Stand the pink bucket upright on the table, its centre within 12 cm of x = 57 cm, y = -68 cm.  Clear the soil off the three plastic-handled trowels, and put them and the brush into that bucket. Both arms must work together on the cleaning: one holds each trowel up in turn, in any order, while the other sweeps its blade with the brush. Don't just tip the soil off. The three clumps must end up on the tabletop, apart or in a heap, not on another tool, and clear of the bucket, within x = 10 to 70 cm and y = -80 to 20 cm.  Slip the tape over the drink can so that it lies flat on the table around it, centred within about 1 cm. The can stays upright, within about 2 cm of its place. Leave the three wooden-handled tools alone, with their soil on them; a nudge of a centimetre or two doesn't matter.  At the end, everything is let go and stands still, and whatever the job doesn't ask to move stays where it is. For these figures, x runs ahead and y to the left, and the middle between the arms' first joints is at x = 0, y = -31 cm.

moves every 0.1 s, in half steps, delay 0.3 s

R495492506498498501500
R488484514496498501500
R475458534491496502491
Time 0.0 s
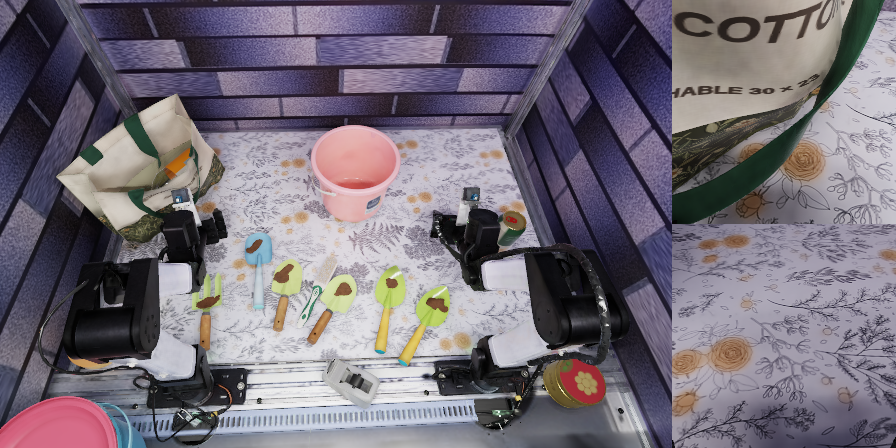C558 R578700383503545589600500496094 L414698378479544588597499524094

R466428551491494504491
R454400558485492507486
R450398550475490507490
R451406535464490505485
R450416520456490506490
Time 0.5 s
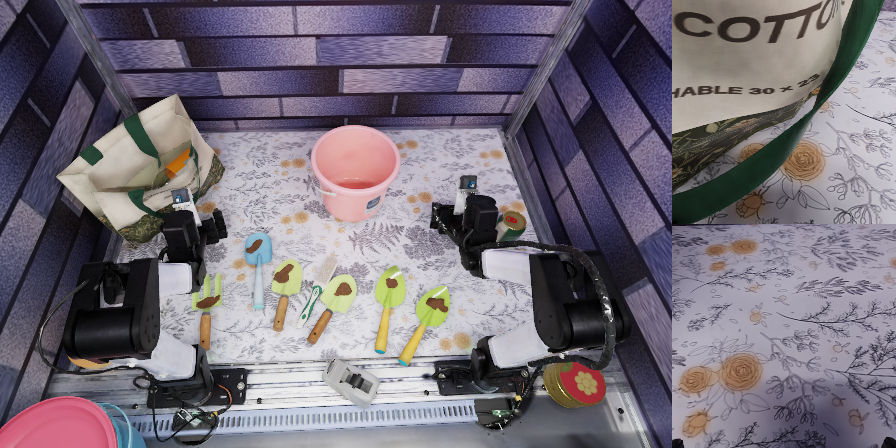C558 R576694389501548587600501498084 L414698378479544588597499524094

R445432504448488504487
R438448497443486501491
R423470485438482497492
R412480477437478493500
R406496466439476489500
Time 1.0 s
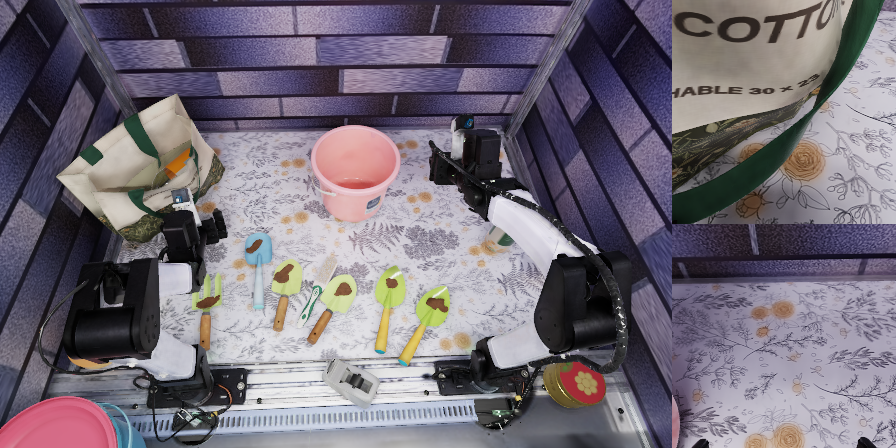C558 R566667402494558581600504505061 L414698378479544588597499524094

R410504461443476488500
R433514458453482488500
R454518460462488489500
R482518463474494492500
R495512474484498495500
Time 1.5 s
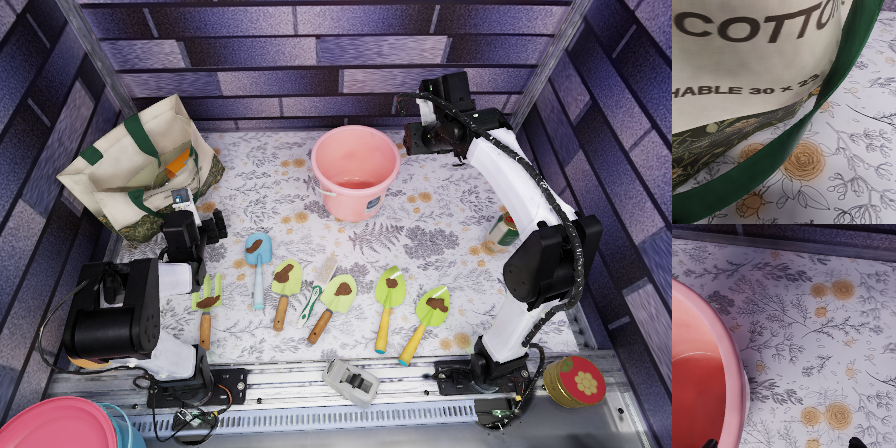C558 R547658405486578561598503518056 L414698378479544588597499524094

R501506482490500497500
R498500491
R496498495
R496496498
R496496498
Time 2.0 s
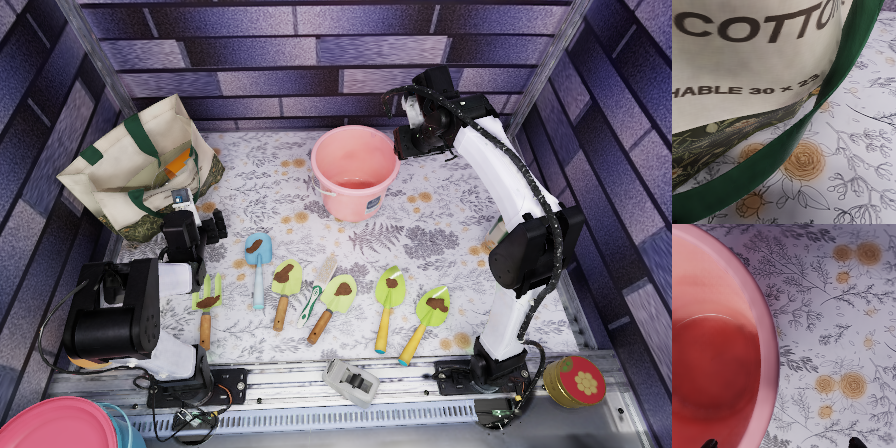C558 R543661400487586550598502522056 L414698378479544588597499524094

R496498498
R497502500
hold
hold
hold
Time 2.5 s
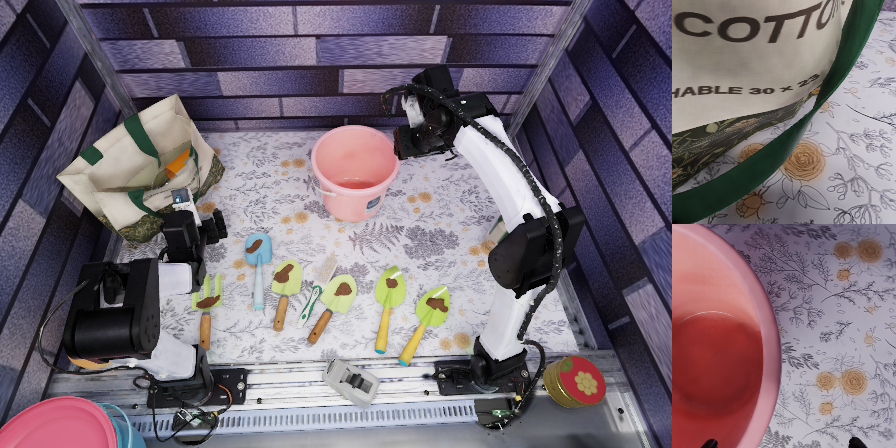C558 R543660400487586549598502522056 L414698378479544588597499524094

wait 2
R494504509
R491512517
R483532533
R479546541
R480538540
R484530538
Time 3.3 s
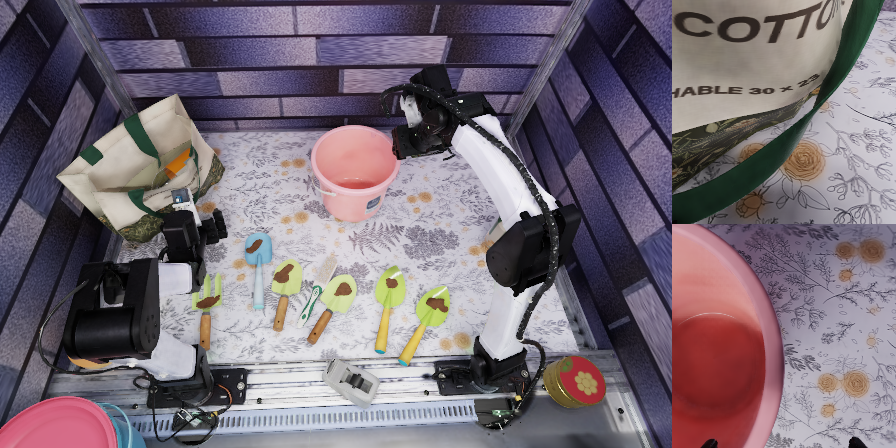C558 R542662401487587548598502522056 L414698378479544588597499524094

R487520535508498504500
R488516534508498504500
R490518530507498502500
R491524524
R493522520
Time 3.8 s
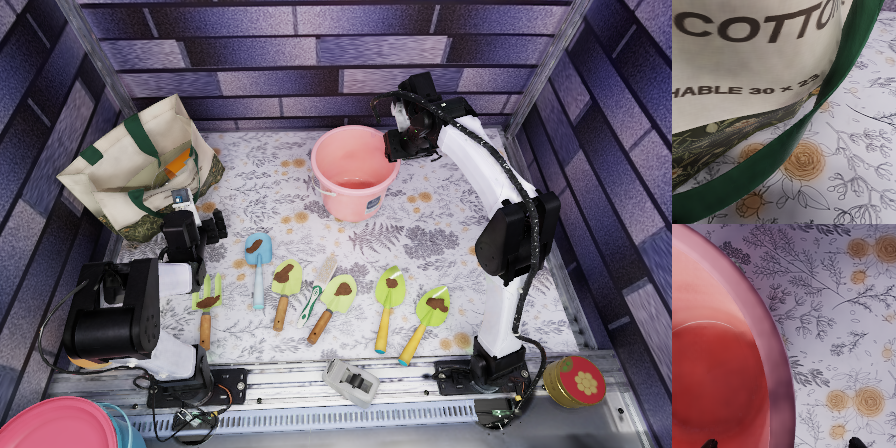C558 R539670406488587547598502522056 L414698378479544588597499524094

R496520518
R497520515
R497520512
R498522511
R499522508
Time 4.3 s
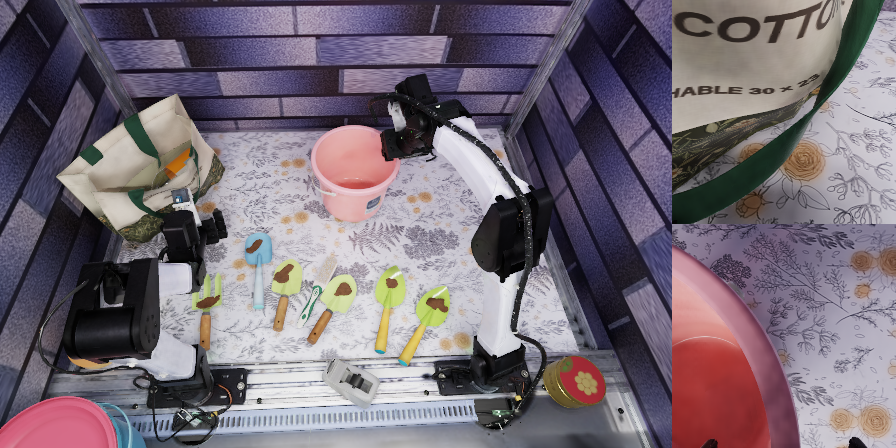C558 R538673410487586549598502522056 L414698378479544588597499524094

R500520507500500500472
R501516504500500500472
R502516503498500501481
R501516502497500500494
R501516502497500500492
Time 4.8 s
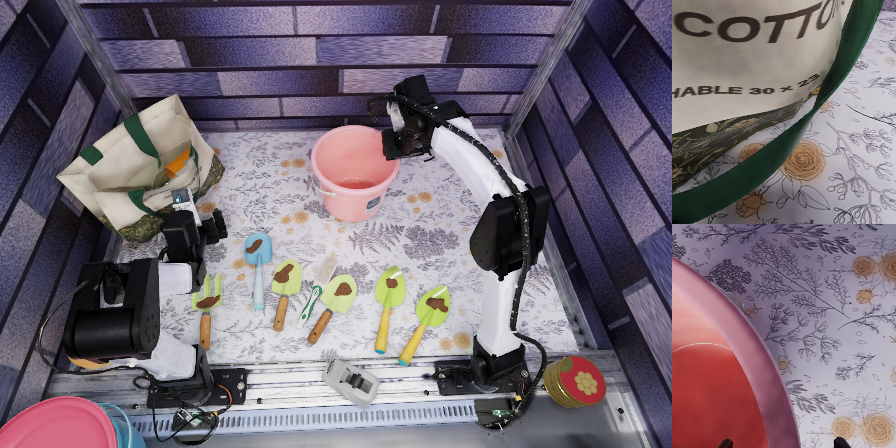C558 R538674411487586549598502522036 L414698378479544588597499524094

R501514502497500500494
R503510500500500500493
R500504500500498500495
R500500500500498500493
R500498497500500500494
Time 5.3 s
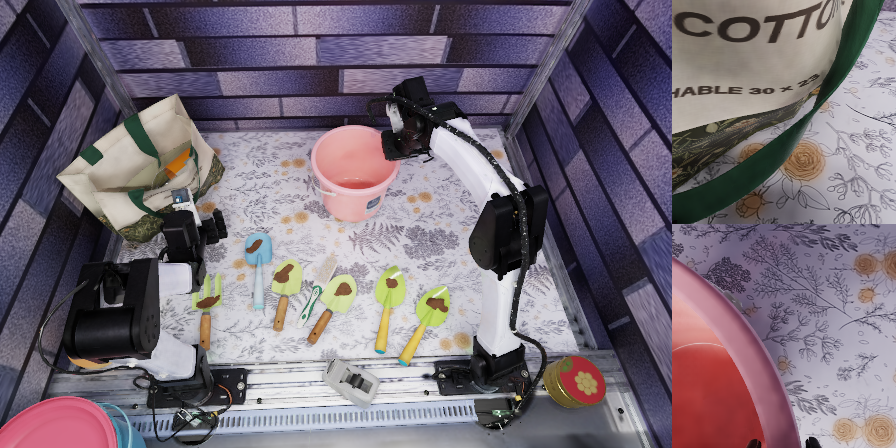C558 R537676411487586549598502522018 L414698378479544588597499524094

R500498497500500500491
R500500497500500500491
R502500496500500500485
R502498496500500500485
R500498497500500500485
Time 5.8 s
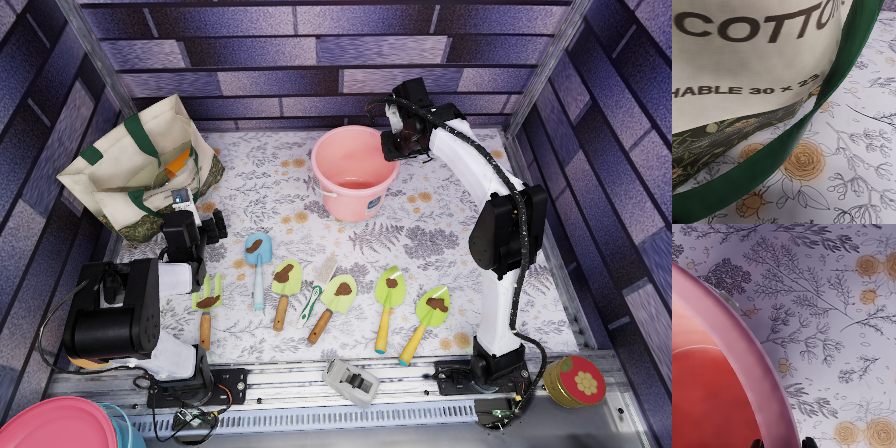C558 R537676412487586549597502522016 L414698378479544588597499524094

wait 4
R502490499
R502480499
R503456498
R503430498
R519410508
R535404516505504504490
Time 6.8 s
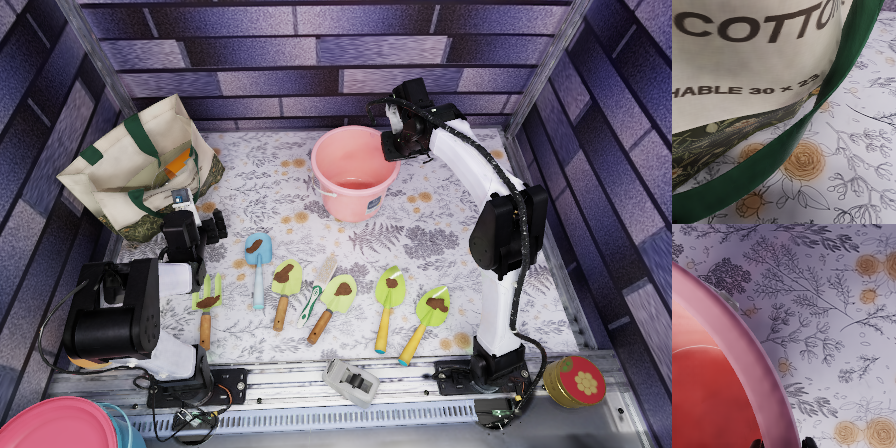C558 R537676411487587548597502522016 L414698378479544588597499524094

R564430514503512500490
R584456514498520501490
R569482508497518500490
R567488512500526500490
R571486517504534502490
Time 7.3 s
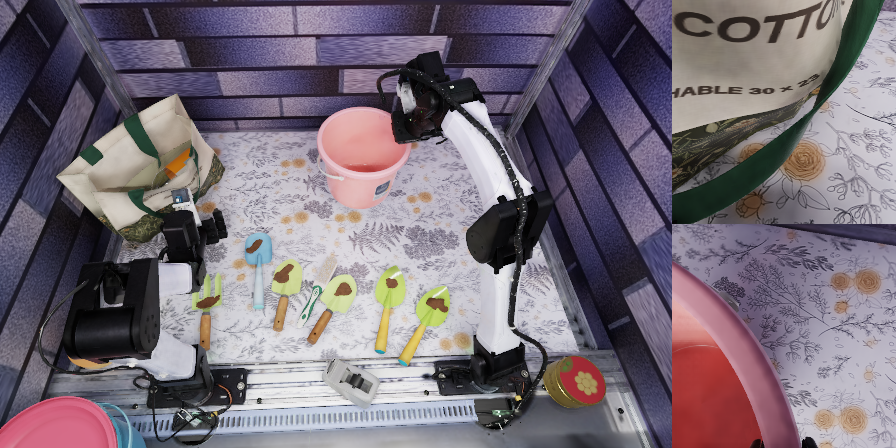C558 R543662412488586550598502519016 L414698378479544588597499524094

R557482519507532502490
R569482521507538502490
R581482521508546501490
R567480522508538501490
R574480524508542501490
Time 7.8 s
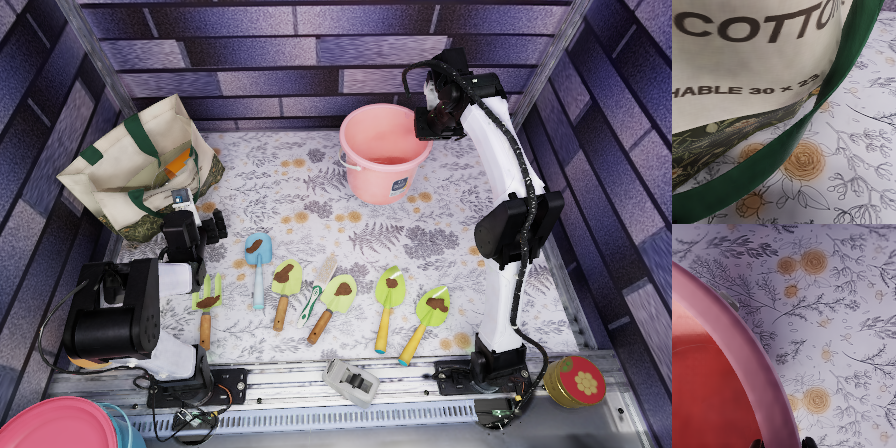C558 R557662413497588547600502504016 L414698378479544588597499524094

R579480525508546501490
R565478523511538502490
R574480521510540500490
R583480523510542500490
R564480521510534500490
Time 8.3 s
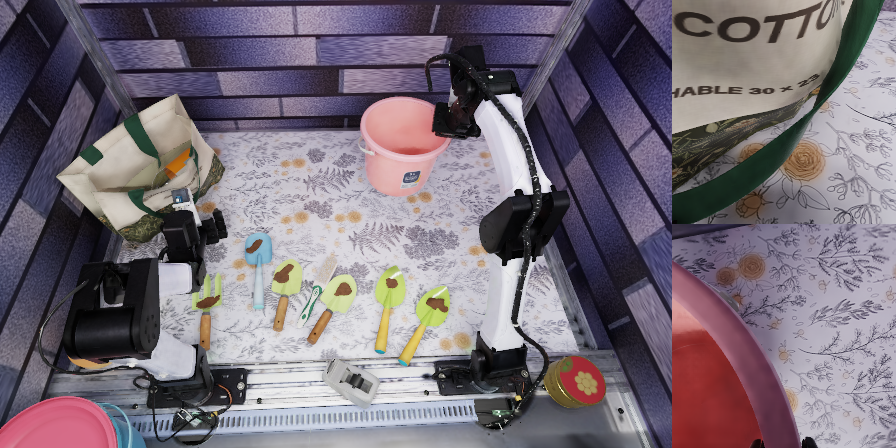C558 R570662415508588546598501481016 L414698378479544588597499524094

R574488521510530500490
R579496518509526498490
R576506520509520498490
R571520524509516498490
R547512525510510497490
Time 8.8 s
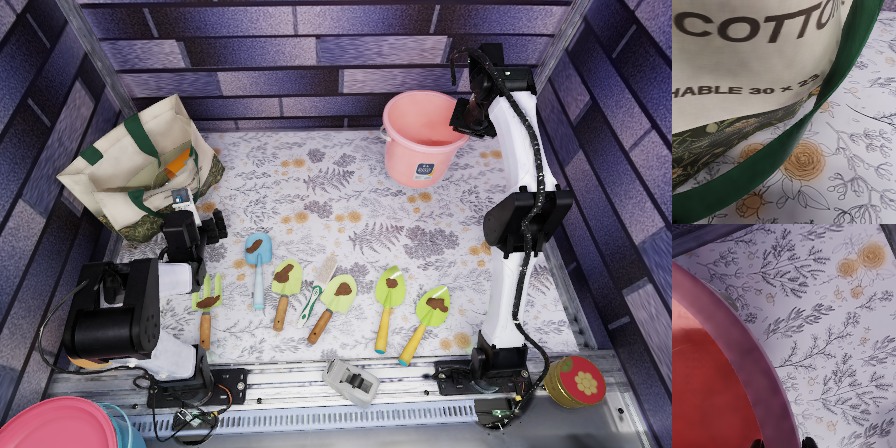C558 R583663417517588544593501462016 L414698378479544588597499524094

R525502526516504498490
R515488529522500499490
R512484526522500499490
R507476522523500497490
R506480521518500497490
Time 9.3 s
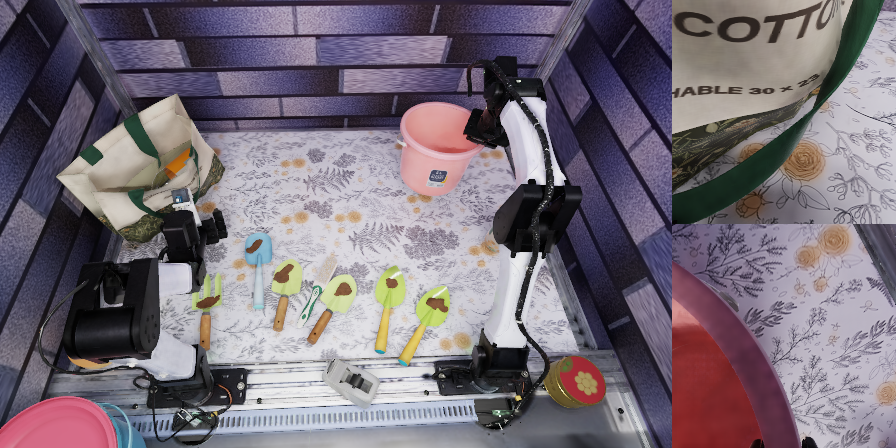C558 R594673416520591537589499455016 L414698378479544588597499524094

R506484518515500496490
R507486515513500497490
R506490511510500497490
R506494508508500497490
R506498508506500498490
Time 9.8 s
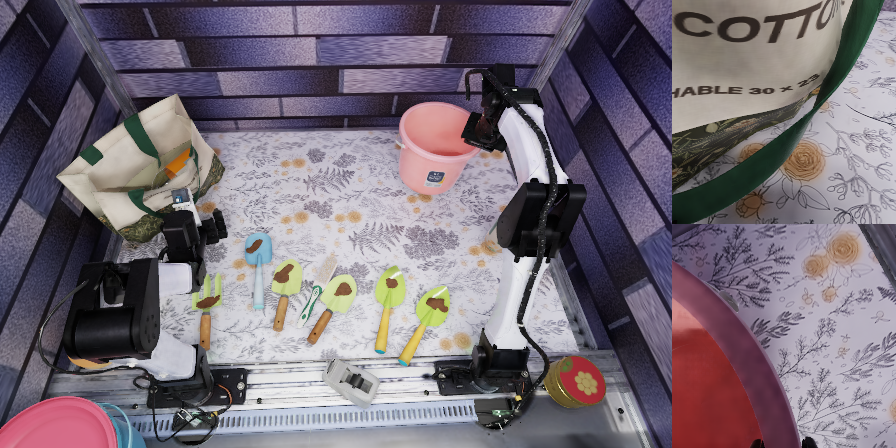C558 R594675418520588542589502455016 L414698378479544588597499524094

R506500505
R506500501
R507500500
R507498500
R506498498
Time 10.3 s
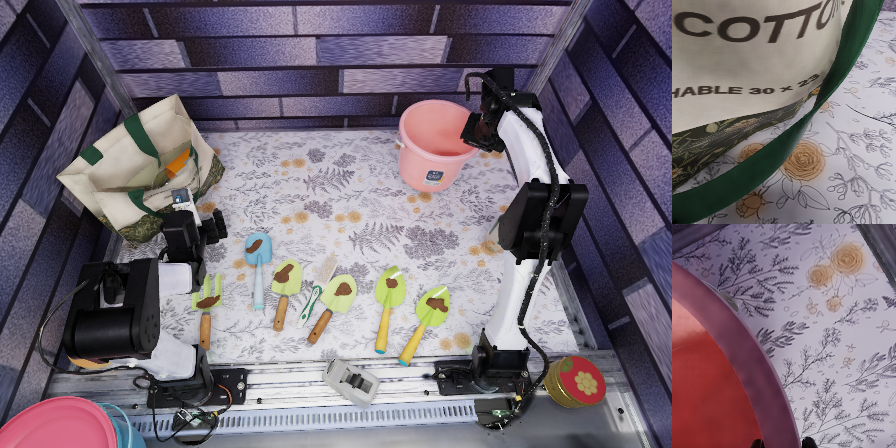C558 R594676420520587546589503455016 L414698378479544588597499524094

R506498498
R506498498
R506500498
R506498498
R506498498
R506498498
R504498499
R503500498
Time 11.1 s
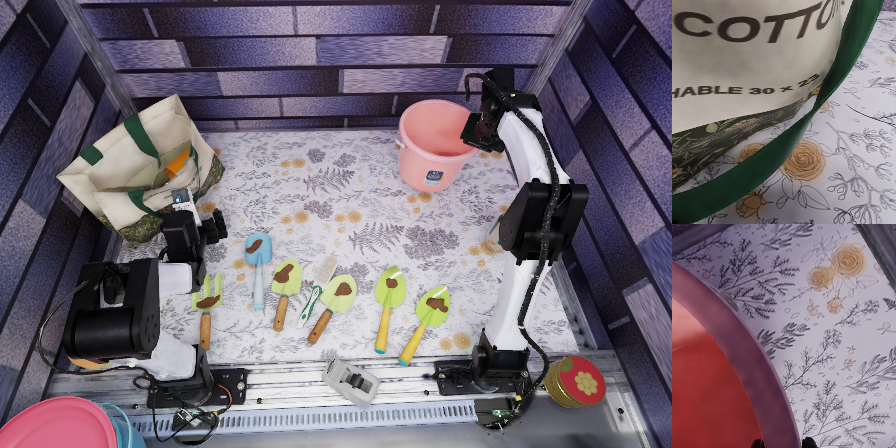C558 R594676420520586546590503456016 L414698378479544588597499524094

R503500498
R503500498
R503500498
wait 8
R502500499499502498535
R502498499499502498535
R500498500500500500527
R493496508
R490484507507498502500
R488476504505498504500
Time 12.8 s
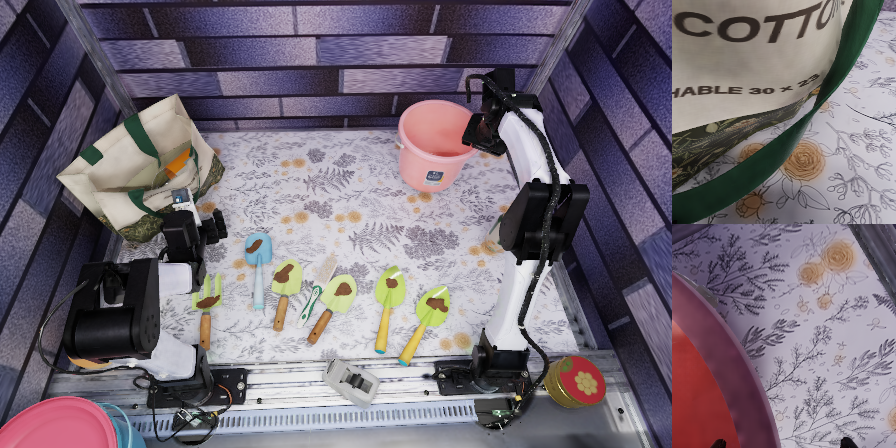C558 R595677418522587544589501455049 L414698378479544588597499524094

R485452494505498504500
R481428485507498502500
R468408474505498504500
R458400462504498505500
R430414445499498508500
R405438429493496513500
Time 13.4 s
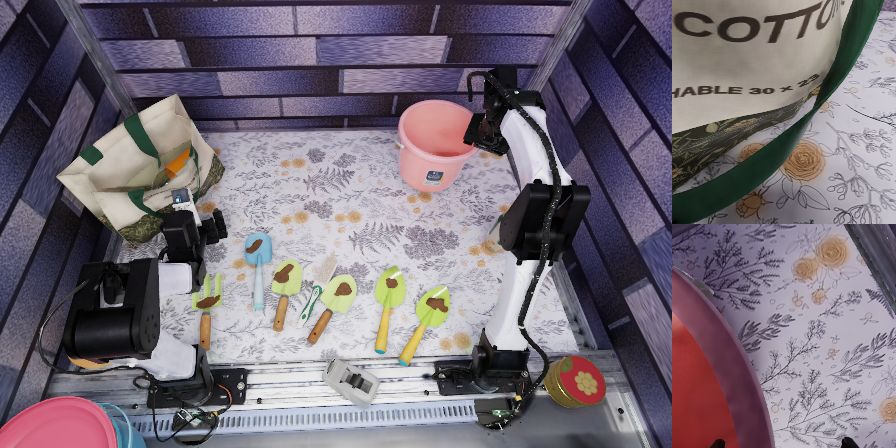C558 R596675417522588543589500454050 L414698378479544588597499524094

R384468417483496518500
R373488413480498520500
R369502411477500523500
R368510407478500524500
R372518404475502524496
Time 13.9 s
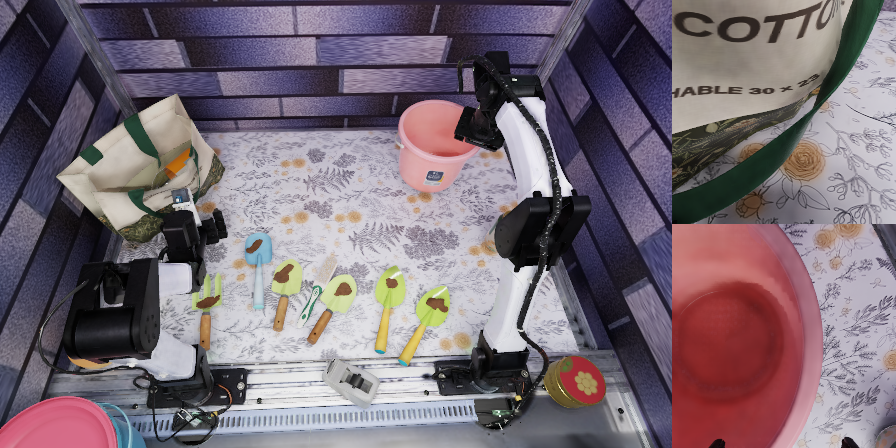C558 R582663406518590539590501457050 L414698378479544588597499524094

R372524404473502523500
R372526409473504521500
R374532407472504519500
R376536403471504517500
R379536404471504517500
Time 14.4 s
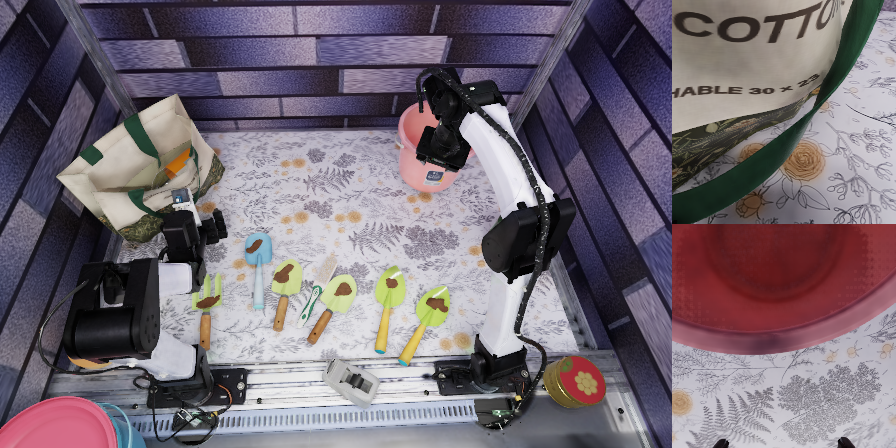C558 R557667390508597525592503460046 L414698378479544588597499524094

R380538403469504516500
R382540401468506514500
R382546399467506513500
R384554397464506509500
R386562396463506508500
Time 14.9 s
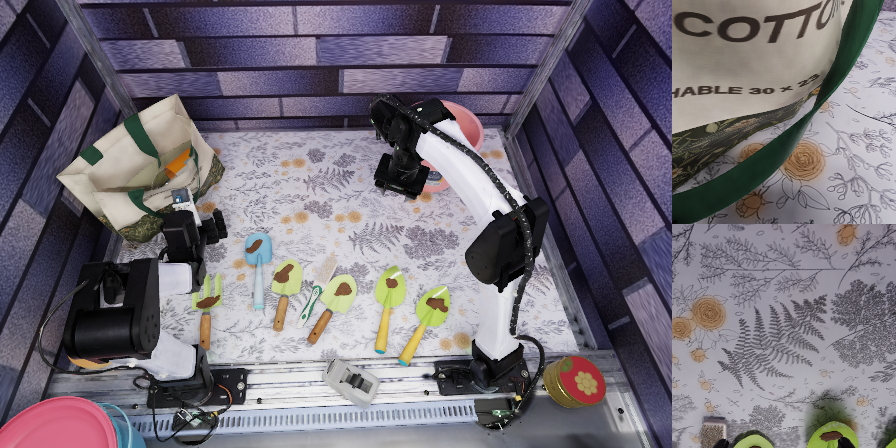C558 R534674374501600510593503462046 L414698378479544588597499524094

R386564396462506506500
R388562392464508505500
R386558393466508505500
R394554400469508506500
R401552407470508507500
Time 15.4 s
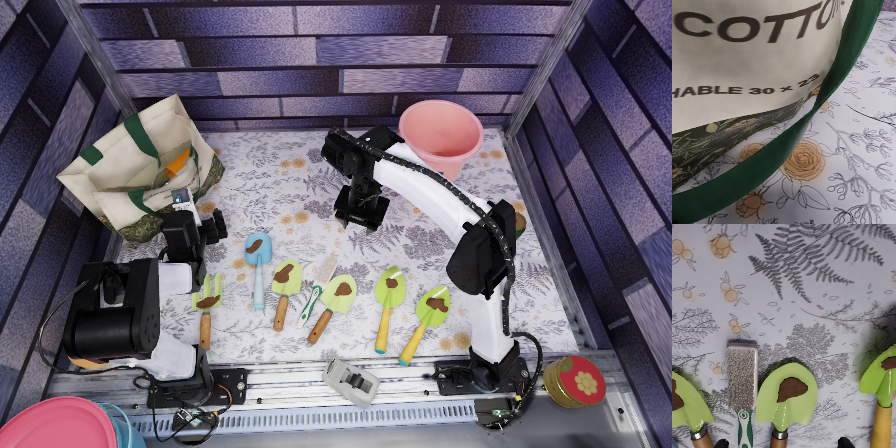C558 R512682355496600493593501464046 L414698378479544588597499524094

R423542428476508505500
R440532445481508505500
R463522465485508504500
R477514477488506501500
R486512485490504500500
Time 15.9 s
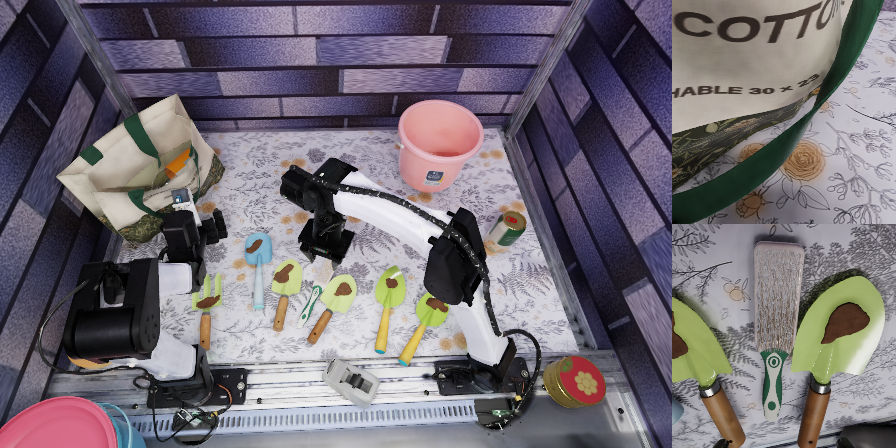C558 R495690339494598480593499464046 L414698378479544588597499524094

R489512486490504500500
R489512486492502499500
R489512486492502499500
R492512486492502499500
R493506490
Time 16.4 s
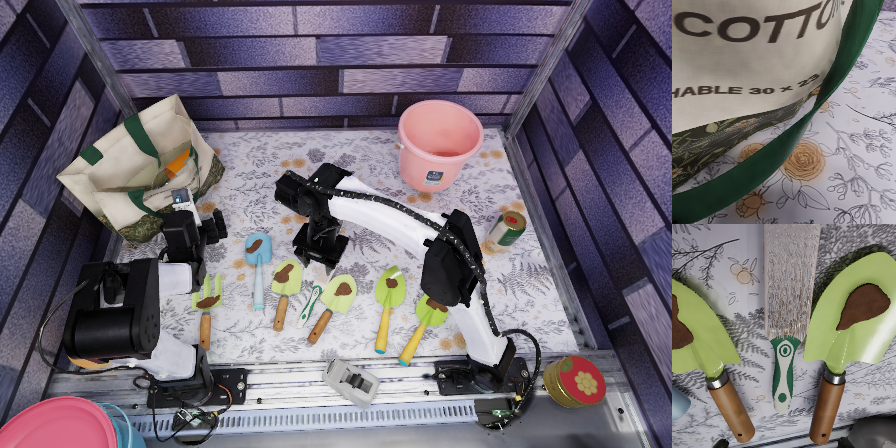C558 R492691337492597478592499462046 L414698378479544588597499524094

R495498494
R498496497
R499496498
hold
hold
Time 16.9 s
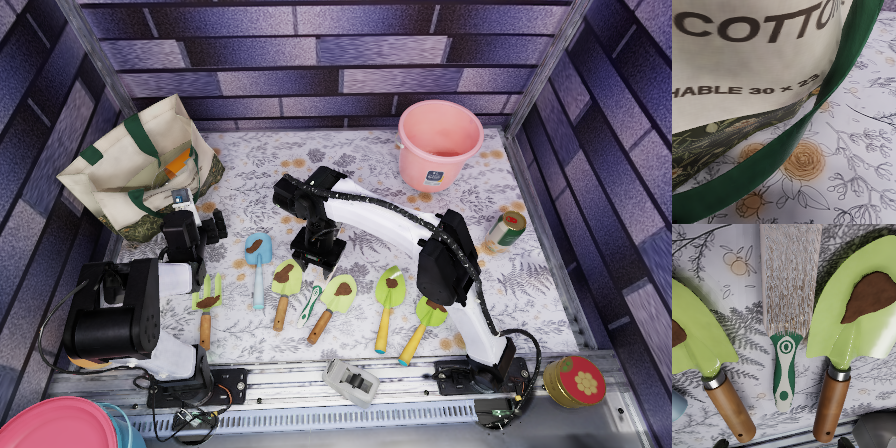C558 R491693336492596475592497461046 L414698378479544588597499524094

R504500499
R504500499
hold
hold
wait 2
R500502493508500497495
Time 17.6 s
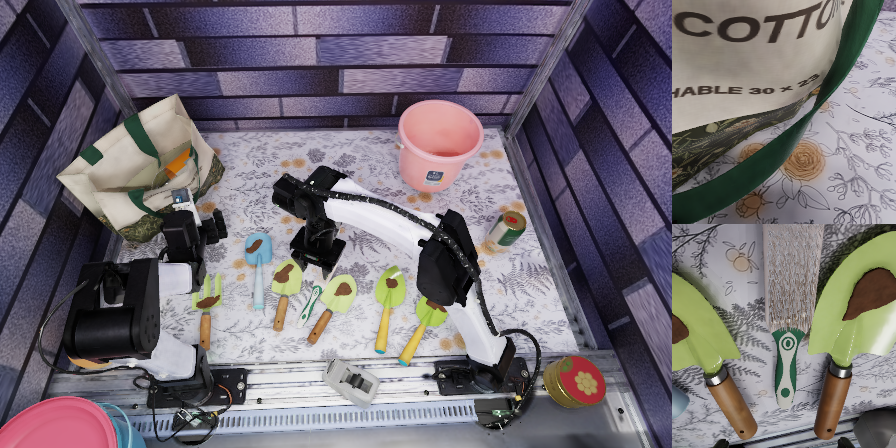C558 R491692335491596475592498461046 L414698378479544588597499524094

R496504485512502493495
R490512467524504489495
R484516459536506488500
R484524462542510488500
R480526477544512494500
R486538501536512501500
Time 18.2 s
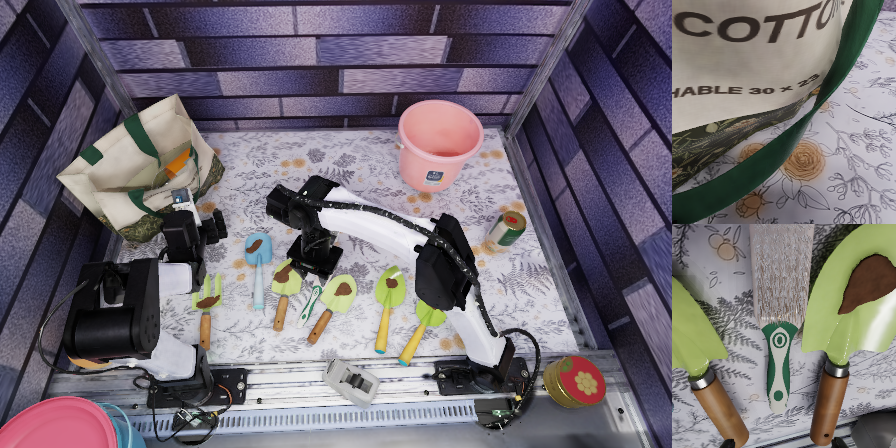C558 R490696330498597478592493461040 L414698378479544588597499524094

R489546518526512505500
R491534527519510508500
R488528527516508511500
R487524525513506510500
R491526522510504507500
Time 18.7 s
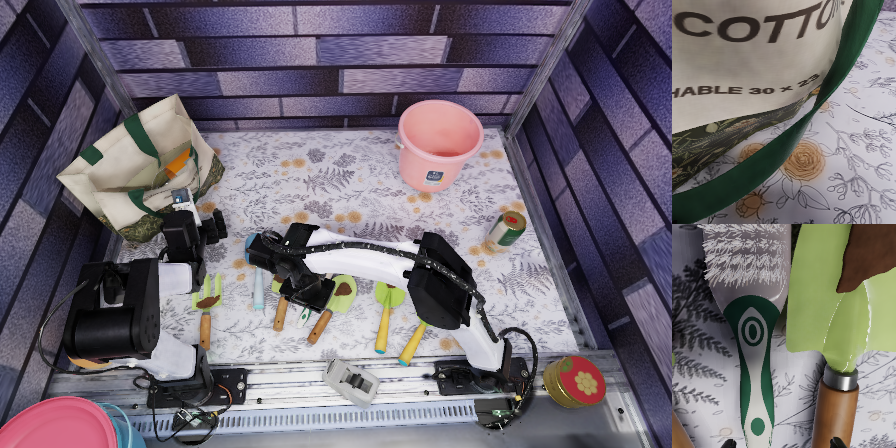C558 R489706322507599492591491460040 L414698378479544588597499524094

R492520519509502506500
R495520516509502506500
R499522516508502504500
R501524514507502502500
R498518514507502502500
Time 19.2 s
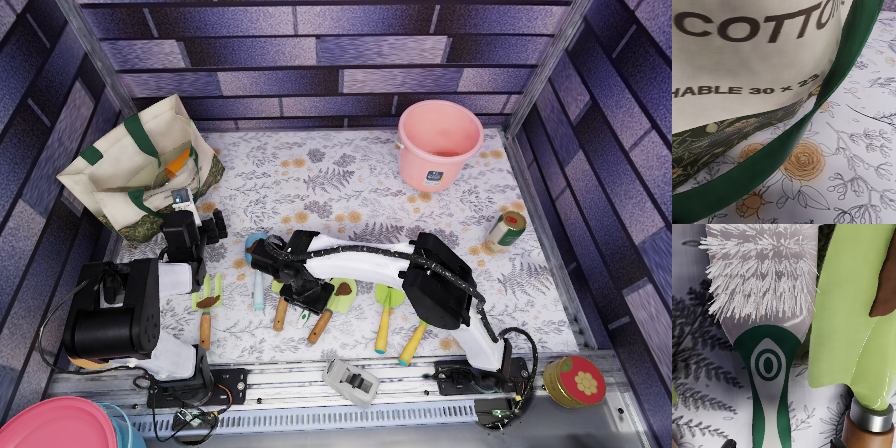C558 R488711323503600495591495458040 L414698378479544588597499524094

R497516515507502502500
R501518514506502501500
R503518513504502499492
R505516514504502499492
R504514512504502499491
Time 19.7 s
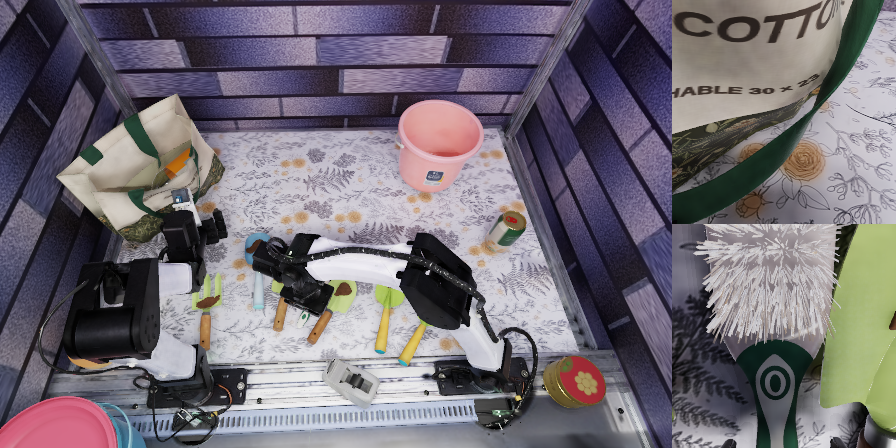C558 R487713323502600496591497458040 L414698378479544588597499524094

R506512511504502499495
R504512512504502499492
R505510514504502499494
R504508512504502499493
R504506509503502498495
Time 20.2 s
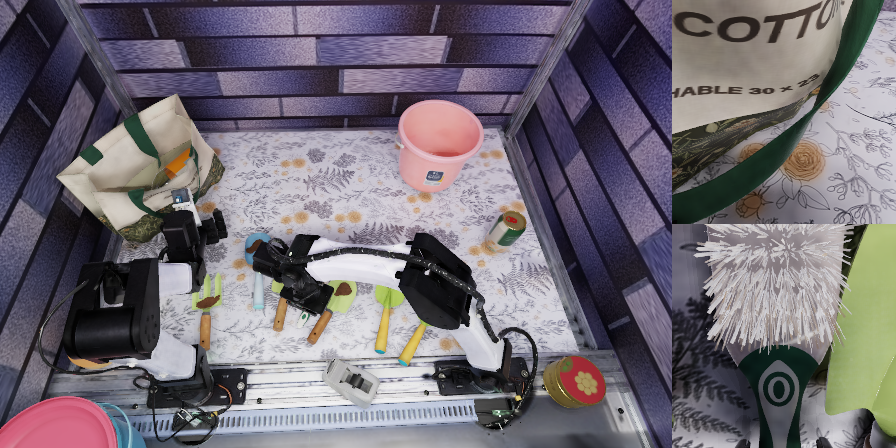C558 R487714323502600497591497458027 L414698378479544588597499524094

R502504506503502498493
R502504503502502499495
R502502503502502499491
R501502502502500499491
R502502503502500499482
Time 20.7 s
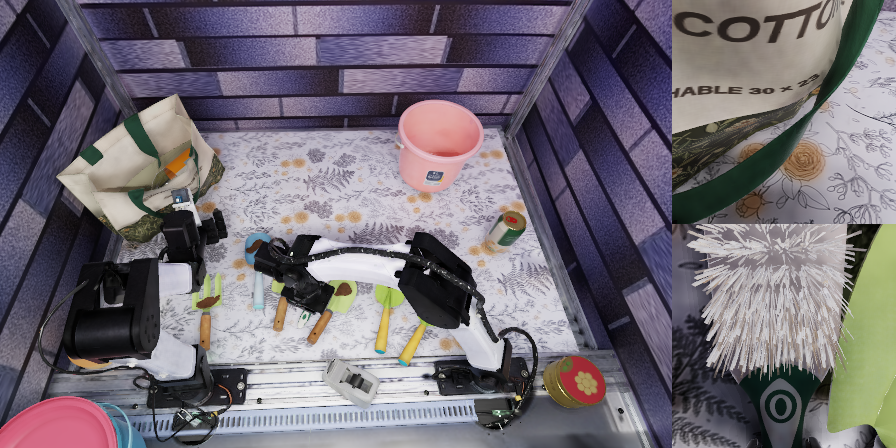C558 R487715324502600498590498457019 L414698378479544588597499524094

R502502503502500499483
R502502503502500499483
R502502503
hold
hold
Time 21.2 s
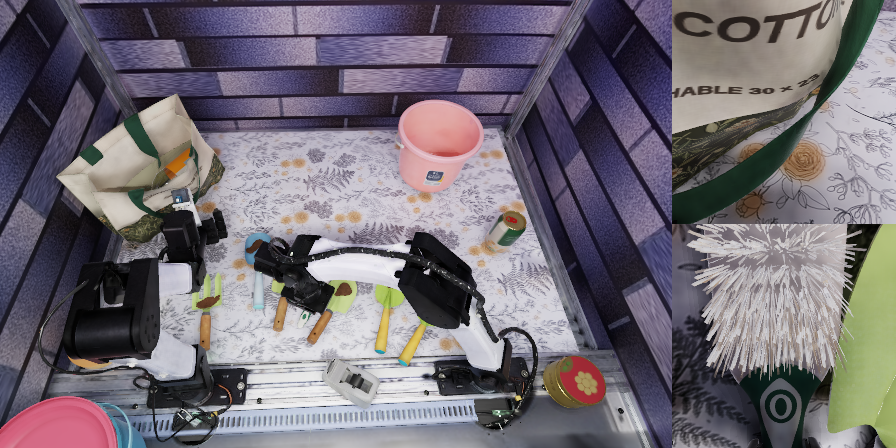C558 R487715324502600498590498457018 L414698378479544588597499524094

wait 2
R500500503
R497496502
R492480506 L501496492500500500495
R488464507 L504492482500500500495
R486434508498502501490 L518480464502504499486
R487406503494502505490 L528470448502508499489
R497382502485510514490 L555460443505524494484
R510374500479518521490 L576458445504536489489
R523374497464526532490 L604462448505552486486
R524360495456534544490 L624464451503566485492
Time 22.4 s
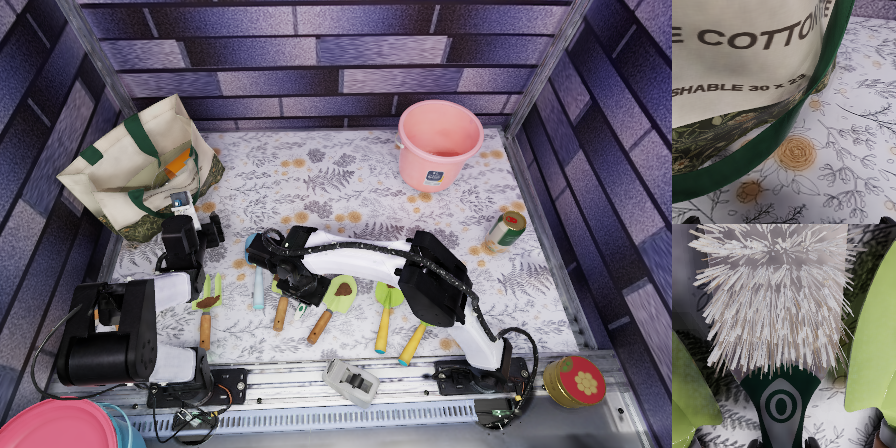C558 R485709328502600501590498456018 L417693373481541589598499521076

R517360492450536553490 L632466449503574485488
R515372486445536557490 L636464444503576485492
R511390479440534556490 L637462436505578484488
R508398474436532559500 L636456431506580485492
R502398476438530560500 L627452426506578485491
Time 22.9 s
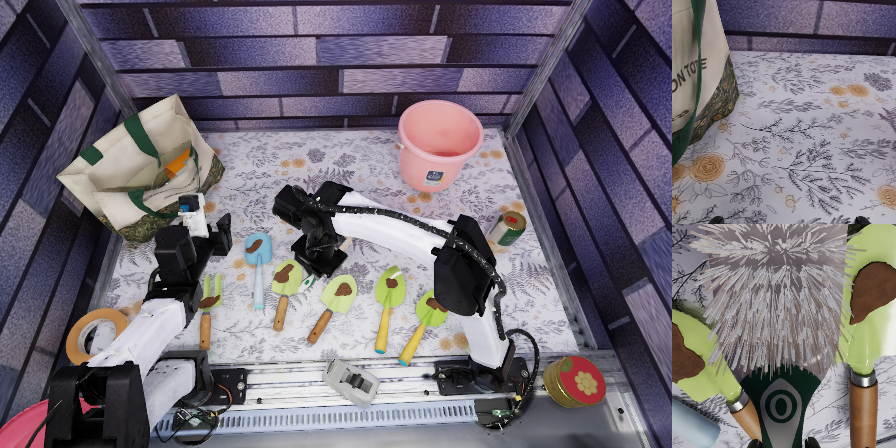C558 R491693336485598487577503437009 L435679366514530594599490489055

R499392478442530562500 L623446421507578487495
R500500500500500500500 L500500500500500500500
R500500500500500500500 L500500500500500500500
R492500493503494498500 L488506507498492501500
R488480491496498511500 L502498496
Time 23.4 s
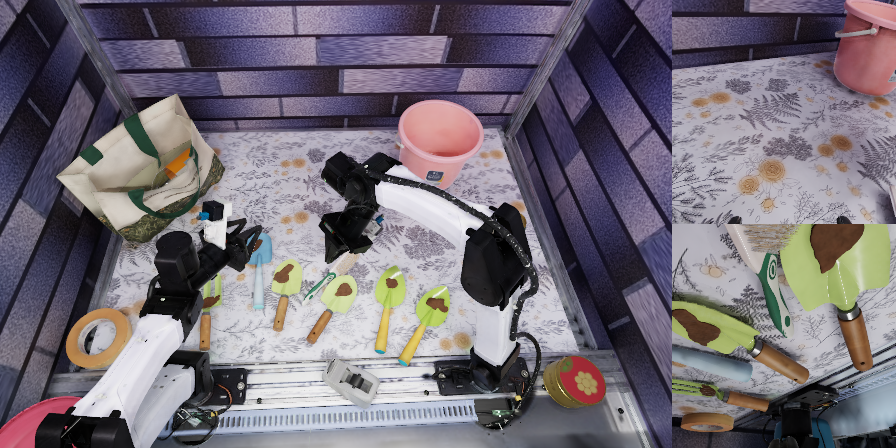C558 R499685340459585467557496418000 L458671354556522580583482447042

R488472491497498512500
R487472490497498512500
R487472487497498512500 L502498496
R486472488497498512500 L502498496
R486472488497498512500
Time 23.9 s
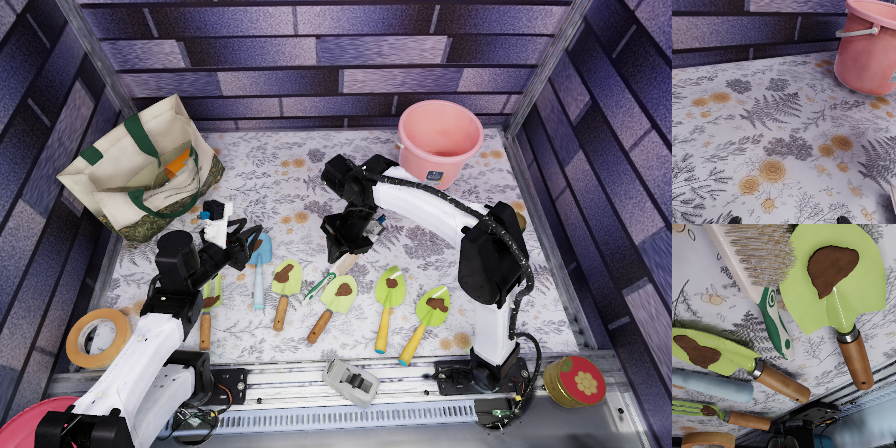C558 R500688340464588468558494418000 L456672356554523581584482449042

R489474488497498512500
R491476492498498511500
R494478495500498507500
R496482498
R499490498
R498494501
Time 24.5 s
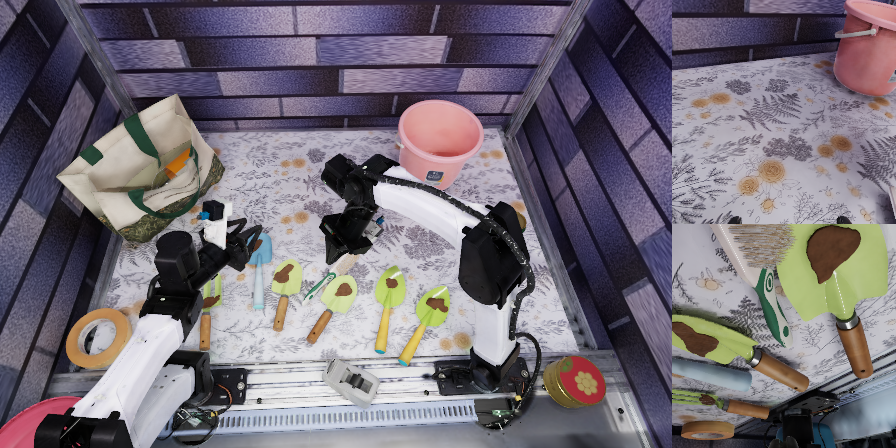C558 R498687339461585466558494419000 L456671355554523581584482449042

hold
hold
hold
R503502498
R503504498
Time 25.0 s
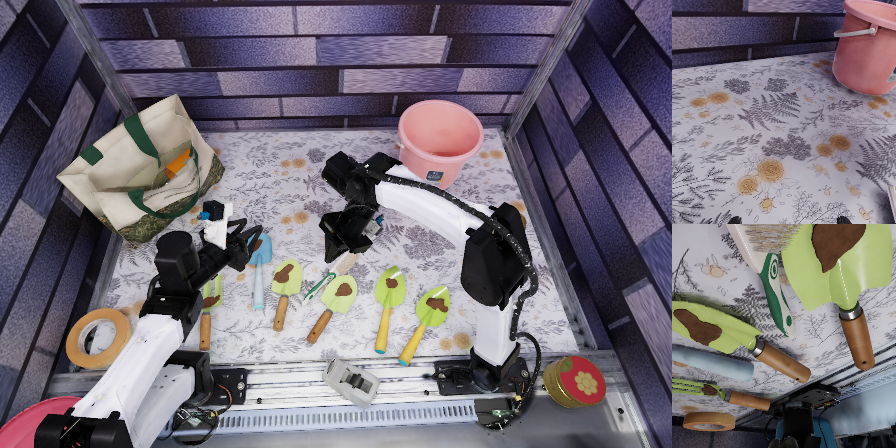C558 R498685339459585467558496419000 L457671355554523581584482449042

R503502500
hold
R500502500503498498514
R499504498505496494506
R496504501515492486507
R494504502520490480500
R490510500527484472514
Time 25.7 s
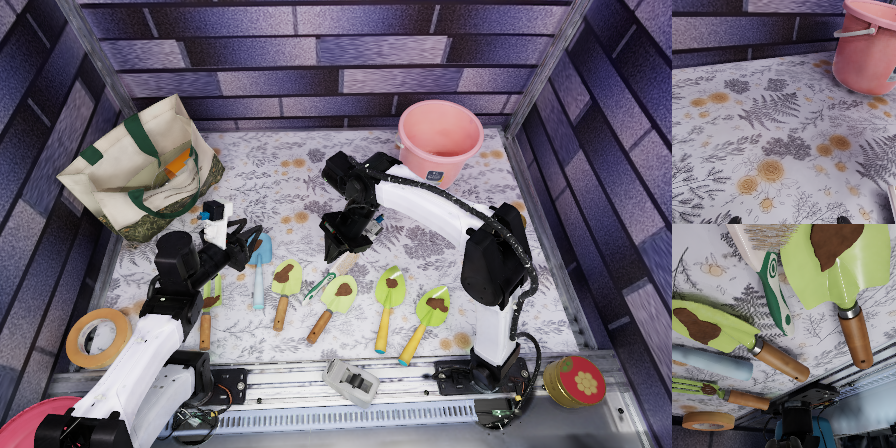C558 R498685339460585467558496419006 L457671355554523581584482449042

R493520500529484465511
R495530504530484460516
R500538507532484456511
R504540509530486457513
R506536511528488458508
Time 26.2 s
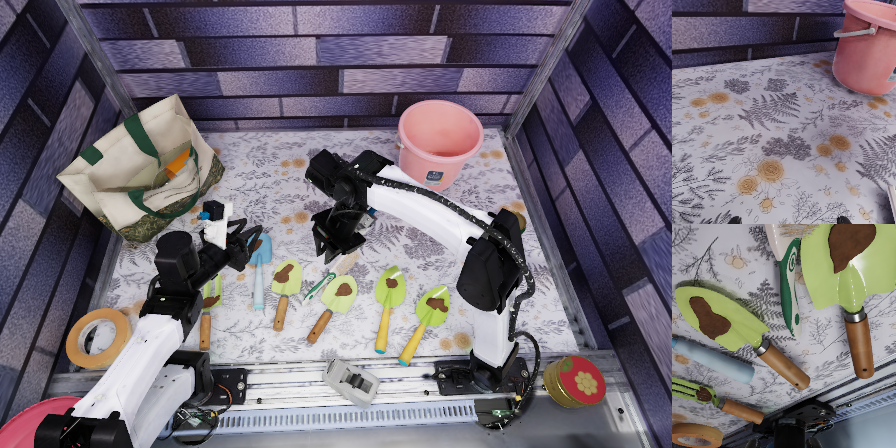C558 R495681339468592476564503424019 L457671355554523581584482449042

R508534511522490466507
R508532514518494471500
R513530513510498477500
R508528511507500482500
R507528510503500488500
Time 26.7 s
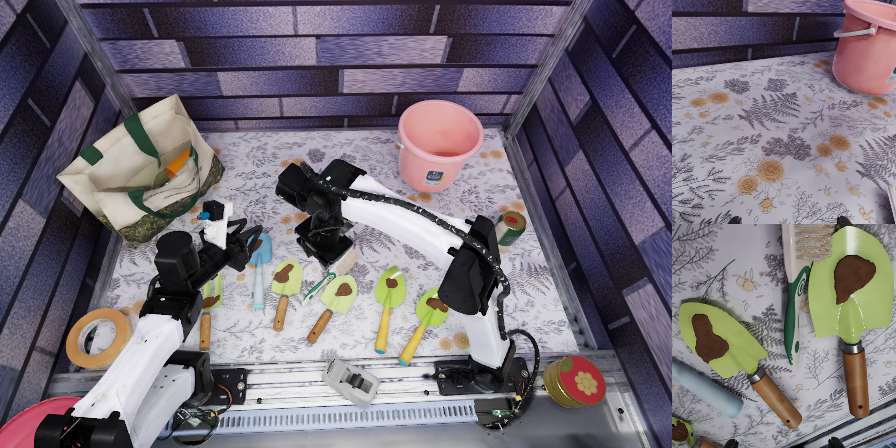C558 R493682338488599492573503432039 L457671355554523581584482449042

R505528506502500489500
R502528506502500489500
R502526503500500490500
R501518502500500493500
R500504500
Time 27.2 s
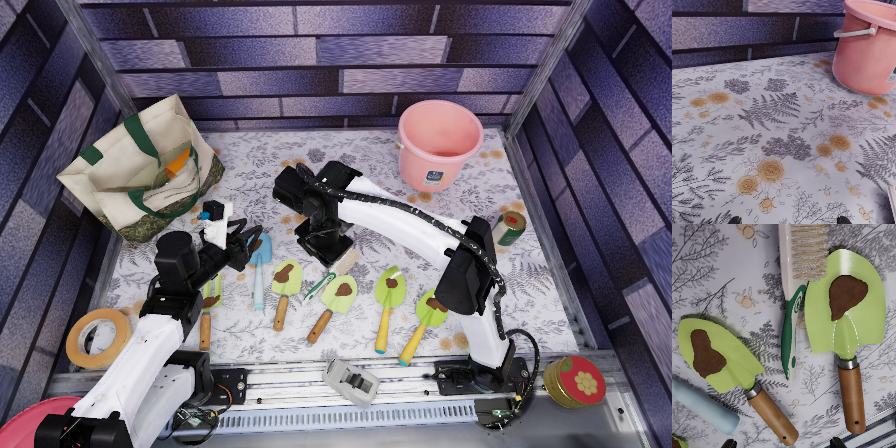C558 R494683339493600495574502433040 L457671355554523581584482449042

hold
R498496501
hold
hold
hold
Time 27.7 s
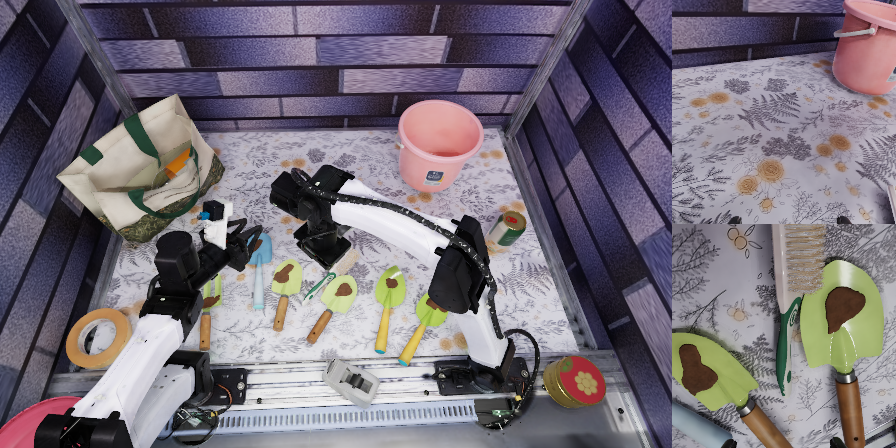C558 R494686339497600495574499433040 L457671355554523581584482449042

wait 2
R498508497 L490500503501496502500
R495516496498500497500 L479500506501494502500
R490538493494500492493 L454500512501484502500
R484558492492502486493 L432502517501476502500
R479576489488502481489 L419502519501472504500
R476582485486502478493 L419502519501472504500
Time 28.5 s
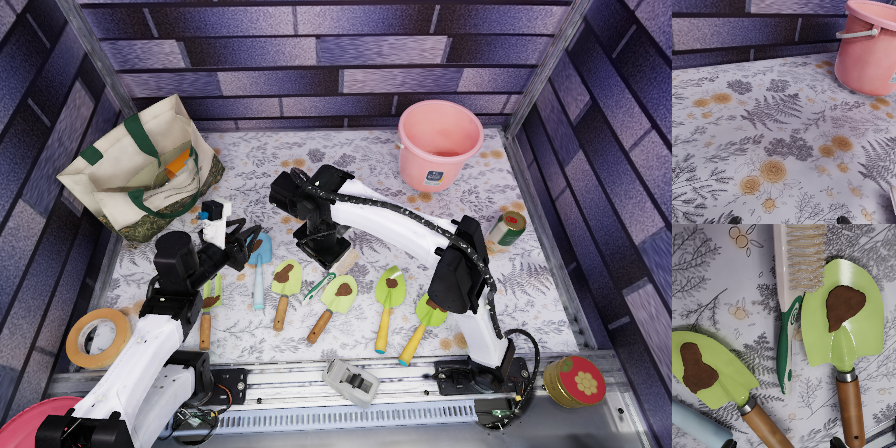C558 R494686339497600495574499433040 L456671355553522581584482449041

R479576486487502480491 L437502516501478504500
R485568484487502480494 L456502511501484504500
R493548485491504484495 L476502508501492504500
R497530487493504488500 L485500507501496504500
R504512489494504492500 L491498504
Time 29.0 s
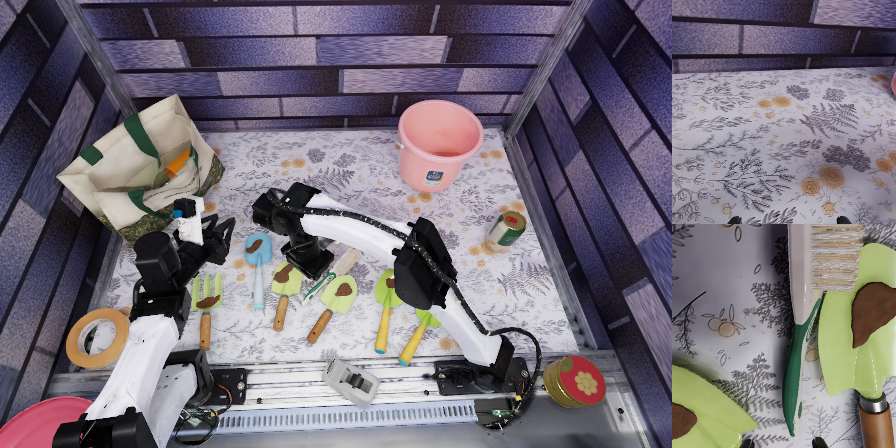C558 R489702338510599488574484434023 L440671359536522590593483467041

R507502492496502495500 L492498503
R508500494 L494496505
R508500494 L494496505
R508500494 L495496504
R508500494 L497494502
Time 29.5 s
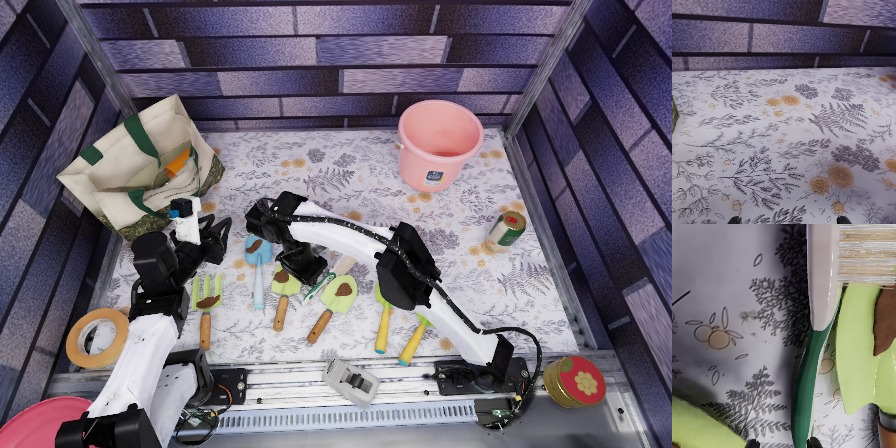C558 R487708337515598486572479434020 L439672359534523591594483469041

R506500495 L500492503
R505500496 L500492503
R504500495 L500492503
L500492503
L500494503
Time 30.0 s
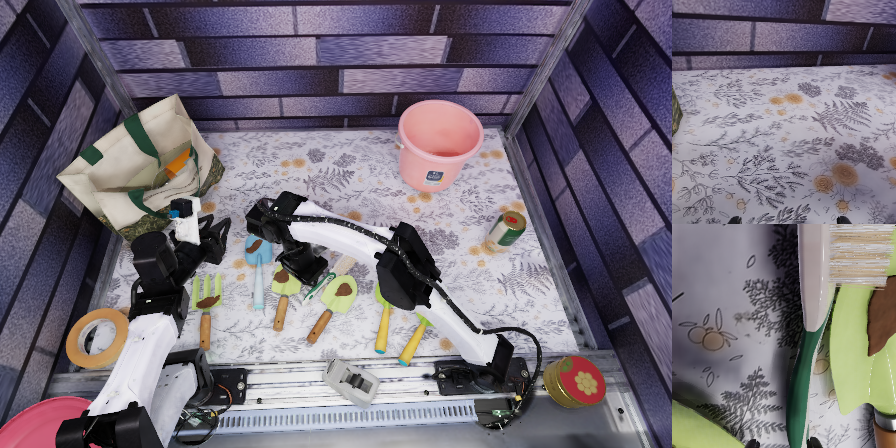C558 R488708336516598485572478434020 L438673359534524591594484469041

L498496501
hold
hold
hold
hold
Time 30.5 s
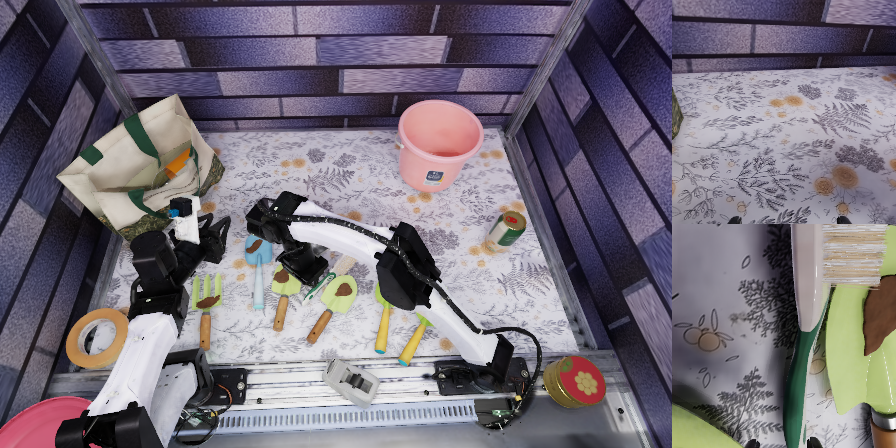C558 R488708336516597485572478434020 L438672360534523591594485469041

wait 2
R500502500
R503504500
R504508499
R502510503
R499510506502500506500
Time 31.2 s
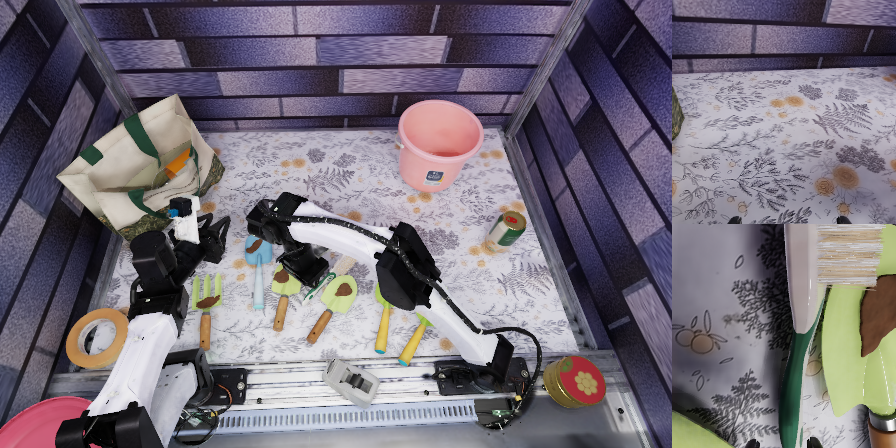C558 R489708335517597484571476434020 L438672360534523591594485469041

R496506511504500509500
R494500515506500511500
R492496516507500512500
R488488517508500514500
R491492517507500512500
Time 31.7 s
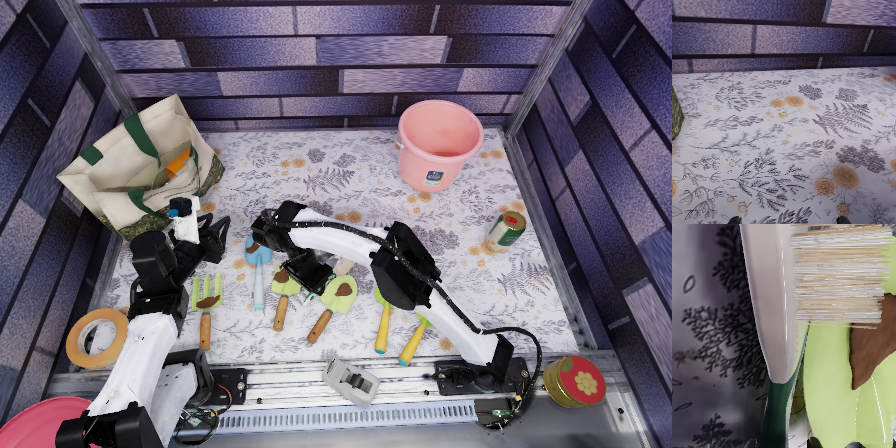C558 R492714333522596481570470435020 L438672360534523591594485469041

R491496517506498511500
R492498516506498511500
R492498516504500509500
R492498516504500509500
R493498518503500508500
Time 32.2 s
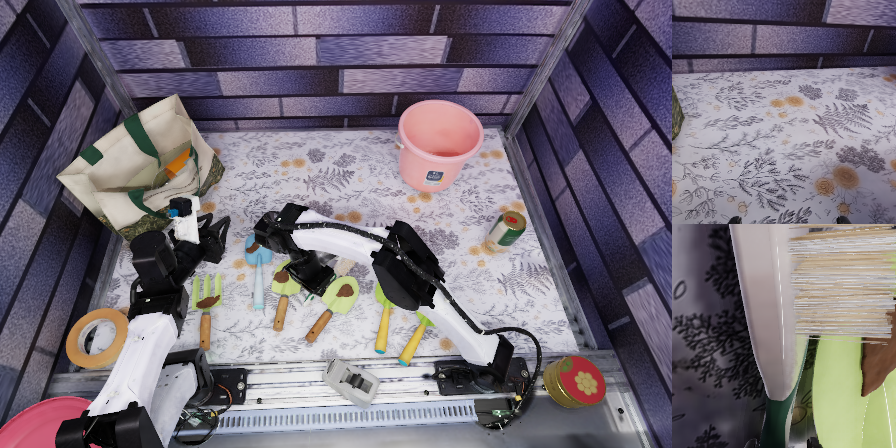C558 R492715333521596482570472435020 L438672360534523591594485469041

R492498516503500508495
R492498516503498508495
R494498515505498506493
R495498514504498505500
R497498512504500505495
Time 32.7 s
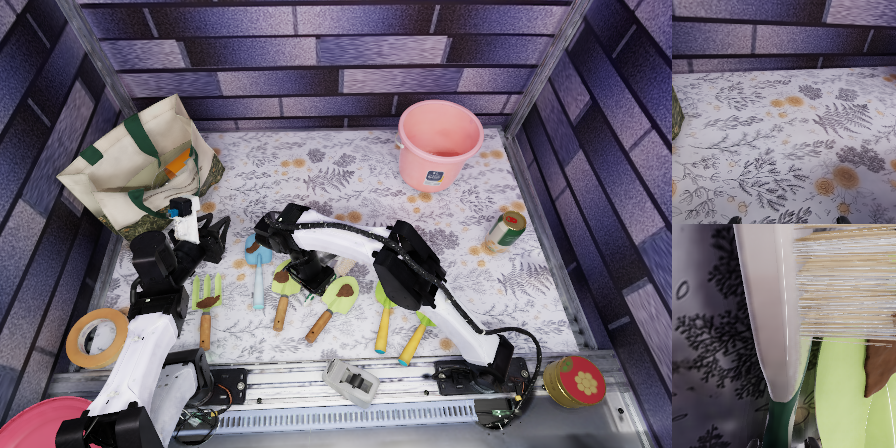C558 R492715333519596482571474434017 L438672360534523591594485469041

R496498511
R497498510504500502494
R497498510
R498498507504500502489
R496498505
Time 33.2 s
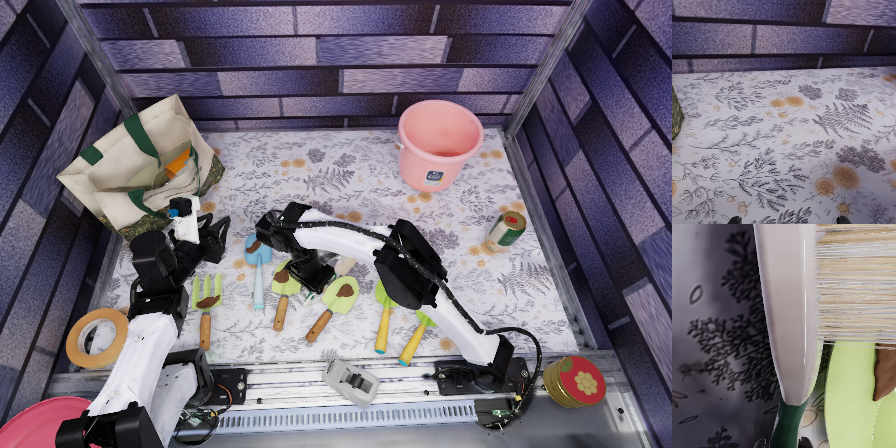C558 R492715334518597482571475435012 L438672360534523591594485469041

R496498505
R498498504
hold
hold
hold
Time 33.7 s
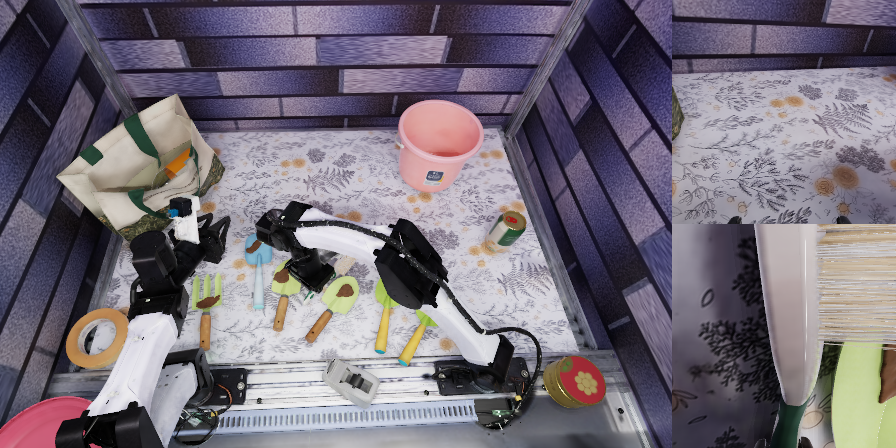C558 R492715335517597483572476434012 L438672360534523591594485469041

hold
hold
hold
R503500498
R502494499 L506500498504504505500
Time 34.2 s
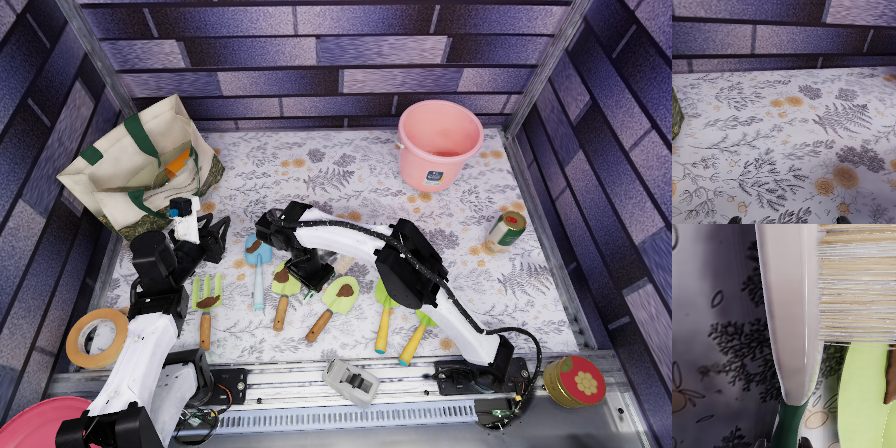C558 R491715336516597484572477434012 L438672360534523591594485469041

R502490499 L513500497506508508500
R498472501500500500490 L528498491513520520500
R497454502502500503490 L543500487517530529500
R501424504506498508490 L558504481525540539500
R511402502506494511490 L571506474530546545500
R534382502505484519490 L575510470532550549500
R554374504503476523490 L575518466533552550500
R580382507498464527490 L573524464536552551500
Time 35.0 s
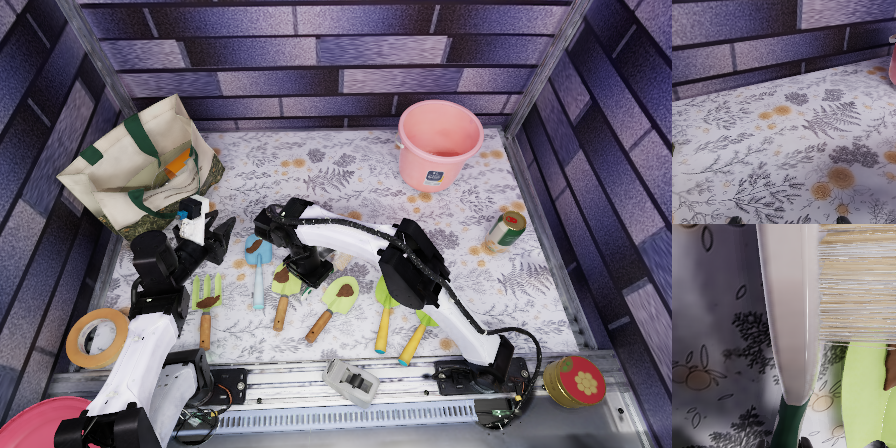C558 R490711337513598487573482434012 L443669359543518589590502456041

R588394506496456531490 L574524461538552549500
R584418499496452531490 L574524459541552547500
R568432493497452532490 L572526455542552546500
R540452490497458530490 L570524454546550543500
R517468489497466525490 L569526452544550542500
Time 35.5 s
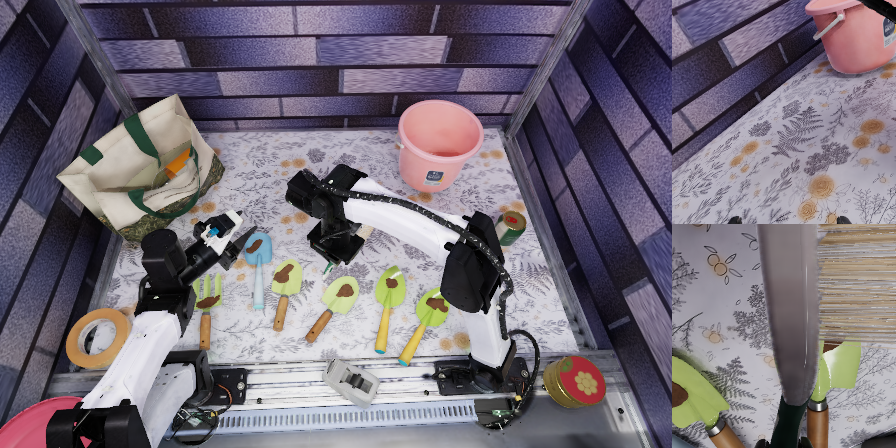C558 R504687341498600493582498443012 L456667354564514576567539437041

R499486488495474516490 L566526452548550539500
R489496488494482512490 L564526451548550536500
R484500489494488509490 L562522453548550534500
R486500491495492506490 L560518454549548531500
R487498490495494506490 L556512458548544526500
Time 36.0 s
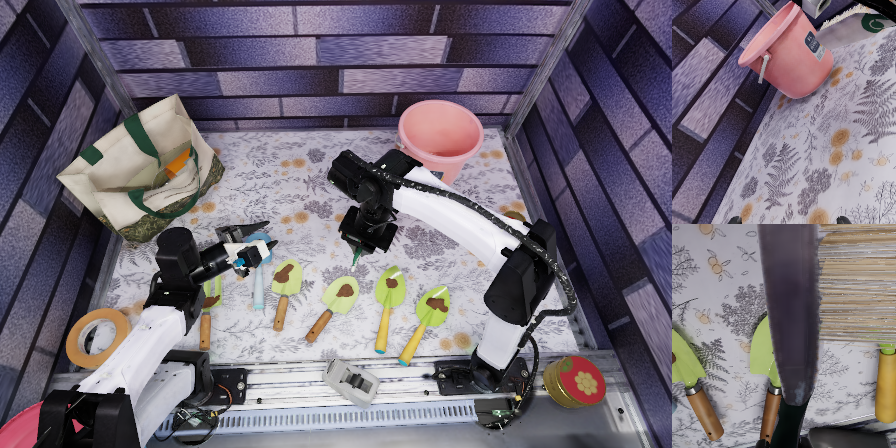C558 R514678341488599494590509458012 L469668347581513557532571438041

R487498490495494506490 L550510460545542523500
R488498491495494506490 L545512460543540520500
R491498494496496505490 L544512462541538517500
R493498498 L542516460538538516500
R494500499 L541518461537536515500
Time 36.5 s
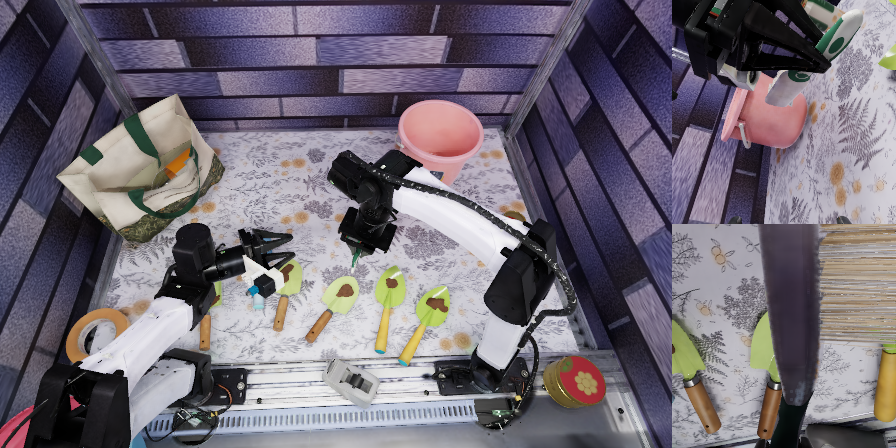C558 R513678341486599492591510461012 L480669340592514536503591459041

L538518464534534512500
L535520463530532513500
L526520468522526509500
L521516474515520506500
L511520482505512506500
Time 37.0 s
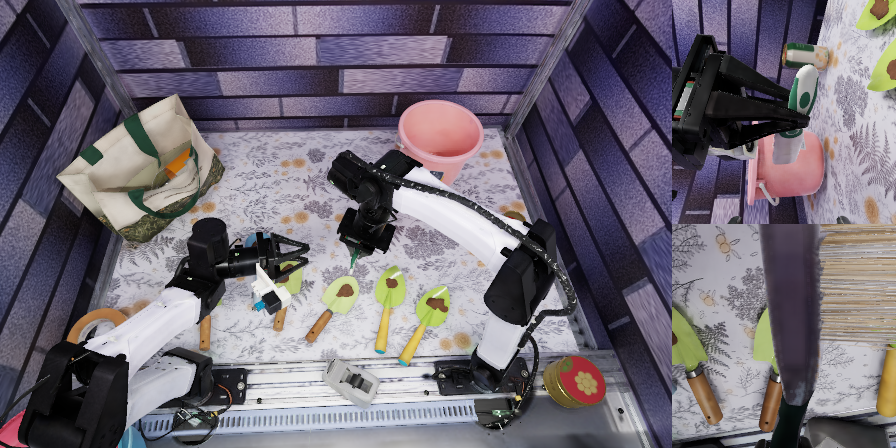C558 R513678340484598490592511462012 L488669335597514520488598486041

L508518484498508504500
L505516486494506505500
L503516488491504504500
L503516488490504503500
L503516488490504503500
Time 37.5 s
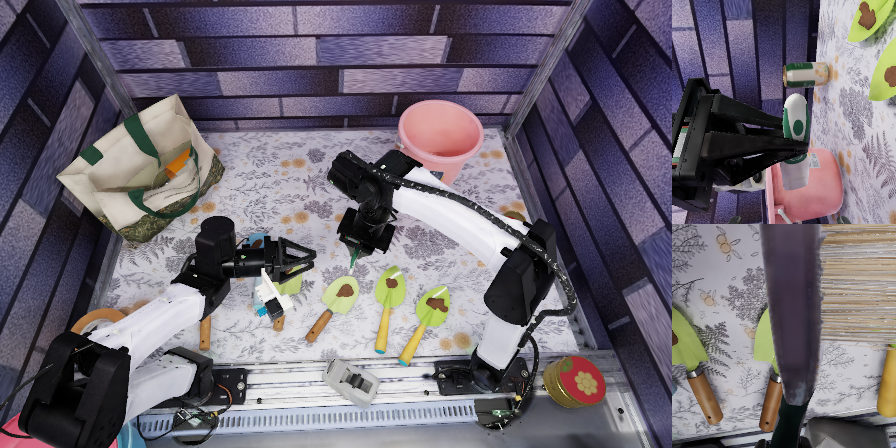C558 R512678340484598490592511462012 L490670333598515513485599500041

L502516489490504503500
L501514492491502502500
L501510494494502502500
L500508497
L499506498
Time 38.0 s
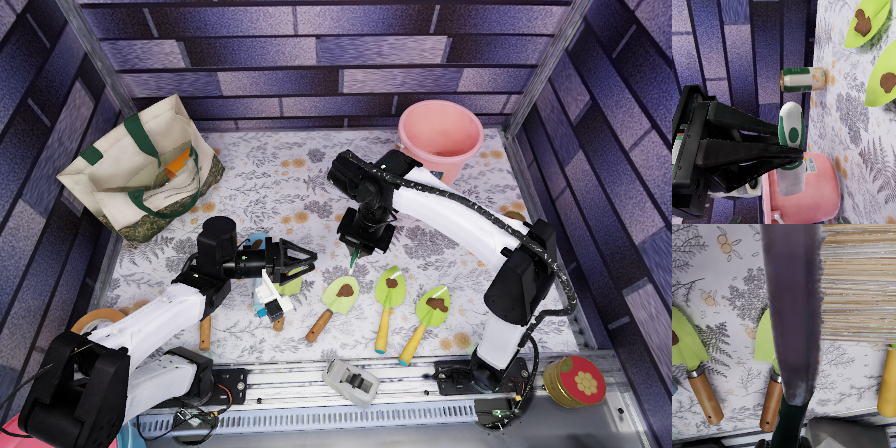C558 R512678340484598490592511462012 L491670332598516512484599499041

hold
hold
hold
hold
L511502502
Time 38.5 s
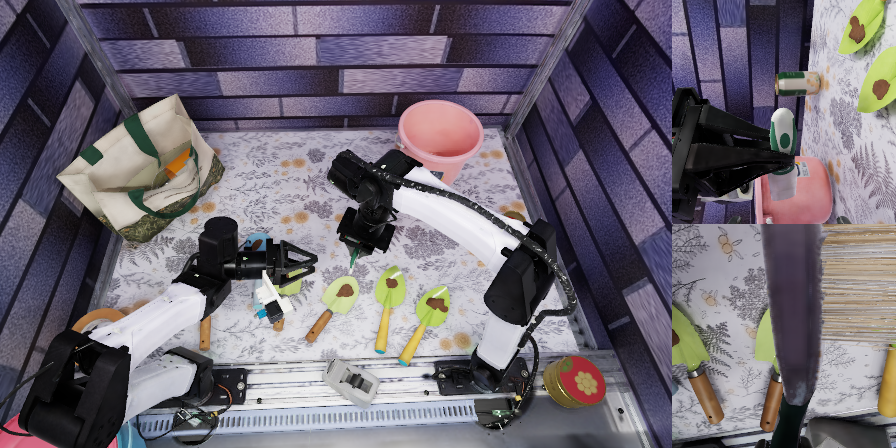C558 R512678340484598490592511462012 L491672331598517510483599496041

L523504500
L548508504
L560506512500494500500
L549502518502490499500
L542492526503488498500
L539484528506488495500
L542484528506488495500
L535484523506490495500
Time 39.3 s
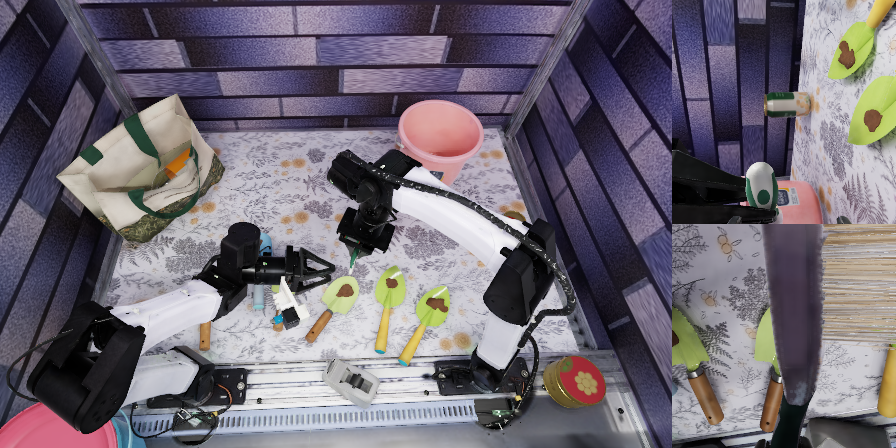C558 R512678340484598490592511462012 L500676328598520505481598494041

L528482524506490495500
L524480525505490494500
L523482523505492494500
L523484520504492495500
L520482520504492495500
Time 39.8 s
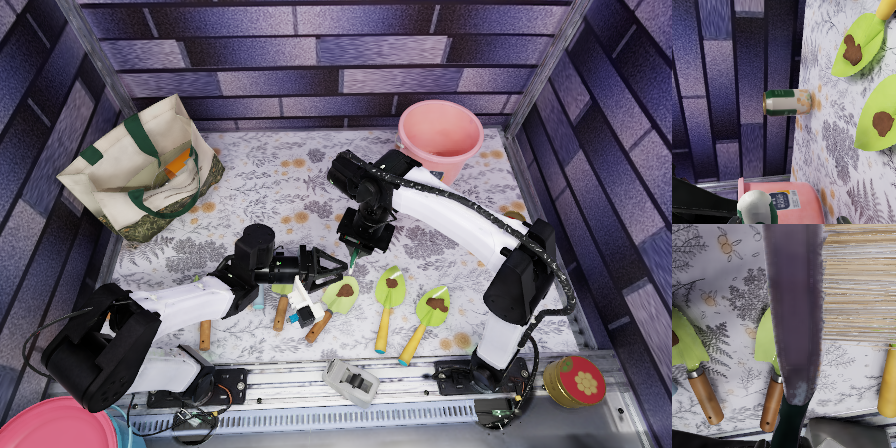C558 R512678340484598490592511462012 L506677330598520507480598494041

L519482518504492495500
R494498502 L515482516504494495491
R493498500 L511482514505494496491
R490498500 L510484513503494498490
R490496500 L508488514503494498495
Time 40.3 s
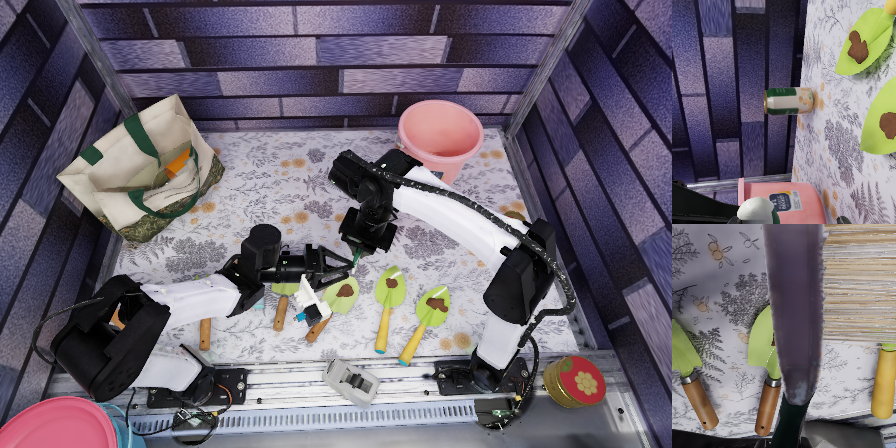C558 R514679341486599491592509461012 L509677331598519508481598494041

R490496500 L508490511502494499492
R489496498 L507492510500494497494
R489496498 L504494509500496497492
R488496497 L503498508500496500495
R488496497 L503498508500496500494
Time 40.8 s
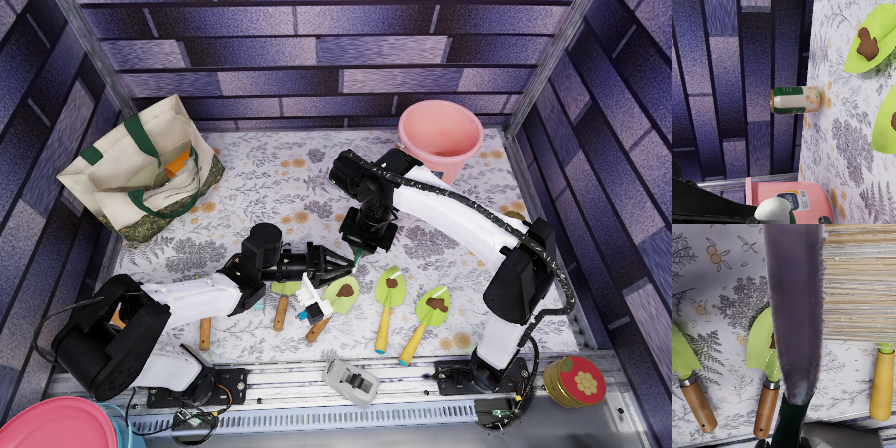C558 R514679341487599491592509461012 L510676331598518508483598496025

R488496497 L502500506
R488496497 L502502506498496501492
R488496497499500506490 L500504507498496501494
R488496497499500506490 L500506507497496502487
R486496495499500506490 L499508506497496502490
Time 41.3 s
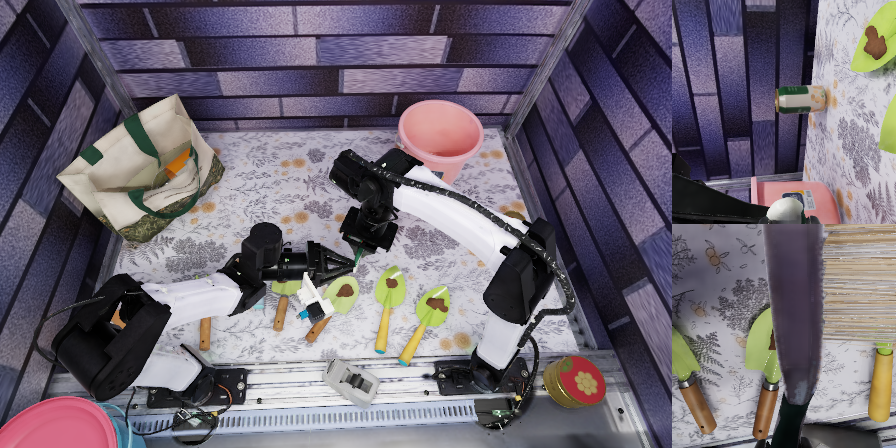C558 R515679341487599491592508461012 L510674331598516509484599497014

R486496498500500507490 L501508504
R486496498500500507490 L500508503
R486496498500500507490 L501506502
R486496498500500507490 L500506500
R486496498500500507490 L500506500
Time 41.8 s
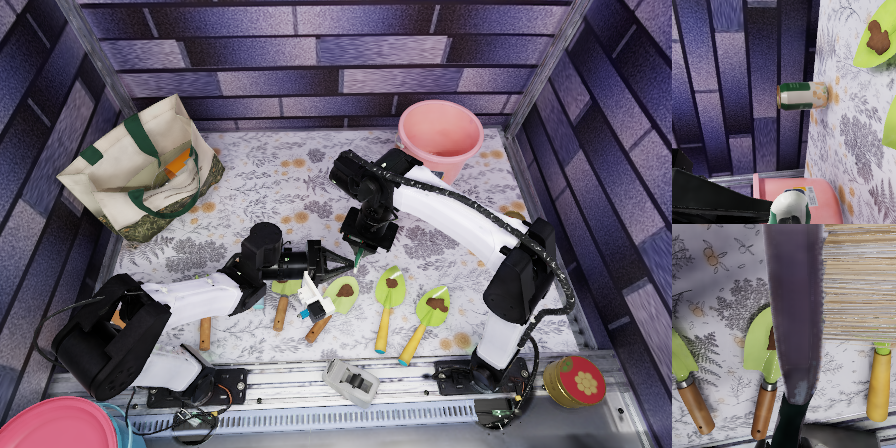C558 R515679341488599491592508461012 L510674332598516510484599497000

R486496498500500507490 L500506500
R486496498500500507490 L500506500
R486496498500500507490 L500506500
R486496498500500507490 L497506500497500502514
R486496498500500507490 L494506499497500502506
R486496498500500507490 L487502500498500501505
R488496497499500506490 L480498497
R489496496 L478500494498500501512
R494496495 L480498490498502501511
R498498497 L484498489500502500518
R503498500 L489498488502504499513
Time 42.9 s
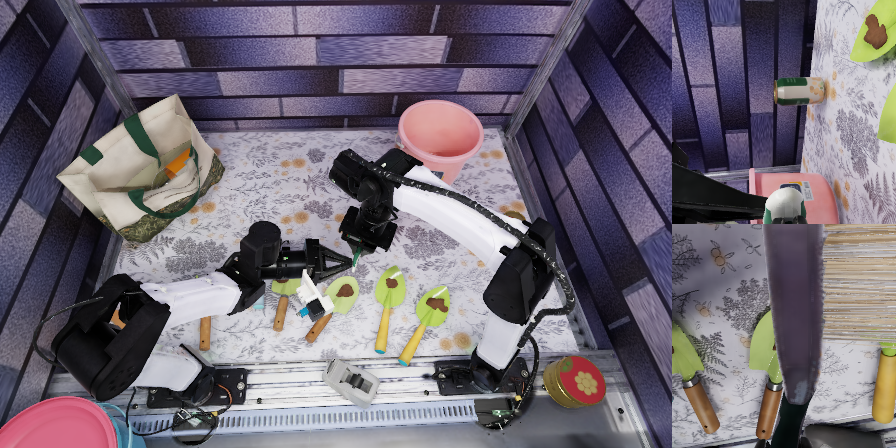C558 R514679341486599491592510461012 L509675333598517512483598495008

R507500502 L496498488503504498514
R519502505504500492490 L502500489503504498507
R531506504502500486490 L510500490503504498505
R532508503502500486490 L514502492
R528506501500500487490 L512500496
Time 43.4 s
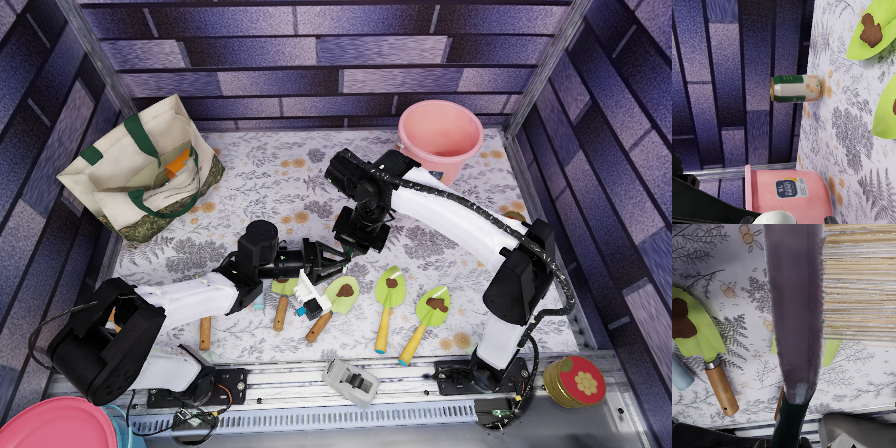C558 R509678340478597490591516462012 L508675333598518512482598494033

R523506500502500489490 L511496502
R517504499501500492490 L511496502
R513504500 L512494503
R507502500 L510494503
L508494501
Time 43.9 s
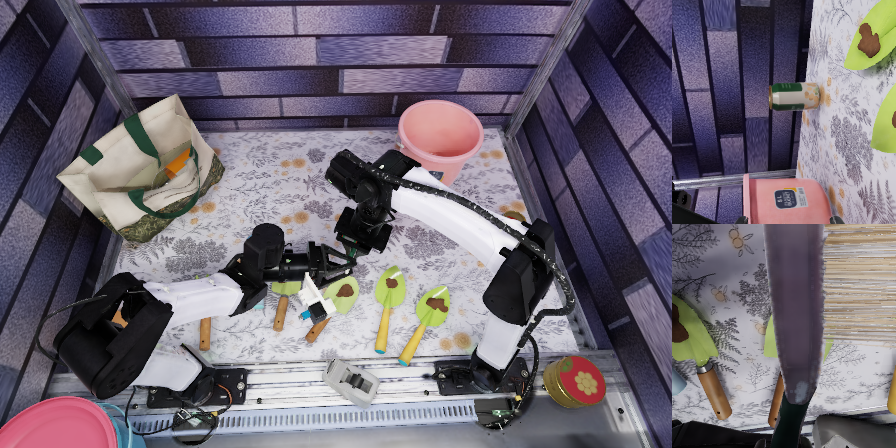C558 R511678340482598490591513462012 L511676332598518510482598495036

L504492502
L501492502
L500492503503500498492
L500492503503500498492
L498494501502500499490
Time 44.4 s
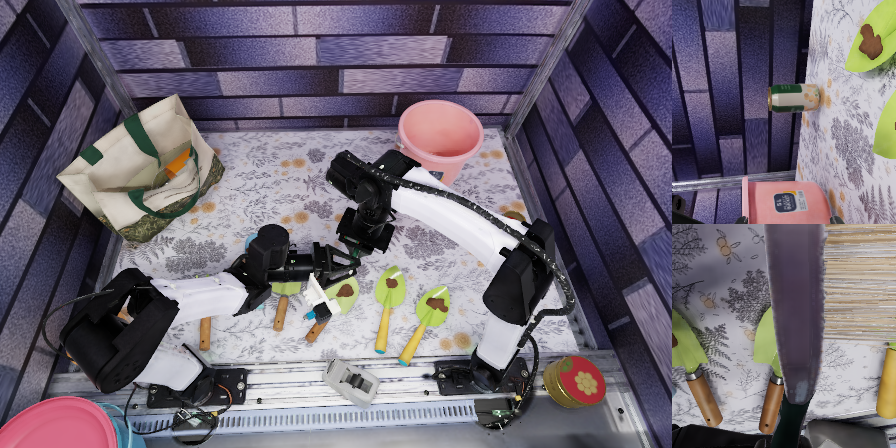C558 R512678340485598491592511462012 L513677332598518510482598495036

L497498500500498500494
L497500500500498500492
L497502500500500500495
L497504500498500501493
L497504500498500501494
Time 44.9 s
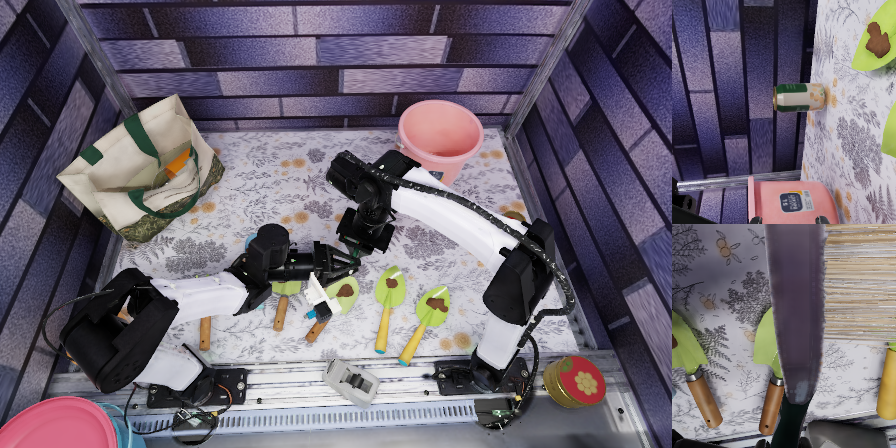C558 R512678340485598491592511462012 L513675332598517510483599496023

L499504498498500501489
L499504498498500501490
L499504498498500501481
L498504497498500501481
L498504497498500501481
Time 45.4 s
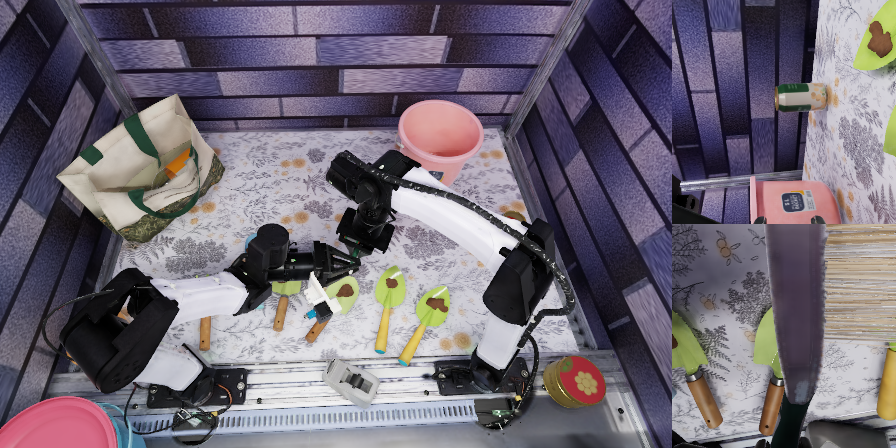C558 R512679340485598491592511462012 L513675332598517510484599497020

L499504498
L499504498
L499504498
L499504498
L499504498
L499504498
L499504498
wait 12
R500498500500500500527
R500498500500500500527
R501500502500500500521
R504500505 L508476507508500494490
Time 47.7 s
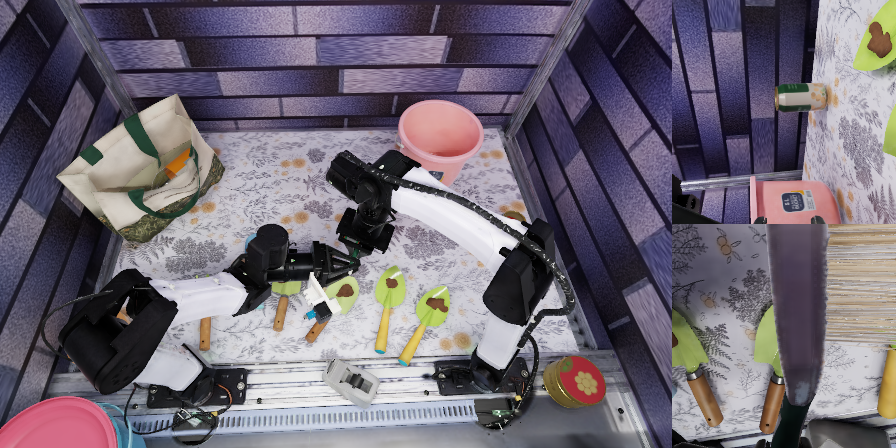C558 R512678340484598491592511462014 L513675332598517511484599496020

R505492506 L510466510511500492490
R505484506 L508466511511500492490
R511466504 L507468510511500492490
R518456497501500494500 L506472508511502492490
R529466473505498486500 L497480502508502494490
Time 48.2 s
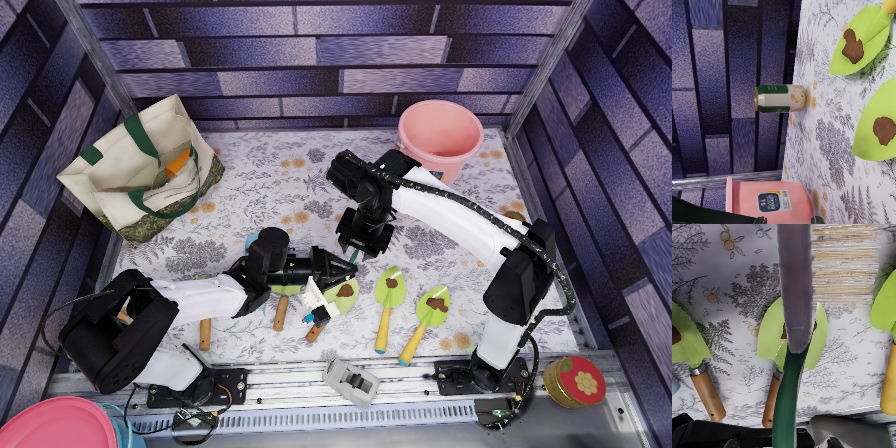C558 R512677340483598490592512462037 L512680331597522510479597491020

R538482451507498480500 L490488500
R547514416515498471500 L474490499497500500490
R550542391522498466500 L460488503493496500490
R548568385530500467500 L449484516477488500490
R541578398541504474500 L447490523461484502490
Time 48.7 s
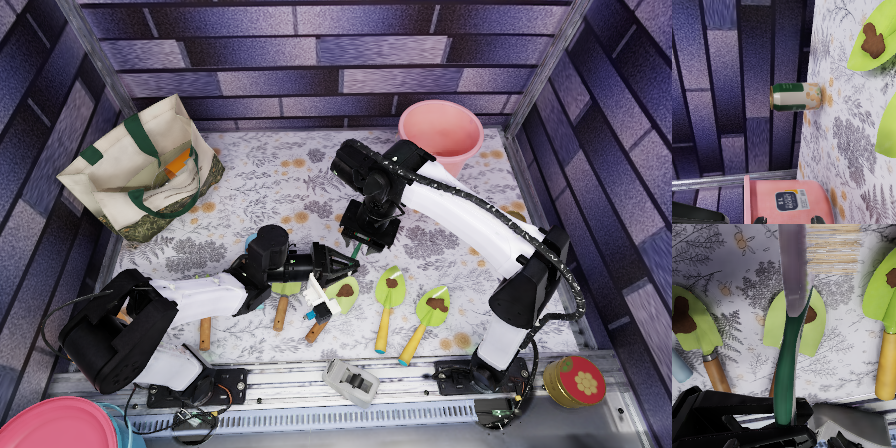C558 R514669337483598495592514462037 L513676332598518511483598495020

R536586415546504485500 L447500536442476504490
R533588425551504494500 L451500545431470505490
R531584439551504504500 L452488552424466500490
R527576449548502511500 L450484556420460498490
R518556471540504512500 L447486556416456496490
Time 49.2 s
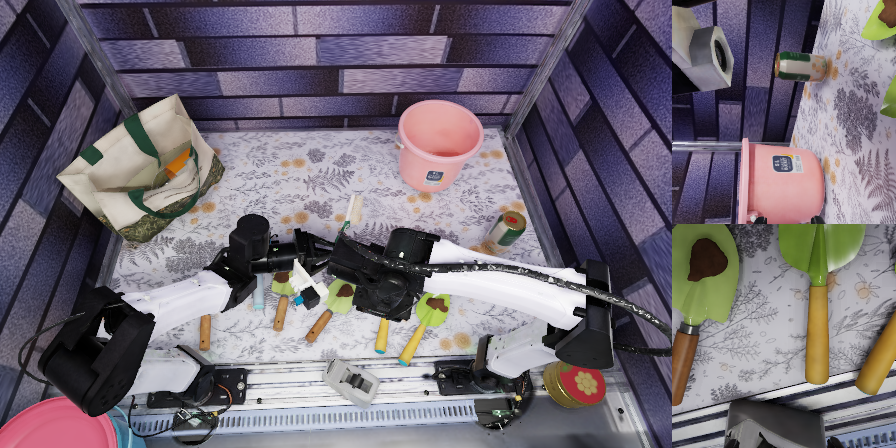C558 R523682309499600510596503473037 L504671339596518520486597479020

R510540487533506513500 L447486553412454494490
R500522507524510509500 L448484550411452492490
R501514514519508505500 L448484547413450491490
R502508516516506501500 L449486542414448490490
R505510514513502497500 L449488539414448490490
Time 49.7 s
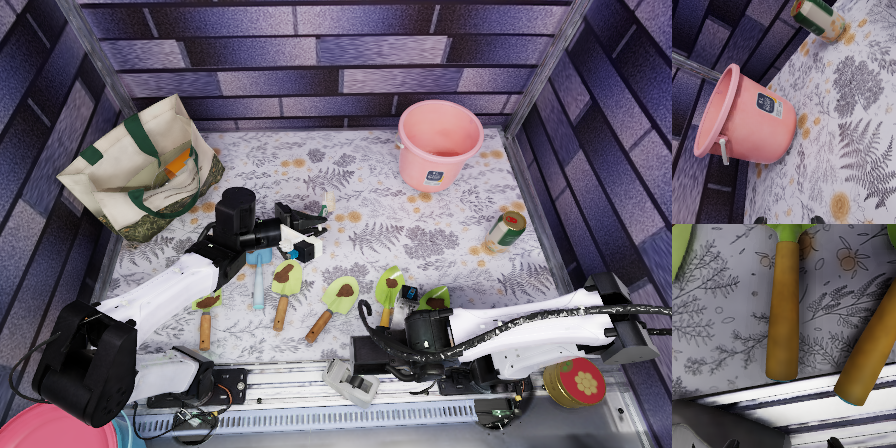C558 R529693296494596529597512479037 L495664353590526535500579439020

R510510513511502494500 L451494535413446488490
R510510513511500494500 L453498534413446488490
R510508510508500494500 L453514528410444488490
R508506507506500495500 L454522525410444488490
R502504503 L452526519410442488490
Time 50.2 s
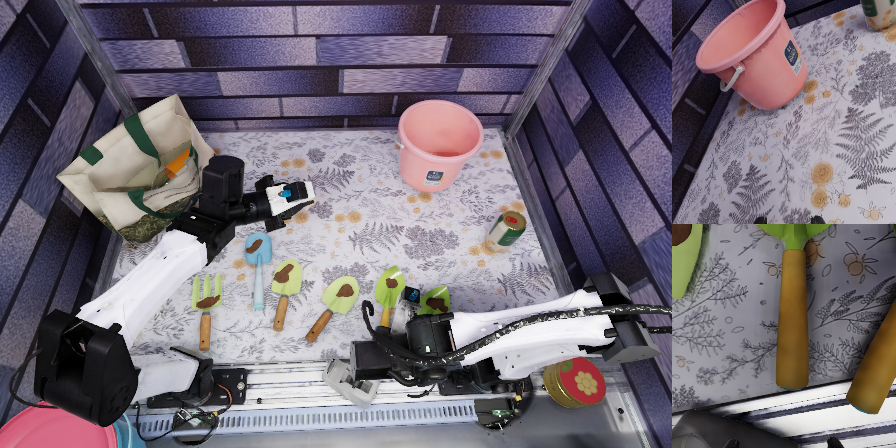C558 R528694297492594532596517476037 L488656362581536546526549417020

R503504500 L452526516413442488490
R503504500 L451526512416440489490
L452528509417438487490
L451532505420436488490
L451532502420436488490
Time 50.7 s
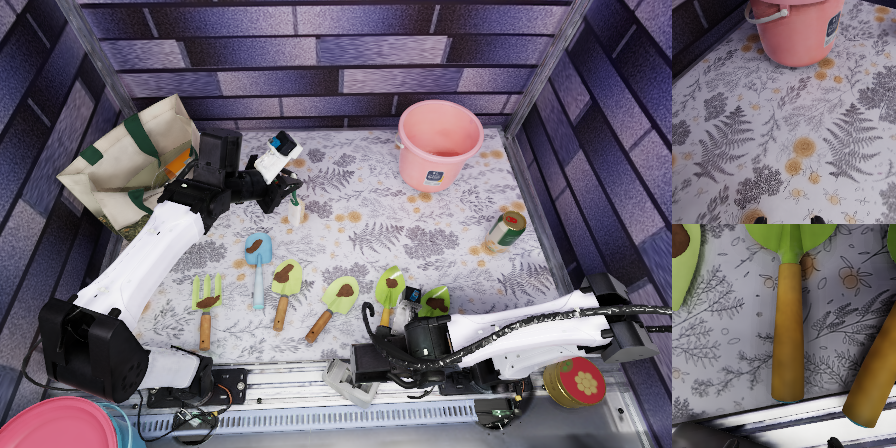C558 R529695299493593536596516477037 L481652371568553551559502420020

L450534500422434489490
L450532498423432488490
L450534493424432490490
L449534489424430490490
L450534488426428491490
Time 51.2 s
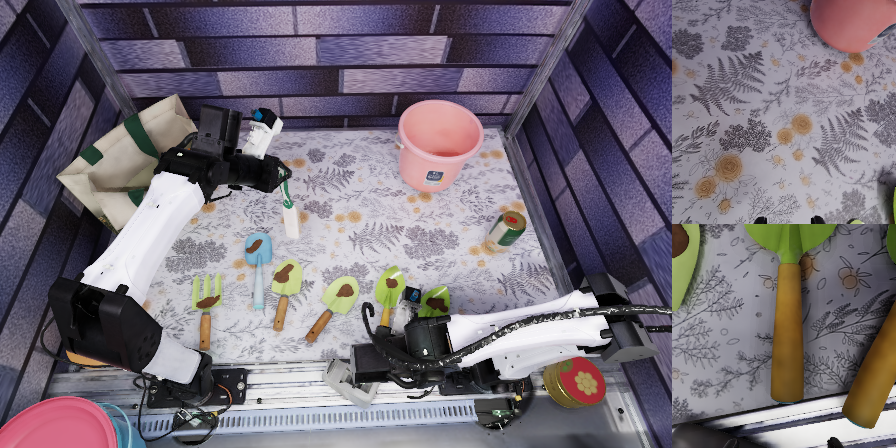C558 R529695299494593536596516477037 L474653376555568549582468453020

L451536485427428493490
L450536480428426492490
L449538479430426493490
L449536476430424493490
L451536475431424495490
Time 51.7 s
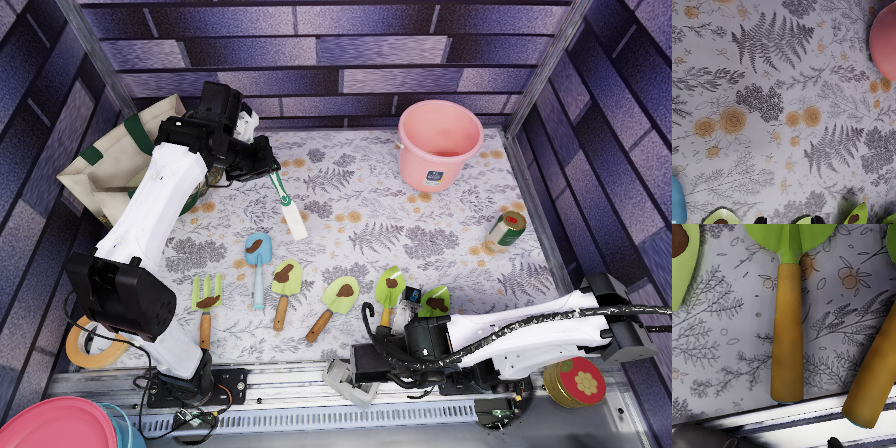C558 R529695299494593536596516477037 L468654379542581541588452504020

L453534471434426495490
L455534467436428499490
L462532466444442500490
L468528464453454501490
L475526464464470502490
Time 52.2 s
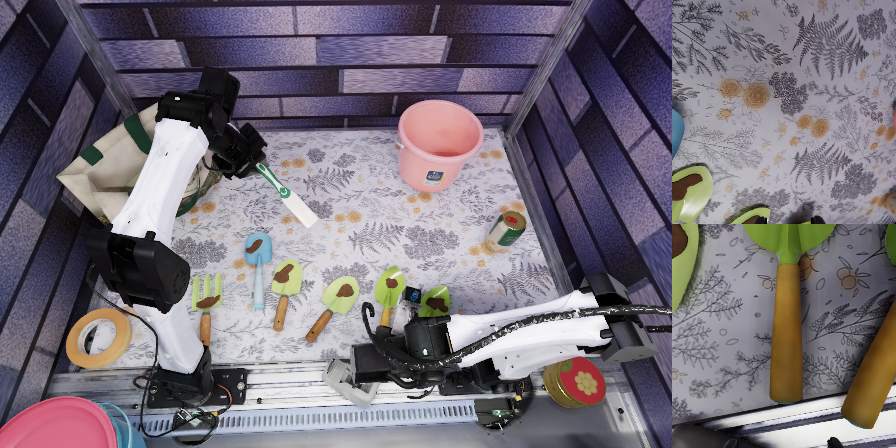C558 R529695299494593536596515477037 L462656381534589531573455551020

L481522465472482503490
L484520469478490504490
L487518473482494503490
L486516475484496505490
L487518477484496505490
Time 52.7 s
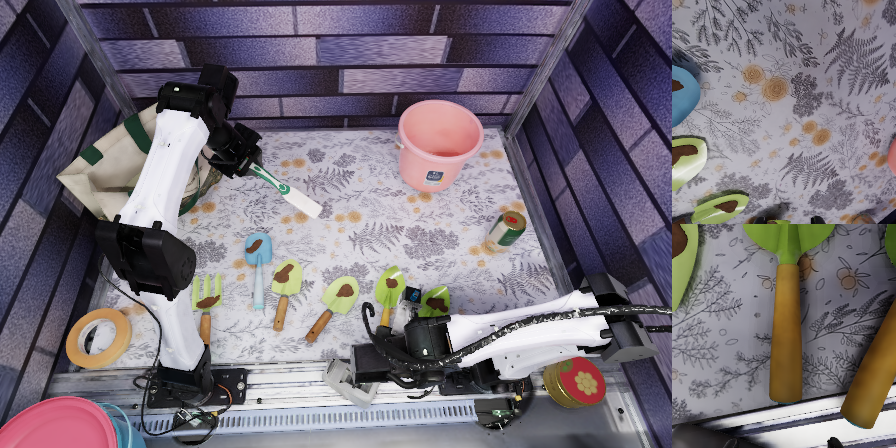C558 R529695299494593536596515477037 L458658380529593523556464575020

L489516478485498504490
L492512486490498503490
L496506491494500502490
L499502496
hold
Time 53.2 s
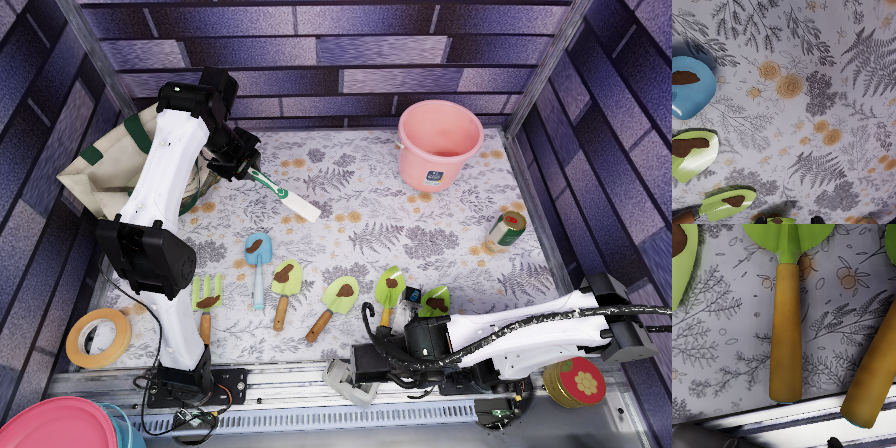C558 R529695299494593536596515477037 L457659378528594518554469578020

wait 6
R499508506
R500514510
R499530518
R493540528
R487552533
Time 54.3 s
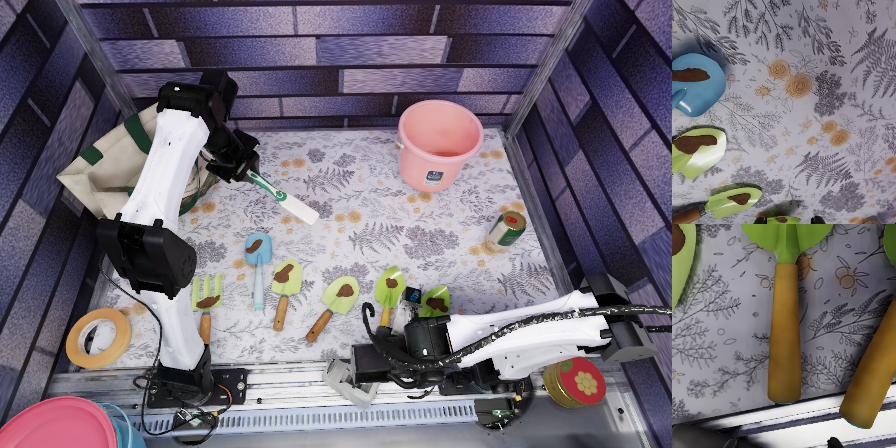C558 R530695299495593536596515477037 L457660377527595516554472579020

R479552529500498507500
R474542522500496510500
R471532517500496510500
R469526516501496512500
R473524513500496510500
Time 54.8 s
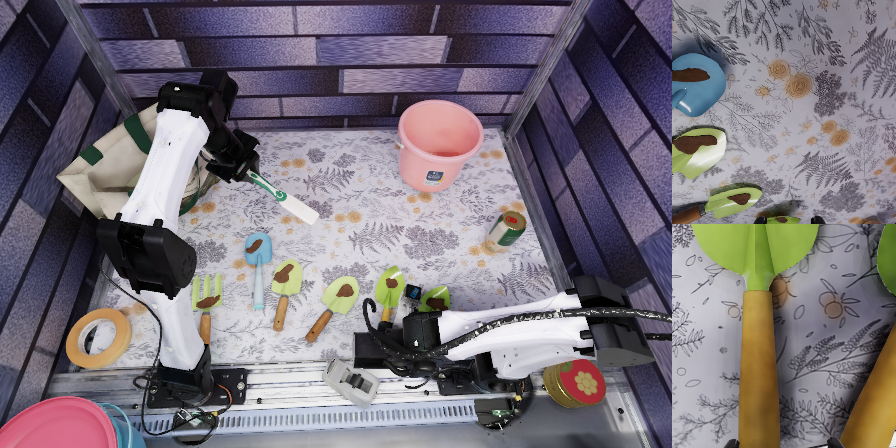C558 R533705304499593536596511475037 L457660377527595516554472579020

R476518511500496510500
R477514510502496509500
R479512509500496507500
R482512509500496507500
R484510509500498507500
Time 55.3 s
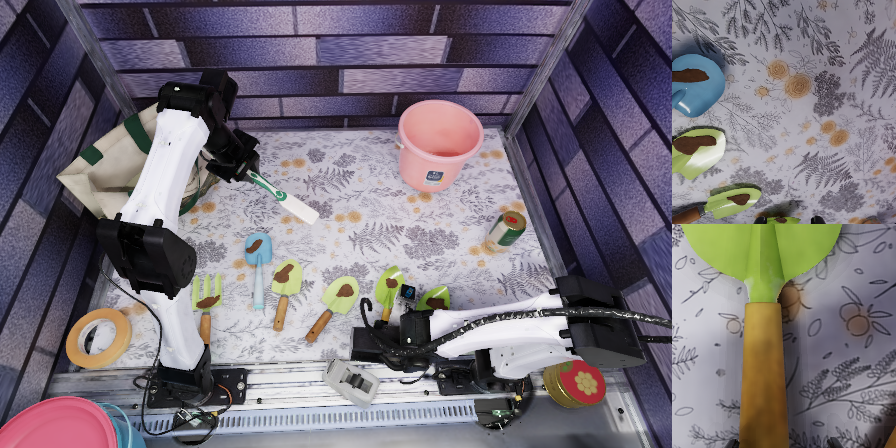C558 R531711306498593536596512475037 L457660377527595516554471579020

R485508507500498507500
R485504507
R486500505
R488498504501498504493
R488498501501498504493
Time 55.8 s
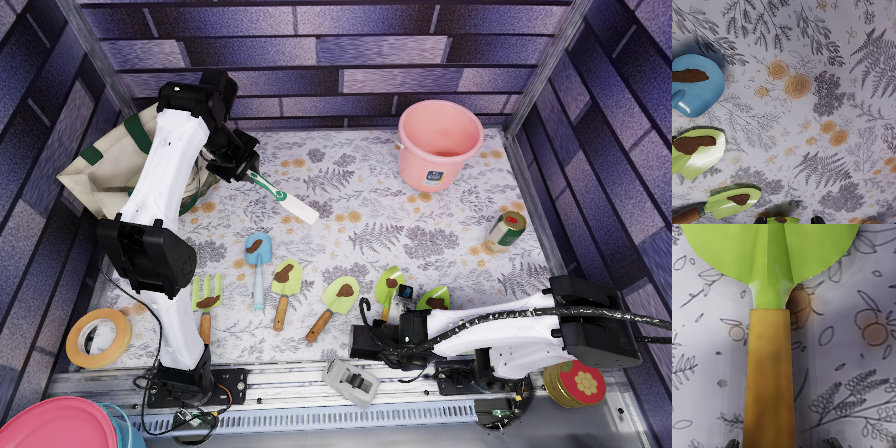C558 R530713307496593536596513476037 L457660377527595516554471579020

R490498503501498504491
R490498503500498503495
R494500502501500502493
R496500501501500502495
R496498501501500502493
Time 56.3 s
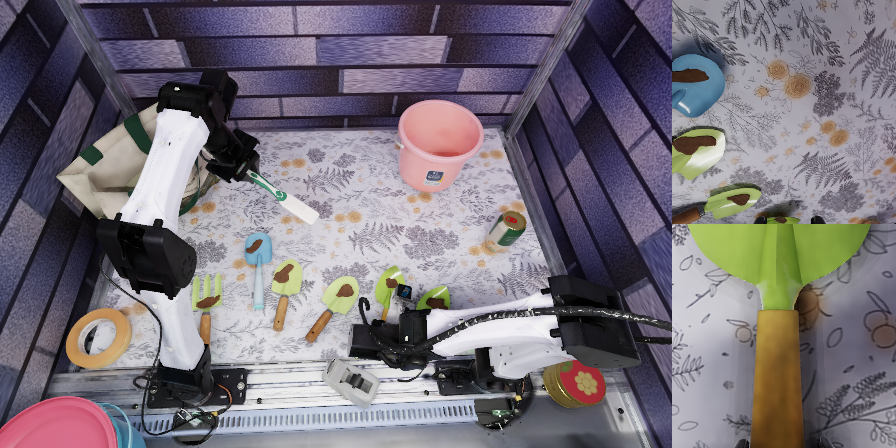C558 R529713307495593536596515477028 L457660377527595516554471579020

R497498500500500500494
R498498501500500500489
R497498500500500500489
R497498500500500500478
R498498501500500500478
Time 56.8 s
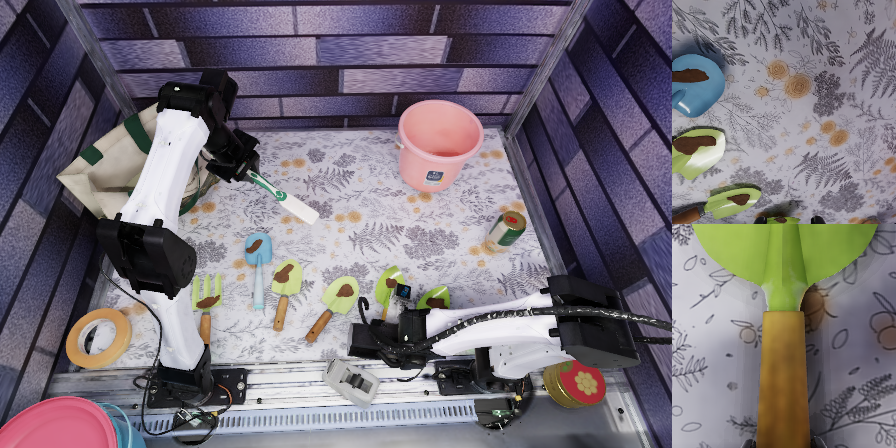C558 R529714308494593536596515477023 L457660377527595516554471579020

R498498501500500500478
hold
R496498501
hold
hold
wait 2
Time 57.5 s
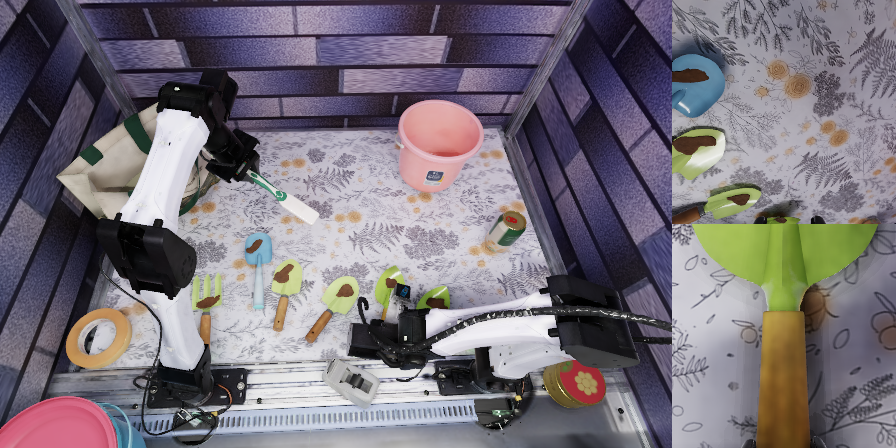C558 R529714308494593536596515477023 L457660377527595516554471579020

R500488500
R500478500
R500452500
R503430500
R505414504499498498490
R513410507500494493490
R520426523495482481490
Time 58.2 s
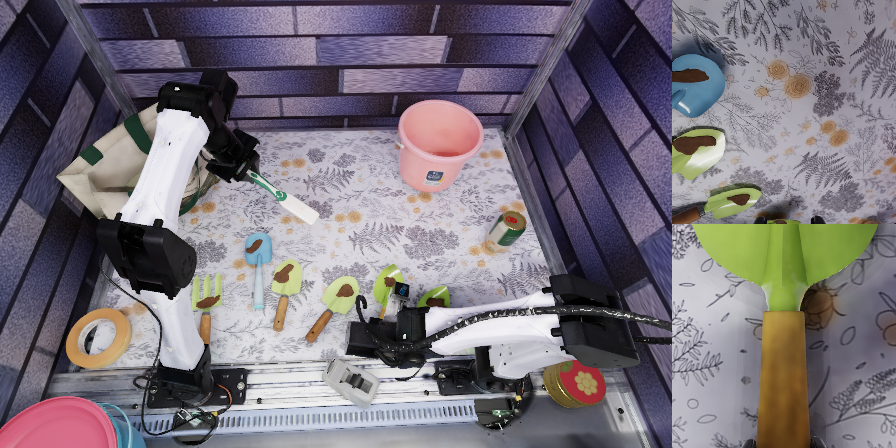C558 R527710308494593536596515477023 L457660377527595516554471579020

R523442537491470472490
R524462555485454464490
R520478560480440460490
R517488562475428461490
R513488563472422466490
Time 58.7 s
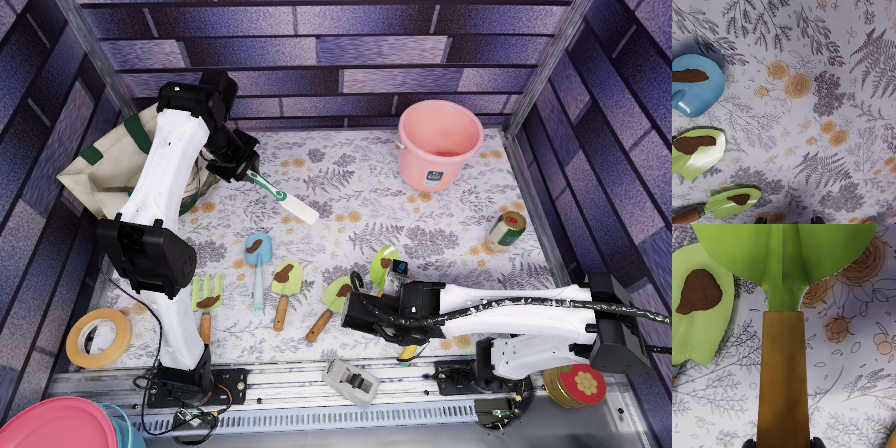C558 R525694314494594534598513482023 L457660377527595516554471579020

R511486564471416475490
R511486564470414480490
R513490560470412487490 L504502492
R515494556470414493490 L511502484497502500490
R514498547470418497490 L525502463496502501490
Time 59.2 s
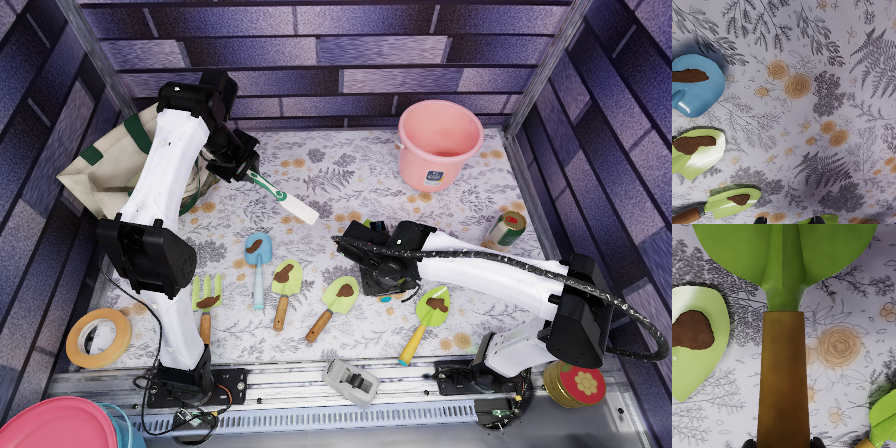C558 R527691329503598521599494512023 L457660377527595516554471579020

R509502541470422500490 L537502447493500500490
R503506530472426503490 L549498432492498499490
R501508524474428505490 L549484432495494496490
R502508516478436507490 L538478448499490496490
R500508513480440507490 L526480462499488496490
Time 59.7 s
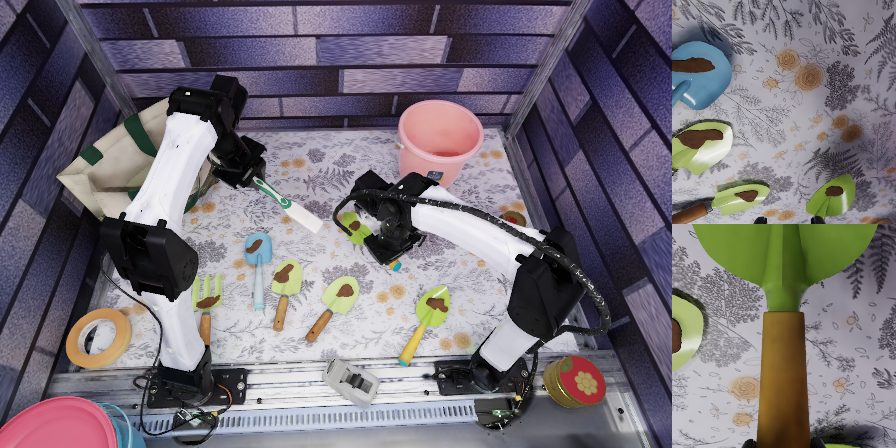C558 R530690346503600505582495558023 L461663373526596511557476579020

R498506504482454506490 L513486477499488496490
R496504498485464507490 L503490485499490496490
R496500491489476506490 L497492487500492497490
R497498487491486504490 L496490485
R497498487492494503490 L496488485
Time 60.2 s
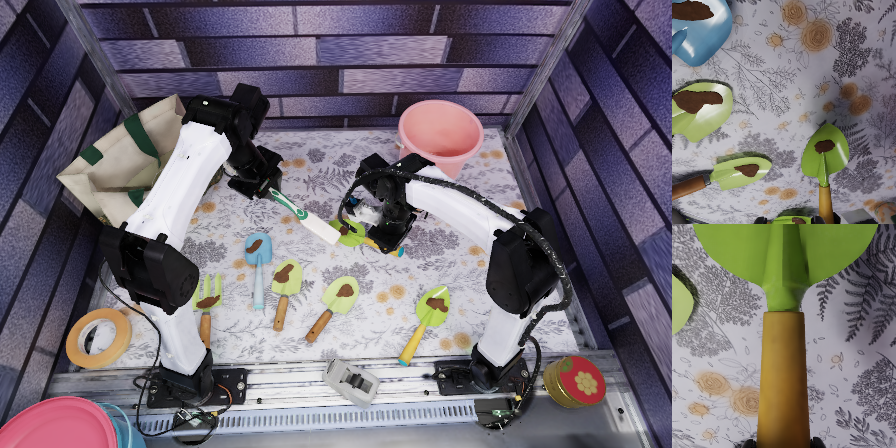C558 R531692352501600495558503582023 L469661366527596510555476580020

R496496488492498503490 L495486486
R496498488492498503490 L496486488
R496498488492500503490 L497492492
R497500490492500503490
R497500492 L500506500
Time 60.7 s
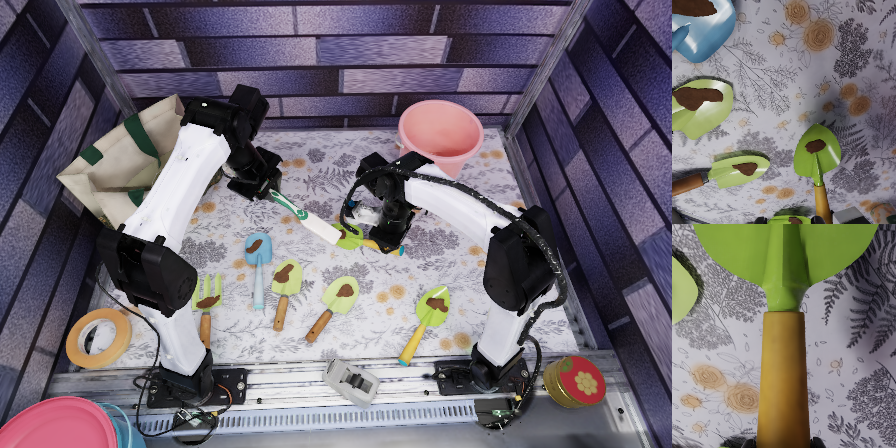C558 R531692352501600494551505586023 L468661365527596511553476581020

L500506500
L500504500
L500504500
hold
hold
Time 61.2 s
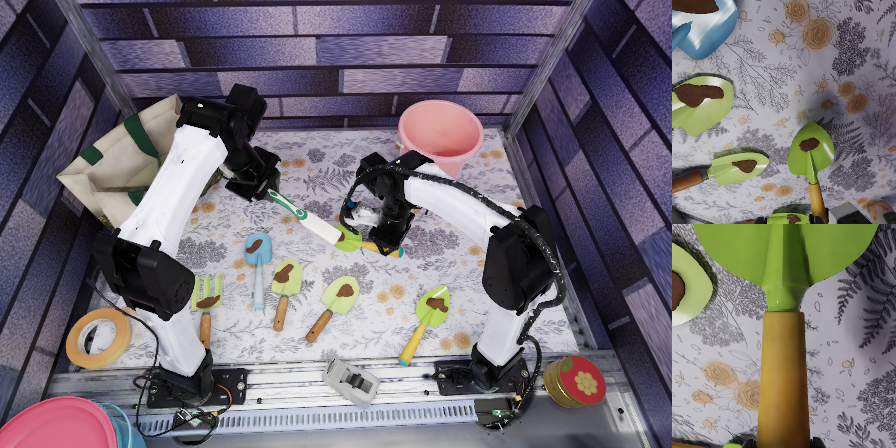C558 R530692350500600490551509586023 L468660364528595511553475581020

hold
L510508510499500506490
L517514519501498512490
L535524539503494523490
L548534554504492532490
L542532551503492530490
L534540545501488532490
L528542539501486532490
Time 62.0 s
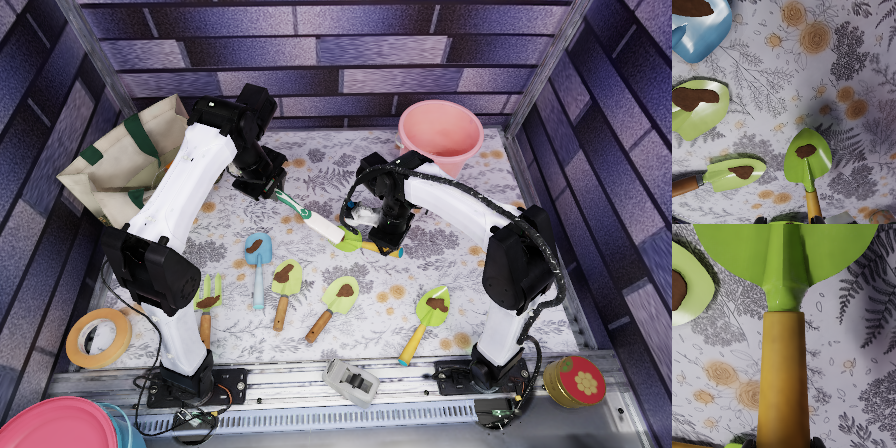C558 R530692350499599490551509586023 L472661367523597512554477581020

L521546527502488526490
L520552520503490518490
L510548507503494513490
L507542510503496508490
L489530521508496507490
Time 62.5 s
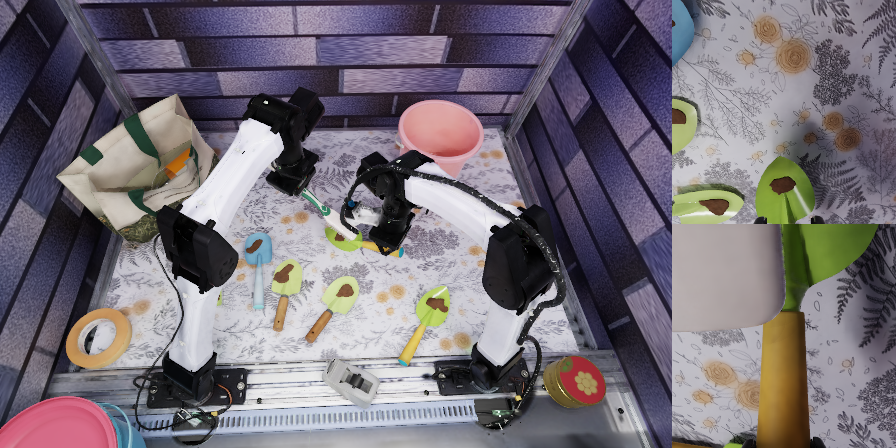C558 R531692351499599490551509585023 L481669374507599513554485583020

L473518528510496507490
L448504540513498510490
R498496501 L423496551515498516490
R498494501 L420492551515500516490
R498494501 L420484546513502517490
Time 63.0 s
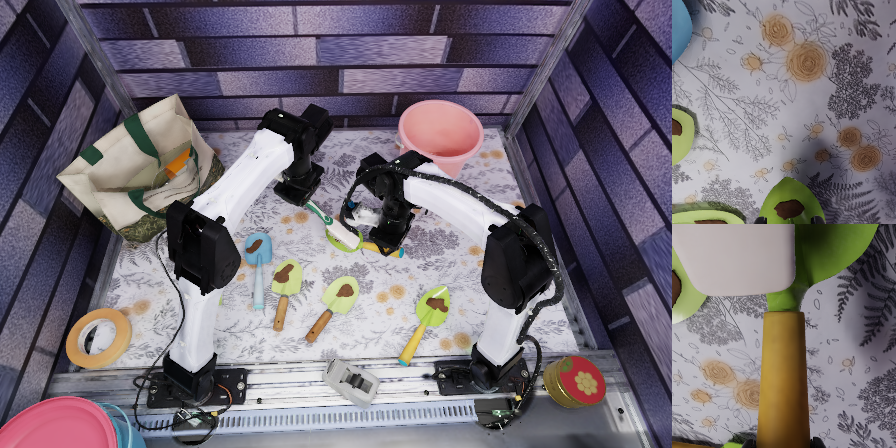C558 R531693350501599489551509585023 L482678374503599511553489584020

R498494501 L420480543512504519490
R502494499 L426472539512504519490
R502494499 L429466536512502519490
R502496499 L447458523507504515490
R502496499 L466456511503506510490
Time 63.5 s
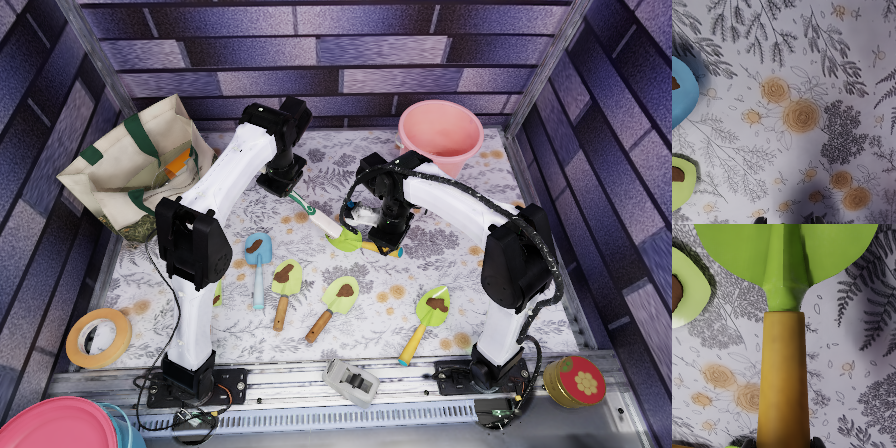C558 R530693351500599490551509585023 L471677382498599516552487585020

R502496499 L480456490497506502490
R502496499 L485464471491506494490
L499474443484508482490
L511476429485510474490
L515470428489510473490
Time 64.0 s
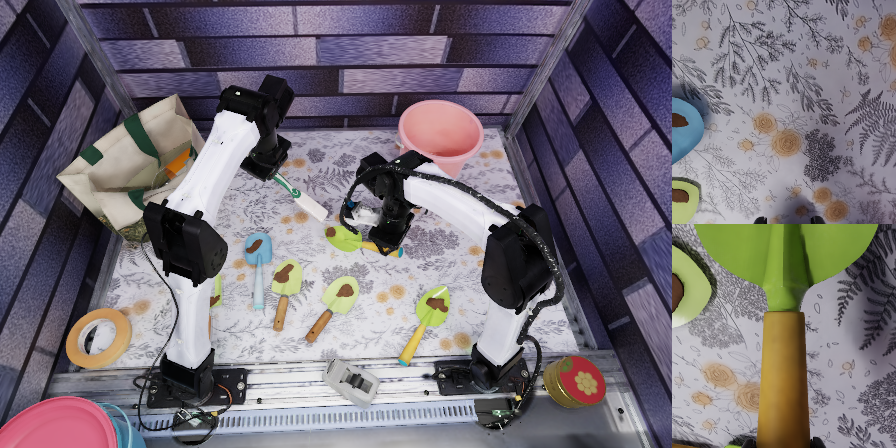C558 R530692351499599490551509586023 L463667385496597523552482583020

L519462435495510471490
L521464451498510471490
L518476461498508474490
L517482469499506478490
L515484476501506482490
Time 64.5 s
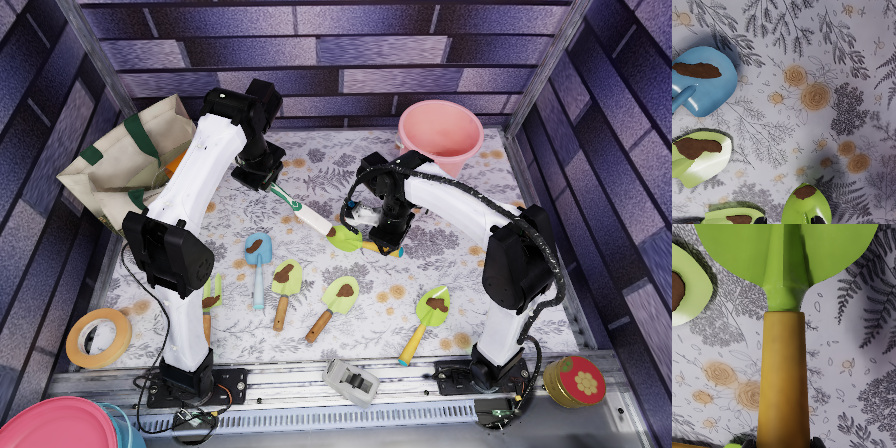C558 R531692351499599490551509586023 L465664373510599514553483583020

L511482482503506485490
L509480486503506488490
L509480486503504488490
L508484484503504488490
L507484482503504488490
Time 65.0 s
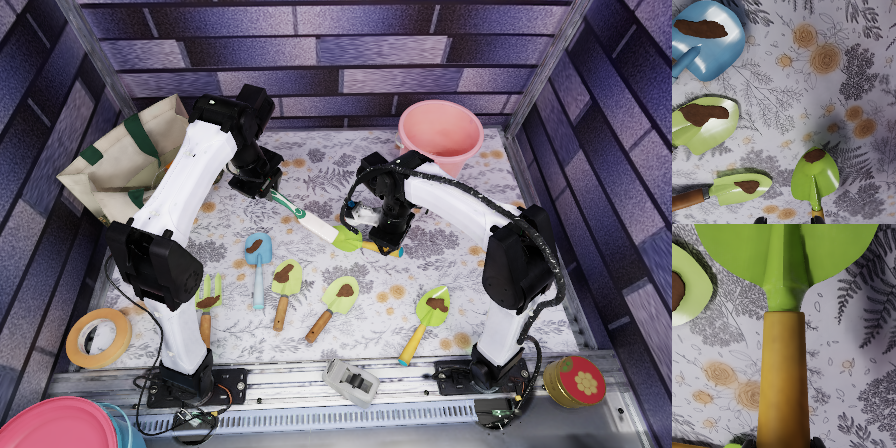C558 R531692351499599490551509586023 L467663367520597510553481583020

L503482488503504490490
L502482496504504492490
L502486499504504495490
L500488500505502496490
L500488500505502496490
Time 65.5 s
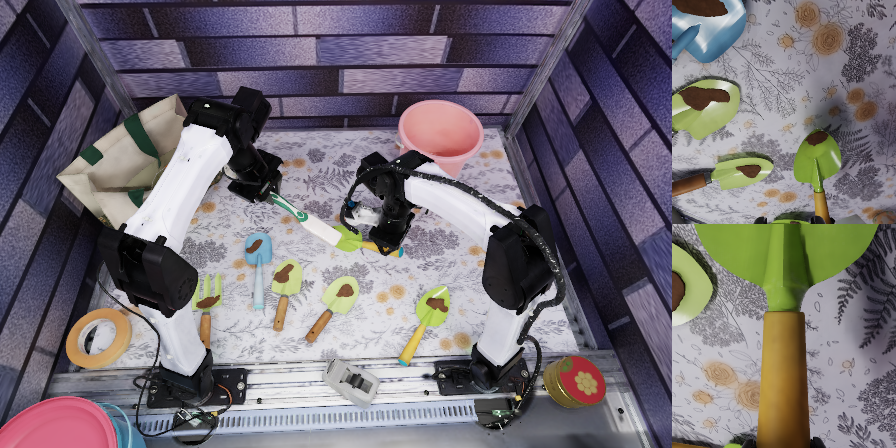C558 R531692351499599490551509586023 L468662364525596509552479583020

L500488500
L500490500
L500492500
L500496500
hold
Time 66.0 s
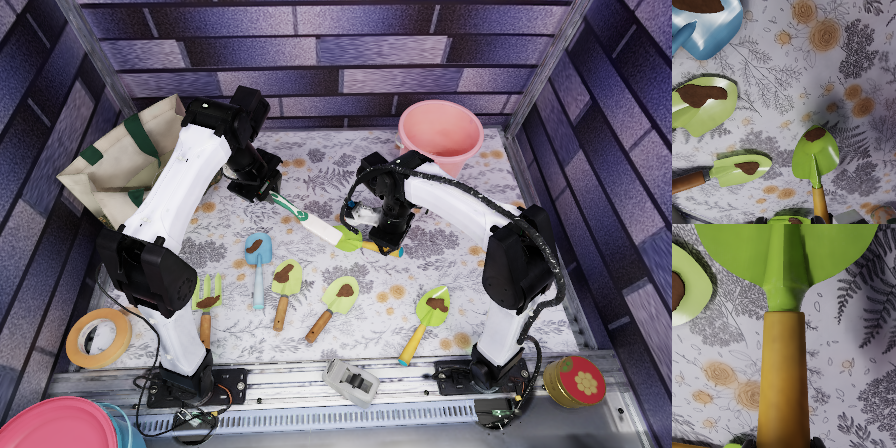C558 R531692351499599490551509586023 L468661364526596509552477582020

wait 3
L503508510499500506490
L509514521501498512490
L518528544503496523490
L527546565504492532490
L527552562501492532490
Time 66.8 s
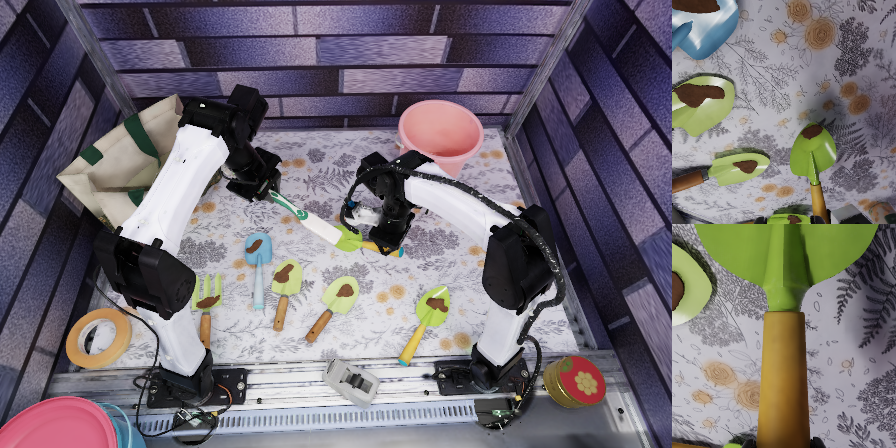C558 R531692351499599490551509586023 L468660365527596511553476581020

L524562557498488534490
L519560558501486534490
L520560543502488529490
L517566522500490523490
L515562506498492514490
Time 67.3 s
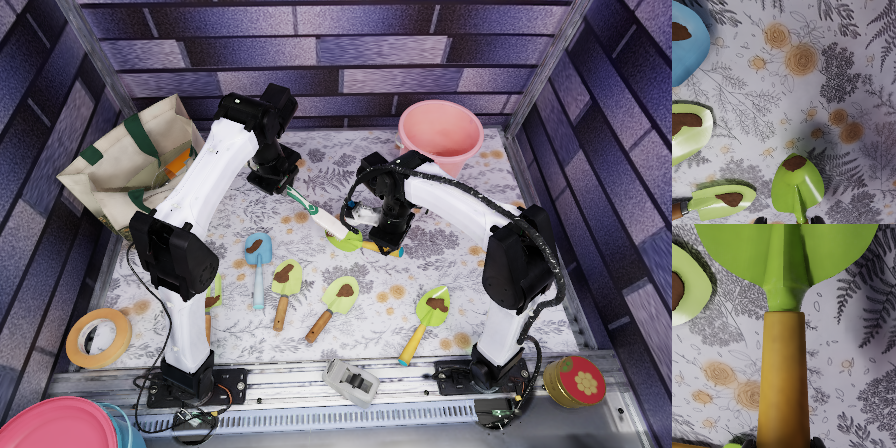C558 R531692351499599490551509586023 L474666374514598514555481581020

L514558505500492510490
L500542513503494510490
L489526518507494510490
L463506533510496513490
L439498539512496519490
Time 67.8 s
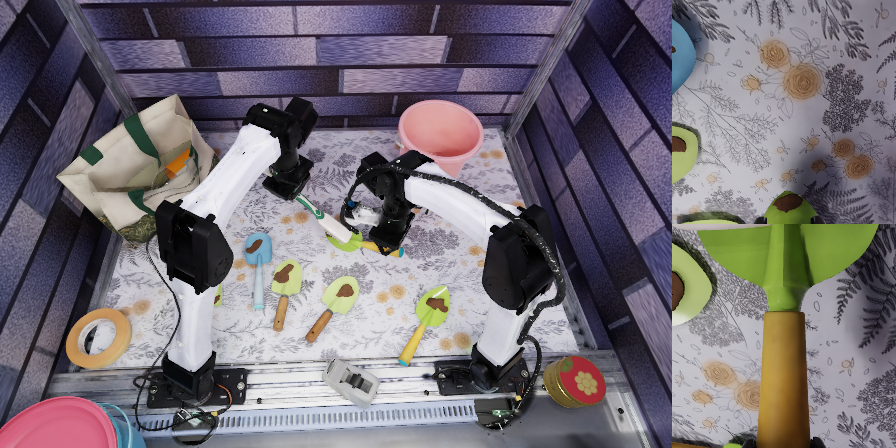C558 R531692351499599490551509586023 L477677377504599513554487583020

L443496534511496517490
L435488537510498520490
L437482536510500520490
L441474532509502518490
L448474524506500518490
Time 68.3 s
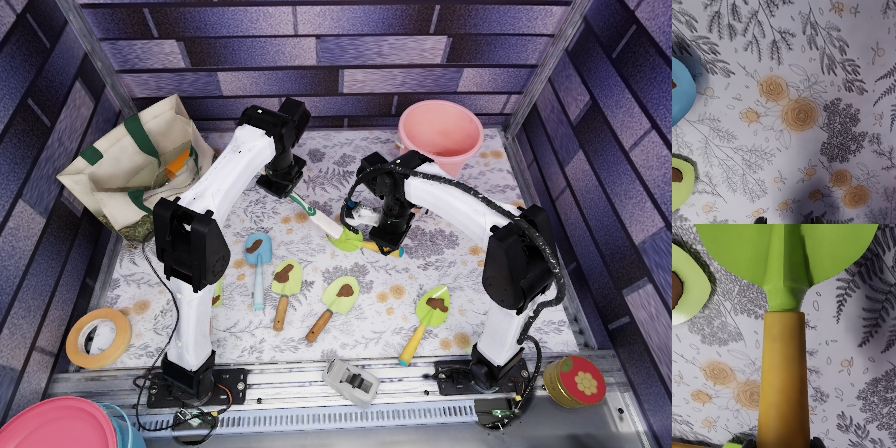C558 R531692351500600490551509586023 L472678381500599516552486584020

L464470512501500514490
L474470505496502511490
L483470485491504502490
L487478467486504495490
L503488438479506483490
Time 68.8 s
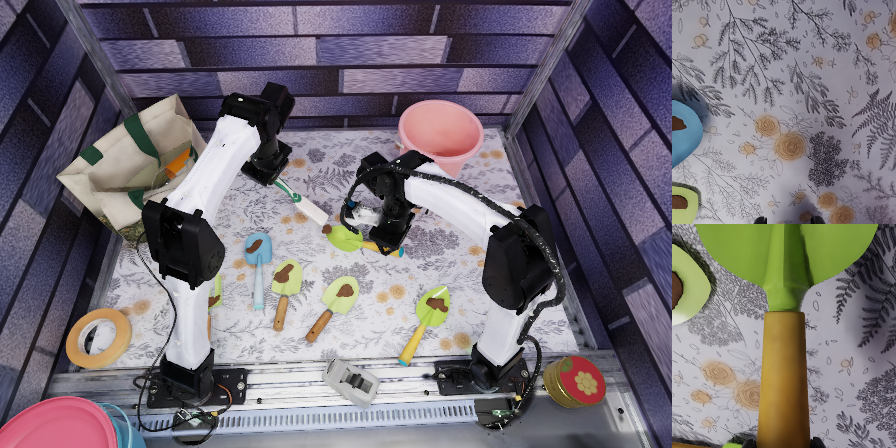C558 R531692351500600490551509586023 L464670386496597524553482583020

L517482424482508473490
L522474423487508473490
L522470433492508473490
L522478450495506476490
L521490459493506480490
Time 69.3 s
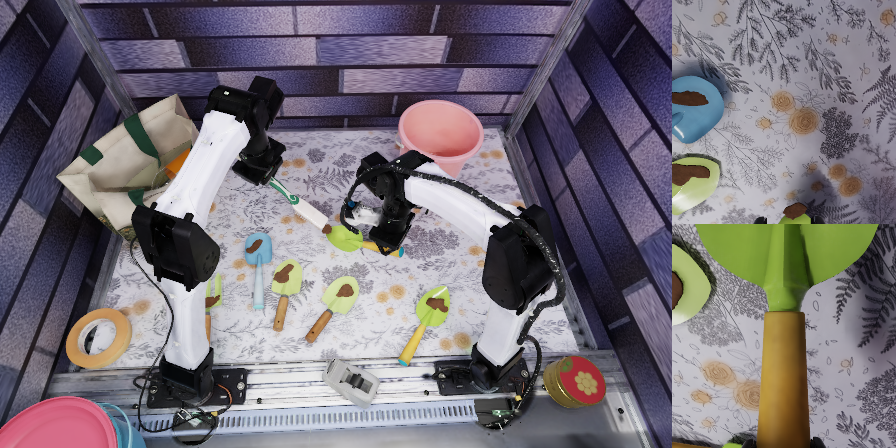C558 R531692351500600490551509586023 L463666379505598517553483583020

L519496468494504482490
L515496476496504485490
L511494482496502488490
L512490486499502488490
L509492486498502491490
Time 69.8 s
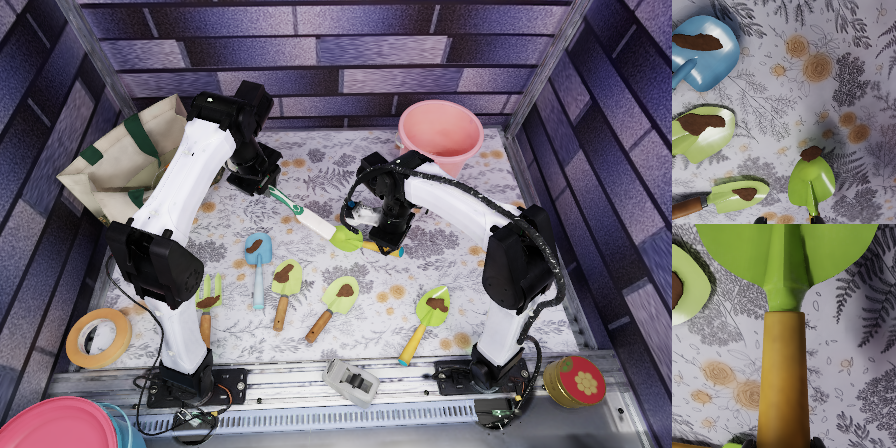C558 R531692351500600490551509586023 L466662369518597512554479582020

L509494483498502491490
L508492481498502491490
L506494488498502494490
L504496495
hold
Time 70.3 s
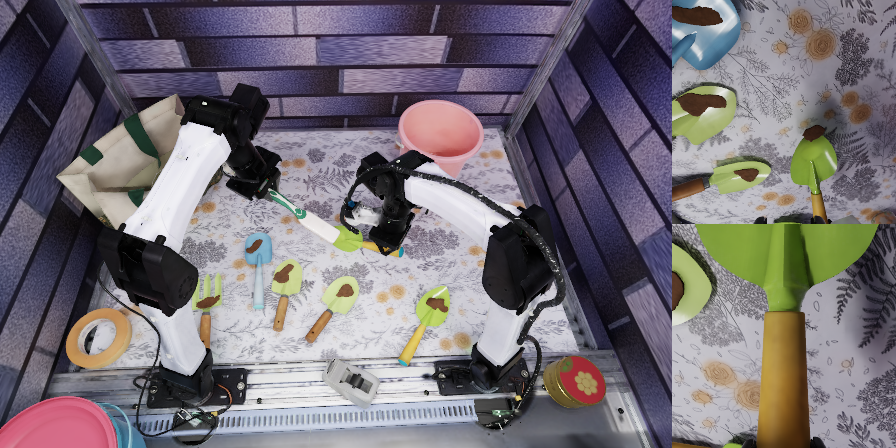C558 R531692351500599490551509586023 L467661365525596511553477582020

hold
hold
hold
L506510511501498504490
L509518521500496510490
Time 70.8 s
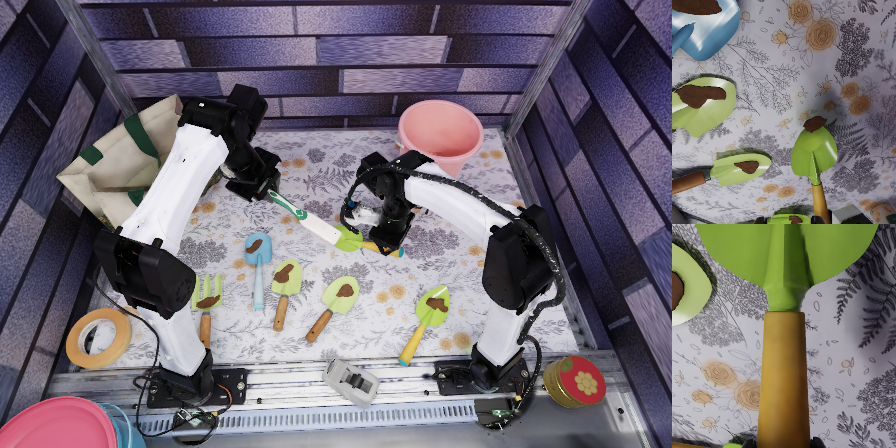C558 R531692351500599490551509586023 L468660364527596510553476581020

L517536545503494520490
L521552567505490529490
L524560567504490532490
L522568569503488533490
L519566568505488534490
L513548553507488525490
L513550530505490519490
L514550515503492513490
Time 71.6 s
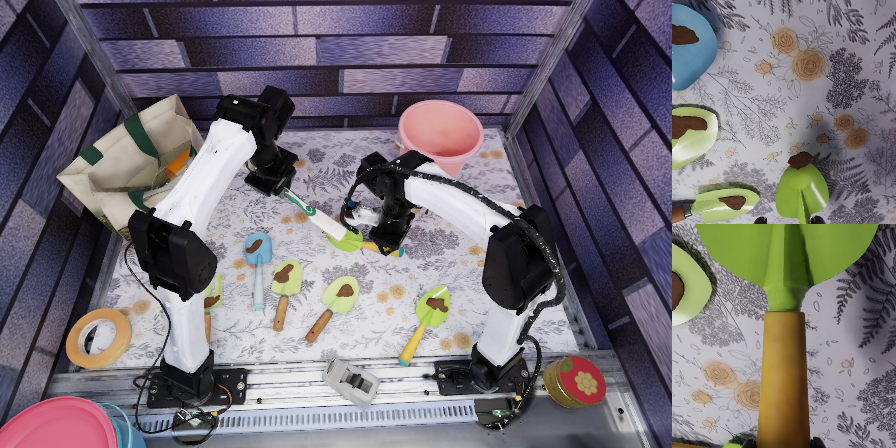C558 R531692351500599490551509586023 L473668374513598512554483582020

L514554509503494510490
L518558504502496509490
L506544511504496509490
L493526518509496508490
L461508532511494514490
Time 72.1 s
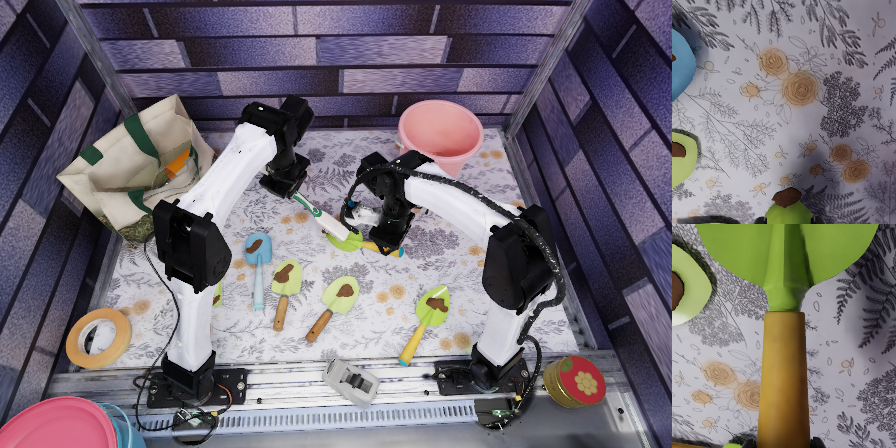C558 R531692351500599490551509586023 L476677378505599513554487583020

L435500540512496519490
L440496533512496519490
L431490538510498520490
L432482539511500522490
L439474536510500520490
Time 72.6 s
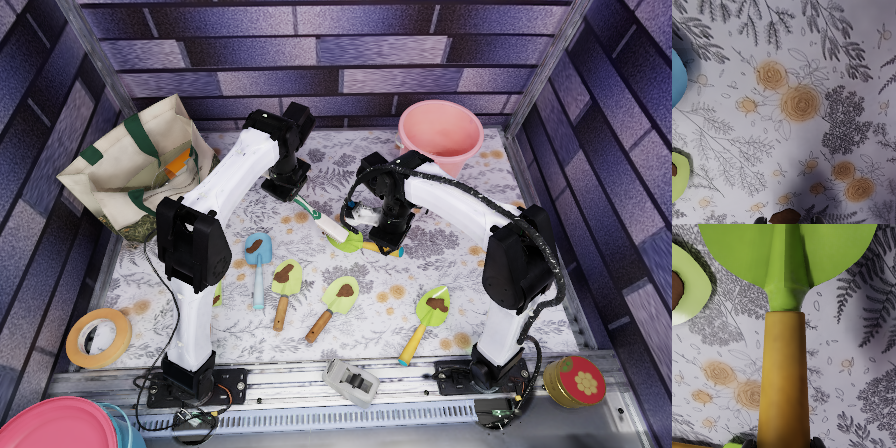C558 R531692351500599490551509586023 L473681380502599515553486584020

L448476527508500517490
L463478513501502514490
L471478505496502511490
L483468488494504502490
L490468470491504494490
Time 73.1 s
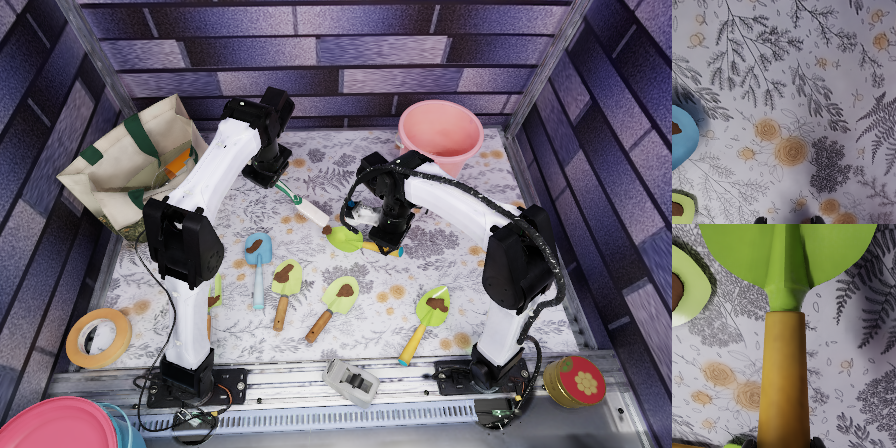C558 R531692351499600490551509586023 L463674386496597522552483584020

L505476441483506485490
L520470424485508474490
L525462423489506473490
L524464426491506472490
L524472442493506475490
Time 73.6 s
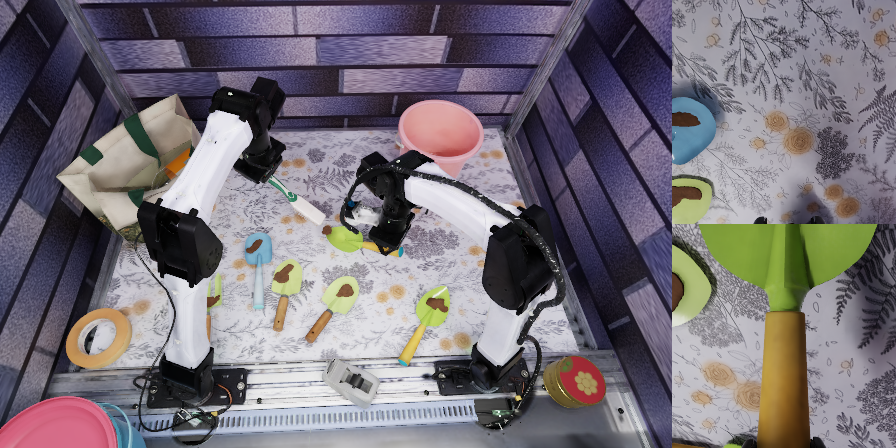C558 R531692351499600490551509586023 L461669385499598520553484583020

L521488449491504479490
L518492461492504483490
L515492471495504486490
L513492477497502487490
L509494478497502490490
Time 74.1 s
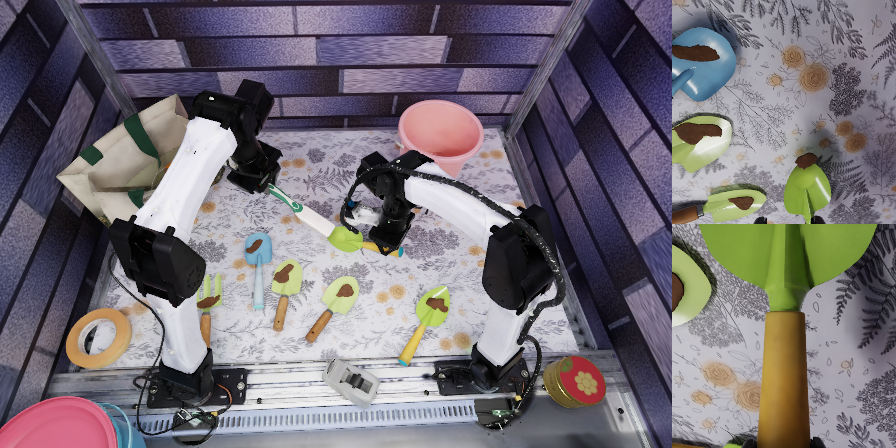C558 R531692351499600490551509586023 L465663371517598514553480582020

L507492480498502491490
L508490484498502491490
L508492481498502491490
L507494482500502493490
L505498486
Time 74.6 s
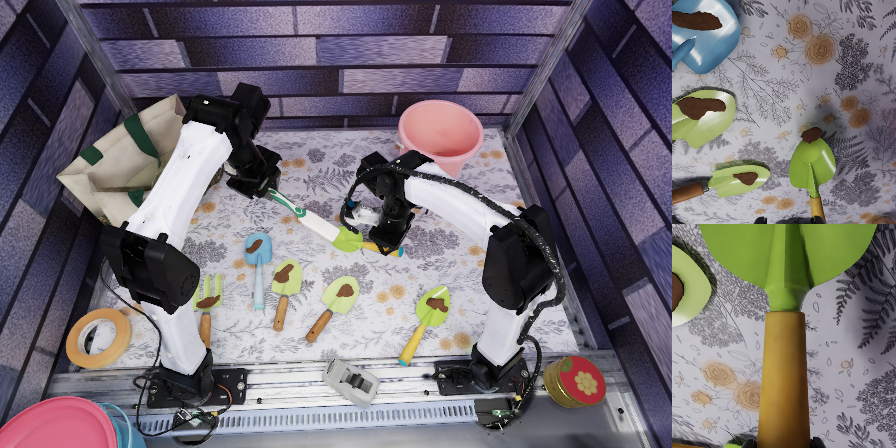C558 R531692351499600490551509586023 L467661367524597511553478582020

L504496495
hold
hold
hold
L504510512501498504490
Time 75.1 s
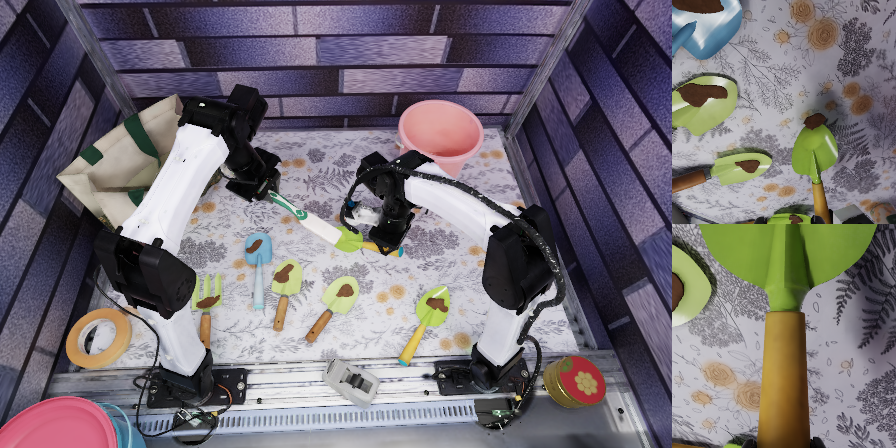C558 R531692351499600490551509586023 L468660364527596510553477582020

L508520524503496510490
L516538543503494520490
L520554565505492529490
L522562571503492530490
L522570571504488532490
L519570568505486534490
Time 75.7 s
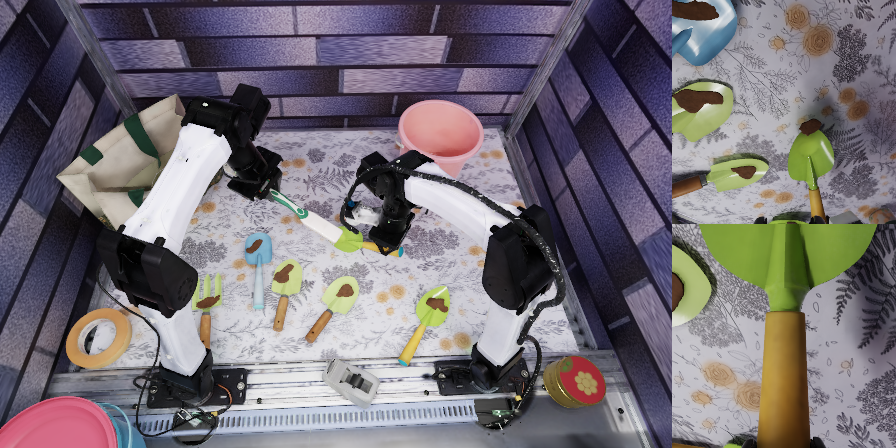C558 R531692351499600490551509586023 L469661367524596512553477582020

L513550553508488527490
L514550535506490521490
L512552519504492515490
L514556512503494510490
L515564506499494508490
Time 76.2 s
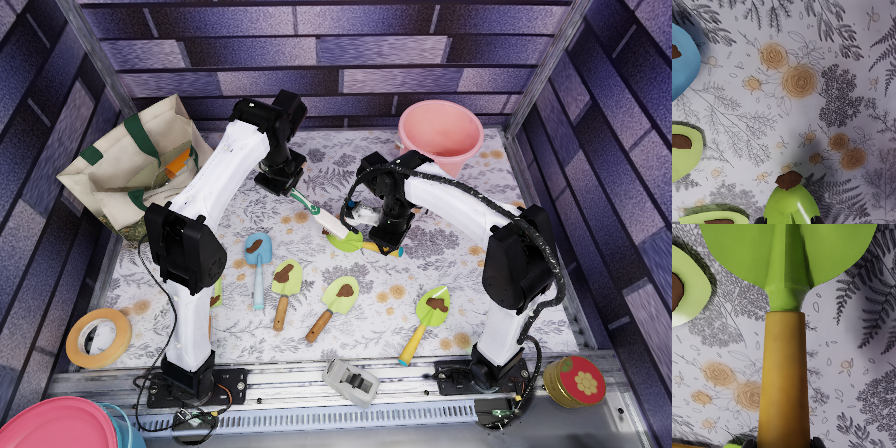C558 R531692351499600490551509586023 L475672377508599514554484582020

L508548511503496508490
L498532517506496508490
L467516530508494514490
L442504539511494517490
L421494545511496522490
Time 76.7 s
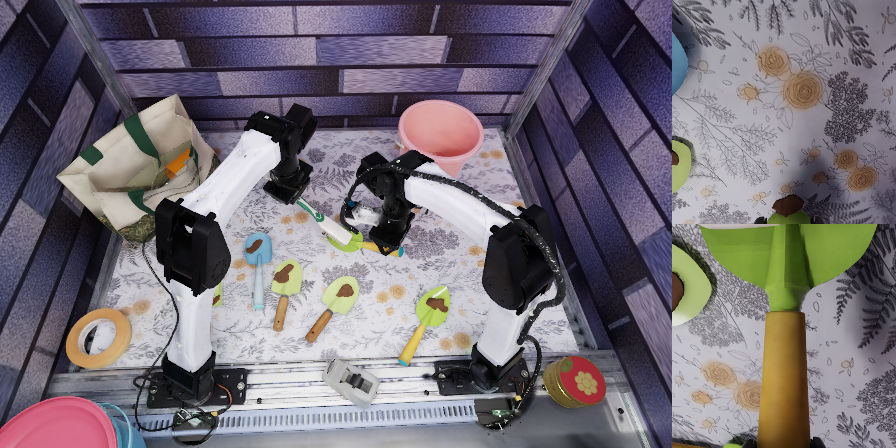C558 R531692351500599490551509586023 L477681378505599514554486583020

L408486550511496524490
L423480541510498523490
L443478531507502520490
L462478516501502514490
L470474507496502511490
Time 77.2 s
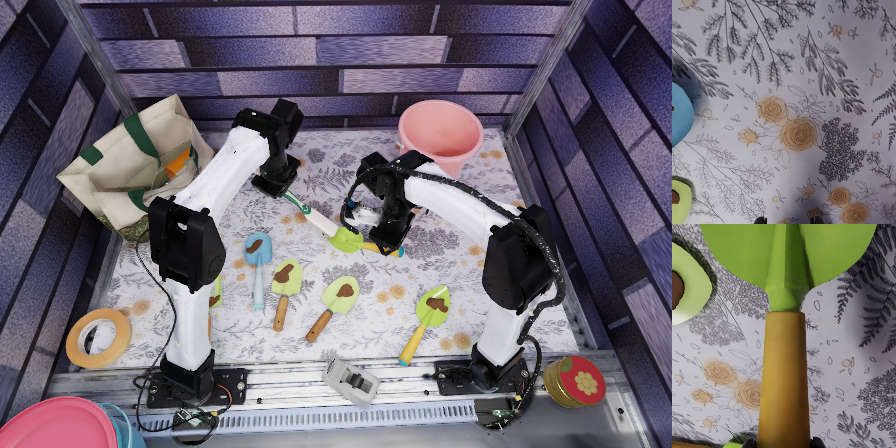C558 R531692351500599490551509586023 L467680384499598520552484584020

L478466491492502503490
L485468471489504496490
L501476442483506485490
L517472424482508476490
L522464420487508473490
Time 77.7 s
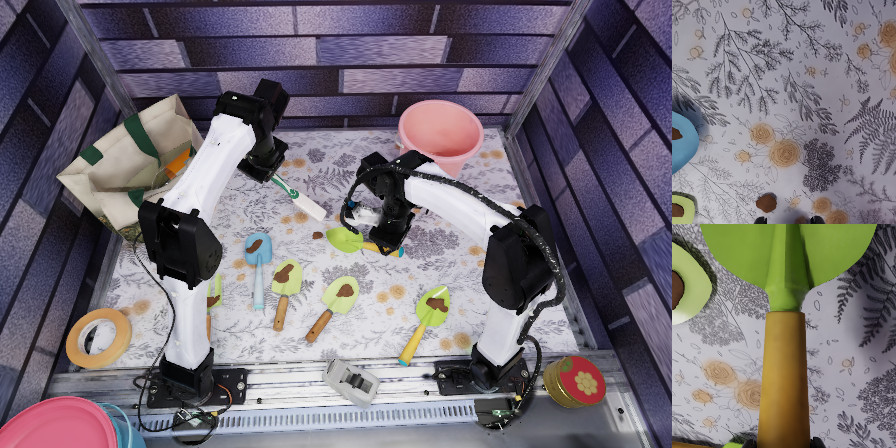C558 R531692351500599490551509586023 L462670387497597525553480583020

L524460426489508473490
L523472437492506476490
L521484449490504480490
L517492457489504483490
L515492466492504486490
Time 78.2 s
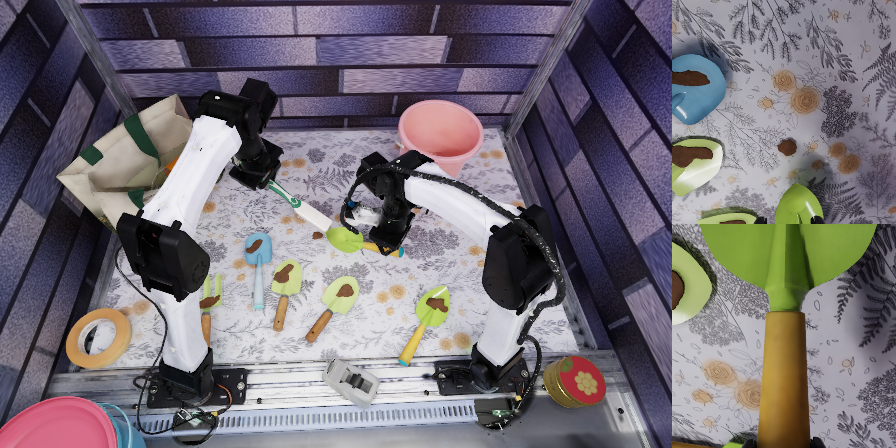C558 R531692351500599490551509586023 L464664375512598517553479582020

L511492472494502489490
L508492474496502491490
L506492475496502491490
L507492477496502491490
L506492478497502492490
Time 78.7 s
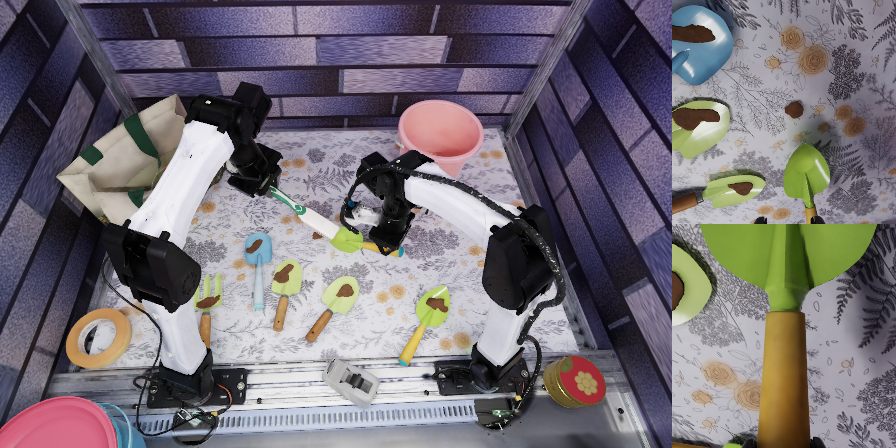C558 R531692351500599490551509586023 L467662369522597513553477582020

L505494481495500494490
L502496486
L501500492
L500500493
L498502494
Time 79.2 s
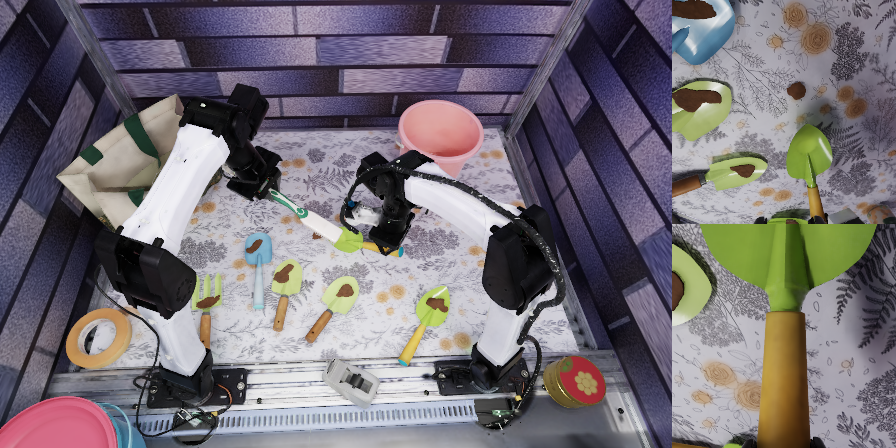C558 R531692351499599490551509586023 L468660365527596512553475581020

L497502492
L498502494
L496500495
hold
hold
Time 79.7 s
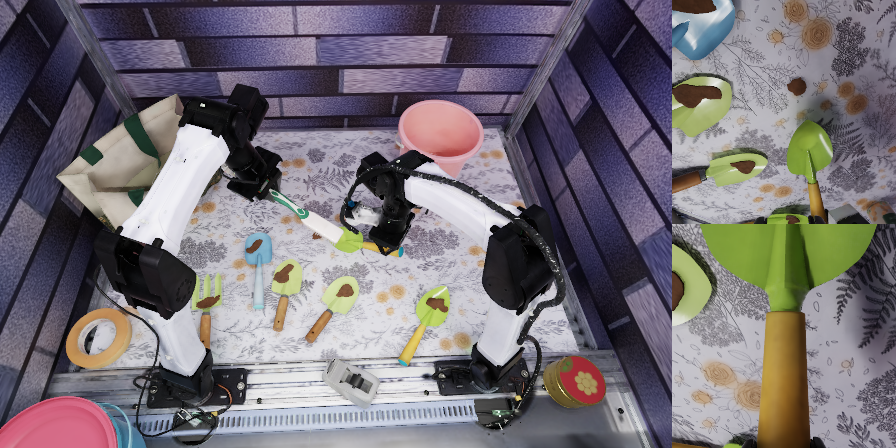C558 R531692351499599490551509586023 L469660365528595511553476581020

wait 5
R509492508502498499490
R516486518505496496490
R537466542509490496490
R557448562514486492490
R579432581517480487490
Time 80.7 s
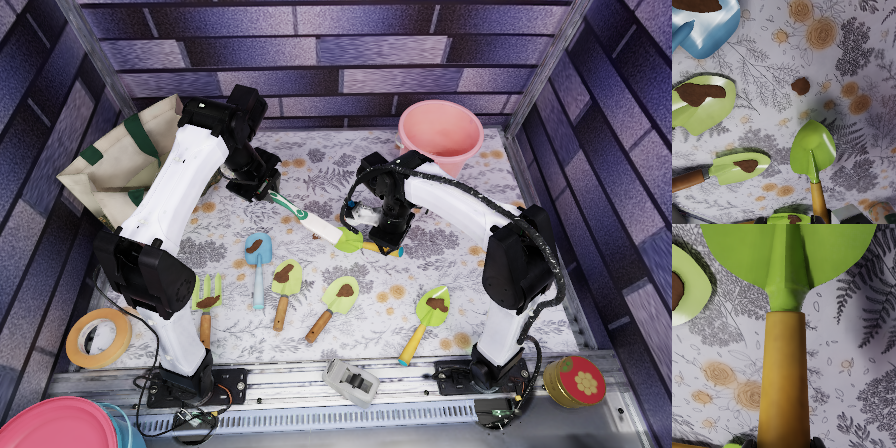C558 R531692351499600490551509586023 L468660364527596510552476582020

R591426584519476483490
R595424578521472479490
R599424573521470479490
R598418569524472479490
R595414568527474479490
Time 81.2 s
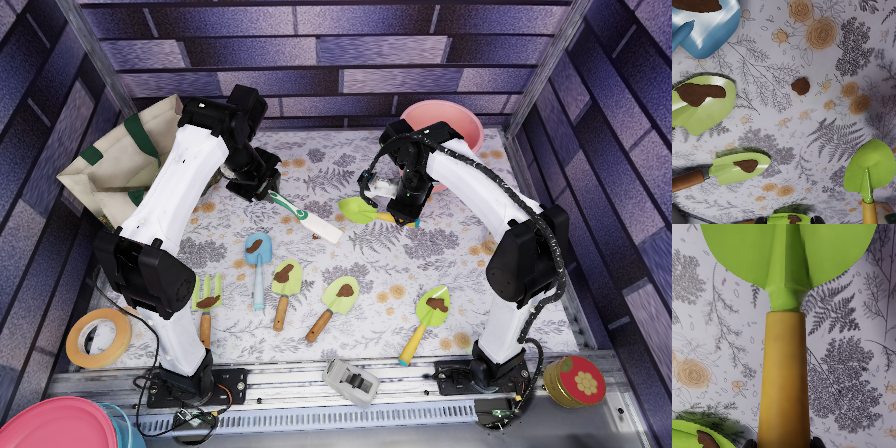C558 R541679366500600504546497589023 L468660364527596510552476582020

R595412566529476478490
R593412565530478477490
R594414567531484474490
R598416569534488472490
R589434568528494471490
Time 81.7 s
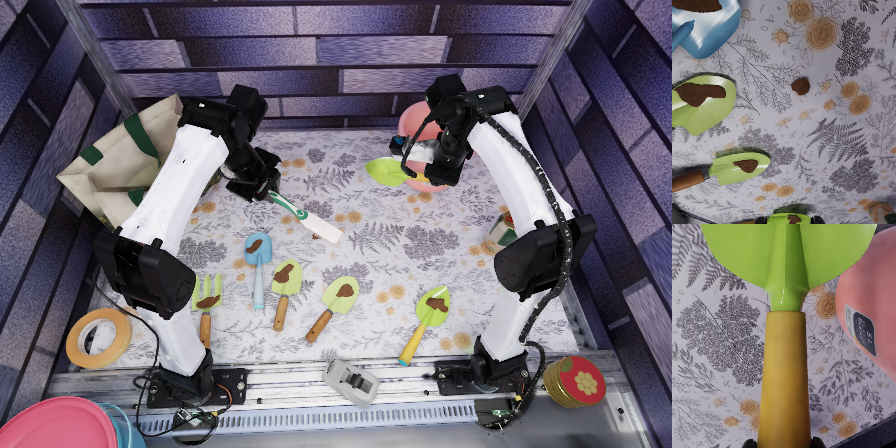C558 R558660380505597525535475590023 L468660364527596510552476582020

R581448564524498469490
R570458565523500470490
R569470568519502465490
R573472575521506461490
R558478566519506468490
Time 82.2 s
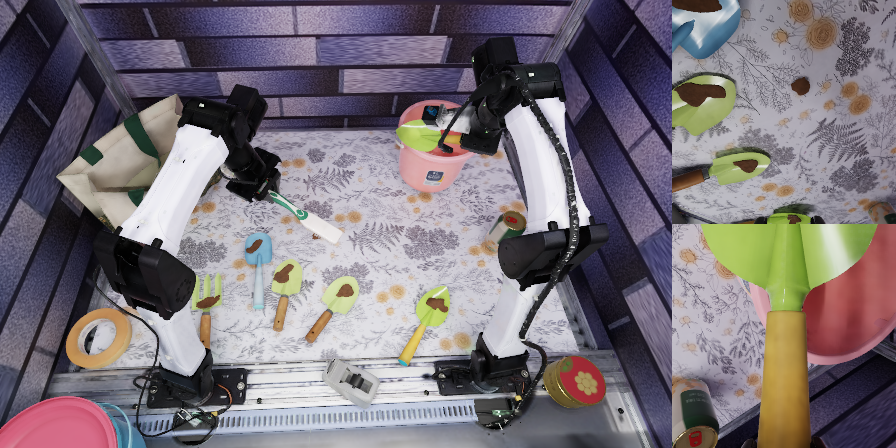C558 R574644392515589544527453584023 L468660364527596510552476582020

R554490567513504465490
R552498568511504462490
R551508580508500454490
R550520582502498450490
R542526581497492447490
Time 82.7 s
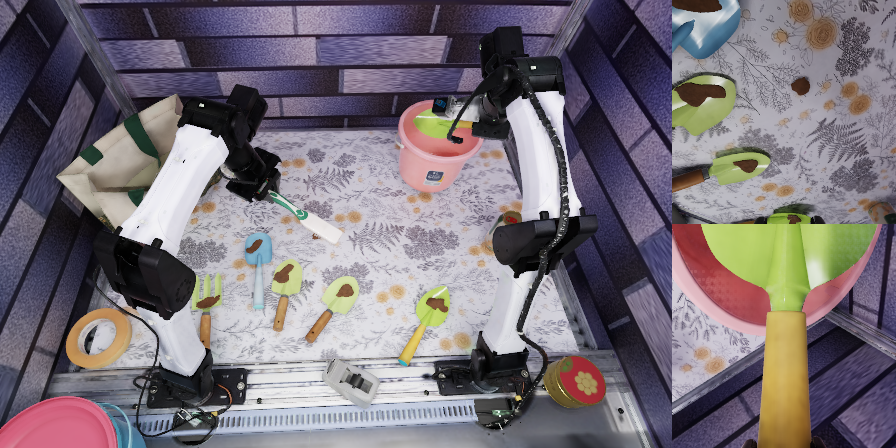C558 R583642402529582550519444581023 L468660364527596510552476582020

R533528580493490445490
R525530576490486444490
R521530574490486444490
R511538567487484447490
R505536566488482448490
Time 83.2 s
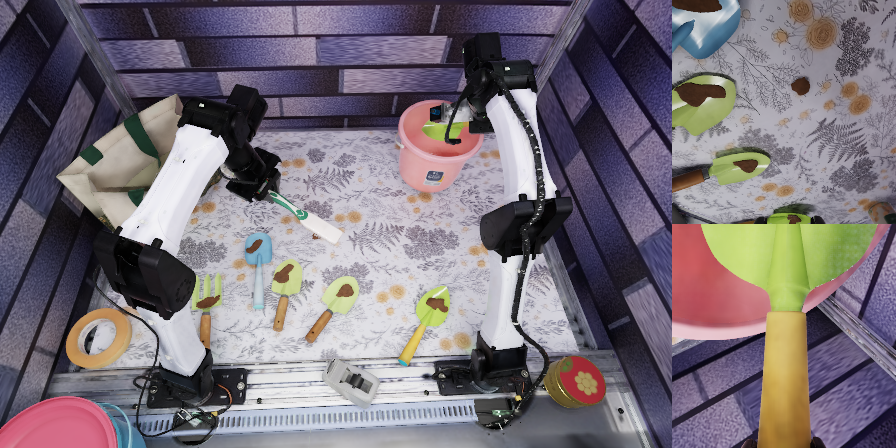C558 R589651414546574548499446584023 L468660364527596510552476582020

R503532563490484450490
R505528559492486456490
R506528551492490460490
R504522542495492466490
R504510535497494470490
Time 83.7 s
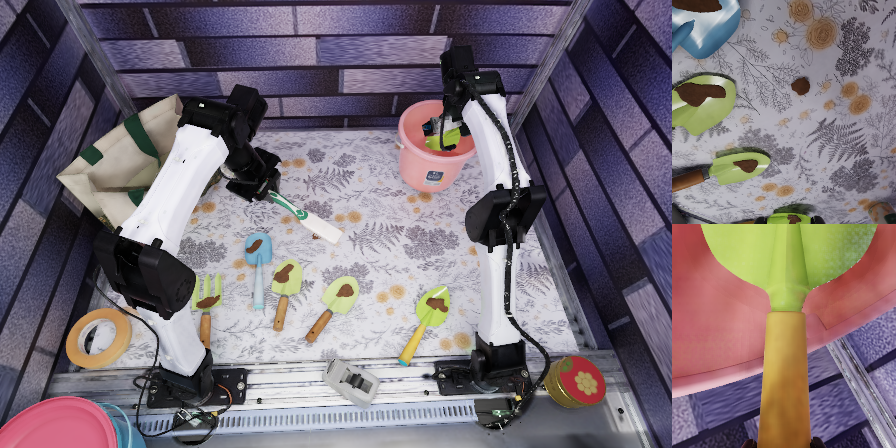C558 R590661425559566547475460588023 L468660364527596510552476582020

R503504530499496473490
R503506528499498476490
R504508525500498477490
R503502520501500482490
R503502518501500482490
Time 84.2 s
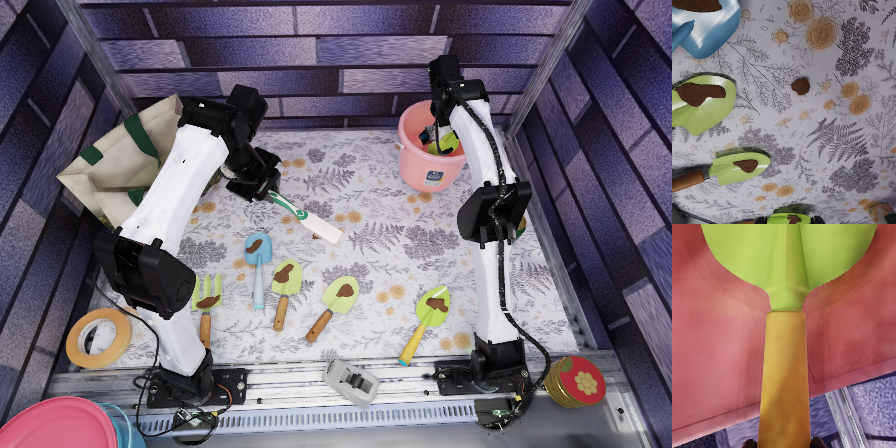C558 R590667431564561547464470588023 L468660364527596510552476582020

R503502518501500482490
R503508513499500483490
R503508513501500484490
R503510510500502487490
R503498508503502488490
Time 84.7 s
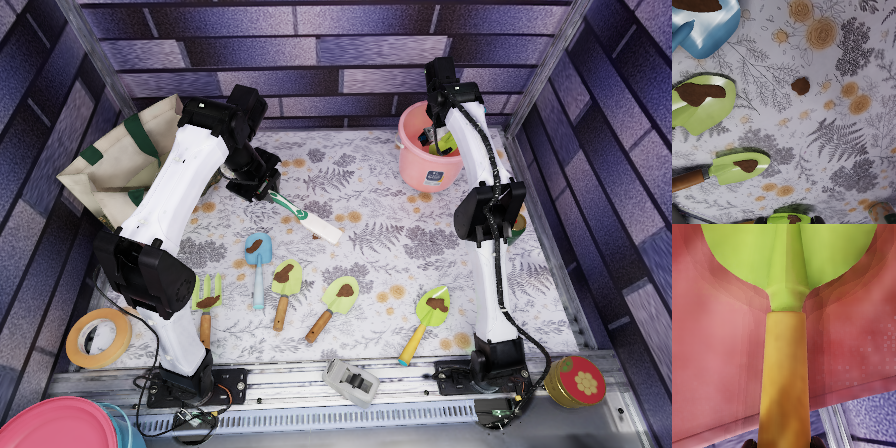C558 R589668433566558548460473587023 L468660364527596510552476582020

R503490508504504489490
R505490506504504489490
R504490505504504489490
R503498500501504492490
R503502500501502494490
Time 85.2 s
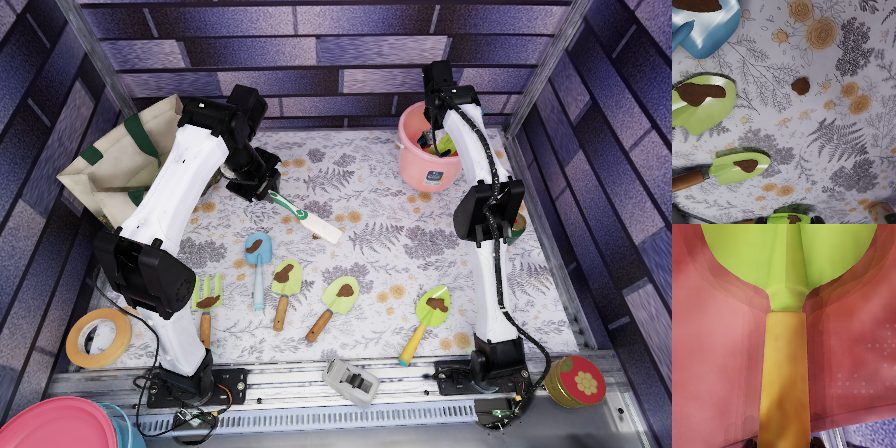C558 R589670434567557548459475587023 L468660364527596510552476582020

R501504502
R502506503
R501496502
R501494502
R501494502
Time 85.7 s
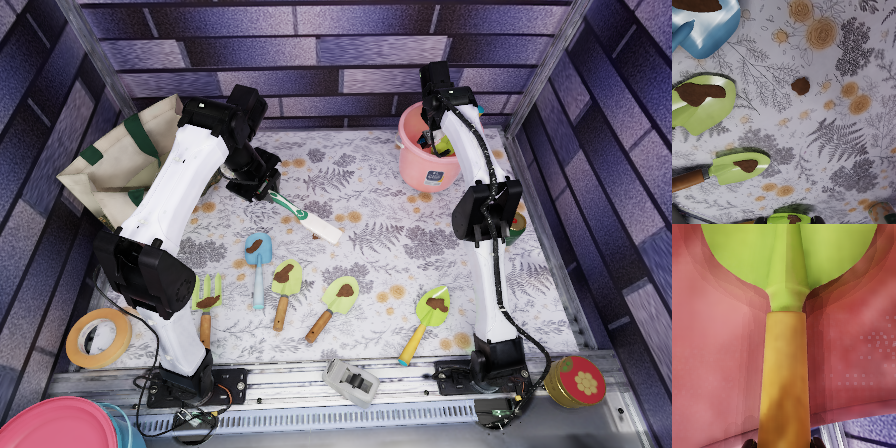C558 R590670434569554548459476588023 L468660364527596510552476582020

R500496500
R500496500
R500496500
hold
hold
hold
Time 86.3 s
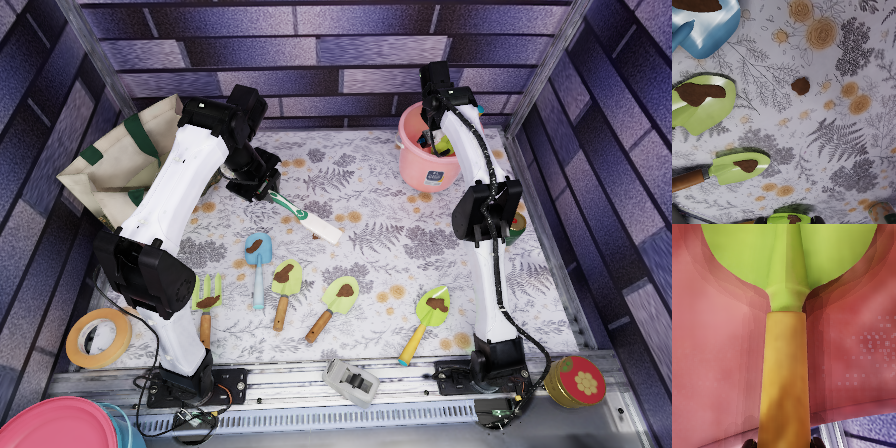C558 R590670435570554548459475588023 L468660364527596510552476582020

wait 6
R502496499500500500515 L495508506500500503490
R502496499500500500515 L488516514499500506490
R502498499500500500514 L470538530500498513490
L455560547497496520490
R499494496502502503500 L446582558495496524490
R497488492503502508500 L440598560491496527490
R492478483508504517500 L449588549491498524490
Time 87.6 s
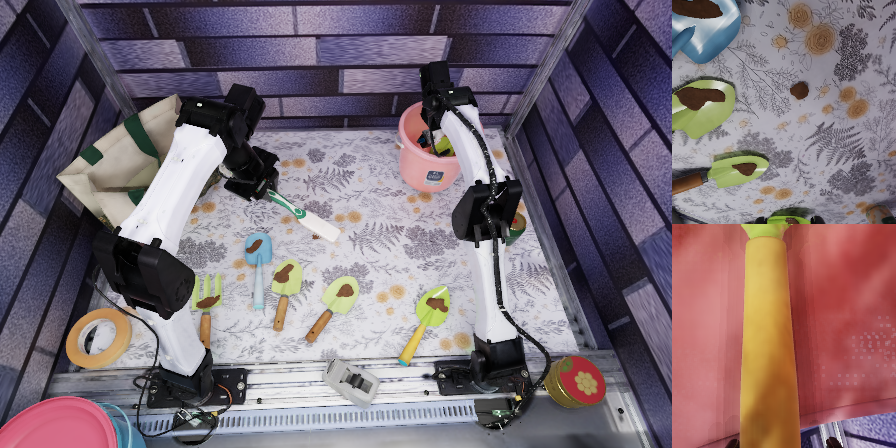C558 R590670435570554548459475588037 L466660366526596512551476582020

R488468474514508525500 L459572536493500520490
R481464462517510535500 L476550518494502515490
R476452453519512541500 L486538508494504509490
R469448443521514544500 L491534502493504508490
R464454437520516545500 L493534500492504506490
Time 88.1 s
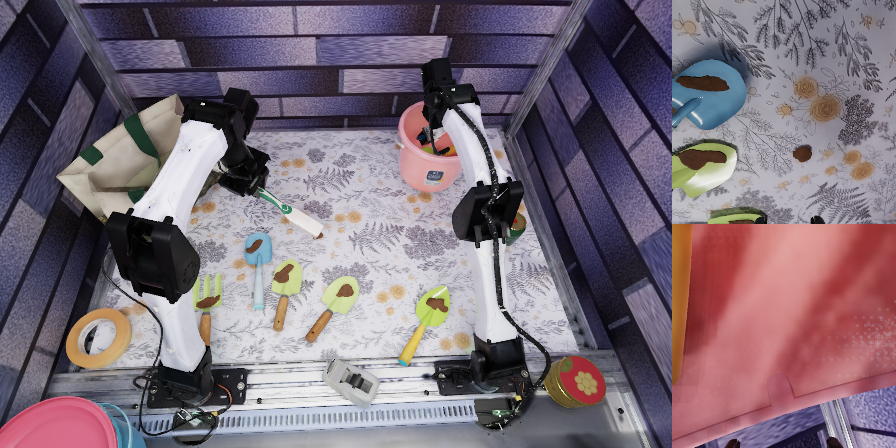C558 R589667433568555548463469588037 L458671375515598512549482585020

R457464430518518547500 L492534499490504507490
R451476426515520546500 L493534498490502507490
R445488418512526546500 L493530498491502504490
R442496414512530546500 L495522496492502503490
R434510404512538549500 L497508500
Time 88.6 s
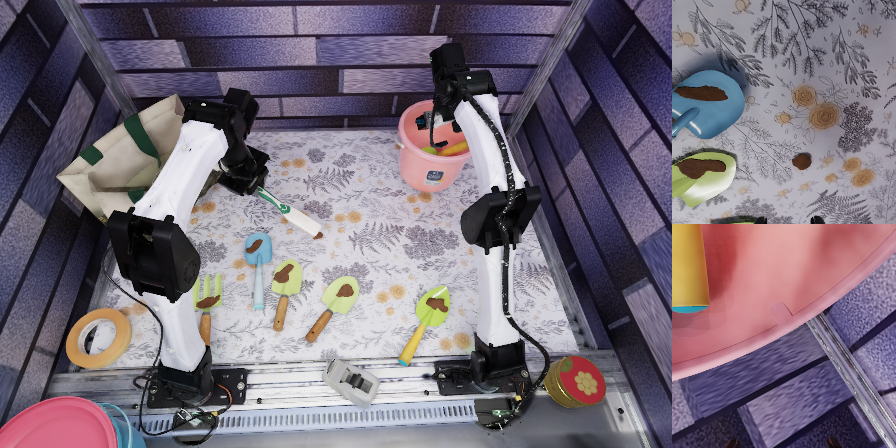C558 R585654424559562551481449584037 L457672376513598512551483584020

R432520394510544550500
R431530389510550550500
R428540386509554548500
R431554387508556547500
R432560388508558544500
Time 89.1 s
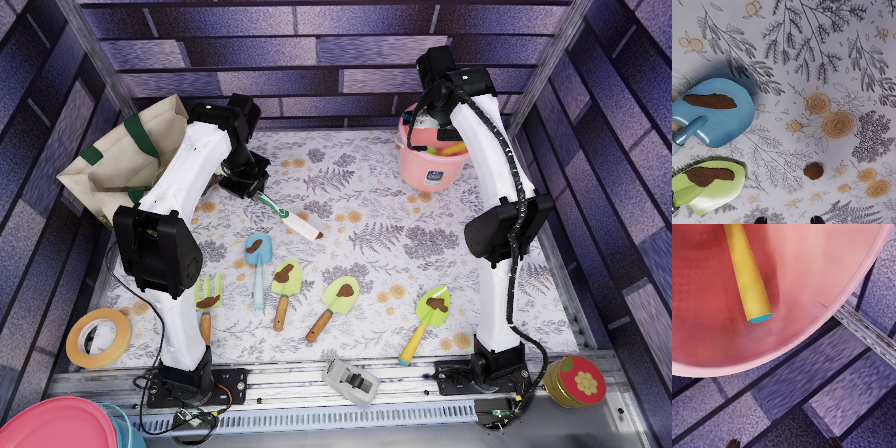C558 R575651410553570548507439579037 L456675376512599508552487584020

R435564389509560541500
R438562392512562539500
R441562389512562536500
R444562390511562534500
R448562389510560530500
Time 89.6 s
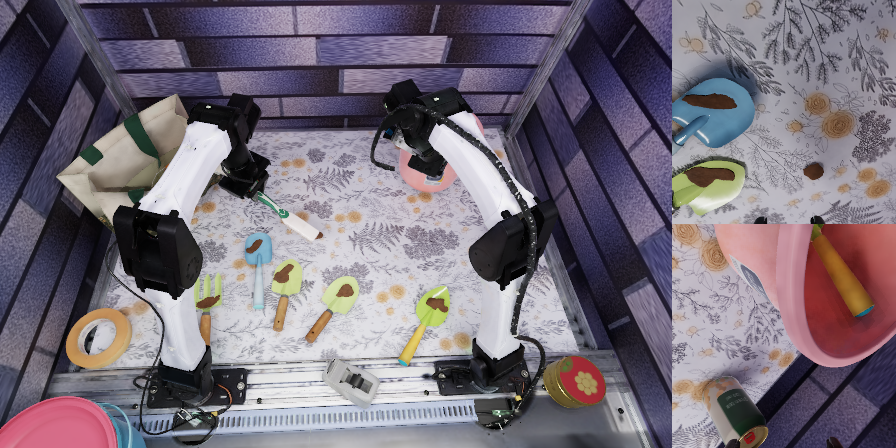C558 R560660388548579537546441566037 L456676376512599508552487584020

R450562388509560528500
R453562385508562527500
R456560383507562525500
R459556380507562522500
R464554377506562521500
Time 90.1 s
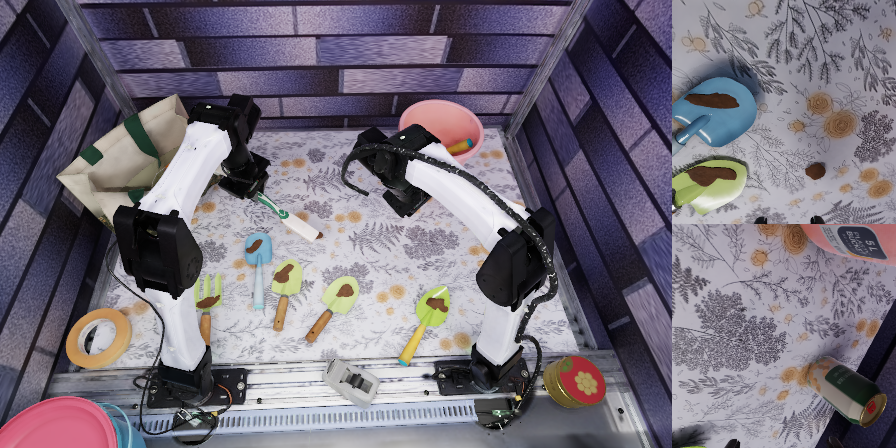C558 R548671368546584529572446543037 L456676376511599508552487585020

R468552376506564518500
R471550373504564515500
R476548373503566513500
R478546369503566510500
R485544365502566506500
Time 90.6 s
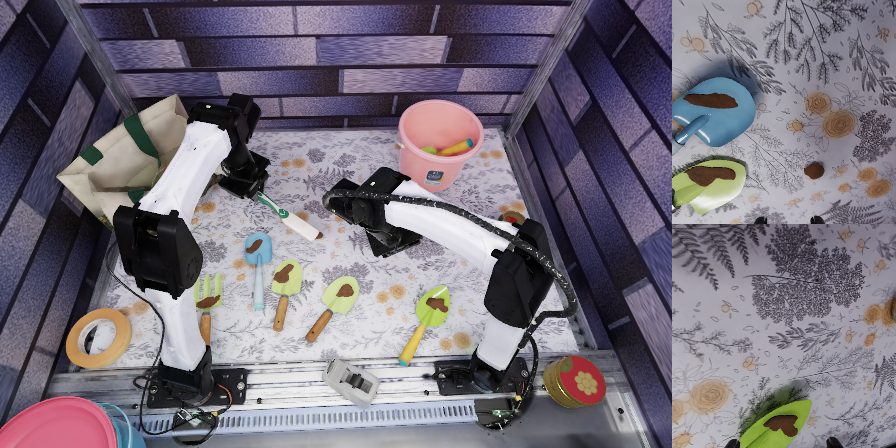C558 R539681346543588521587453516037 L456675376511599508552487584020

R487540364501566504500
R493536362500568500500
R497532361500568497500
R502526368500566493500
R508522376500564490500
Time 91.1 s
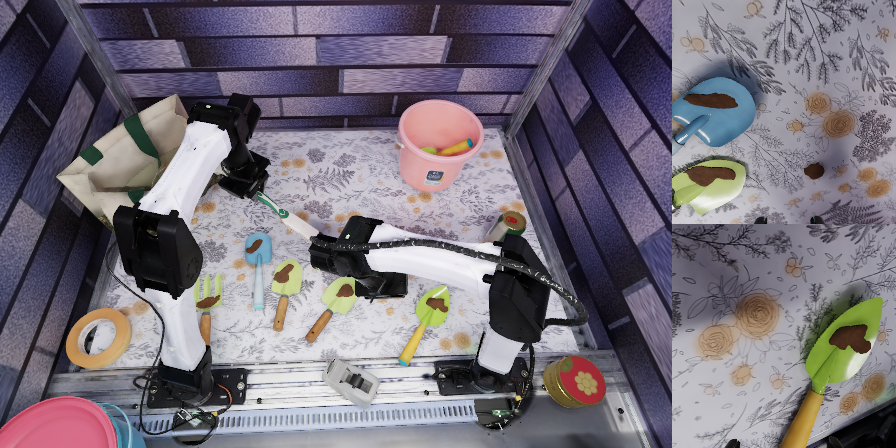C558 R533690323543590511590459486037 L456675376511599508552487584020

R513516402499554488500
R517512424497544487500
R522506453496532485500
R524504469496522485500
R527502479495514484500
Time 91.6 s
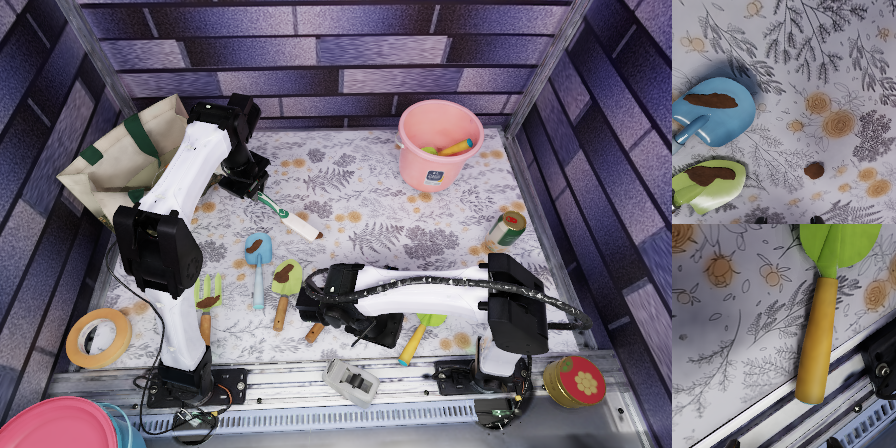C558 R529695302542591500583462459037 L456675376511599508552487584020

R527502482495510484500
R528502484493506485500
R528502484493504485500
R527502487493504485500
R522498489495502486500
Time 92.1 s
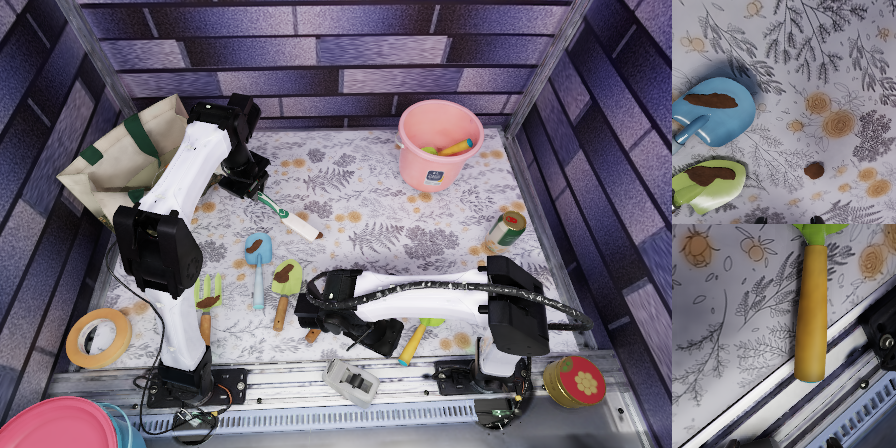C558 R529695299541591497579463451037 L456675376511599508552487584020

R515498493497502490500
R510498497500500493500
R504498499
R503500500
hold
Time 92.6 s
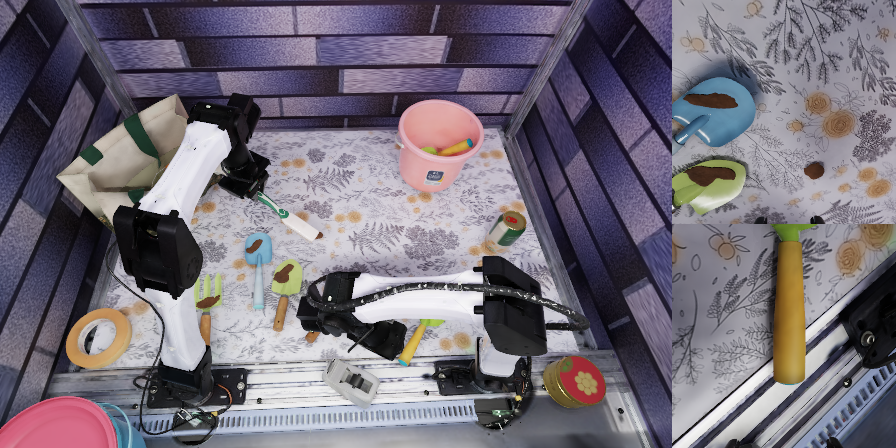C558 R532695297546588494575457450037 L456675376511599508552487584020

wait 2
R507510502504500505500
R515518503506500508500
R524538505509500516500
R519546508513500527500
R503538510515500529500
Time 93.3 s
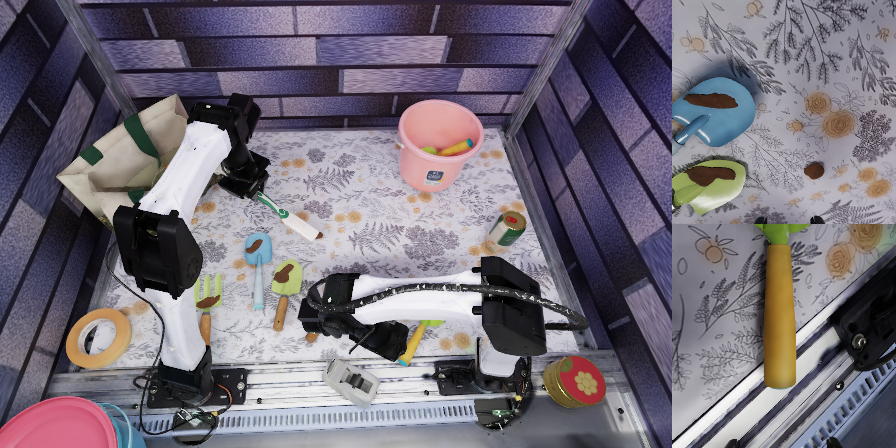C558 R534696296549587493574454450037 L456675376511599508552487584020

R490538513513500527500
R481538515511500524500
R488540514509500521500
R487532513507500520500
R483524513507500520500
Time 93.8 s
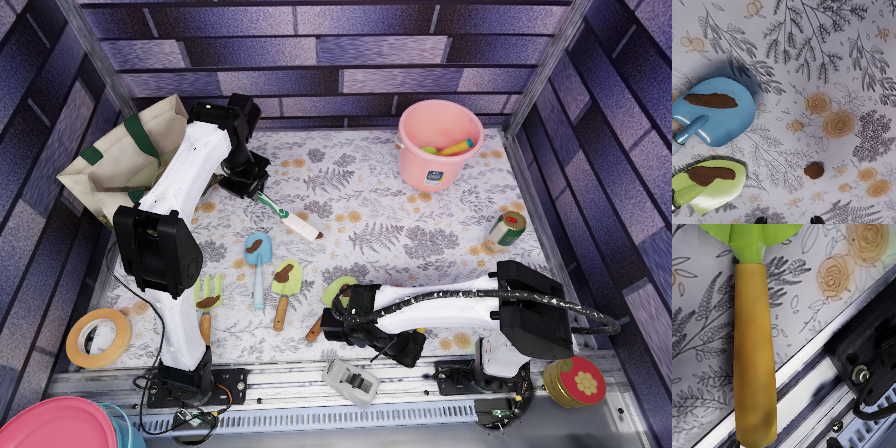C558 R542704296546589496575459448037 L456675376511599508552487584020

R481520515508500517500
R483518513507500515500
R483516513507498515500
R484514512505498514500
R484512512507498512500
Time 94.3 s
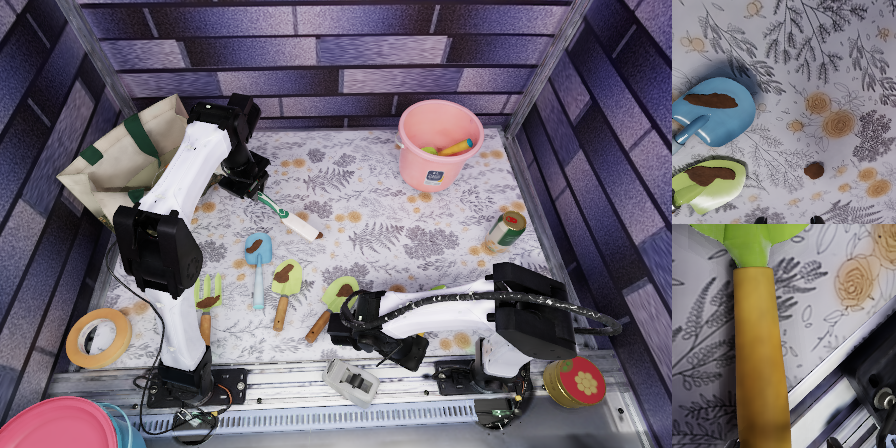C558 R544710295544590497576461448037 L456675376511599508552487584020

R483508513507498512500
R483504513506498511500
R484502512506500511495
R484502512506500511495
R484502512504500509491
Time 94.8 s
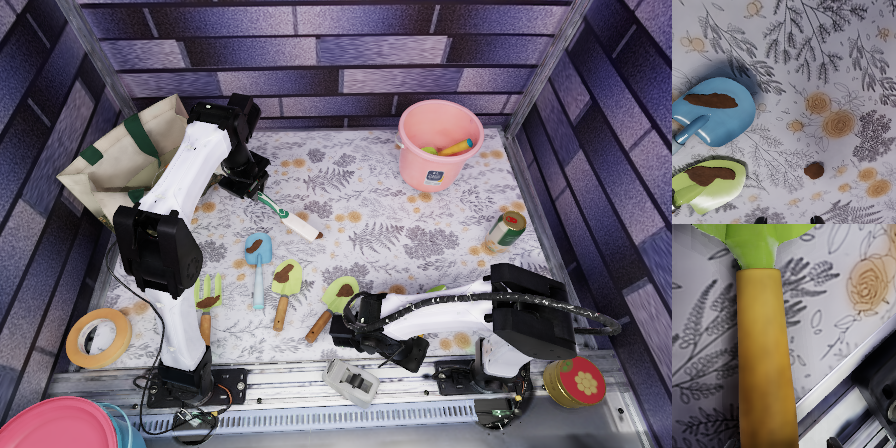C558 R544712296542591497577463448037 L456675376511599508552487584020

R484500512504500509494
R487500510504498509493
R489498508503500508500
R492498506502500506493
R497498502500500503495
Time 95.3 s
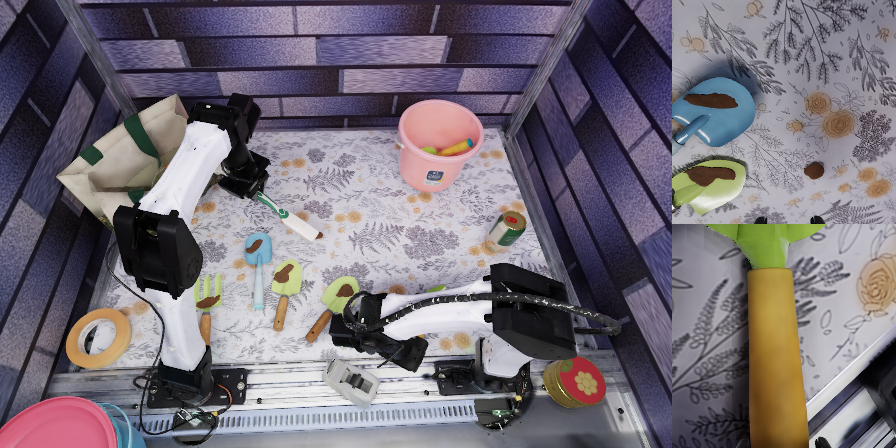C558 R543713296541591499578464448026 L456675376511599508552487584020

R498500501500498500490
R499500498500498500490
R500500500500498500478
R500498500500500500478
R500498500500500500478
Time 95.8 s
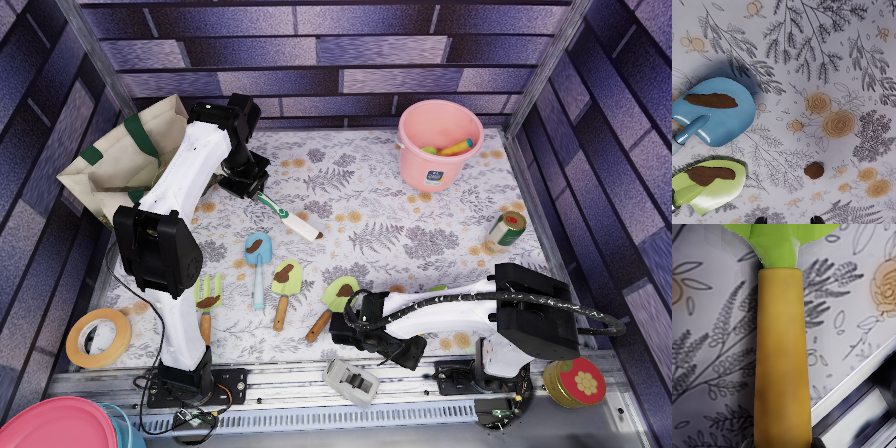C558 R542713297538592500578467447023 L456675376511599508552487584020

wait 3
R500490500
R500480500
R502456499
R502432499
R504414502498496497490
R509406506498492494490
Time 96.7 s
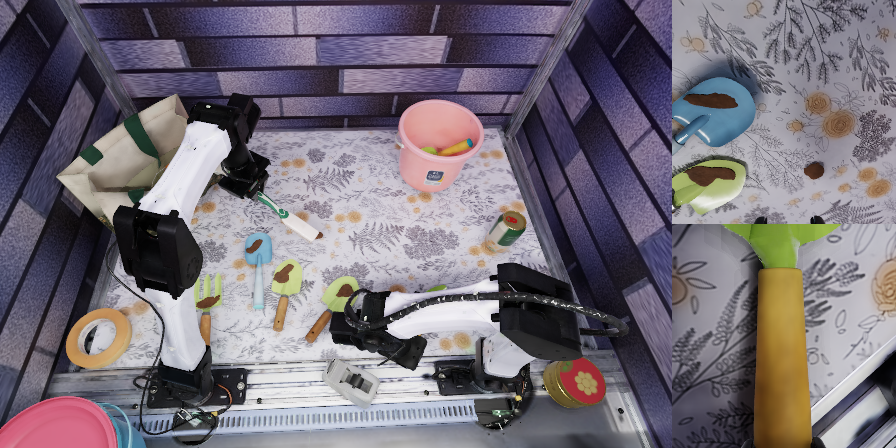C558 R542712297537593500579469447023 L456675376511599508552487584020

R510420523496478491490
R508434540493466490490
R499458561491448492490
R490472576491434494490
R481484585491422494490
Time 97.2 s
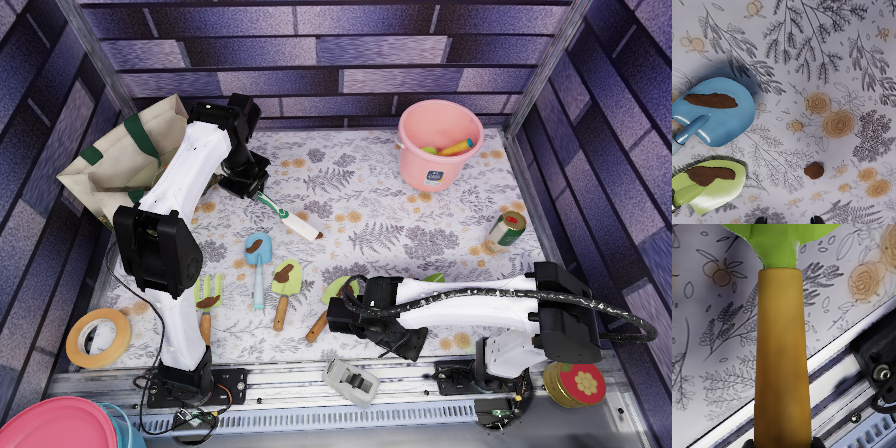C558 R538697300532595501583472451023 L456675376511599508552487584020

R475492592491416494490
R470496596491412494490
R465498599492410496490
R463498603495408496490
R463498606495408496490
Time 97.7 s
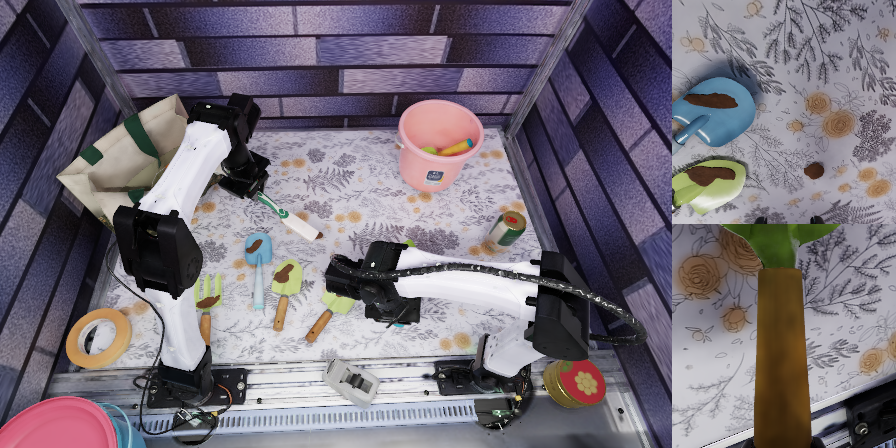C558 R535692314530595507595471486023 L456675376511599508552487584020

R465498609496410495490 L498488501505500504490
R468496613498410494490 L497476502509500508490
R470496613498410491490 L493452513521494517490
R472496615500410490490 L487432520529486525490
R474498611500414490490 L487424530534472525490
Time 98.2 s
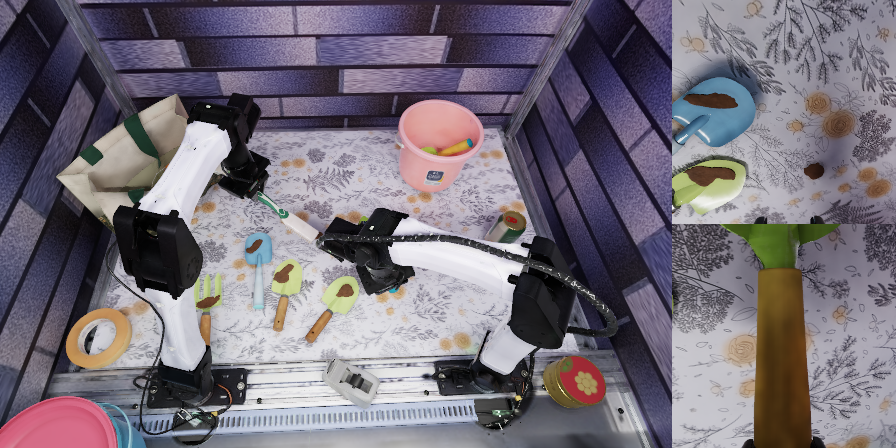C558 R531691333526595516589470535023 L456675376511599509552487584020

R476498604500418487490 L487420535537460519490
R479498594500424487490 L490430540531450501490
R478500587502428489490 L496446541523448485490
R479502581502432489490 L511466534511458464490
R481500580502436489490 L521486527497468450490
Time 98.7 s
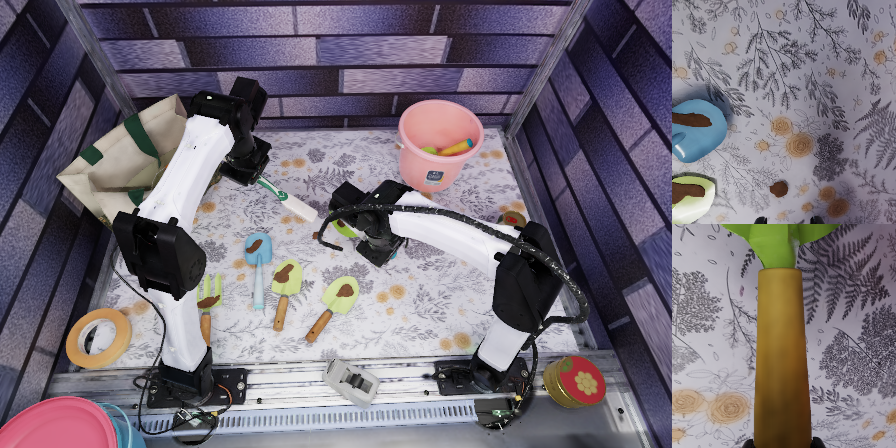C558 R530690350523595523563467571023 L456666381501597524546478586020

R481500580502438489490 L529500515488482444490
R481502580503440490490 L540502502482496443490
R481502575503444490490 L544502492484504452490
R481502570503448490490 L542500488487508463490
R479502559504458495490 L532498489491506474490
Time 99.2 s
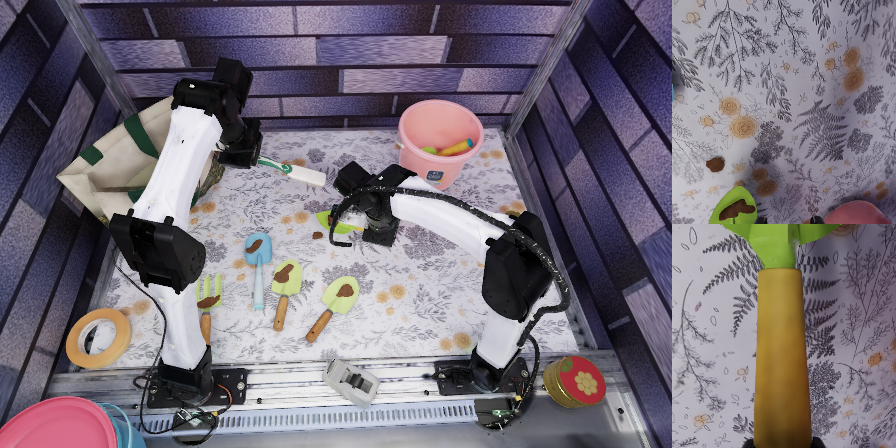C558 R531690363521593530524466591023 L456658388514594532516466593020

R479502549503466498490 L521498491493504485490
R479502536503478500490 L512498496498502491490
R479504529504486505490 L507498500
R478504524505494506490 L504500499
R480506523505496506490 L504500499
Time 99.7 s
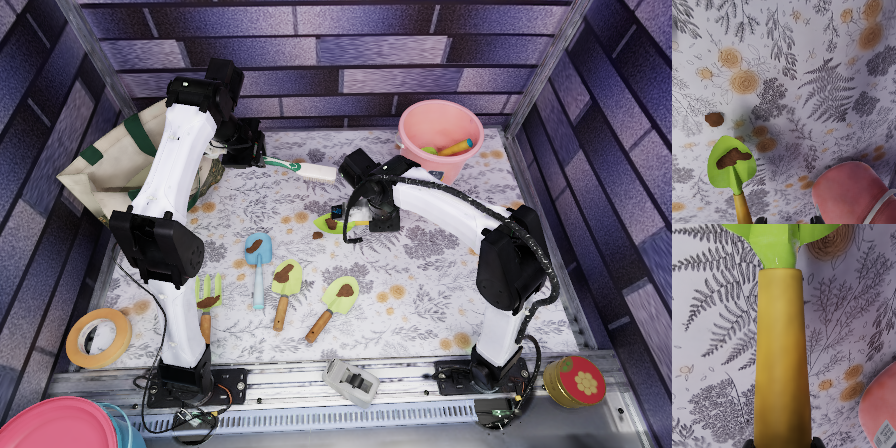C558 R531690371519592533497467594023 L461659387531592525513470594020

R480506520503498508490
R480506520503500508490
R483504518502500506490
R487502513502500506490
R491500504
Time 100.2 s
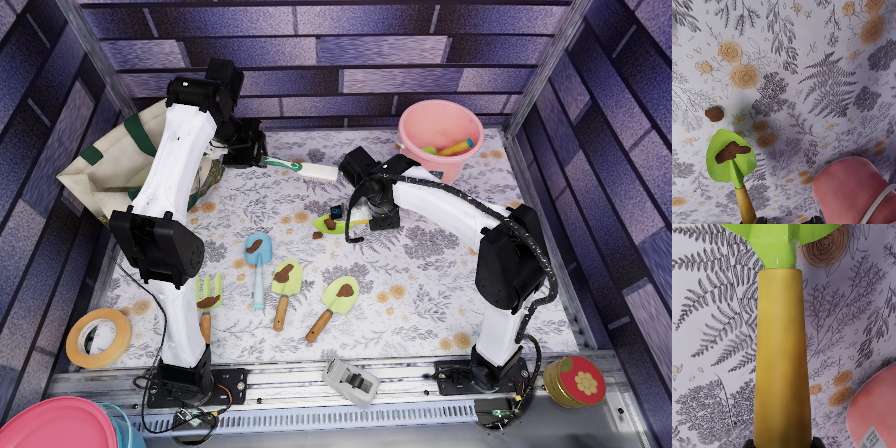C558 R530690372518592535493466594023 L462659387533591524513470595020

R494500499 L500496500
L499496498
L499496498
L499494498
L499492498
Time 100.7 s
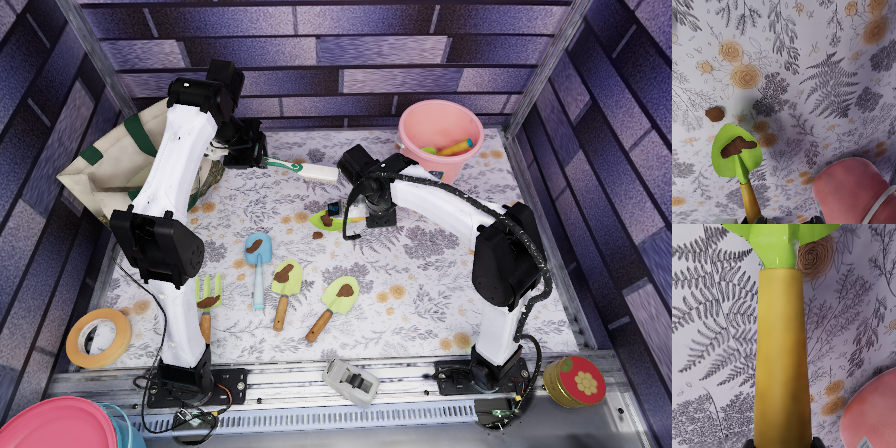C558 R529690374516592536494465593023 L462660387533591524512471595020

L499492498
L499492498
L499492498
L499492498
L500494497
L500494497
L502494499
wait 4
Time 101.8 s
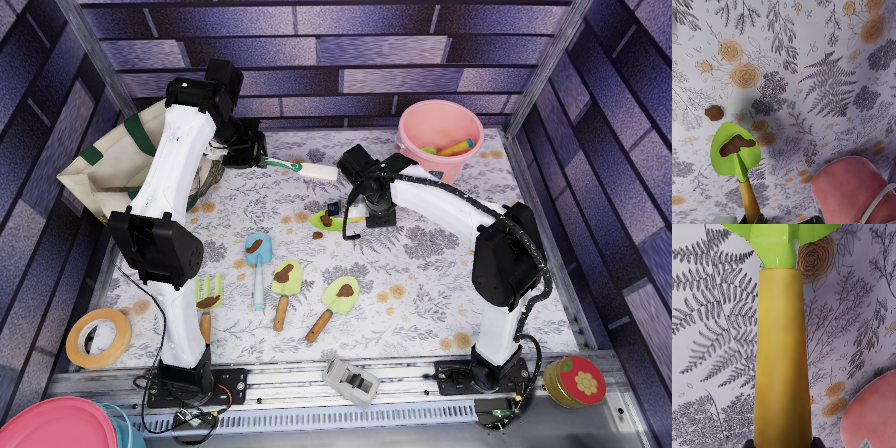C558 R528690374515592536494465593023 L462659386533591525512470595020

L503506500499502506490
L506508498497502510490
L512518493495502524490
L519530488492502536490
L525548483488502547490
L522562483483498553490
L509570483485496557490
L502570483488494557490
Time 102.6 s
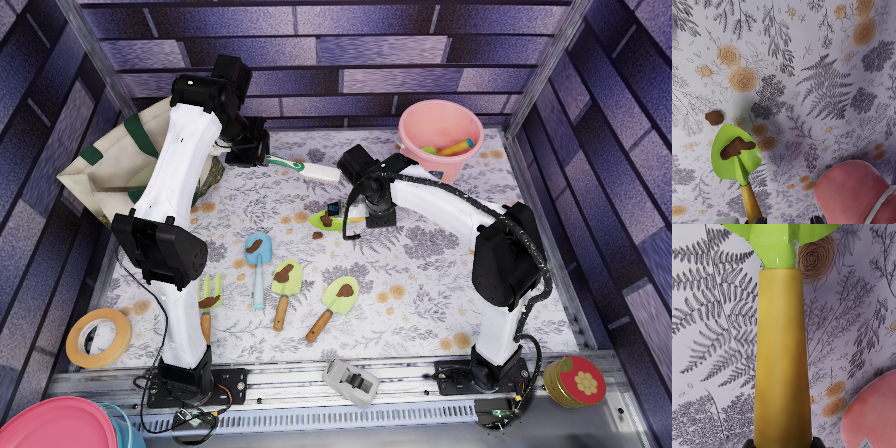C558 R528690374515592536494465593023 L464656385526593527517468593020

L498568484490494550490
L500570490490494543490
L500576497487494533490
L503580500485496524490
L500576500486496518490
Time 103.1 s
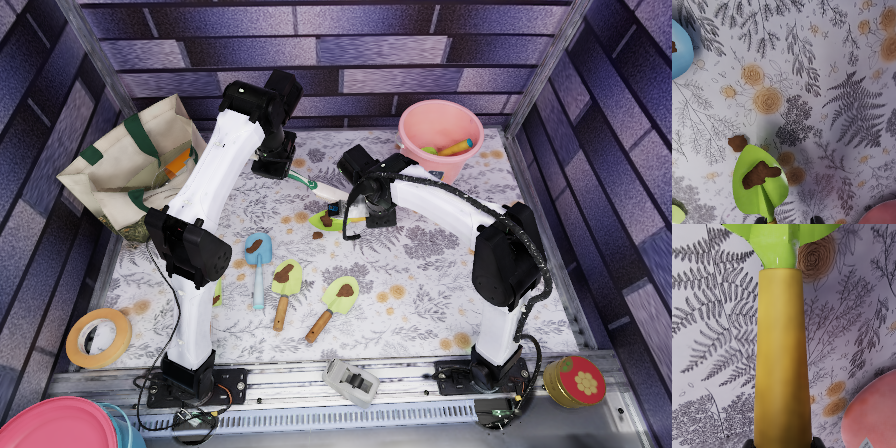C558 R529690374515592535494465594023 L471662382504597525525475594020

L494568502489496516490
L475564504491494514490
L457560503491490514490
L433550501490488513490
L411530502493484513490
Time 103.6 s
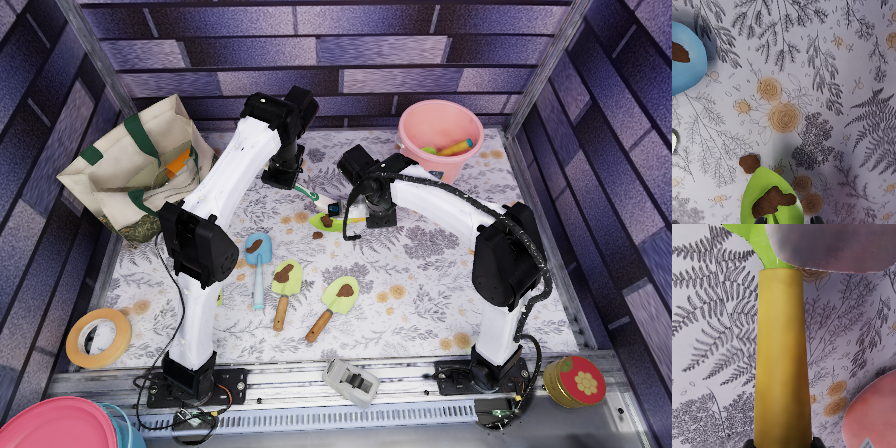C558 R529690374516592535493466594023 L472671381493598520525483595020

R498498504 L416514501494486512490
R498498504 L412506497495488514490
R500498503 L411502492494490515490
L424502490491494514490
L432496489491496514490
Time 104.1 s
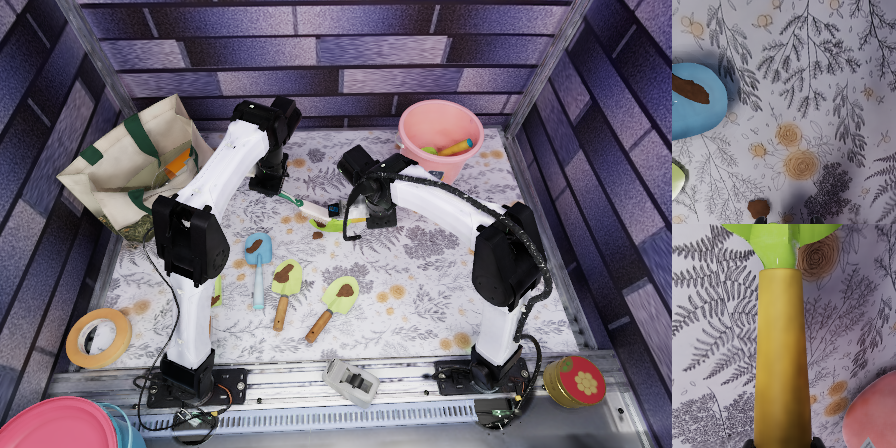C558 R529691374516592535493466594023 L461679382488598513516489598020

L443492485490498513490
L453482485491502512490
L459472486494502512490
L467462487498506507490
L476458485500508503490
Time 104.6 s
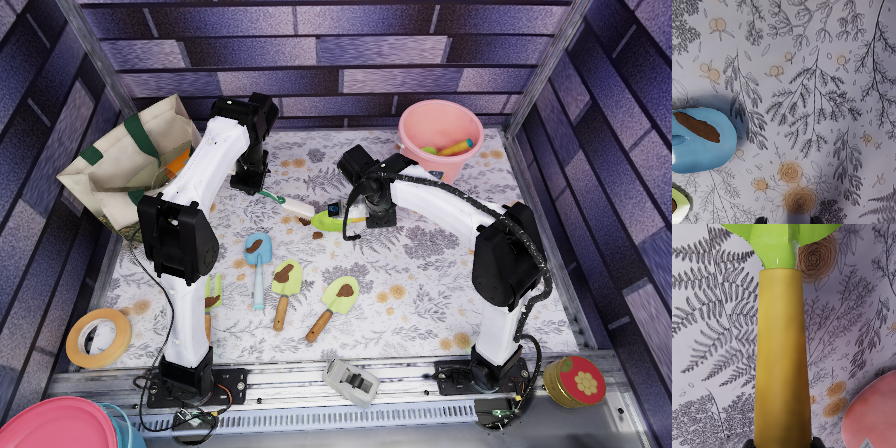C558 R529690374516592535494465594023 L451678382485598510509491599020

L492458489501510492490
L508454494504510482490
L528454501504512469490
L542456503505514461490
L550464502504516456490
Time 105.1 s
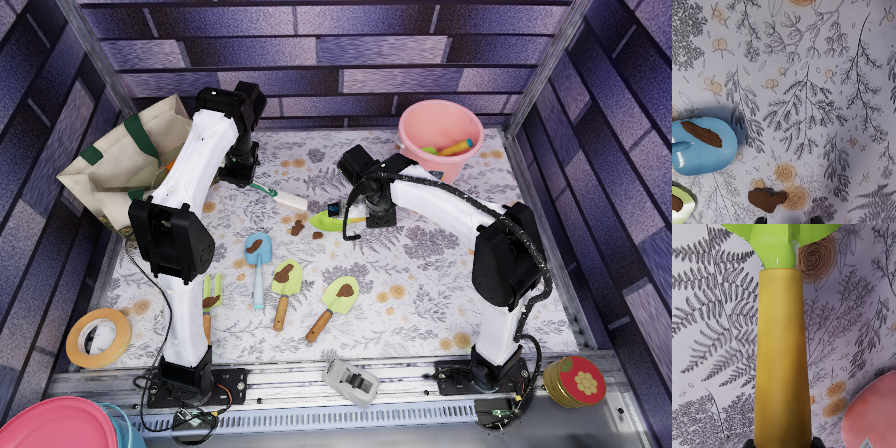C558 R529690374516592535494465594023 L447671383487598513510488599020

L554476502503518455490
L556476505506518455490
L557470512512516456490
L546472510512514463490
L536478508510512470490
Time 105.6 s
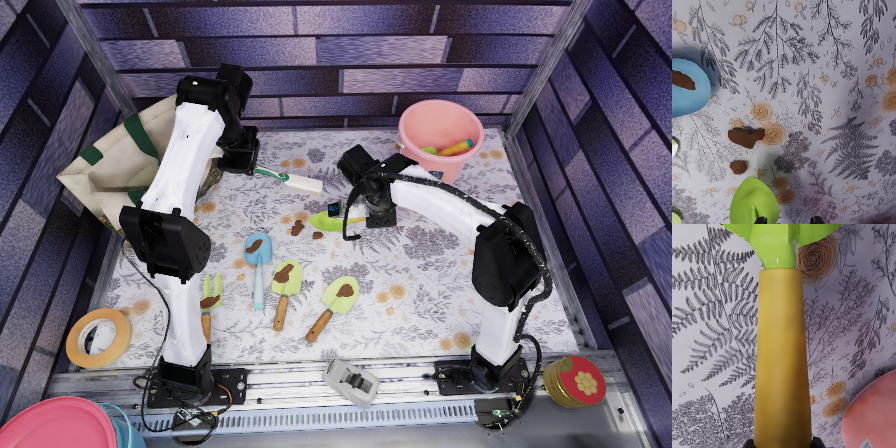C558 R529690374516592535494465594023 L454664385510598519511480597020

L524490505505508481490
L514498502503506490490
L506502501501506494490
L502502499
L502502499
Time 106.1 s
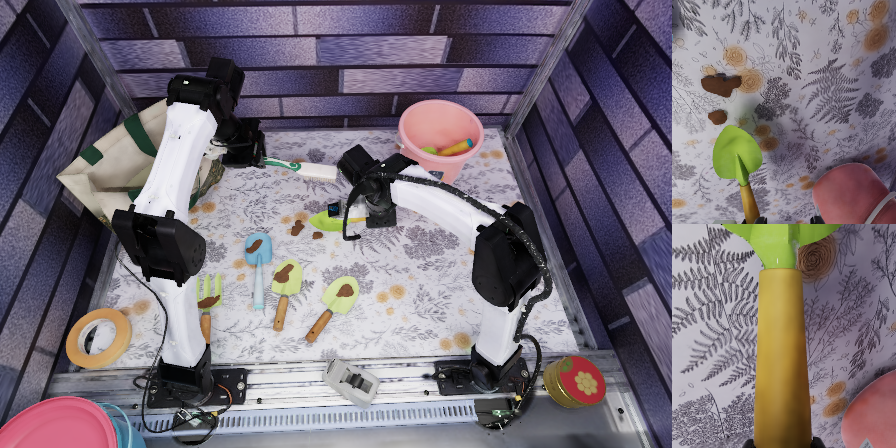C558 R529690374516592535494465594023 L461659387531592523512472595020

hold
L500504500
L500504500
L499504498
hold
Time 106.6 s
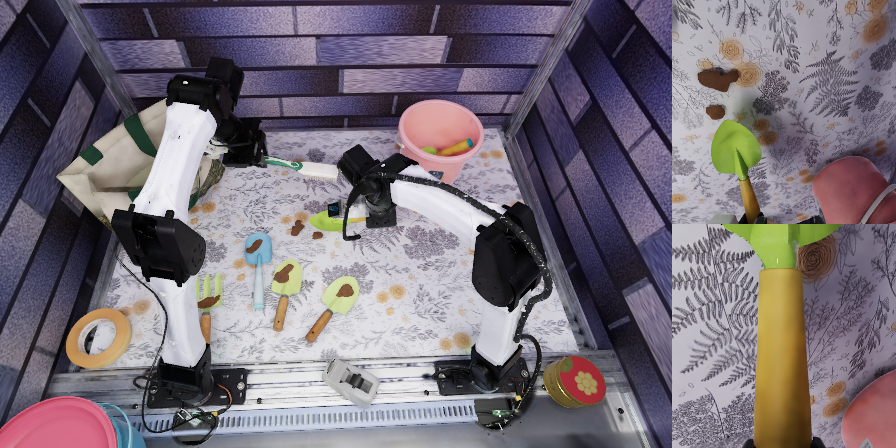C558 R529690374516592535494465594023 L462659387534591523513471595020

hold
hold
hold
hold
R510490500501498494490
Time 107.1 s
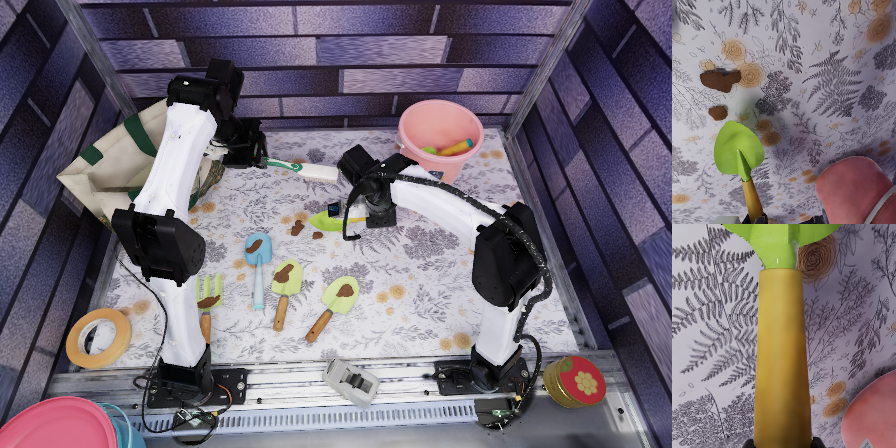C558 R529690374516592535494465594023 L462659387534591522513472595020

R520480500500494490490
R545454503501490482490
R566430507501484474490
R583400517505488471490
R593386520508490471490
R597384524511498474490
R598388526512504476490
R597390532516512478490
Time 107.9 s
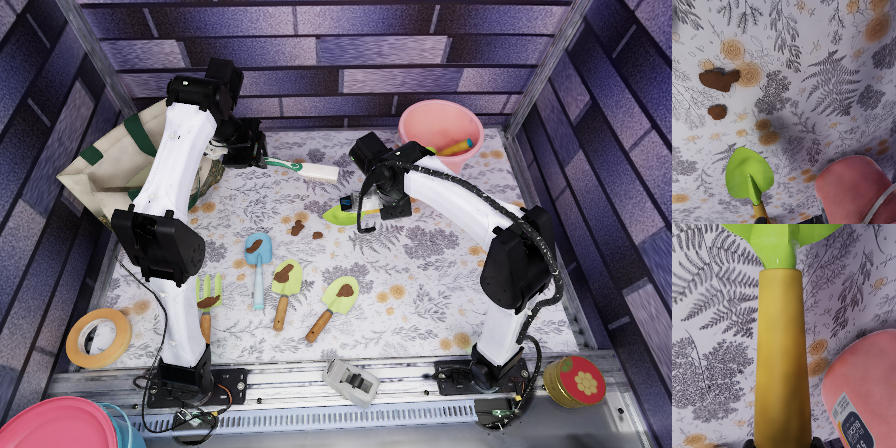C558 R538680377523589539487463592023 L462659387534591523513471595020

R592392535518516481490
R592394541522522483490
R592398545525524483490
R592412555525528481490
R593430565525530476490
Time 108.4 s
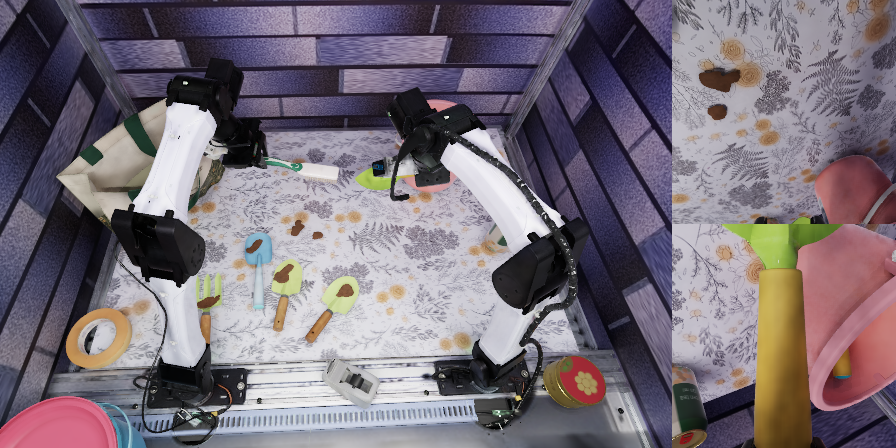C558 R556655385533581549491451587023 L462659387534591523513471595020

R583460570517528472490
R576480570510526467490
R567488565507522467490
R562504568497518460490
R562516571490514454490
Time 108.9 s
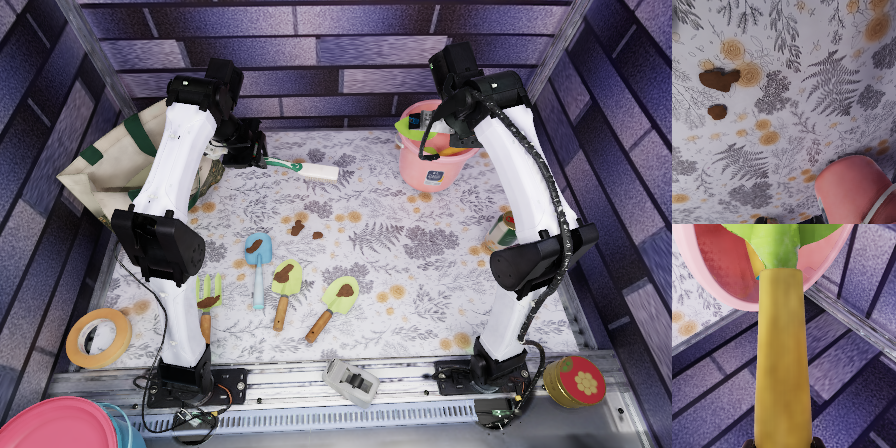C558 R574635395549566557502434575023 L462659387534591523513471595020

R547520562490510460490
R538540556481506459490
R530544560477502460490
R524552565474500459490
R522564569472500461490
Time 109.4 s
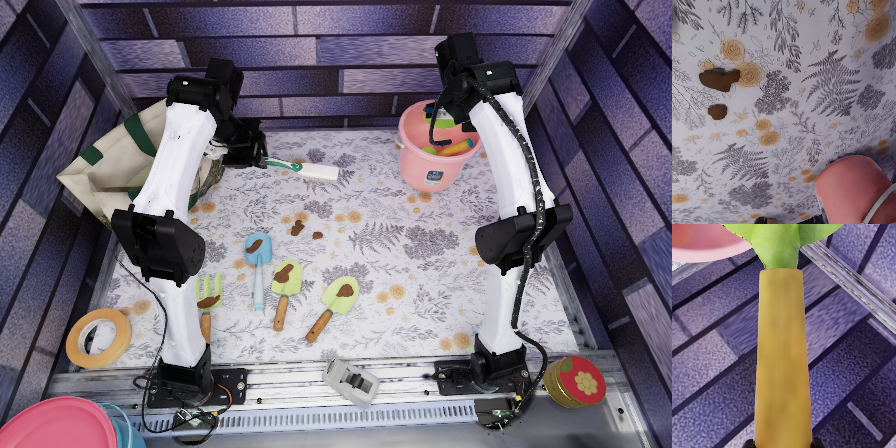C558 R586636406567555550496436576023 L462659387534591523513471595020

R519572561469498463490
R516572558471498465490
R514566555473496468490
R510558550478498471490
R510552543482498476490
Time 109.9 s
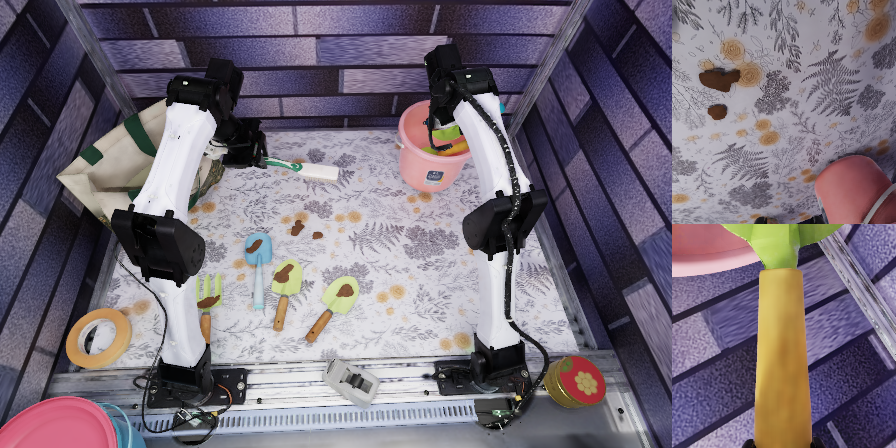C558 R590647415577548542483451586023 L462659387534591523513471595020

R508546537484498479490
R507542530485500481490
R507540525487500483490
R505542524488500484490
R506540521486500485490
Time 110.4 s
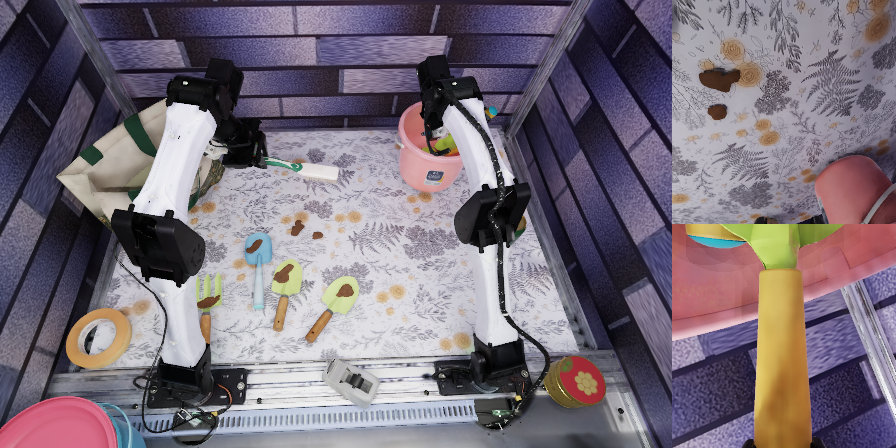C558 R592655421581544539476464590023 L462659387534591523513471595019

R508540517487502487490
R508542517486502485490
R508544514485502487490
R510542513485502487490
R508538511487502487490
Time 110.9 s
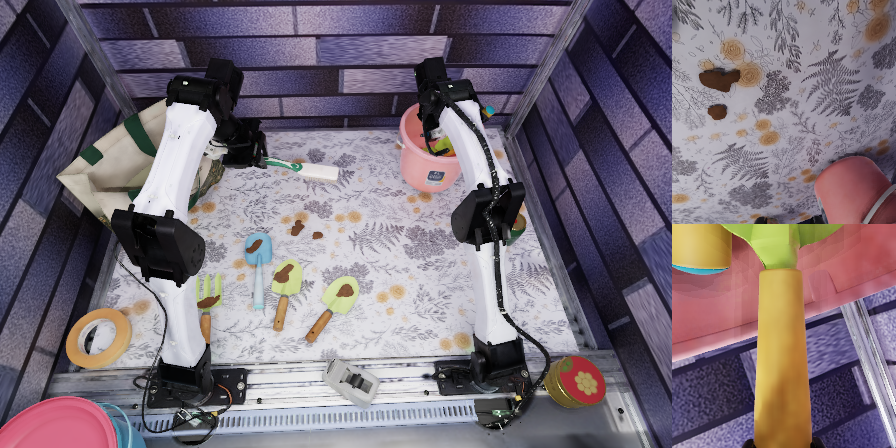C558 R591657424582542540474466590023 L462659387534591523513471595019

R509534508487502487490
R509532506489502488490
R509528506489502488490
R510524503490502490490
R510518503490504490490
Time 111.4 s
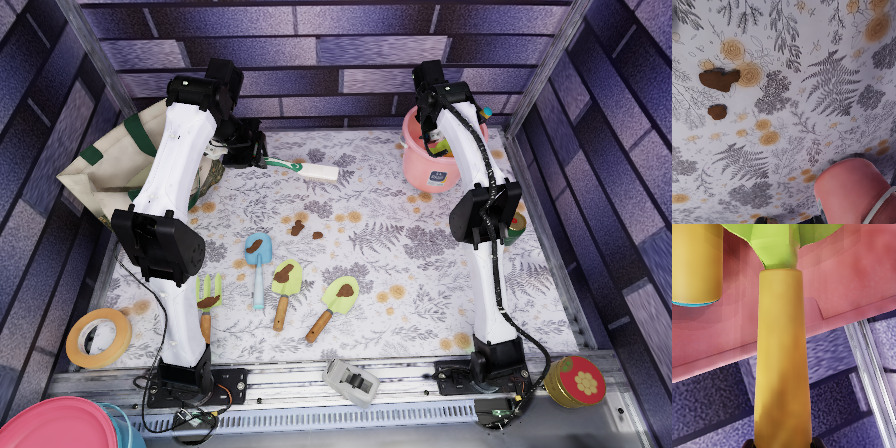C558 R591660426582541539472468591023 L462659387534591523513471595019

R508518501491504492490
R507518502492502493490
R504518495491500494490
R502510496493500498490
R502488496
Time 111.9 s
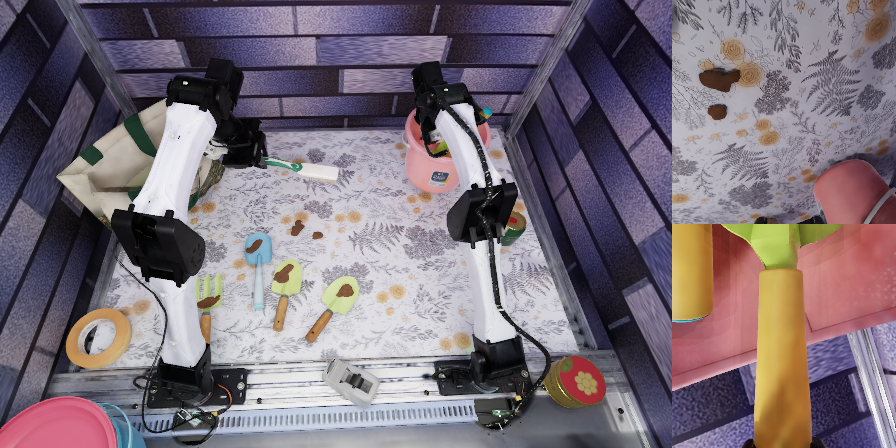C558 R592661427584539538472470591023 L462659387534591523513471595019

R496472498508500504490
R494486502507498502490
R494494502
R494500502
R494486502508500504490
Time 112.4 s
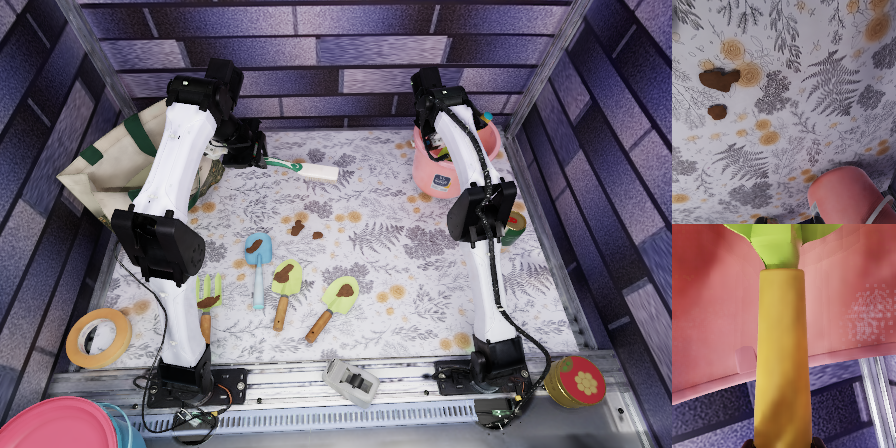C558 R593664426585539535472476593023 L462659387534591523513471595019

R494482502508500504490
R497484500507500502490
hold
R500516500
R498506501
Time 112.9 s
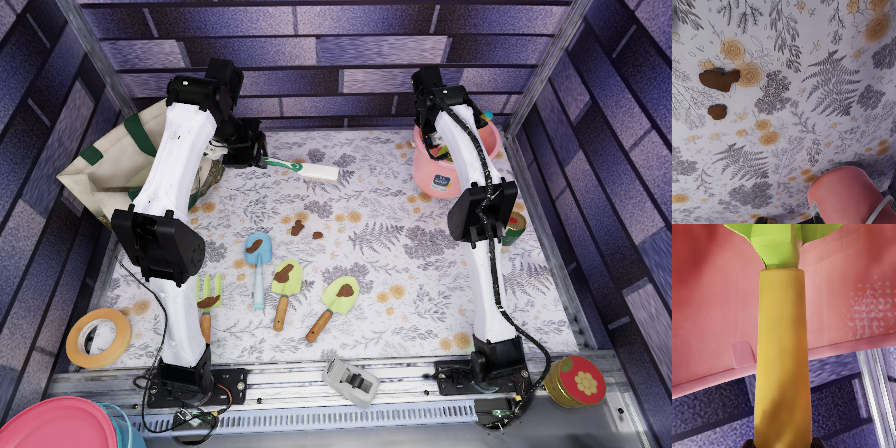C558 R593662426585538536472474592023 L462659387534591523513471595019

hold
hold
R500500503501500502515 L493490498503498500490
R500500503500500500515 L489478496507498500490
R498504501498500501514 L473446488517496499490
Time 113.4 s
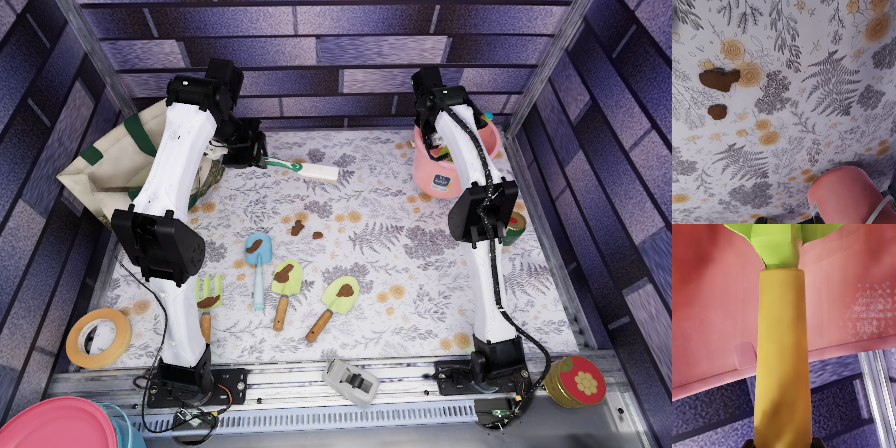C558 R594663426585539536473475593023 L462659387534591523513471595019

R500518500494500499500 L460416480526494501490
R501522502492500499500 L447384473537492502490
R504520505489500498500 L440372468544490502490
R508498507494498499500 L436370466545490503490
R513478507498496501500 L437376467546490505490
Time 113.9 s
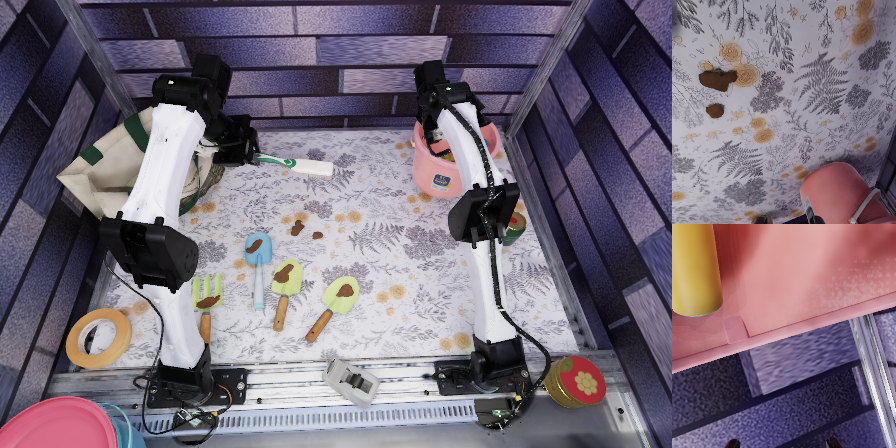C558 R593659426585538537473470592037 L457652384533589530510465593019

R504466502505494504500 L443388475545490506490
R497460500512494509500 L448394482545492506490
R474460495523494517500 L462416489536494505490
R453450491535496526500 L470434497529496505490
R433442481544496532500 L486458508521500504490
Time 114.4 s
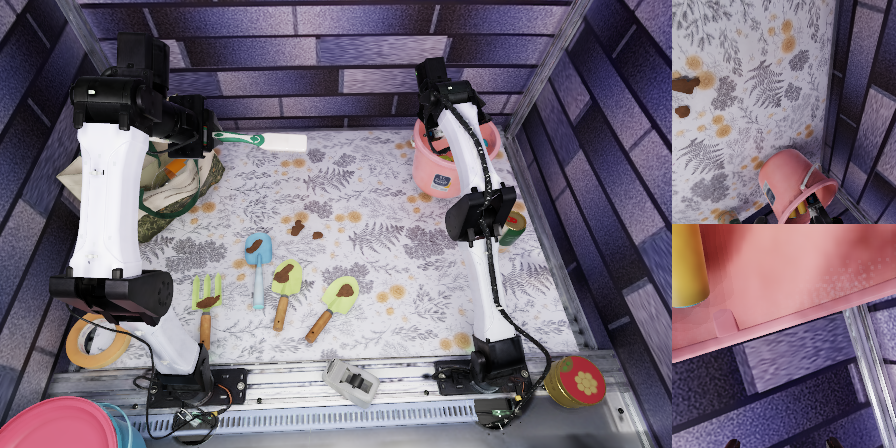C558 R594658427584538538472469591037 L445627375529578556502441581019

R412434474549496535500 L494472515515502503490
R397440468550496540500 L499480516512502503490
R393456466549498541500 L499480516512502503490
R388482462543498543500 L501480514512502503490
R384496460541500544500 L501482514512502503490
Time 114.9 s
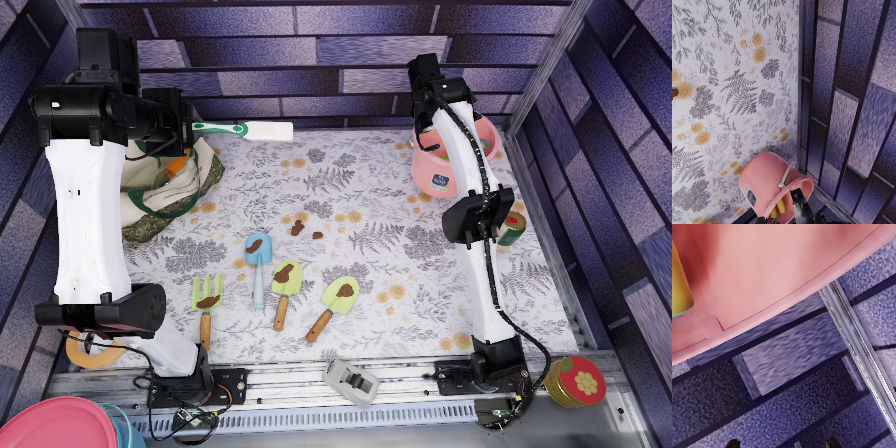C558 R584653426579541546477451584037 L440620373526572564500433574019

R376506459543502550500 L500484513510502503490
R368504462550504555500 L500488507507502502490
R370524455542508558500 L501492504
R377534451538510559500 L501496502
R388544445532514561500
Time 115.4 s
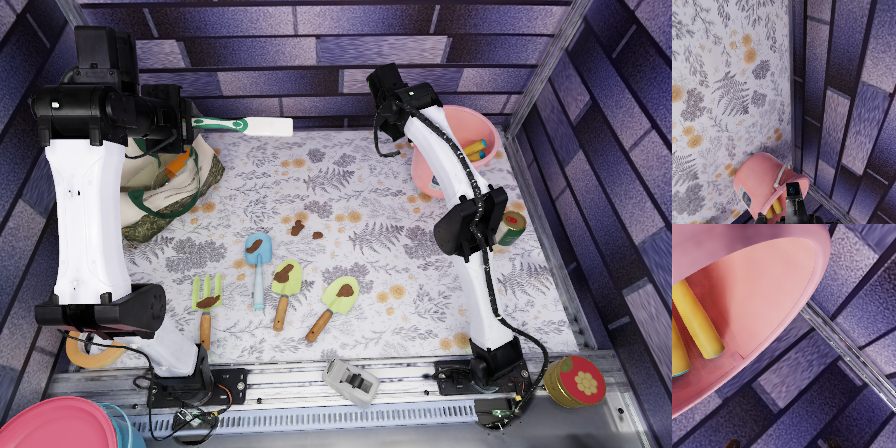C558 R561654418569546556487431571037 L440618374526570567501430572019

R396558439525518559500
R400560435522520561500
R402562431517524562500
R405568422512526562500
R405566419509526561500
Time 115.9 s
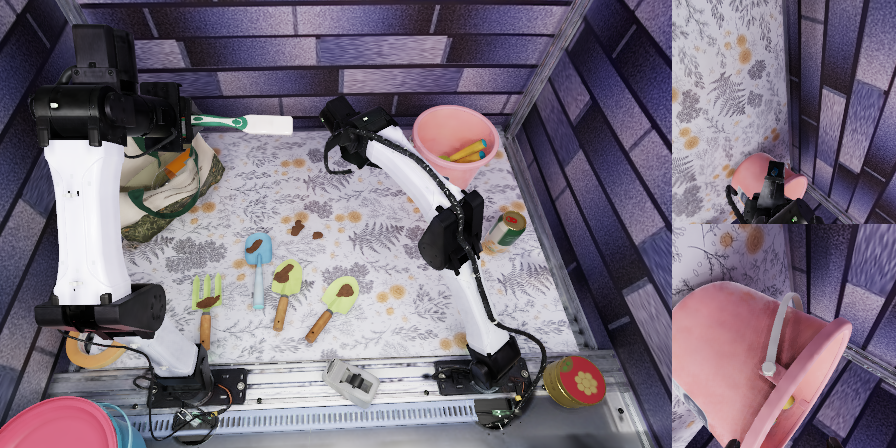C558 R536665409557554562512420559037 L440617374526569568502429571019

R404572410503528560500
R403568406500530563500
R400554402499532564500
R400554398494532565500
R400548392490534563500
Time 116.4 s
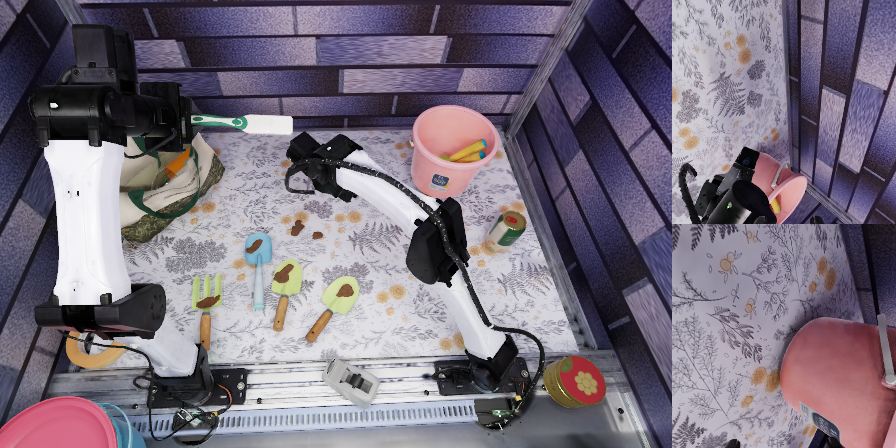C558 R516679394545567559544426550037 L440617374526568568502429571019

R400546388489534561500
R400536385488536560500
R400534382486536558500
R403530380487538555500
R406528380486538554500
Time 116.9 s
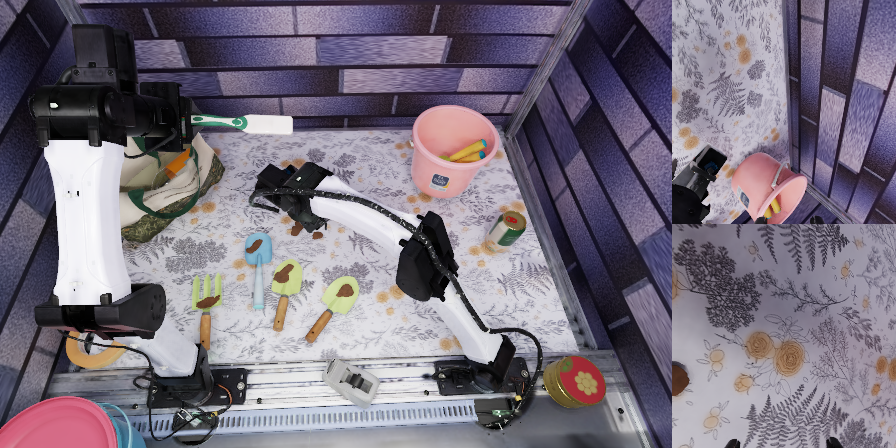C558 R496687375527581552575448541037 L440617374526568568502429571019

R406526380484538552500
R406524380484538552500
R408522379483540551500
R407522378482540552500
R413522385481538547500
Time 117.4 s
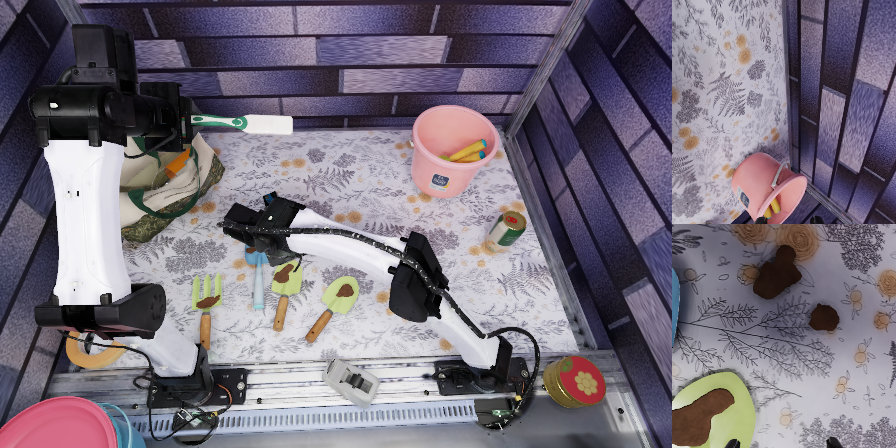C558 R478692352510589544593477527037 L440617374526568568502429571019

R419522393481536545500
R438522422483530533500
R452522444487524525500
R471520469491516514500
R481514485494510509500
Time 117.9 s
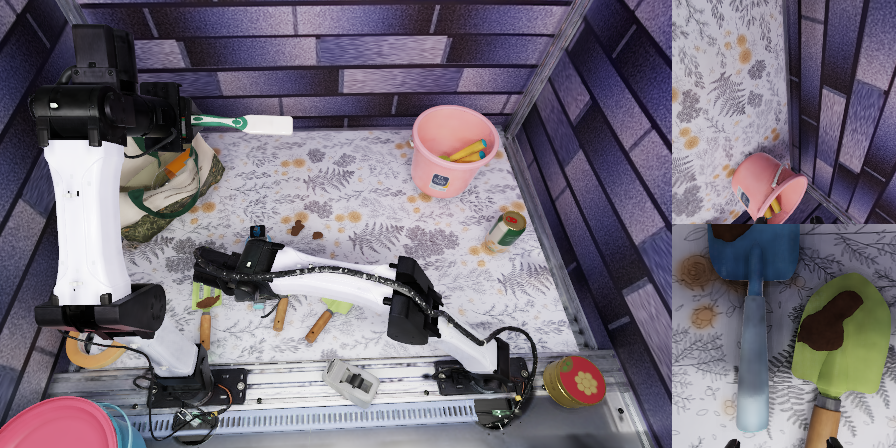C558 R462693329491593537599506509037 L440617374526569568502429571019

R488510494495506506500
R489510496495502504500
R492510496
R492510496
R493508498
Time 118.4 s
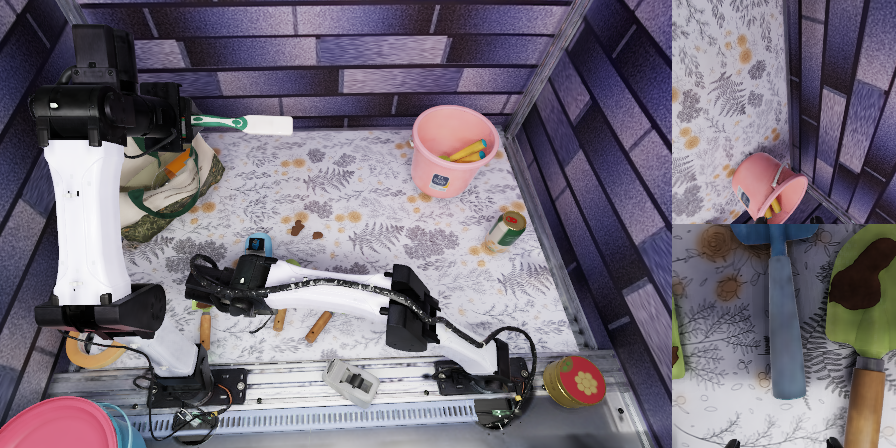C558 R458695324487593534599513500037 L440617374526569568502429571019

R495508496
R496504498
hold
hold
R498496501
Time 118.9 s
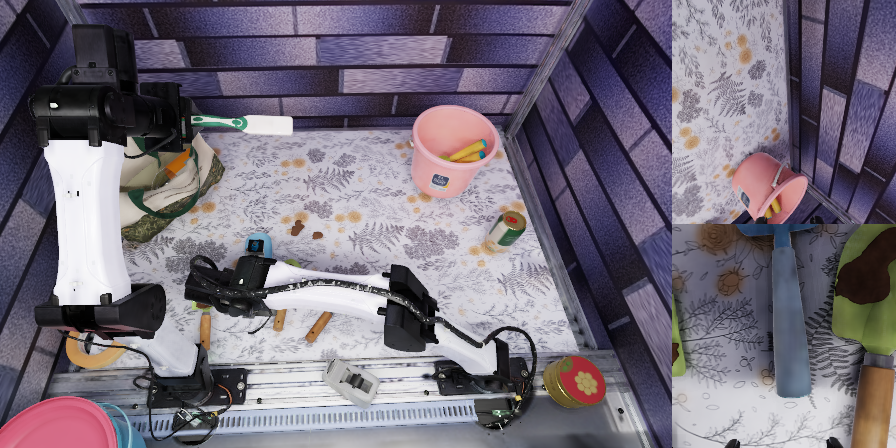C558 R457696323487594533599514500037 L440617374526569568502429571019

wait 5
R504510505502496499500
R504520509503492500500
R505546519502488499500
R505552526501484502500
R496524528502486506500
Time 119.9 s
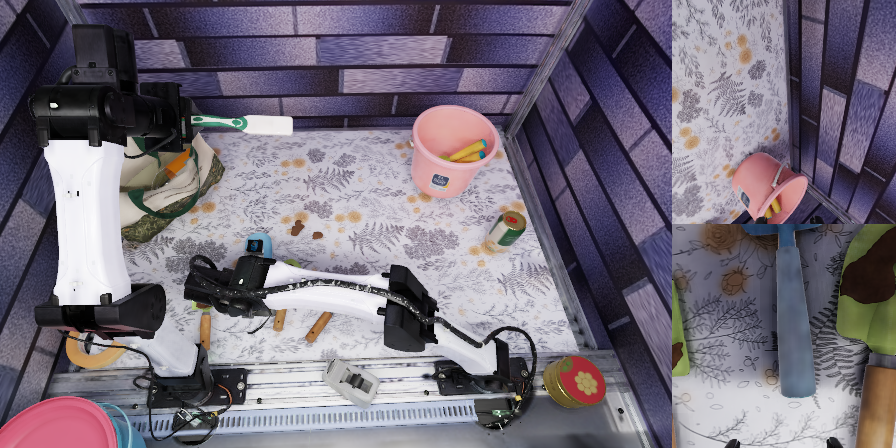C558 R457697323486594533599515500037 L440617374526569568502429571019

R489512526503488510500
R481500522503490513500
R487508515502492509500
R491506514502494506500
R494508515501496504500
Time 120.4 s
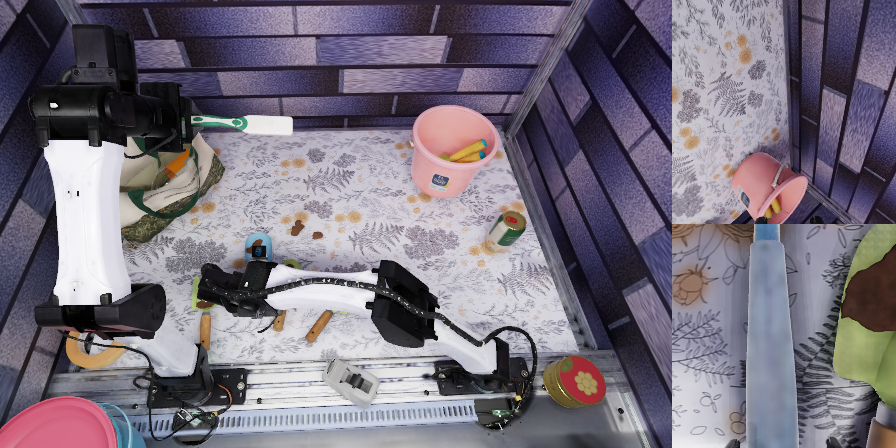C558 R458710326487594531599511506037 L440617374526569568502429571019

R498514511
R503520510
R506526508
R508528507
R509530506
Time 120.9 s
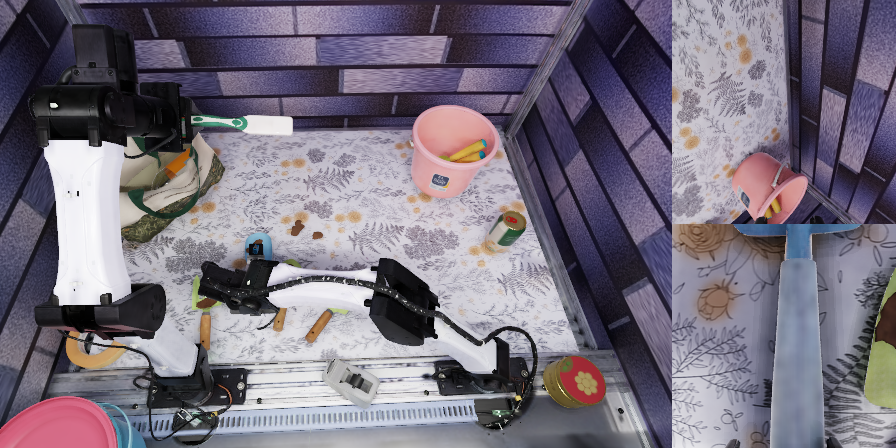C558 R455711328482593532598516508037 L440617374526569568502429571019

R509528506
R509524506
R511520504
R512518503499498496495
R512518503499498496495
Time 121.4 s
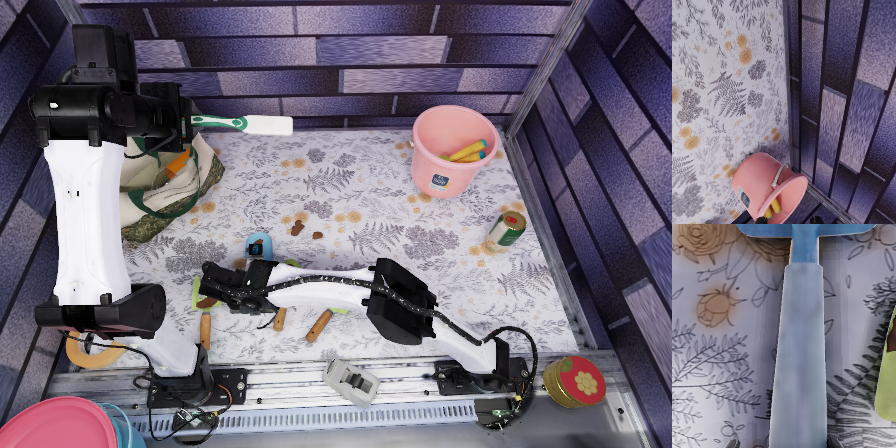C558 R454712329481593532598517508037 L440617374526569568502429571019

R512516503499498496491
R508510504500498497494
R502502503500498500493
hold
R503502500500500500493
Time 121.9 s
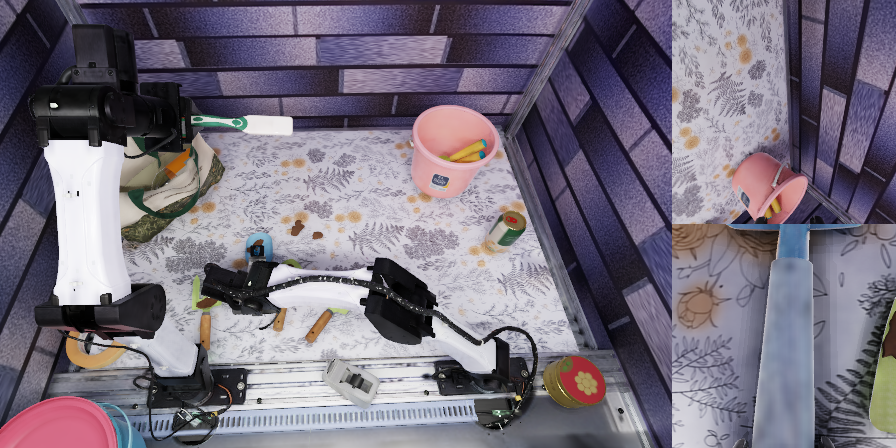C558 R455715329483593532598515509028 L440617374526569568502429571019

R503500500500500500494
R503500500500502500489
R503502500500502500489
R503502500500502500477
R503500500499502498477
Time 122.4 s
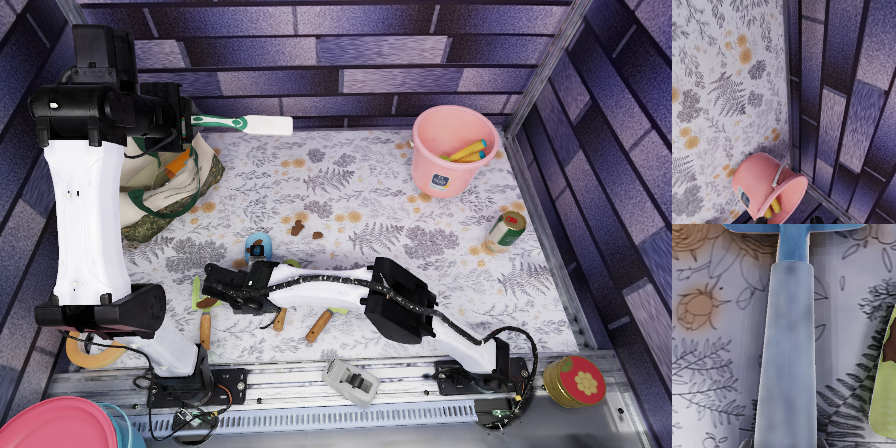C558 R455715330483593532598515510024 L440617374526569568502429571019

R503502500499502498477
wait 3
R503492500
R503482500
R503456500
R500430500
R501406504501496502490
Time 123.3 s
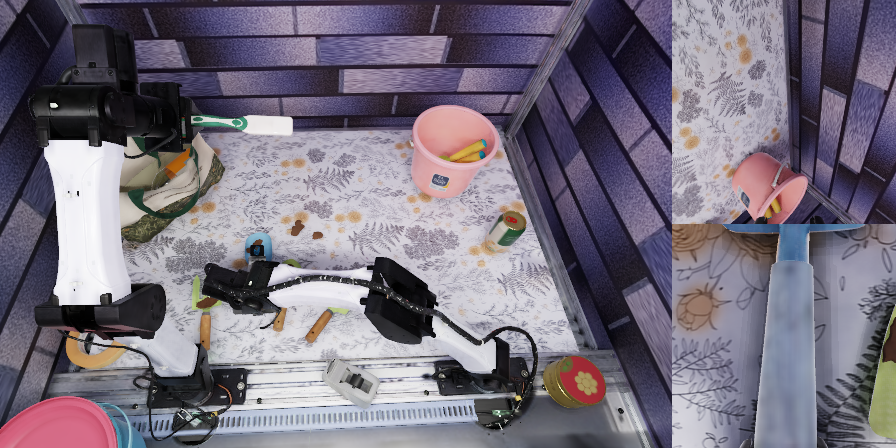C558 R456715330483593532598515510024 L440617374526569568502429571019

R506398508500494500490
R535408523496482495490
R558412539494470492490
R588426556490456490490
R604426567490444493490
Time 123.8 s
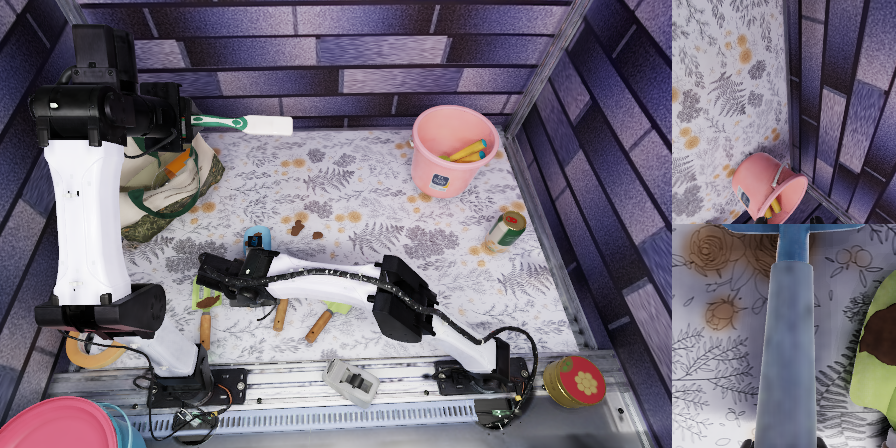C558 R456705331484594530599514510024 L440617374526569568502429571019

R610432565490434500490
R606438560492426506490
R596450547494422512490 L500510497498504504490
R586456540498420517490 L501520494494508509490
R569468525500422520490 L502546486485518519490
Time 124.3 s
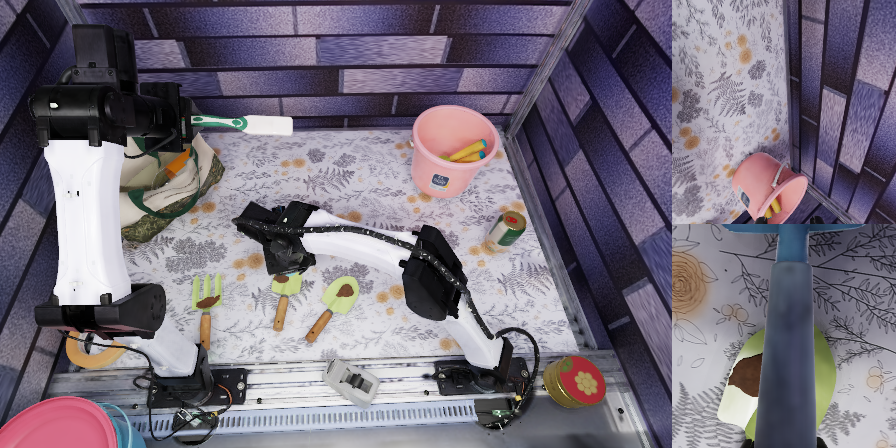C558 R477699345489598516595506529024 L440617374526569568502429571019

R558476516504424522490 L503572478477528530490
R536480505509428521490 L504602472469540539490
R520482500513434520490 L505618466463550543490
R502474499515446519490 L510624470461554545490
R492470499515456519490 L515626473461556545490
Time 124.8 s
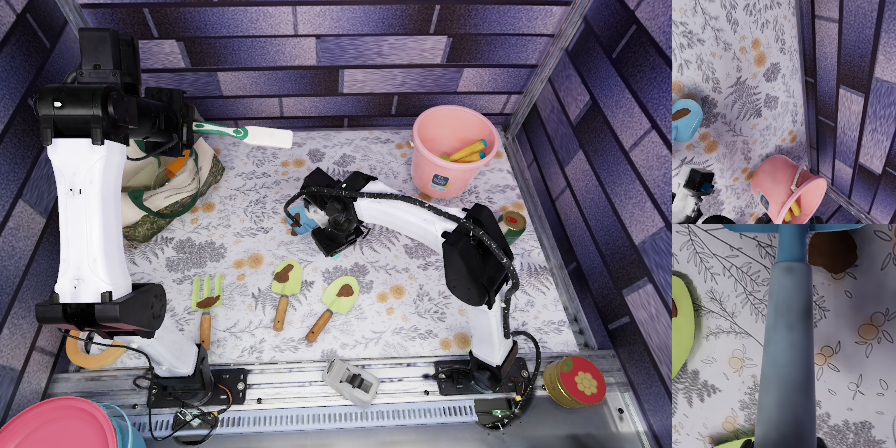C558 R500700353484599501579512561024 L440622373525574562512434574019

R483464501513470517490 L521624481462550539490
R481462502511480517490 L523618487463542533490
R481460502509488516490 L517592492471528525490
R483460501508492514490 L511570494476518518490
R483460501508494514490 L501540492486510511490
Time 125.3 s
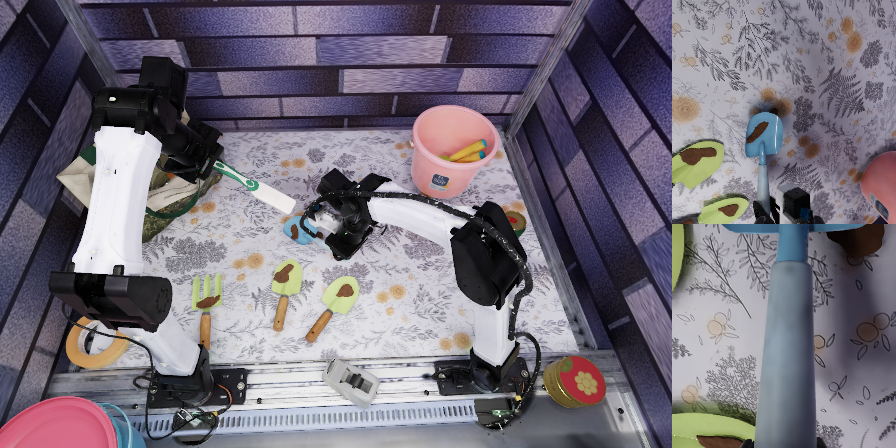C558 R504703353481598498561513578024 L444644370521591536548459577019

R484460499507494512490 L496520491492506509490
R486466501507494512490 L496512488492506506490
R489478498503496508490 L496512488494504505490
R492492499 L497512487494504505490
R496502498 L497510487494504505490
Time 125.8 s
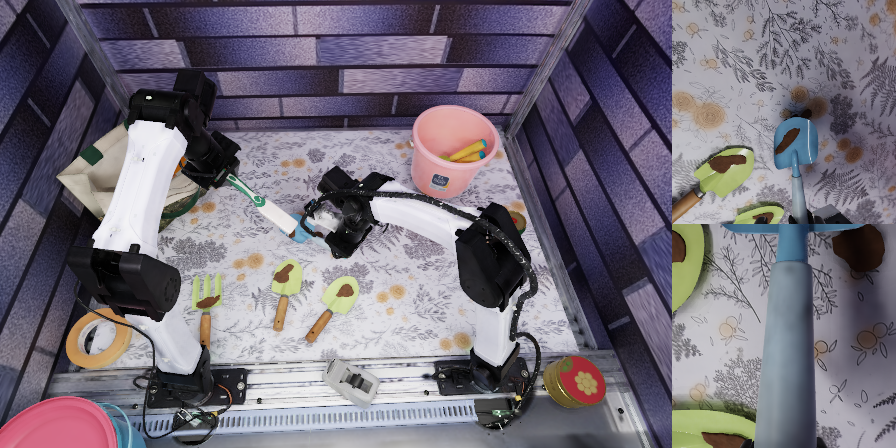C558 R503700353477597500558514581024 L447654371516595525558470576019

L497510487495504504490
L497508490
L497506492
L499498496
L499494498
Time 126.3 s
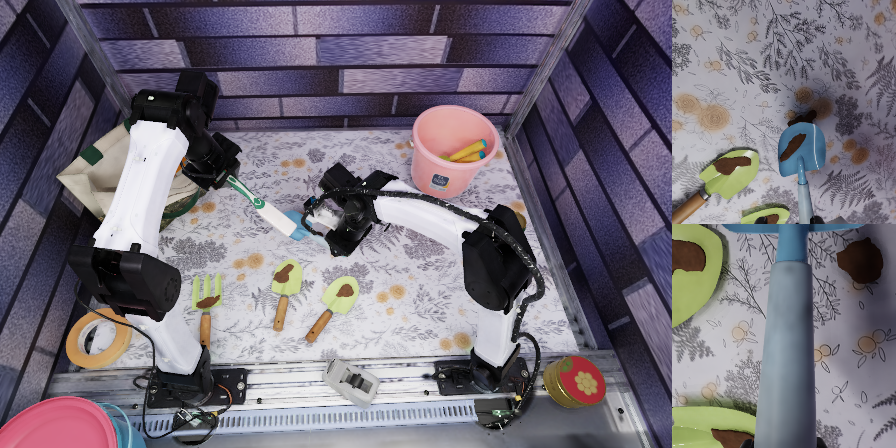C558 R502698353474597501556514582024 L447655370515596523560473575019

L500494497
L499494498
L499494498
L499494498
L502494499
L502494499
L500494500
L500494500
L500496500
L500496500
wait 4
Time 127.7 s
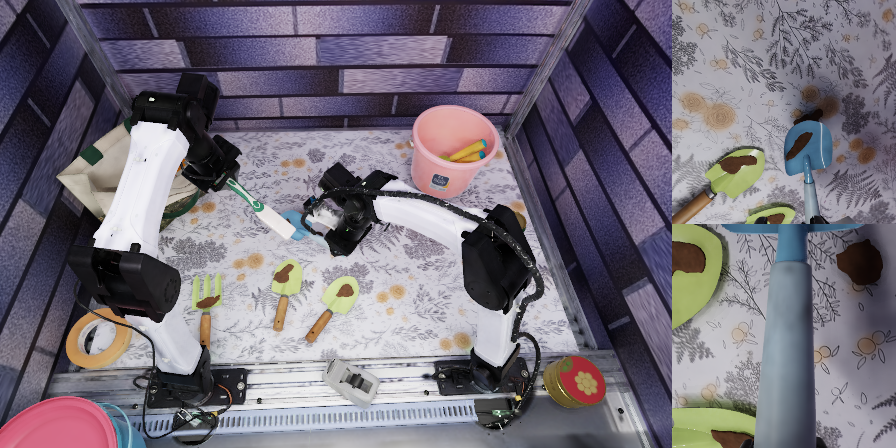C558 R502698353474597501556514582024 L446655369514596523560473575019

L506502508499498506490
L511506514500498510490
L523512530503494523490
L531528544501490534490
L536542558501486544490
L531550564500482550490
L518552554501480547490
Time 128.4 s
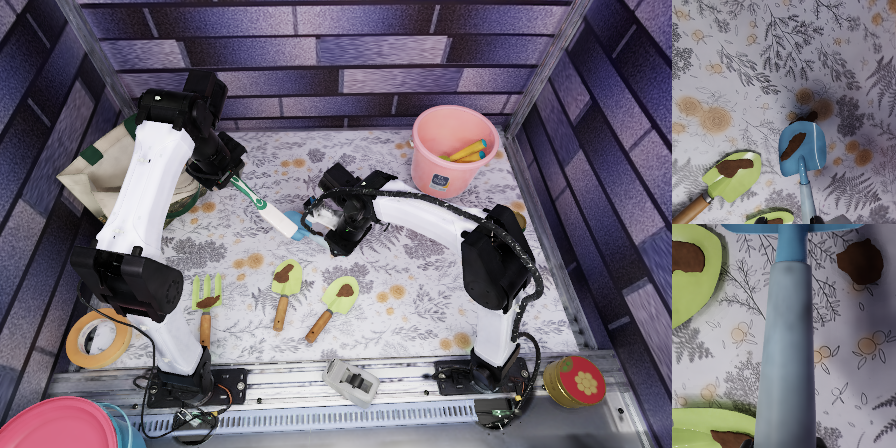C558 R502698353474597501556514581024 L450653370509596526563474574019

L508552544503480543490
L497556525501482532490
L493558520501486522490
L488558517501490514490
L488556517500492510490
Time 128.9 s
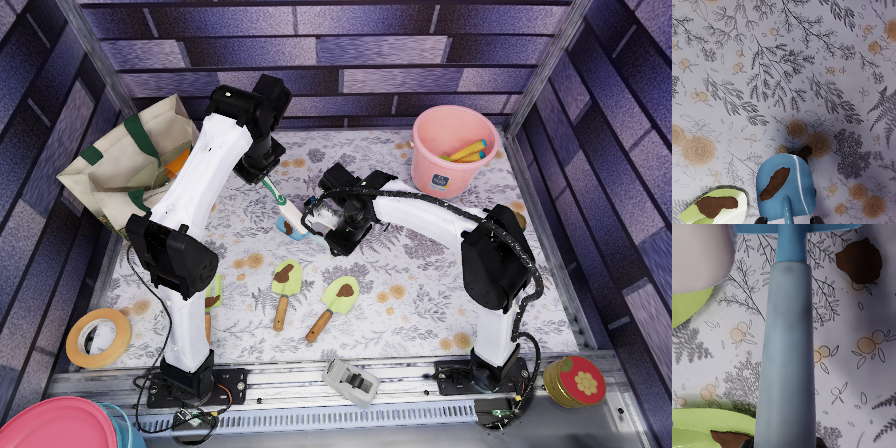C558 R502698353474597501557514581024 L459660379485595528564488576019

L477538525504492509490
L461524535510492510490
L437512546511492514490
L414506555513490520490
R498496501 L419500552513492520490
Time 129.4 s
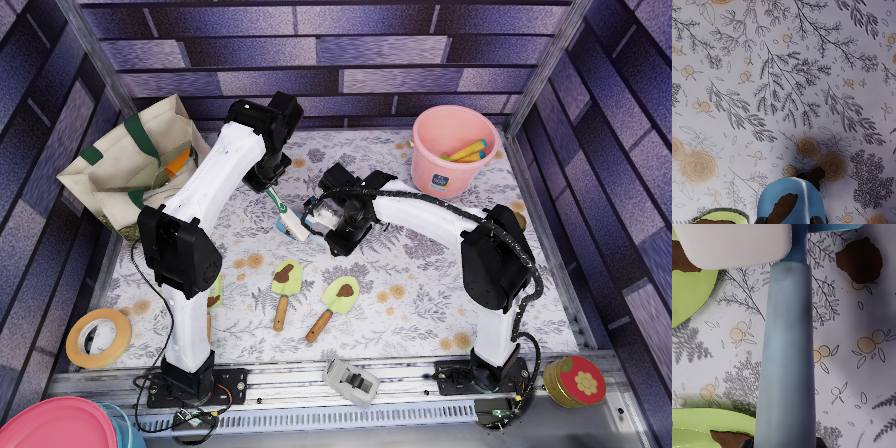C558 R502698353475597501557514581024 L459669380478594526562493578019

R498496501 L424498548510494520490
R498496501 L428494547509498521490
R498496501 L438488540506498521490
R500496500 L448484534503498518490
L470480523500500513490
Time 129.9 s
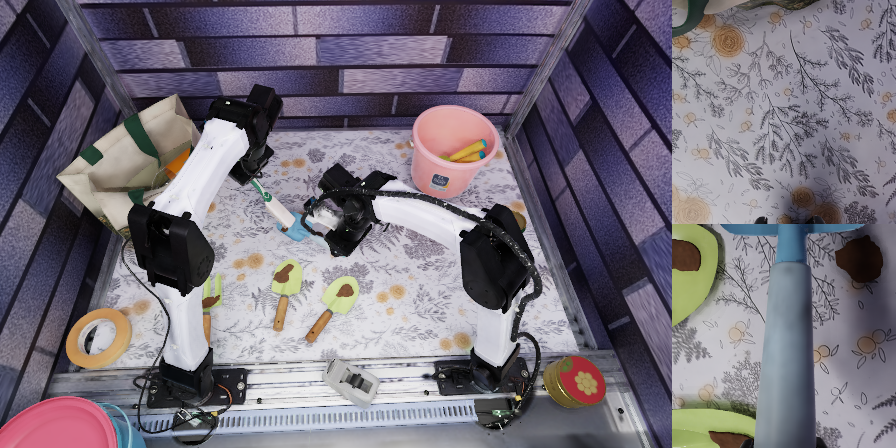C558 R502698353475597500557514581024 L448669388472591531558490581019

L482480509493502510490
L489482488488502501490
L494484472484504495490
L501500449480508480490
L510506434477512467490
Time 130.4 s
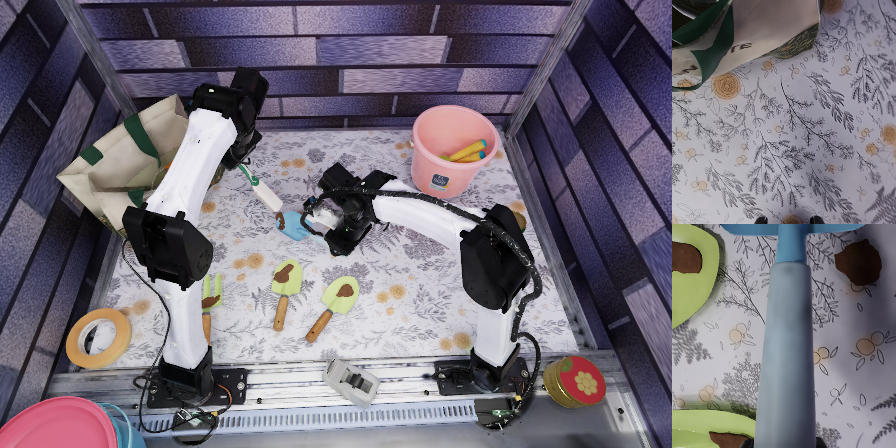C558 R502698353475597501556514581024 L442659392469587538558486580019

L517506424478514459490
L521494426483514458490
L524494442489512463490
L524502452489512468490
L521510461489510473490
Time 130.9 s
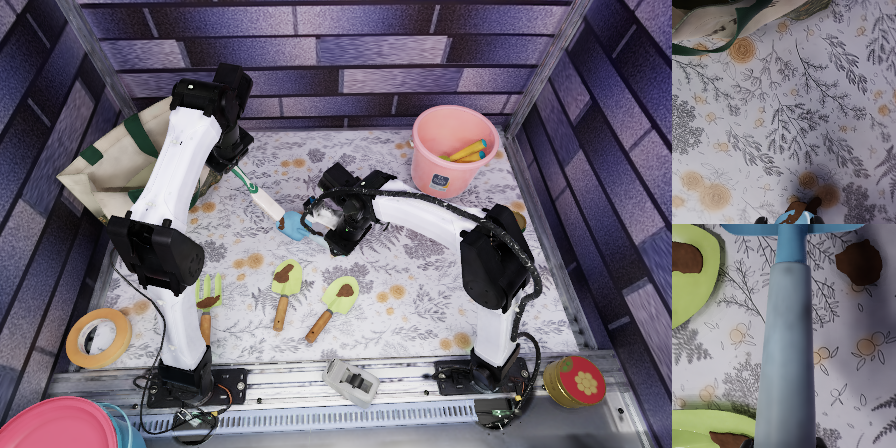C558 R502698353474597501556514581024 L442657383484594530560485579019

L517510469489508476490
L513508475491508479490
L511504479494506482490
L508506481495506486490
L507504482495504486490
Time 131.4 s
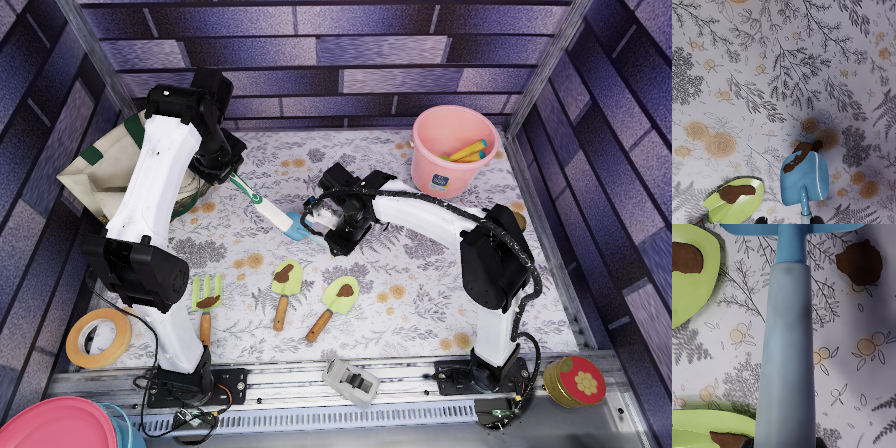C558 R502698353474597501556514581024 L445655374502597526560478577019

L507504482495504486490
L505506481495504486490
L503506485494504489490
L503506490495504494490
L502506496
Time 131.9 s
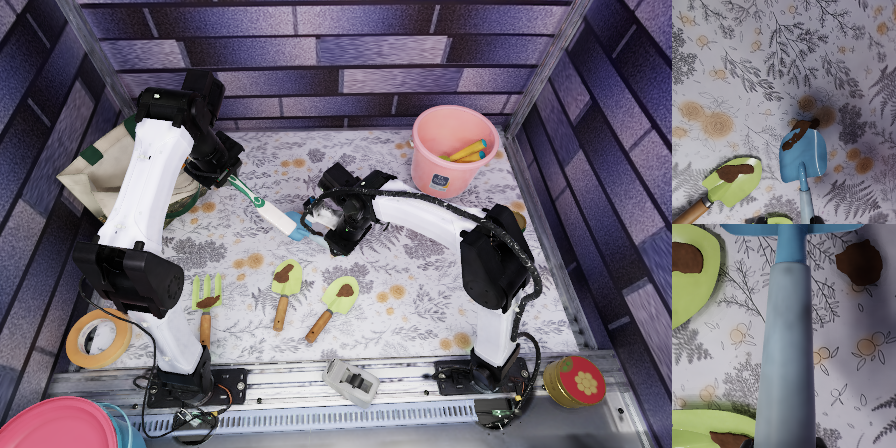C558 R502698353474597501556514581024 L446655371510596524560475576019

L500508497
L500508497
L499508498
L499508498
L499508498
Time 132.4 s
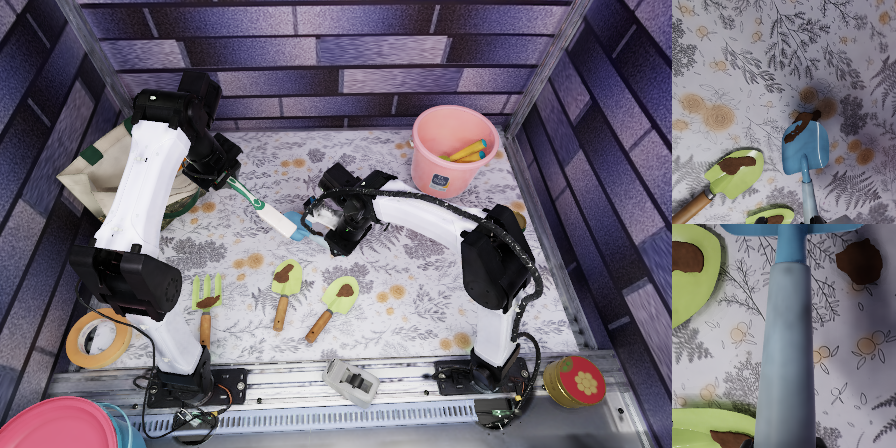C558 R502698353474597501556514581024 L447654369513596523560474575019

L500506500
L500504500
hold
hold
hold
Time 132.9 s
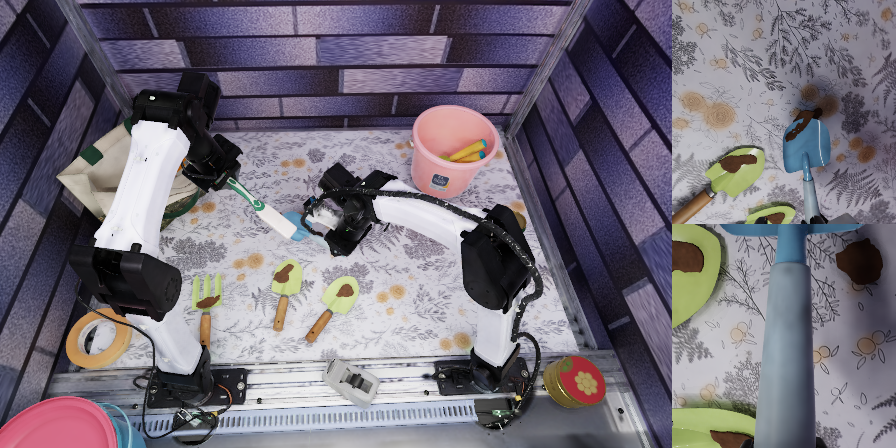C558 R502698353474597501556514581024 L447655369514596522561474575019

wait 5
L502506509501498504490
L505510516500496510490
L512520536503494523490
L517528555505492534490
L521530570510490543490
L517528578515486549490
L507528572515484546490
L504528565516484543490
L497532542513486530490
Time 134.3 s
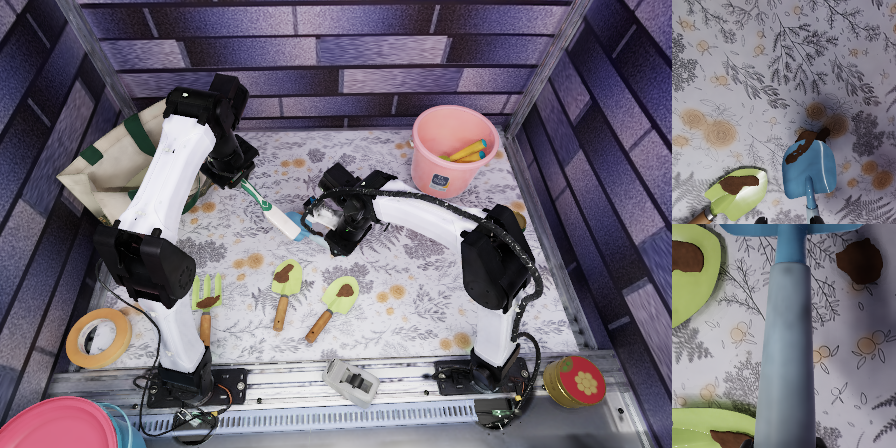C558 R502698353474597501556514581024 L451661375499598520564485575019

L497532530513488520490
L497532520513492513490
L501530514512494509490
L490510520515494506490
R492496506 L478494527517494509490
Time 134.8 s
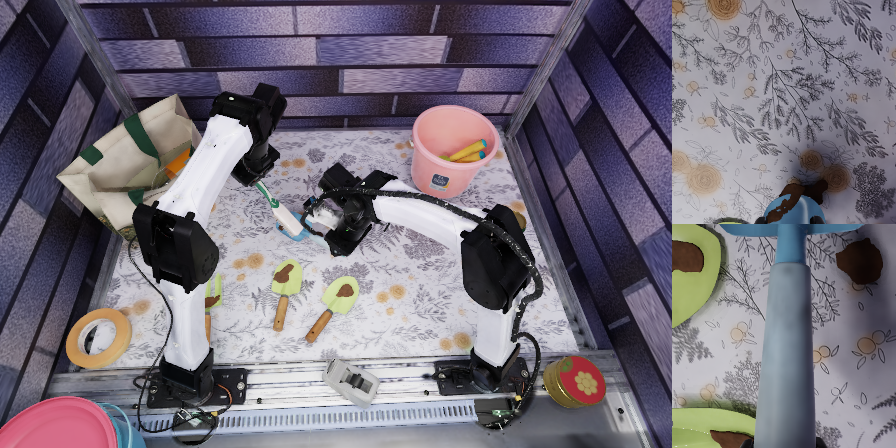C558 R502698353474597501556514581024 L453670383480595522563495578019

R488492511505500506490 L453476541524492515490
R488492511505500506490 L432468549524492522490
R492494509 L422462549523490523490
R492494503 L422458547522492526490
R496496501 L446452538519496521490
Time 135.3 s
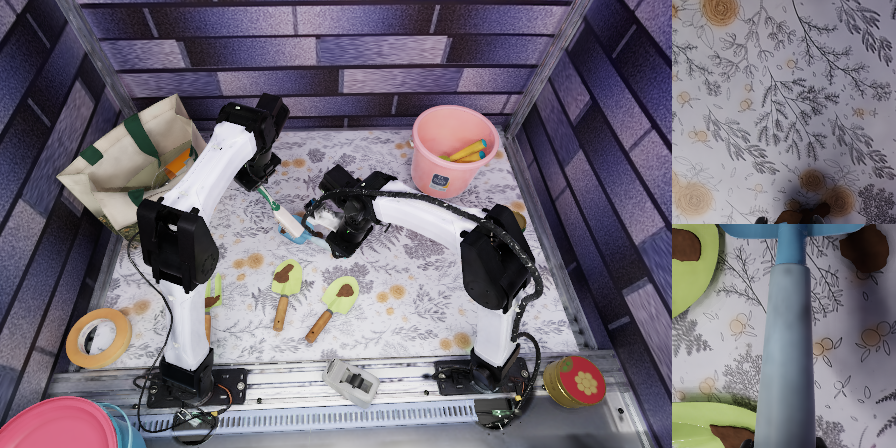C558 R503699352476597499556515581024 L451675386476594524561495579019

L466452528515498516490
L481444517510500510490
L486446505503500508490
L493450485497502500490
L497458467493504490490
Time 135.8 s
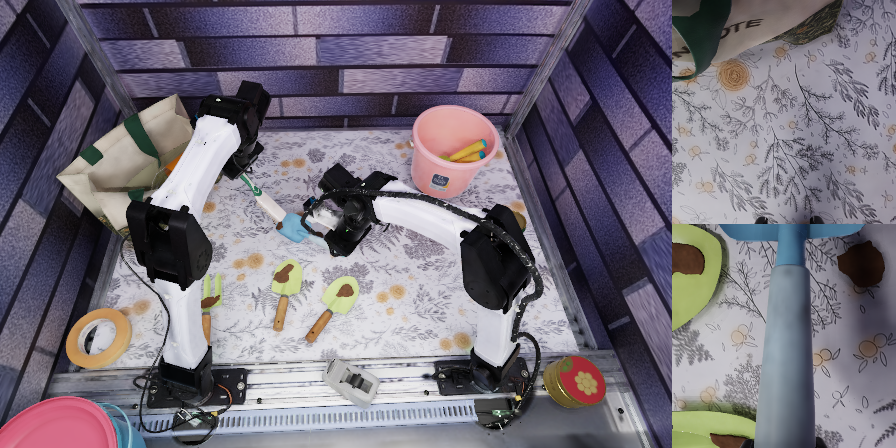C558 R502698353474596501556515582024 L441669392468589532558492581019

L506472442487508477490
L517474429488512464490
L524464419490514457490
L528458421496514458490
L528462438498512464490
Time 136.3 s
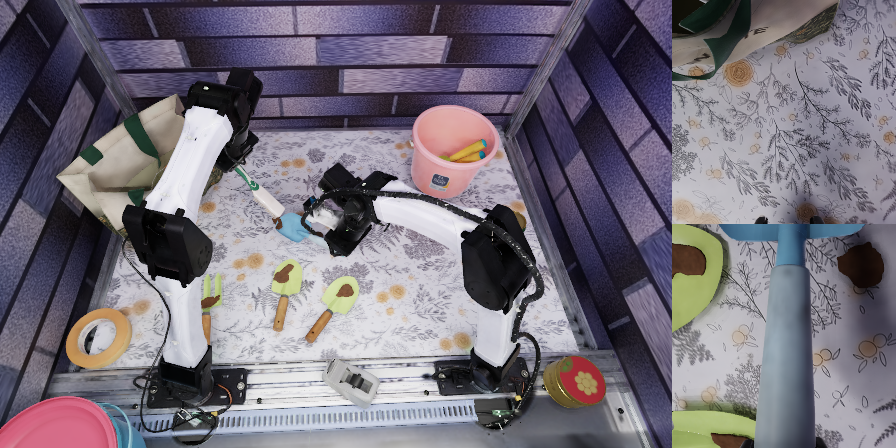C558 R502698353473596501556515582024 L441663389474592529559491580019

L528476448497510470490
L525484461497510472490
L521486464497508477490
L515480471500506480490
L514478472502506483490
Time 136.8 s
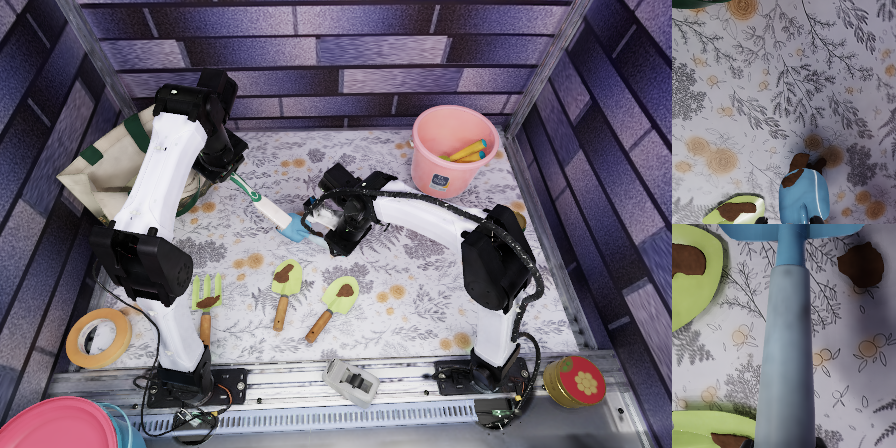C558 R502698353473596501556515582024 L444658377497597525560482578019

L512478476503506488490
L509480476502504489490
L509480478503504488490
L507482477502504489490
L507482480503504490490
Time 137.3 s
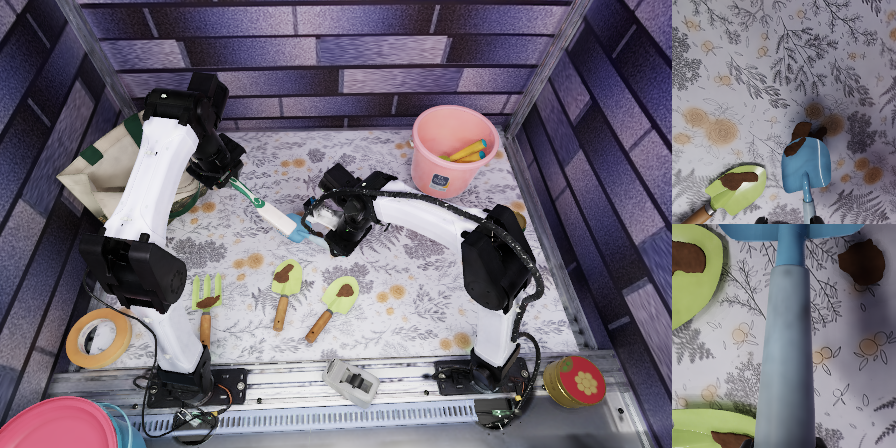C558 R502698353474596501556515581024 L446658372508597521560478577019

L506482485505502494490
L504484489505502496490
L501484492
L501484494
L501484494
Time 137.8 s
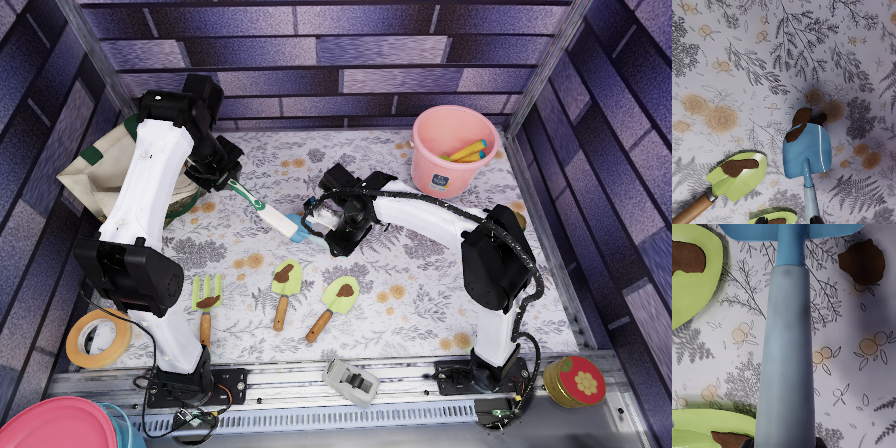C558 R502698353474596501556515581024 L447658370513597520560476576019

L501484494
L500490497
hold
hold
hold
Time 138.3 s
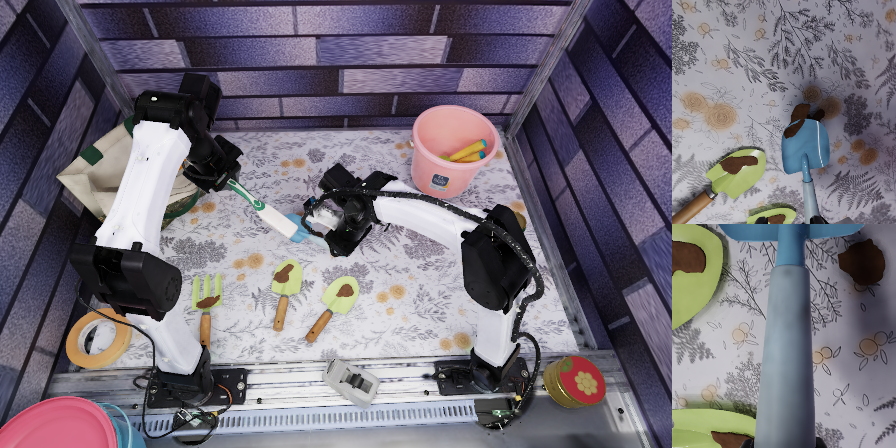C558 R502698353474596501556515581024 L447656369514597522560474576019

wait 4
L502506509499500506490
L503510518500498510490
L508522537503496523490
L511532557504492535490
L514540575506490544490
L510542586509486548490
L501540577511484547490
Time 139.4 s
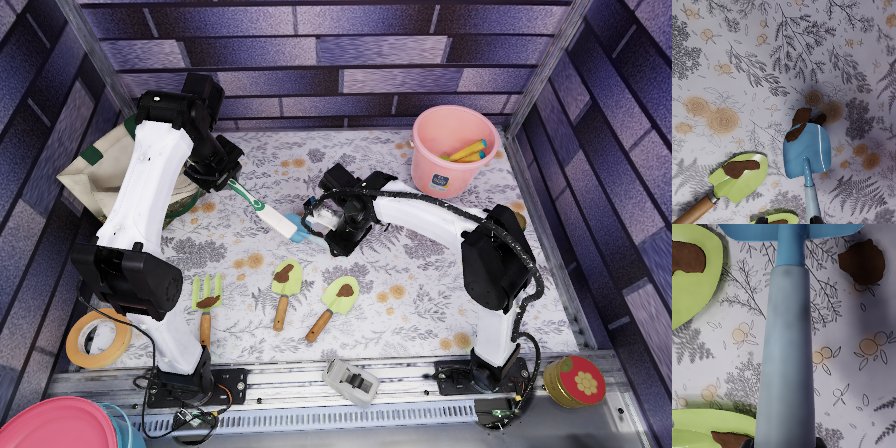C558 R502698353474596501556515581024 L447657370509597522562477575019

L495538566511482544490
L494540545510486533490
L494542532510488523490
L496544521507490515490
L498544514506492511490
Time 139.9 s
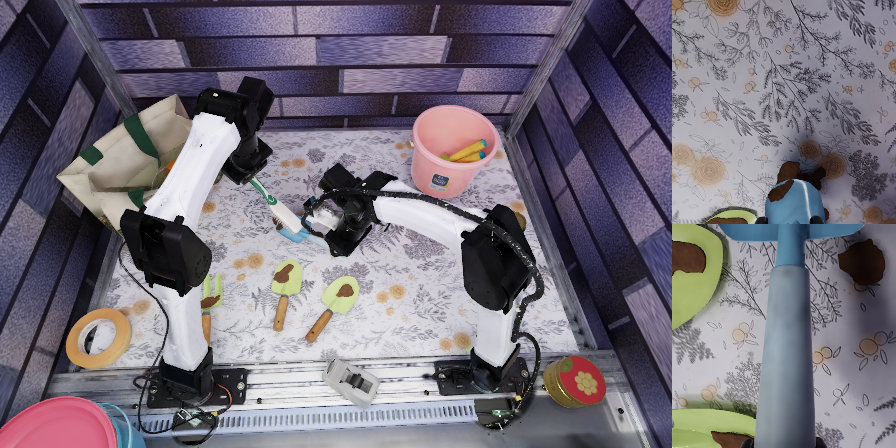C558 R502698353474596501556515581024 L452666382485596524564491576019

L492526519510494510490
L484516522511494512490
L461492535517492515490
L440478546521490521490
L430472546520490523490
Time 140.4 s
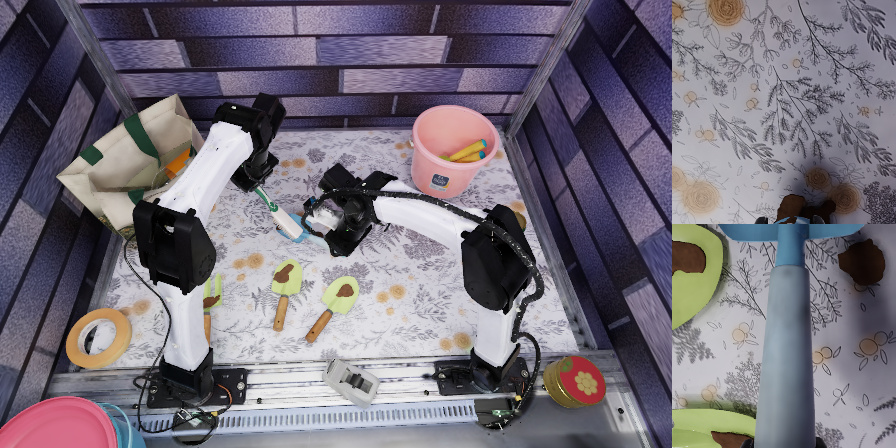C558 R502698353474597500556515581024 L451675384478595523562496578019

L427466543518490524490
L445460534513494520490
L465456527511498517490
L481452515506500511490
L485456504499500508490
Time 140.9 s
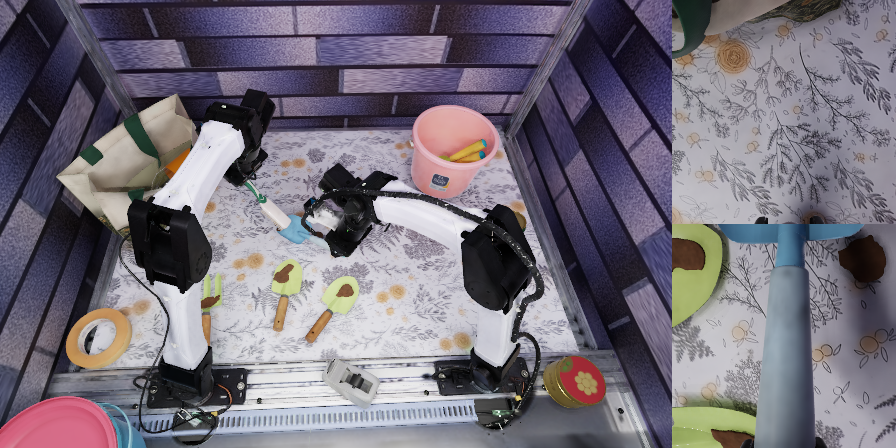C558 R502698353474597500556515581024 L443673390470591529559493581019

L491462484493502500490
L496468468488504491490
L506482442483508478490
L515480428483510465490
L522470420486512458490
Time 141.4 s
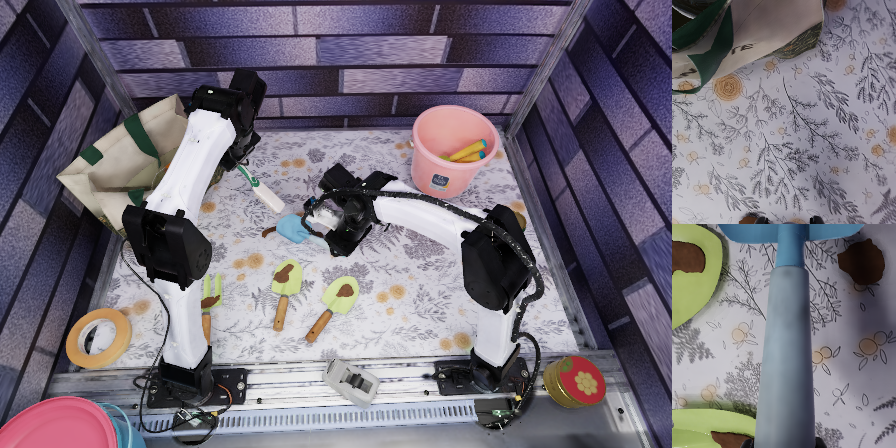C558 R502698353474596501556515581024 L441662392469588535559489580019

L526466422490512457490
L526472438493510465490
L526486448493510470490
L521492459491508474490
L518494464493508478490
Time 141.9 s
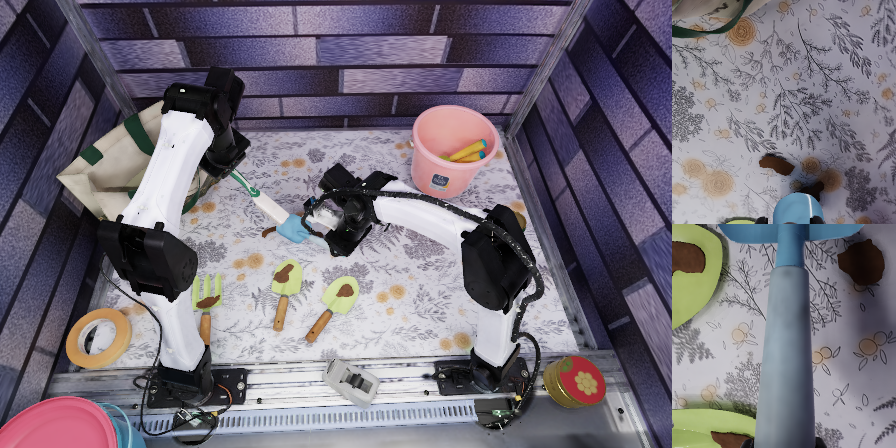C558 R502698353474596501556515581024 L442658380490595528560483578019

L514490469495506481490
L513488470496506485490
L510486480499504488490
L507488480497504490490
L506490478497504490490
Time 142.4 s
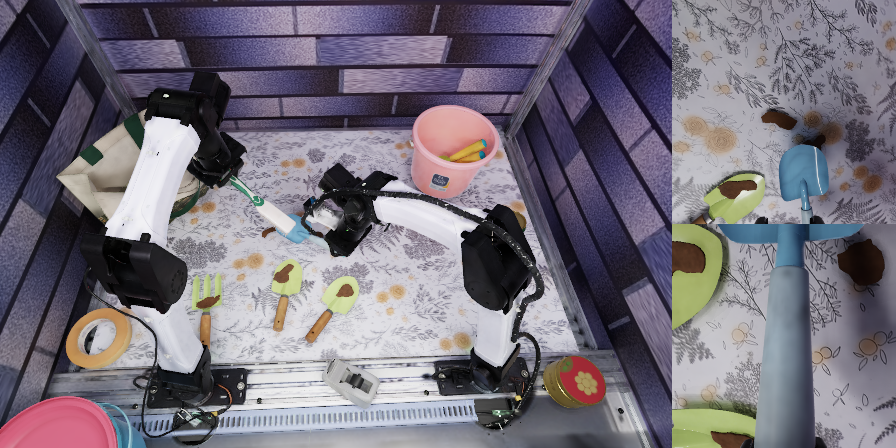C558 R502698353474596501556515581024 L446658374506597523560478577019

L506490475497504490490
L504492479498502491490
L503490485
L502492489
L500494493
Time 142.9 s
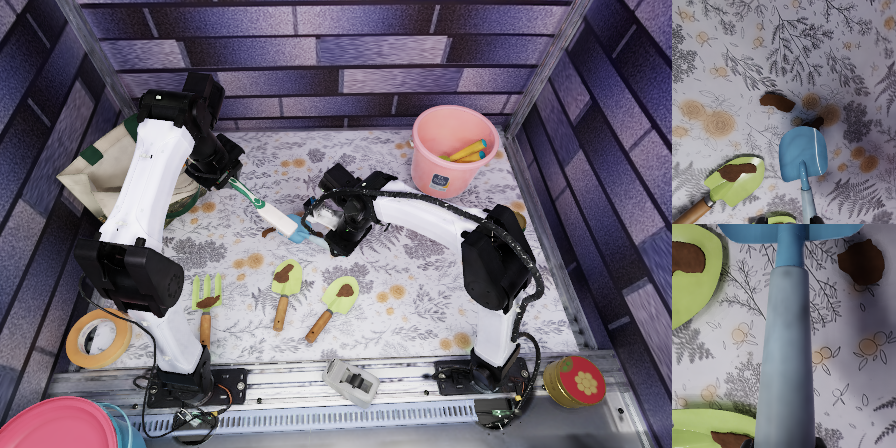C558 R502698353474596501556515581024 L447657371512597522561475576019

L500494493
L498494494
L498494494
L499496496
hold
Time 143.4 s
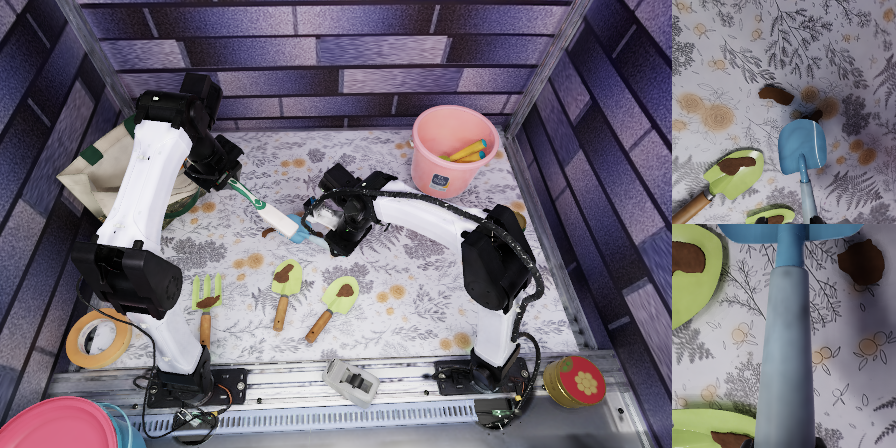C558 R502698353474596501556515581024 L447656370514597522560474575019

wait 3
R509492506502500499490
R521484511503500498490
R547464525508498494490
R573446537513496490490
R599428550518496484490
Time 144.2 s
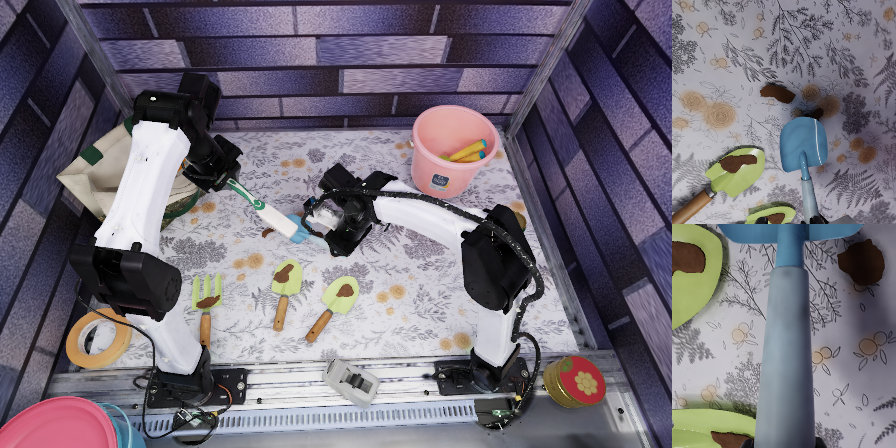C558 R502698353474596501556515582024 L447656369514597522560474575019

R614420554521494481490
R622420551523492477490
R626426547521490474490
R628428543519492473490
R627428541519492473490
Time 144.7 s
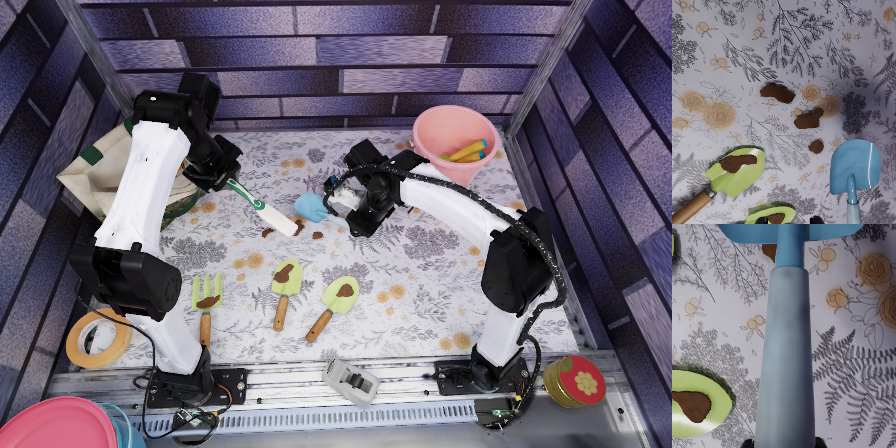C558 R515686362476597510557506582024 L447656369514597522560474575019

R628428539521494471490
R629426537521494471490
R629426537521496471490
R628428539521498471490
R628430539521500471490
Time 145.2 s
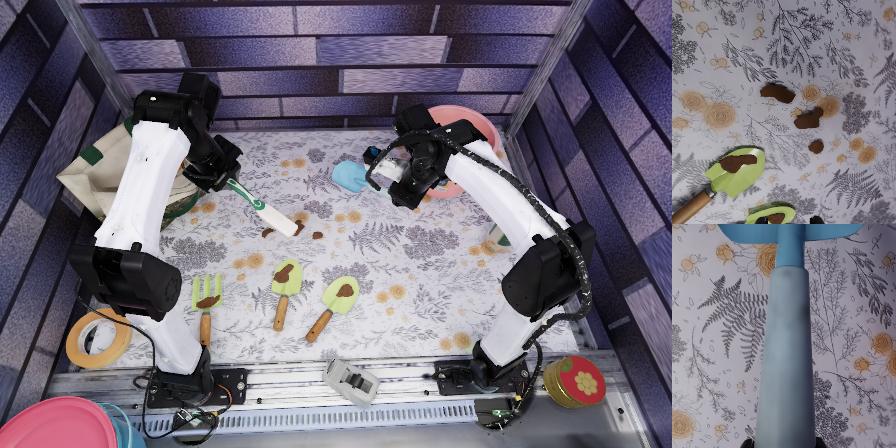C558 R538670373486596525556487582024 L447656369514597522560474575019

R628432539521502469490
R615442535518502471490
R601450531517502472490
R590458529512500473490
R564474521507500480490
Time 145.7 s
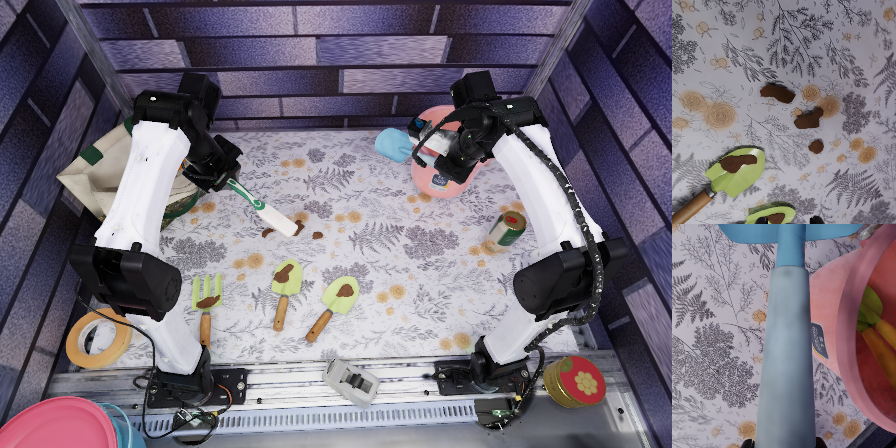C558 R562654382499591540556467576024 L447656369514597522560474575019

R565478526506500478490
R571488534503500475490
R584488541504502472490
R569500538502502476490
R568508543497500472490
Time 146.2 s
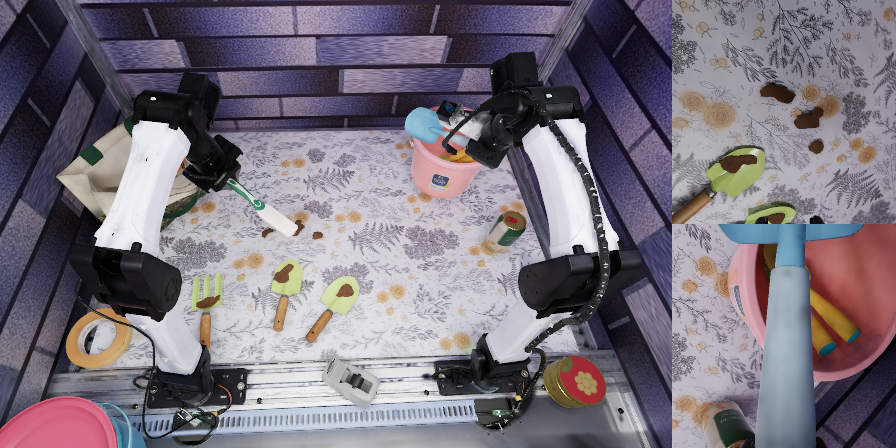C558 R577645387508586550553454571024 L447656369514597522560474575019

R570510552495496466490
R571510557496496465490
R575524556490492460490
R570530559486488458490
R559538568483480455490
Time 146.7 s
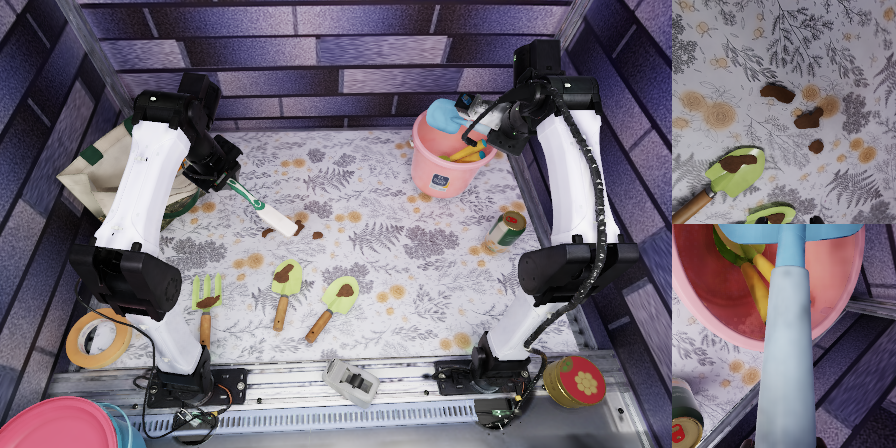C558 R589641393520583553545445570024 L447656369514597522560474575019

R552548571479476456490
R538558569477472457490
R529558571477470460490
R518562569479470463490
R509562571479470466490
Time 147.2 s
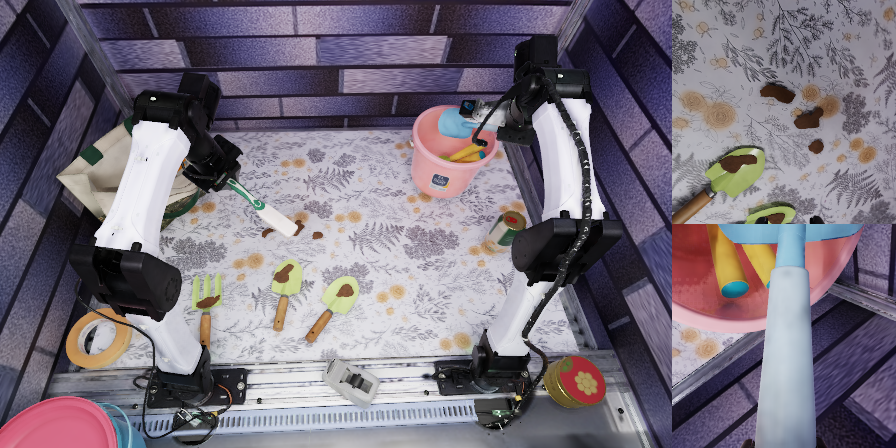C558 R598647402531582549524444579024 L447656369514597522560474575019

R502564572481470469490
R495564572483470471490
R488564567485470474490
R488560560486472475490
R492552552489478478490
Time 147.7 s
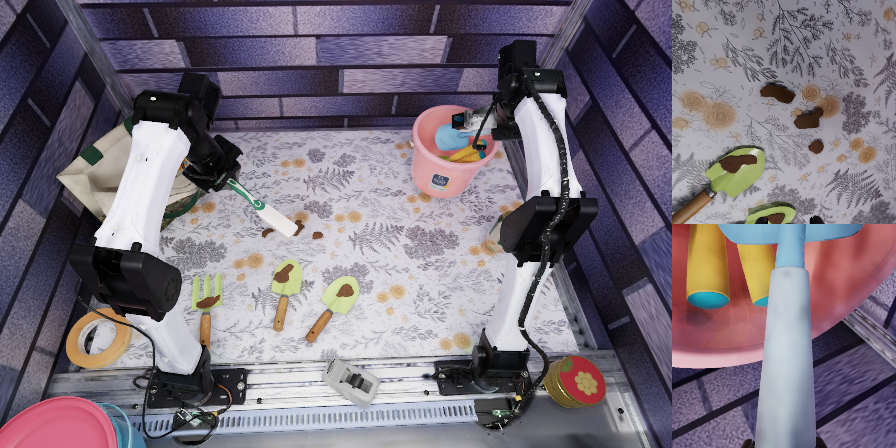C558 R600657413536581546500451587024 L447656369514597522560474575019

R494544545491482482490
R495540539492486483490
R497538532493488485490
R497536530493492488490
R499538528493492488490
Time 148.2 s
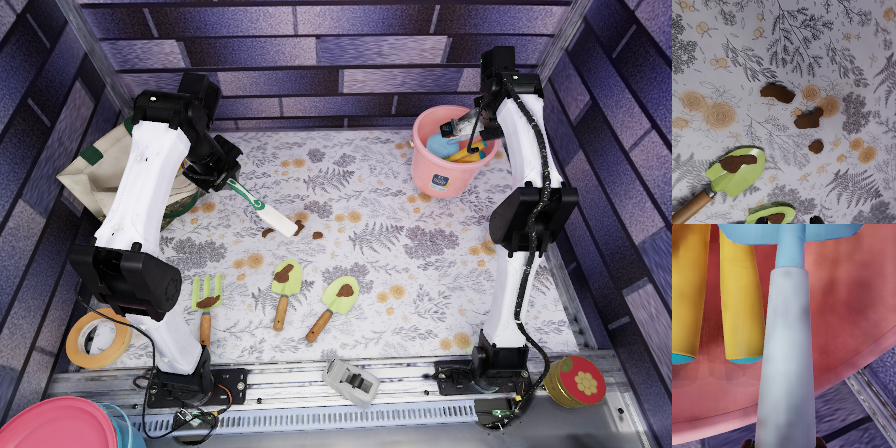C558 R597664421536581547481457588024 L447656369514597522560474575019

R501538524494496489490
R499542518492496489490
R499540521492496489490
R499544521492496489490
R501542517491496492490
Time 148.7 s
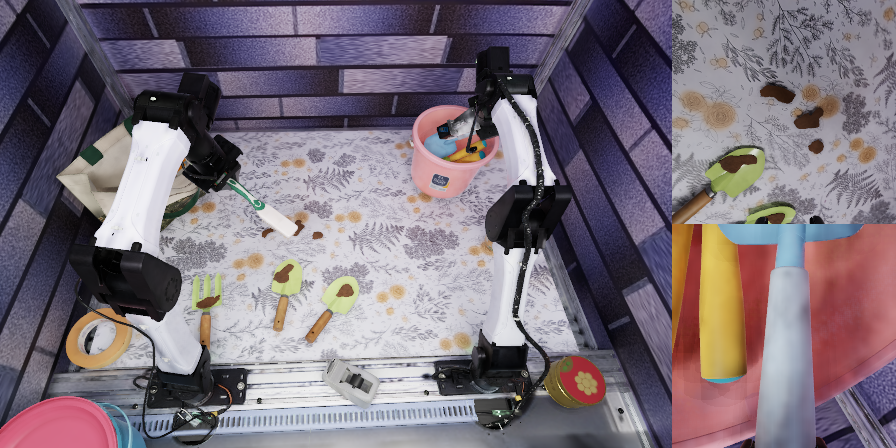C558 R596666425536580548474458587024 L447656369514597522560474575019

R503536510491498492490
R504534509494500492490
R504532509494500492490
R504534509492502493490
R504532505492502493490
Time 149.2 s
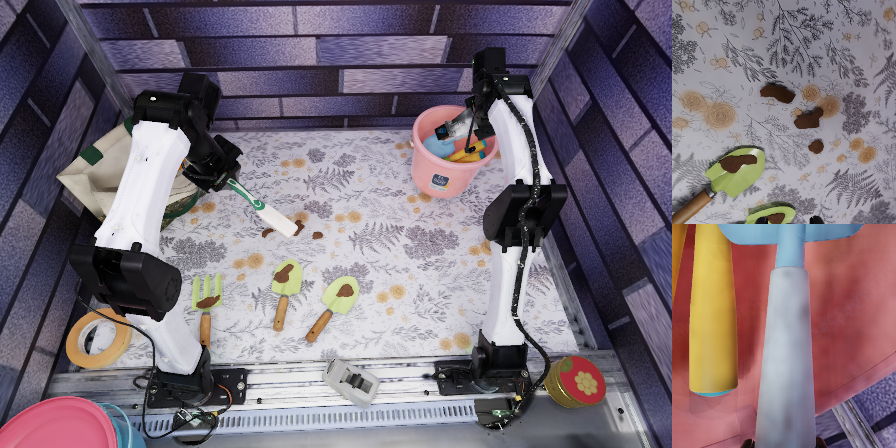C558 R595667426536580549471460587024 L447656369514597522560474575019

R502526503494502495490
R500508497
R502498496
R502498496
hold
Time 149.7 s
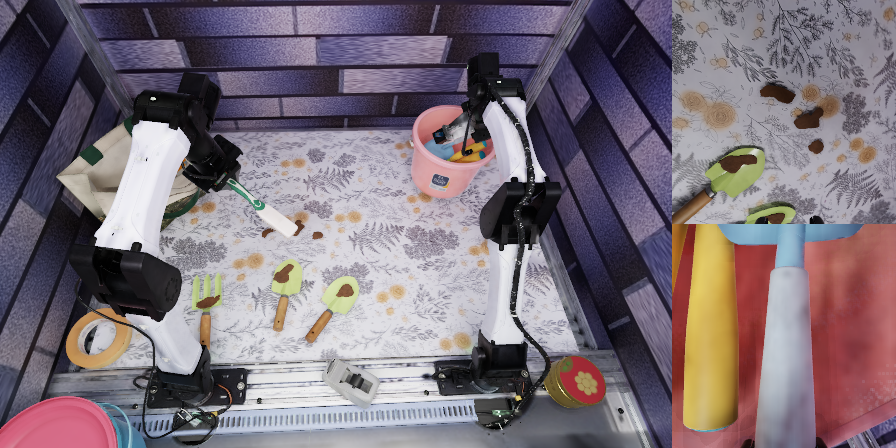C558 R595672428538580546471463588024 L447656369514597522560474575019

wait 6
R500498497500500500514
R500498497500500500514
R502496499501500502513 L510494507506504501490
R500490500 L519490515508506501490
R498482497505502504500 L544474534521512501490
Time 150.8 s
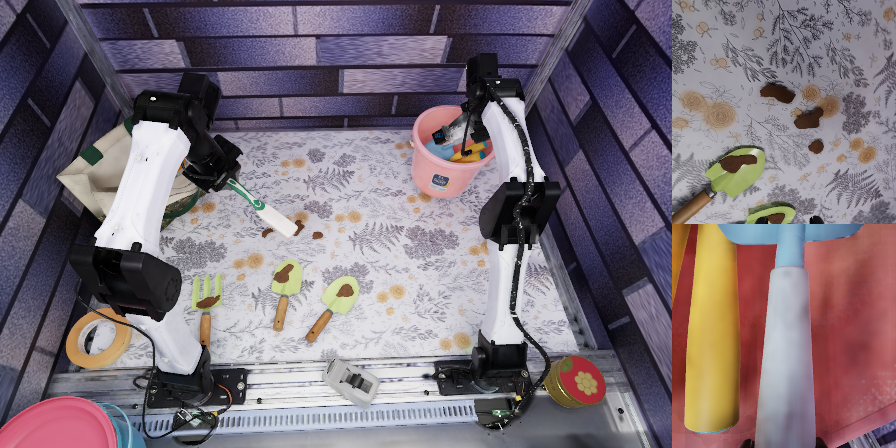C558 R595672427539580546470464588030 L447656369514597522560474575019

R495476494506504505500 L567460552534518502490
R489458483512512509500 L590450572546524500490
R484442472518520514500 L600446585551524501490
R474426457525528519500 L603440595557524502490
R469418446528534524500 L605436598560522502490
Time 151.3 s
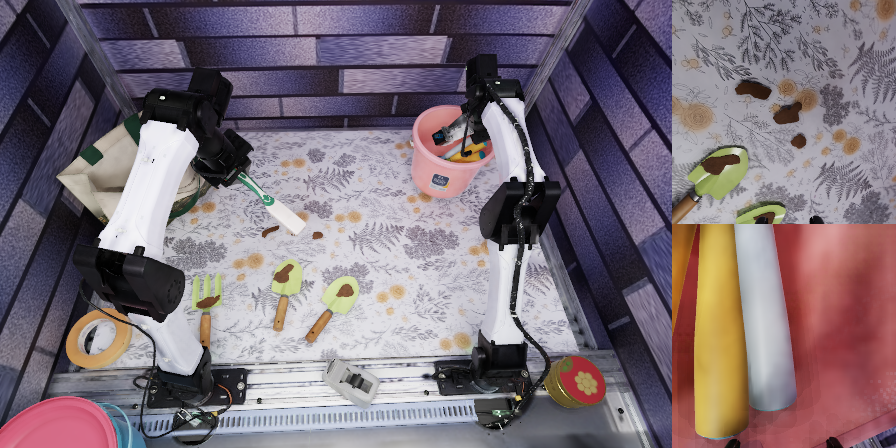C558 R595672427539580545471464589037 L455652372517594530566467568019

R466418435532542529507 L606432600562522503490
R467424430534548532507 L608426599564522501490
R466444415531554537506 L611424599567520502490
R467458407530558540500 L612420598568520501490
R469478393527562542505 L616418595570518499490
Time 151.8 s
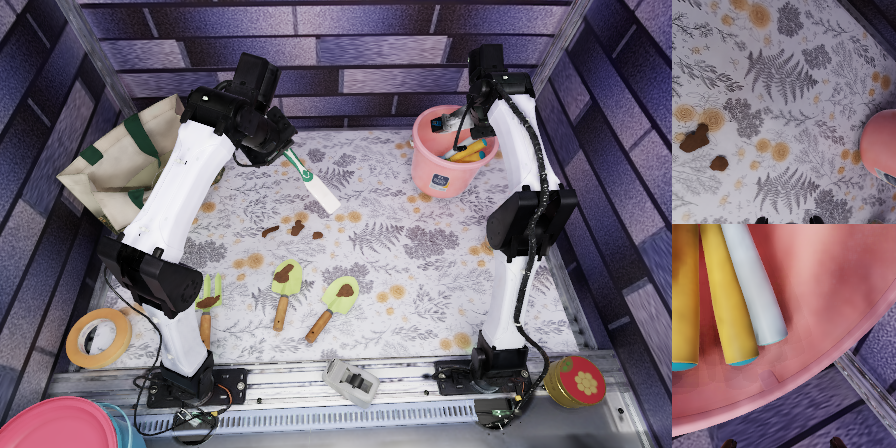C558 R590658418538577550491449585041 L477643385525581553576450542019

R473490385526566543500 L618414591573518497490
R475504378526568543505 L621410589575516496490
R477512377526568543500 L624408584576514495490
R480522375526568543500 L629406580580514492490
R481526376527568542500 L630408575581514491490
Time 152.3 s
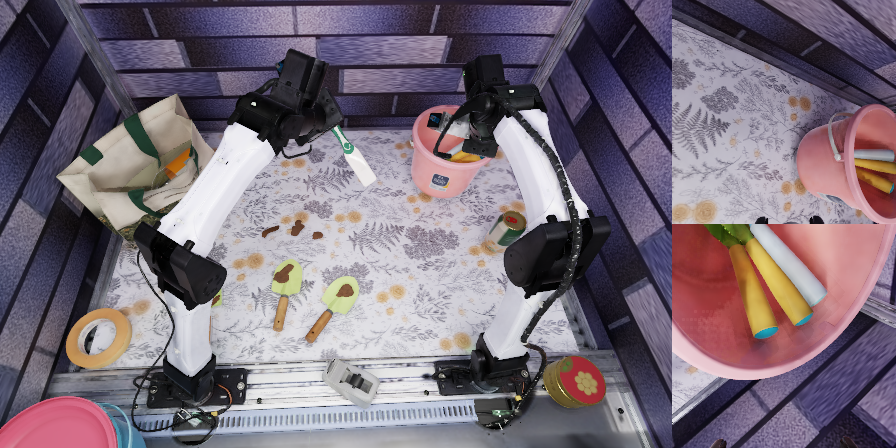C558 R584652397538578549530439573049 L500634399535559573580441510019

R482530378527566542500 L627414564583512490490
R485532378527564542500 L625416555583512487490
R489530390526560541500 L613428542577510486490
R490528402523554537500 L601432531573510487490
R494522429519544528500 L583444520564508489490
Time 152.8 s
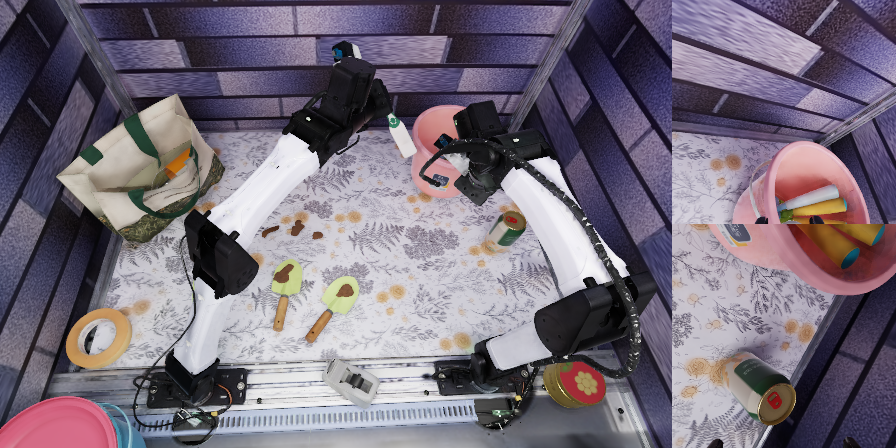C558 R579656370537581546567443548051 L526628411546528584578442477019

R495520451514534522500 L570454509559506488490
R499512478508524514500 L560470502550506492490
R500508493505516506500 L556484498545508496490
R500504500502510503500 L552496496538508501490
R501504502501508502500 L550508492534508505490
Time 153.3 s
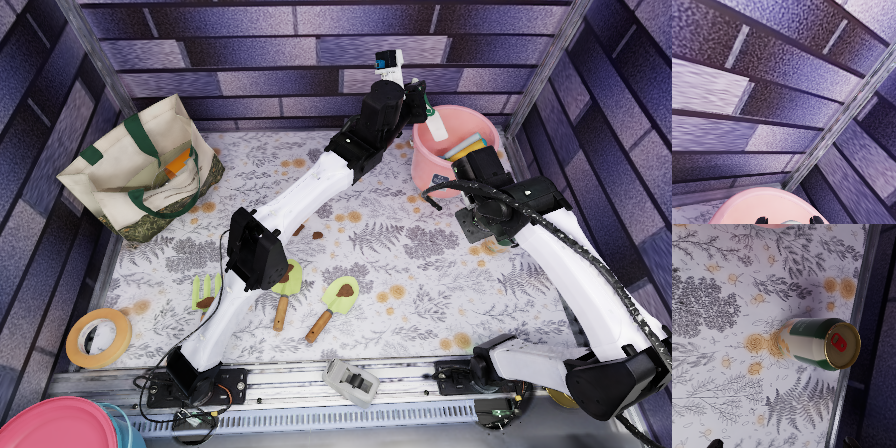C558 R578660352533582547586453522051 L546629416554501584574451453019

R501504502 L544520492528508511490
L543526490525510516490
L540534490522510519490
L538542491520510523490
R500504503 L536550491518510527490
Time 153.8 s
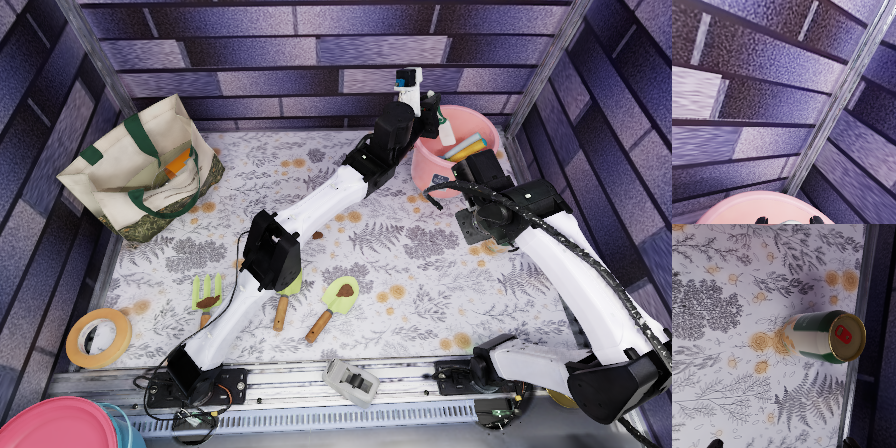C558 R578661351533582547588455516051 L556637416558494581574463444019

L534556489515510529490
L530566487511512534490
L529578485508512537490
L526586488506512538490
L524588489503512538490
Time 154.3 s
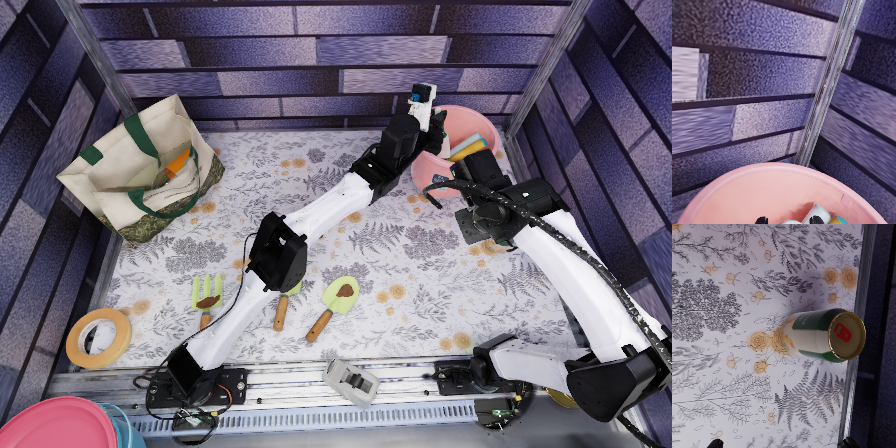C558 R578661352534582546588455515051 L561645415563498578576477439019

L521572491503510530490
L518560494503508523490
L515538496504506515490
L512516496506504508490
L510500497508504501490
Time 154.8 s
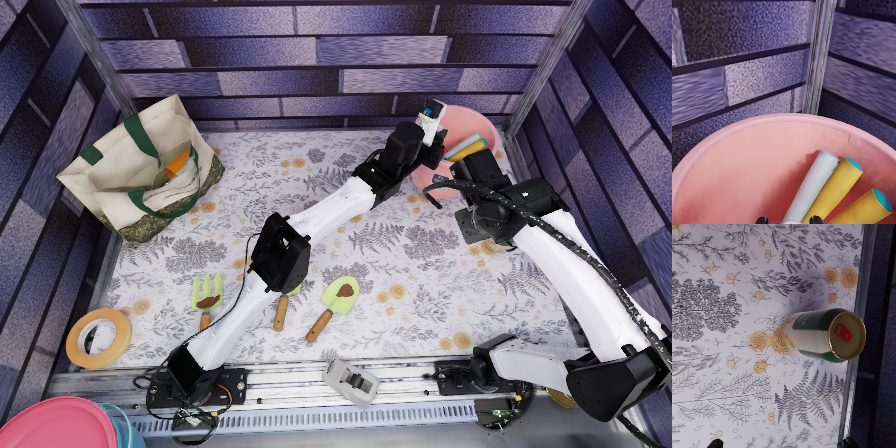C558 R578661352534582546588455515051 L564658412567513574574495434019

L509490498509504498490
L509490498508504497490
L507490500508502497490
L507490500508502497490
L506490501506502495490
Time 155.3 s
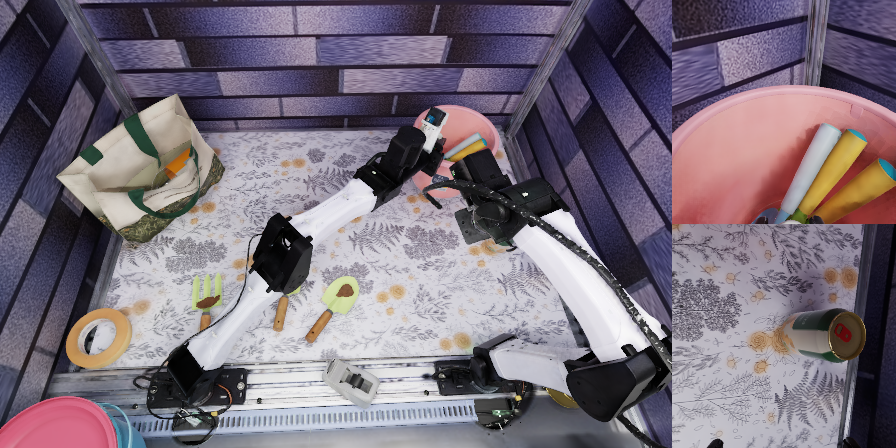C558 R578661352534582546588455515051 L565663412567518572574498432019

L506494501
hold
hold
hold
hold
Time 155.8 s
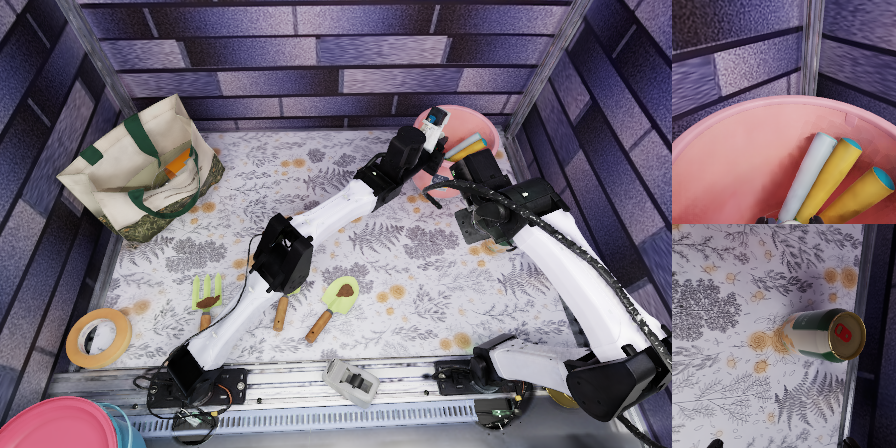C558 R578661352534582546588455515051 L566662411568514572573499431019

L500496500
L500496500
hold
hold
hold
hold
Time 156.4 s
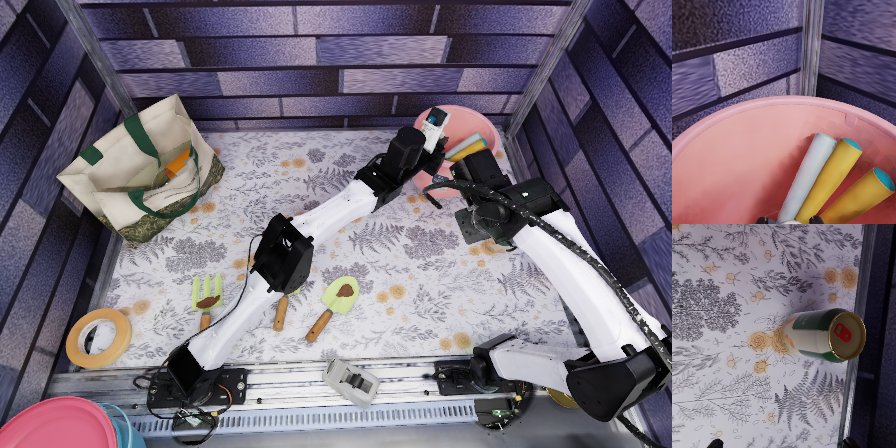C558 R578661352534582546588455515051 L566662412568514572573499431019

L498502501498500501519
L500500500498500501519
L500502500498500501517
L497508500
L489516498493500508500
L482518496490500510500
L460514490485502519500
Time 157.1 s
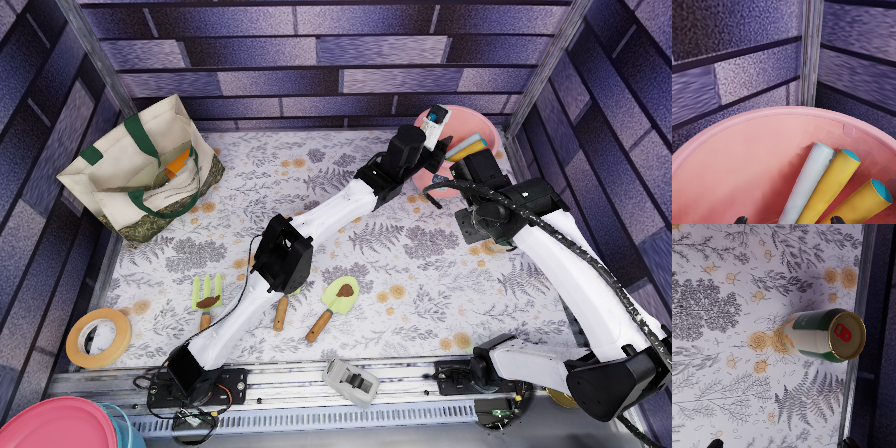C558 R578661352534582546588455515051 L566660412568512572573499431037

L439494483481504525500
L415474474476506528500
L397466478475506529500
L388460475476506528500
L387460468478506527500
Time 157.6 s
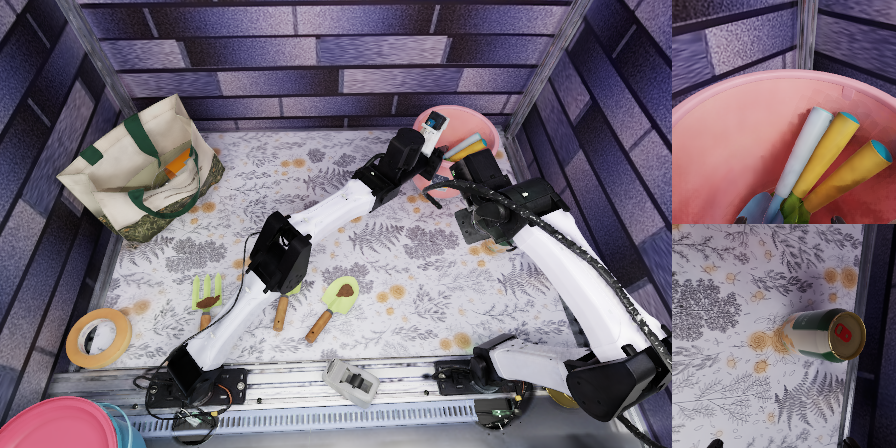C558 R578661352534582546588455515051 L563666409568524569571500429037

L384470453475508527500
L379480444473508528500
L363486433471510527506
L347488428469508529506
L333492419466508528505
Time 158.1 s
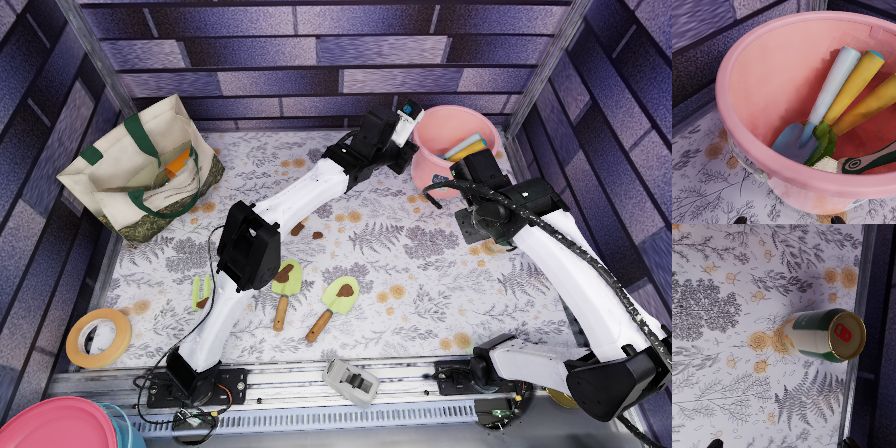C558 R578661352534582546588455515051 L546663407565544563569501428037

L326494411466508528500
L328504403465508527500
L328510397464508525500
L332518392465508524500
L334520388466508521500
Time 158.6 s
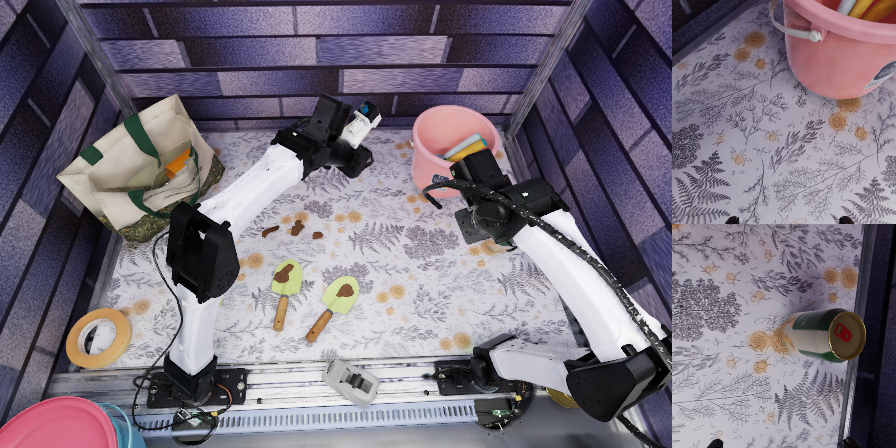C558 R578661352534582546588455515051 L515663396555567549568497427044

L336522384467506520505
L339520381469506519505
L342520379471504517500
L344522375469504516500
L349524371471504515500
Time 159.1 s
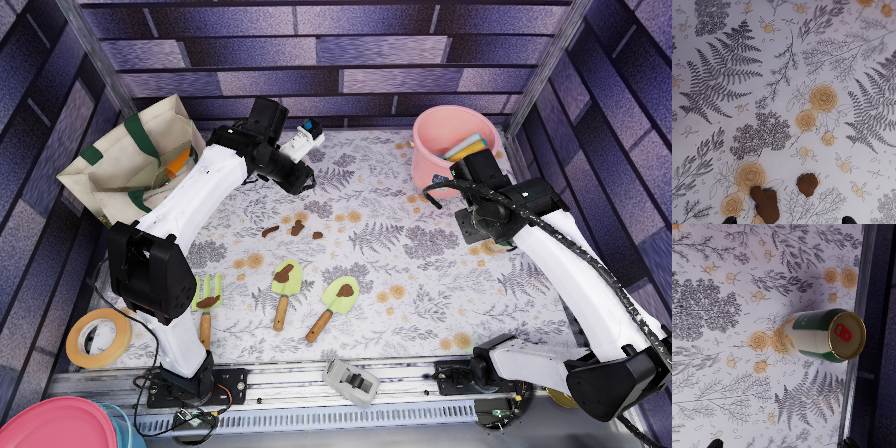C558 R578661352534582546588455515051 L482667381545583534569492428047

L352526369471502515500
L357526365473502513500
L361526364473500513500
L366528361475500514500
L368530357475498517500
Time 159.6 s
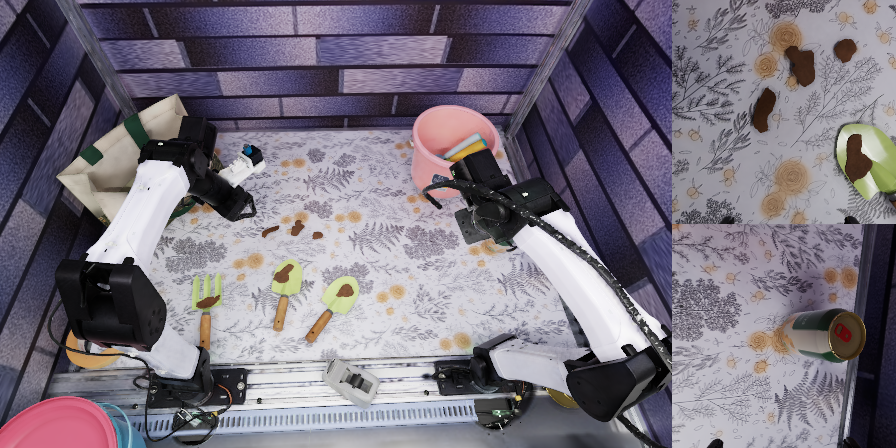C558 R578661352534582546588455515051 L449672364534591522574489433048

L373530353475498517500
L376530353476498518500
L380530350476498518500
L386530348476500518500
L392528346477500520500
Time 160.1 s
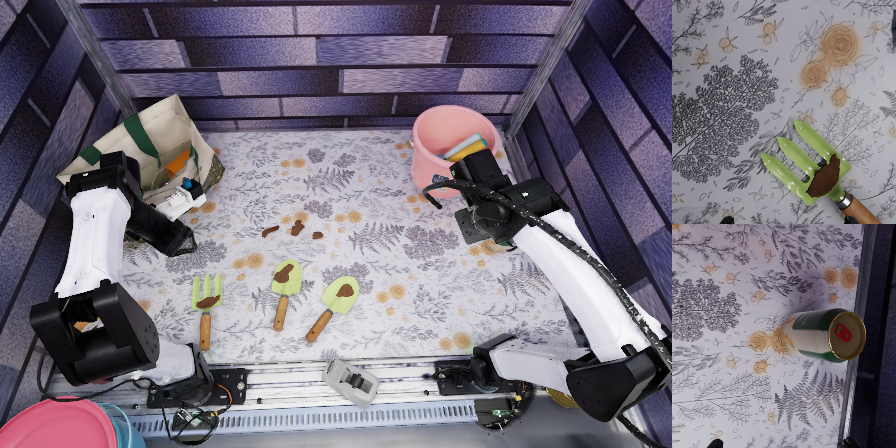C558 R578661352534582546588455515051 L419677344523596515581489443048

L398528346477500520500
L411524357479502519500
L419522371482504519500
L448516402485506514500
L469512426487508510500
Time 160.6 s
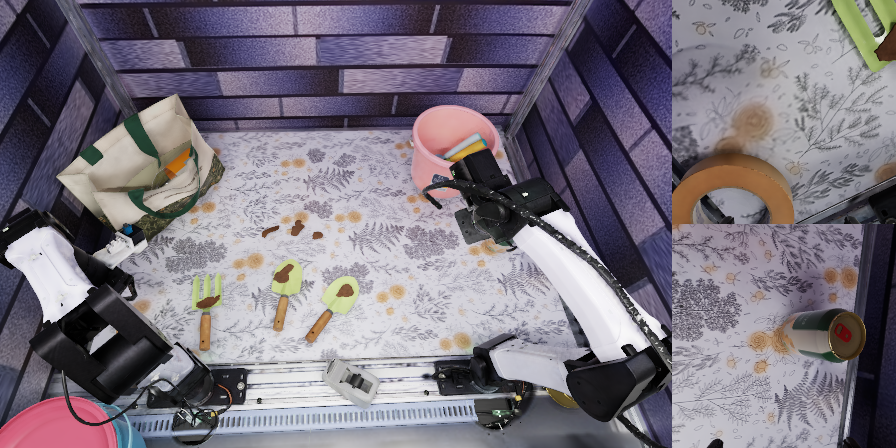C558 R578661352534582546588455515051 L391683318509599507589495455048

L496508455492510503500
L511506472493508498500
L521506479494504495500
L525504481495502494500
L528504481494502492500
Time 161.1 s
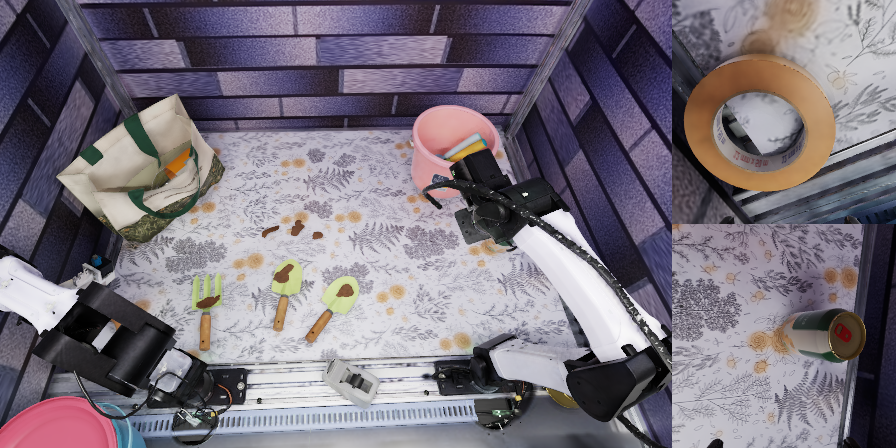C558 R578661352534582546588455515051 L377686305497600502589503455048

L528504481496500491500
L527502482497500492500
L520498487496500495500
L515498493
L508498497
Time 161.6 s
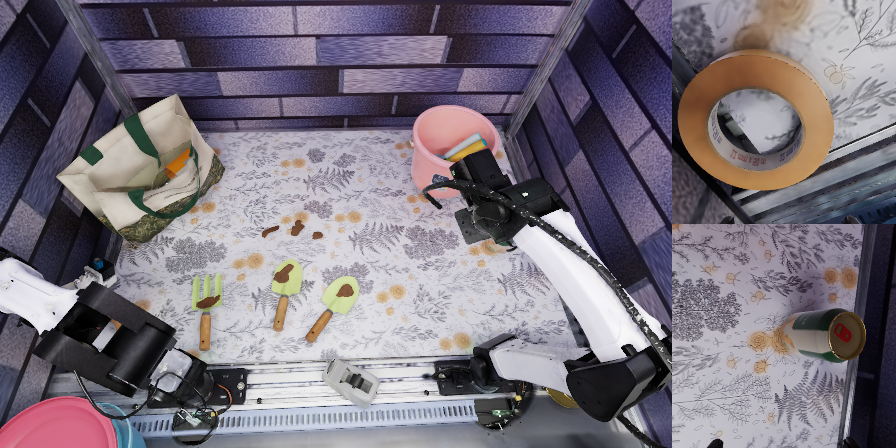C558 R578661352534582546588455515051 L378686303498600500588502453048

L504502499
hold
hold
hold
hold
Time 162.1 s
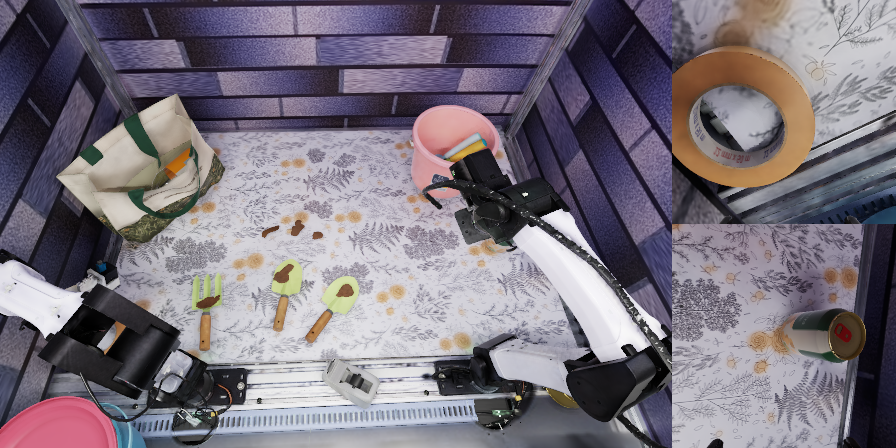C558 R578661352534582546588455515051 L380686302500600499589500453048

L502510499
L505520494
L508544491503498500500
L506560491
L497576492
L487574500505500506500
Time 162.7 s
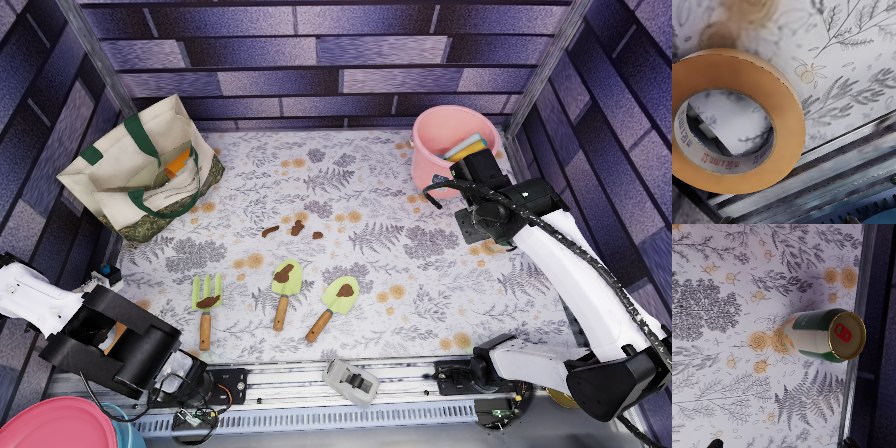C558 R578661352534582546588455515051 L382689301502600498588497453048

L478556507506500511500
L473548511506500511500
L473544511504500509500
L479544509504500505500
L480536507
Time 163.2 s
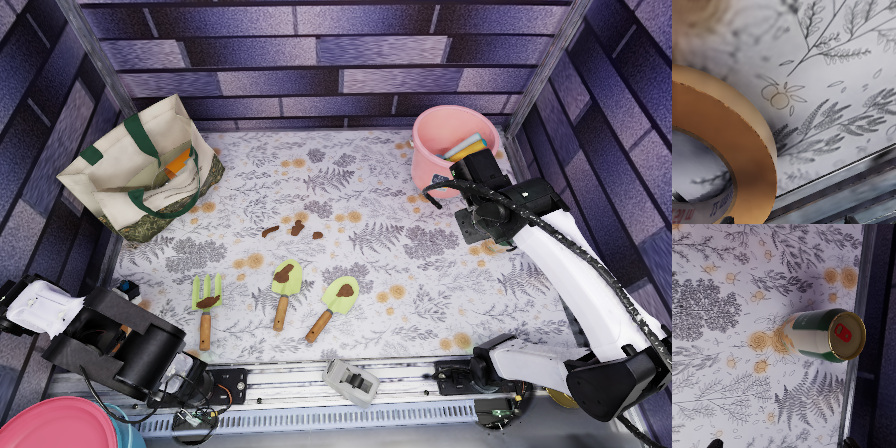C558 R578661352534582546588455515051 L386702298503600498589496454048

L482530506
L485526507
L486524505
L488524504
L490522503
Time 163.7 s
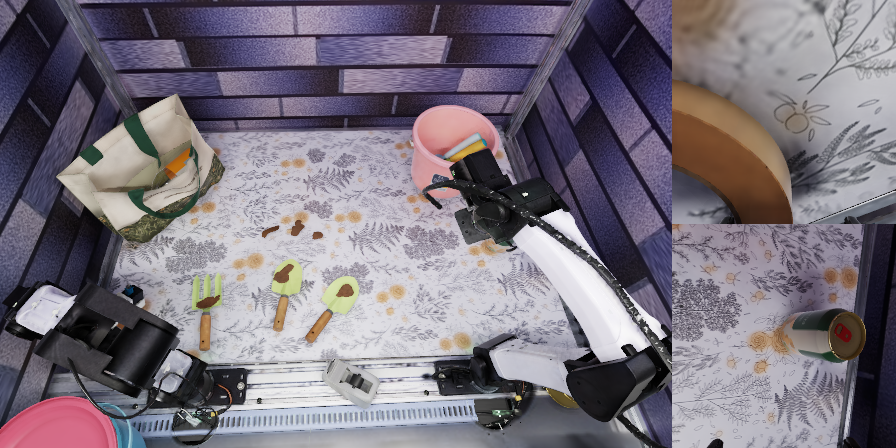C558 R578661352534582546588455515051 L384709299502600498589498454048

L490520503
L491514504501500502491
L491510504501500502491
L492508503501500502490
L496506501502500499495
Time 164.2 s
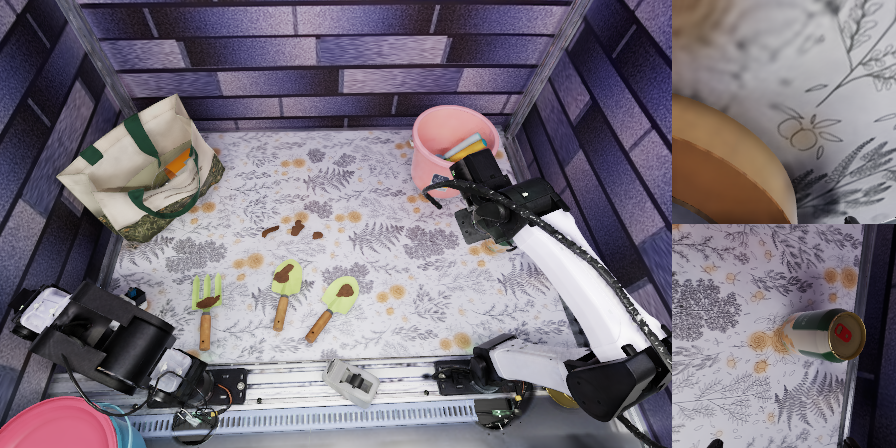C558 R578661352534582546588455515051 L384712299501600499589499454047

L497506500502500499492
L500506500502500499494
L500506500500500497492
L500506500500500497495
L500504500502498499493
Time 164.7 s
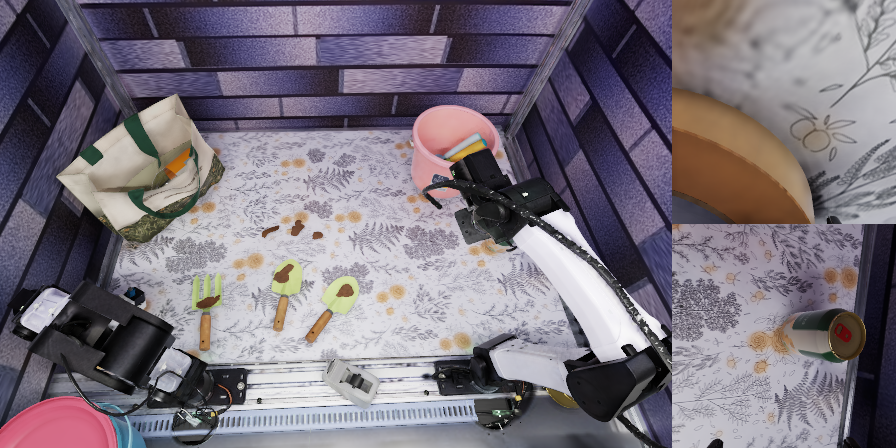C558 R578661352534582546588455515051 L383712299499600499589500453033

L501504502502498499493
L500504500500500500488
L500504500500500500488
L500504500500498500473
L500504500500498500473
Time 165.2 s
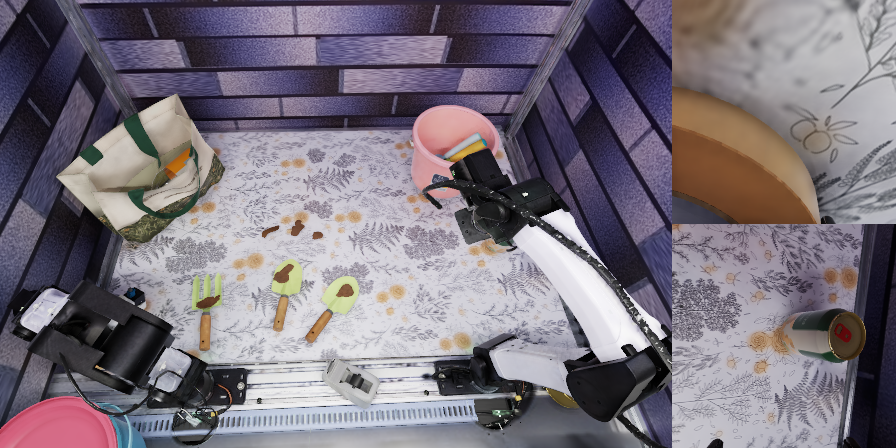C558 R578661352534582546588455515051 L383712299500600499588500453028

L500504500500498500473
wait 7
L503492500
L506482501
R488500501502498503500 L514456502502500499490
R475500504504498509500 L522428506
R444502510509496521500 L533404523507510500490
R420504513513496533500 L539392541512520503490
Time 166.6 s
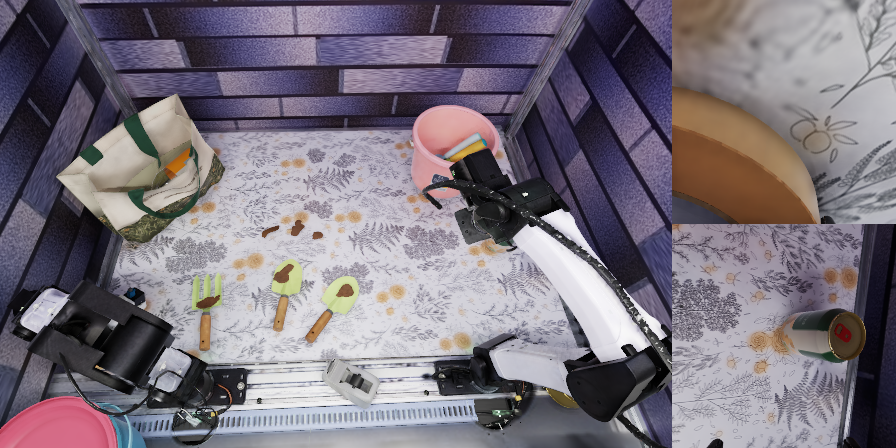C558 R578661352534582546588455515051 L383712299500600499588500453028

R389504519518496547500 L563406566520534497490
R371506523520496555500 L582422581526544491490
R361506523519498561500 L596440590532552486490
R357510524514498562500 L598448596535556483490
R355512520510498563500 L600454598539558482490
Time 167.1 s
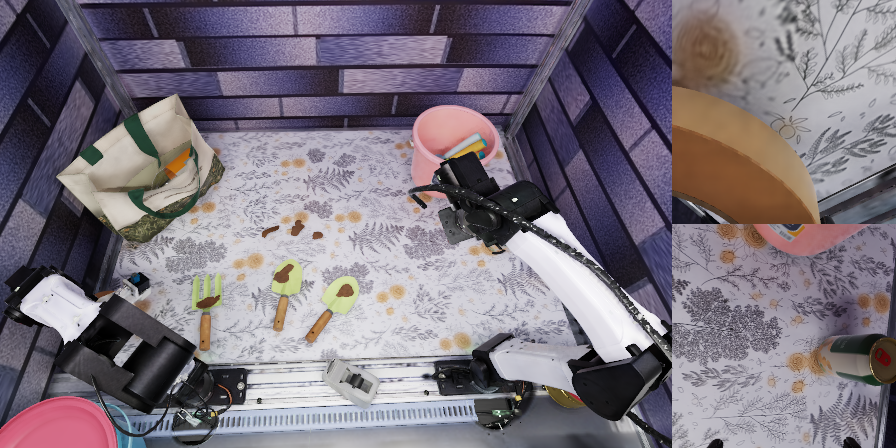C558 R565661353520582553592466519051 L390698305501600504581502442028

R355512520509498564500 L600456602543558480490
R352506517510500566500 L602460601547558479490
R352502517510500566500 L603462602549558478490
R351498516508500567500 L604464604551558478490
R351496516507498565500 L609466603552560476490
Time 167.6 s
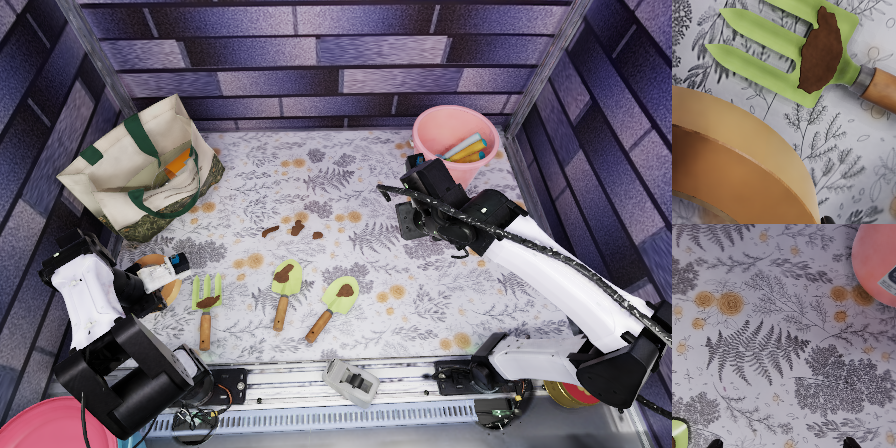C558 R538661357489578561598497522051 L410694321518597516554504416028

R350490514507498568500 L611470599553558474490
R350488511507496568500 L611470596553558474490
R362484510504498565500 L609470590553554474490
R375482507504498562500 L607468584552552476490
R404482506503498550500 L601468576550546477490
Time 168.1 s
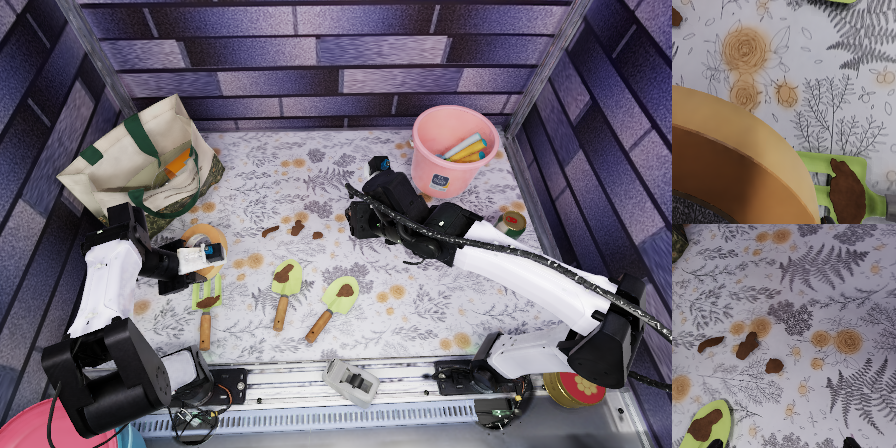C558 R510662358461567564592529525051 L431692337540588525519519404028

R428484505503498540500 L597464572550544477490
R458488504502498529500 L595464566550542477490
R477492503502500519500 L597462564549542478490
R487502500500500510500 L590460559547540479490
R492506499499498506500 L585458556546536478490
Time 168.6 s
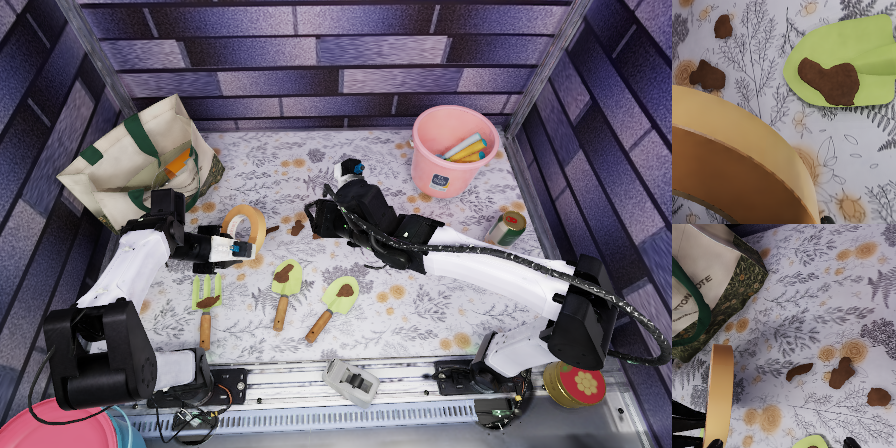C558 R491660359444552564580553528051 L449691348558577528492539408028

R493510498 L566456547541528481490
R494510499 L554456542537524482490
R496512498 L537458529529516485490
R499510498 L528460524522512489490
R499506498 L522462519518508491490
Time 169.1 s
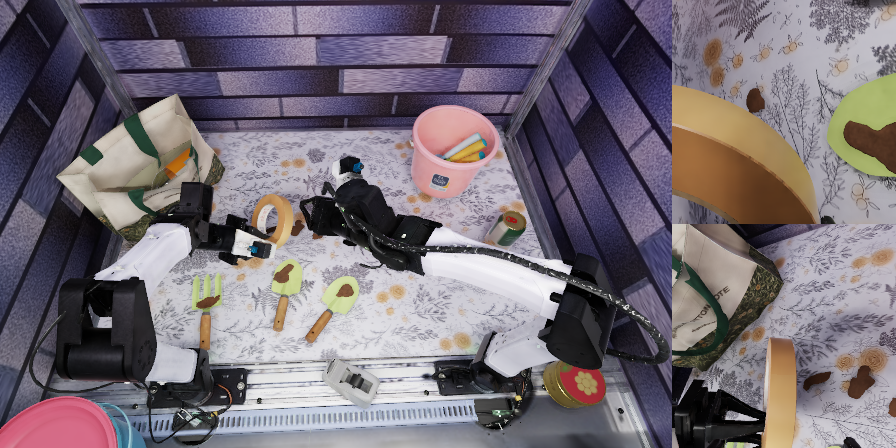C558 R489658359441548565577557528051 L463691355569567527478555419028

L519464515516508491490
L518464517516506491490
L517464515516506491490
L514466515514506492490
L511472512511504494490
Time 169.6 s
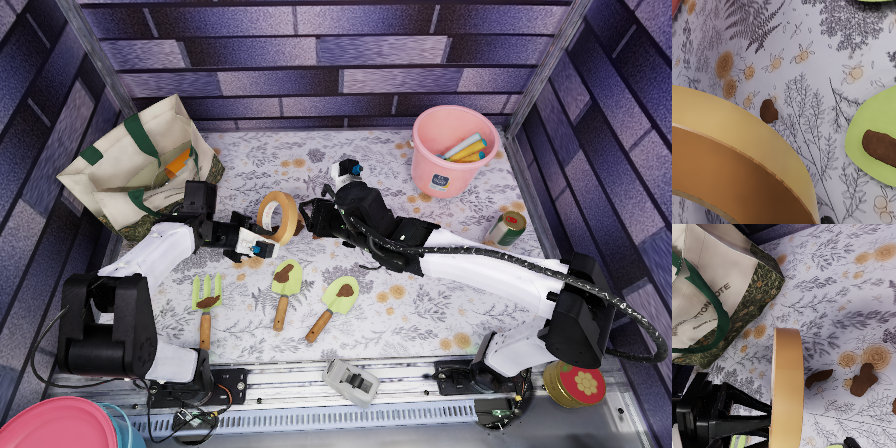C558 R489660359440548564576558528051 L465690356571564528476559423028

L507478510508502497490
L502488503
L500494500
L497496500
L497496500
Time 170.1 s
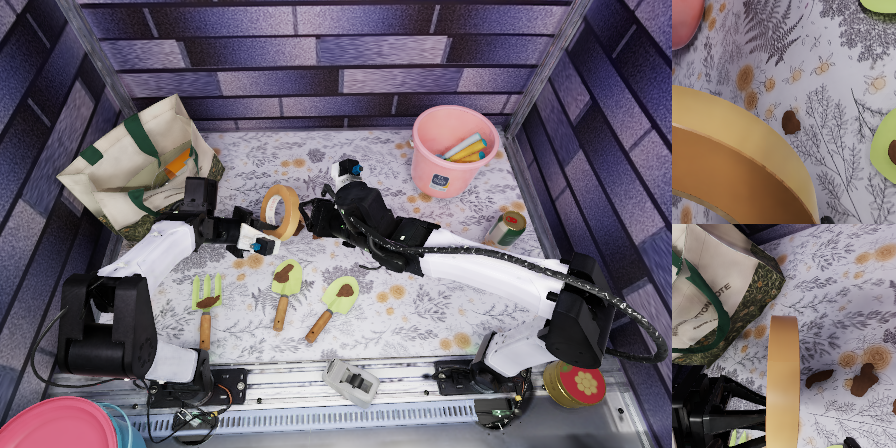C558 R489660359440548564576558528051 L467687358575560529477564427028

L497496500
hold
hold
hold
hold
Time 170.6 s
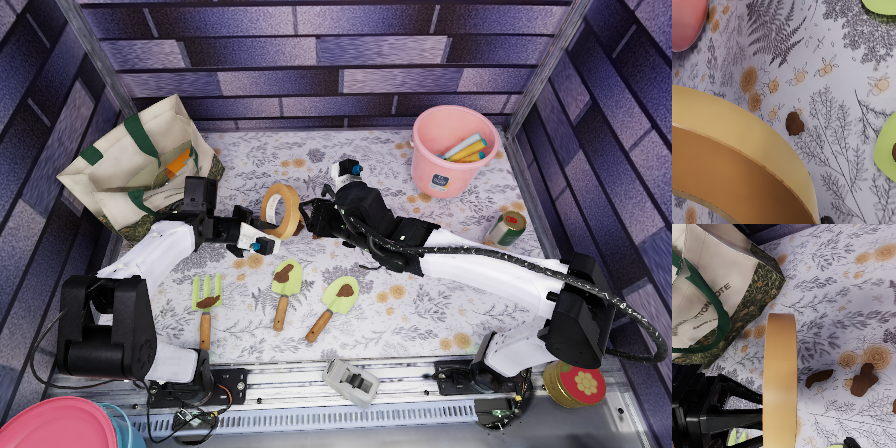C558 R489660359440548564576558528051 L467686358575560529477565428028

hold
hold
hold
hold
R493504508
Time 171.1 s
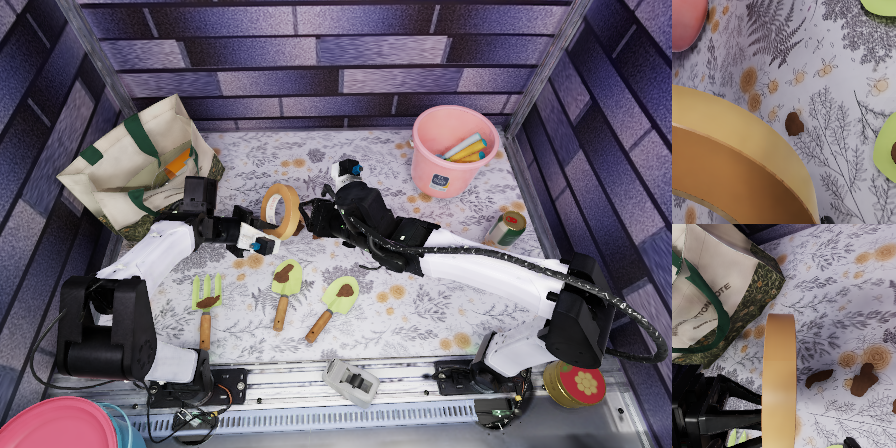C558 R489660359440548564576558528051 L467686358575560529477565427028

R487508515
R470514530498502501500
R459508542
R459488536503500508500
R464476538506500511500
R469472536507502512500
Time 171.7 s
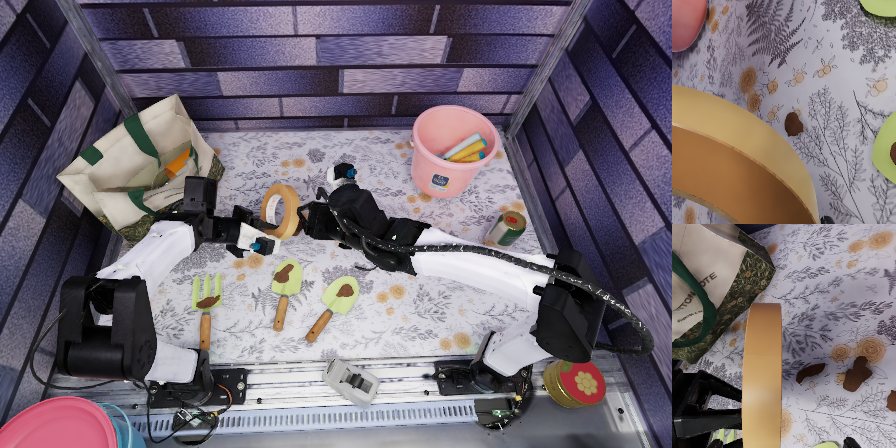C558 R487666360442552563579555527051 L467686358575560529477564427028

R469472539507502512500
R473478533506500511500
R477476530506500511500
R481472527506500511500
R479470526507500510500
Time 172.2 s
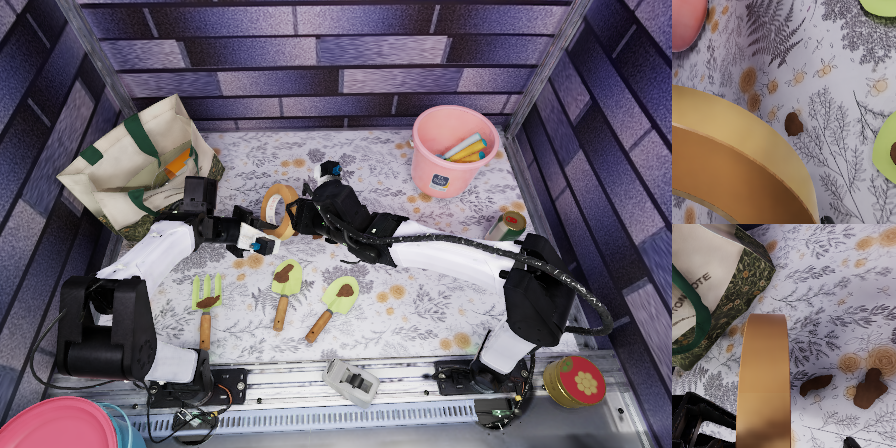C558 R481670365442552563579556526051 L467686358575560529477564427028

R481470525506500508500
R483472523506500508500
R486472521506500508500
R489472518506500508484
R491470517506500508484
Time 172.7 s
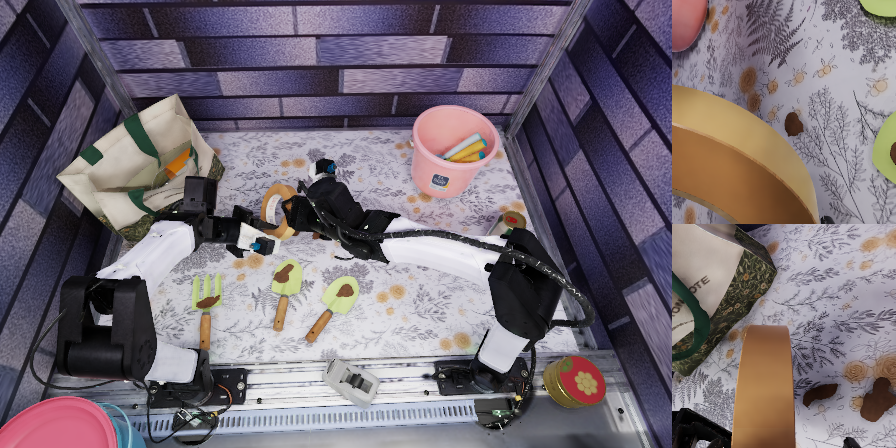C558 R478671368442552563578556526051 L467686358575560529477564427028

R491468514506500508486
R494470515505502506495
R495470516505502506492
R497472515506502505494
R498478514505502504493
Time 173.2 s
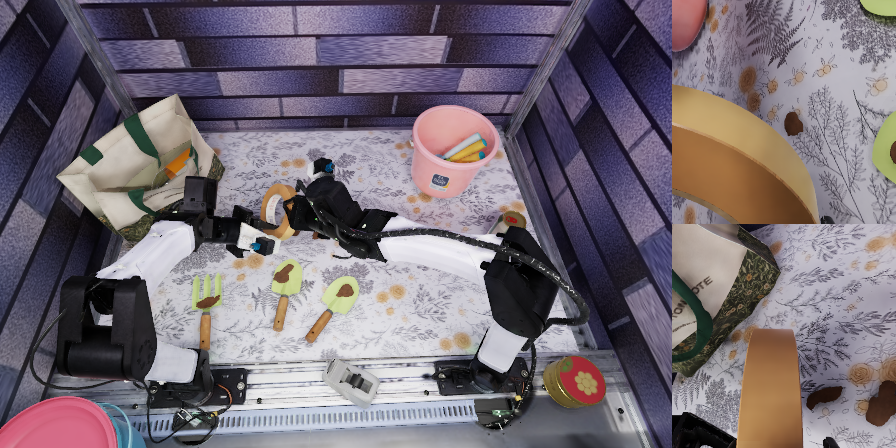C558 R477671368441551562577557527033 L467686358575560529476564427028

R499488508
R498490504503502500493
R498490504503500500494
R500492503501500502488
R498492501501500502489
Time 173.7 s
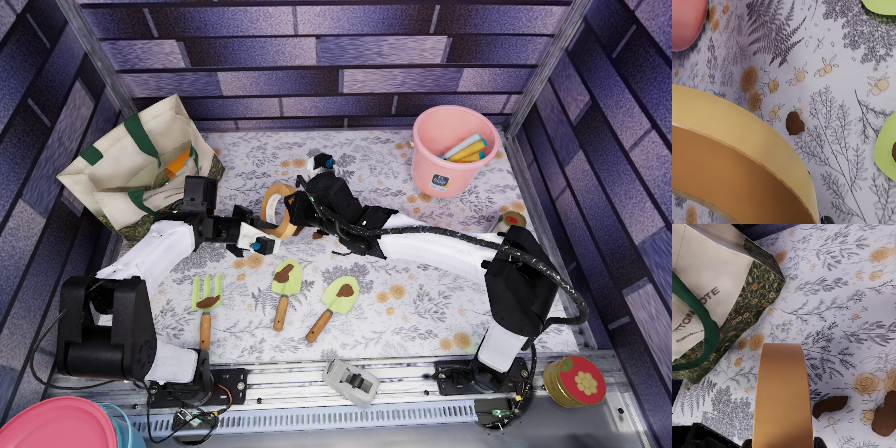C558 R477669370440549563577558527024 L467686358574560529476565428028

R500492503501502502478 L500504497
R500492503501502502478 L500504497
R500494503501500502478 L500504497
R498494501 L499504498
R498494501 L499504498
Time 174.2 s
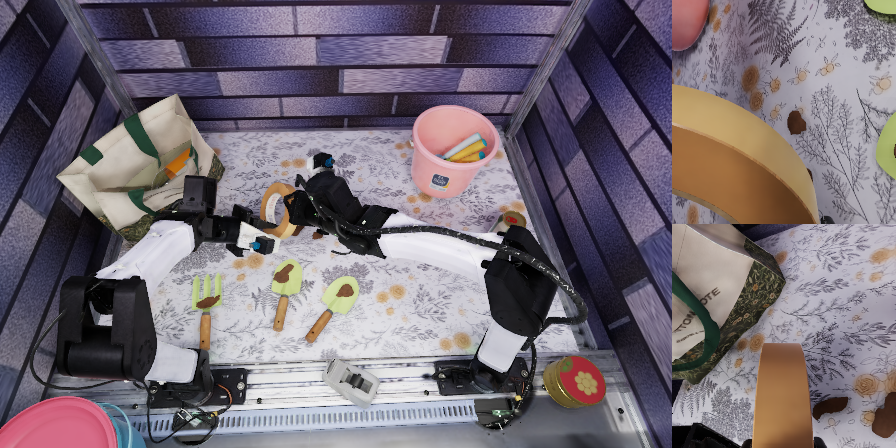C558 R476669370440549563577558527023 L467686358575560530477565428028

R498494501 L499504498
R498494501 L500504497
R498494501 L500504497
R498494501 L500504497
R498494501 L499504498
R500496500 L499504498
R500496500 L500504497
R500496500 L500504497
R500496500 L499504498
R500496500 L499504498
R500496500 L499504498
R500496500 L499504498
R500496500
R500496500
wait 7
L500502497500500500521
L500502497500500500521
L500502497500500500519
R503506498
R503506498 L496492501
R503508498 L492490499
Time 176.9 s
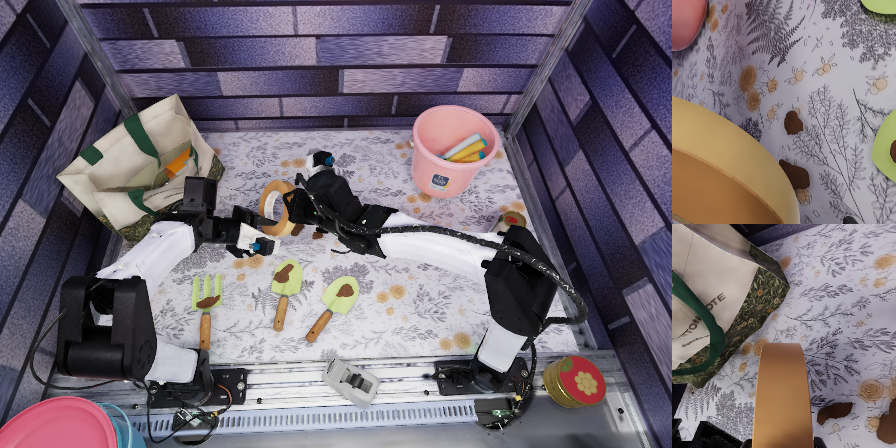C558 R476667371440548564576559528023 L467686358574560529476565427047

R503506498 L481480495
R503506498 L472470489499498498500
R514508499501502492490 L458454484494494495500
R526508501506506485490 L450444480490490493500
R554510502515510471490 L454440480486488491500
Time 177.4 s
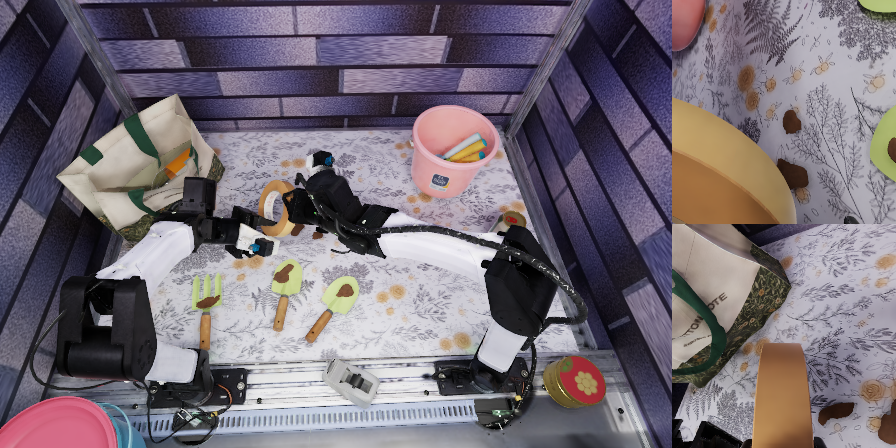C558 R476667371439547563576559528023 L466686357574560529476565428048

R580512499523512457490 L463442478483488488500
R605516496528514444490 L477450480486490488500
R619520497532514433490 L485458484489492488500
R627524499533516425490 L496466488494496489500
R633528499532516420490 L502468496498498491500
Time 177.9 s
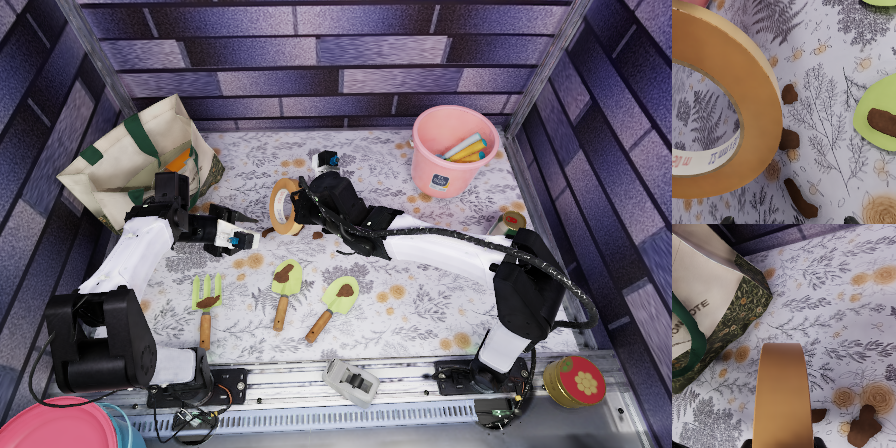C558 R482666371447548570582549529023 L456680355572562531484559421048

R636528500530518417490 L503470500502500493500
R636526500529520415490 L502470503505500494500
R634522498526520415490 L504470505507500492500
R636520497522520413490 L504470505507500492500
R638518496519522413490 L502474506506500495500
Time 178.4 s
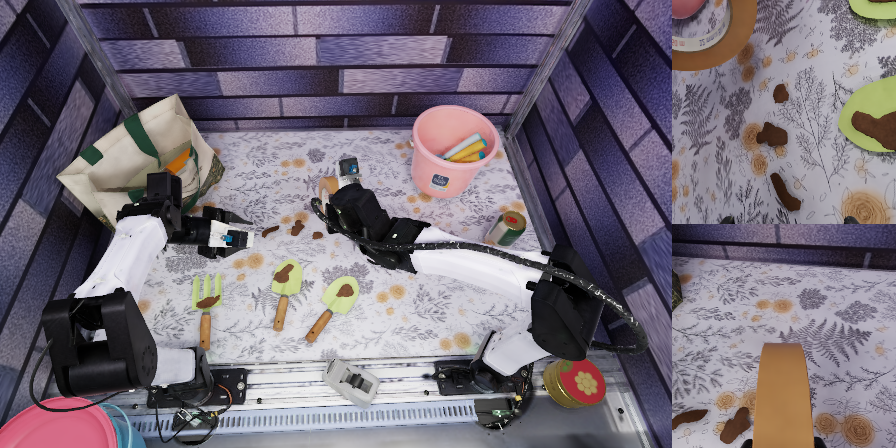C558 R504666371472547584596507528023 L454679353572562529487554417048

R638514493516524412490 L501482504
R637514491510526412490 L501494502
R634510491509528413490
R634508491505530414490
R634506488500532414490
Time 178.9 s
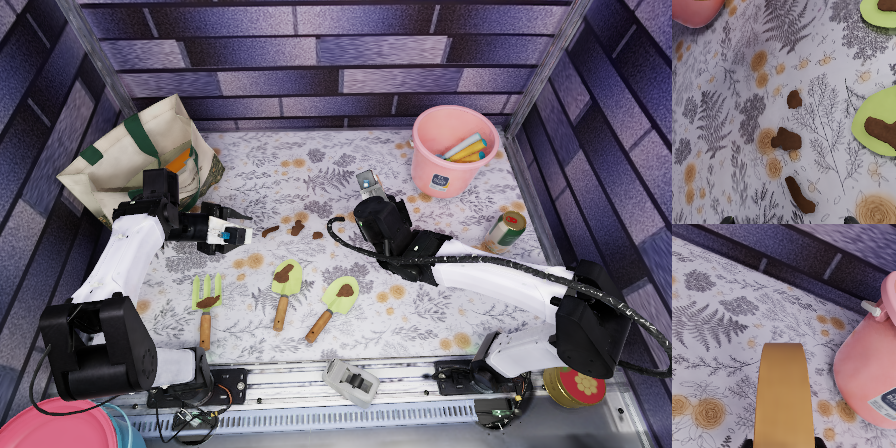C558 R525667371500540592592464516023 L455675354574560531488557419048

R632506488495534418490
R630504486492534420490
R623508487486536425490
R617510486482536431490
R612512488481534439490
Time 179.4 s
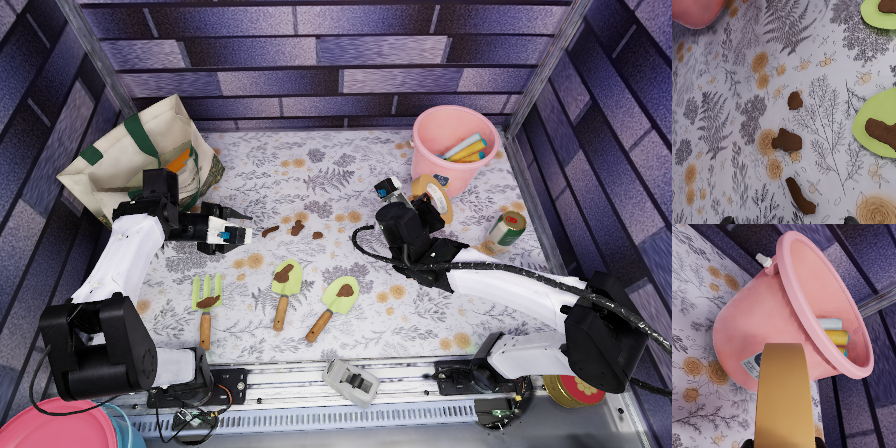C558 R551668371535527590563422499023 L455675354574559531488557419048

R609518488478534444490
R609524488475534451490
R604524488473534458490
R600536489471532462490
R594546488469528466490
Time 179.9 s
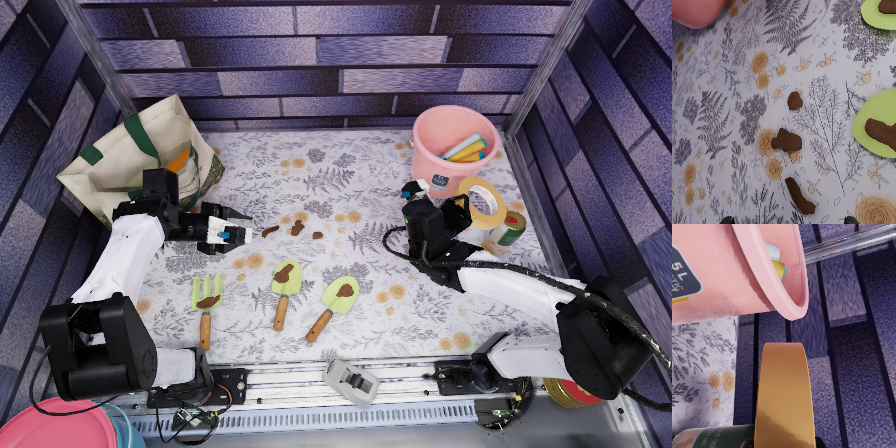C558 R572669371559518579534406496023 L455675354574559531488557419048

R574554489471522472490
R556552490476516478490
R528544494482508486490
R512540493486504491490
R504532492490502493490
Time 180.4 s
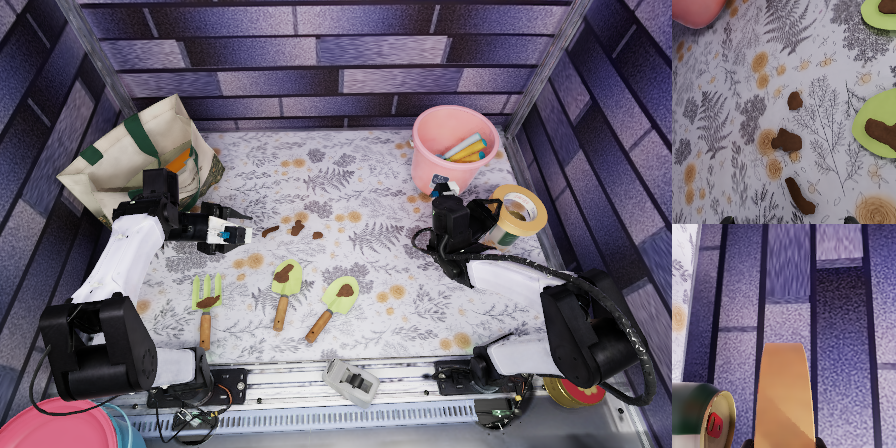C558 R593672370577513562515401502023 L455675354574559531488557419048

R504528492488500494490
R503528490488500494490
R503528490488500494490
R503528490488500494490
R503528490486500495490
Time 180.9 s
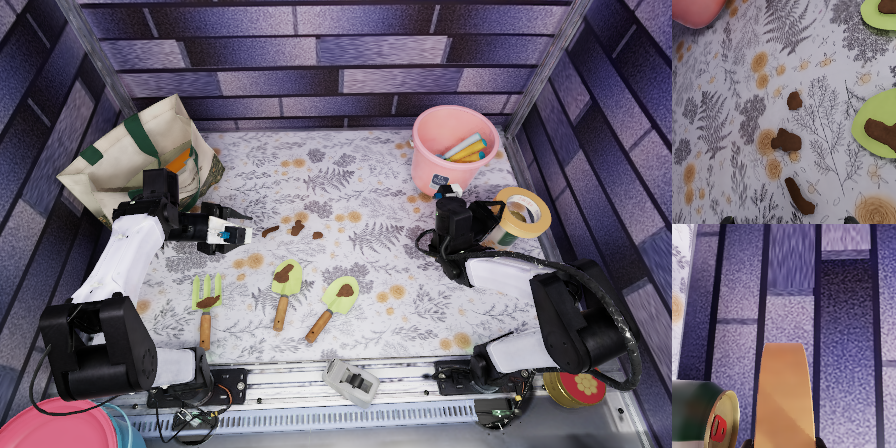C558 R596675370580512559512401504023 L455675353574559531488557419048

R501524492488500494490
R501516494492500496490
R501512494493502498490
R500504497
hold
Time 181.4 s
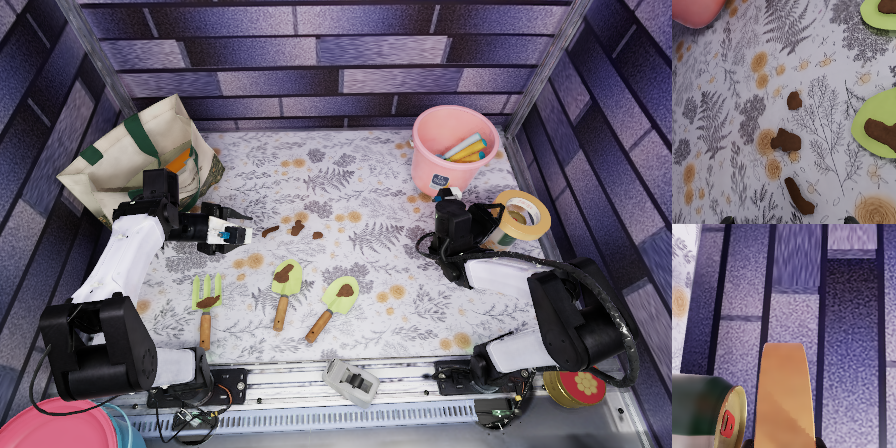C558 R596677370580512559510401507023 L455675353574559531488557419048

hold
R500494503
R500494503
R500494503
R498494504
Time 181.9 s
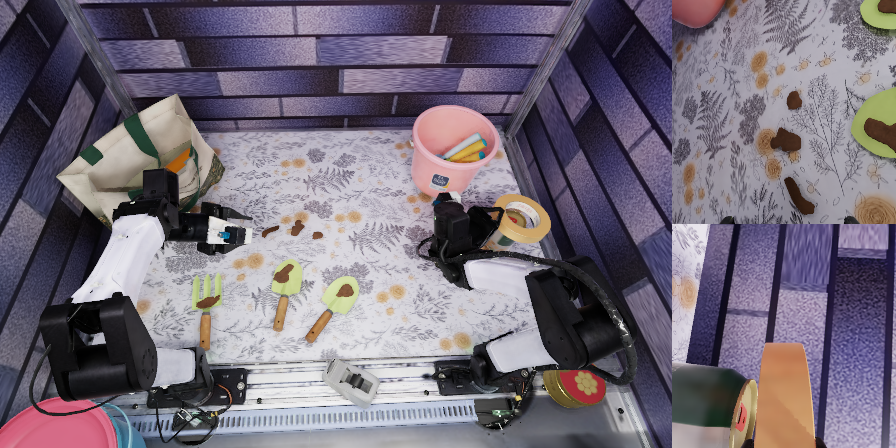C558 R597679369580513558509401510023 L455675353574559531488557419048

R498496504
hold
hold
hold
hold
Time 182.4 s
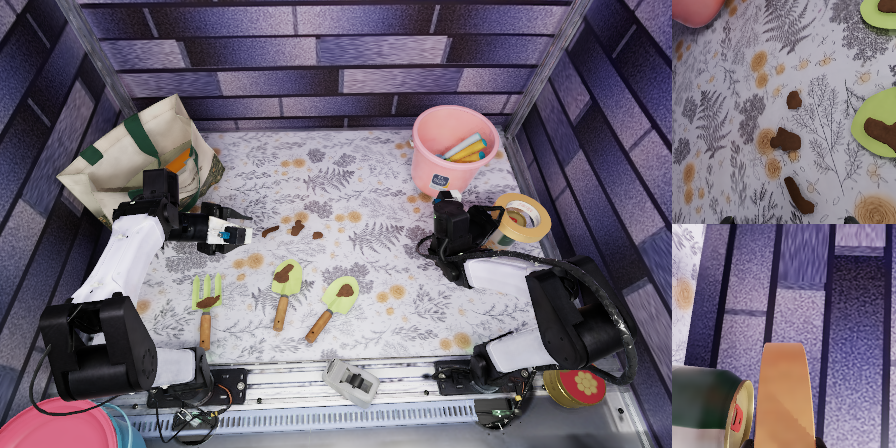C558 R597678369581513558510401509023 L455675353574560531488557419048

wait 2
R500500503
R500502507
R501502512
R501504514502498499490
R502506516
R501514514
R500520510503498498490
R499526506
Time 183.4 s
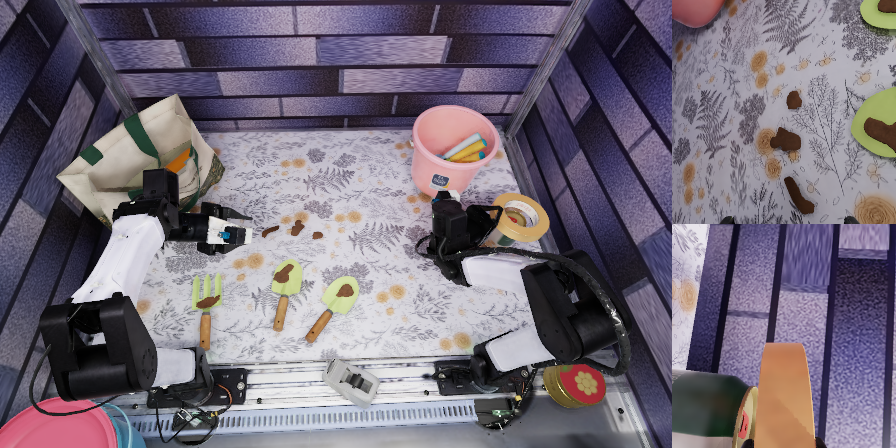C558 R596680370581513557509401510023 L455675353574560531488557419048

R501532502503496498490
R503538498
R502540496503498498490
R503542498
R504544495504498502490
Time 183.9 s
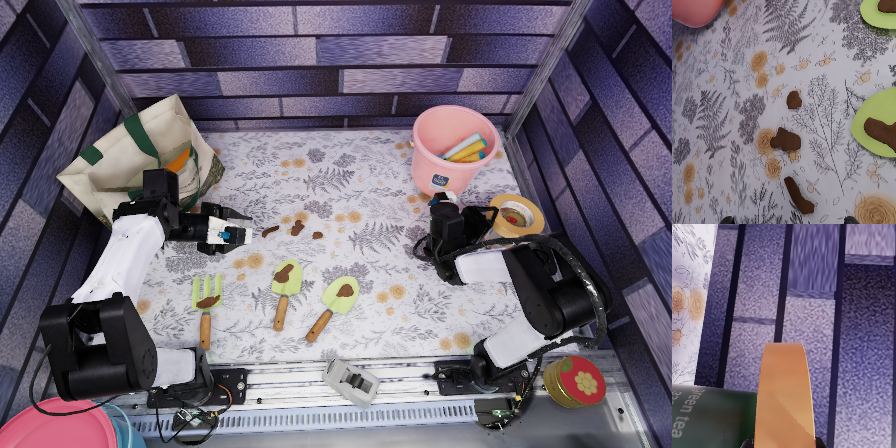C558 R596685372581511557507401509023 L455675353574560531488557419048

R504546495501498504490
R504546495500498507490
R504536495502498509490
R504534495500498510490
R502534496498498511490
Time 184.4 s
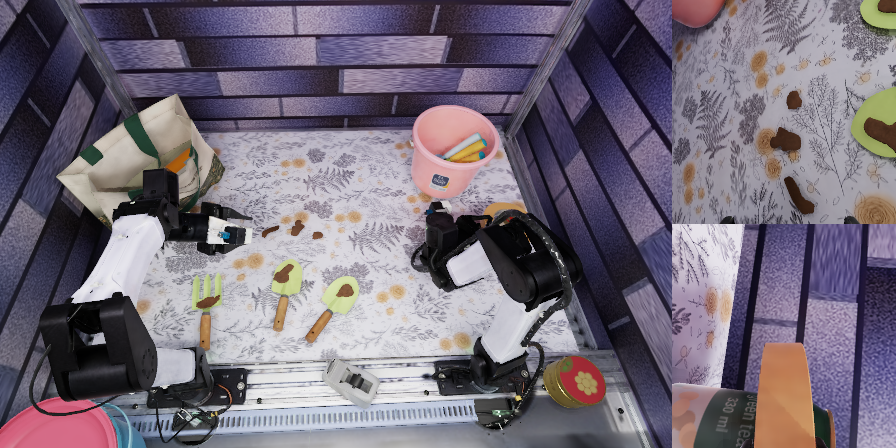C558 R596694372581511557506401511023 L455675353574560531488557419048

R502538496494496509490
R502534499493496508490
R500532500492496506490
R500530500493496508490
R500530500493496508490
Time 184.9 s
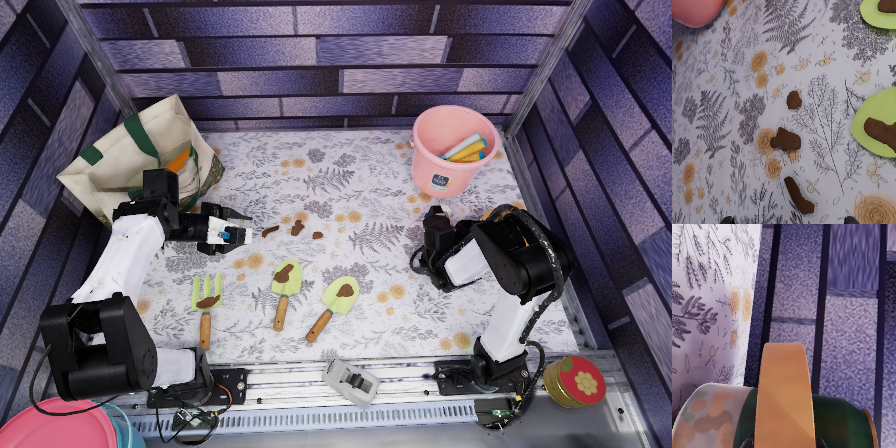C558 R597699372581514557511401510023 L455675353574560531488557419048

R502528499492496506490
R502526499492496506490
R502524499492496506490
R502520499494498505490
R502516499495498504490
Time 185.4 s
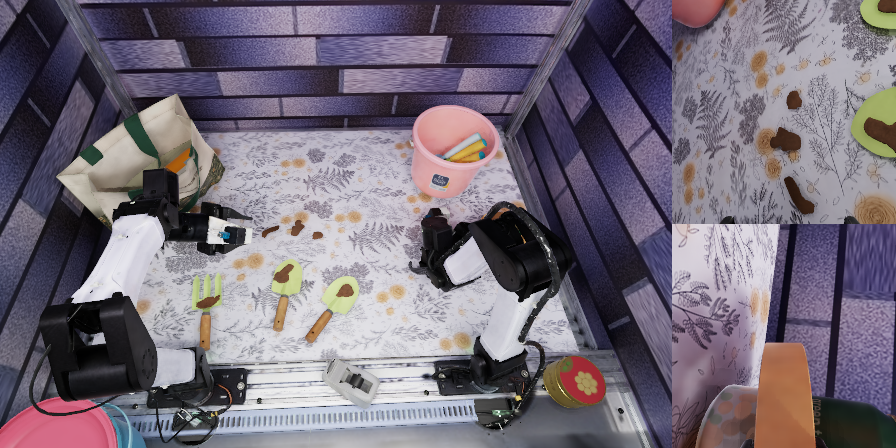C558 R597702372581518557514402511023 L455675353574560531488557419048

R500514497494498502490
R500514497494498502490
R500512497494496502490
R502510499
R502506499
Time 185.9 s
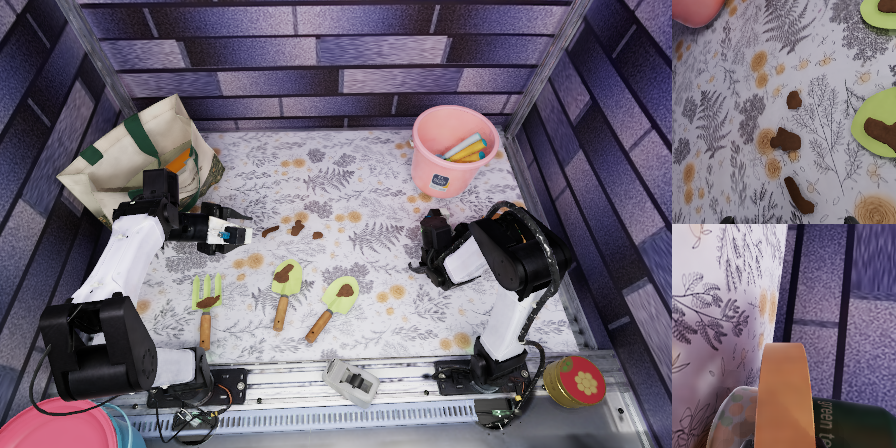C558 R597704372580520556515402512023 L455675353574560531488557419048

R500504497
R501504494
R501504494
R502502496
hold
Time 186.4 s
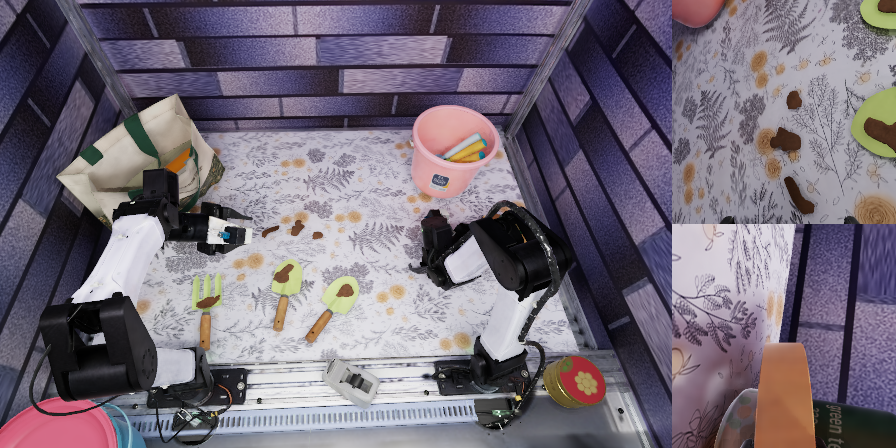C558 R597705372579522557517402514023 L455675353574560531488557419048

hold
hold
R500498500502502499516
R500498500502502499516
R500498500502502499514
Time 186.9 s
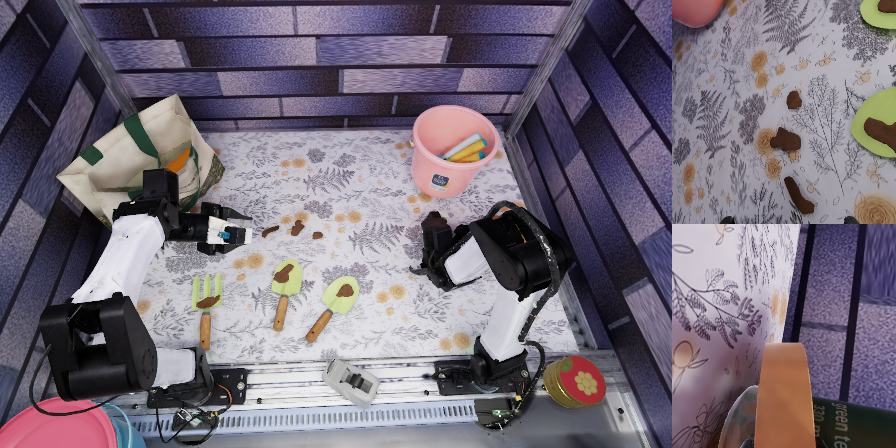C558 R597705371579522557516403516023 L455675353574560531488557419048

hold
R496498501
R490498500
R478498501
R468498504
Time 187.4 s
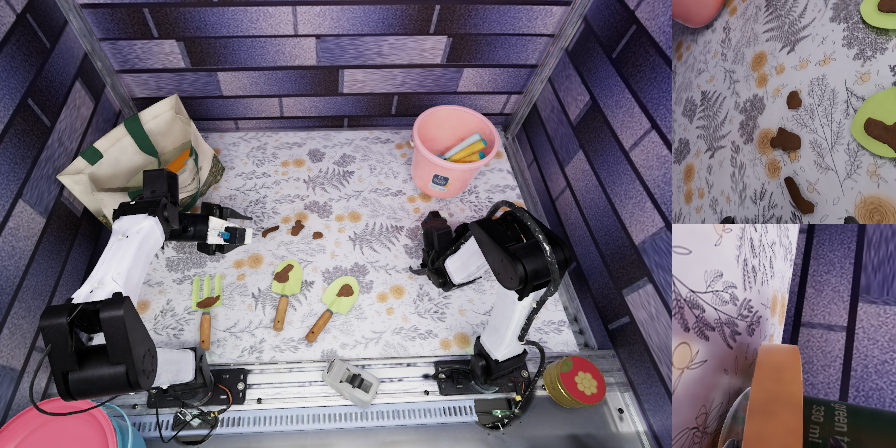C558 R597705371579522557516402515038 L455675353574560531488557419048

R458492507
R455486504
R466468498
R475448494
R488430491
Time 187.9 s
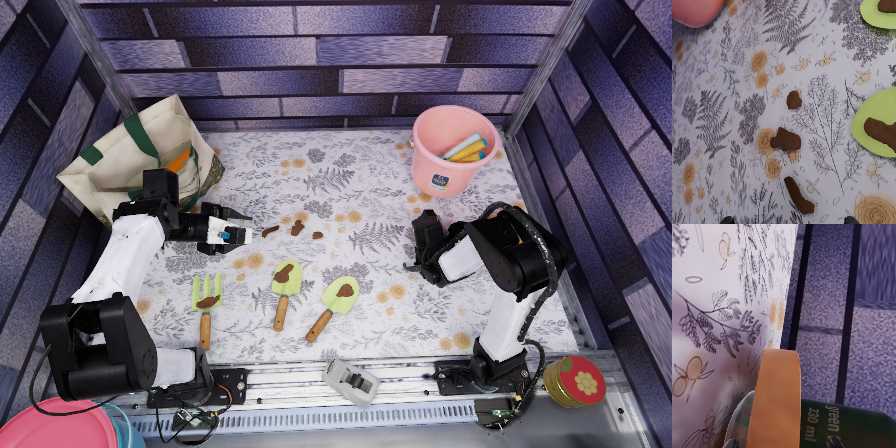C558 R592705373579521557516402514038 L455675353574560531488557419048

R491424492
R496440491
R496456491493500498500
R497476490493500498500
R497486492
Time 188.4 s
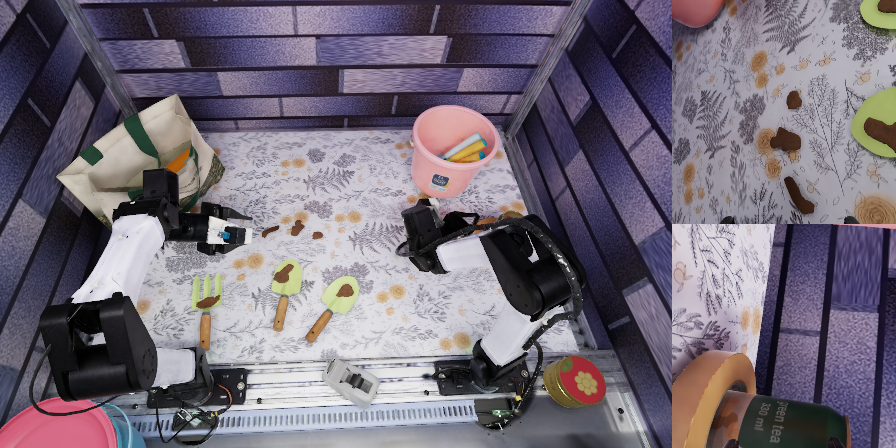C558 R588694374580521557517402512038 L455675353574560531488557419048

R496488495
R496486498
R494486499
R494486499
R494486499
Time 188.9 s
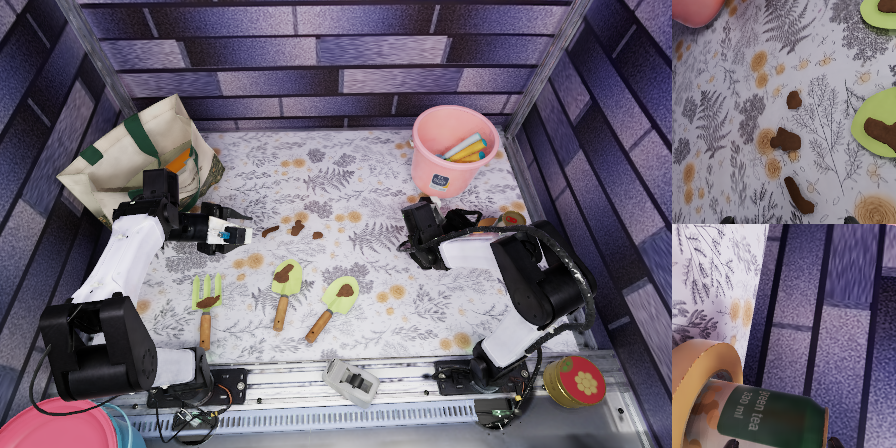C558 R588692373580522556515402516038 L455675353574560531488557419048

R496490501
R498496501
hold
hold
hold
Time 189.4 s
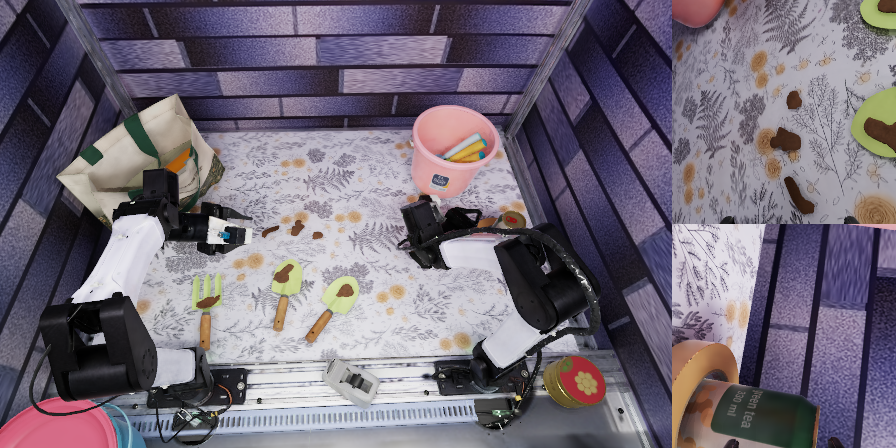C558 R587690373580522556516402515038 L455675353574560531488557419048

hold
hold
hold
hold
hold
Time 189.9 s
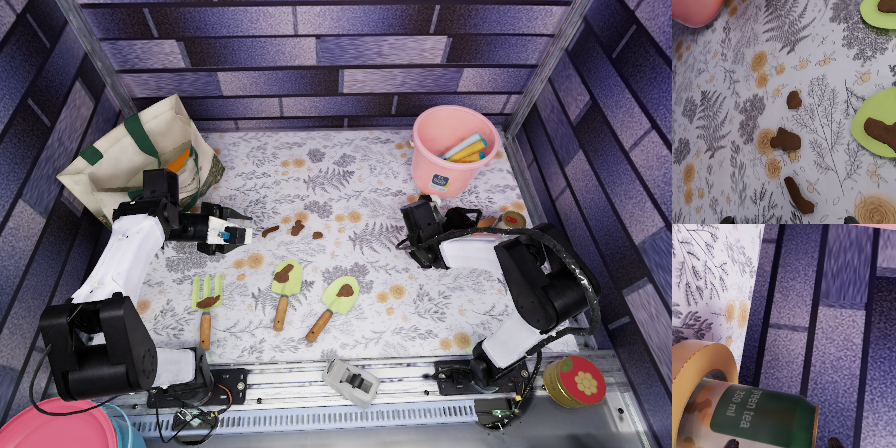C558 R587690373580522556516402515038 L455675353574560531488557419048

hold
hold
hold
hold
hold
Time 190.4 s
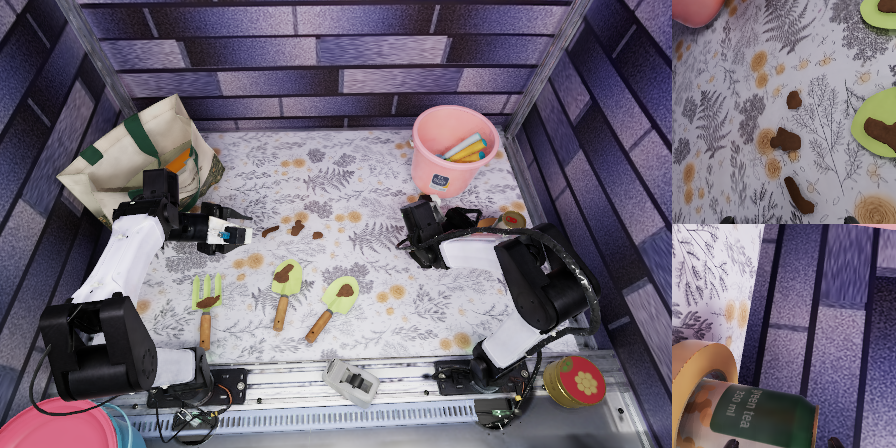C558 R587690373580522556516402515038 L455675353574560531488557419048

done
